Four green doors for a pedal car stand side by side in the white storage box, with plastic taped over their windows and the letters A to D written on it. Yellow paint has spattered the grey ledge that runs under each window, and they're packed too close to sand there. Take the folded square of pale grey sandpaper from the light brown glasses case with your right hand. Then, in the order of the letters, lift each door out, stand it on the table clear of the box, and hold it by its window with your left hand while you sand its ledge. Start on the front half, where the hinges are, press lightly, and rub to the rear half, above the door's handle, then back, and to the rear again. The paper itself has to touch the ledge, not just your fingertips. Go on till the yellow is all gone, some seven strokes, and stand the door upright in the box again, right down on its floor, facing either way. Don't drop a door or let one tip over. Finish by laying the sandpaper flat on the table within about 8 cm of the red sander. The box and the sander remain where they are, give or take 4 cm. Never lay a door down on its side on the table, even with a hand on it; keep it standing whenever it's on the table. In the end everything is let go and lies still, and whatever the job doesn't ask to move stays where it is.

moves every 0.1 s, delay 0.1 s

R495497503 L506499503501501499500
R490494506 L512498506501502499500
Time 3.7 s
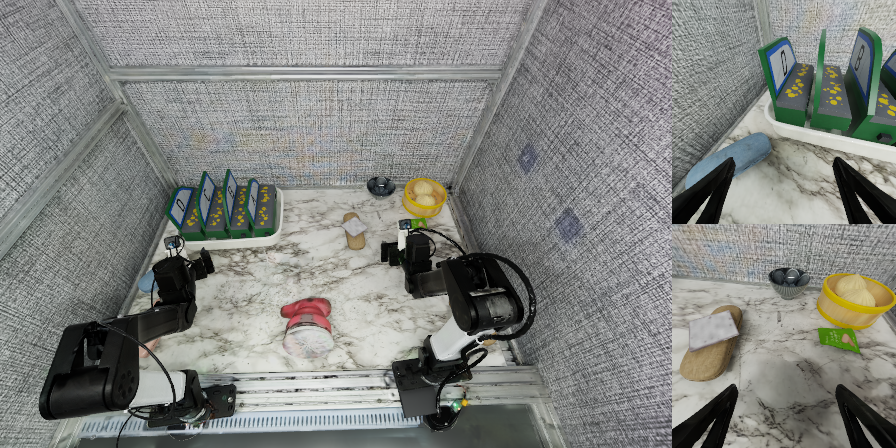C551 R554696393490546588599497513093 L391683371464532588593506536093

R475488515499498500500 L531494515503506497484
R462481524499497500500 L544490524504508496484
R453484530497489500500 L557484533507510494477
R452496529492483499500 L563479538508510493485
R458512522488476498500 L563479537509509492479
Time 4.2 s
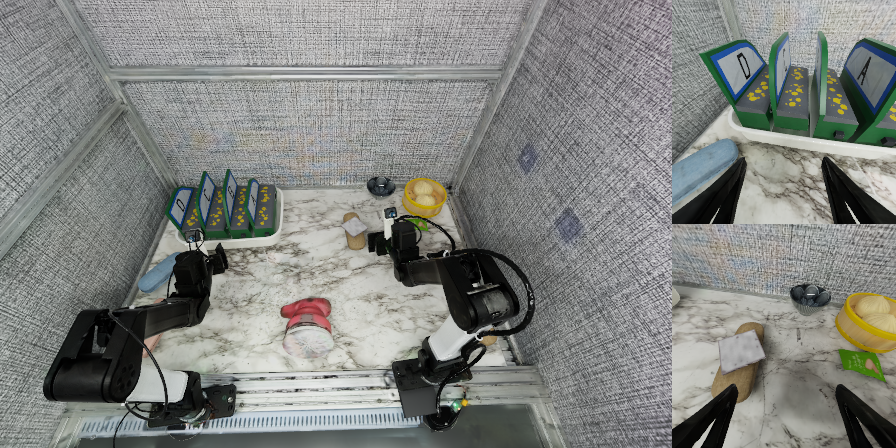C551 R540690401482545587598497521093 L407683378478532592597502523068

R460521516486469497500 L561479536509509491486
R466522508487469498500 L550481531508506492485
R471520505488471498500 L541482527507505493491
R479514501491477499500 L528484519506503495493
R484509499494482499500 L519487514505501496500
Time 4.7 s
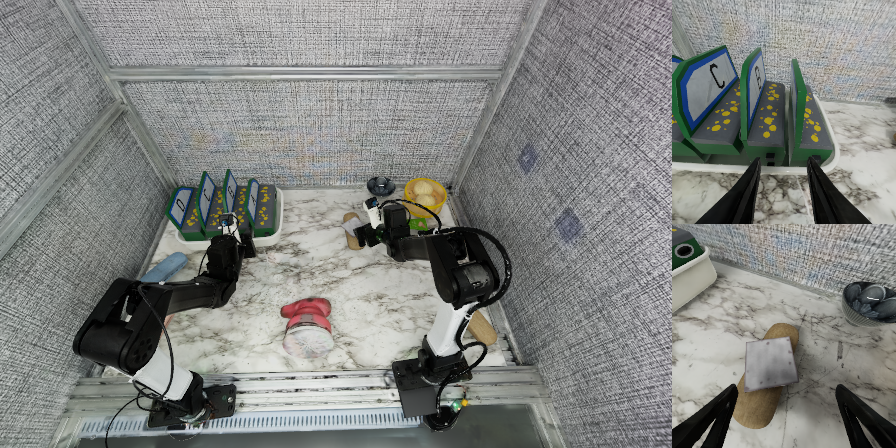C551 R528695409459557571586500550093 L431678391494527596599493508043

R490506497496489500500 L509490509504500497500
R495504498497493500500 L504492507504499498500
R498502500498496500500 L501492505503498498500
L501492505503498498500
R500500502 L501492504503499499500
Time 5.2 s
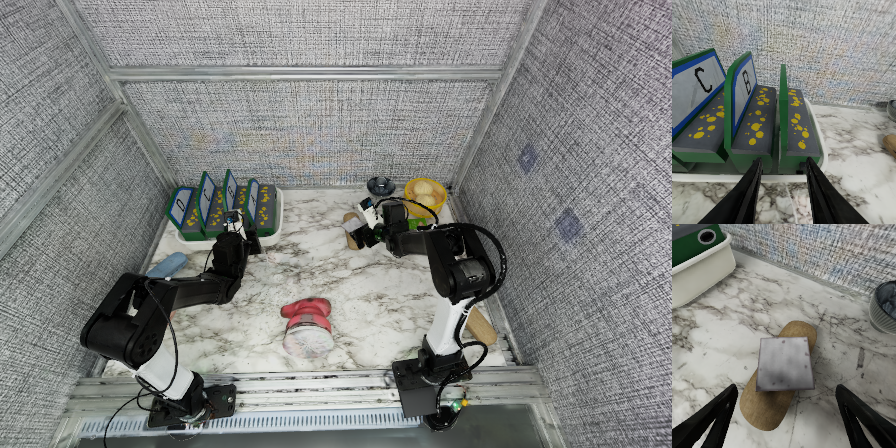C551 R524697408452560564580502560093 L434677393496525597599491507041

R500500502 L501493504503499499500
R500500502 L501493504
L501496503
L501498501
hold
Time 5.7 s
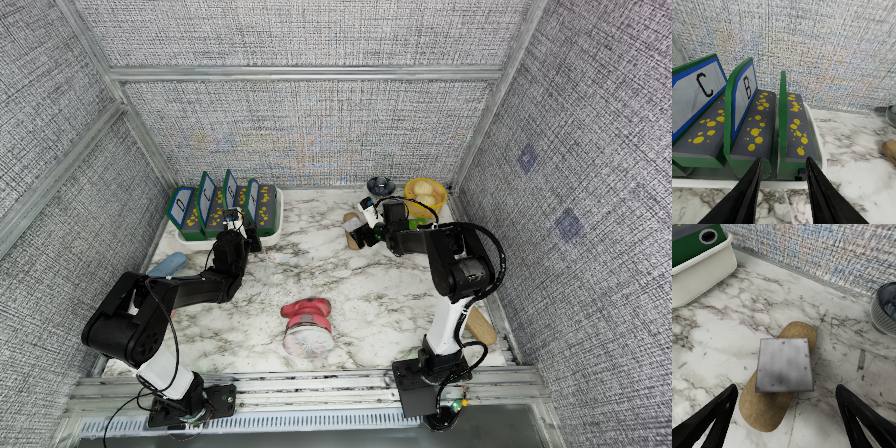C551 R524697408451560563580502561093 L434676394495523597599490507041

hold
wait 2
R498503504
R495507507
R491511510
R488512512
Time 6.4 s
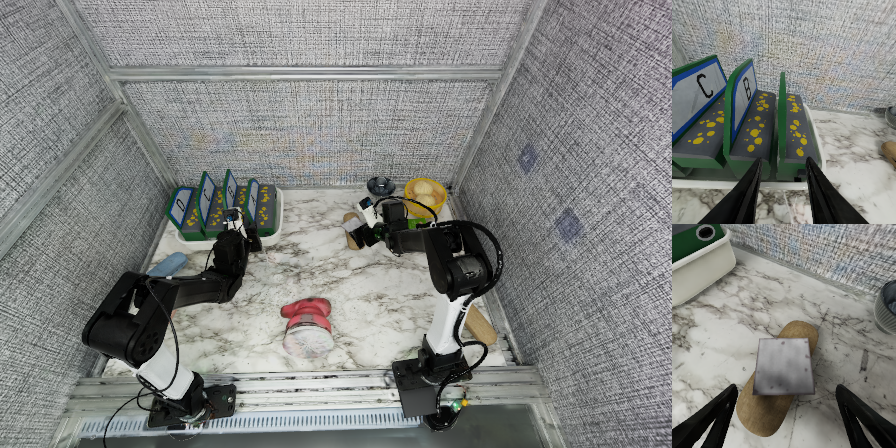C551 R524699409451561562579503561093 L434675394495522597599490507041

R486510514
R484507515503500501500
R484505514504500501500
R486503512504500501500
R490500508503501501500
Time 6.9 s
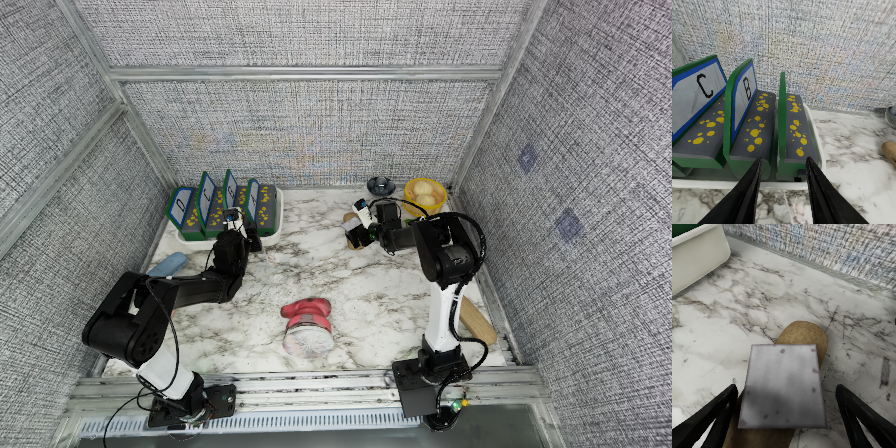C551 R521705413450562560578503562093 L434675394495522597599490507041

R493497506503501501500
R495495504503501501500
R495495503
R495496502
R495497502
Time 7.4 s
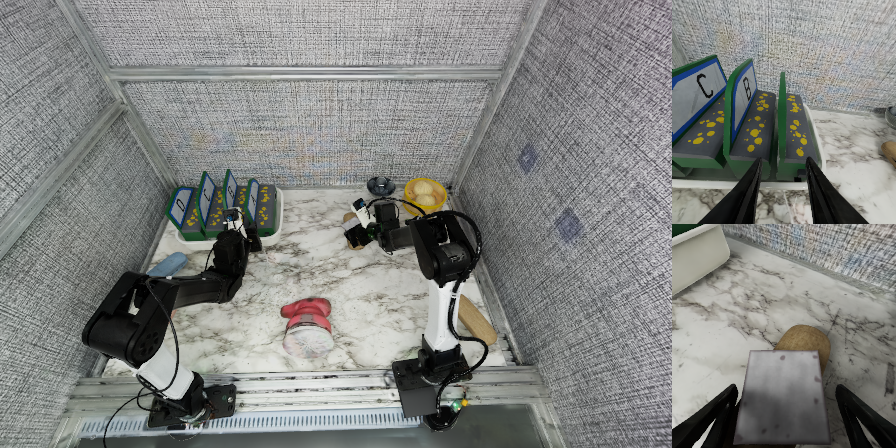C551 R520706414450561561578502562093 L434675394495522597599490507041

R496497502
R497499501
hold
hold
hold
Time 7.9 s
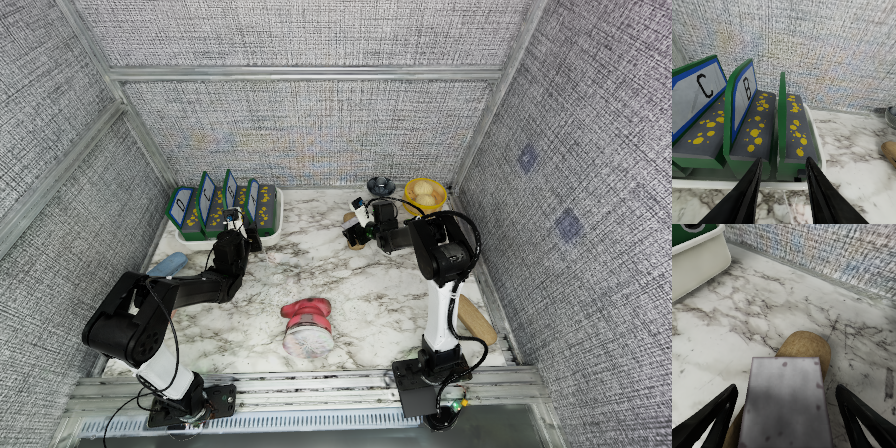C551 R518705415450559563579502562093 L434675394495522597599490507041

hold
hold
hold
R500502499
R500502499
R500502499
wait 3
R500501499500500500460
R500501499500500500460
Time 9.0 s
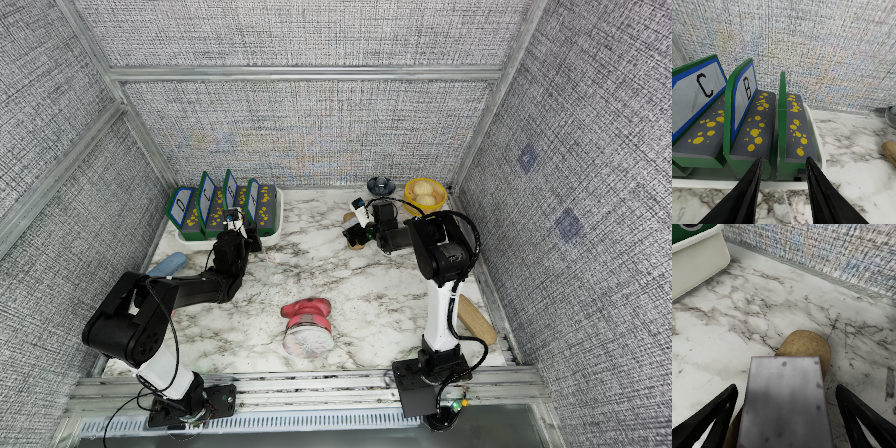C551 R518705415450560563579502561083 L434676394495522597599490508041

R500501499500500500460
R501501499499500499460
R501501499499500499460
R501501499499500500460
R501494499 L499501508
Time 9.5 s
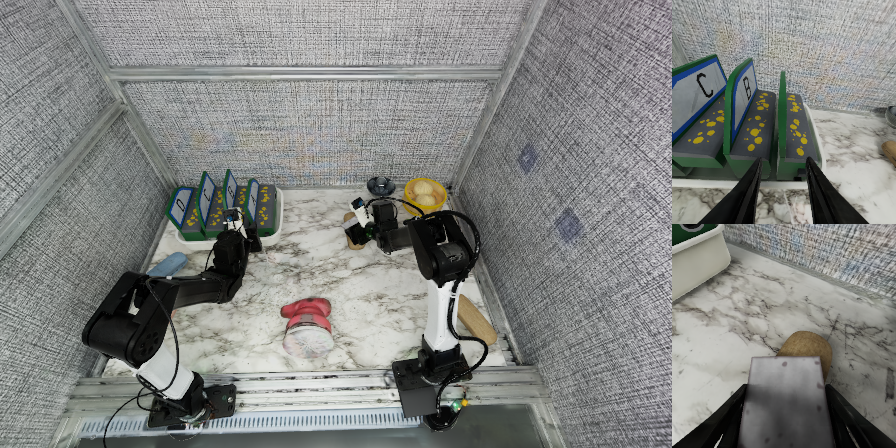C551 R518705415450559563579502561070 L434676394495523597599490508041

R501488499 L499503515
R500476498 L498504530
R499464497 L498498543
R497450493 L495493550504499499500
R493439492 L495493549504499499500
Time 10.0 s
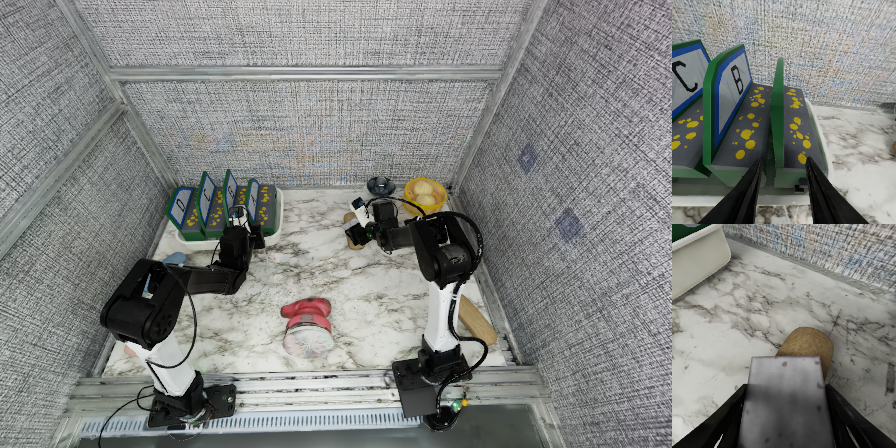C551 R519703414450562561579503561070 L435681402495526596599490507041

R493444493503500501490 L496493538503500500500
R495457493 L497494528
R499474496 L496494516
R502484497 L497494510
R502485500 L496493507
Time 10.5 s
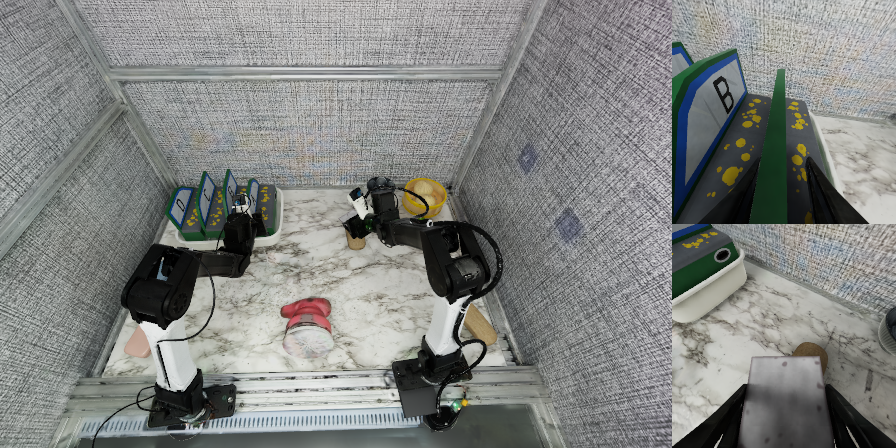C551 R516691411450561561578502562070 L434682413495524597599489508041

R501482502 L497493506
R500481503503501501490 L496493506
R500480503503501501490 L496493506
R500481503504501501490 L496494506
R500484503503501501490 L498496504
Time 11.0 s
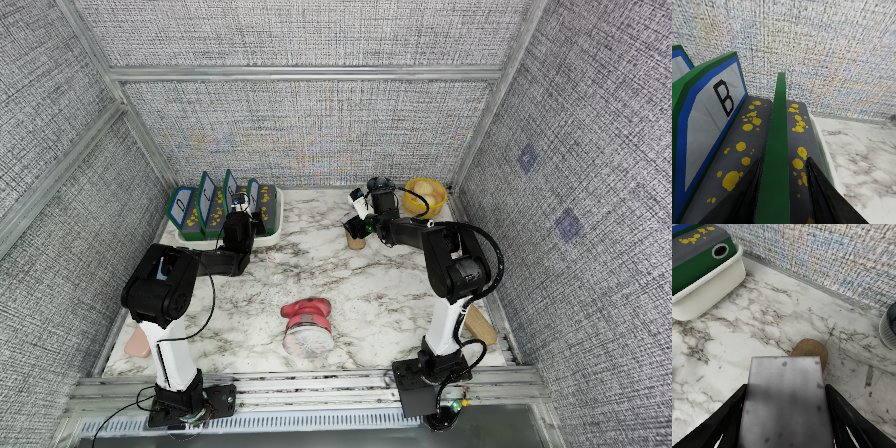C551 R517690411450562561579503562070 L433681414495524597599489508041

R500492502
hold
R500503499
R500504499
R500503499
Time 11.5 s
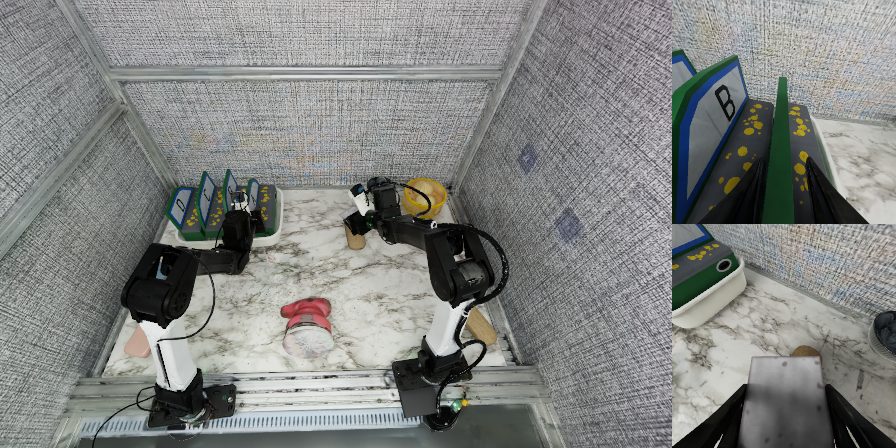C551 R517686411450560563579502561070 L433680415495523597599490508041

R499503499
R499503499
R500503500
R500503500
R501502500
R501502500
R498501493499499499490 L500499500500500499460
R495499485 L500500500500500499460
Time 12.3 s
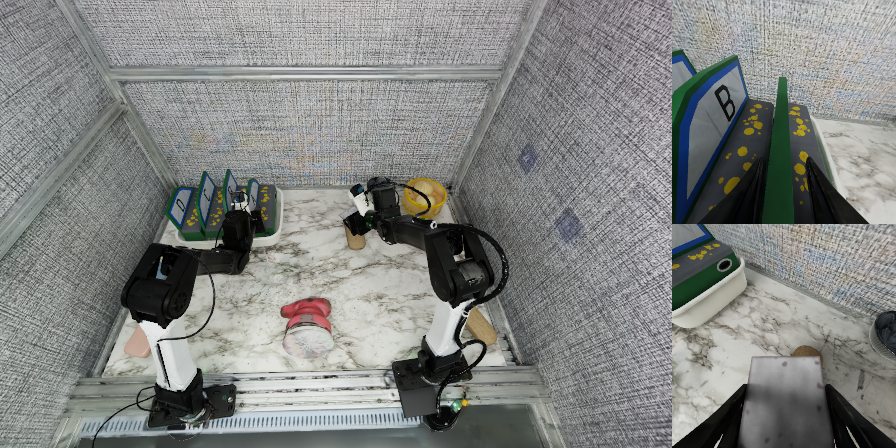C551 R516686411450560563579502561070 L433680415495523597599490508030

R486494464496497497490 L500474502506500498481
R480489445494495495490 L500448505511500496492
R474482430492494493490 L500426505514500495492
R474482423491494492490 L499405505516500494491
R477489420489495491490 L497390502517499494492
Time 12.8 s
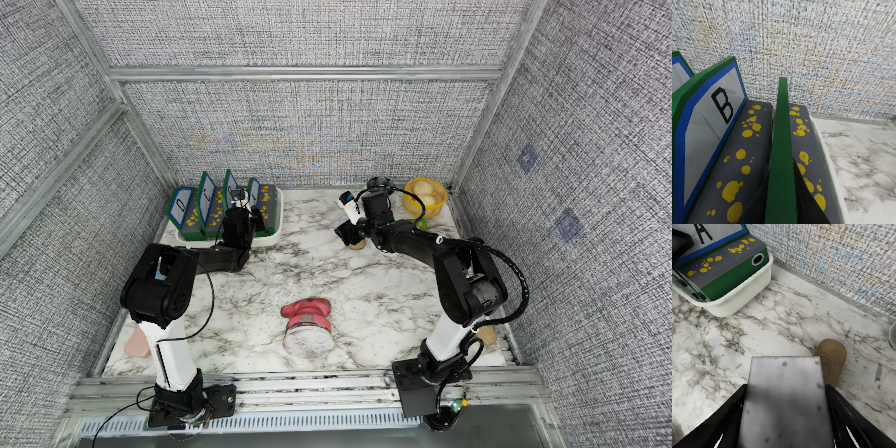C551 R507680395448564557574501567070 L434679415495526597599490507009

R482497419487496489490 L496380500518499494492
R488503430487498489490 L496380495516499495491
R494505440488500489490 L497388491514499495491
R501506460490502491490 L502391485512502496491
R503503474493503493490 L507390480512505496491
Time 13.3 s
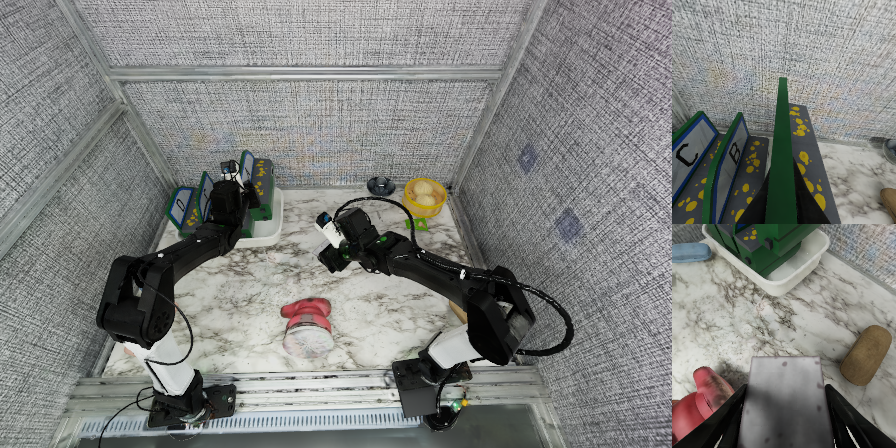C551 R496674368448573545566502575070 L434653417496520598599489506009

R505499488496503496490 L518408469512513497491
R505496496499503498490 L527425460513521497491
R504495499 L536444448514530499491
R502494500 L543458441515536500491
R501493500 L546471437514539501491
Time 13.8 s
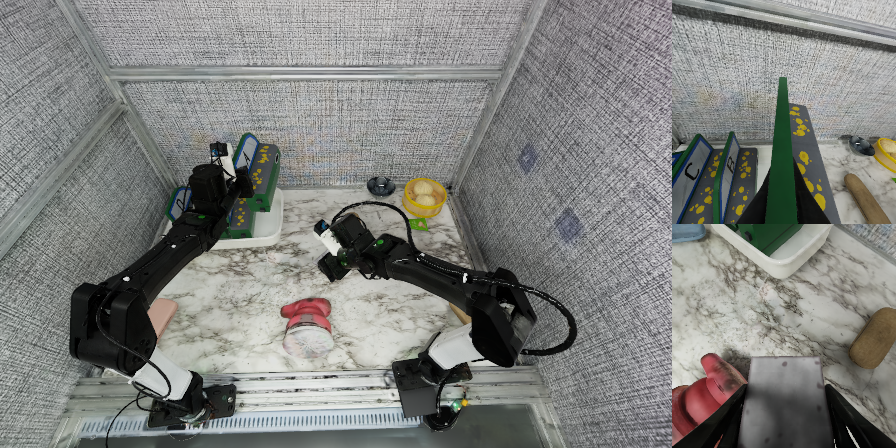C551 R497677361454579540568502573070 L440633407514518597598487488009

R501493500 L546472436515540501491
R500493501 L544466436518540500491
R500495501 L542460436521539499491
L535471446521533498491
L530486455521528498491
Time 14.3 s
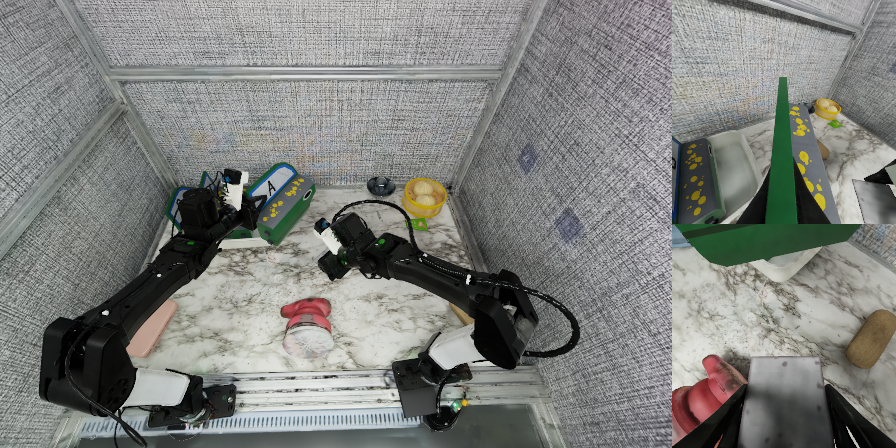C551 R497675362454578542569502573070 L456639386556520581583488446009

L520508471519519498491
L512522483517511498491
L506526491516506497491
L503527496515503496491
L502517497515502496491
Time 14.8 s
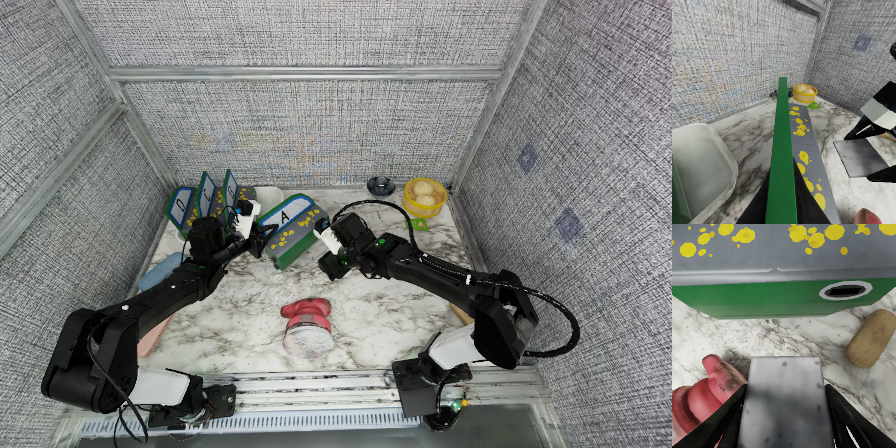C551 R497675362454578542569502573070 L461657378569519569572488431009

L502506498516502496491
R494500504 L501495499516502496491
R488499508 L501490499516501496491
R473498519500499500490 L501489499514501496491
R461501528499498499490 L501490498513501496491
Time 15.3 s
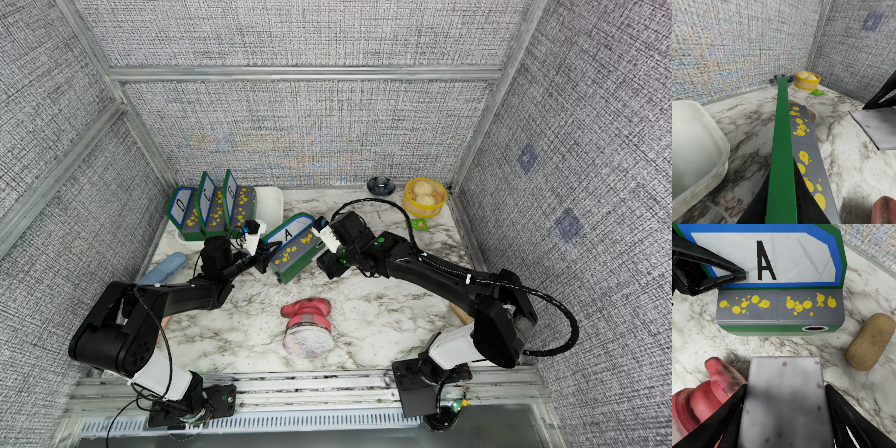C551 R495673363453577542568502573070 L461676377570521569572487431009

R459509530 L500492499509501498491
R463515527 L500493500505501499491
R476526518 L499494501503500500491
R484533513 L499499501500500501491
R491532509 L499499501
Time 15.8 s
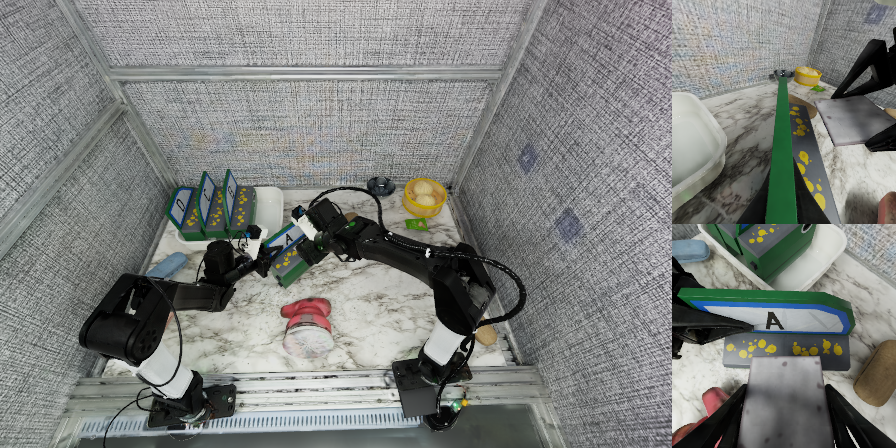C551 R481675372453578541567502574070 L461681377570522568572487431009

R494530506 L499498501
R496525504 L499498500
R497520503 L499498500
R498517502 L499498500
R499516501 L499498500
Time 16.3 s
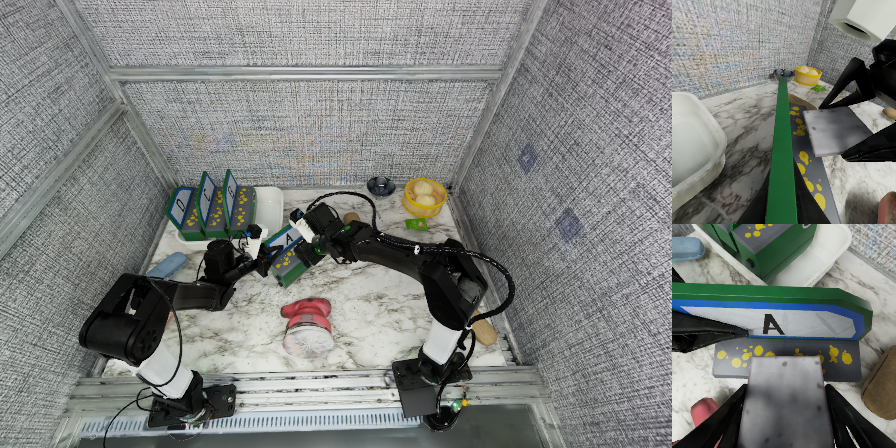C551 R479680374452577541567502574070 L462681377570523568571487431009

R500517500 L499498500
R500518500 L499498500
R501516499 L499498500
R501511499 L498498501
R500503500 L498498500
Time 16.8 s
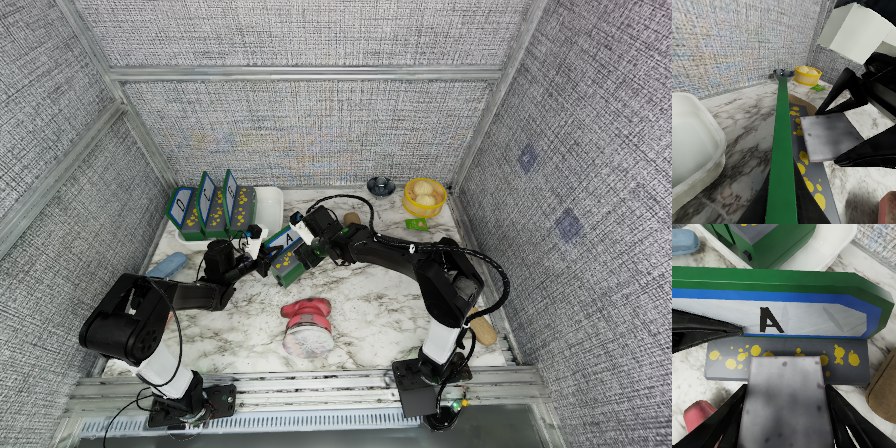C551 R479683374453578541567502574070 L462681377570523568571487431009

L499499500
L499499500
hold
hold
R482504482503494501490 L500500500
R463508463506489501490 L500502500
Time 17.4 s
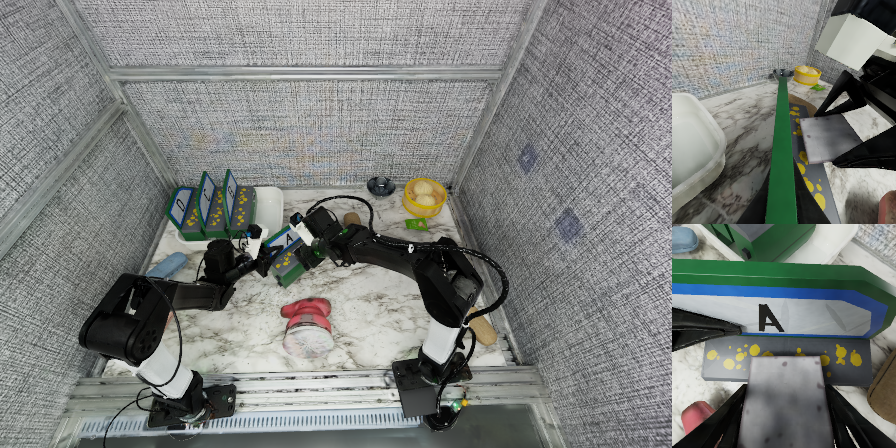C551 R479684374453578541567502574070 L462681377570523568571488431009

R464517456504488499490
R474521462502490497490
R502519495500500497490
R522516519499508496490
R544516541499515495490
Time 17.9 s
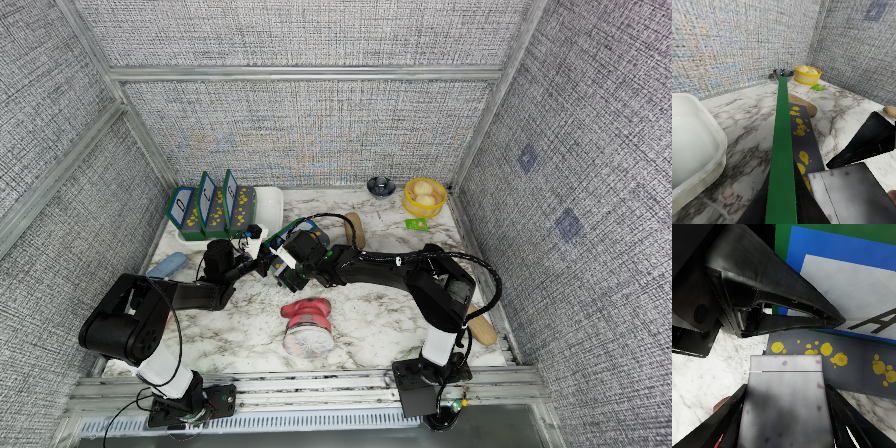C551 R468688360448577537556498583070 L461681377570523568571488431009

R564516561499522494490 L501502499
R579516569499527493490 L502502499
R586516568499528491490 L502502498
R569516546498522492490 L502502498
R552516527496515494490 L502502497
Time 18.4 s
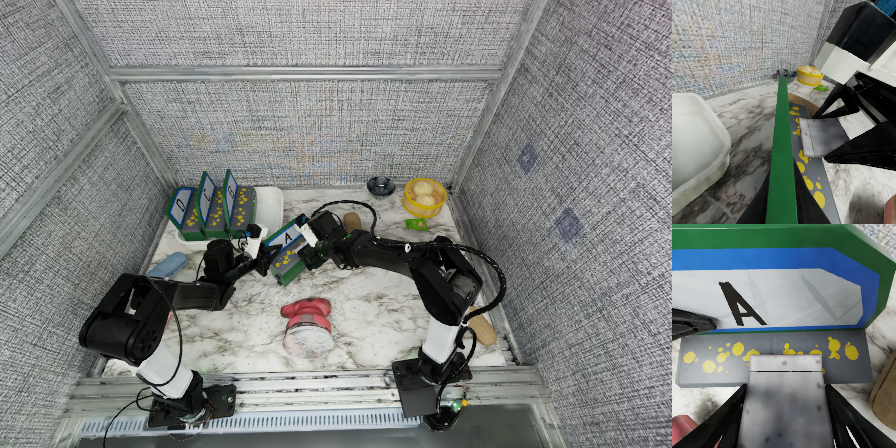C551 R483688379453575546571502570070 L461681378568523569573488432009

R517516496492504498490 L502501497
R493516476489496501490 L502501497
R472515455490488500490 L502502497
R454515436491481499490 L502502497
R447515425491477498490 L502501498
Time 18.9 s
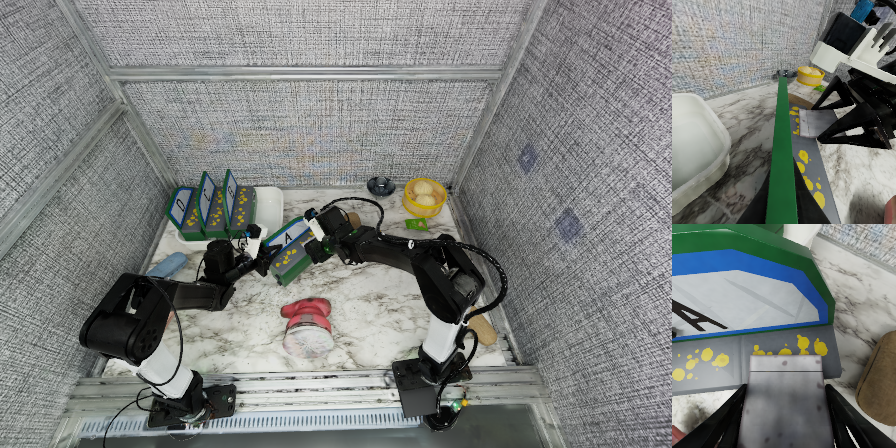C551 R485688381454575547574504567070 L461681377568523569573489432009

R449515423491476498490 L502501499
R479514456495486495490 L502502500
R500514483499495492490
R527515514500505490490
R548515537501513489490
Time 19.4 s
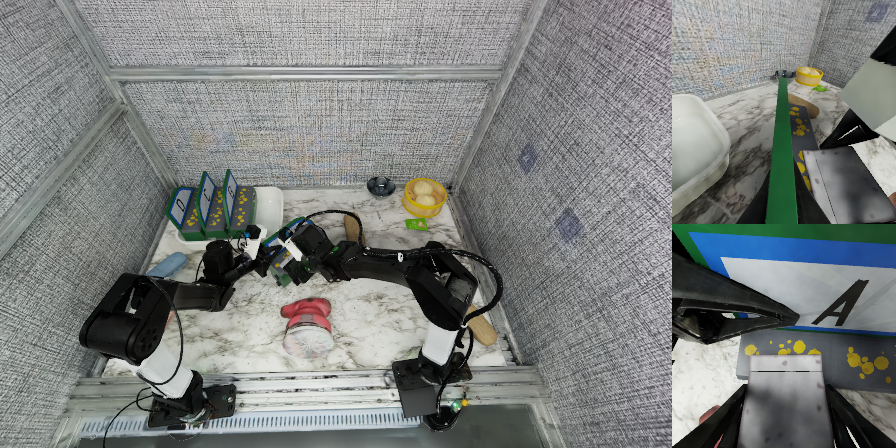C551 R471688365447575540562502578070 L461681377569522569572489431009

R565515551500518489490
R583515565500525489490
R577516555498523490490
R562516536496518492490
R525516503493505496490
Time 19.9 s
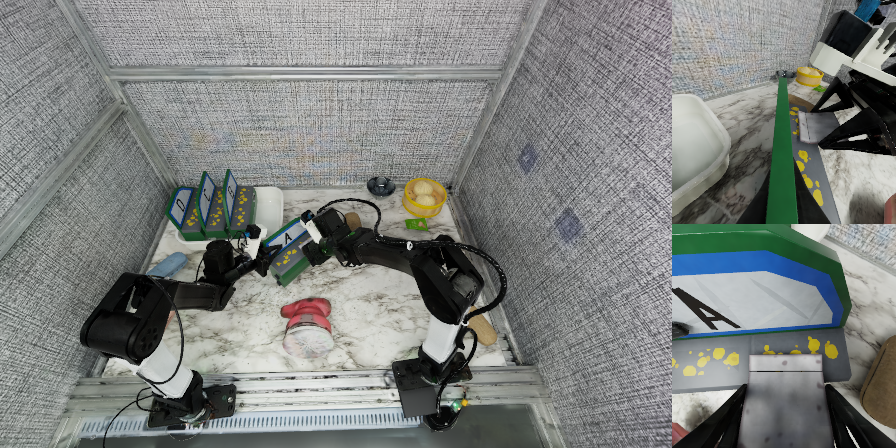C551 R485688382454575548574503567070 L461681377569522569572489432009

R499516481490497500490
R474515457490488500490
R455515438490481499490
R445514425491476499490
R445514421491474498490
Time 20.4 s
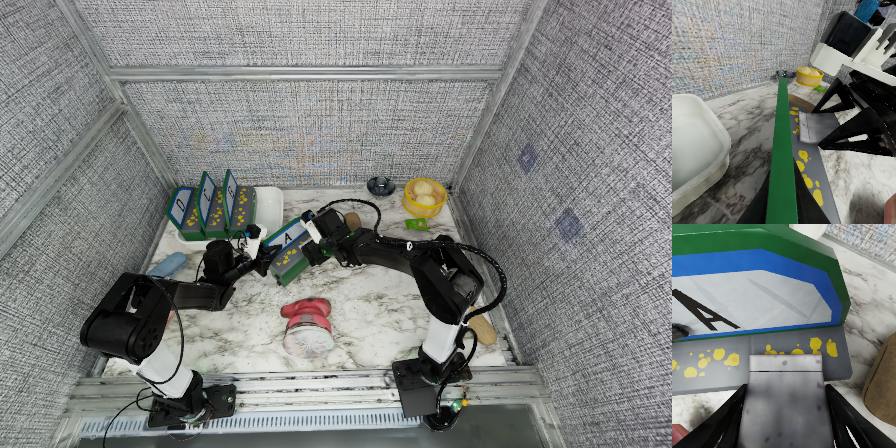C551 R481688378452575546572504569070 L461681377569522569572489432009

R472515448494483495490
R493514473498491492490
R520514505499502491490
R540514530501510489490
R560515547500516489490
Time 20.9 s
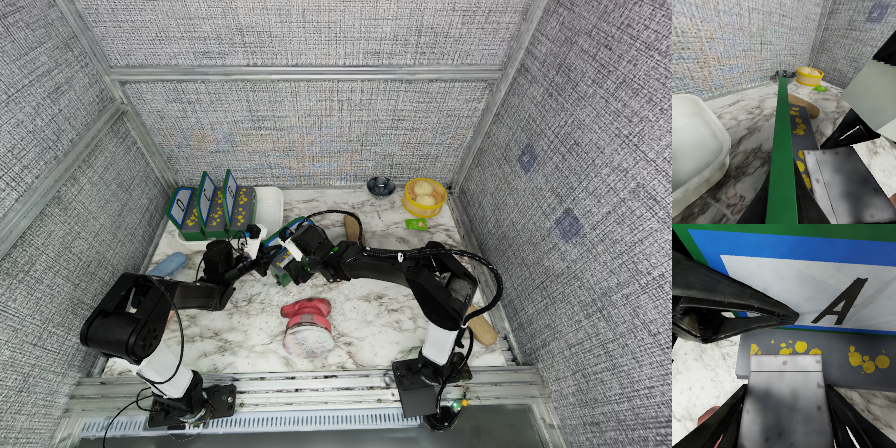C551 R471688366447575540563502578070 L461681378569522569572489432009

R579515562500523489490
R581516560499524490490 L499501498
R570516544497521491490 L500501498
R533516509494508495490 L499501497
R506516487490499499490 L499501497
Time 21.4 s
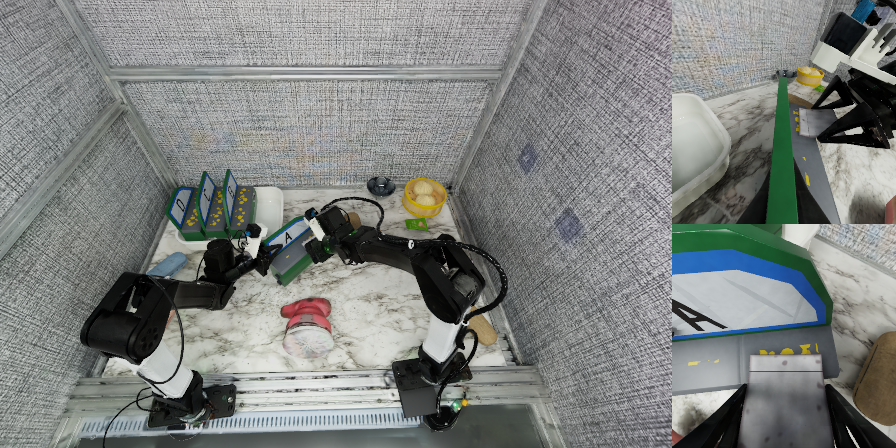C551 R487688384455575549576503565070 L461681378569523569572488432009

R480515463490490500490 L499501497
R459515442490482500490 L499501498
R448514429491478499490 L500501497
R445514421491475498490 L500501497
R466514442494482496490 L500501498
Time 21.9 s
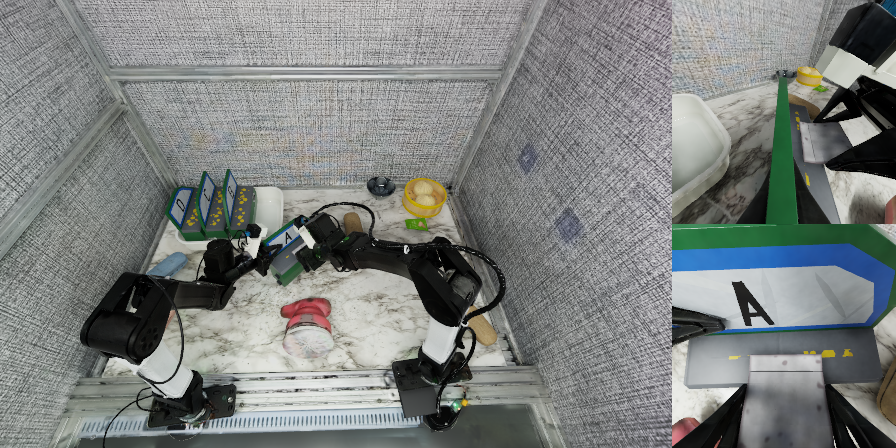C551 R477688373450575544569503572070 L461681378569522569572489432009

R486514465496489493490
R514514498499499491490
R534514523501507489490
R556515542500515489490
R575515559499521489490
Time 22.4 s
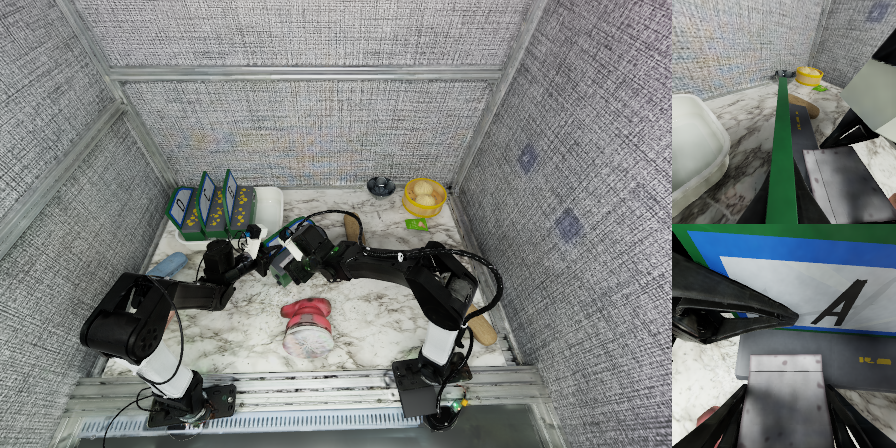C551 R472688366448575540563502578070 L461681377569522569572489431009

R581515561499524490490
R576515550499522490490
R553503530501515492490
R534491517503509494490
R526475488501503497490 L499492499
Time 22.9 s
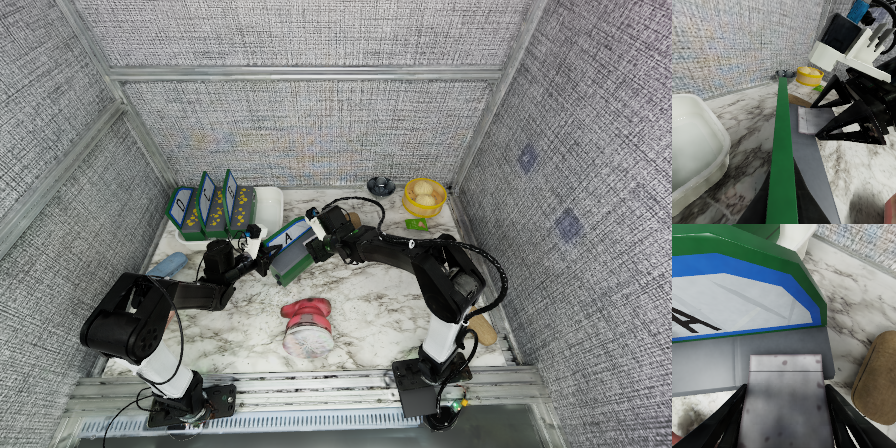C551 R487688384455575549576503565070 L461681378569522569572489432009

R522459463499499499490 L499484499
R525456439499494500490 L500475500
R525461425499491501490 L500468502
R520483442497493499490 L501469506504500500491
R514500467496497497490 L501471509507500500491
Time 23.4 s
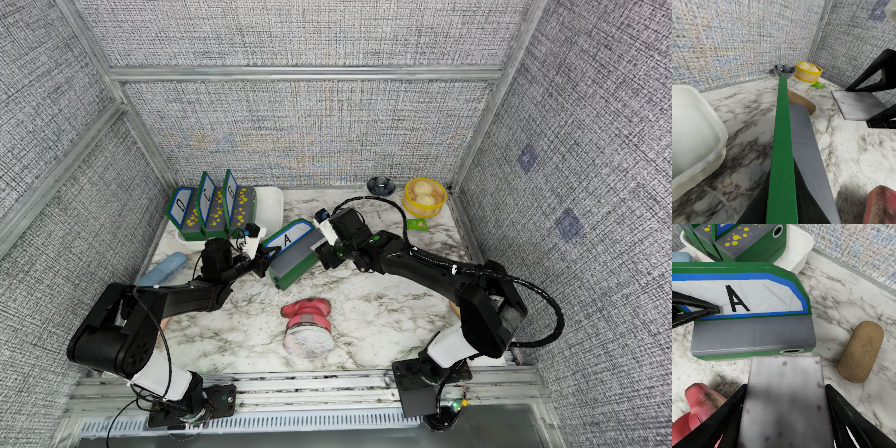C551 R495674369452572550573501568070 L460680375569528567572483433009

R508507489496499497490 L501472511509500500491
R506509494496500497490 L501473511511500500491
R506506496497500498490 L501473511511500500491
R505505496497500498490 L501473511511500500491
R504504497 L501474511511500499491
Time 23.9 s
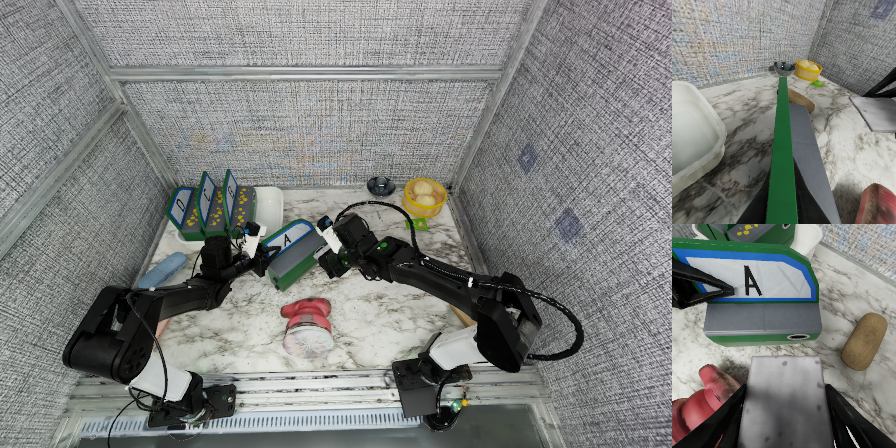C551 R497674364453574547572501569070 L460679375569530566572482433009

R503503498 L501474510511500499491
R502501499 L501475509511500499491
L500477508511500499491
L500480506509499499491
L500485504507499499491
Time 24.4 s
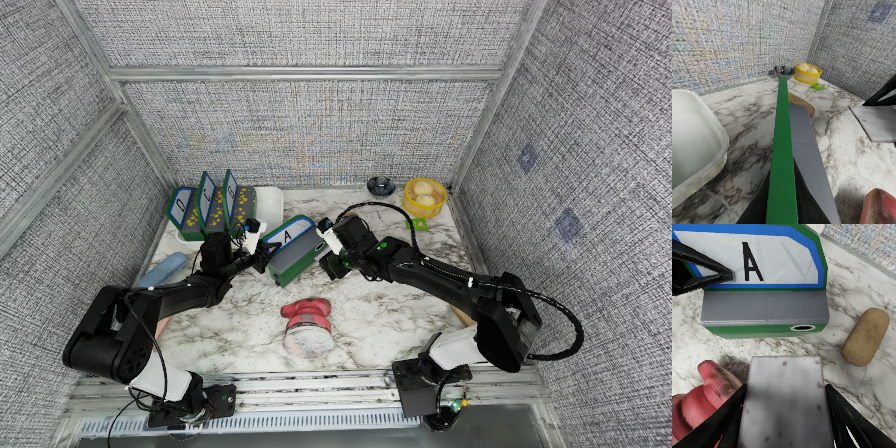C551 R498675363454576546572502569070 L461676376569528567572484432009

L500489503505499499491
L499493502504499500491
L499497502
hold
hold
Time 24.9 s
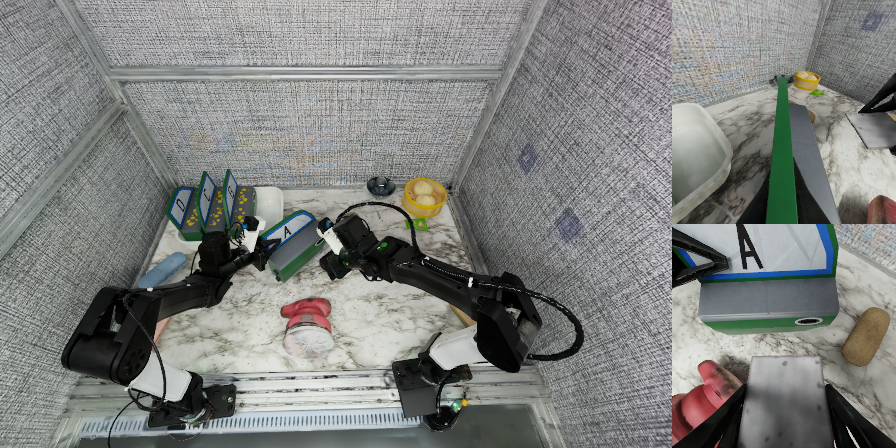C551 R498675363454576546572502569070 L461673377569523568572488431009

hold
hold
hold
hold
hold
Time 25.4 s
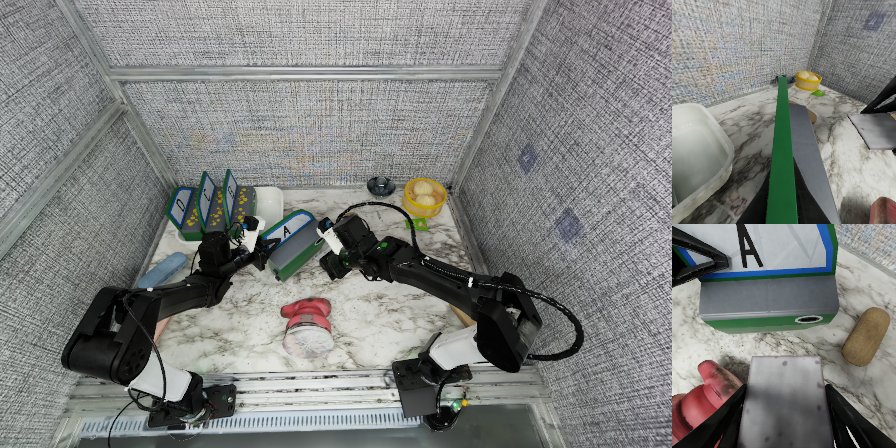C551 R498675363454576546572502569070 L461673377569523569572488432009

hold
L500498498497500500491
L500494497494500501491
L498477497491499501491
L496462497489497502491
L491442505492491501491
L485433511494485501491
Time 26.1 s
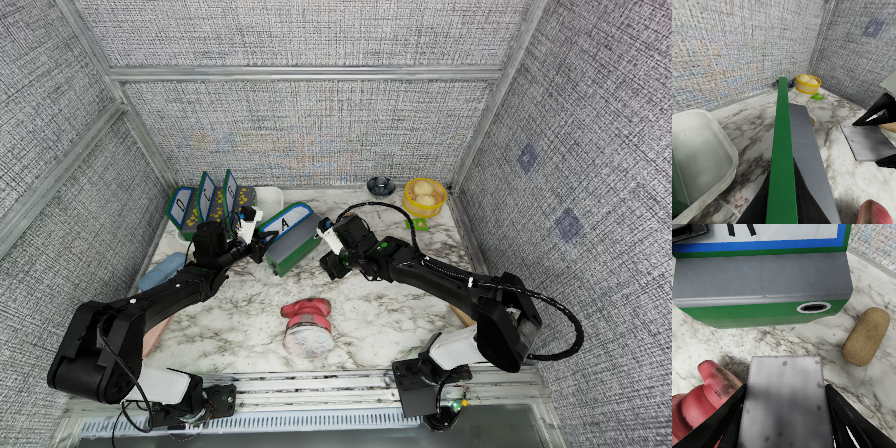C551 R498675363454576546572502569070 L460664378568525569573487433009

L475450526494475500491
L466472538493466500491
L460496542492461499491
L456509543492458499491
L455514542493457499491
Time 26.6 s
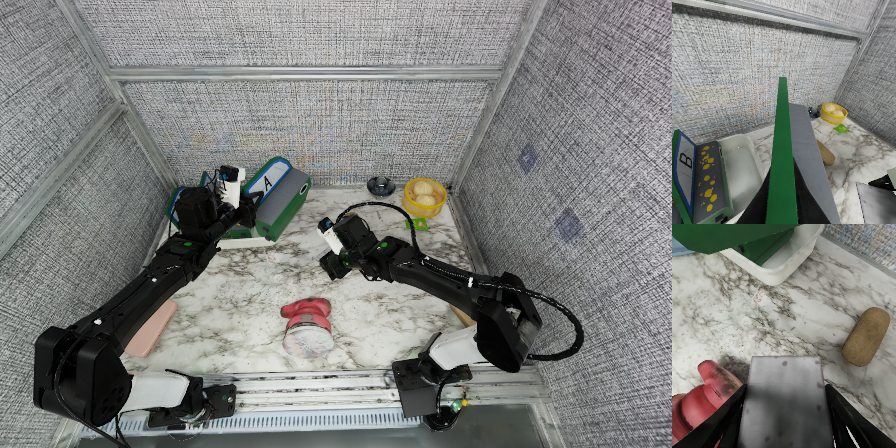C551 R498675363454576546572502569070 L452635389543519588590491458009

L455509540495457499491
L458500540498462497491
L461493541502466497491
L468494547505477496491
L475500552507487496491
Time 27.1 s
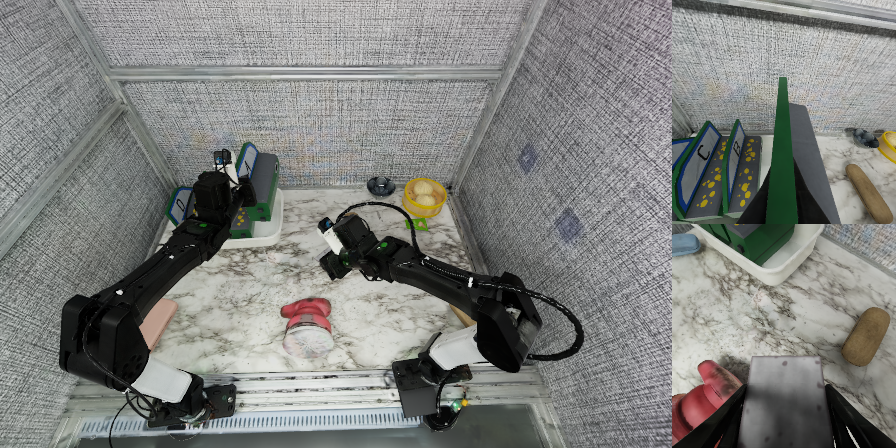C551 R498675363454576546572502569070 L439634404502521598600490500009

L481528541504494497491
L482551527501496498491
L488561512
L494564504
L497561502
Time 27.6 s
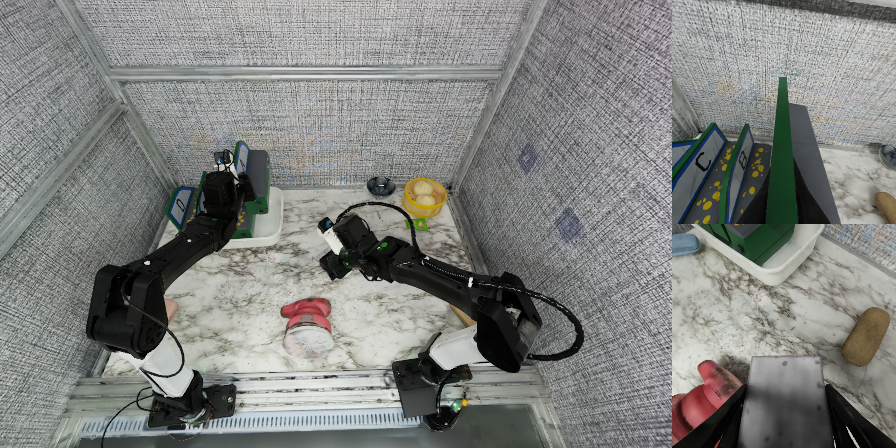C551 R498675363454576546572502569070 L433646415495519598599490508009

L496555502
L495551501502499498491
L495550500502498498491
L494550499501498498491
L494549499
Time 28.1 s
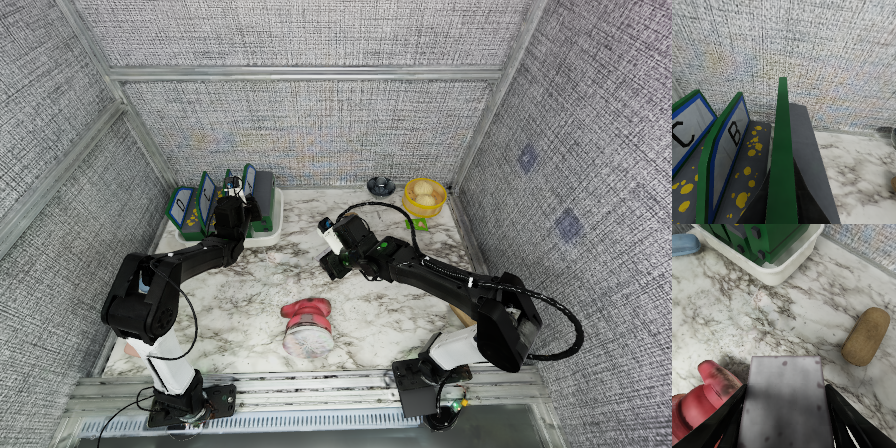C551 R498675363454576546572502569070 L433664414496521598599490506009

L494546498499498498491
L493543497499498498491
L493537497498498498491
L493535496498498498491
L496520499497499499491
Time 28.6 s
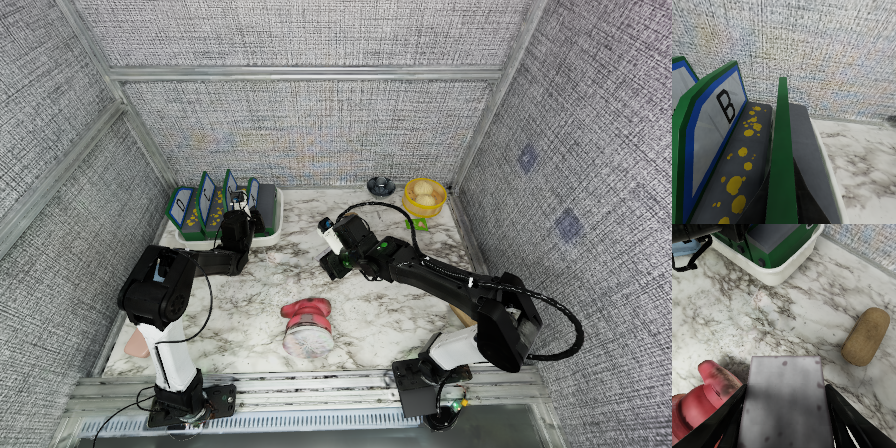C551 R498675363454576546572502569070 L433679414496522597599490506009

L499507501
L499507500497500499491
L499507500497500499491
L498507500
L498507500
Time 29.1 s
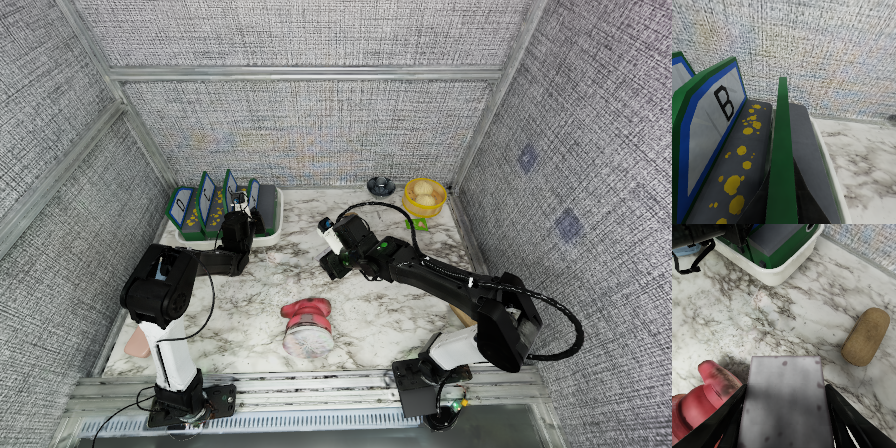C551 R498675363454576546572502569070 L433680414496522597599490506009

L498507499
L498506500
L497507499
L498506499
L498506499
L499506499
L499505499
L500505499
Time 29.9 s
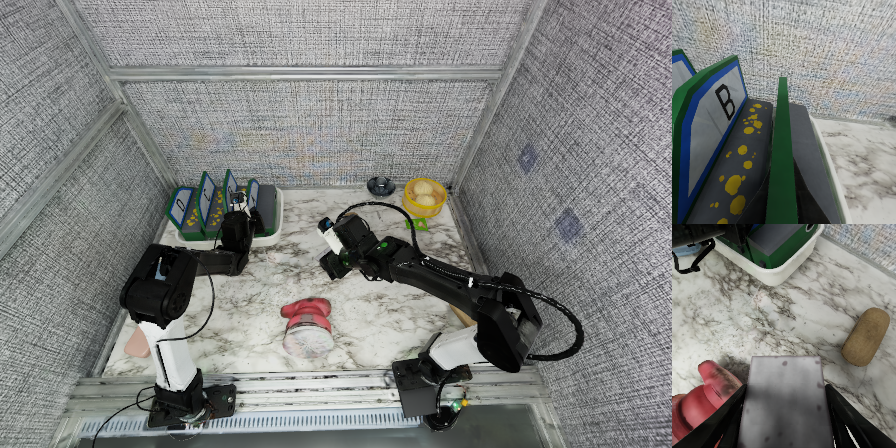C551 R498675363454576546572502569070 L433680414496523597599489507009

L500505499
L500505499
L499505499
L499505499
L500505499
L500505499
L500505499
L500505499
L500505499498500501531
L500504499498500501531
L499504499498499501524
L499504499
L500502500
hold
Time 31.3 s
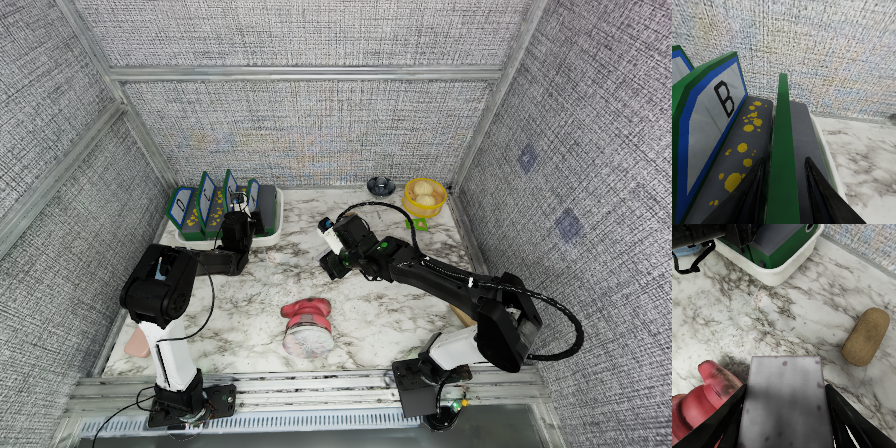C551 R498675363454576546572502569070 L433681414496524597599489507039

hold
L500498493
L500496486
L499492468
L498488452
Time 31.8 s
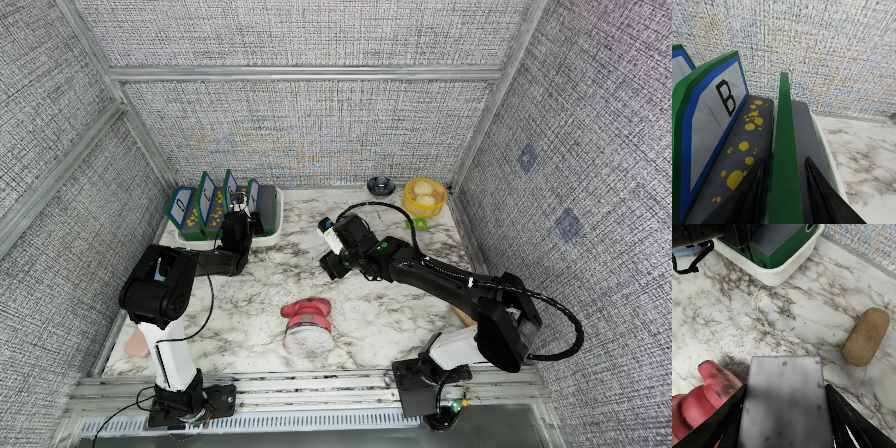C551 R498675363454576546572502569070 L433681413496525597599489507039

L498485445
L497484446
L481491460
L466500471500499500500
L458507483
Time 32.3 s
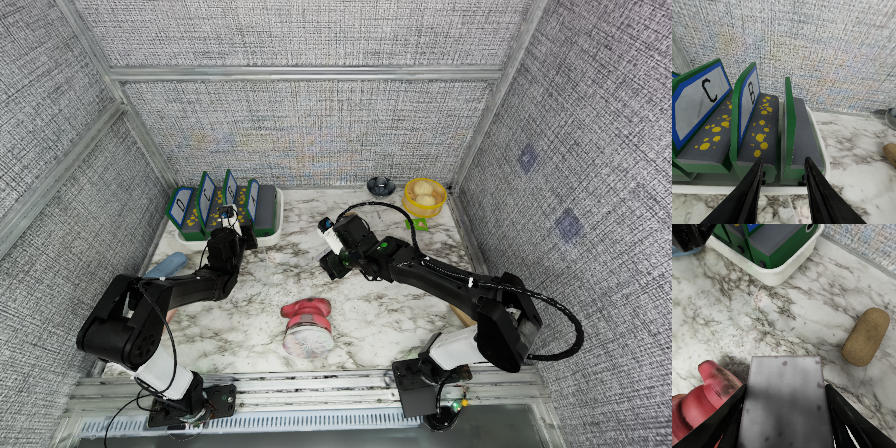C551 R498675363454576546572502569070 L431674395496523597599489507039

L454510489499499501500
L470506493
L484502494501504501500
L496499495502505501500
L500499495502504501500
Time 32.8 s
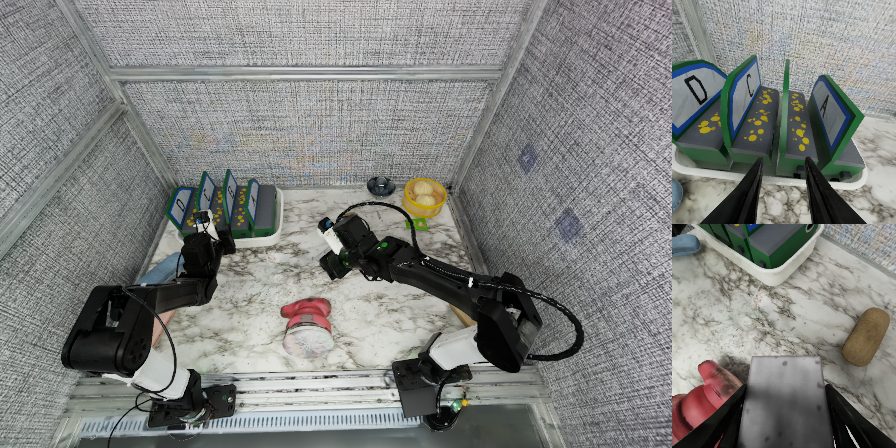C551 R498675363454576546572502569070 L414676391491525597599488512039

L502500495502503502500
L502500495501502502500
L501501495
L501501495
L501501496
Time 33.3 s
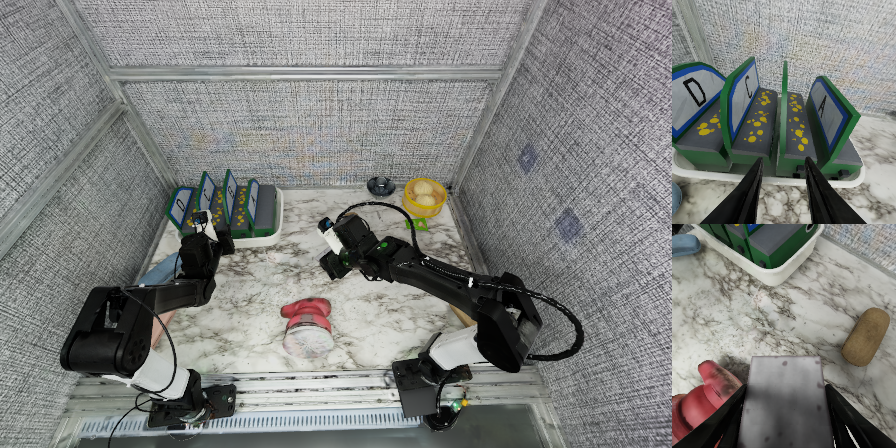C551 R498675363454576546572502569070 L415675391493524597599488510039

hold
hold
hold
hold
hold
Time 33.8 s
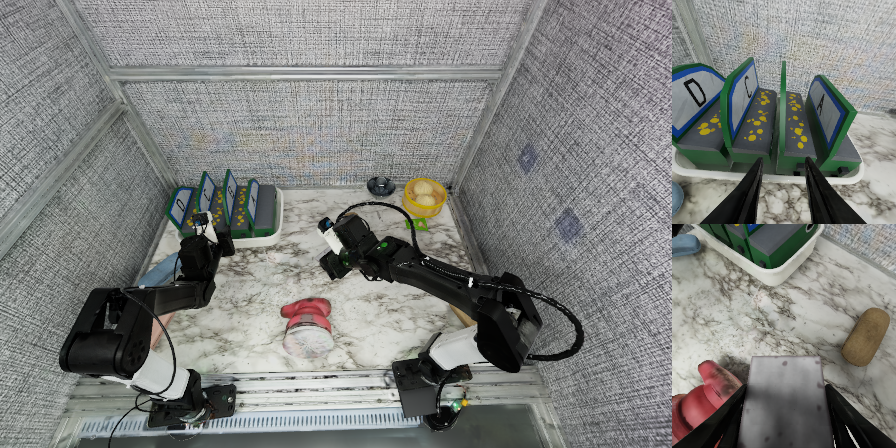C551 R498675363454576546572502569070 L415675390494523597599489509039

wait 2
L499502508
L498504517
L497507533
L496510547
L496510552
L496509551
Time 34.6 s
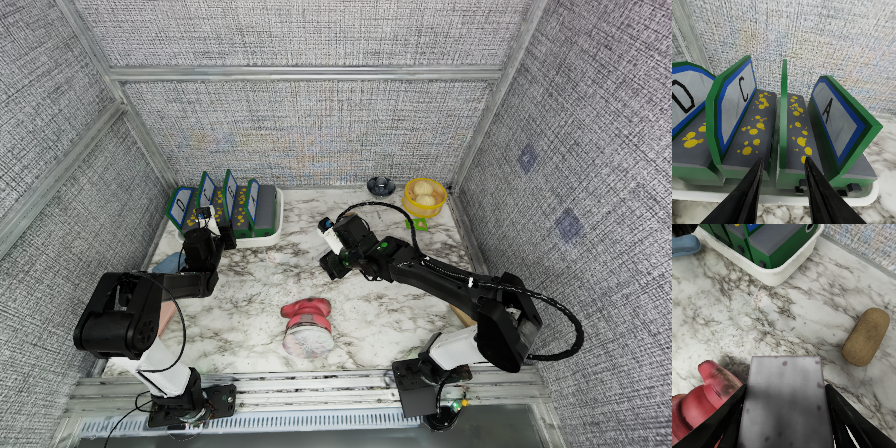C551 R498675363454576546572502569070 L414678399494524597599489509039

L497507541501501500500
L498506531
L499506518
L499506511
L499506507
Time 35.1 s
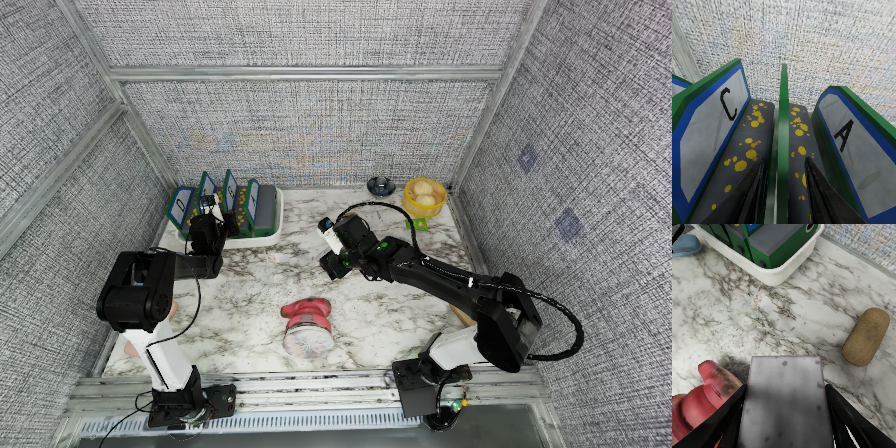C551 R498675363454576546572502569070 L413679411494522597599489508039

L499506507
L499506507
L498506507
L499505505
L499504503
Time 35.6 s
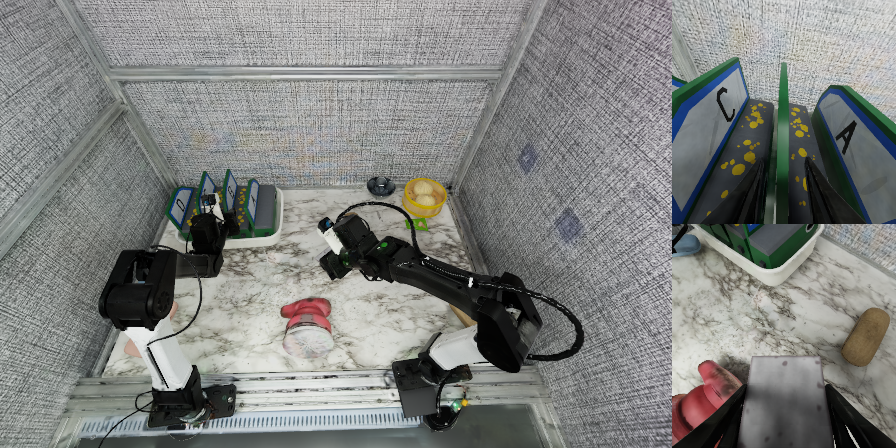C551 R498675363454576546572502569070 L413680412495522597599489508039

hold
hold
hold
hold
hold
L500501500499500500461
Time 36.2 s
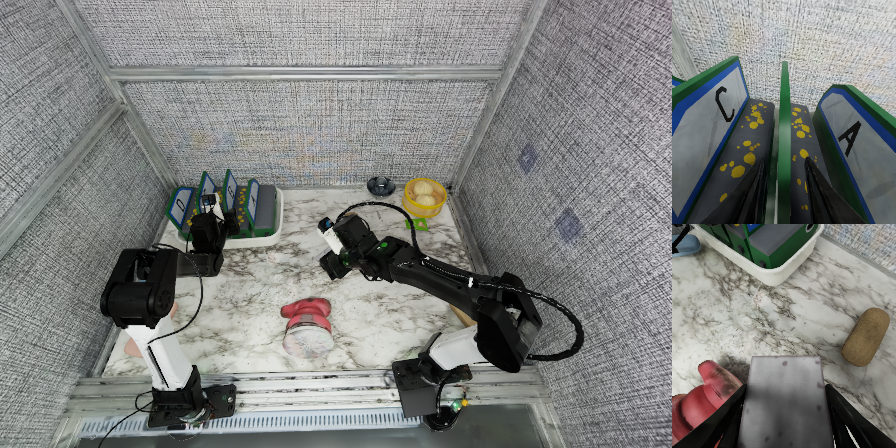C551 R498675363454576546572502569070 L413680413494522597599489508039

L500500500499500500461
L500500499499500500482
L500501499499500500492
L499501499499500499492
L499501499500500499492
L499477501504500499492
L499454503508500498492
L499433502510500498491
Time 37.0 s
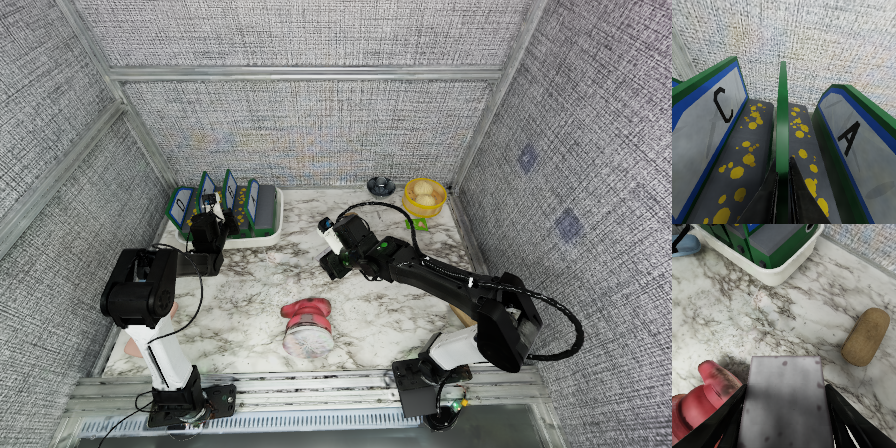C551 R498675363454576546572502569070 L413680413495523597599489508009

L499415501512500498492
L500400500513500498492
L500389500515500498491
L498384497515501498491
L497387493514501498491
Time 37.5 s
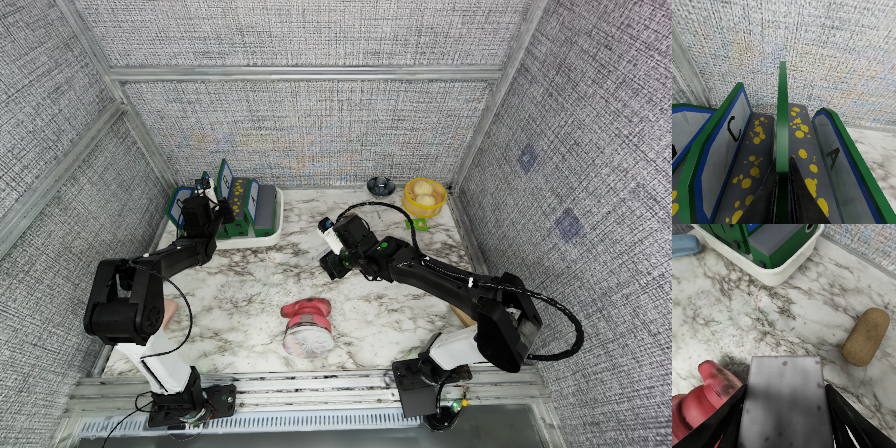C551 R498675363454576546572502569070 L412665413495527596599490508009

L492387487512501499491
L488386482511501499491
L490383467512501499491
L494381453514502500491
L513397444515508500491
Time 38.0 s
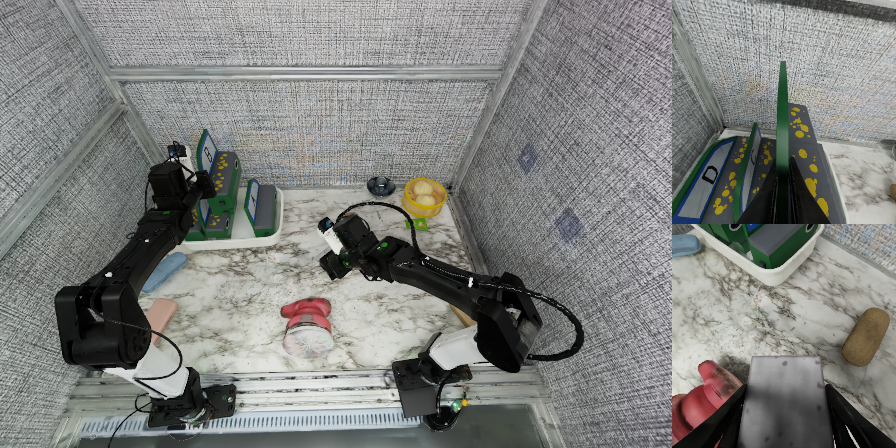C551 R498675363454576546572502569070 L408635409494526596599488509009

L529413444514514500491
L551438450514524501491
L566456457513531501491
L585466459515539502491
L596471457517545502491
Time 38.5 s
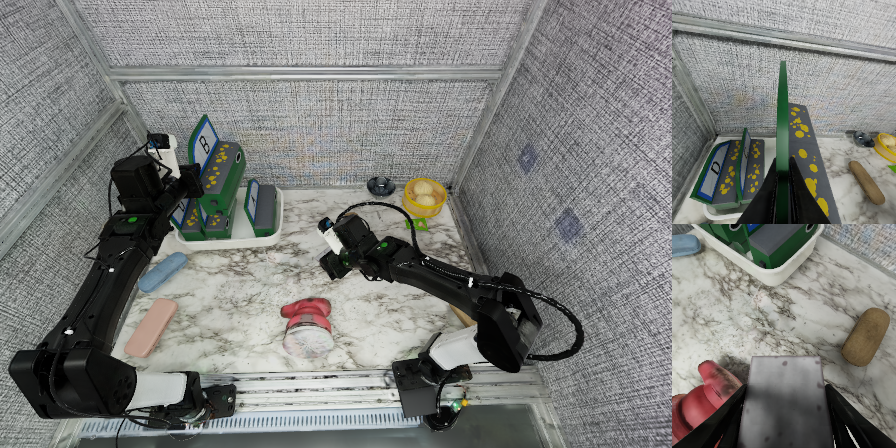C551 R498675363454576546572502569070 L419618392513522597599488490009

L596474457518546501491
L592471456521545500491
L578482464522538498491
L567494471522531497491
L547513481520522497491
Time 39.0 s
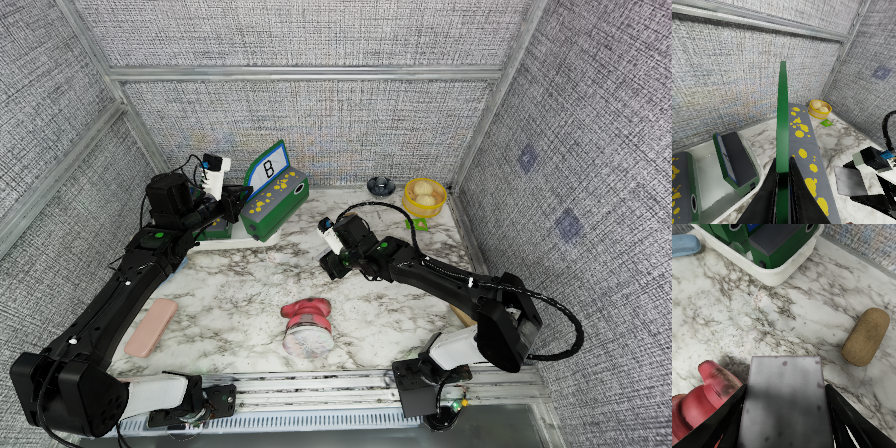C551 R498675363454576546572502569070 L452627381559523578581487443009

L533524490519515497491
L519529496520509496491
L512530499520505495491
L509527498520504495491
L509521498520504495491
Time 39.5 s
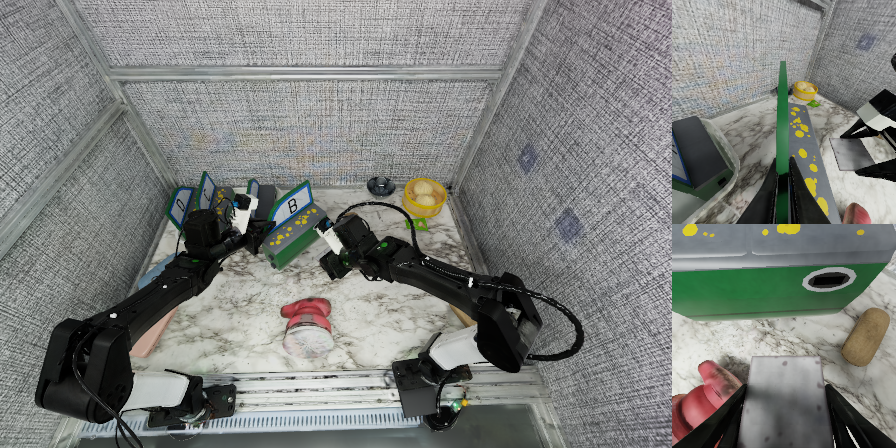C551 R498675363454576546572502569070 L460653377568524569573485433009

L509510498520504495491
L508504498519504495491
R493499503 L508495499519503495491
R486499505499499499490 L508491499518503495491
R467497513498496498490 L508487499516503496491
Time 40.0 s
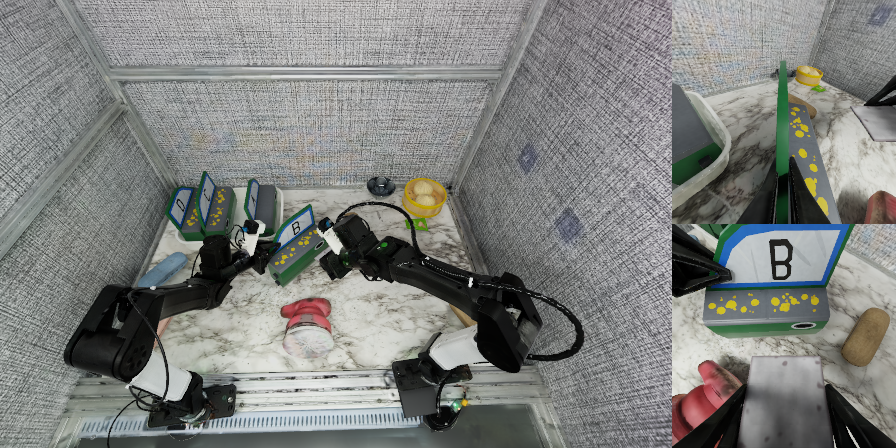C551 R498675363454576546572502569070 L460677376568526568573484433009

R451497519496494496490 L507486499515503496491
R447504518495493494490 L506487500511503497491
R453512513494493493490 L504491500507502498491
R471526505495496494490 L502496500504501500491
R483536501495497494490 L501501501501501501491
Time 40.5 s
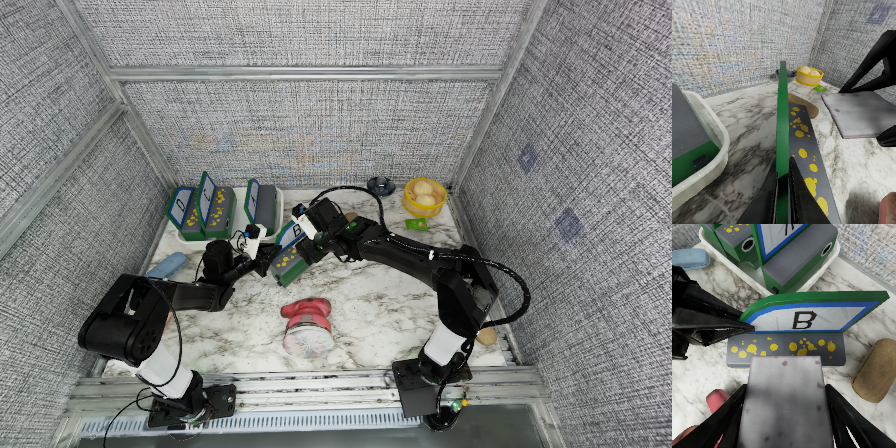C551 R480673372453577543569502573070 L460681377569523569572486432009

R491537498496498495490 L502501501
R492533498498498497490 L503500500
R494526497498498498490 L502500499
R495519496499498498490 L502501499
R495513496 L502501499
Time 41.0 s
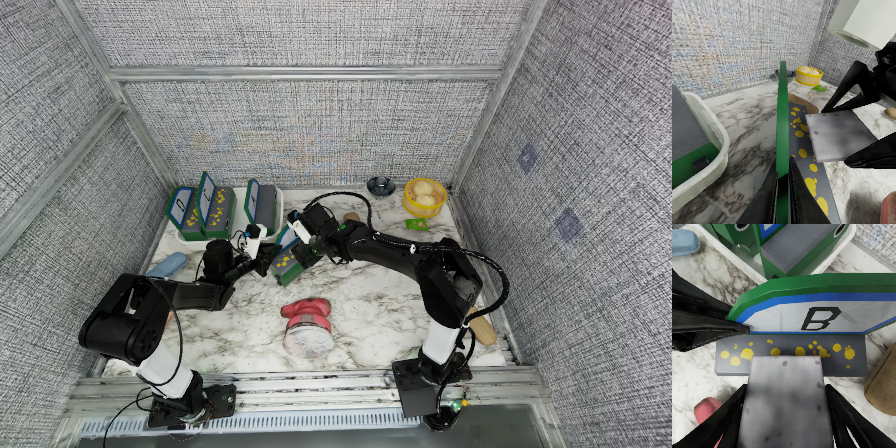C551 R478680373455580540568502573070 L461681377569523569572487432009

R496513496498498498490 L502500499
R496515495498498497490 L502500499
R497515495498498497490 L502501499
R497513495498498497490
R499509496
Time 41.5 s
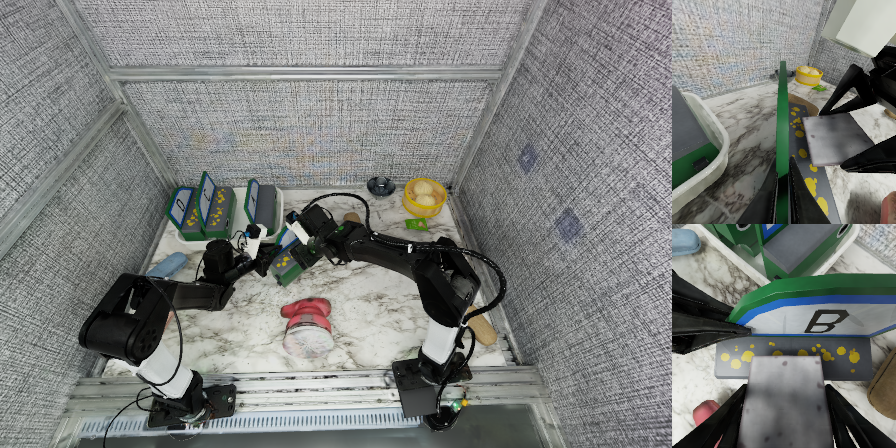C551 R477682373455580540568502574070 L461681377569523568572488431009

R500504499
hold
hold
R485505486504495502490
R470510474508491504490 L500500500
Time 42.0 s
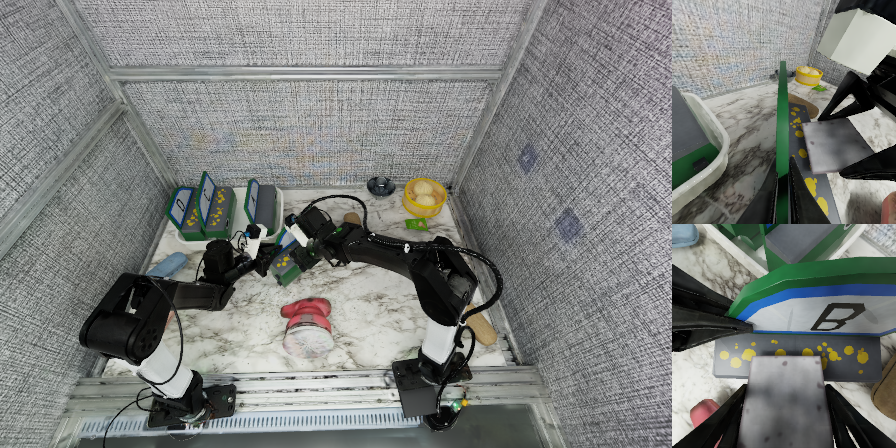C551 R477684372455581539567501574070 L461681377569523568572488431009

R470518466507489502490
R476517469505491500490
R494514489501497499490
R507517499497500498490
R528518520495507498490 L502500499
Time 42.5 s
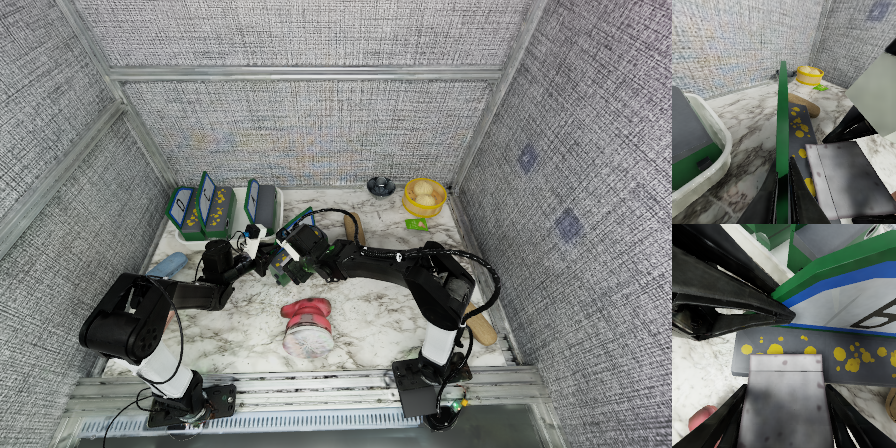C551 R472688366454577544563494578070 L460681378569523569572489431009

R548518541496514497490 L502500499
R565518553496519496490 L502500499
R581517563498526493490 L502500498
R571516550497523493490 L502500497
R554516531496518494490 L502500497
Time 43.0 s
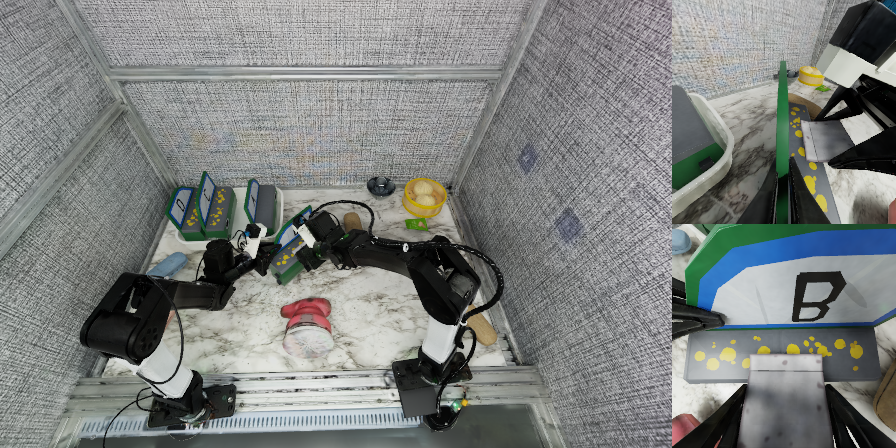C551 R480688376451576543568502573070 L460681378568523570573489433009

R519516500493506497490 L502500497
R493516478490497501490 L502500497
R472515456490490500490 L502500497
R454514437491483499490 L502500497
R446514427492479498490 L502500497
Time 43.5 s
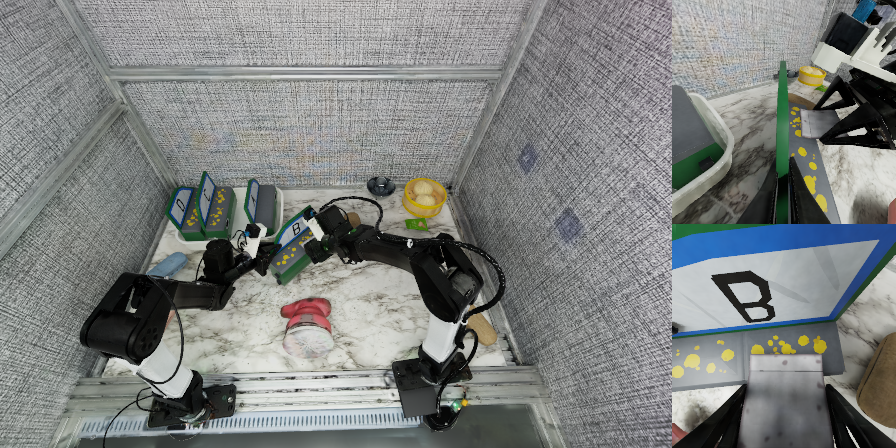C551 R484688381454576546574504567070 L460681378568523570573489433009

R447515423491477499490 L502500498
R475515454495487495490 L502500498
R498515481498495492490
R525515513500505490490
R545516534501512489490
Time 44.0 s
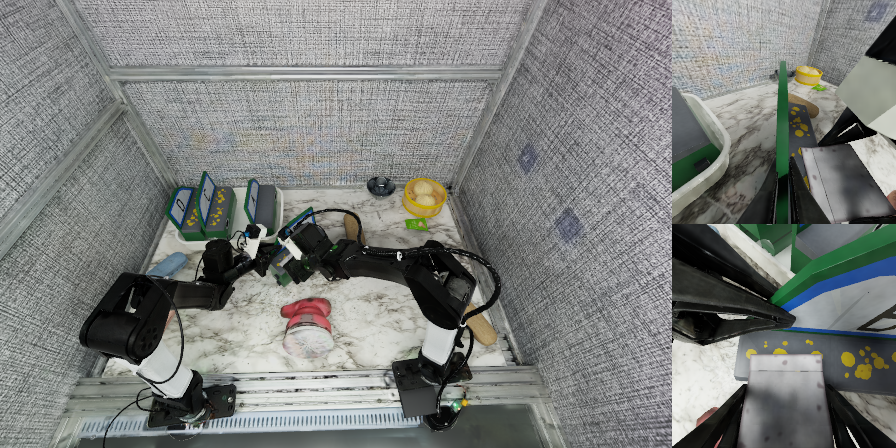C551 R471688366448576540563502578070 L460681377570523568571488431009

R563516549500518489490
R582516563499525489490
R579516557498525490490
R566517541496521492490
R531517509493510495490
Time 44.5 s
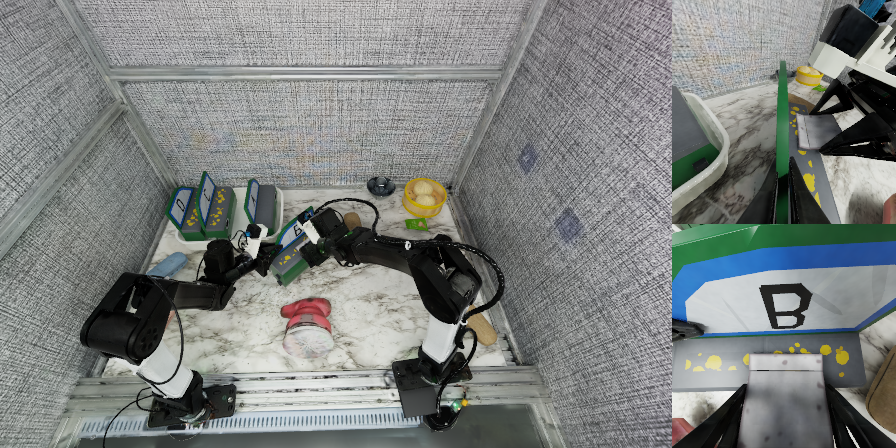C551 R484688381452575545572503570070 L461681378569523569572488432009

R504517486490501499490 L498500500
R479516462491492499490 L498500500
R458515441491485499490
R450516429491481498490
R445516421490477498490
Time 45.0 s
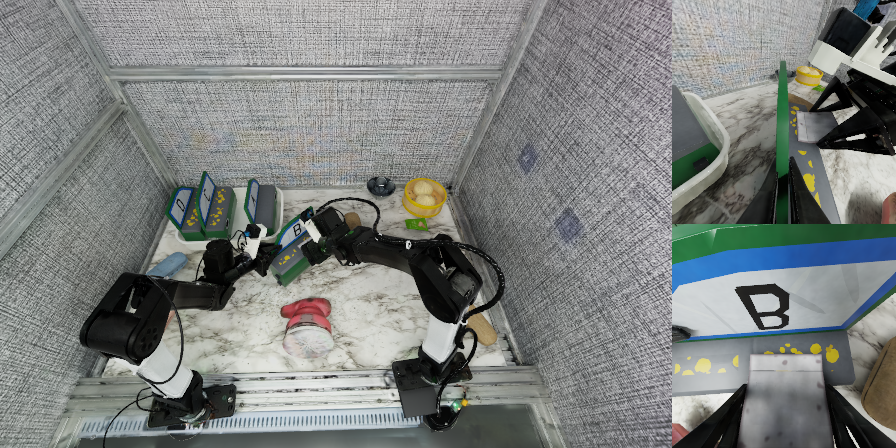C551 R484688381453575547573503568070 L461681377569523569572487432009

R470516447494485495490
R492516472497493492490
R519516504499503490490 L499500502
R539516527501510489490 L499500502
R560516544499517489490 L499500502
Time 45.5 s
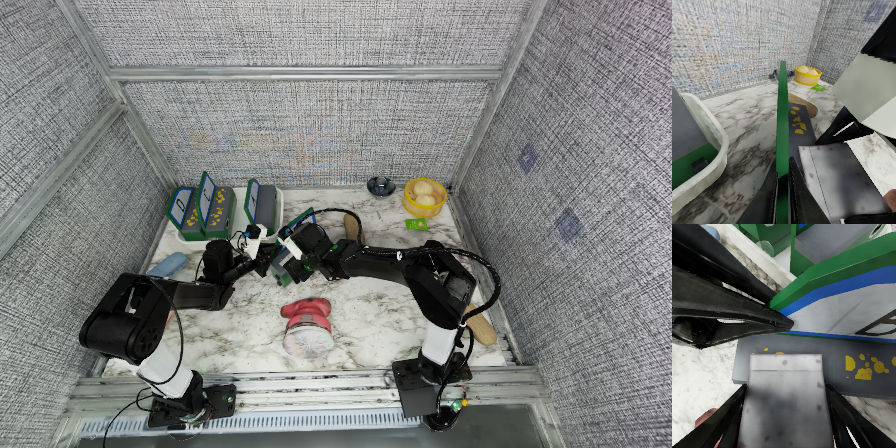C551 R471688367448575540563501578070 L461681377570523568571488431009

R578517559498524489490 L499500502
R580517558498525490490
R572517546497523491490
R539517516494512494490
R512517492491503498490
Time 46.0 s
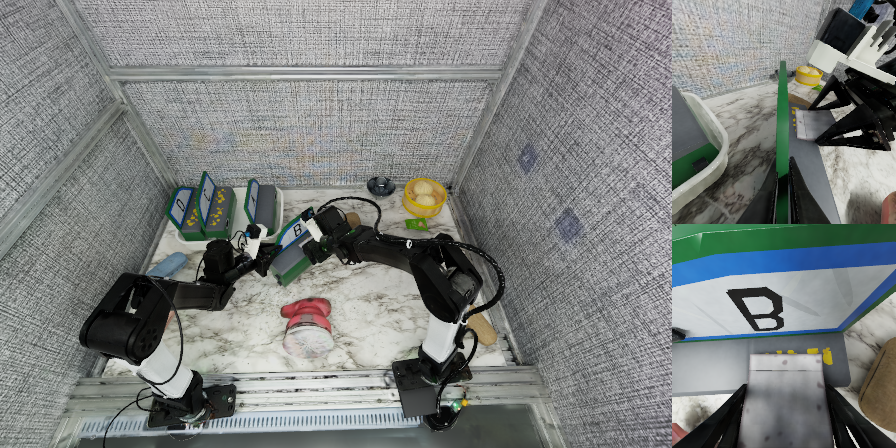C551 R485688383453575547573503568070 L461681377569523568572488431009

R485516467490494499490
R464516447490486499490
R453516433491482498490
R444515420490476498490
R462515438493482496490
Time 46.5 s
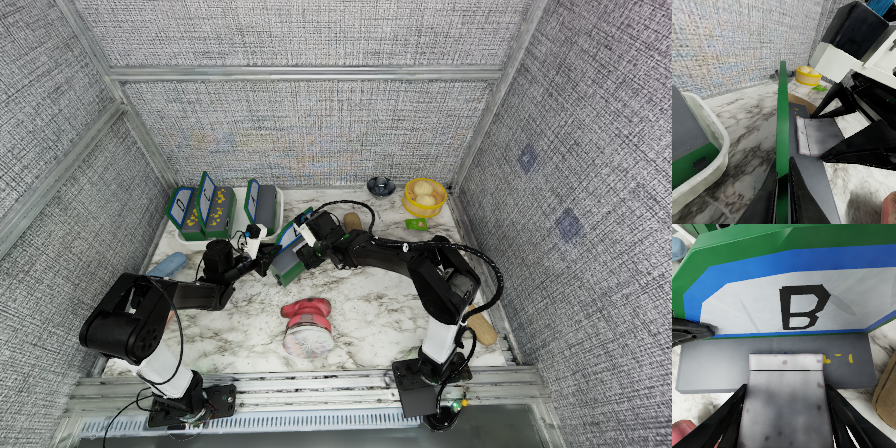C551 R480688378452575545571503570070 L461681377569523568572488431009

R485515464496490493490
R514515498498501491490
R533516520501508488490
R554516539500515489490
R573517556499522489490
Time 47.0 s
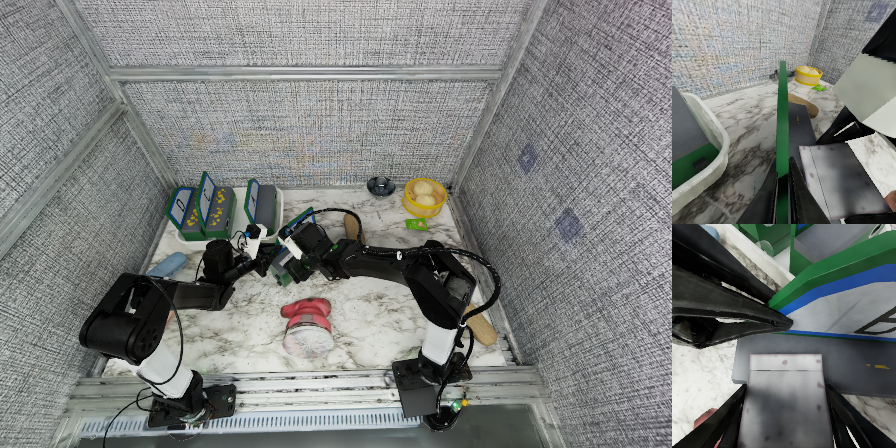C551 R471688367448575540562501578070 L461681377570523568572488431009

R581517560498525490490
R577517551498524490490
R556505533500517492490
R538492520503512494490
R530476491501507496490 L500491500
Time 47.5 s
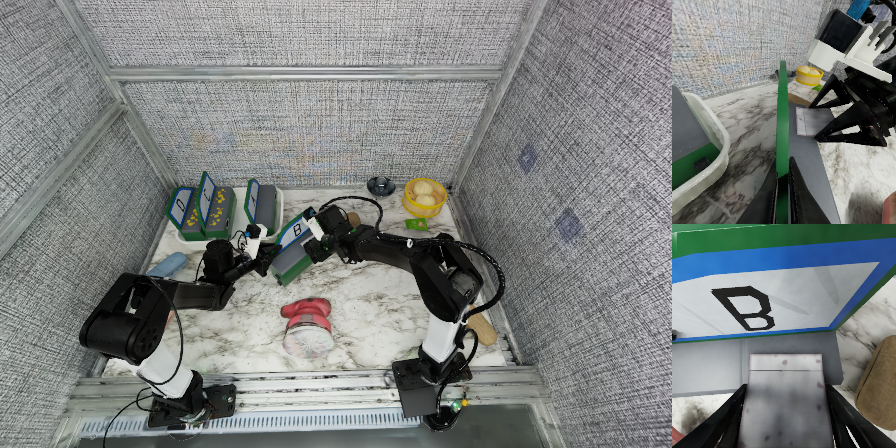C551 R486688383454575547574503567070 L461681377569523569572488432009

R527460467499502499490 L500483500
R528456441499498500490 L500474500
R526459428500494502490 L500467500
R519478445499495501490 L501469501503500499491
R513494470497499499490 L501472503505500499491
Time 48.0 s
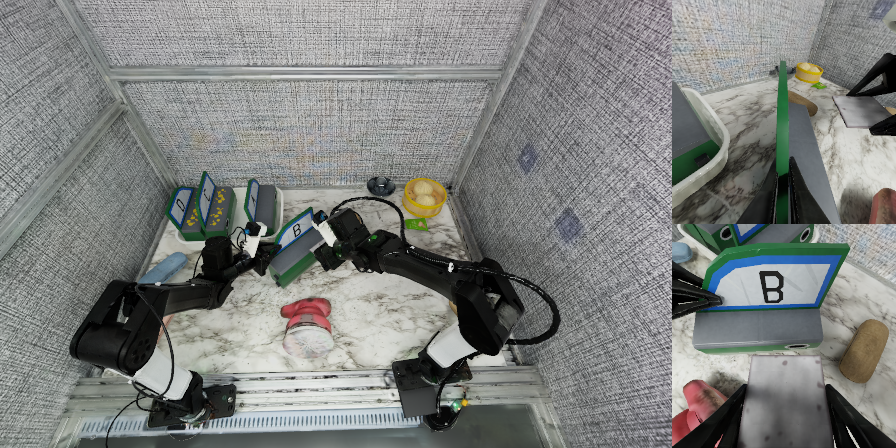C551 R494677371454575548573501568070 L460680376569527567572485432009

R507501492497502499490 L501474505508500498491
R506503497497503499490 L502474506508500498491
R505501499498503499490 L501474505509500498491
R505501500498503500490 L501474505509500498491
R504500500 L502475505509500498491
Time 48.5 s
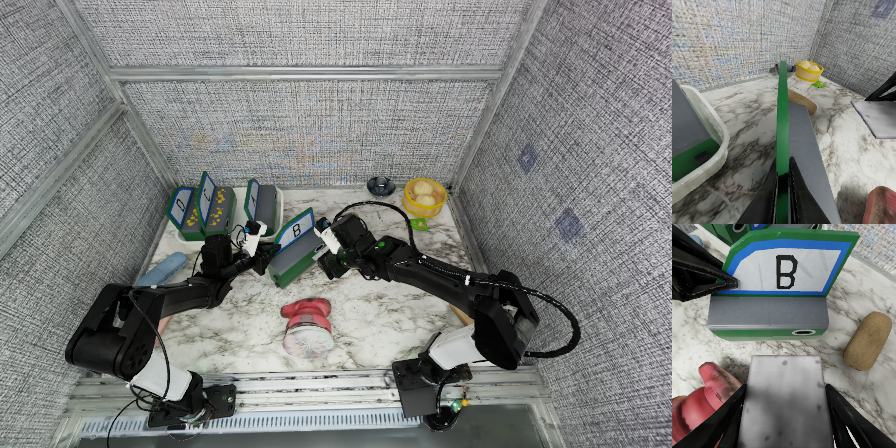C551 R496675363453576546571501571070 L460679376569529567572484433009

R503499501 L501475505509500498491
R502498501 L502477506508500498491
R501498501 L501482504507500498491
R501498501 L501489503505500499491
R501498501 L501495501
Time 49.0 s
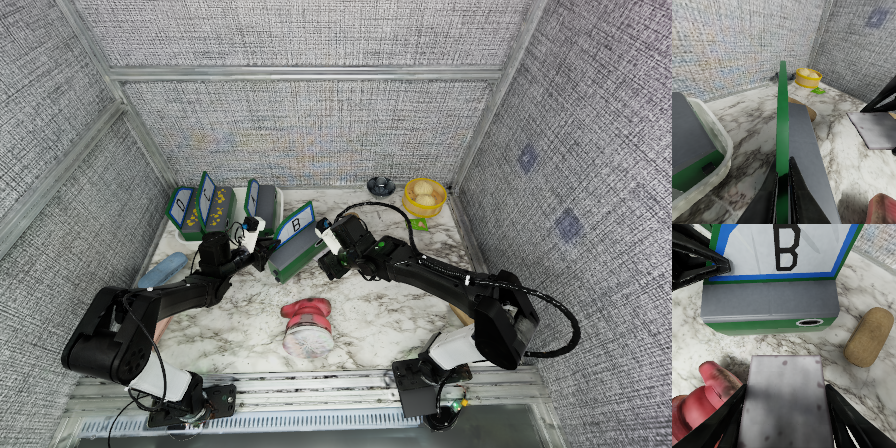C551 R497676363454576545572502569070 L460674377569524568572487432009

R501498501
R500498501
R500498501
R500498501
R500498501
R500498501 L500498499498501501491
R500498500 L500494498495501501491
R500498500 L499479496492501502491
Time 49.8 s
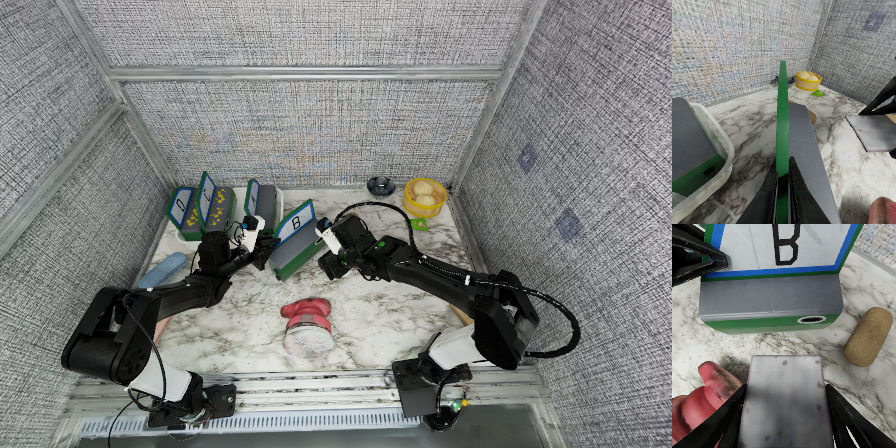C551 R497676363454576545572502569070 L461672378569523569572488432009

R500498500 L499467493489501503491
L497449494490500502491
L496441495491499502491
L488439499491495502491
L481442503490491502491
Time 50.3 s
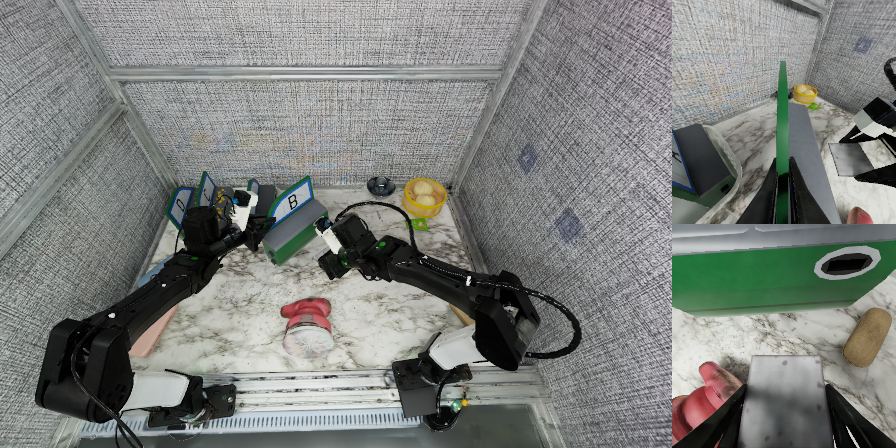C551 R497675363454576546572502569070 L460646378568522570573489432009

L464449512491483501491
L449455519492476500491
L426477530492466500491
L411494539492459500491
L405508541493456500491
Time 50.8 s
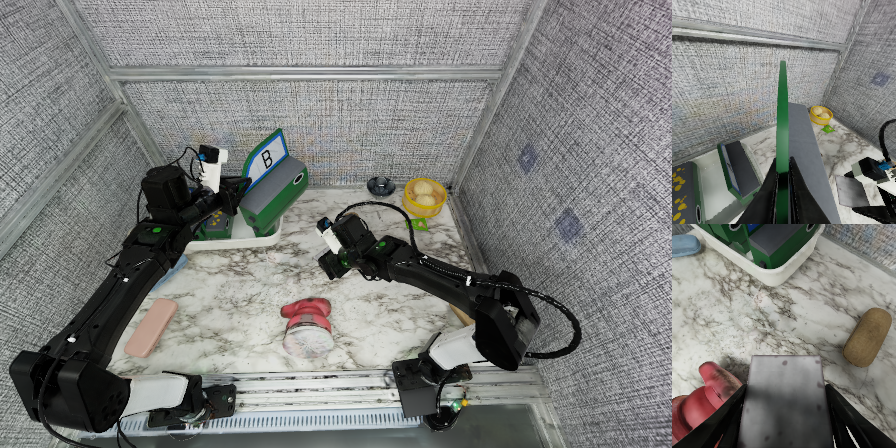C551 R497675363454576546572502569070 L446618385551518584586489450009

L404514541494455499491
L413509538498460499491
L421499535502465499491
L440499538505474499491
L455501541508480499491
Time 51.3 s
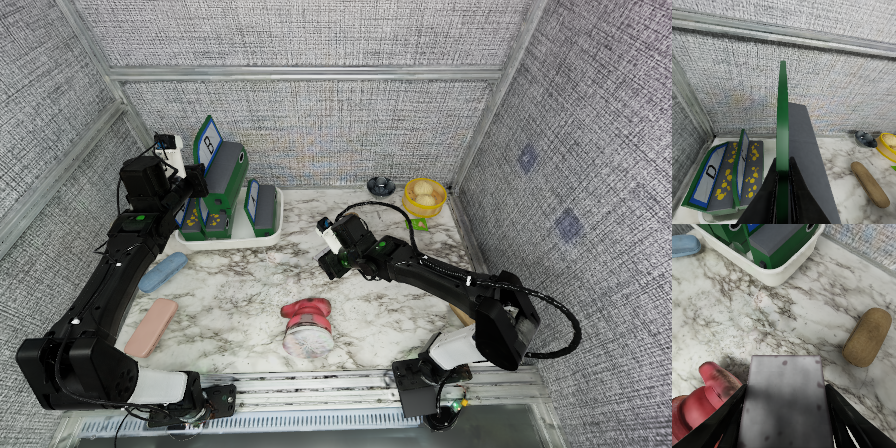C551 R497675363454576546572502569070 L414620397505522597599489497009

L476527545505489499491
L491551548501494499491
L500561538500497499491
L506565527
L510563513
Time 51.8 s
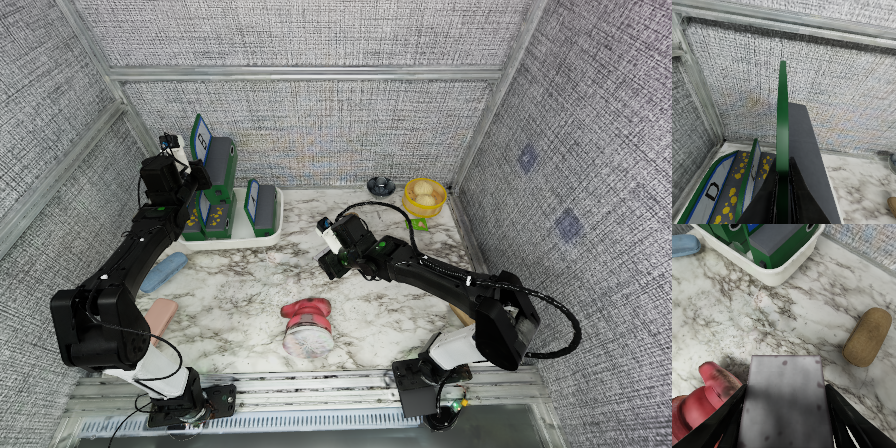C551 R497675363454576546572502569070 L408632412494519598599488508009

L513555506
L510549503503499500491
L505547502503498500491
L500548502503498500491
L498550501502498500491
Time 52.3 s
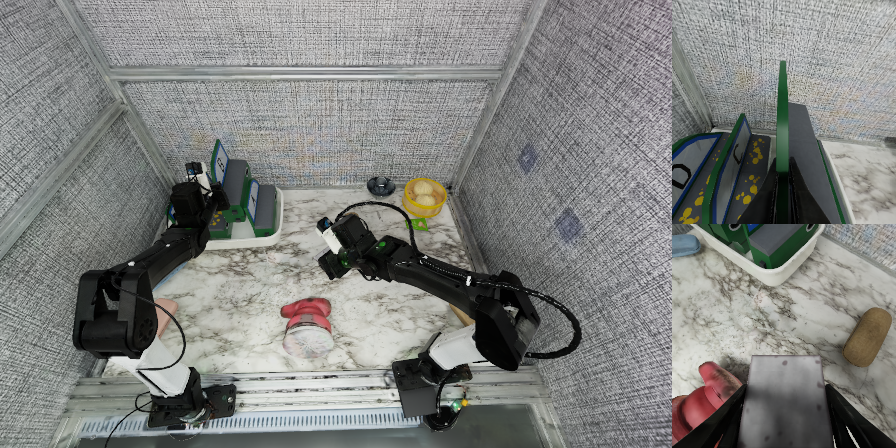C551 R497675363454576546572502569070 L413651413496521598599488506009

L497552500
L498553499
L498550498500498500491
L498547497499498500491
L498542497499498499491
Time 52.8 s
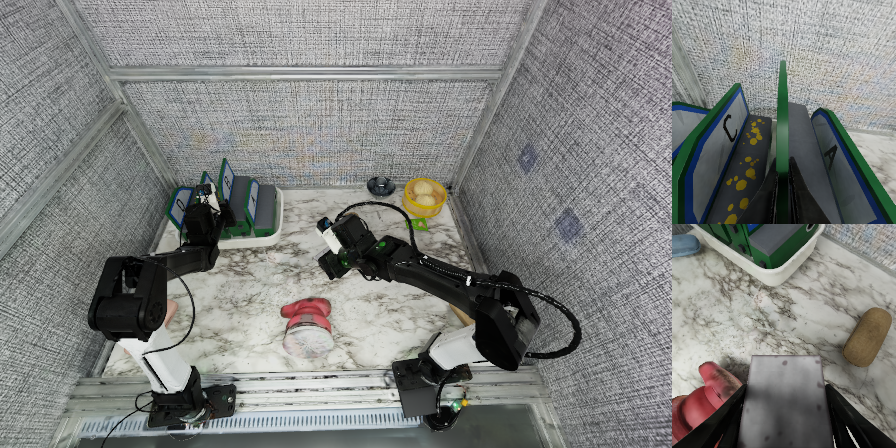C551 R497675363454576546572502569070 L413671412496521598599489507009

L497539496499498499491
L497537496498498500491
L497536495496498500491
L497520498496499500491
L497507501497500501491
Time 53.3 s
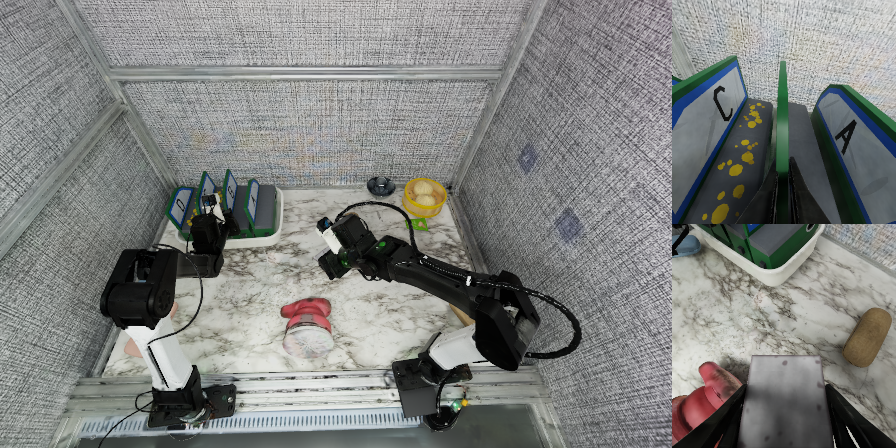C551 R497675363454576546572502569070 L414680412495522598599488507009

L498507500496500501491
L497507500496500501491
L497507500497500501491
L497507499497500501491
L497507499497500501491
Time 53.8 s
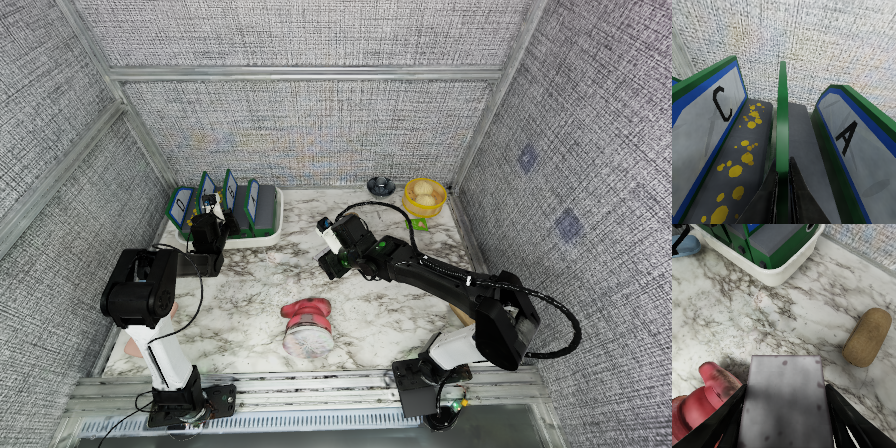C551 R497675363454576546572502569070 L414680412495522597599488507009

L497507499497500501491
L498507499497500501491
L499507499
L500507499
L500506499
L500506499
L499506499
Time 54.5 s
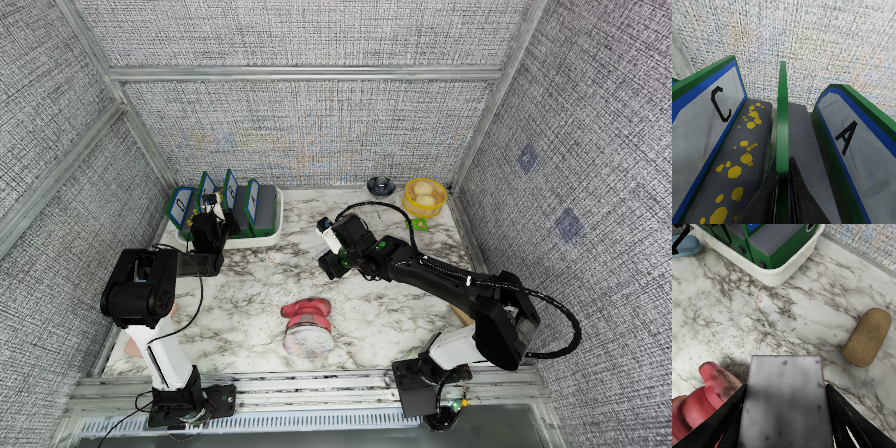C551 R497675363454576546572502569070 L414680413496523597599489507009

L499506499
L499506498
L499506499
L499506499
L499506499
L499506499498500500531
L499506499498500500531
L499506499498499500524
L499505499
L499505499
L500504499
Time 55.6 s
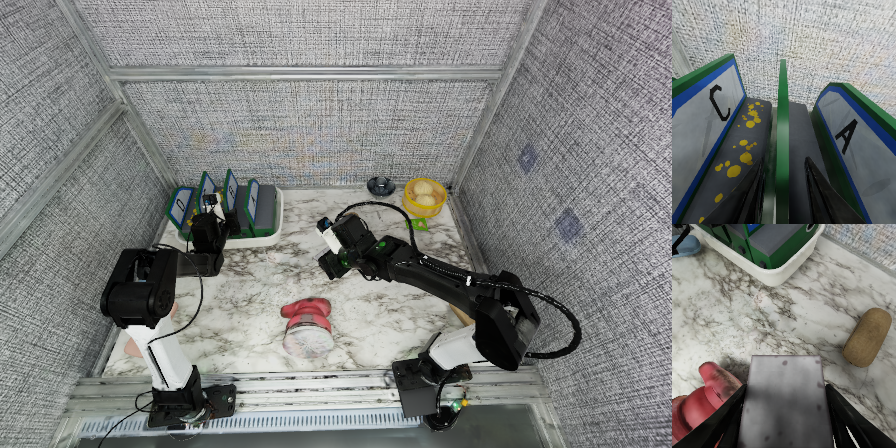C551 R497675363454576546572502569070 L414681413496523597599489507039

L500503499
L500501492
L500499485
L500494467
L500488451
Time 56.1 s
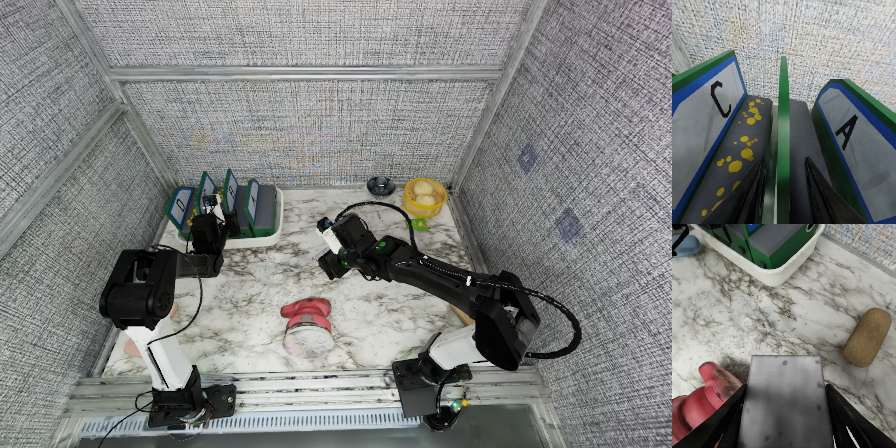C551 R497675363454576546572502569070 L414681412496524597599489507039

L498484445
L495484447
L479492461
L463501473
L453506485498500500500
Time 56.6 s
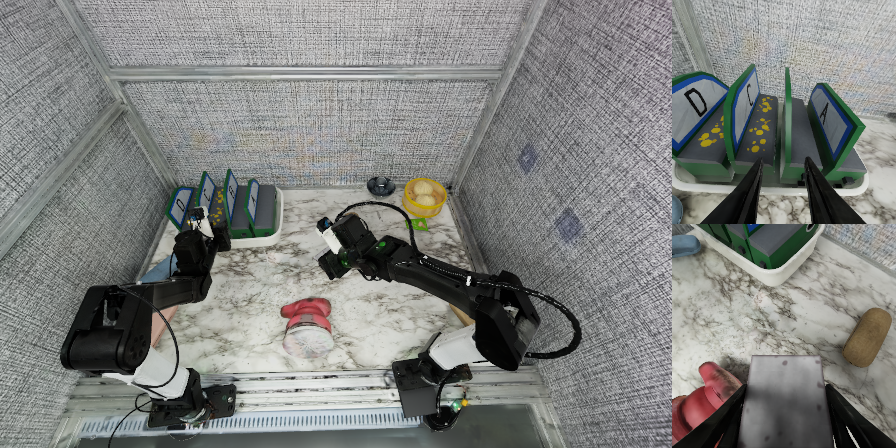C551 R497675363454576546572502569070 L412673393495522598599489507039

L457510489498502500500
L475509492498505500500
L488509495498506500500
L500509497498506500500
L504509498498505500500
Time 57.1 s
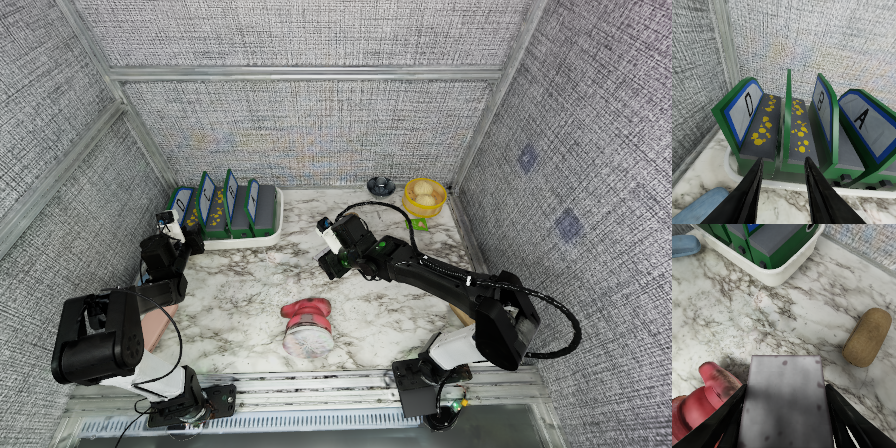C551 R497675363454576546572502569070 L393672389491521597599488512039

L504509498498503500500
L503509498
L502509498
L502509498
L501509498
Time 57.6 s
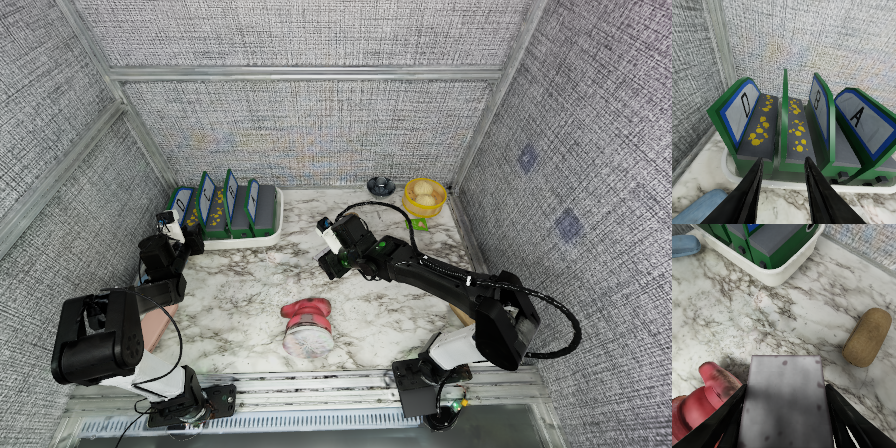C551 R497675363454576546572502569070 L394672389494521598599488509039

L501509498
L500507498
L500504499
hold
hold
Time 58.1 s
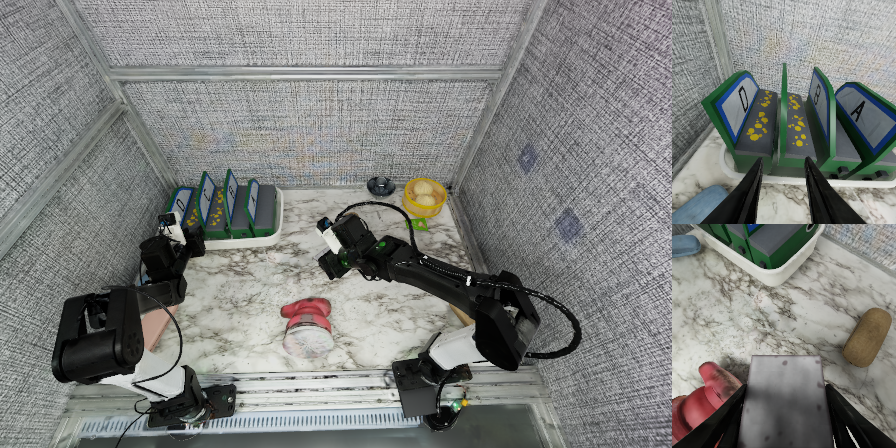C551 R497675363454576546572502569070 L394675389495523597599488508039

hold
L499501508
L499503516
L498505532
L497498545503500501500
L497493552505499501500
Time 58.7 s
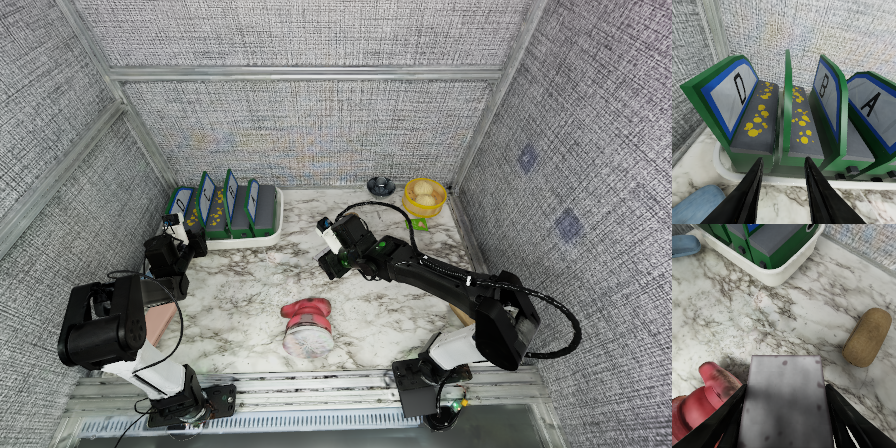C551 R497675363454576546572502569070 L393680393495527596599487509039

L499492552505499501500
L501492541504499501500
L501492531504499501500
L501492517503499500500
L502492511
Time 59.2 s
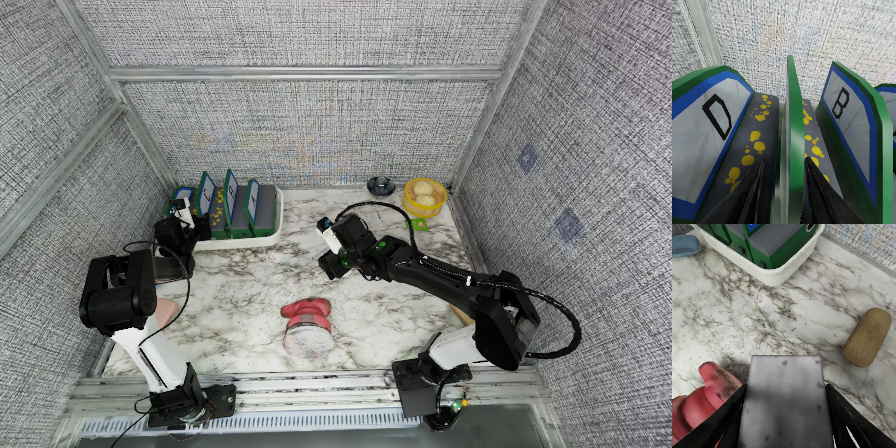C551 R497675363454576546572502569070 L391682408495525597599488508039

L503491508
L503490507
L503490507
L503490507
L503492506
L502496503
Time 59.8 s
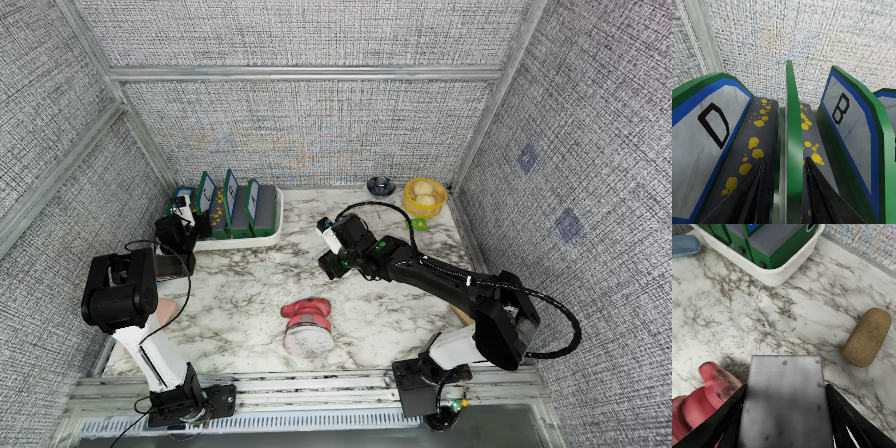C551 R497675363454576546572502569070 L392680410494523597599489508039

L500500501
hold
hold
hold
hold
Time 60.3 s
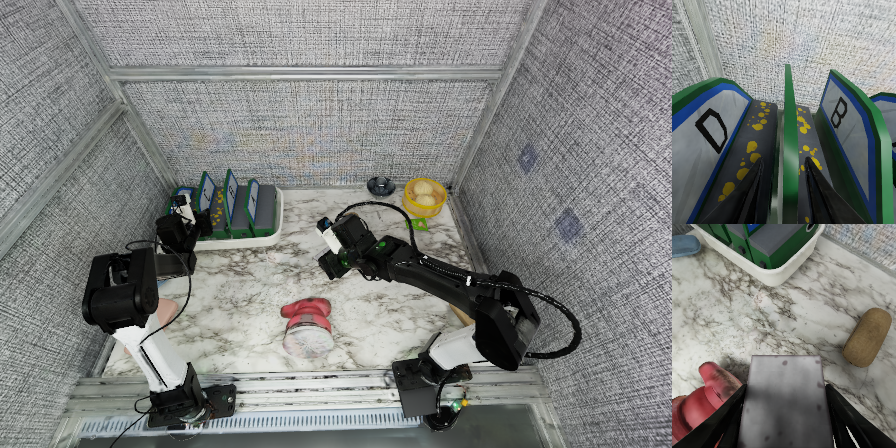C551 R497675363454576546572502569070 L392680411494523597599488509039

hold
L500501500500500500461
L500501500499500500461
L500501500499500500482
L499502499499500500491
L500502499499500500491
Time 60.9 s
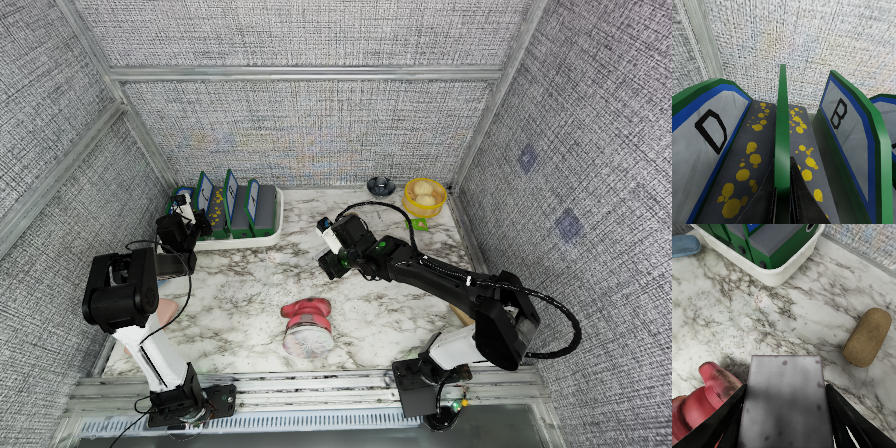C551 R497675363454576546572502569070 L392679411494523597599488509009

L500501499499500500491
L500479501503500501491
L500456503507500501491
L500436502509501501491
L501418500511501501491
L500403498512501501491
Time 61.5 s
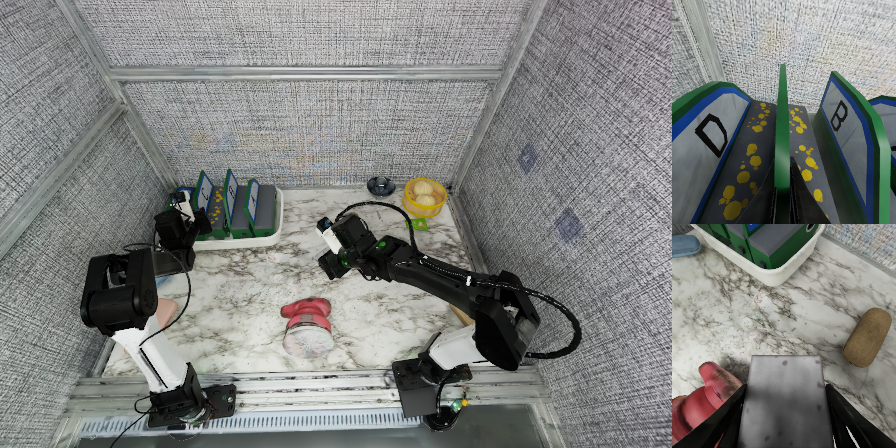C551 R497675363454576546572502569070 L392678411494527596599488509009

L500390498514501502491
L497383495514501502491
L496385492513502502491
L493385485512503502491
L488386480510503503491
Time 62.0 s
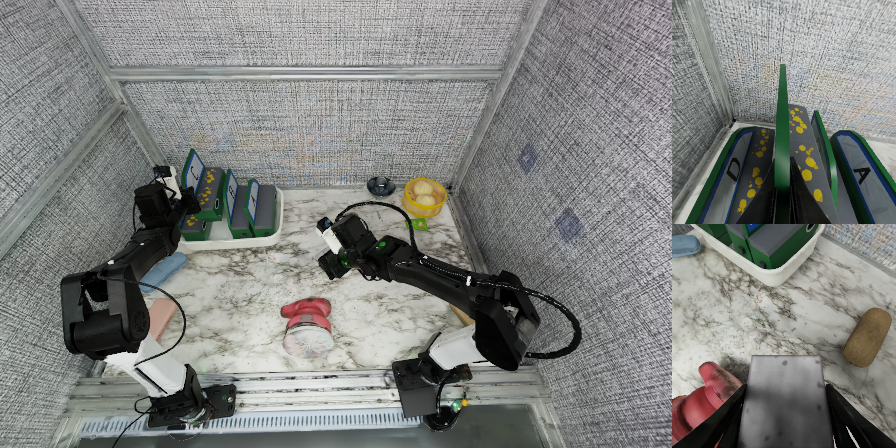C551 R497675363454576546572502569070 L391652411495526596599487509009

L491385464511503504491
L497383451512503505491
L517401444513508505491
L533418446512512505491
L555441454512520504491
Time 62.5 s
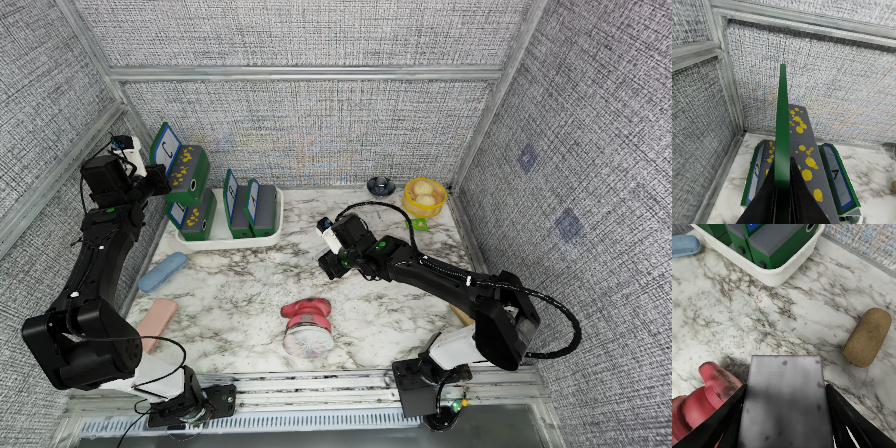C551 R497675363454576546572502569070 L387625402495525597599487509009

L569458462512525504491
L586471467512531504491
L596479468512534503491
L597475468515535503491
L594468467518535503491
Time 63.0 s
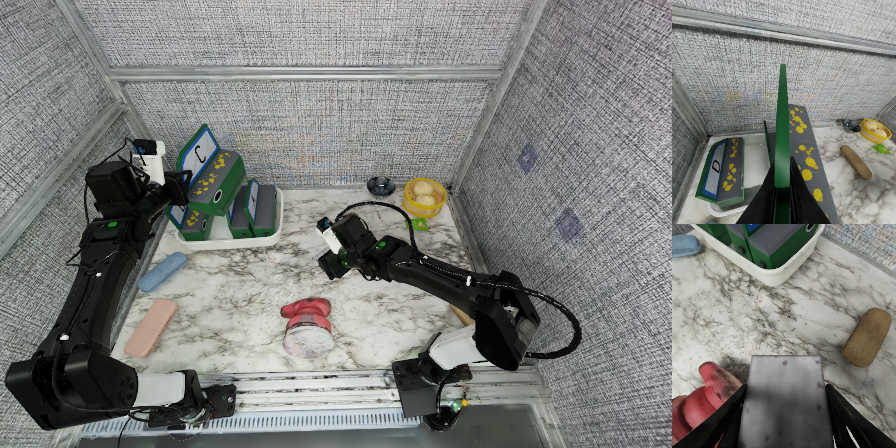C551 R497675363454576546572502569070 L411619389521524595597487482009

L591465468520534502491
L589465469522533500491
L579481474522529499491
L569498479521525498491
L548516486519518497491
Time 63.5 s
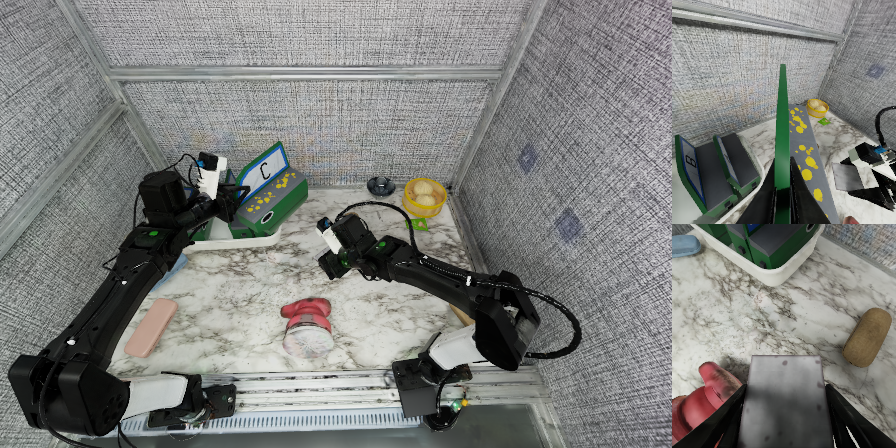C551 R497675363454576546572502569070 L451626380561522576579488440009

L533525492519512497491
L518528497520507496491
L510527499521504496491
L506524499521503496491
L505521499521503496491
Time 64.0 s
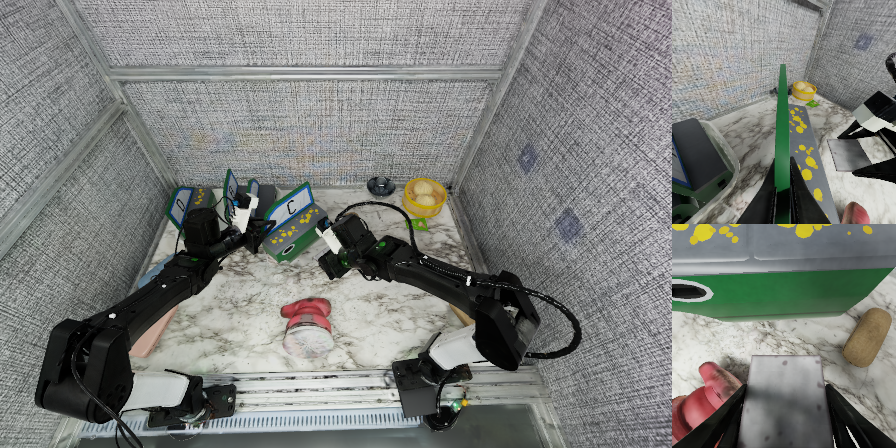C551 R497675363454576546572502569070 L460655377569525568572486432009

L504513499520503496491
L504507499519503496491
R494499505 L504497500518502496491
R489499509500499500490 L504491500518502496491
R474496521 L504487500517502496491
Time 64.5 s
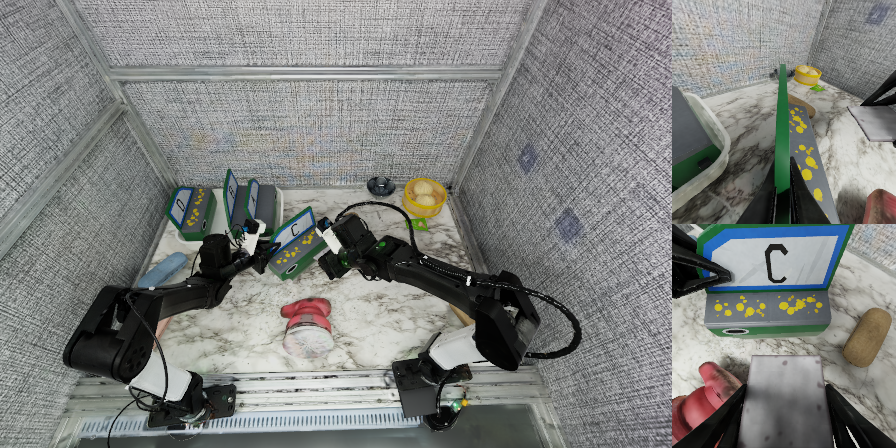C551 R497675363454576546572502569070 L460677376569526567572485432009

R460494532500498500490 L503487500515502496491
R456498534501497500490 L502488501511501497491
R460505529501497500490 L501491501507501498491
R473518518 L500496501503500499491
R480525512 L500501502500499500491
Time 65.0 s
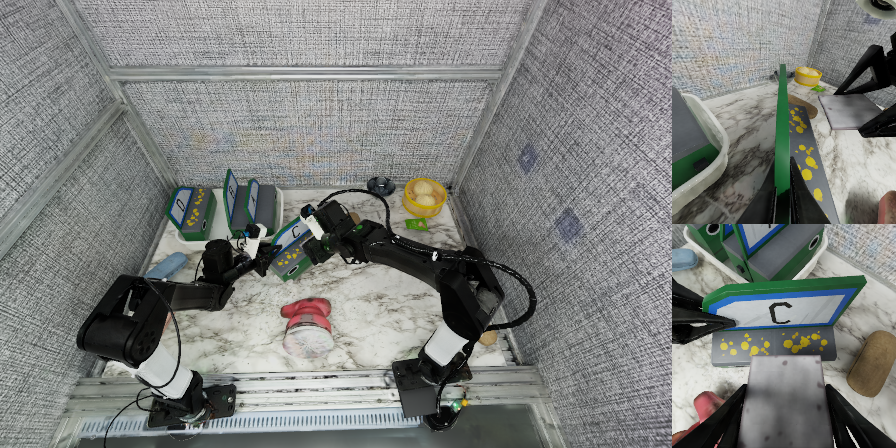C551 R485675374454576546572502569070 L461680377570522568571488431009

R485524507
R488523504
R491519501
R493514499
R494510499
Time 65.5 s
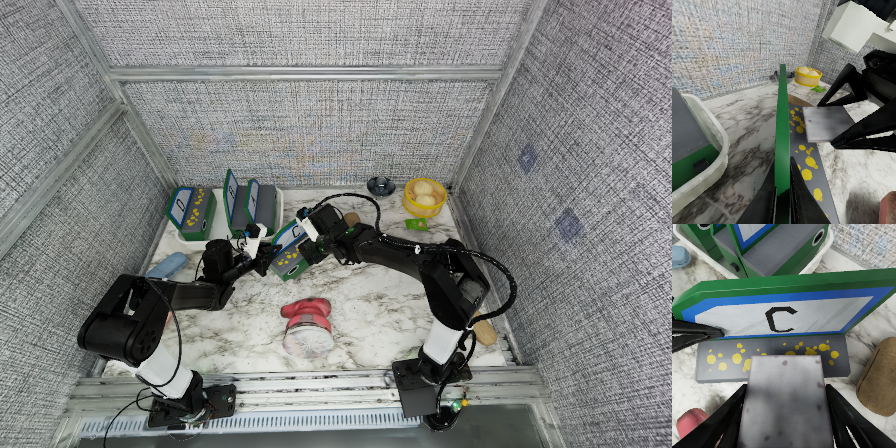C551 R482681377453576546572502569070 L461680377570522568571488431009

R494509498499498498490
R495510497499498498490
R495510497499498498490
R495509497499498498490
R497506498
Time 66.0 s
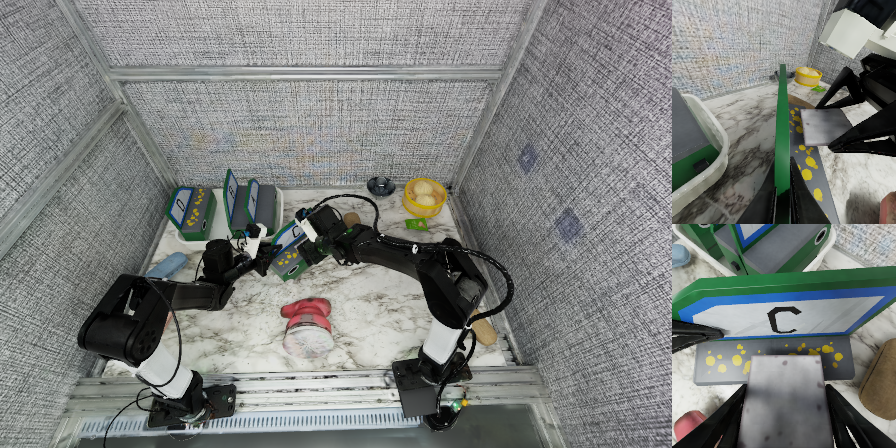C551 R481683377453576546572502570070 L461680377569522568572488431009

R499502500
hold
hold
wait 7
R513503516496504499490
R527508532491508498490 L500501500
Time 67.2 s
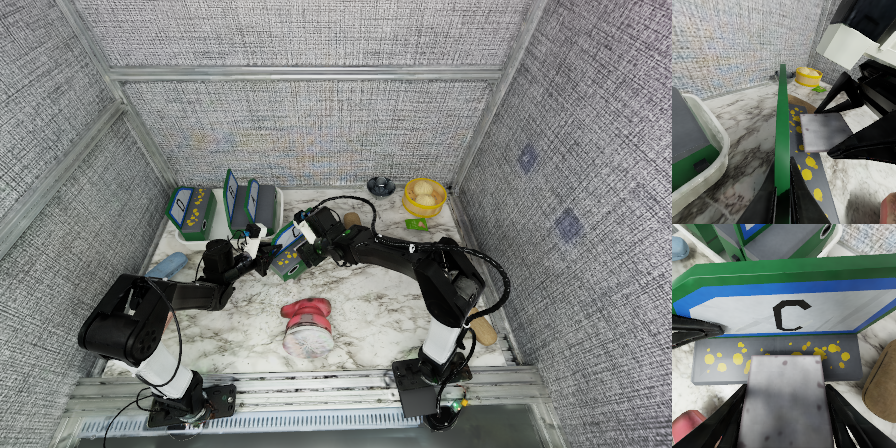C551 R481684377454576545571501571070 L461680377569522569572488431009

R536517532489510497490
R541526522489510496490
R517527490490501496490
R494524470491493496490
R468520448492485497490
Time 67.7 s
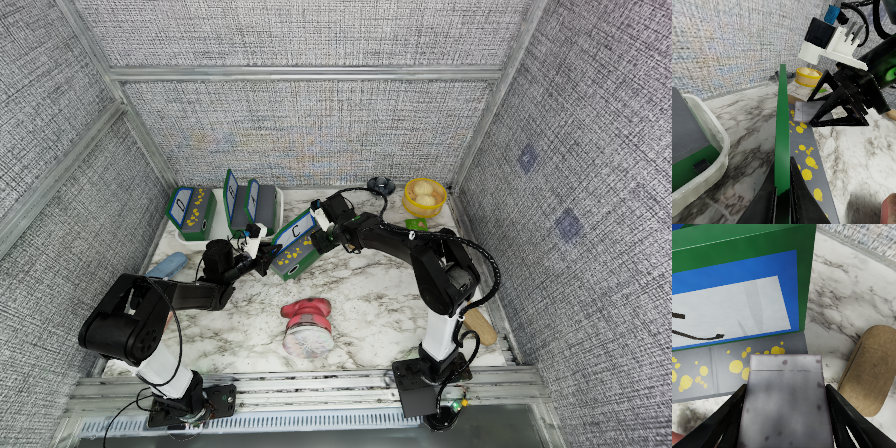C551 R491688388460580545578505562070 L461680377569522569572488432009

R448518430491478498490
R439518414490474498490
R443519410490473497490
R468518435493482495490
R486518455495488493490
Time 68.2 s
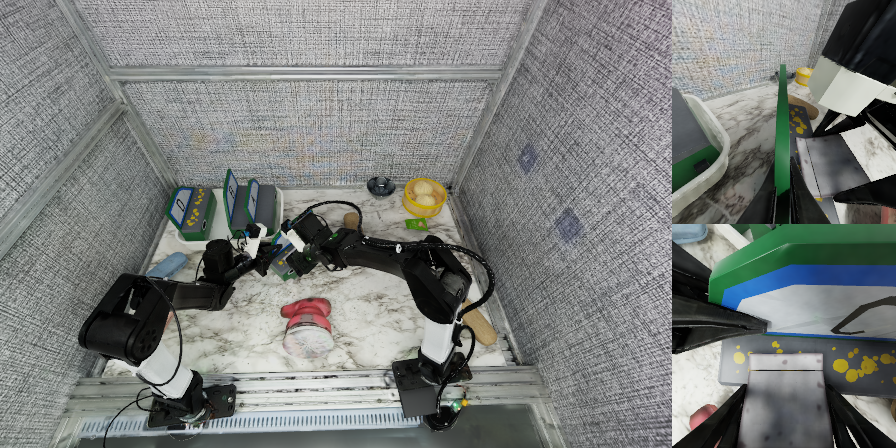C551 R472688368451580535562503578070 L461680377569522569572488431009

R513518490499499490490
R532517517502508488490
R554517540501516489490
R573516559500523489490
R581516564500526489490
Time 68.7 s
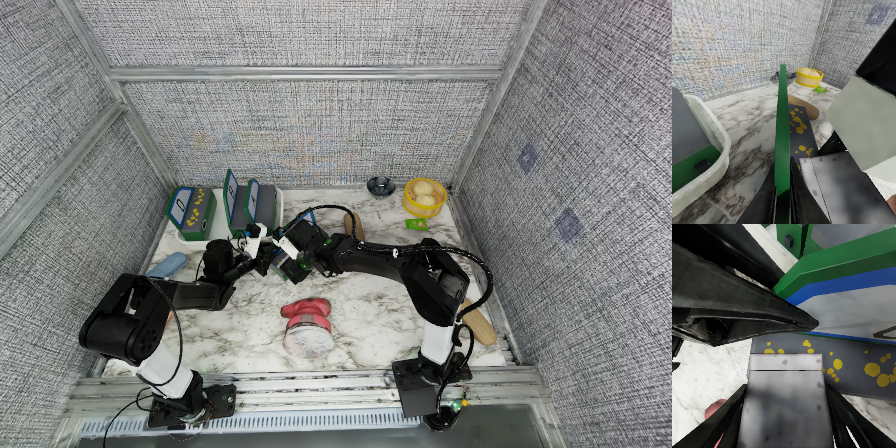C551 R471688367451580535560502580070 L461680378569522569572488432009

R579517555500525489490
R549517525496515493490
R526517502492506497490
R496518473490496499490
R473518451489488500490
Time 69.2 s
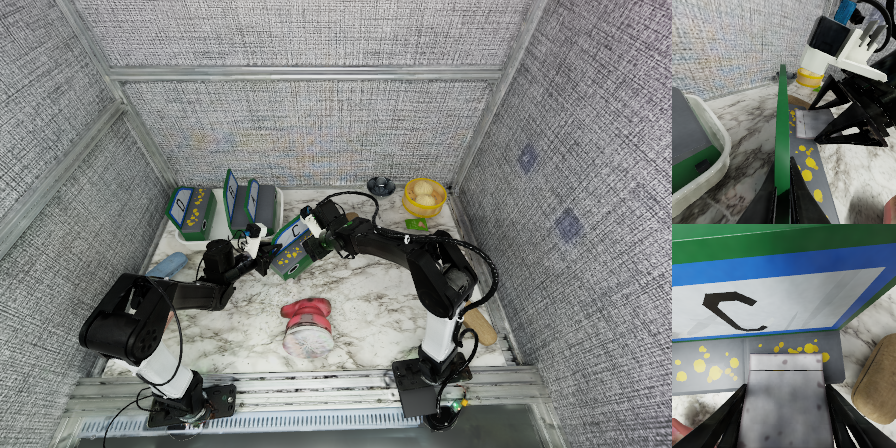C551 R485688383458580543573502568070 L461680378569522569573488432009

R459518433489482498490
R445518414489476498490
R454518421491478497490
R475517443494485495490
R506517483498498491490
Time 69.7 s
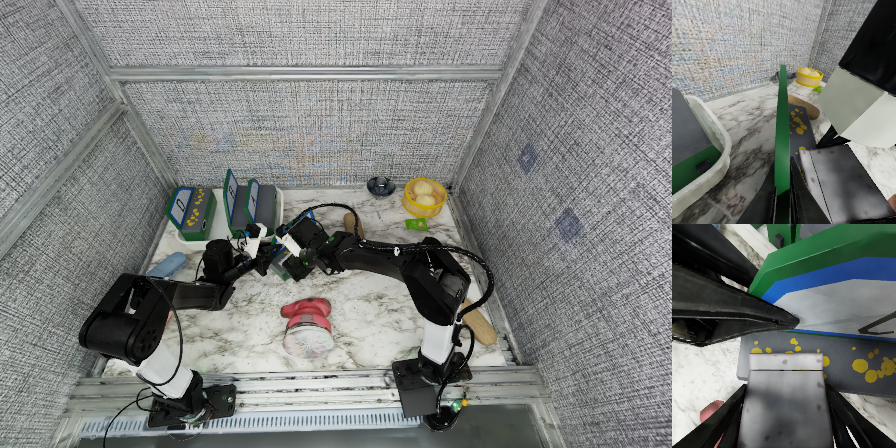C551 R471688367451580534560503580070 L461680378569522569572489432009

R527517512502507488490
R550516538502515489490
R568516557501522489490
R581516567501526490490
R583516563500527489490
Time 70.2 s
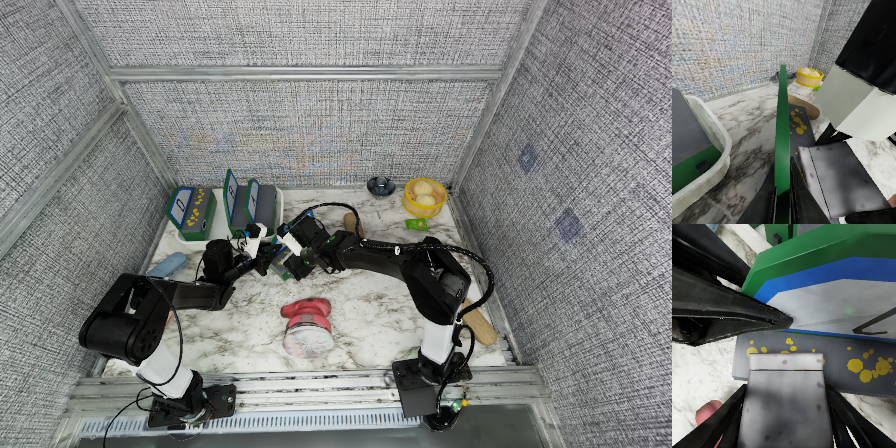C551 R471688368451580535560502580070 L461680378569522569572489432009

R557517534497517492490
R532517508493509496490
R500517478490498498490
R477517457488490500490
R461518437489483499490
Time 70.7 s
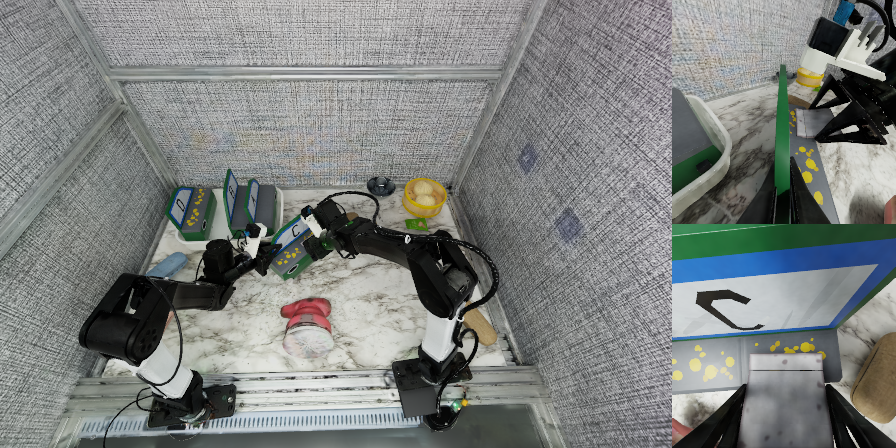C551 R486688383458580543573502568070 L461680378569522569572489432009

R446518418490477498490
R453518421491478497490
R470517438493483496490
R500500500500500500490 L500500500
R500500500500500500490
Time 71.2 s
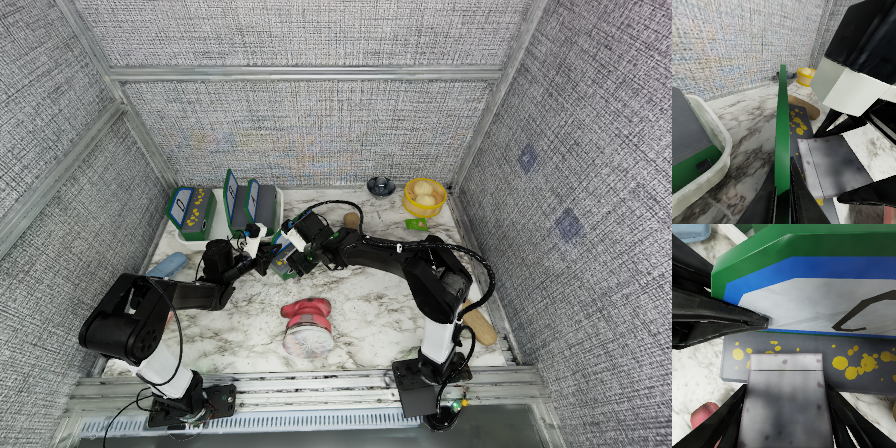C551 R472688369451580534561504579070 L460680378569522569572488432009

R508500509
R508501509
R504501503
R503501502
R503501502
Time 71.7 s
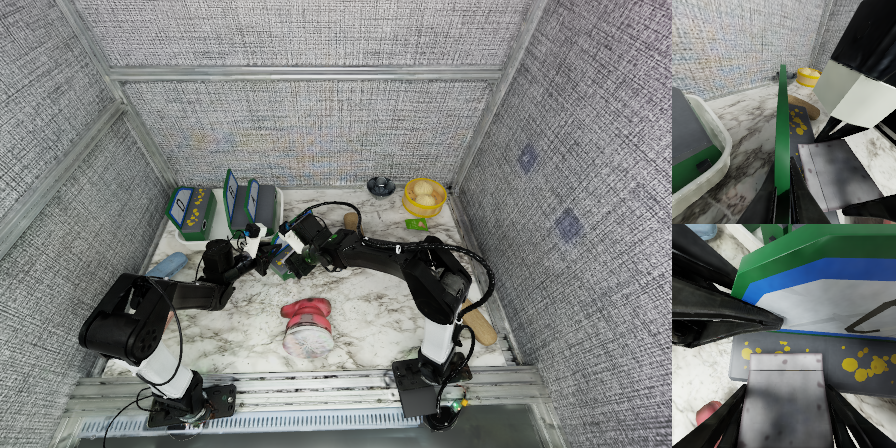C551 R472688369450580534561504579070 L460680378569522569572488432009

R512510501501503493490
R520520499503504486490 L501500499
R541519521502512486490
R559518541500518488490
R569516550500522490490
R576514555500524490490
R551515530496516493490
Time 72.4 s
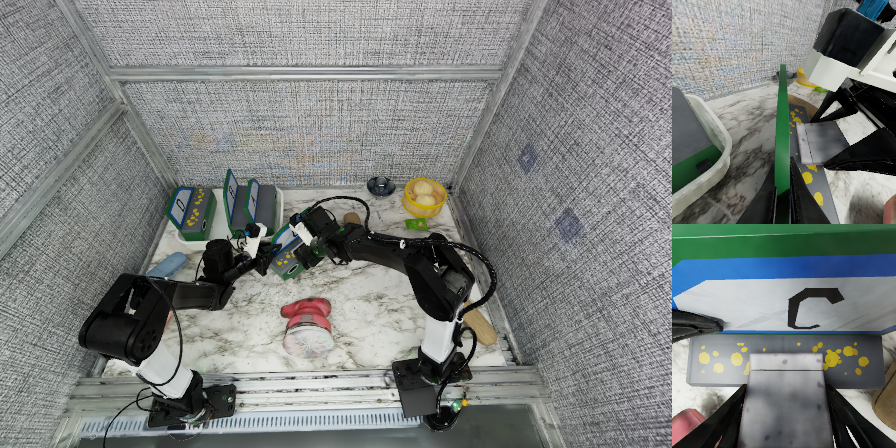C551 R479688377454580539567502574070 L460680378569522569572488432009

R524515503492506497490
R491516472490495499490
R468516451489487500490
R455516433489481499490
R440516414490475499490
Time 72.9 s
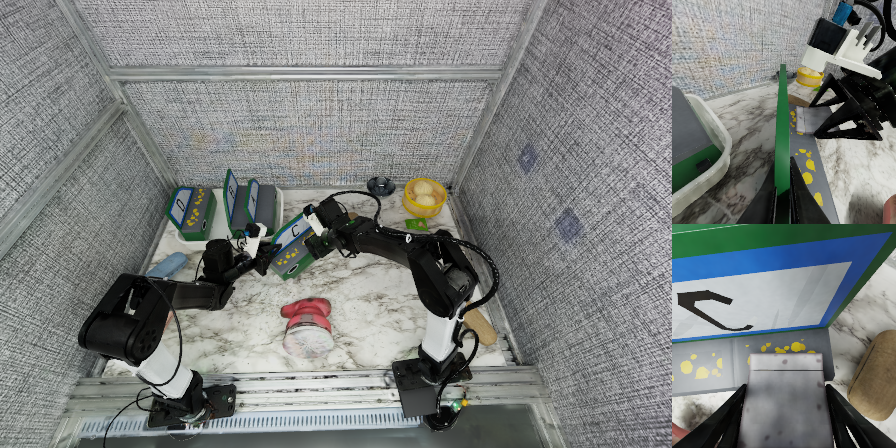C551 R485688383458580543574502567070 L460680378569522569572488432009

R451516422491478497490
R468516438493483496490
R501516479498496492490
R521515505502504489490
R542515530502513489490
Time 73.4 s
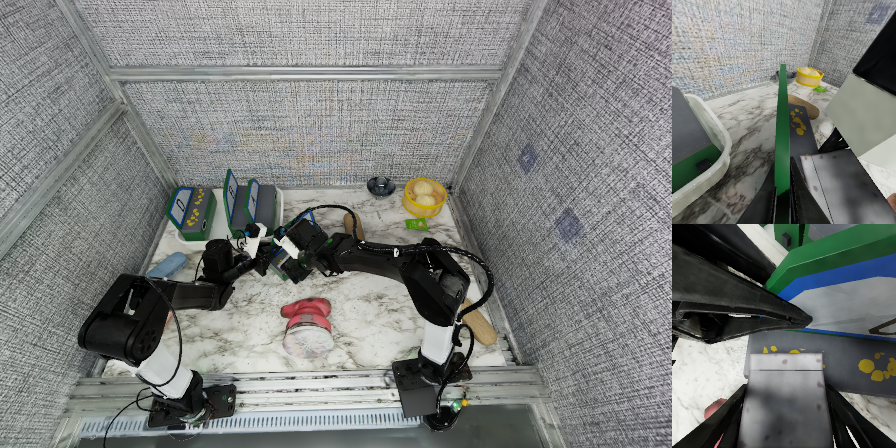C551 R470688365451580534559502581070 L460680378569522569572488432009

R561514550501519490490
R575514562501524490490
R582514565501527489490
R559515538498519492490
R534515513494510495490
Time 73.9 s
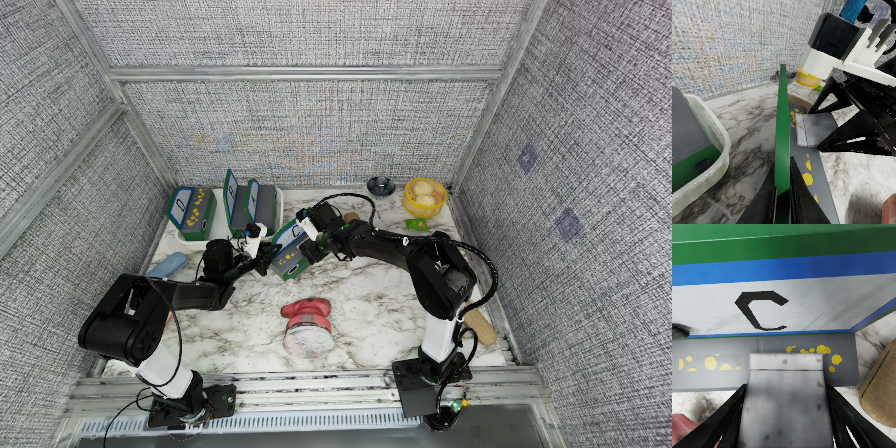C551 R484688382457580542572502569070 L461680378569522569572488432009

R503516484491499498490
R479516463489491501490
R460516441490484500490
R445516421490478499490
R446516419491477498490
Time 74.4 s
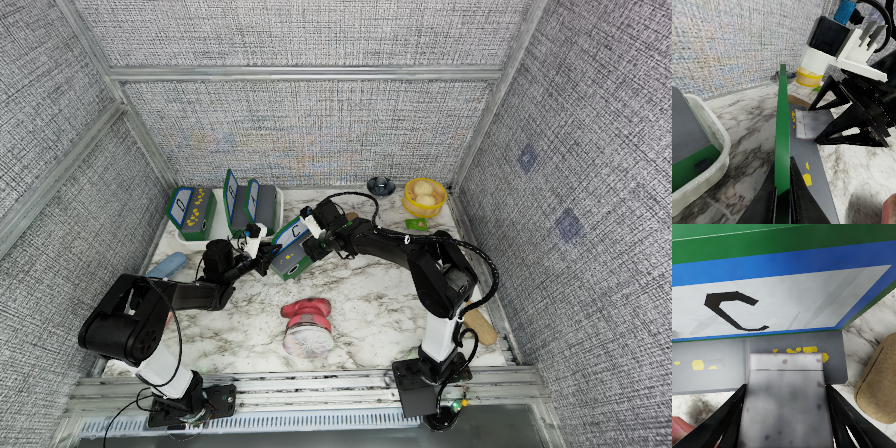C551 R485688383457580542573503568070 L461680377569522569572488432009

R463516432492482497490
R481505458494489499490
R489494474496493501490
R517478482499499499490 L499491501
R541462486501504498490 L499482501
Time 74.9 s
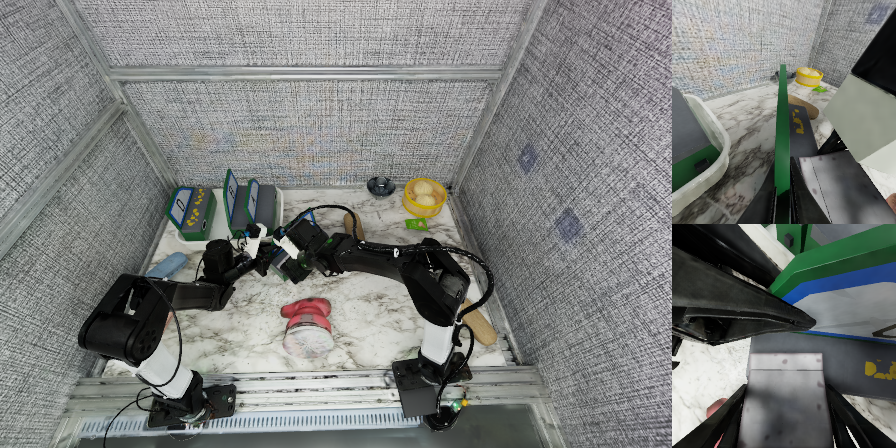C551 R469688364450580533558503581070 L461680377569522569572488432009

R565458481501507498490 L499474501
R579463478501509498490 L499466502
R563483484499508497490 L500469505
R537500488498504495490 L500471507505499500491
R515509492497501495490 L500473508508499500491
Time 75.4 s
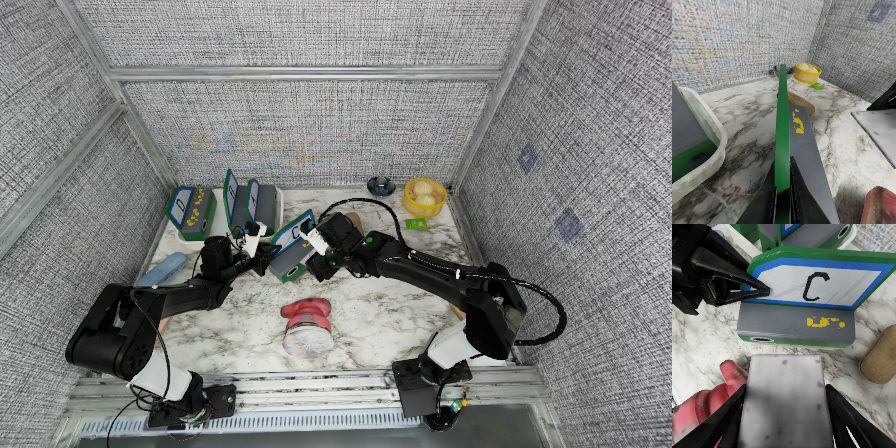C551 R489672359450578539564503577070 L461679375569528567572483432009

R509512493497500495490 L500473508508499499491
R508510494497500496490 L499473508509499499491
R507509495498500496490 L500473508509499499491
R506507496498500497490 L500474508509499499491
R505504497 L499475508509499499491
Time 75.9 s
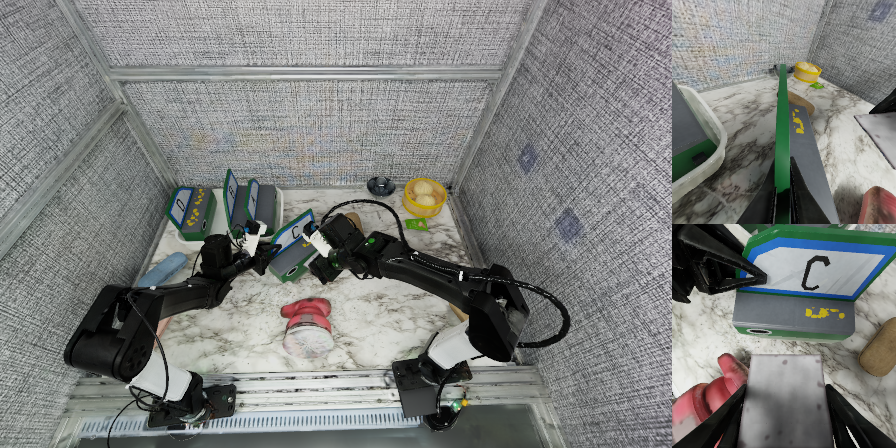C551 R491674358453580537564503577070 L461678375569529566572482433009

R502501499 L500475508510499499491
L500476507510499499491
L499478507509499499491
L499483505508499499491
L499489504506499500491
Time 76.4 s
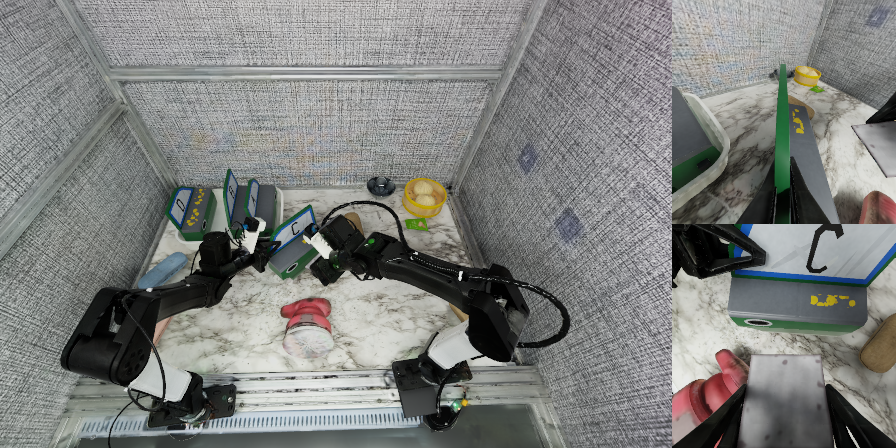C551 R492676357454581536564502577070 L461674377569526567572484432009

L499494503504499500491
L499498502
L500499501
hold
hold
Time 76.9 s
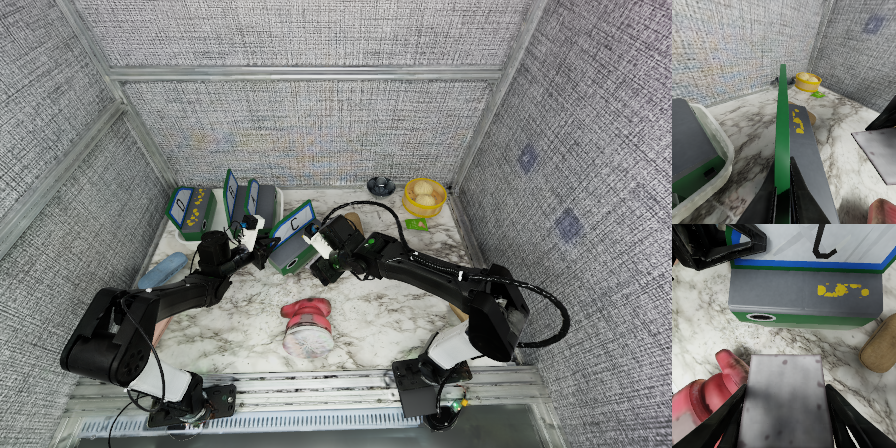C551 R492676357454581536564502577070 L461672378569523569572487432009

L500502499
hold
hold
L500502499
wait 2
R497498507500501500490 L500511499
R493497513500502500490 L500521499
R484495531500504499490 L501531499
R476495545499505498490 L500543497497501501491
R475501548499505498490 L500538495495501501491
R478507542498505497490 L500525495496501501491
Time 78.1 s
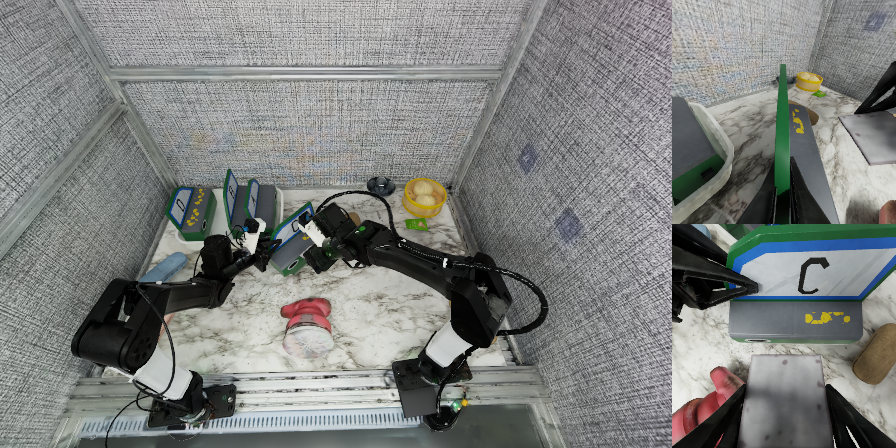C551 R488673365455581538567502575070 L461675378569521570572489432009

R486520526498503497490 L500511496
R489529516498501498490 L500508497
R494530508 L500511496
R495528506 L500512496
R496520504 L500512496
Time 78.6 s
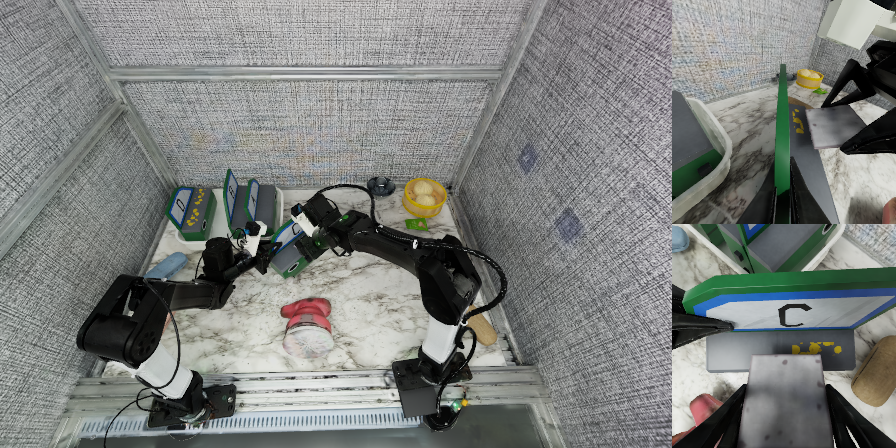C551 R482679376458582539570501572070 L461679378569521569572489432009

R496514503 L500512496497501500491
R496510502 L500509497
R497510501 L500505498
R498511501 L500505498
R498511500 L499505499
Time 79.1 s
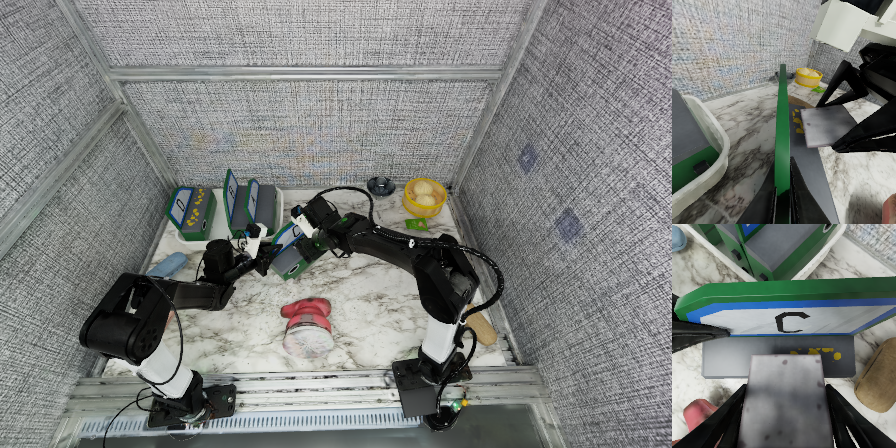C551 R481681377458582540570501572070 L461680377569522569572488431009

R499511500 L499505499
R500508499 L500505499
R499503499 L500505499
L500505499
R499498500 L500505499
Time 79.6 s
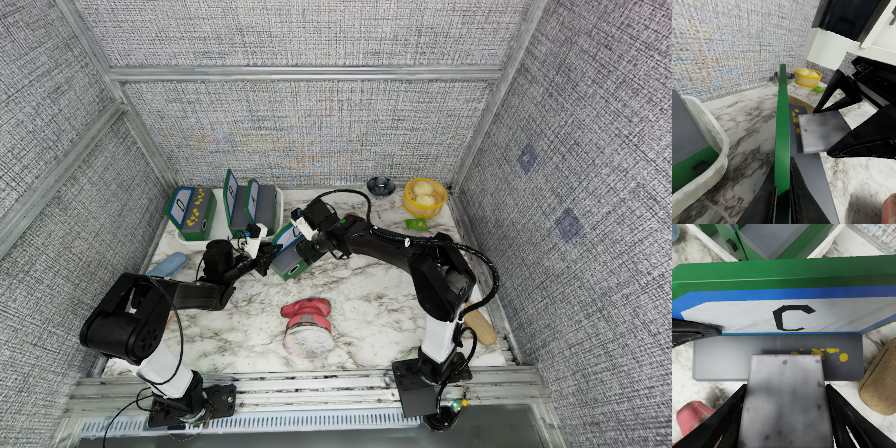C551 R481684377459583538570501572070 L461680377570521568571488431009

L500505499
L500505499
L499505499
R515503516500506505490 L499504499
R530508531501511510490 L499503499
R538516531499513509490 L500503499
R536517523497511507490 L500503499
R519513506497506502490 L500503498
R512516496496504497490 L501503497
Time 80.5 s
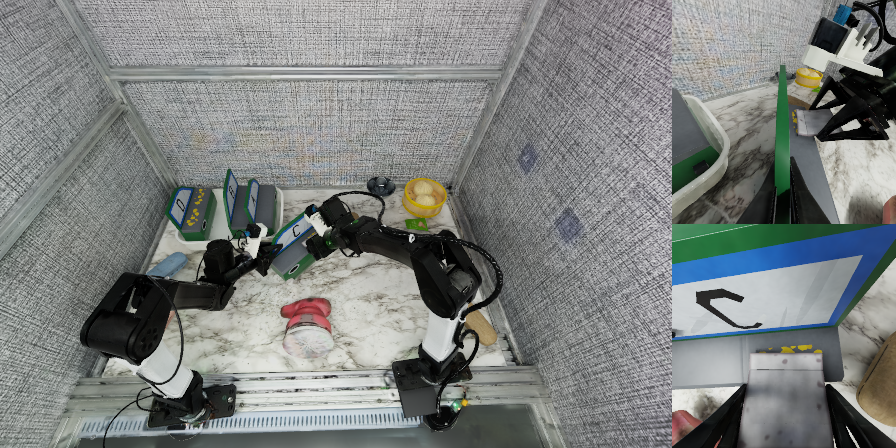C551 R487688383452579539573511568070 L461680378569521569572488432009

R493517477496498495490 L501503497
R474517459496491495490 L501502497
R464516446496487495490 L501502497
R454515433493481497490 L501502497
R456515432492480498490 L500502498
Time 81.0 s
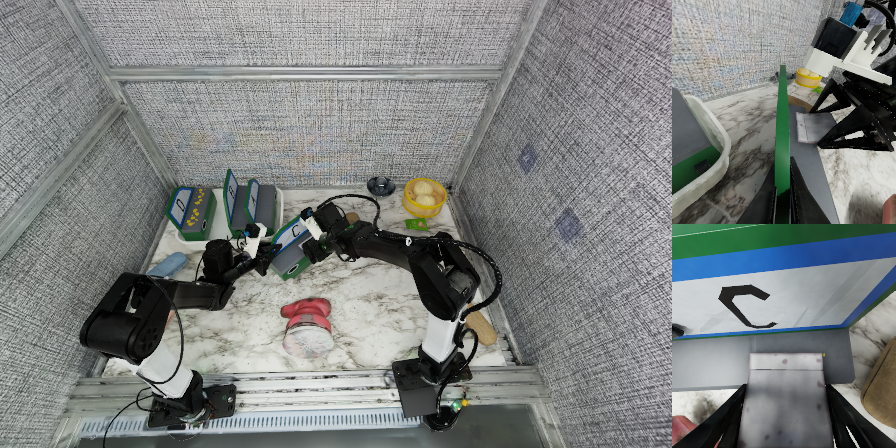C551 R482688379454578541571505570070 L461680378569521569572488431009

R464514438493482498490 L500503499
R495514473497494493490 L500502499
R519514503502503490490 L500502499
R544514529501512490490 L500502499
R563514547500519490490 L500502499
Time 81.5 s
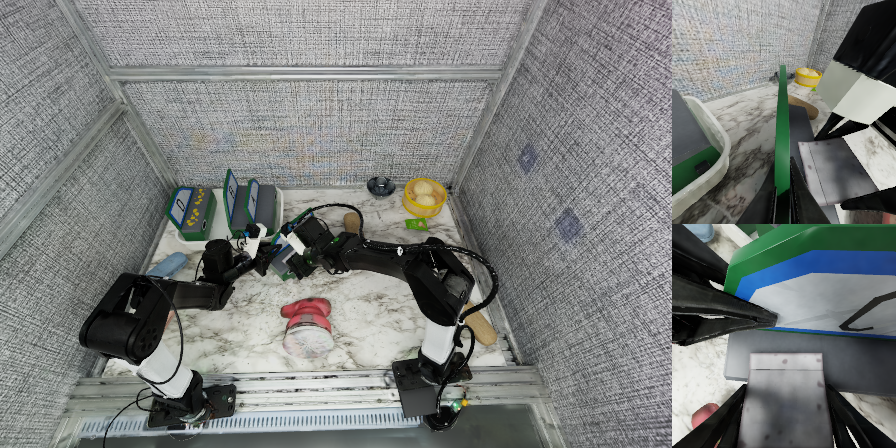C551 R473688369450578537562503578070 L461680377570522568571489431009

R575514555499523492490 L500502499
R577514553498524492490 L500502499
R540514518494512496490 L500502500
R507514489491501499490 L500502500
R481514466491492500490 L500502500
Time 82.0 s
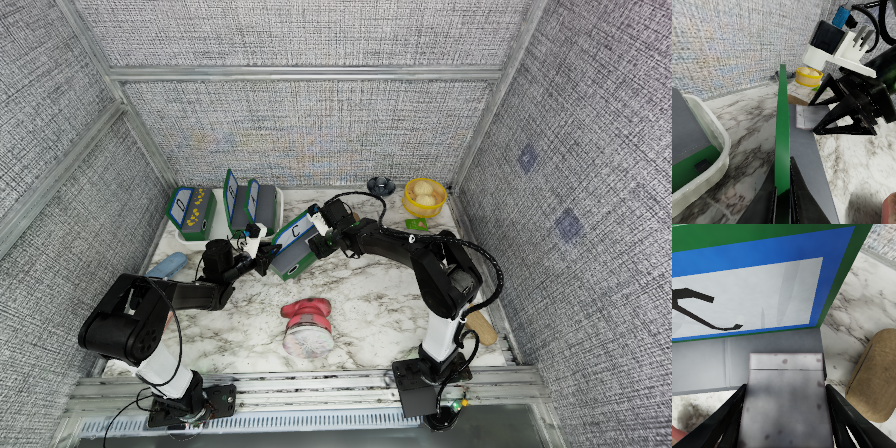C551 R489688386457578545575504565070 L461680377569522569572488431009

R466514451490487501490 L500502500
R456514438490483500490 L500502500
R446514426490478500490 L500502500
R454514429491479499490 L501502500
R466514439492482497490
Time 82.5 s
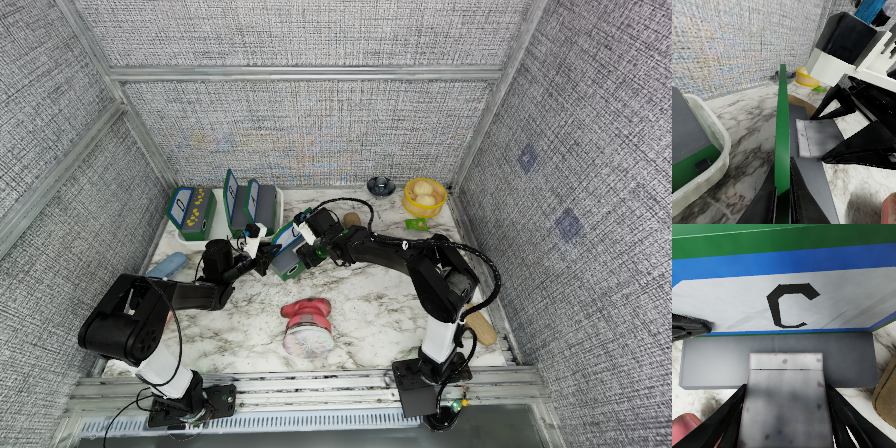C551 R478688375452578541568504573070 L460680377569522569572488432009

R477502455493487500490 L501502500
R483490468495490503490 L501502500
R508474472497494501490 L501493500
R528458470499497499490 L501484500
R553455467500501499490 L501476500
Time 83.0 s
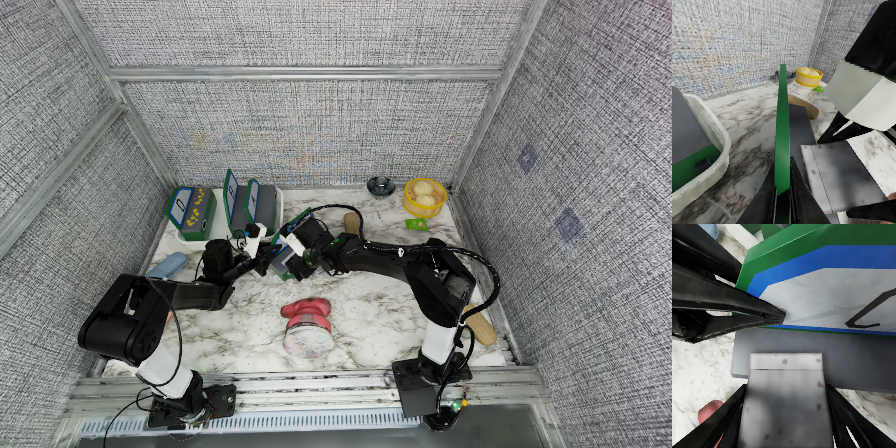C551 R473686366449579535562505579070 L460680377569523569572487432009

R571460469501505500490 L501469501
R556481477500505498490 L500471503503500500491
R534497488498503496490 L500473505506500500491
R511504494498500496490 L500475506508499500491
R506507495498500496490 L500475507509499500491
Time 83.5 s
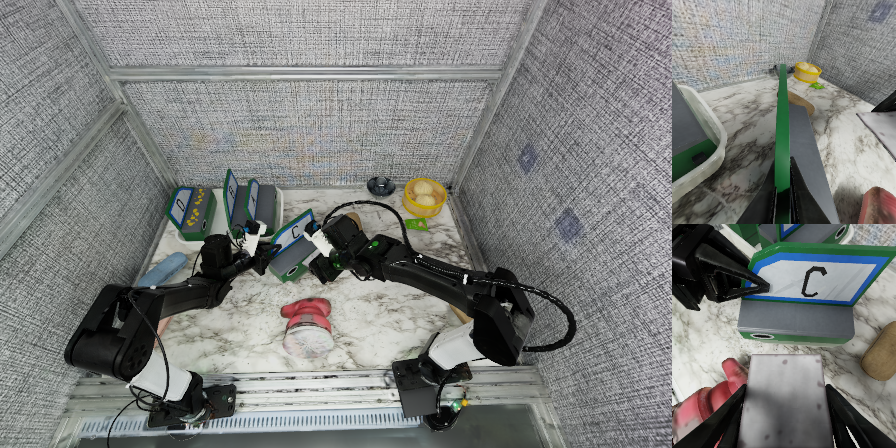C551 R490673358448576539564505576070 L461678376569528566572482433009

R505505496498500497490 L500476507509499500491
R505504497 L500476507510499500491
R504504497 L500476507510499500491
R503502498 L499477507510499500491
L499477507510499499491
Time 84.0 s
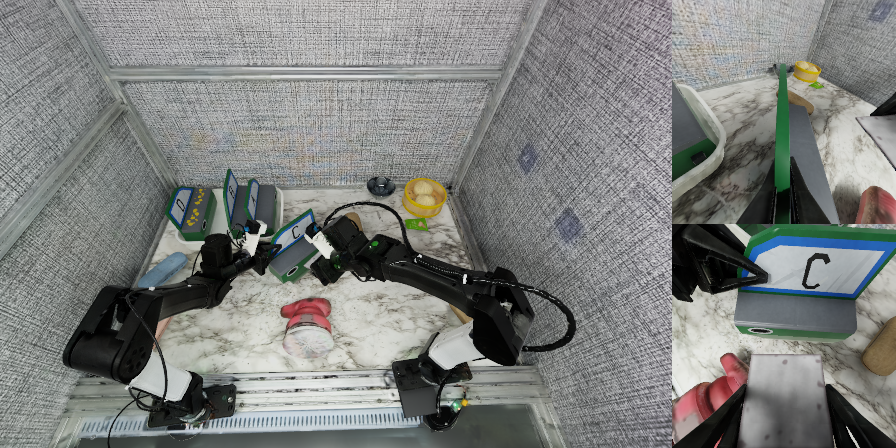C551 R491674357450578537564505576070 L461678375569529566572482433009

L499478508510499499491
L499479507510499499491
L500480507509500499491
L500484505507500499491
L500489503505500499491
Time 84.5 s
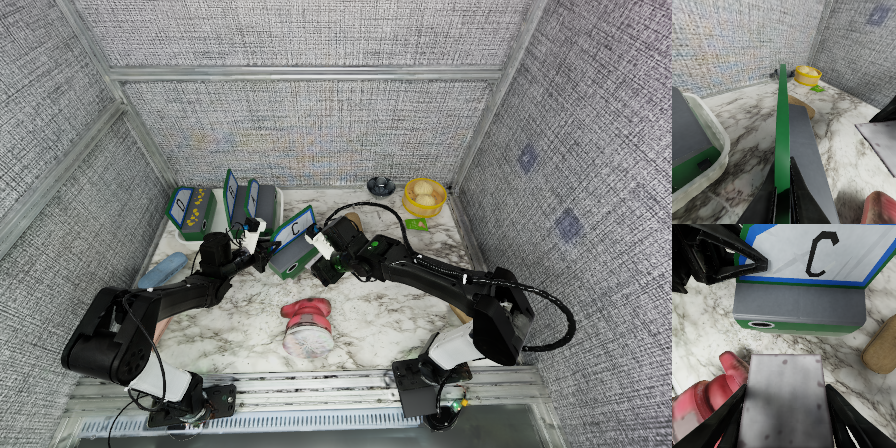C551 R492675357451579537564505576070 L461675376569527567572485432009

L499496501
hold
L499503499
L500504499
L500505498
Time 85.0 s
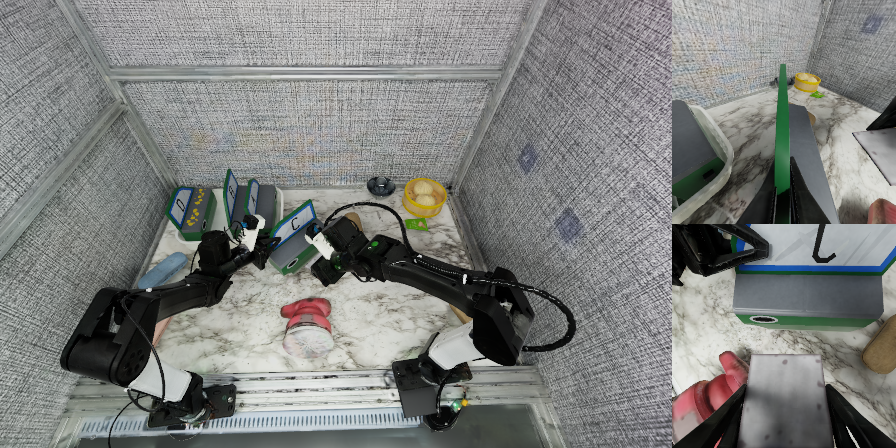C551 R492675357451579537564504576070 L461671378569522569572488432009

L500504498
L500504498
L500504498
L500504498
L500504499
L500501497496500501491
L500497496494500501491
L499481495491500502491
L499463496490500502491
L498438499493499501491
L497425500495499501491
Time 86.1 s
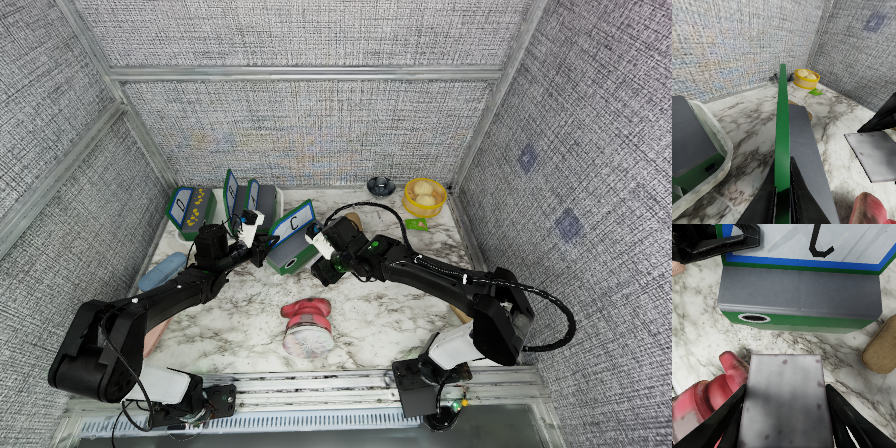C551 R492675357451579537564504576070 L461665376569528567572484433009

L489424502495496501491
L482429504494493501491
L464439508494487501491
L447445513495481500491
L427464520496474500491
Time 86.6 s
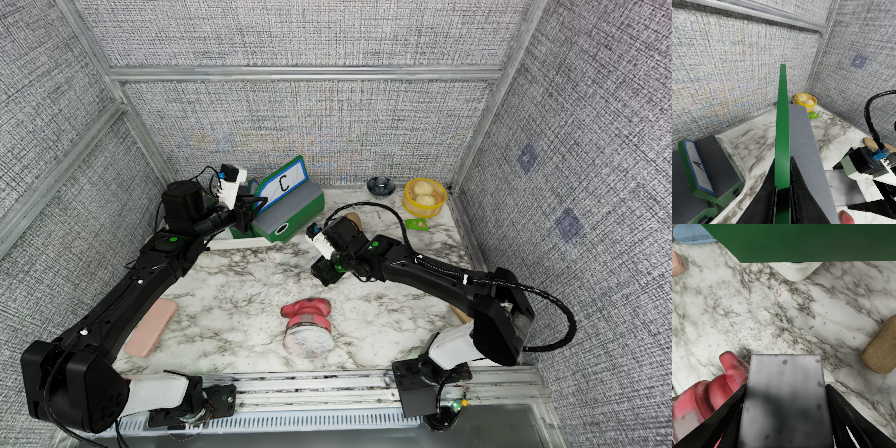C551 R492675357451579537564504576070 L456629379565523572576487436009

L415478524497470499491
L408496528496467499491
L405505532496466499491
L405500531498467499491
L405495531500467499491
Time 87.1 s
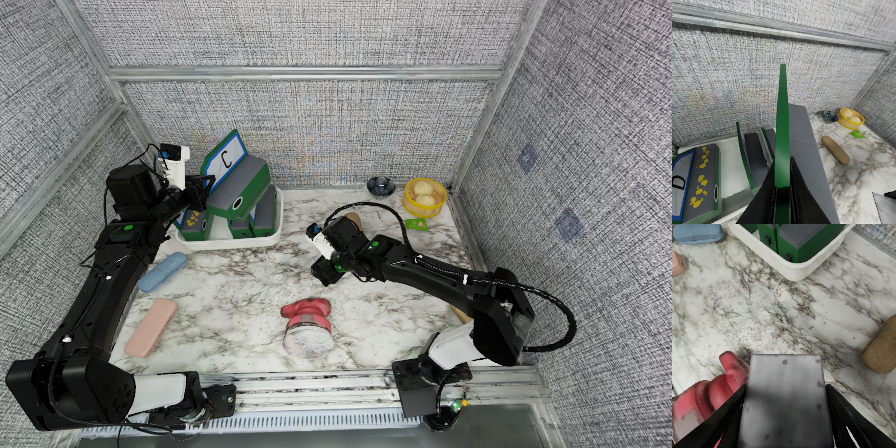C551 R492675357451579537564504576070 L422622388533524591594488469009

L410487528504469499491
L417481525507471500491
L436486530509478500491
L451493536509483500491
L474519544507490500491
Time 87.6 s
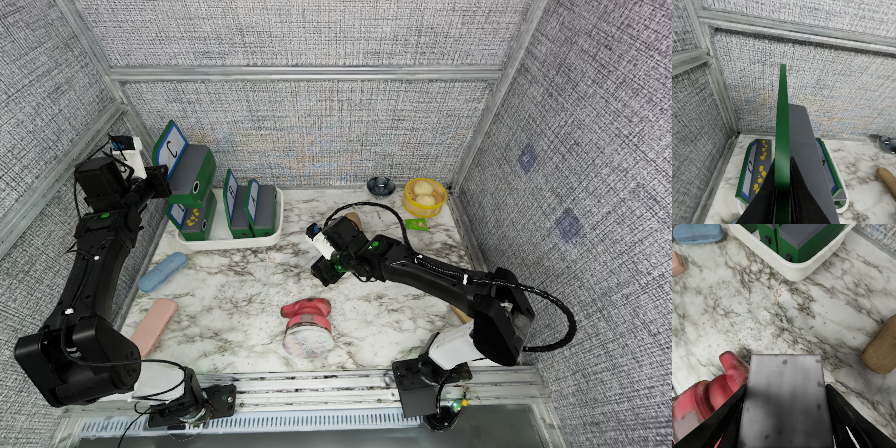C551 R492675357451579537564504576070 L391622398500523597599489503009

L490541549504494499491
L500548540504496499491
L507551529503497499491
L512548515504498499491
L511541508506498499491
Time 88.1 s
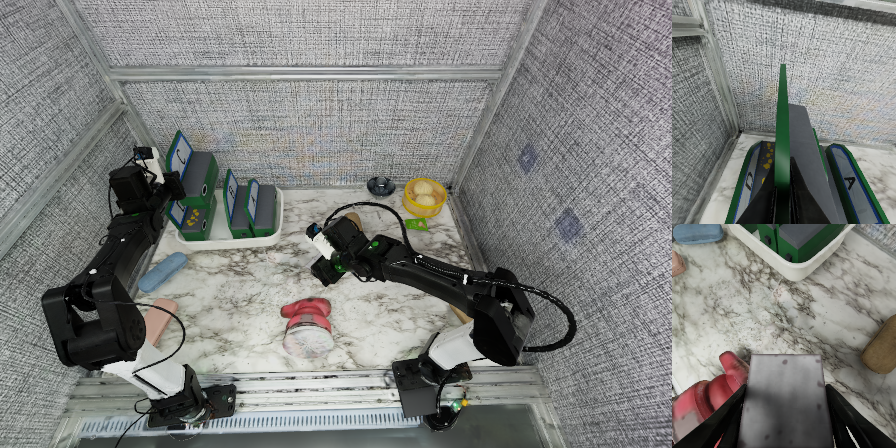C551 R492675357451579537564504576070 L389641410496525597599489507009

L508537505507497500491
L505536505506497500491
L502537505506497500491
L500538504506497499491
L499539503505497499491
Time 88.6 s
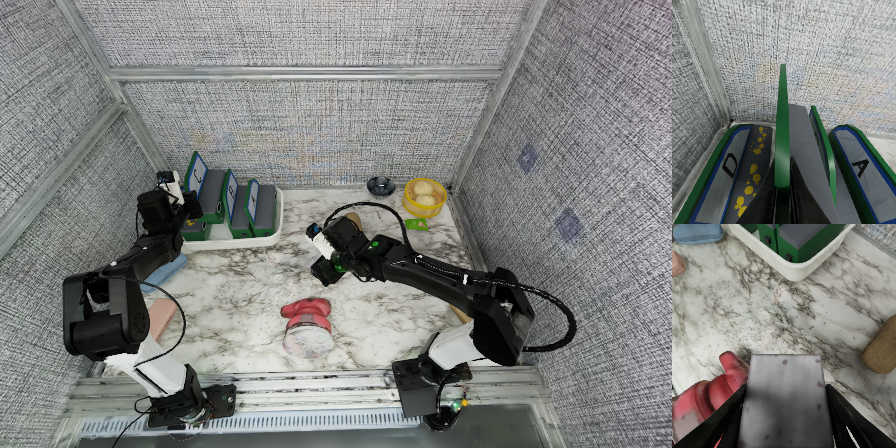C551 R492675357451579537564504576070 L393659410496524597599489507009

L499541502504497499491
L500537502503498499491
L500534501503498499491
L500530501502498499491
L500529501502498499491
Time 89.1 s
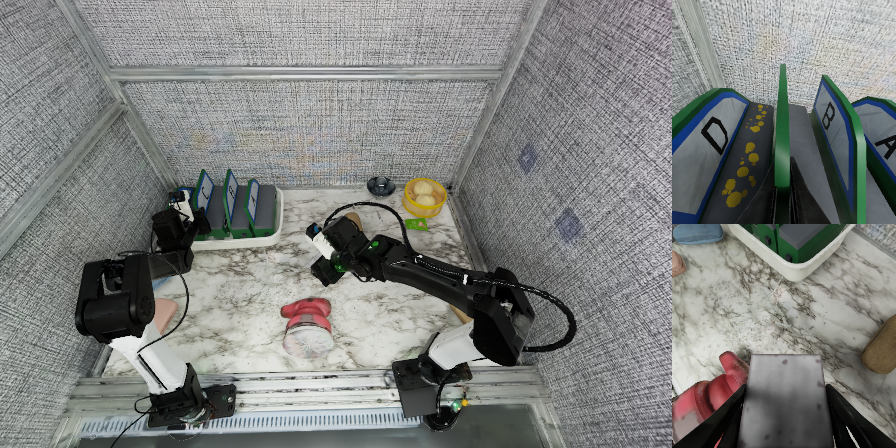C551 R492675357451579537564504576070 L393676409496526597599488507009

L500526501
L500528499499498499491
L499517501498499499491
L499507502496499499491
L498508502496499499491
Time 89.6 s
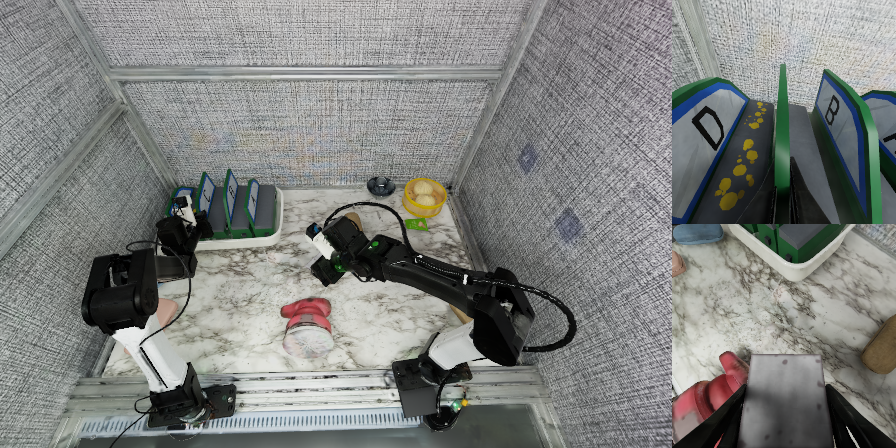C551 R492675357451579537564504576070 L393679409496521598599489507009

L498508502496499499491
L498508502496499499491
L498508501496499499491
L498508501496499499491
L498508501496499499491
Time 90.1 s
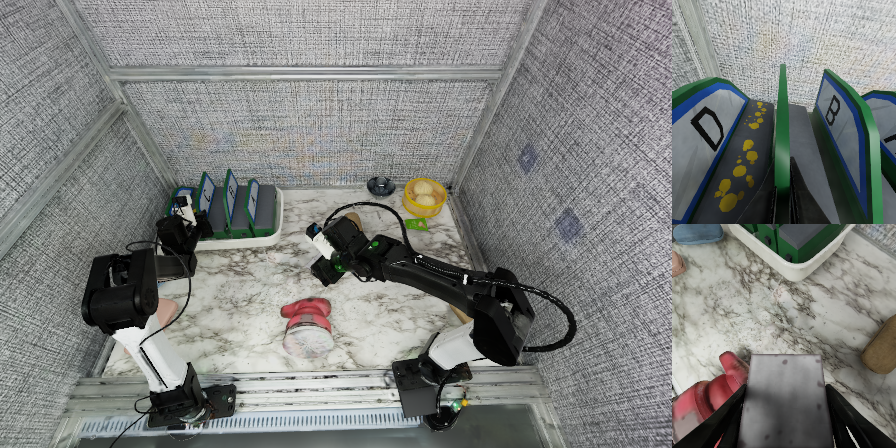C551 R492675357451579537564504576070 L393679410496522598599489507009

L498508501496499499491
L499508500497499499491
L499508499497499499491
L499508499
L499508499
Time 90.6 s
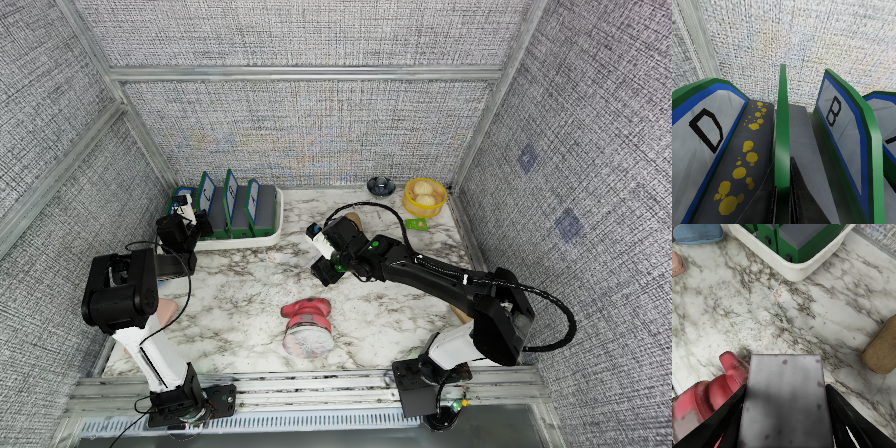C551 R492675357451579537564504576070 L393679410496523597599489507009

L499508499
L500508499
L500508499498499499531
L500508499498499499531
L500507499498499500523
L500506499
L501505499
L501505499
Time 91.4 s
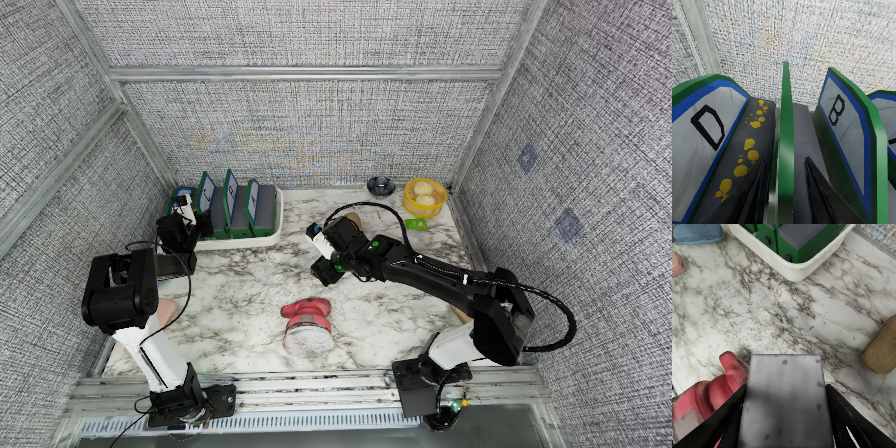C551 R492675357451579537564504576070 L393680410495524597599488508039

L501502492
L502501485
L502496467
L502484452
L498471446504501501500
L493466449506501501500
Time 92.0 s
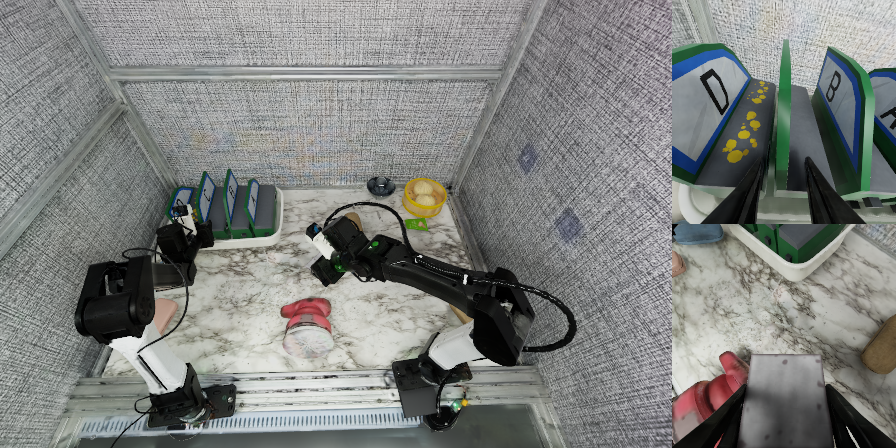C551 R492675357451579537564504576070 L395684402495530595599487509039

L476477462504501501500
L464490474
L458498486500503501500
L460501491500504501500
L473498498501506502500
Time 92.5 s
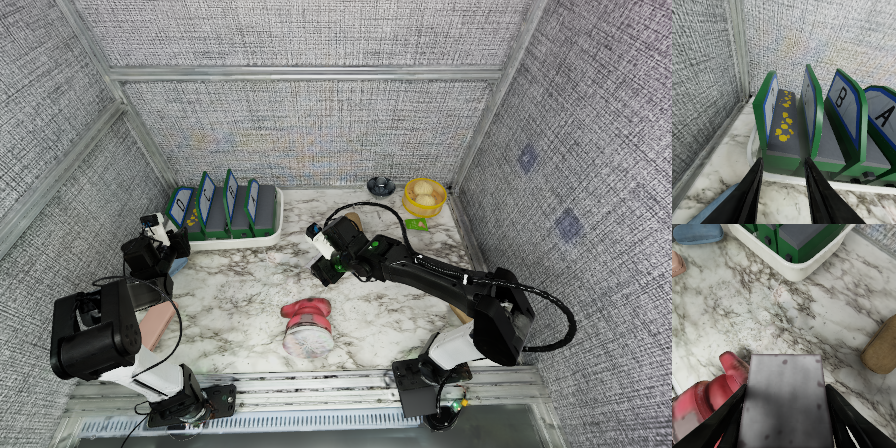C551 R492675357451579537564504576070 L383676388491524597598486513039

L483497501502506502500
L495495501502506502500
L500495500502505502500
L501494500502504503500
L499493500502503503500
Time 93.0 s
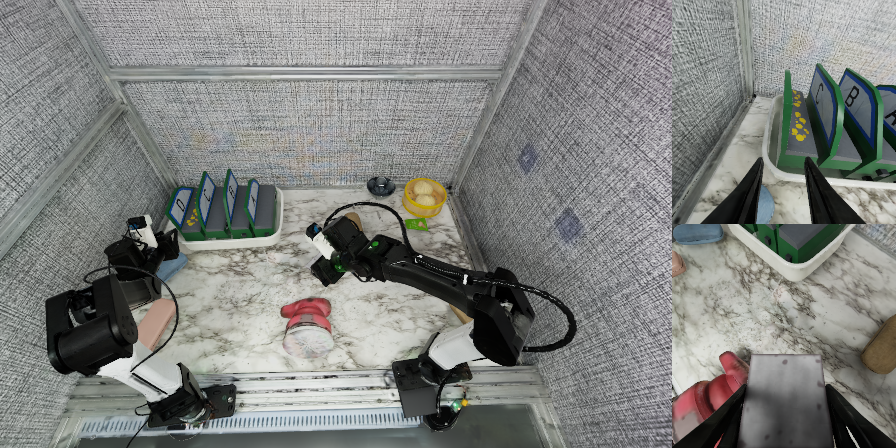C551 R492675357451579537564504576070 L375677387494525597598485510039

L498494500502502503500
L498494500502501502500
L498494500
L499495501
L499495501
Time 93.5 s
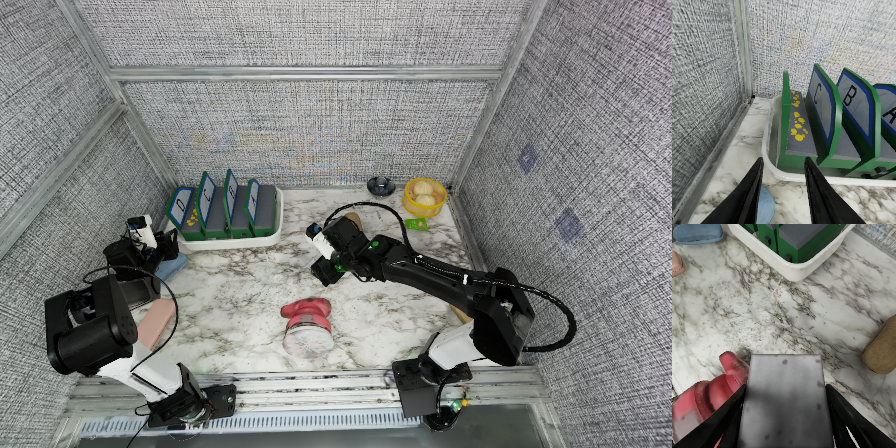C551 R492675357451579537564504576070 L375676387495524597599486508039

L499496501
L500497500
hold
hold
hold
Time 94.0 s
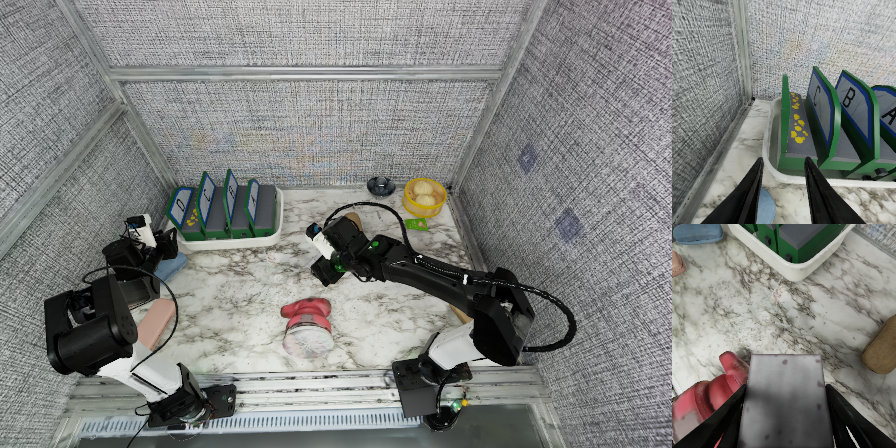C551 R492675357451579537564504576070 L375675387496523597599487508039

L500501508
L499503516
L499507531
L499513541
L502516547
L501516547
L500513536
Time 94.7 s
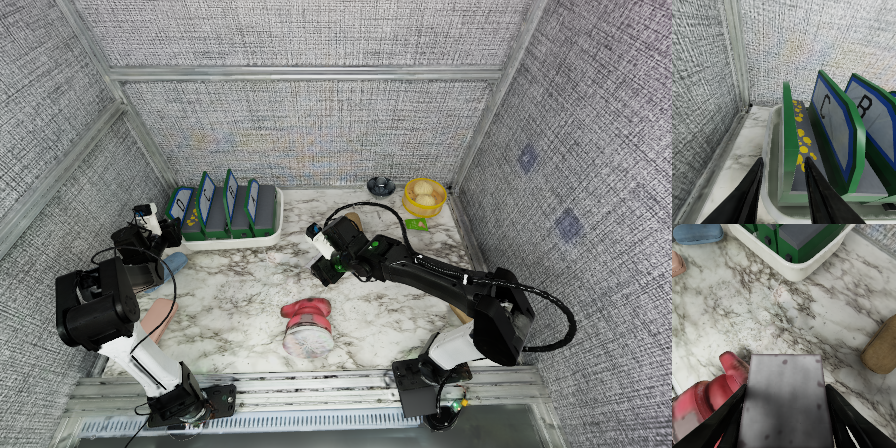C551 R492675357451579537564504576070 L373677399497522598599489506039

L500511525498498498500
L501510512498498498500
L502510506497499498500
L503511503497499497500
L504512502497499497500
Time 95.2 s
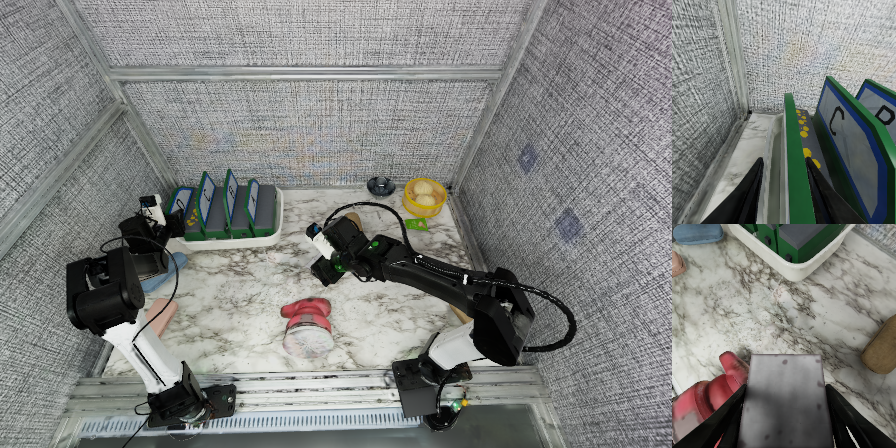C551 R492675357451579537564504576070 L372677409496520598599490506039

L504512502496499497500
L504512502496499497500
L503511501497500497500
L502507501
L500504500
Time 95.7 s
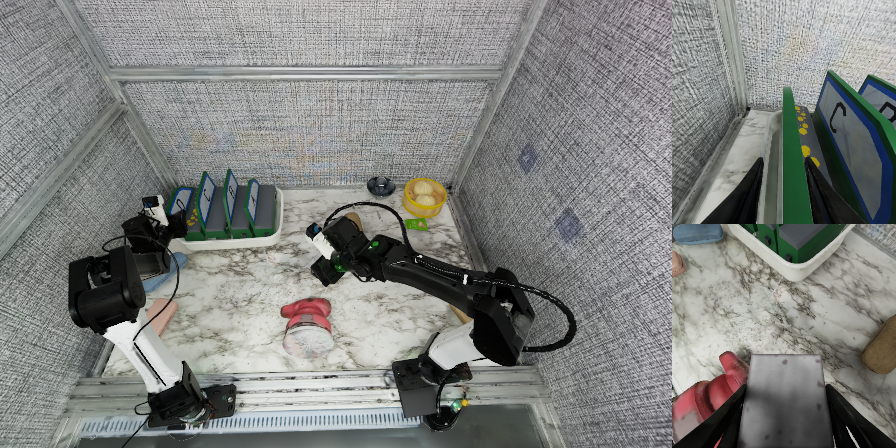C551 R492675357451579537564504576070 L373679409496522597599489507039

hold
hold
hold
L500499500500500500461
L500499500500500501461
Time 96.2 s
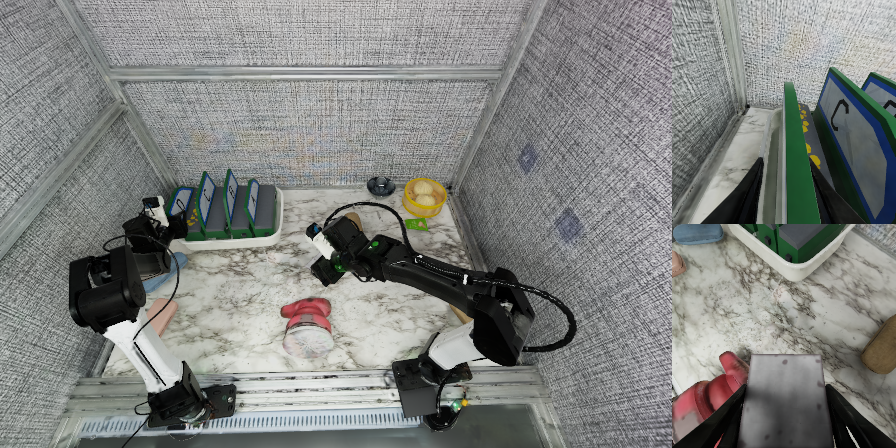C551 R492675357451579537564504576070 L373681409496523597599487507028

L500499500500500501483
L499499499500499501492
L499499499500499501492
L499499500500499501492
L499475501504500502492
L499451503508500503491
L500430503510500503491
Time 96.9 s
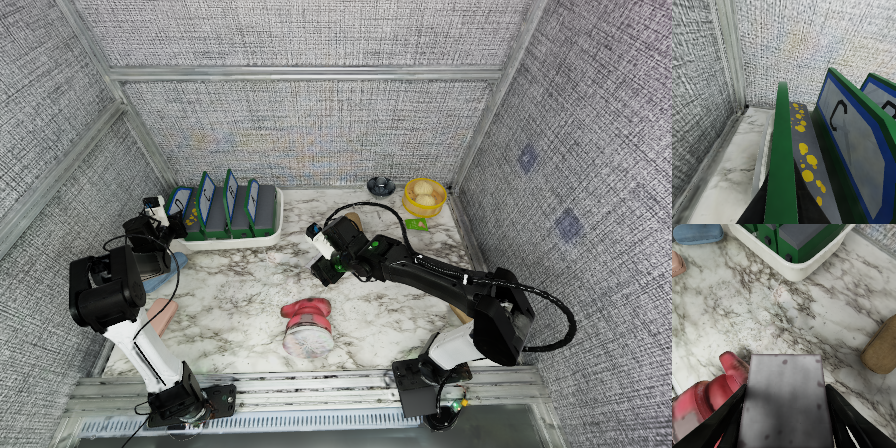C551 R492675357451579537564504576070 L373681410496524597599487507009

L501411502512500503491
L503396500513501504491
L504386499514502505491
L502383495513503504491
L500388491511504504491
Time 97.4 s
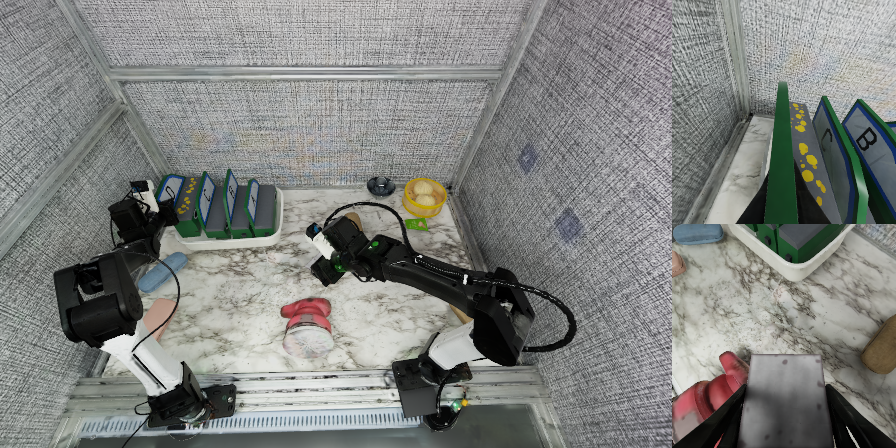C551 R492675357451579537564504576070 L372663410494526596599487510009

L497389485510504504491
L495390480508505504491
L495388463509505505491
L500385449511505507491
L520405444510508506491
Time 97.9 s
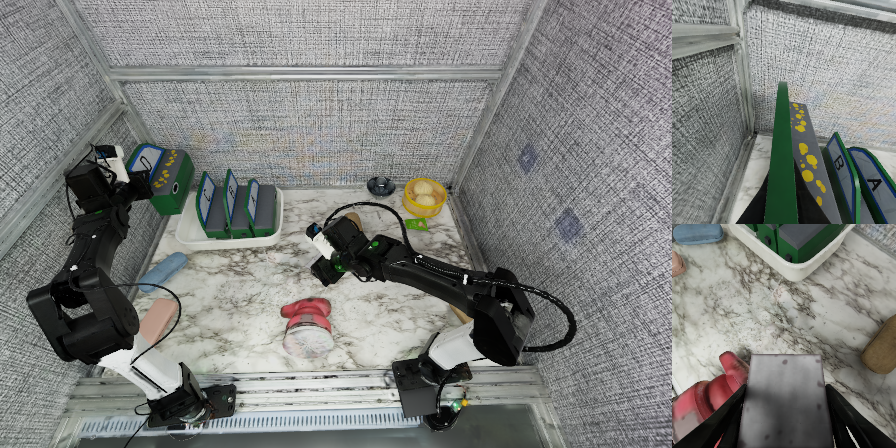C551 R492675357451579537564504576070 L368633406495525597599487508009

L539424448510512506491
L563447459510519505491
L578464467510523505491
L593478473509527504491
L600483475509529504491
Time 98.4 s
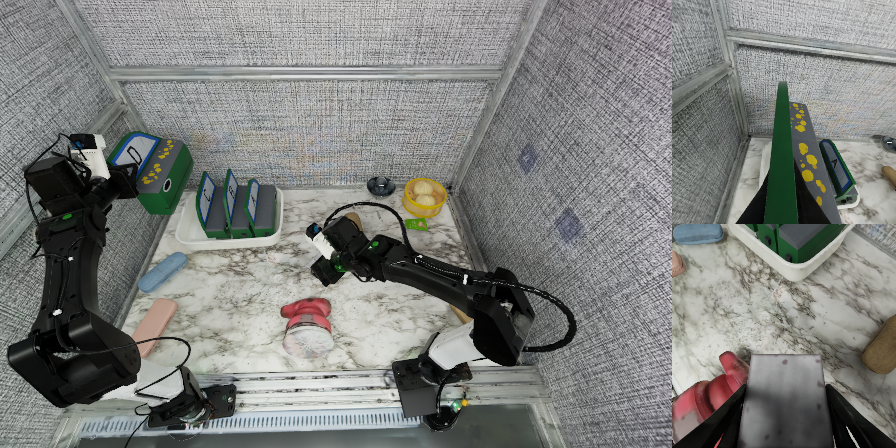C551 R492675357451579537564504576070 L378616391503521598599490499009

L599479474512529504491
L596475473514528503491
L593470472516528503491
L592466474518527502491
L591467475519526501491
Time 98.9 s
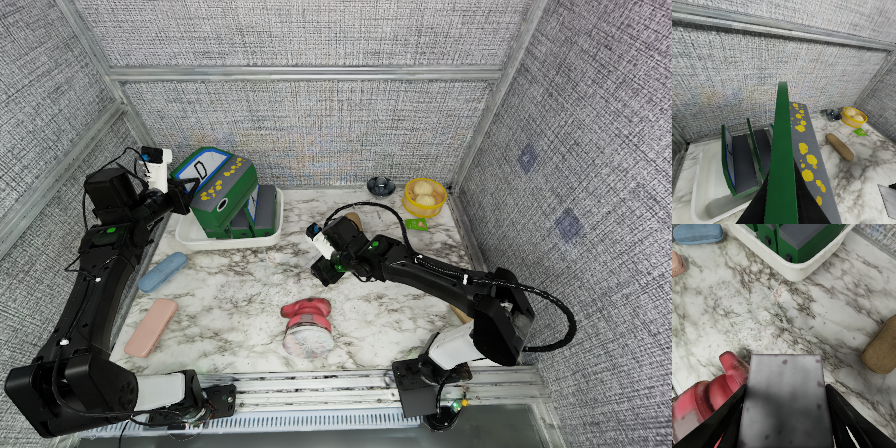C551 R492675357451579537564504576070 L420622384539524589592488462009

L590470477519526499491
L580487482518523498491
L569501488518519497491
L549519493517514496491
L534528497516510495491
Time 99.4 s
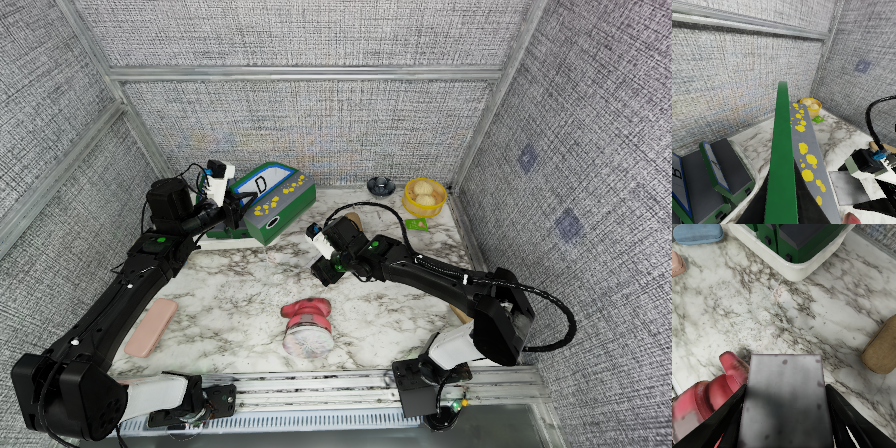C551 R492675357451579537564504576070 L453626379564520574576491436009

L518531499517505495491
L509527499518503494491
L504524499519502494491
L504524499519502494491
L504518499517502494491
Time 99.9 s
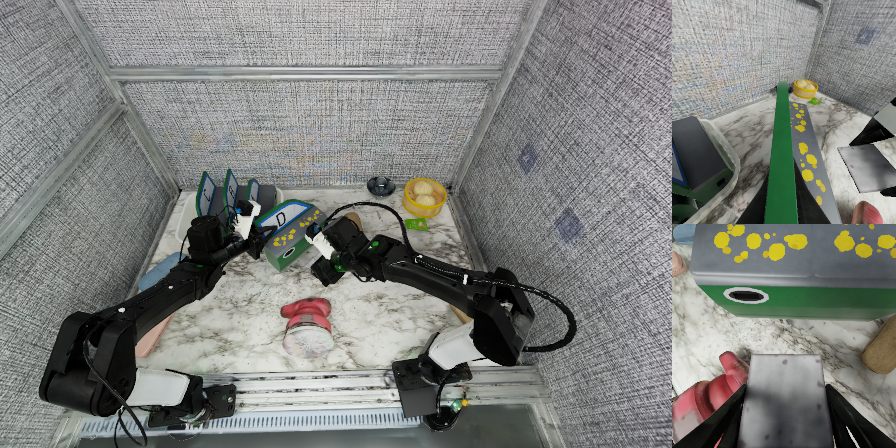C551 R492675357451579537564504576070 L460660377569523569572489431009

L503511500516502494491
R497499507 L504499500516502494491
R494499514500501499490 L504492501516502494491
R486497532499503497490 L503488500514502495491
R478496547498505494490 L504488499513502495491
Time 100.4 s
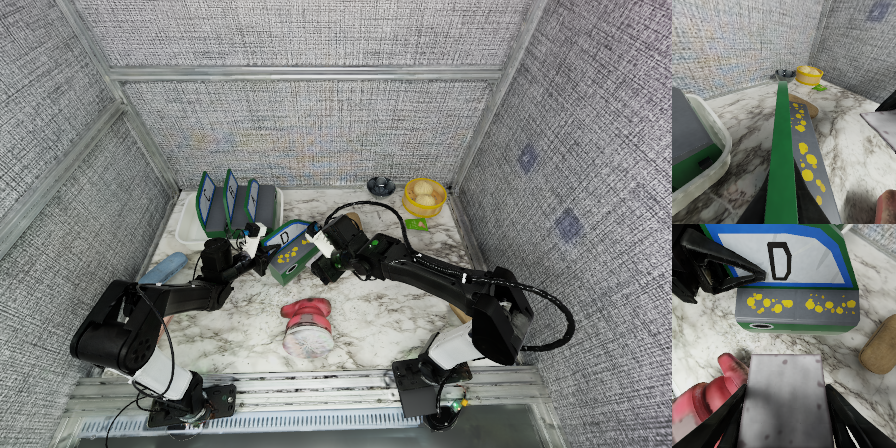C551 R491674359451579538565504575070 L460679376569524569572489432009

R477501550497505493490 L503488500509502496491
R482508544497505492490 L503490501505502497491
R491523527496503493490 L502497500501501498491
R496533515497502494490 L502503501497501499491
R499533507497501495490 L502503501
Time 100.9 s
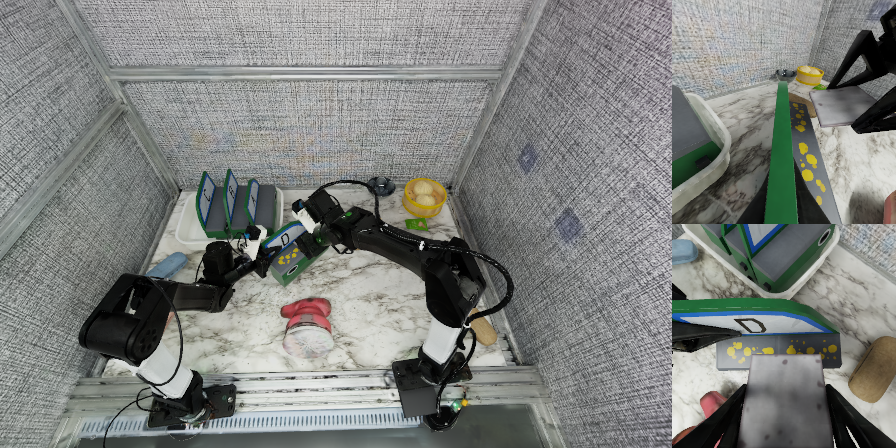C551 R482675376457582539570503571070 L460681377569523569572489432009

R498529505499500497490 L502503500
R498521504 L502503499
R499516503 L501502498
R500511503 L501503498
R500511502 L501503498
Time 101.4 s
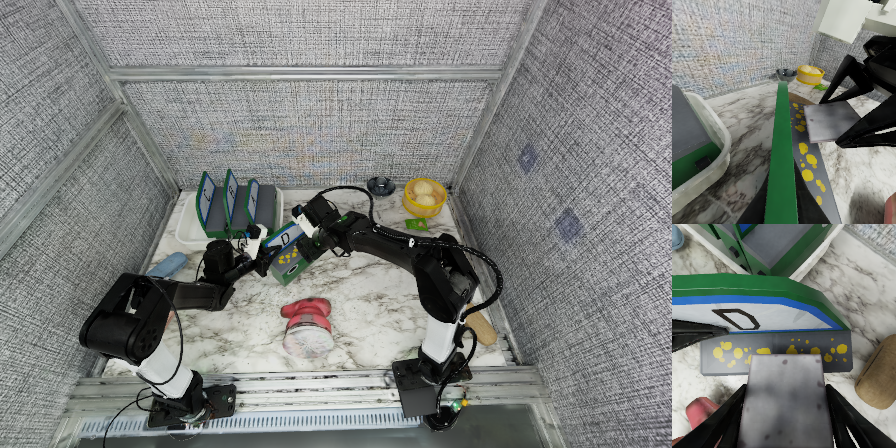C551 R482681377459583538570502571070 L460681377568523569572489432009

R501512501 L502503498
R501512501499500497490 L501502498
R502511501499500497490 L501502498
R501508500 L501502498
R501503500 L502502498
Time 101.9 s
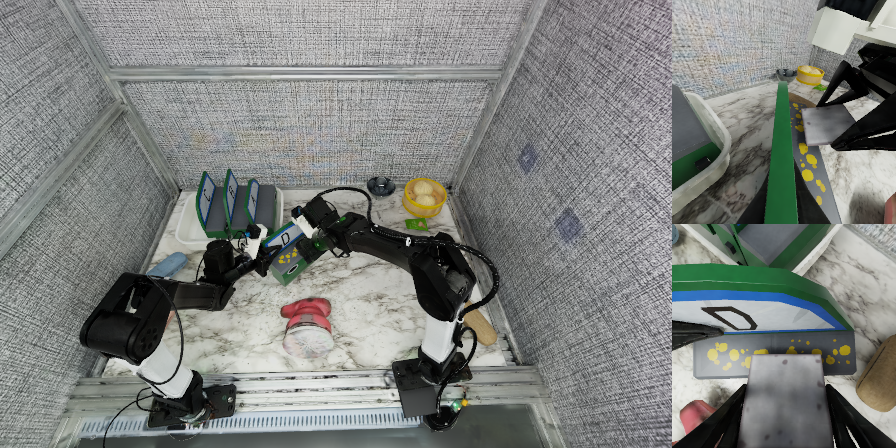C551 R482683378460583538570502571070 L460681377569523569572489432009

L502502498
L501502498
L500502498
L500502498
L500502499
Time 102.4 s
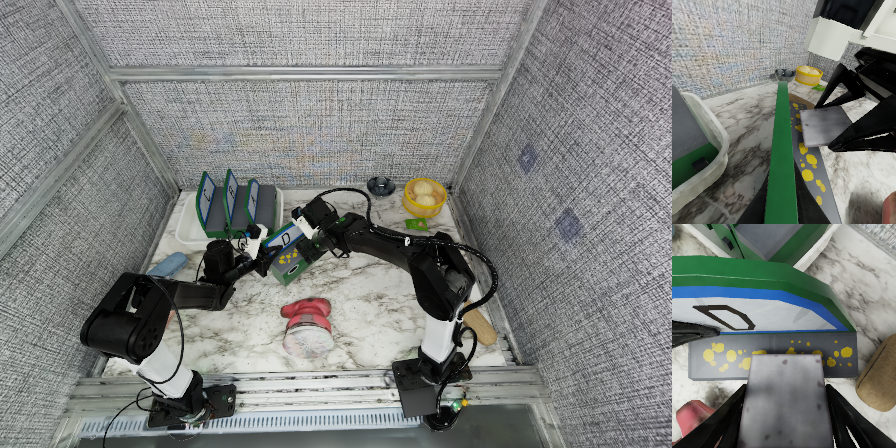C551 R482684378461584538570501571070 L461681377569523568572488431009

L500502499
L500502499
R512505515498504502490 L500502499
R525510529496509504490 L500501500
R534519529494510503490
R534526520493509502490
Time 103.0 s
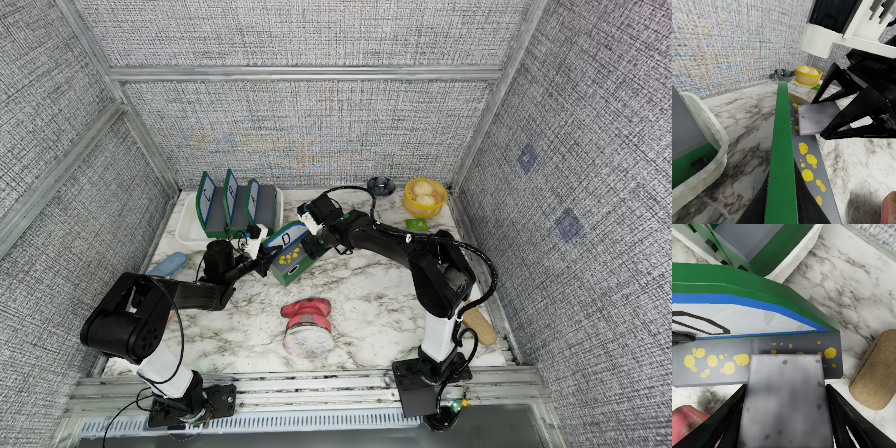C551 R487685384462584540575502566070 L461681377570523568571487431009

R510523493493501500490
R490518478494495500490
R469517456494488498490
R451517438493481499490
R441518422491476499490 L502501499
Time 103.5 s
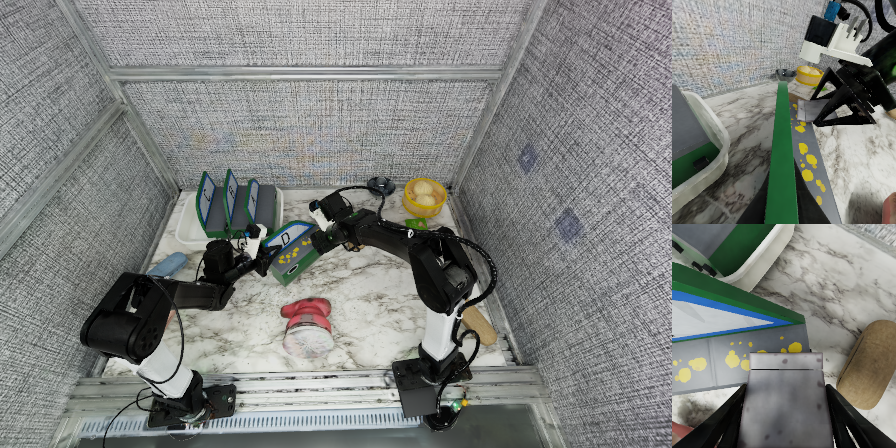C551 R492688388463583541578504563070 L460681377569523569572487432009

R435519410488472500490 L503501499
R449519417488475498490 L503501499
R462519427489479497490 L503501499
R496518469495492493490 L502501499
R523518504500504489490
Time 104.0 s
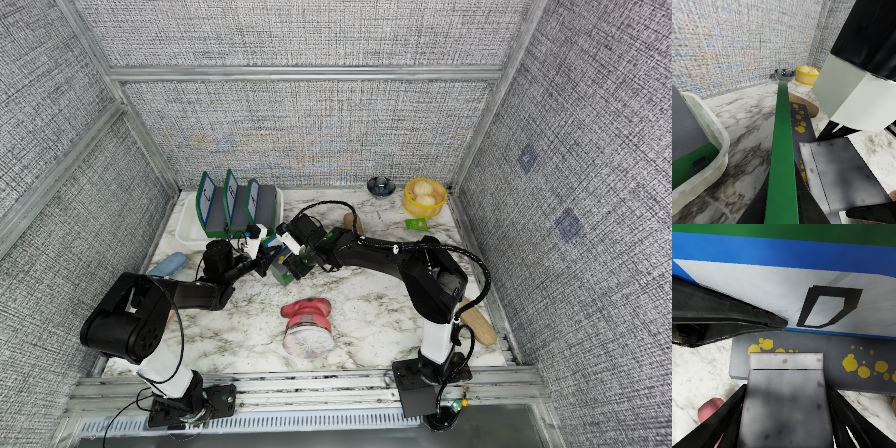C551 R472688367455583534562501579070 L461681377570523568571488431009

R548517531500513489490
R567517551499520489490
R579517559498524490490
R584516560498526491490 L499501499
R549517526495515493490 L499501498
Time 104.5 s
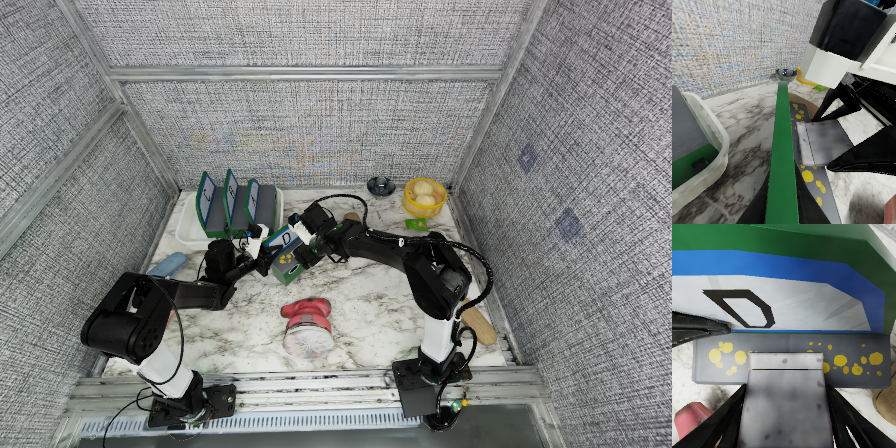C551 R482688378458583537569503572070 L461681378568523569572488432009

R512517492492502497490 L498501498
R482517464491492498490 L498501498
R467517448490486498490 L499501498
R456518434490482498490 L501501497
R447519420489477498490 L501501498
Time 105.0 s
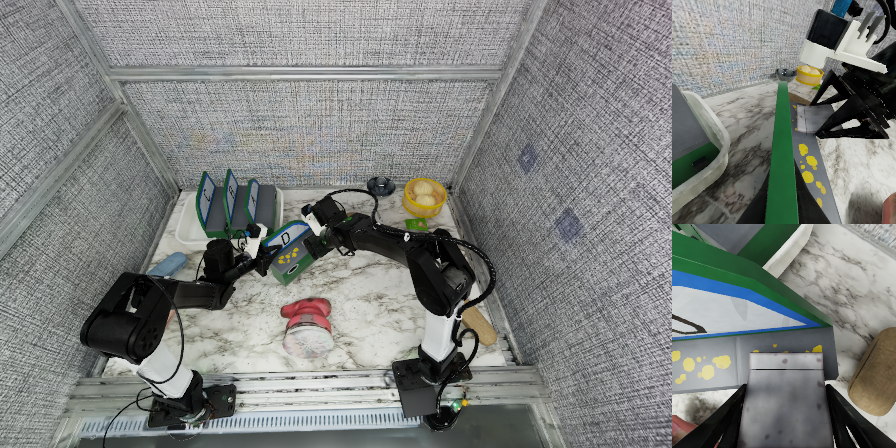C551 R486688383462583541575501567070 L460681378569523568572487432009

R446519414488475498490 L502501498
R457519422488477497490 L502501499
R494519466494491493490
R523518503499503489490
R548518531499513489490
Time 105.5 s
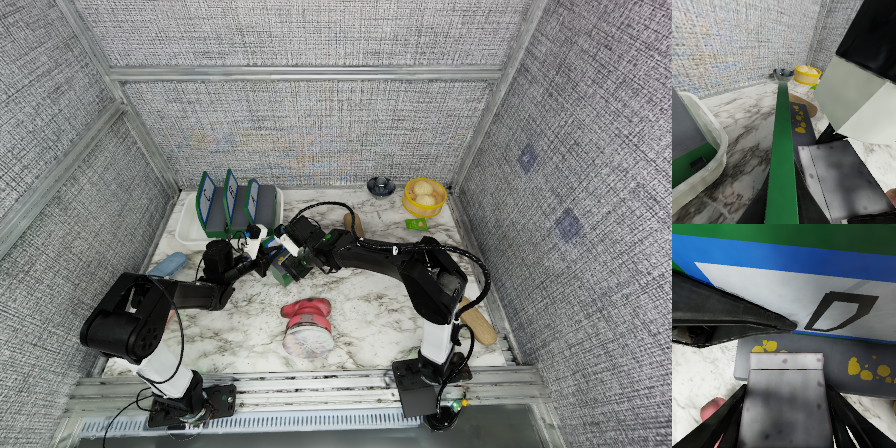C551 R471688366455583534561501579070 L461681377570523567571487430009

R568517551499520489490
R579517559498524490490
R583517559497526491490 L498501501
R547517523494514494490 L498501500
R511517491491502497490 L498501500
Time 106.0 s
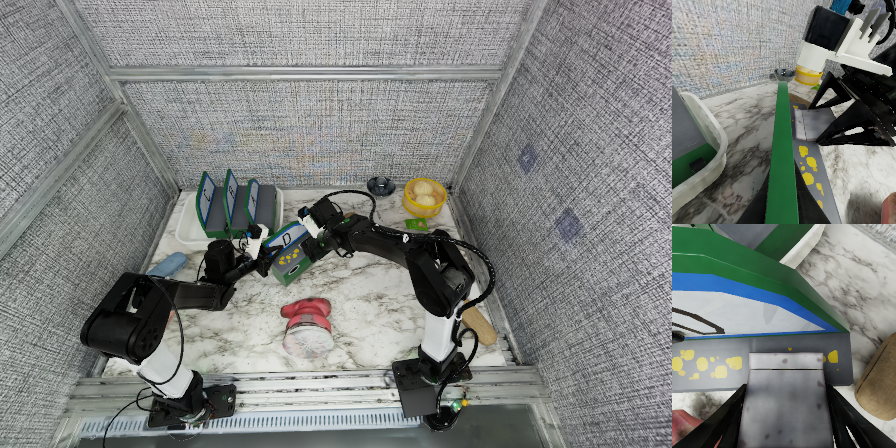C551 R486688383460583539573503568070 L461681377569523568572488431009

R482518463490492498490 L498501500
R466518447489486499490 L498501500
R455518433490481498490
R445519418489476498490
R449519418489476497490
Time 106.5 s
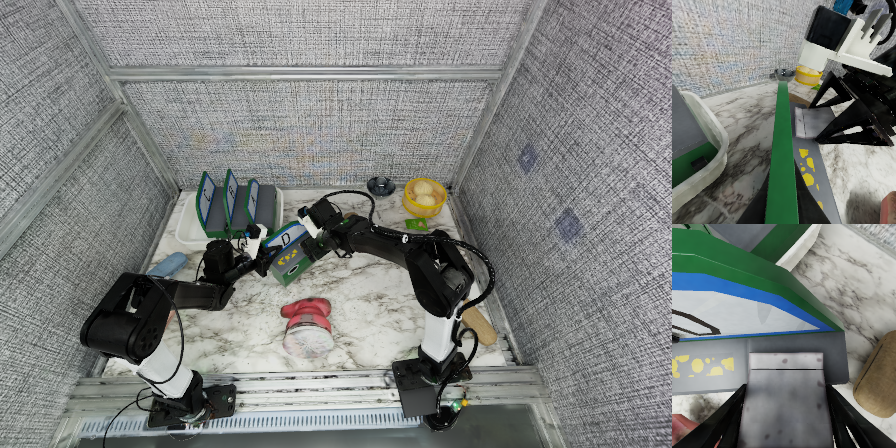C551 R485688382461582541573501568070 L461681377570523568572487431009

R461519426489479497490
R497518470495493492490
R523518504500504488490
R549517533500513489490
R569517553499520489490
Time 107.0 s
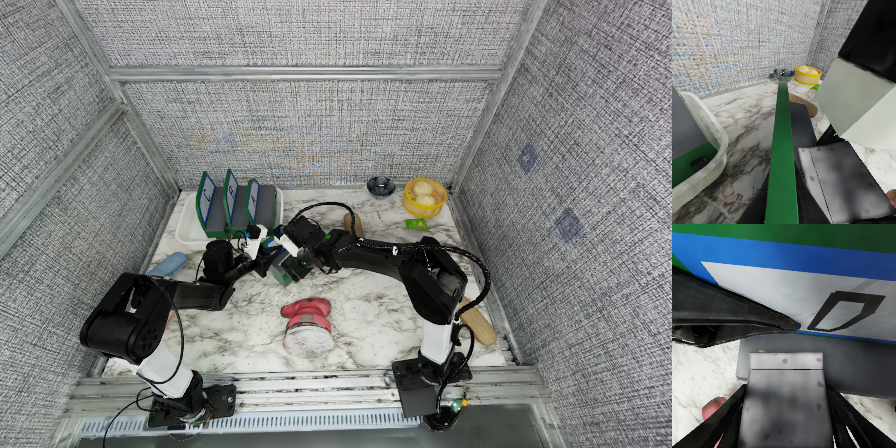C551 R471688366455583533560501580070 L461681377570523568571487431009

R581517561498525490490
R583517559497526490490
R547517523494514493490
R511517491492502497490
R484517465491493498490
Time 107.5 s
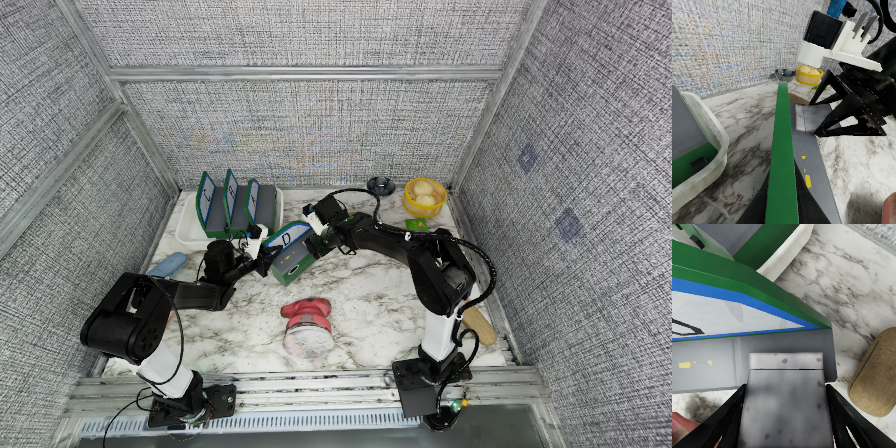C551 R488688384460583539574504567070 L461681377569523569572488432009

R468518449490487498490
R458518435490482498490
R447518421489477498490
R448519417488475498490
R459519425489478497490
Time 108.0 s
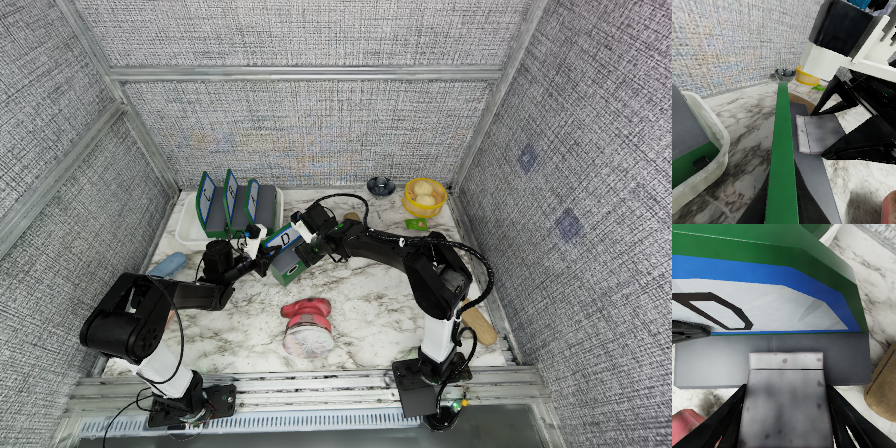C551 R478688375458583538568501573070 L460681377569523568572487431009

R474506451492486499490
R484492471495491502490
R513476482497498500490 L501492501
R538460487500502498490 L501483501
R562456481500506498490 L500473501
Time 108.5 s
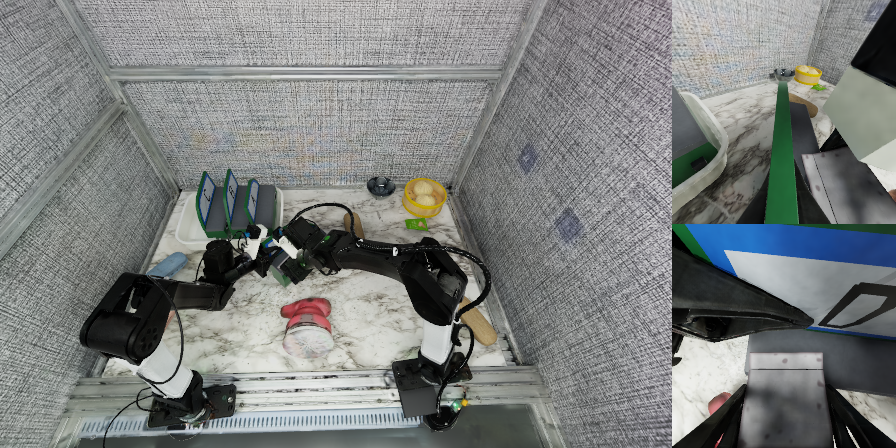C551 R471687363455584531559502581070 L461681377570523568571487431009

R577459478501508500490 L499466502
R559477482500506499490 L498470503504499500491
R533493488498503498490 L498472506506499499491
R509502493498500498490 L498474507508499499491
R504505494497499498490 L498474507509499499491
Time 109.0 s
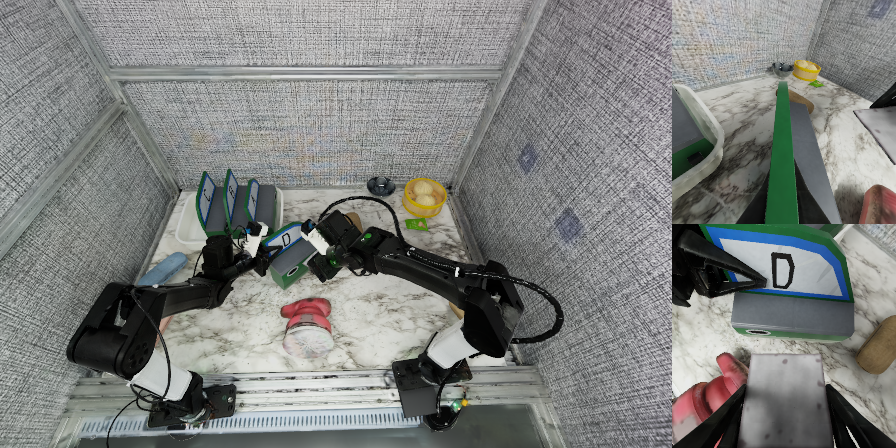C551 R490674359455582536565502576070 L461679375570529565571483432009

R504504495498500498490 L498475507509499499491
R503503495 L498475507509499499491
R502503496 L498475507509499499491
R501502497 L499476507510499499491
R500501498 L499477508510499499491
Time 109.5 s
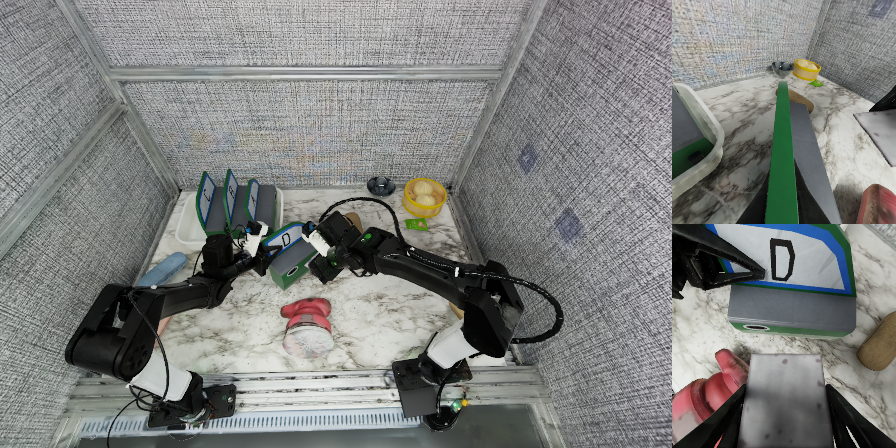C551 R492675358457583535565502576070 L461679375570530565571482432009

L499477508510499499491
L499477507510499498491
L501478506509500498491
L502481505509501498491
L502485504507501499491
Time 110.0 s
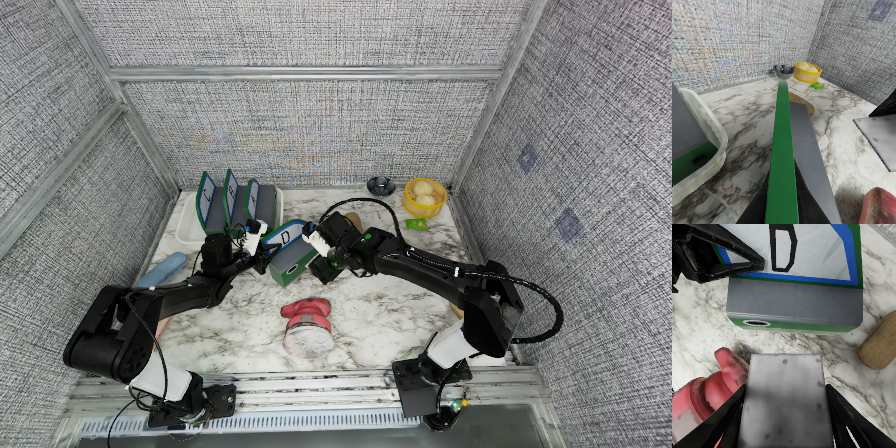C551 R492675358457584534565502576070 L461677376569528567572484432009

L501490502505501499491
L501496500
hold
hold
L501502498
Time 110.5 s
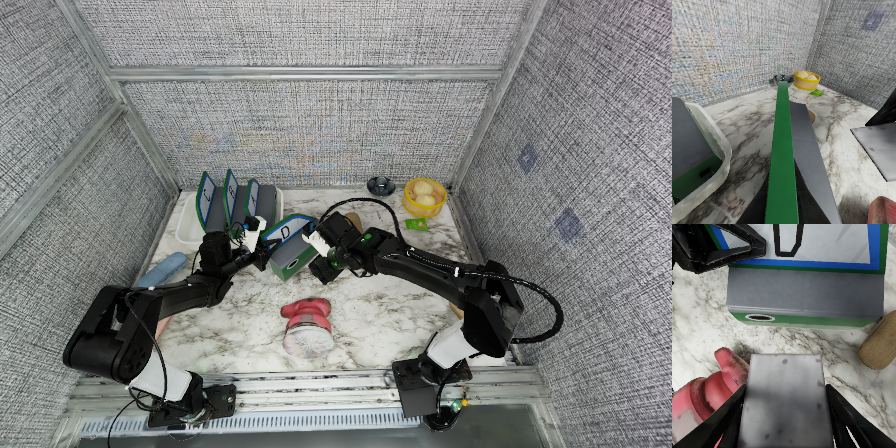C551 R492675358457584534565502576070 L461673377570523568571488431009

L500503499
L500503499
L500502499
L499503500
L499503500
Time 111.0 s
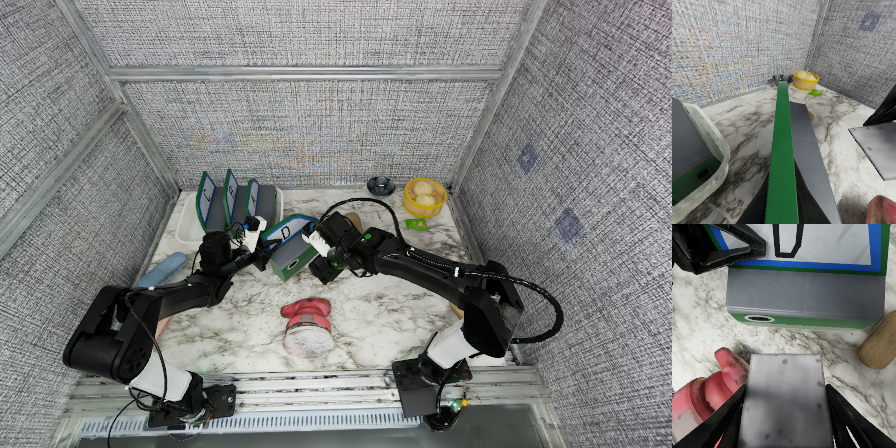C551 R492675358457584534565502576070 L462673377570523567571487430009

L499503500
L499503500
L499499499497499501491
L499496497494499501491
L499479496491499502491
L499462495490500503491
L497439497492499502491
L496430497493499502491
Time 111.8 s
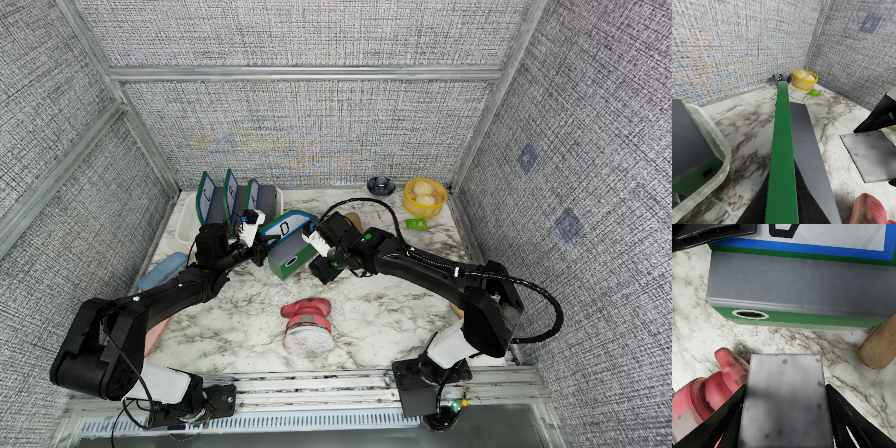C551 R492675358457584534565502576070 L462664377570526566571485431009

L490430497493498502491
L483435498492496502491
L465445502493491501491
L450451506495488501491
L431471512495483501491
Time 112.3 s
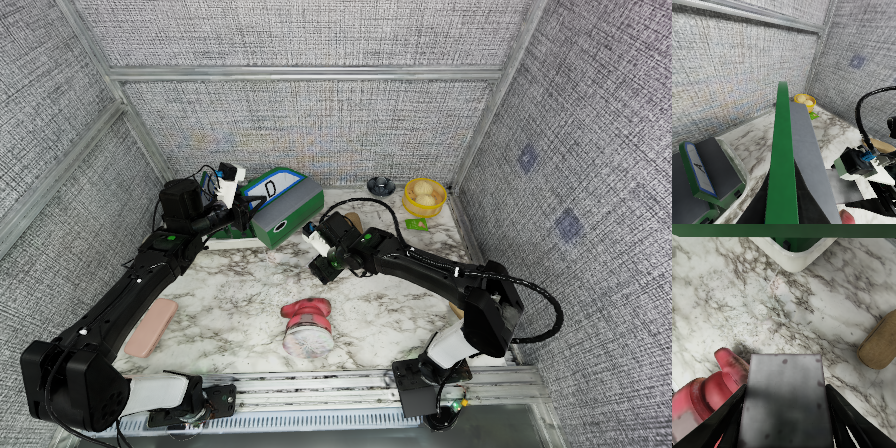C551 R492675358458584534565502576070 L455628379566522571574488434009

L420485516496479501491
L414504520494477500491
L412514523493477500491
L411511524495476499491
L409506525497475499491
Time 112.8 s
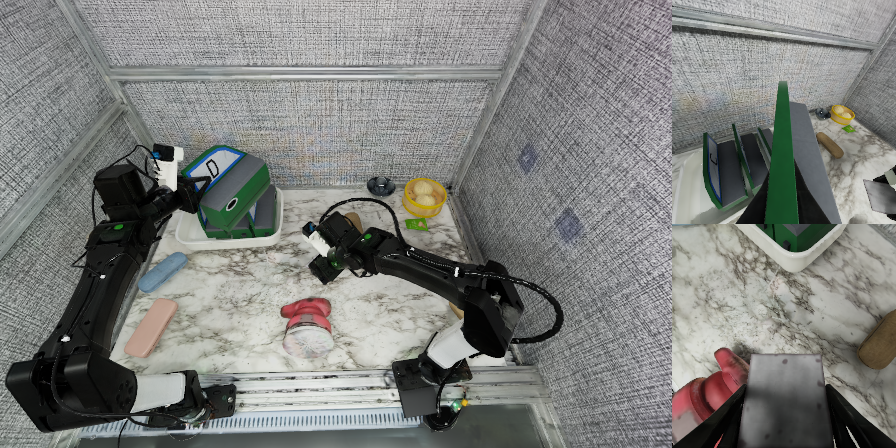C551 R492675358458584534565502576070 L420621386541523588591488461009

L408502522499475499491
L406496521501474499491
L409491520503475500491
L413489521504476500491
L431494526505480500491
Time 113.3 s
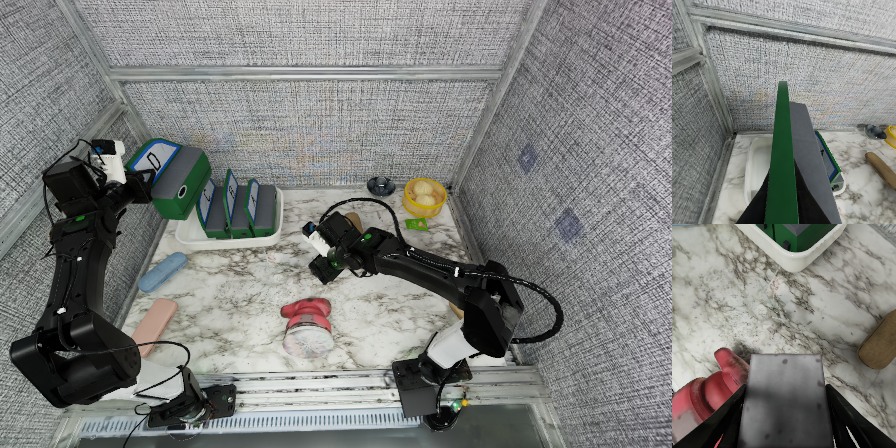C551 R492675358458584534565502576070 L383621393510524597599488492009

L446501532506484500491
L471527542503490499491
L487549549501494498491
L501557542500496498491
L510559533501498498491
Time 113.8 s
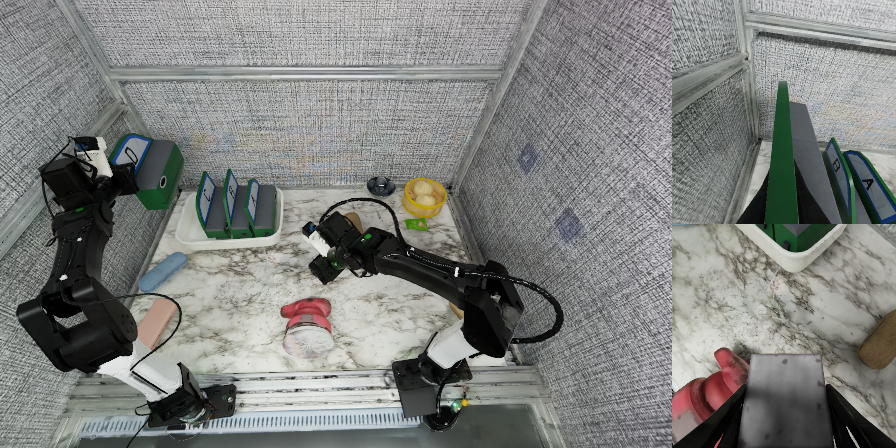C551 R492675358457584534565502576070 L366628405495521598599489507009

L513557518
L512551509503498500491
R505501496500498501490 L510547504504497500491
R511502493501497502490 L508546504504498500491
R526506482502493504490 L505546504503498500491
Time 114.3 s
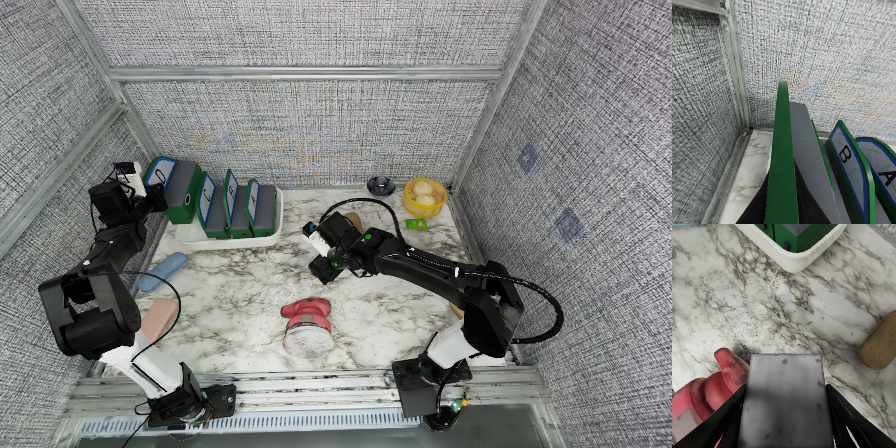C551 R492675358457584534565502576070 L372649409497523597599488506009

R537507475504490506490 L503547503503498499491
R548509469506487508490 L502548502502497499491
R550509465507484510490 L502549501502498499491
R540517469507483509490 L503547500501498499491
R529525472506483508490 L503544500500498499491
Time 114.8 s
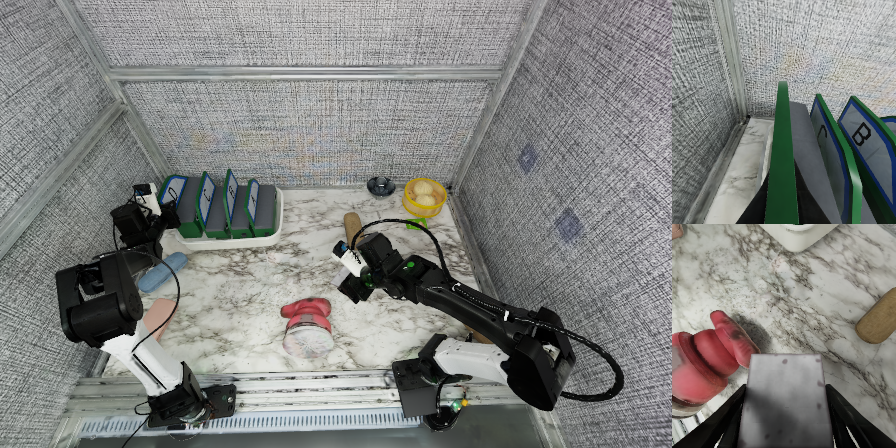C551 R512681347449578535559502581070 L374669409496523597599488506009

R512537481504485505490 L503539499
R502544488502488503490 L503536500500498499491
R494542496502491503490 L503533499499498499491
R491537502503494504490 L503531499498498498491
R491524505504496505490 L501516500498499499491
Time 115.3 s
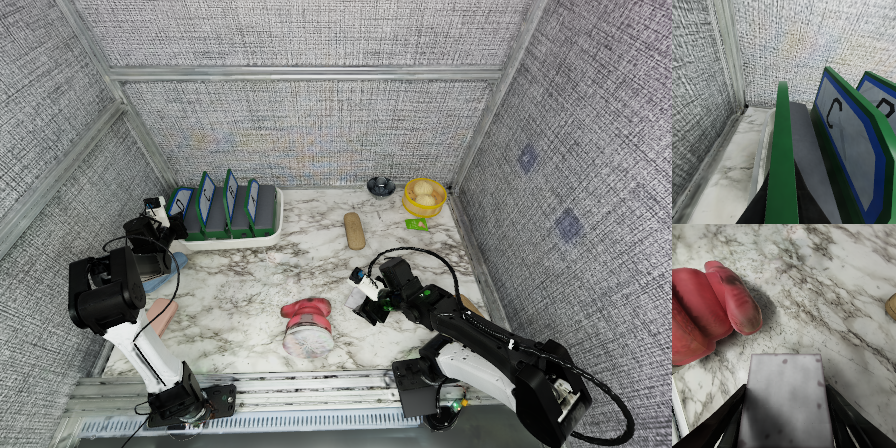C551 R520698339443577530549502587070 L374681409496523597599488506009

R491514506504497505490 L498504501
R491501507505497505490 L499505501497499499491
R493498505504497504490 L499505501497499499491
R495499502502498503490 L500505501497499499491
R497501499 L500505501497499499491
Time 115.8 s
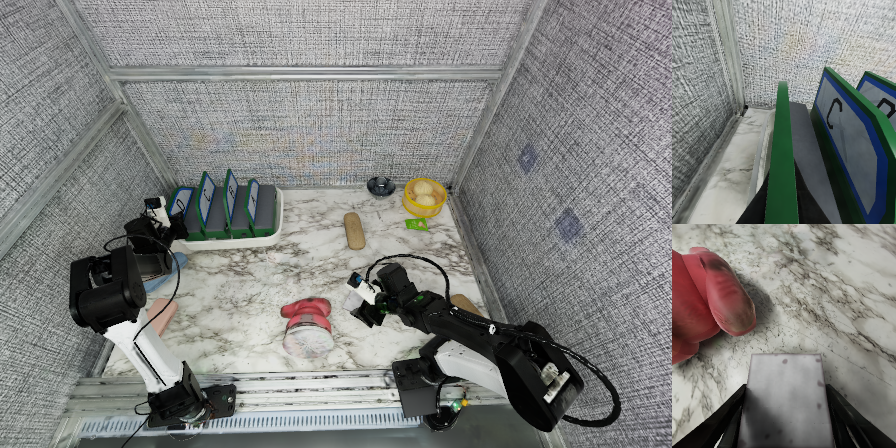C551 R518704341441574532549501587070 L374681409497523597599488506009

R498502497 L500505501497499499491
R499503497 L500505500
R499503496 L500505500
R500502497 L499505499
L499505499
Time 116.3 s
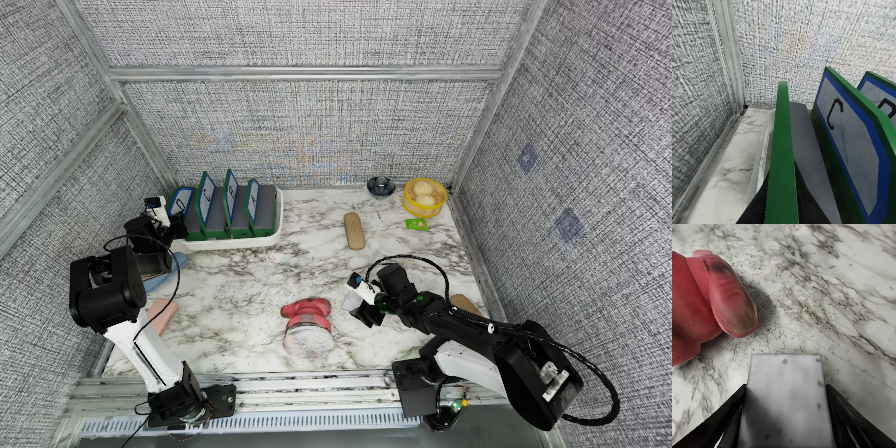C551 R517704341440573532548501588070 L374681409497523597599488506009

L500505499
L500505499
L500505499
L500505499
L500505499499499499531
L500505499499499499531
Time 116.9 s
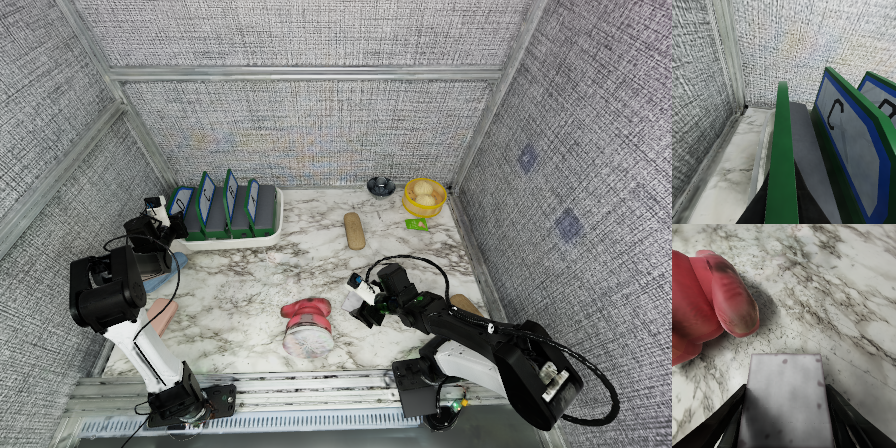C551 R517704341439573531547501588070 L374681409496524597599488507013

L501505499499500499523
L502505499
L502504499
L502504499
R499506501 L502502490
R498511502 L502499481
R496517503 L502494460
R494518506 L502487444
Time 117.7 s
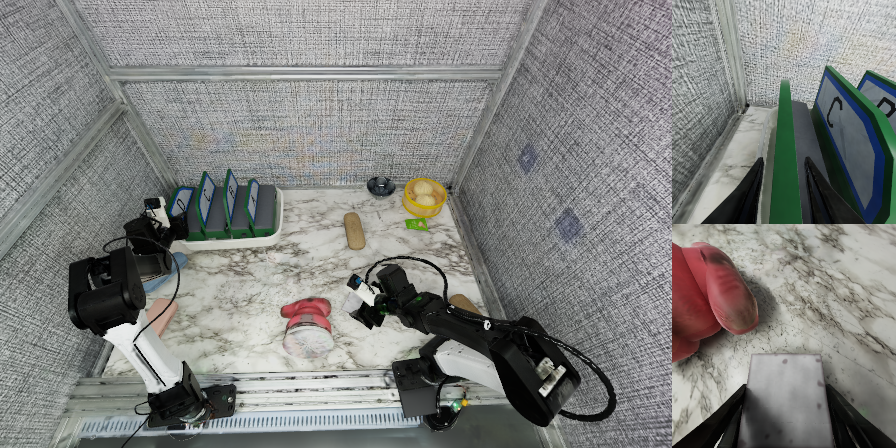C551 R518707340440575530547503588070 L375680407496524597599488507038

R493513508503500502490 L499485437
R493508509504500503490 L498485439
R493503509505500503490 L501494455
R493502508504500503490 L503504467496503500500
R494500506504500502490 L503512482495503499500
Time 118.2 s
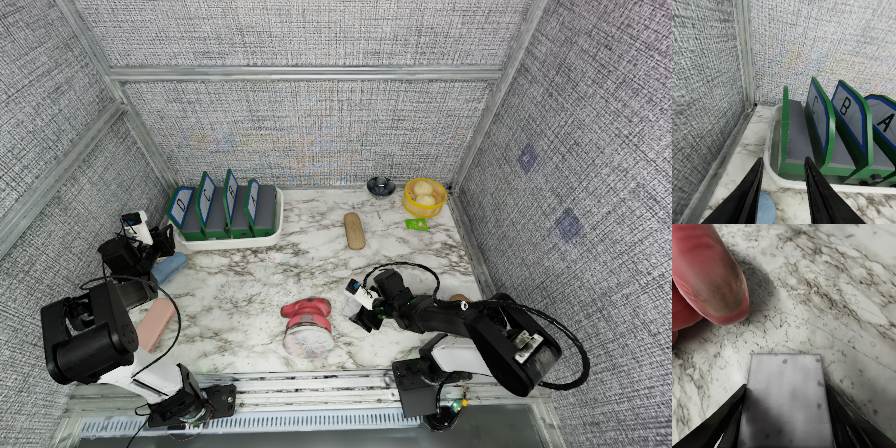C551 R517714340441576528547503588070 L374670386494520598599488509038

R495498505503500502490 L503517489495502499500
R496497504503500502490 L502517493495502499500
R497498503 L502515494496501499500
R497499502 L501514494496501499500
R498500501 L501513495496501500500
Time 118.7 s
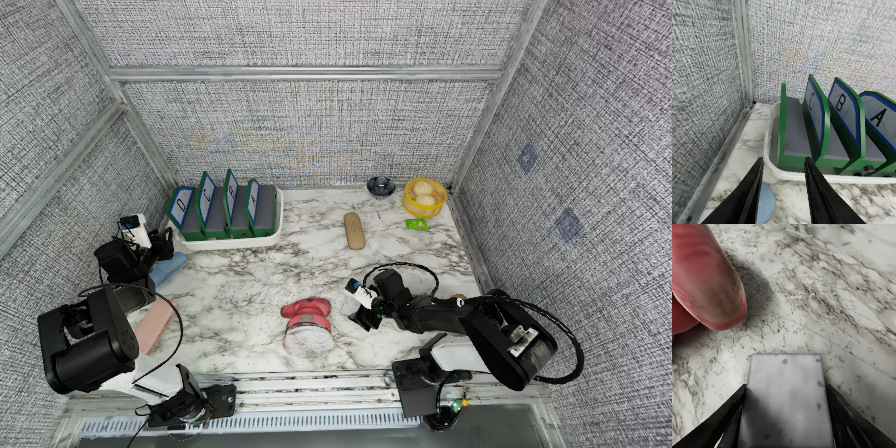C551 R516713342440574530547502588070 L375670383495522598599487507038

R498500501 L500511495497501500500
L499507497
L499504498
L500502500
hold
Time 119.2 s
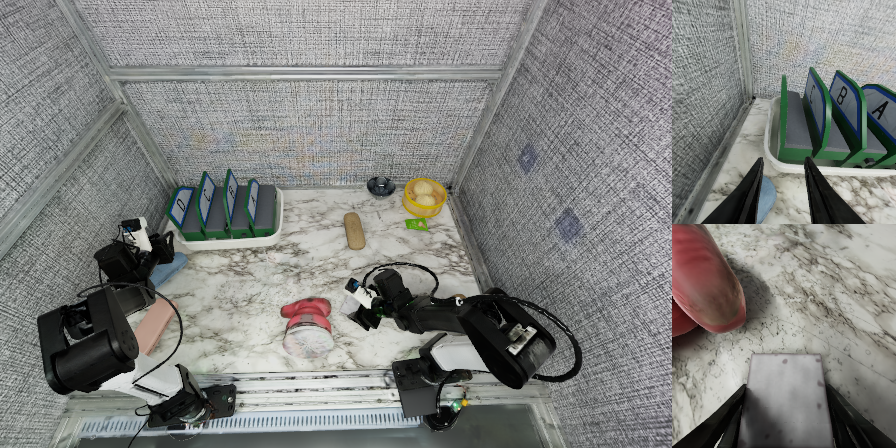C551 R516713342439573531547501588070 L375673382496524597599488507038

hold
hold
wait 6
R501500500499500500523
R500500500499500500523
R500500500499500500520
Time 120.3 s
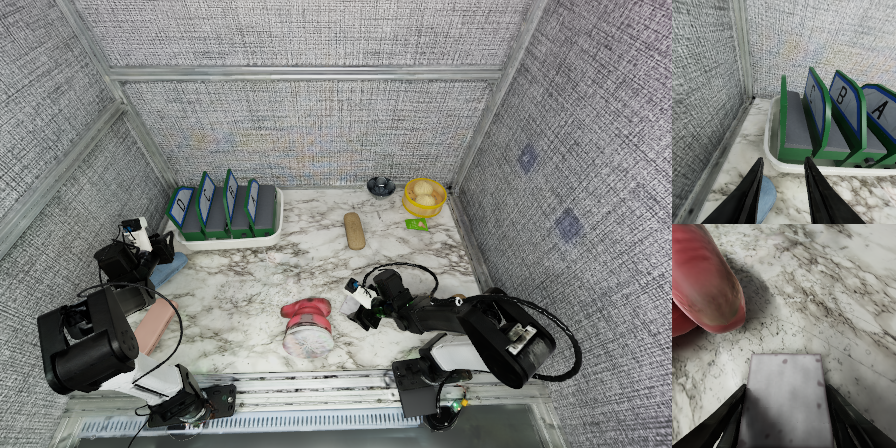C551 R516713342439573531547501588081 L375673382496524597599488507038

hold
hold
hold
R500492500
R500485500
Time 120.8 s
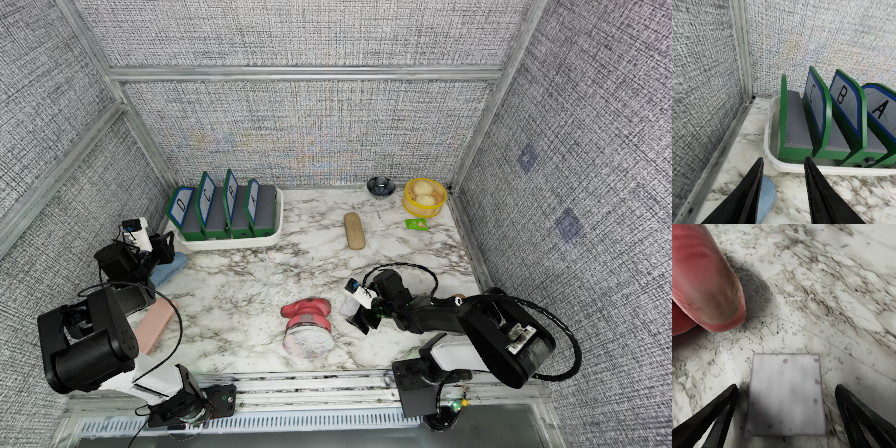C551 R516714342440574531547502588092 L375673382497524597599488507038

R503469500
R506456501
R513453499
R519460493498499498500
R518476488495498496500
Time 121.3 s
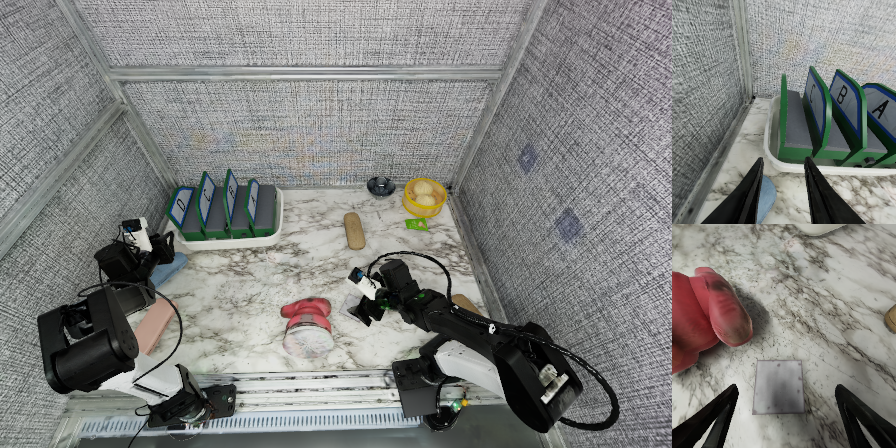C551 R518699344438570535549500587092 L375673382497524597599488507038

R514487486495497496500
R509496489495497497500
R505498493497497498500
R502496497
R499493500
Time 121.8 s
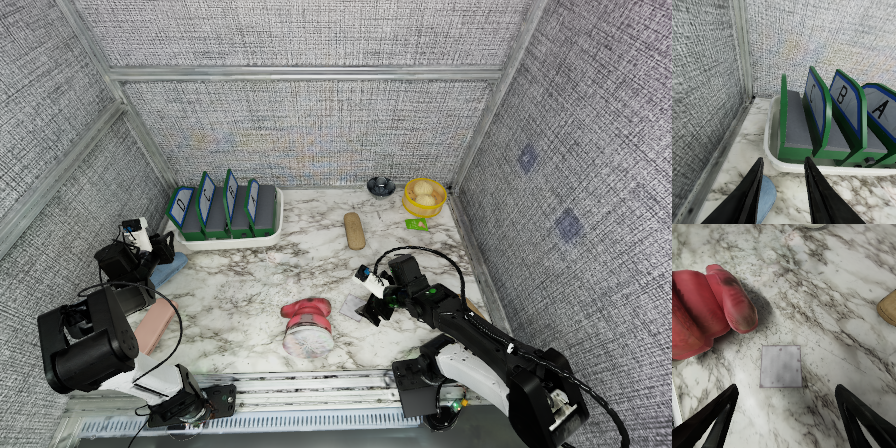C551 R522695341440574530548503588092 L375673382497524597599488507038

R499492502
R498492503503499501500
R498493503503499501500
R499495502
R499496501
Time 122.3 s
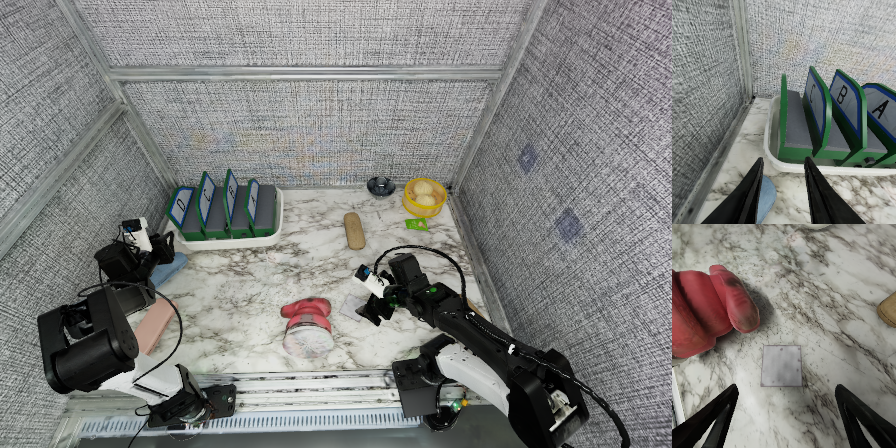C551 R522694341440574530547502588092 L375673382497524597599488507038

R500498501
hold
hold
hold
hold
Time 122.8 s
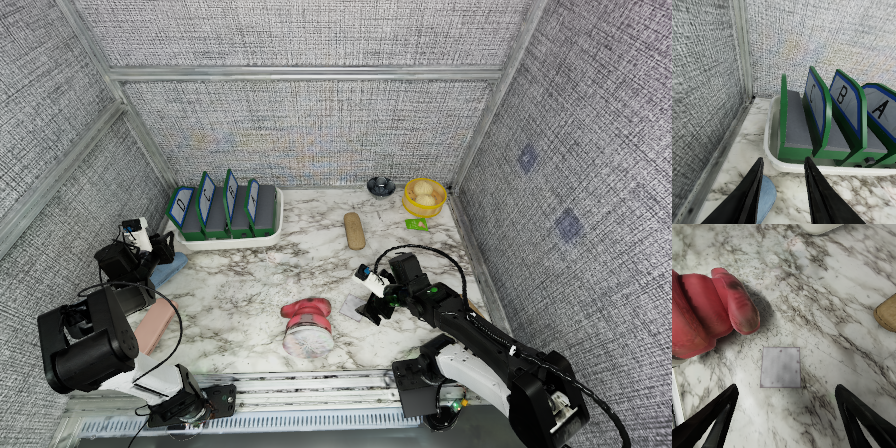C551 R522693341439573531546501589092 L375673382497524597599488507039

hold
hold
hold
hold
hold
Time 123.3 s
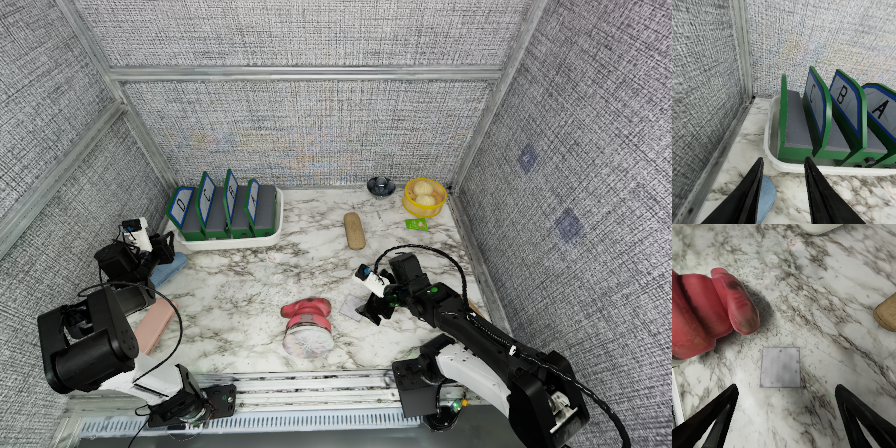C551 R522693341439573531547501589092 L375673382497524597599488507039

hold
hold
hold
hold
hold
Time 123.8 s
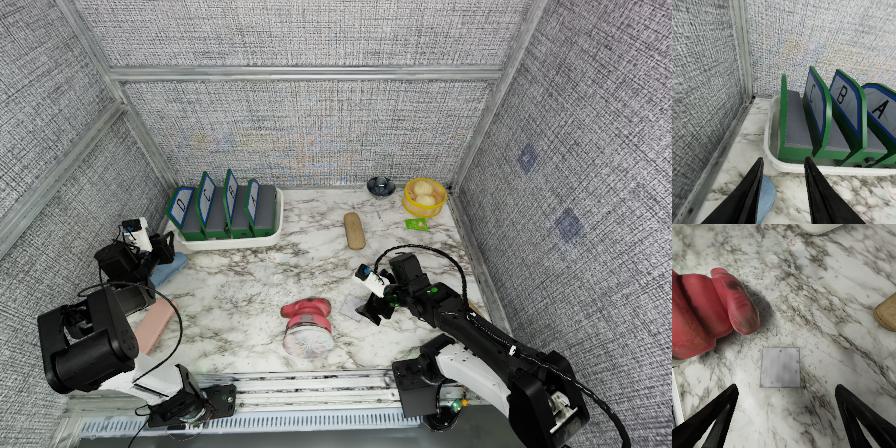C551 R522693341439573531547501588092 L375673382497524597599488507039

done
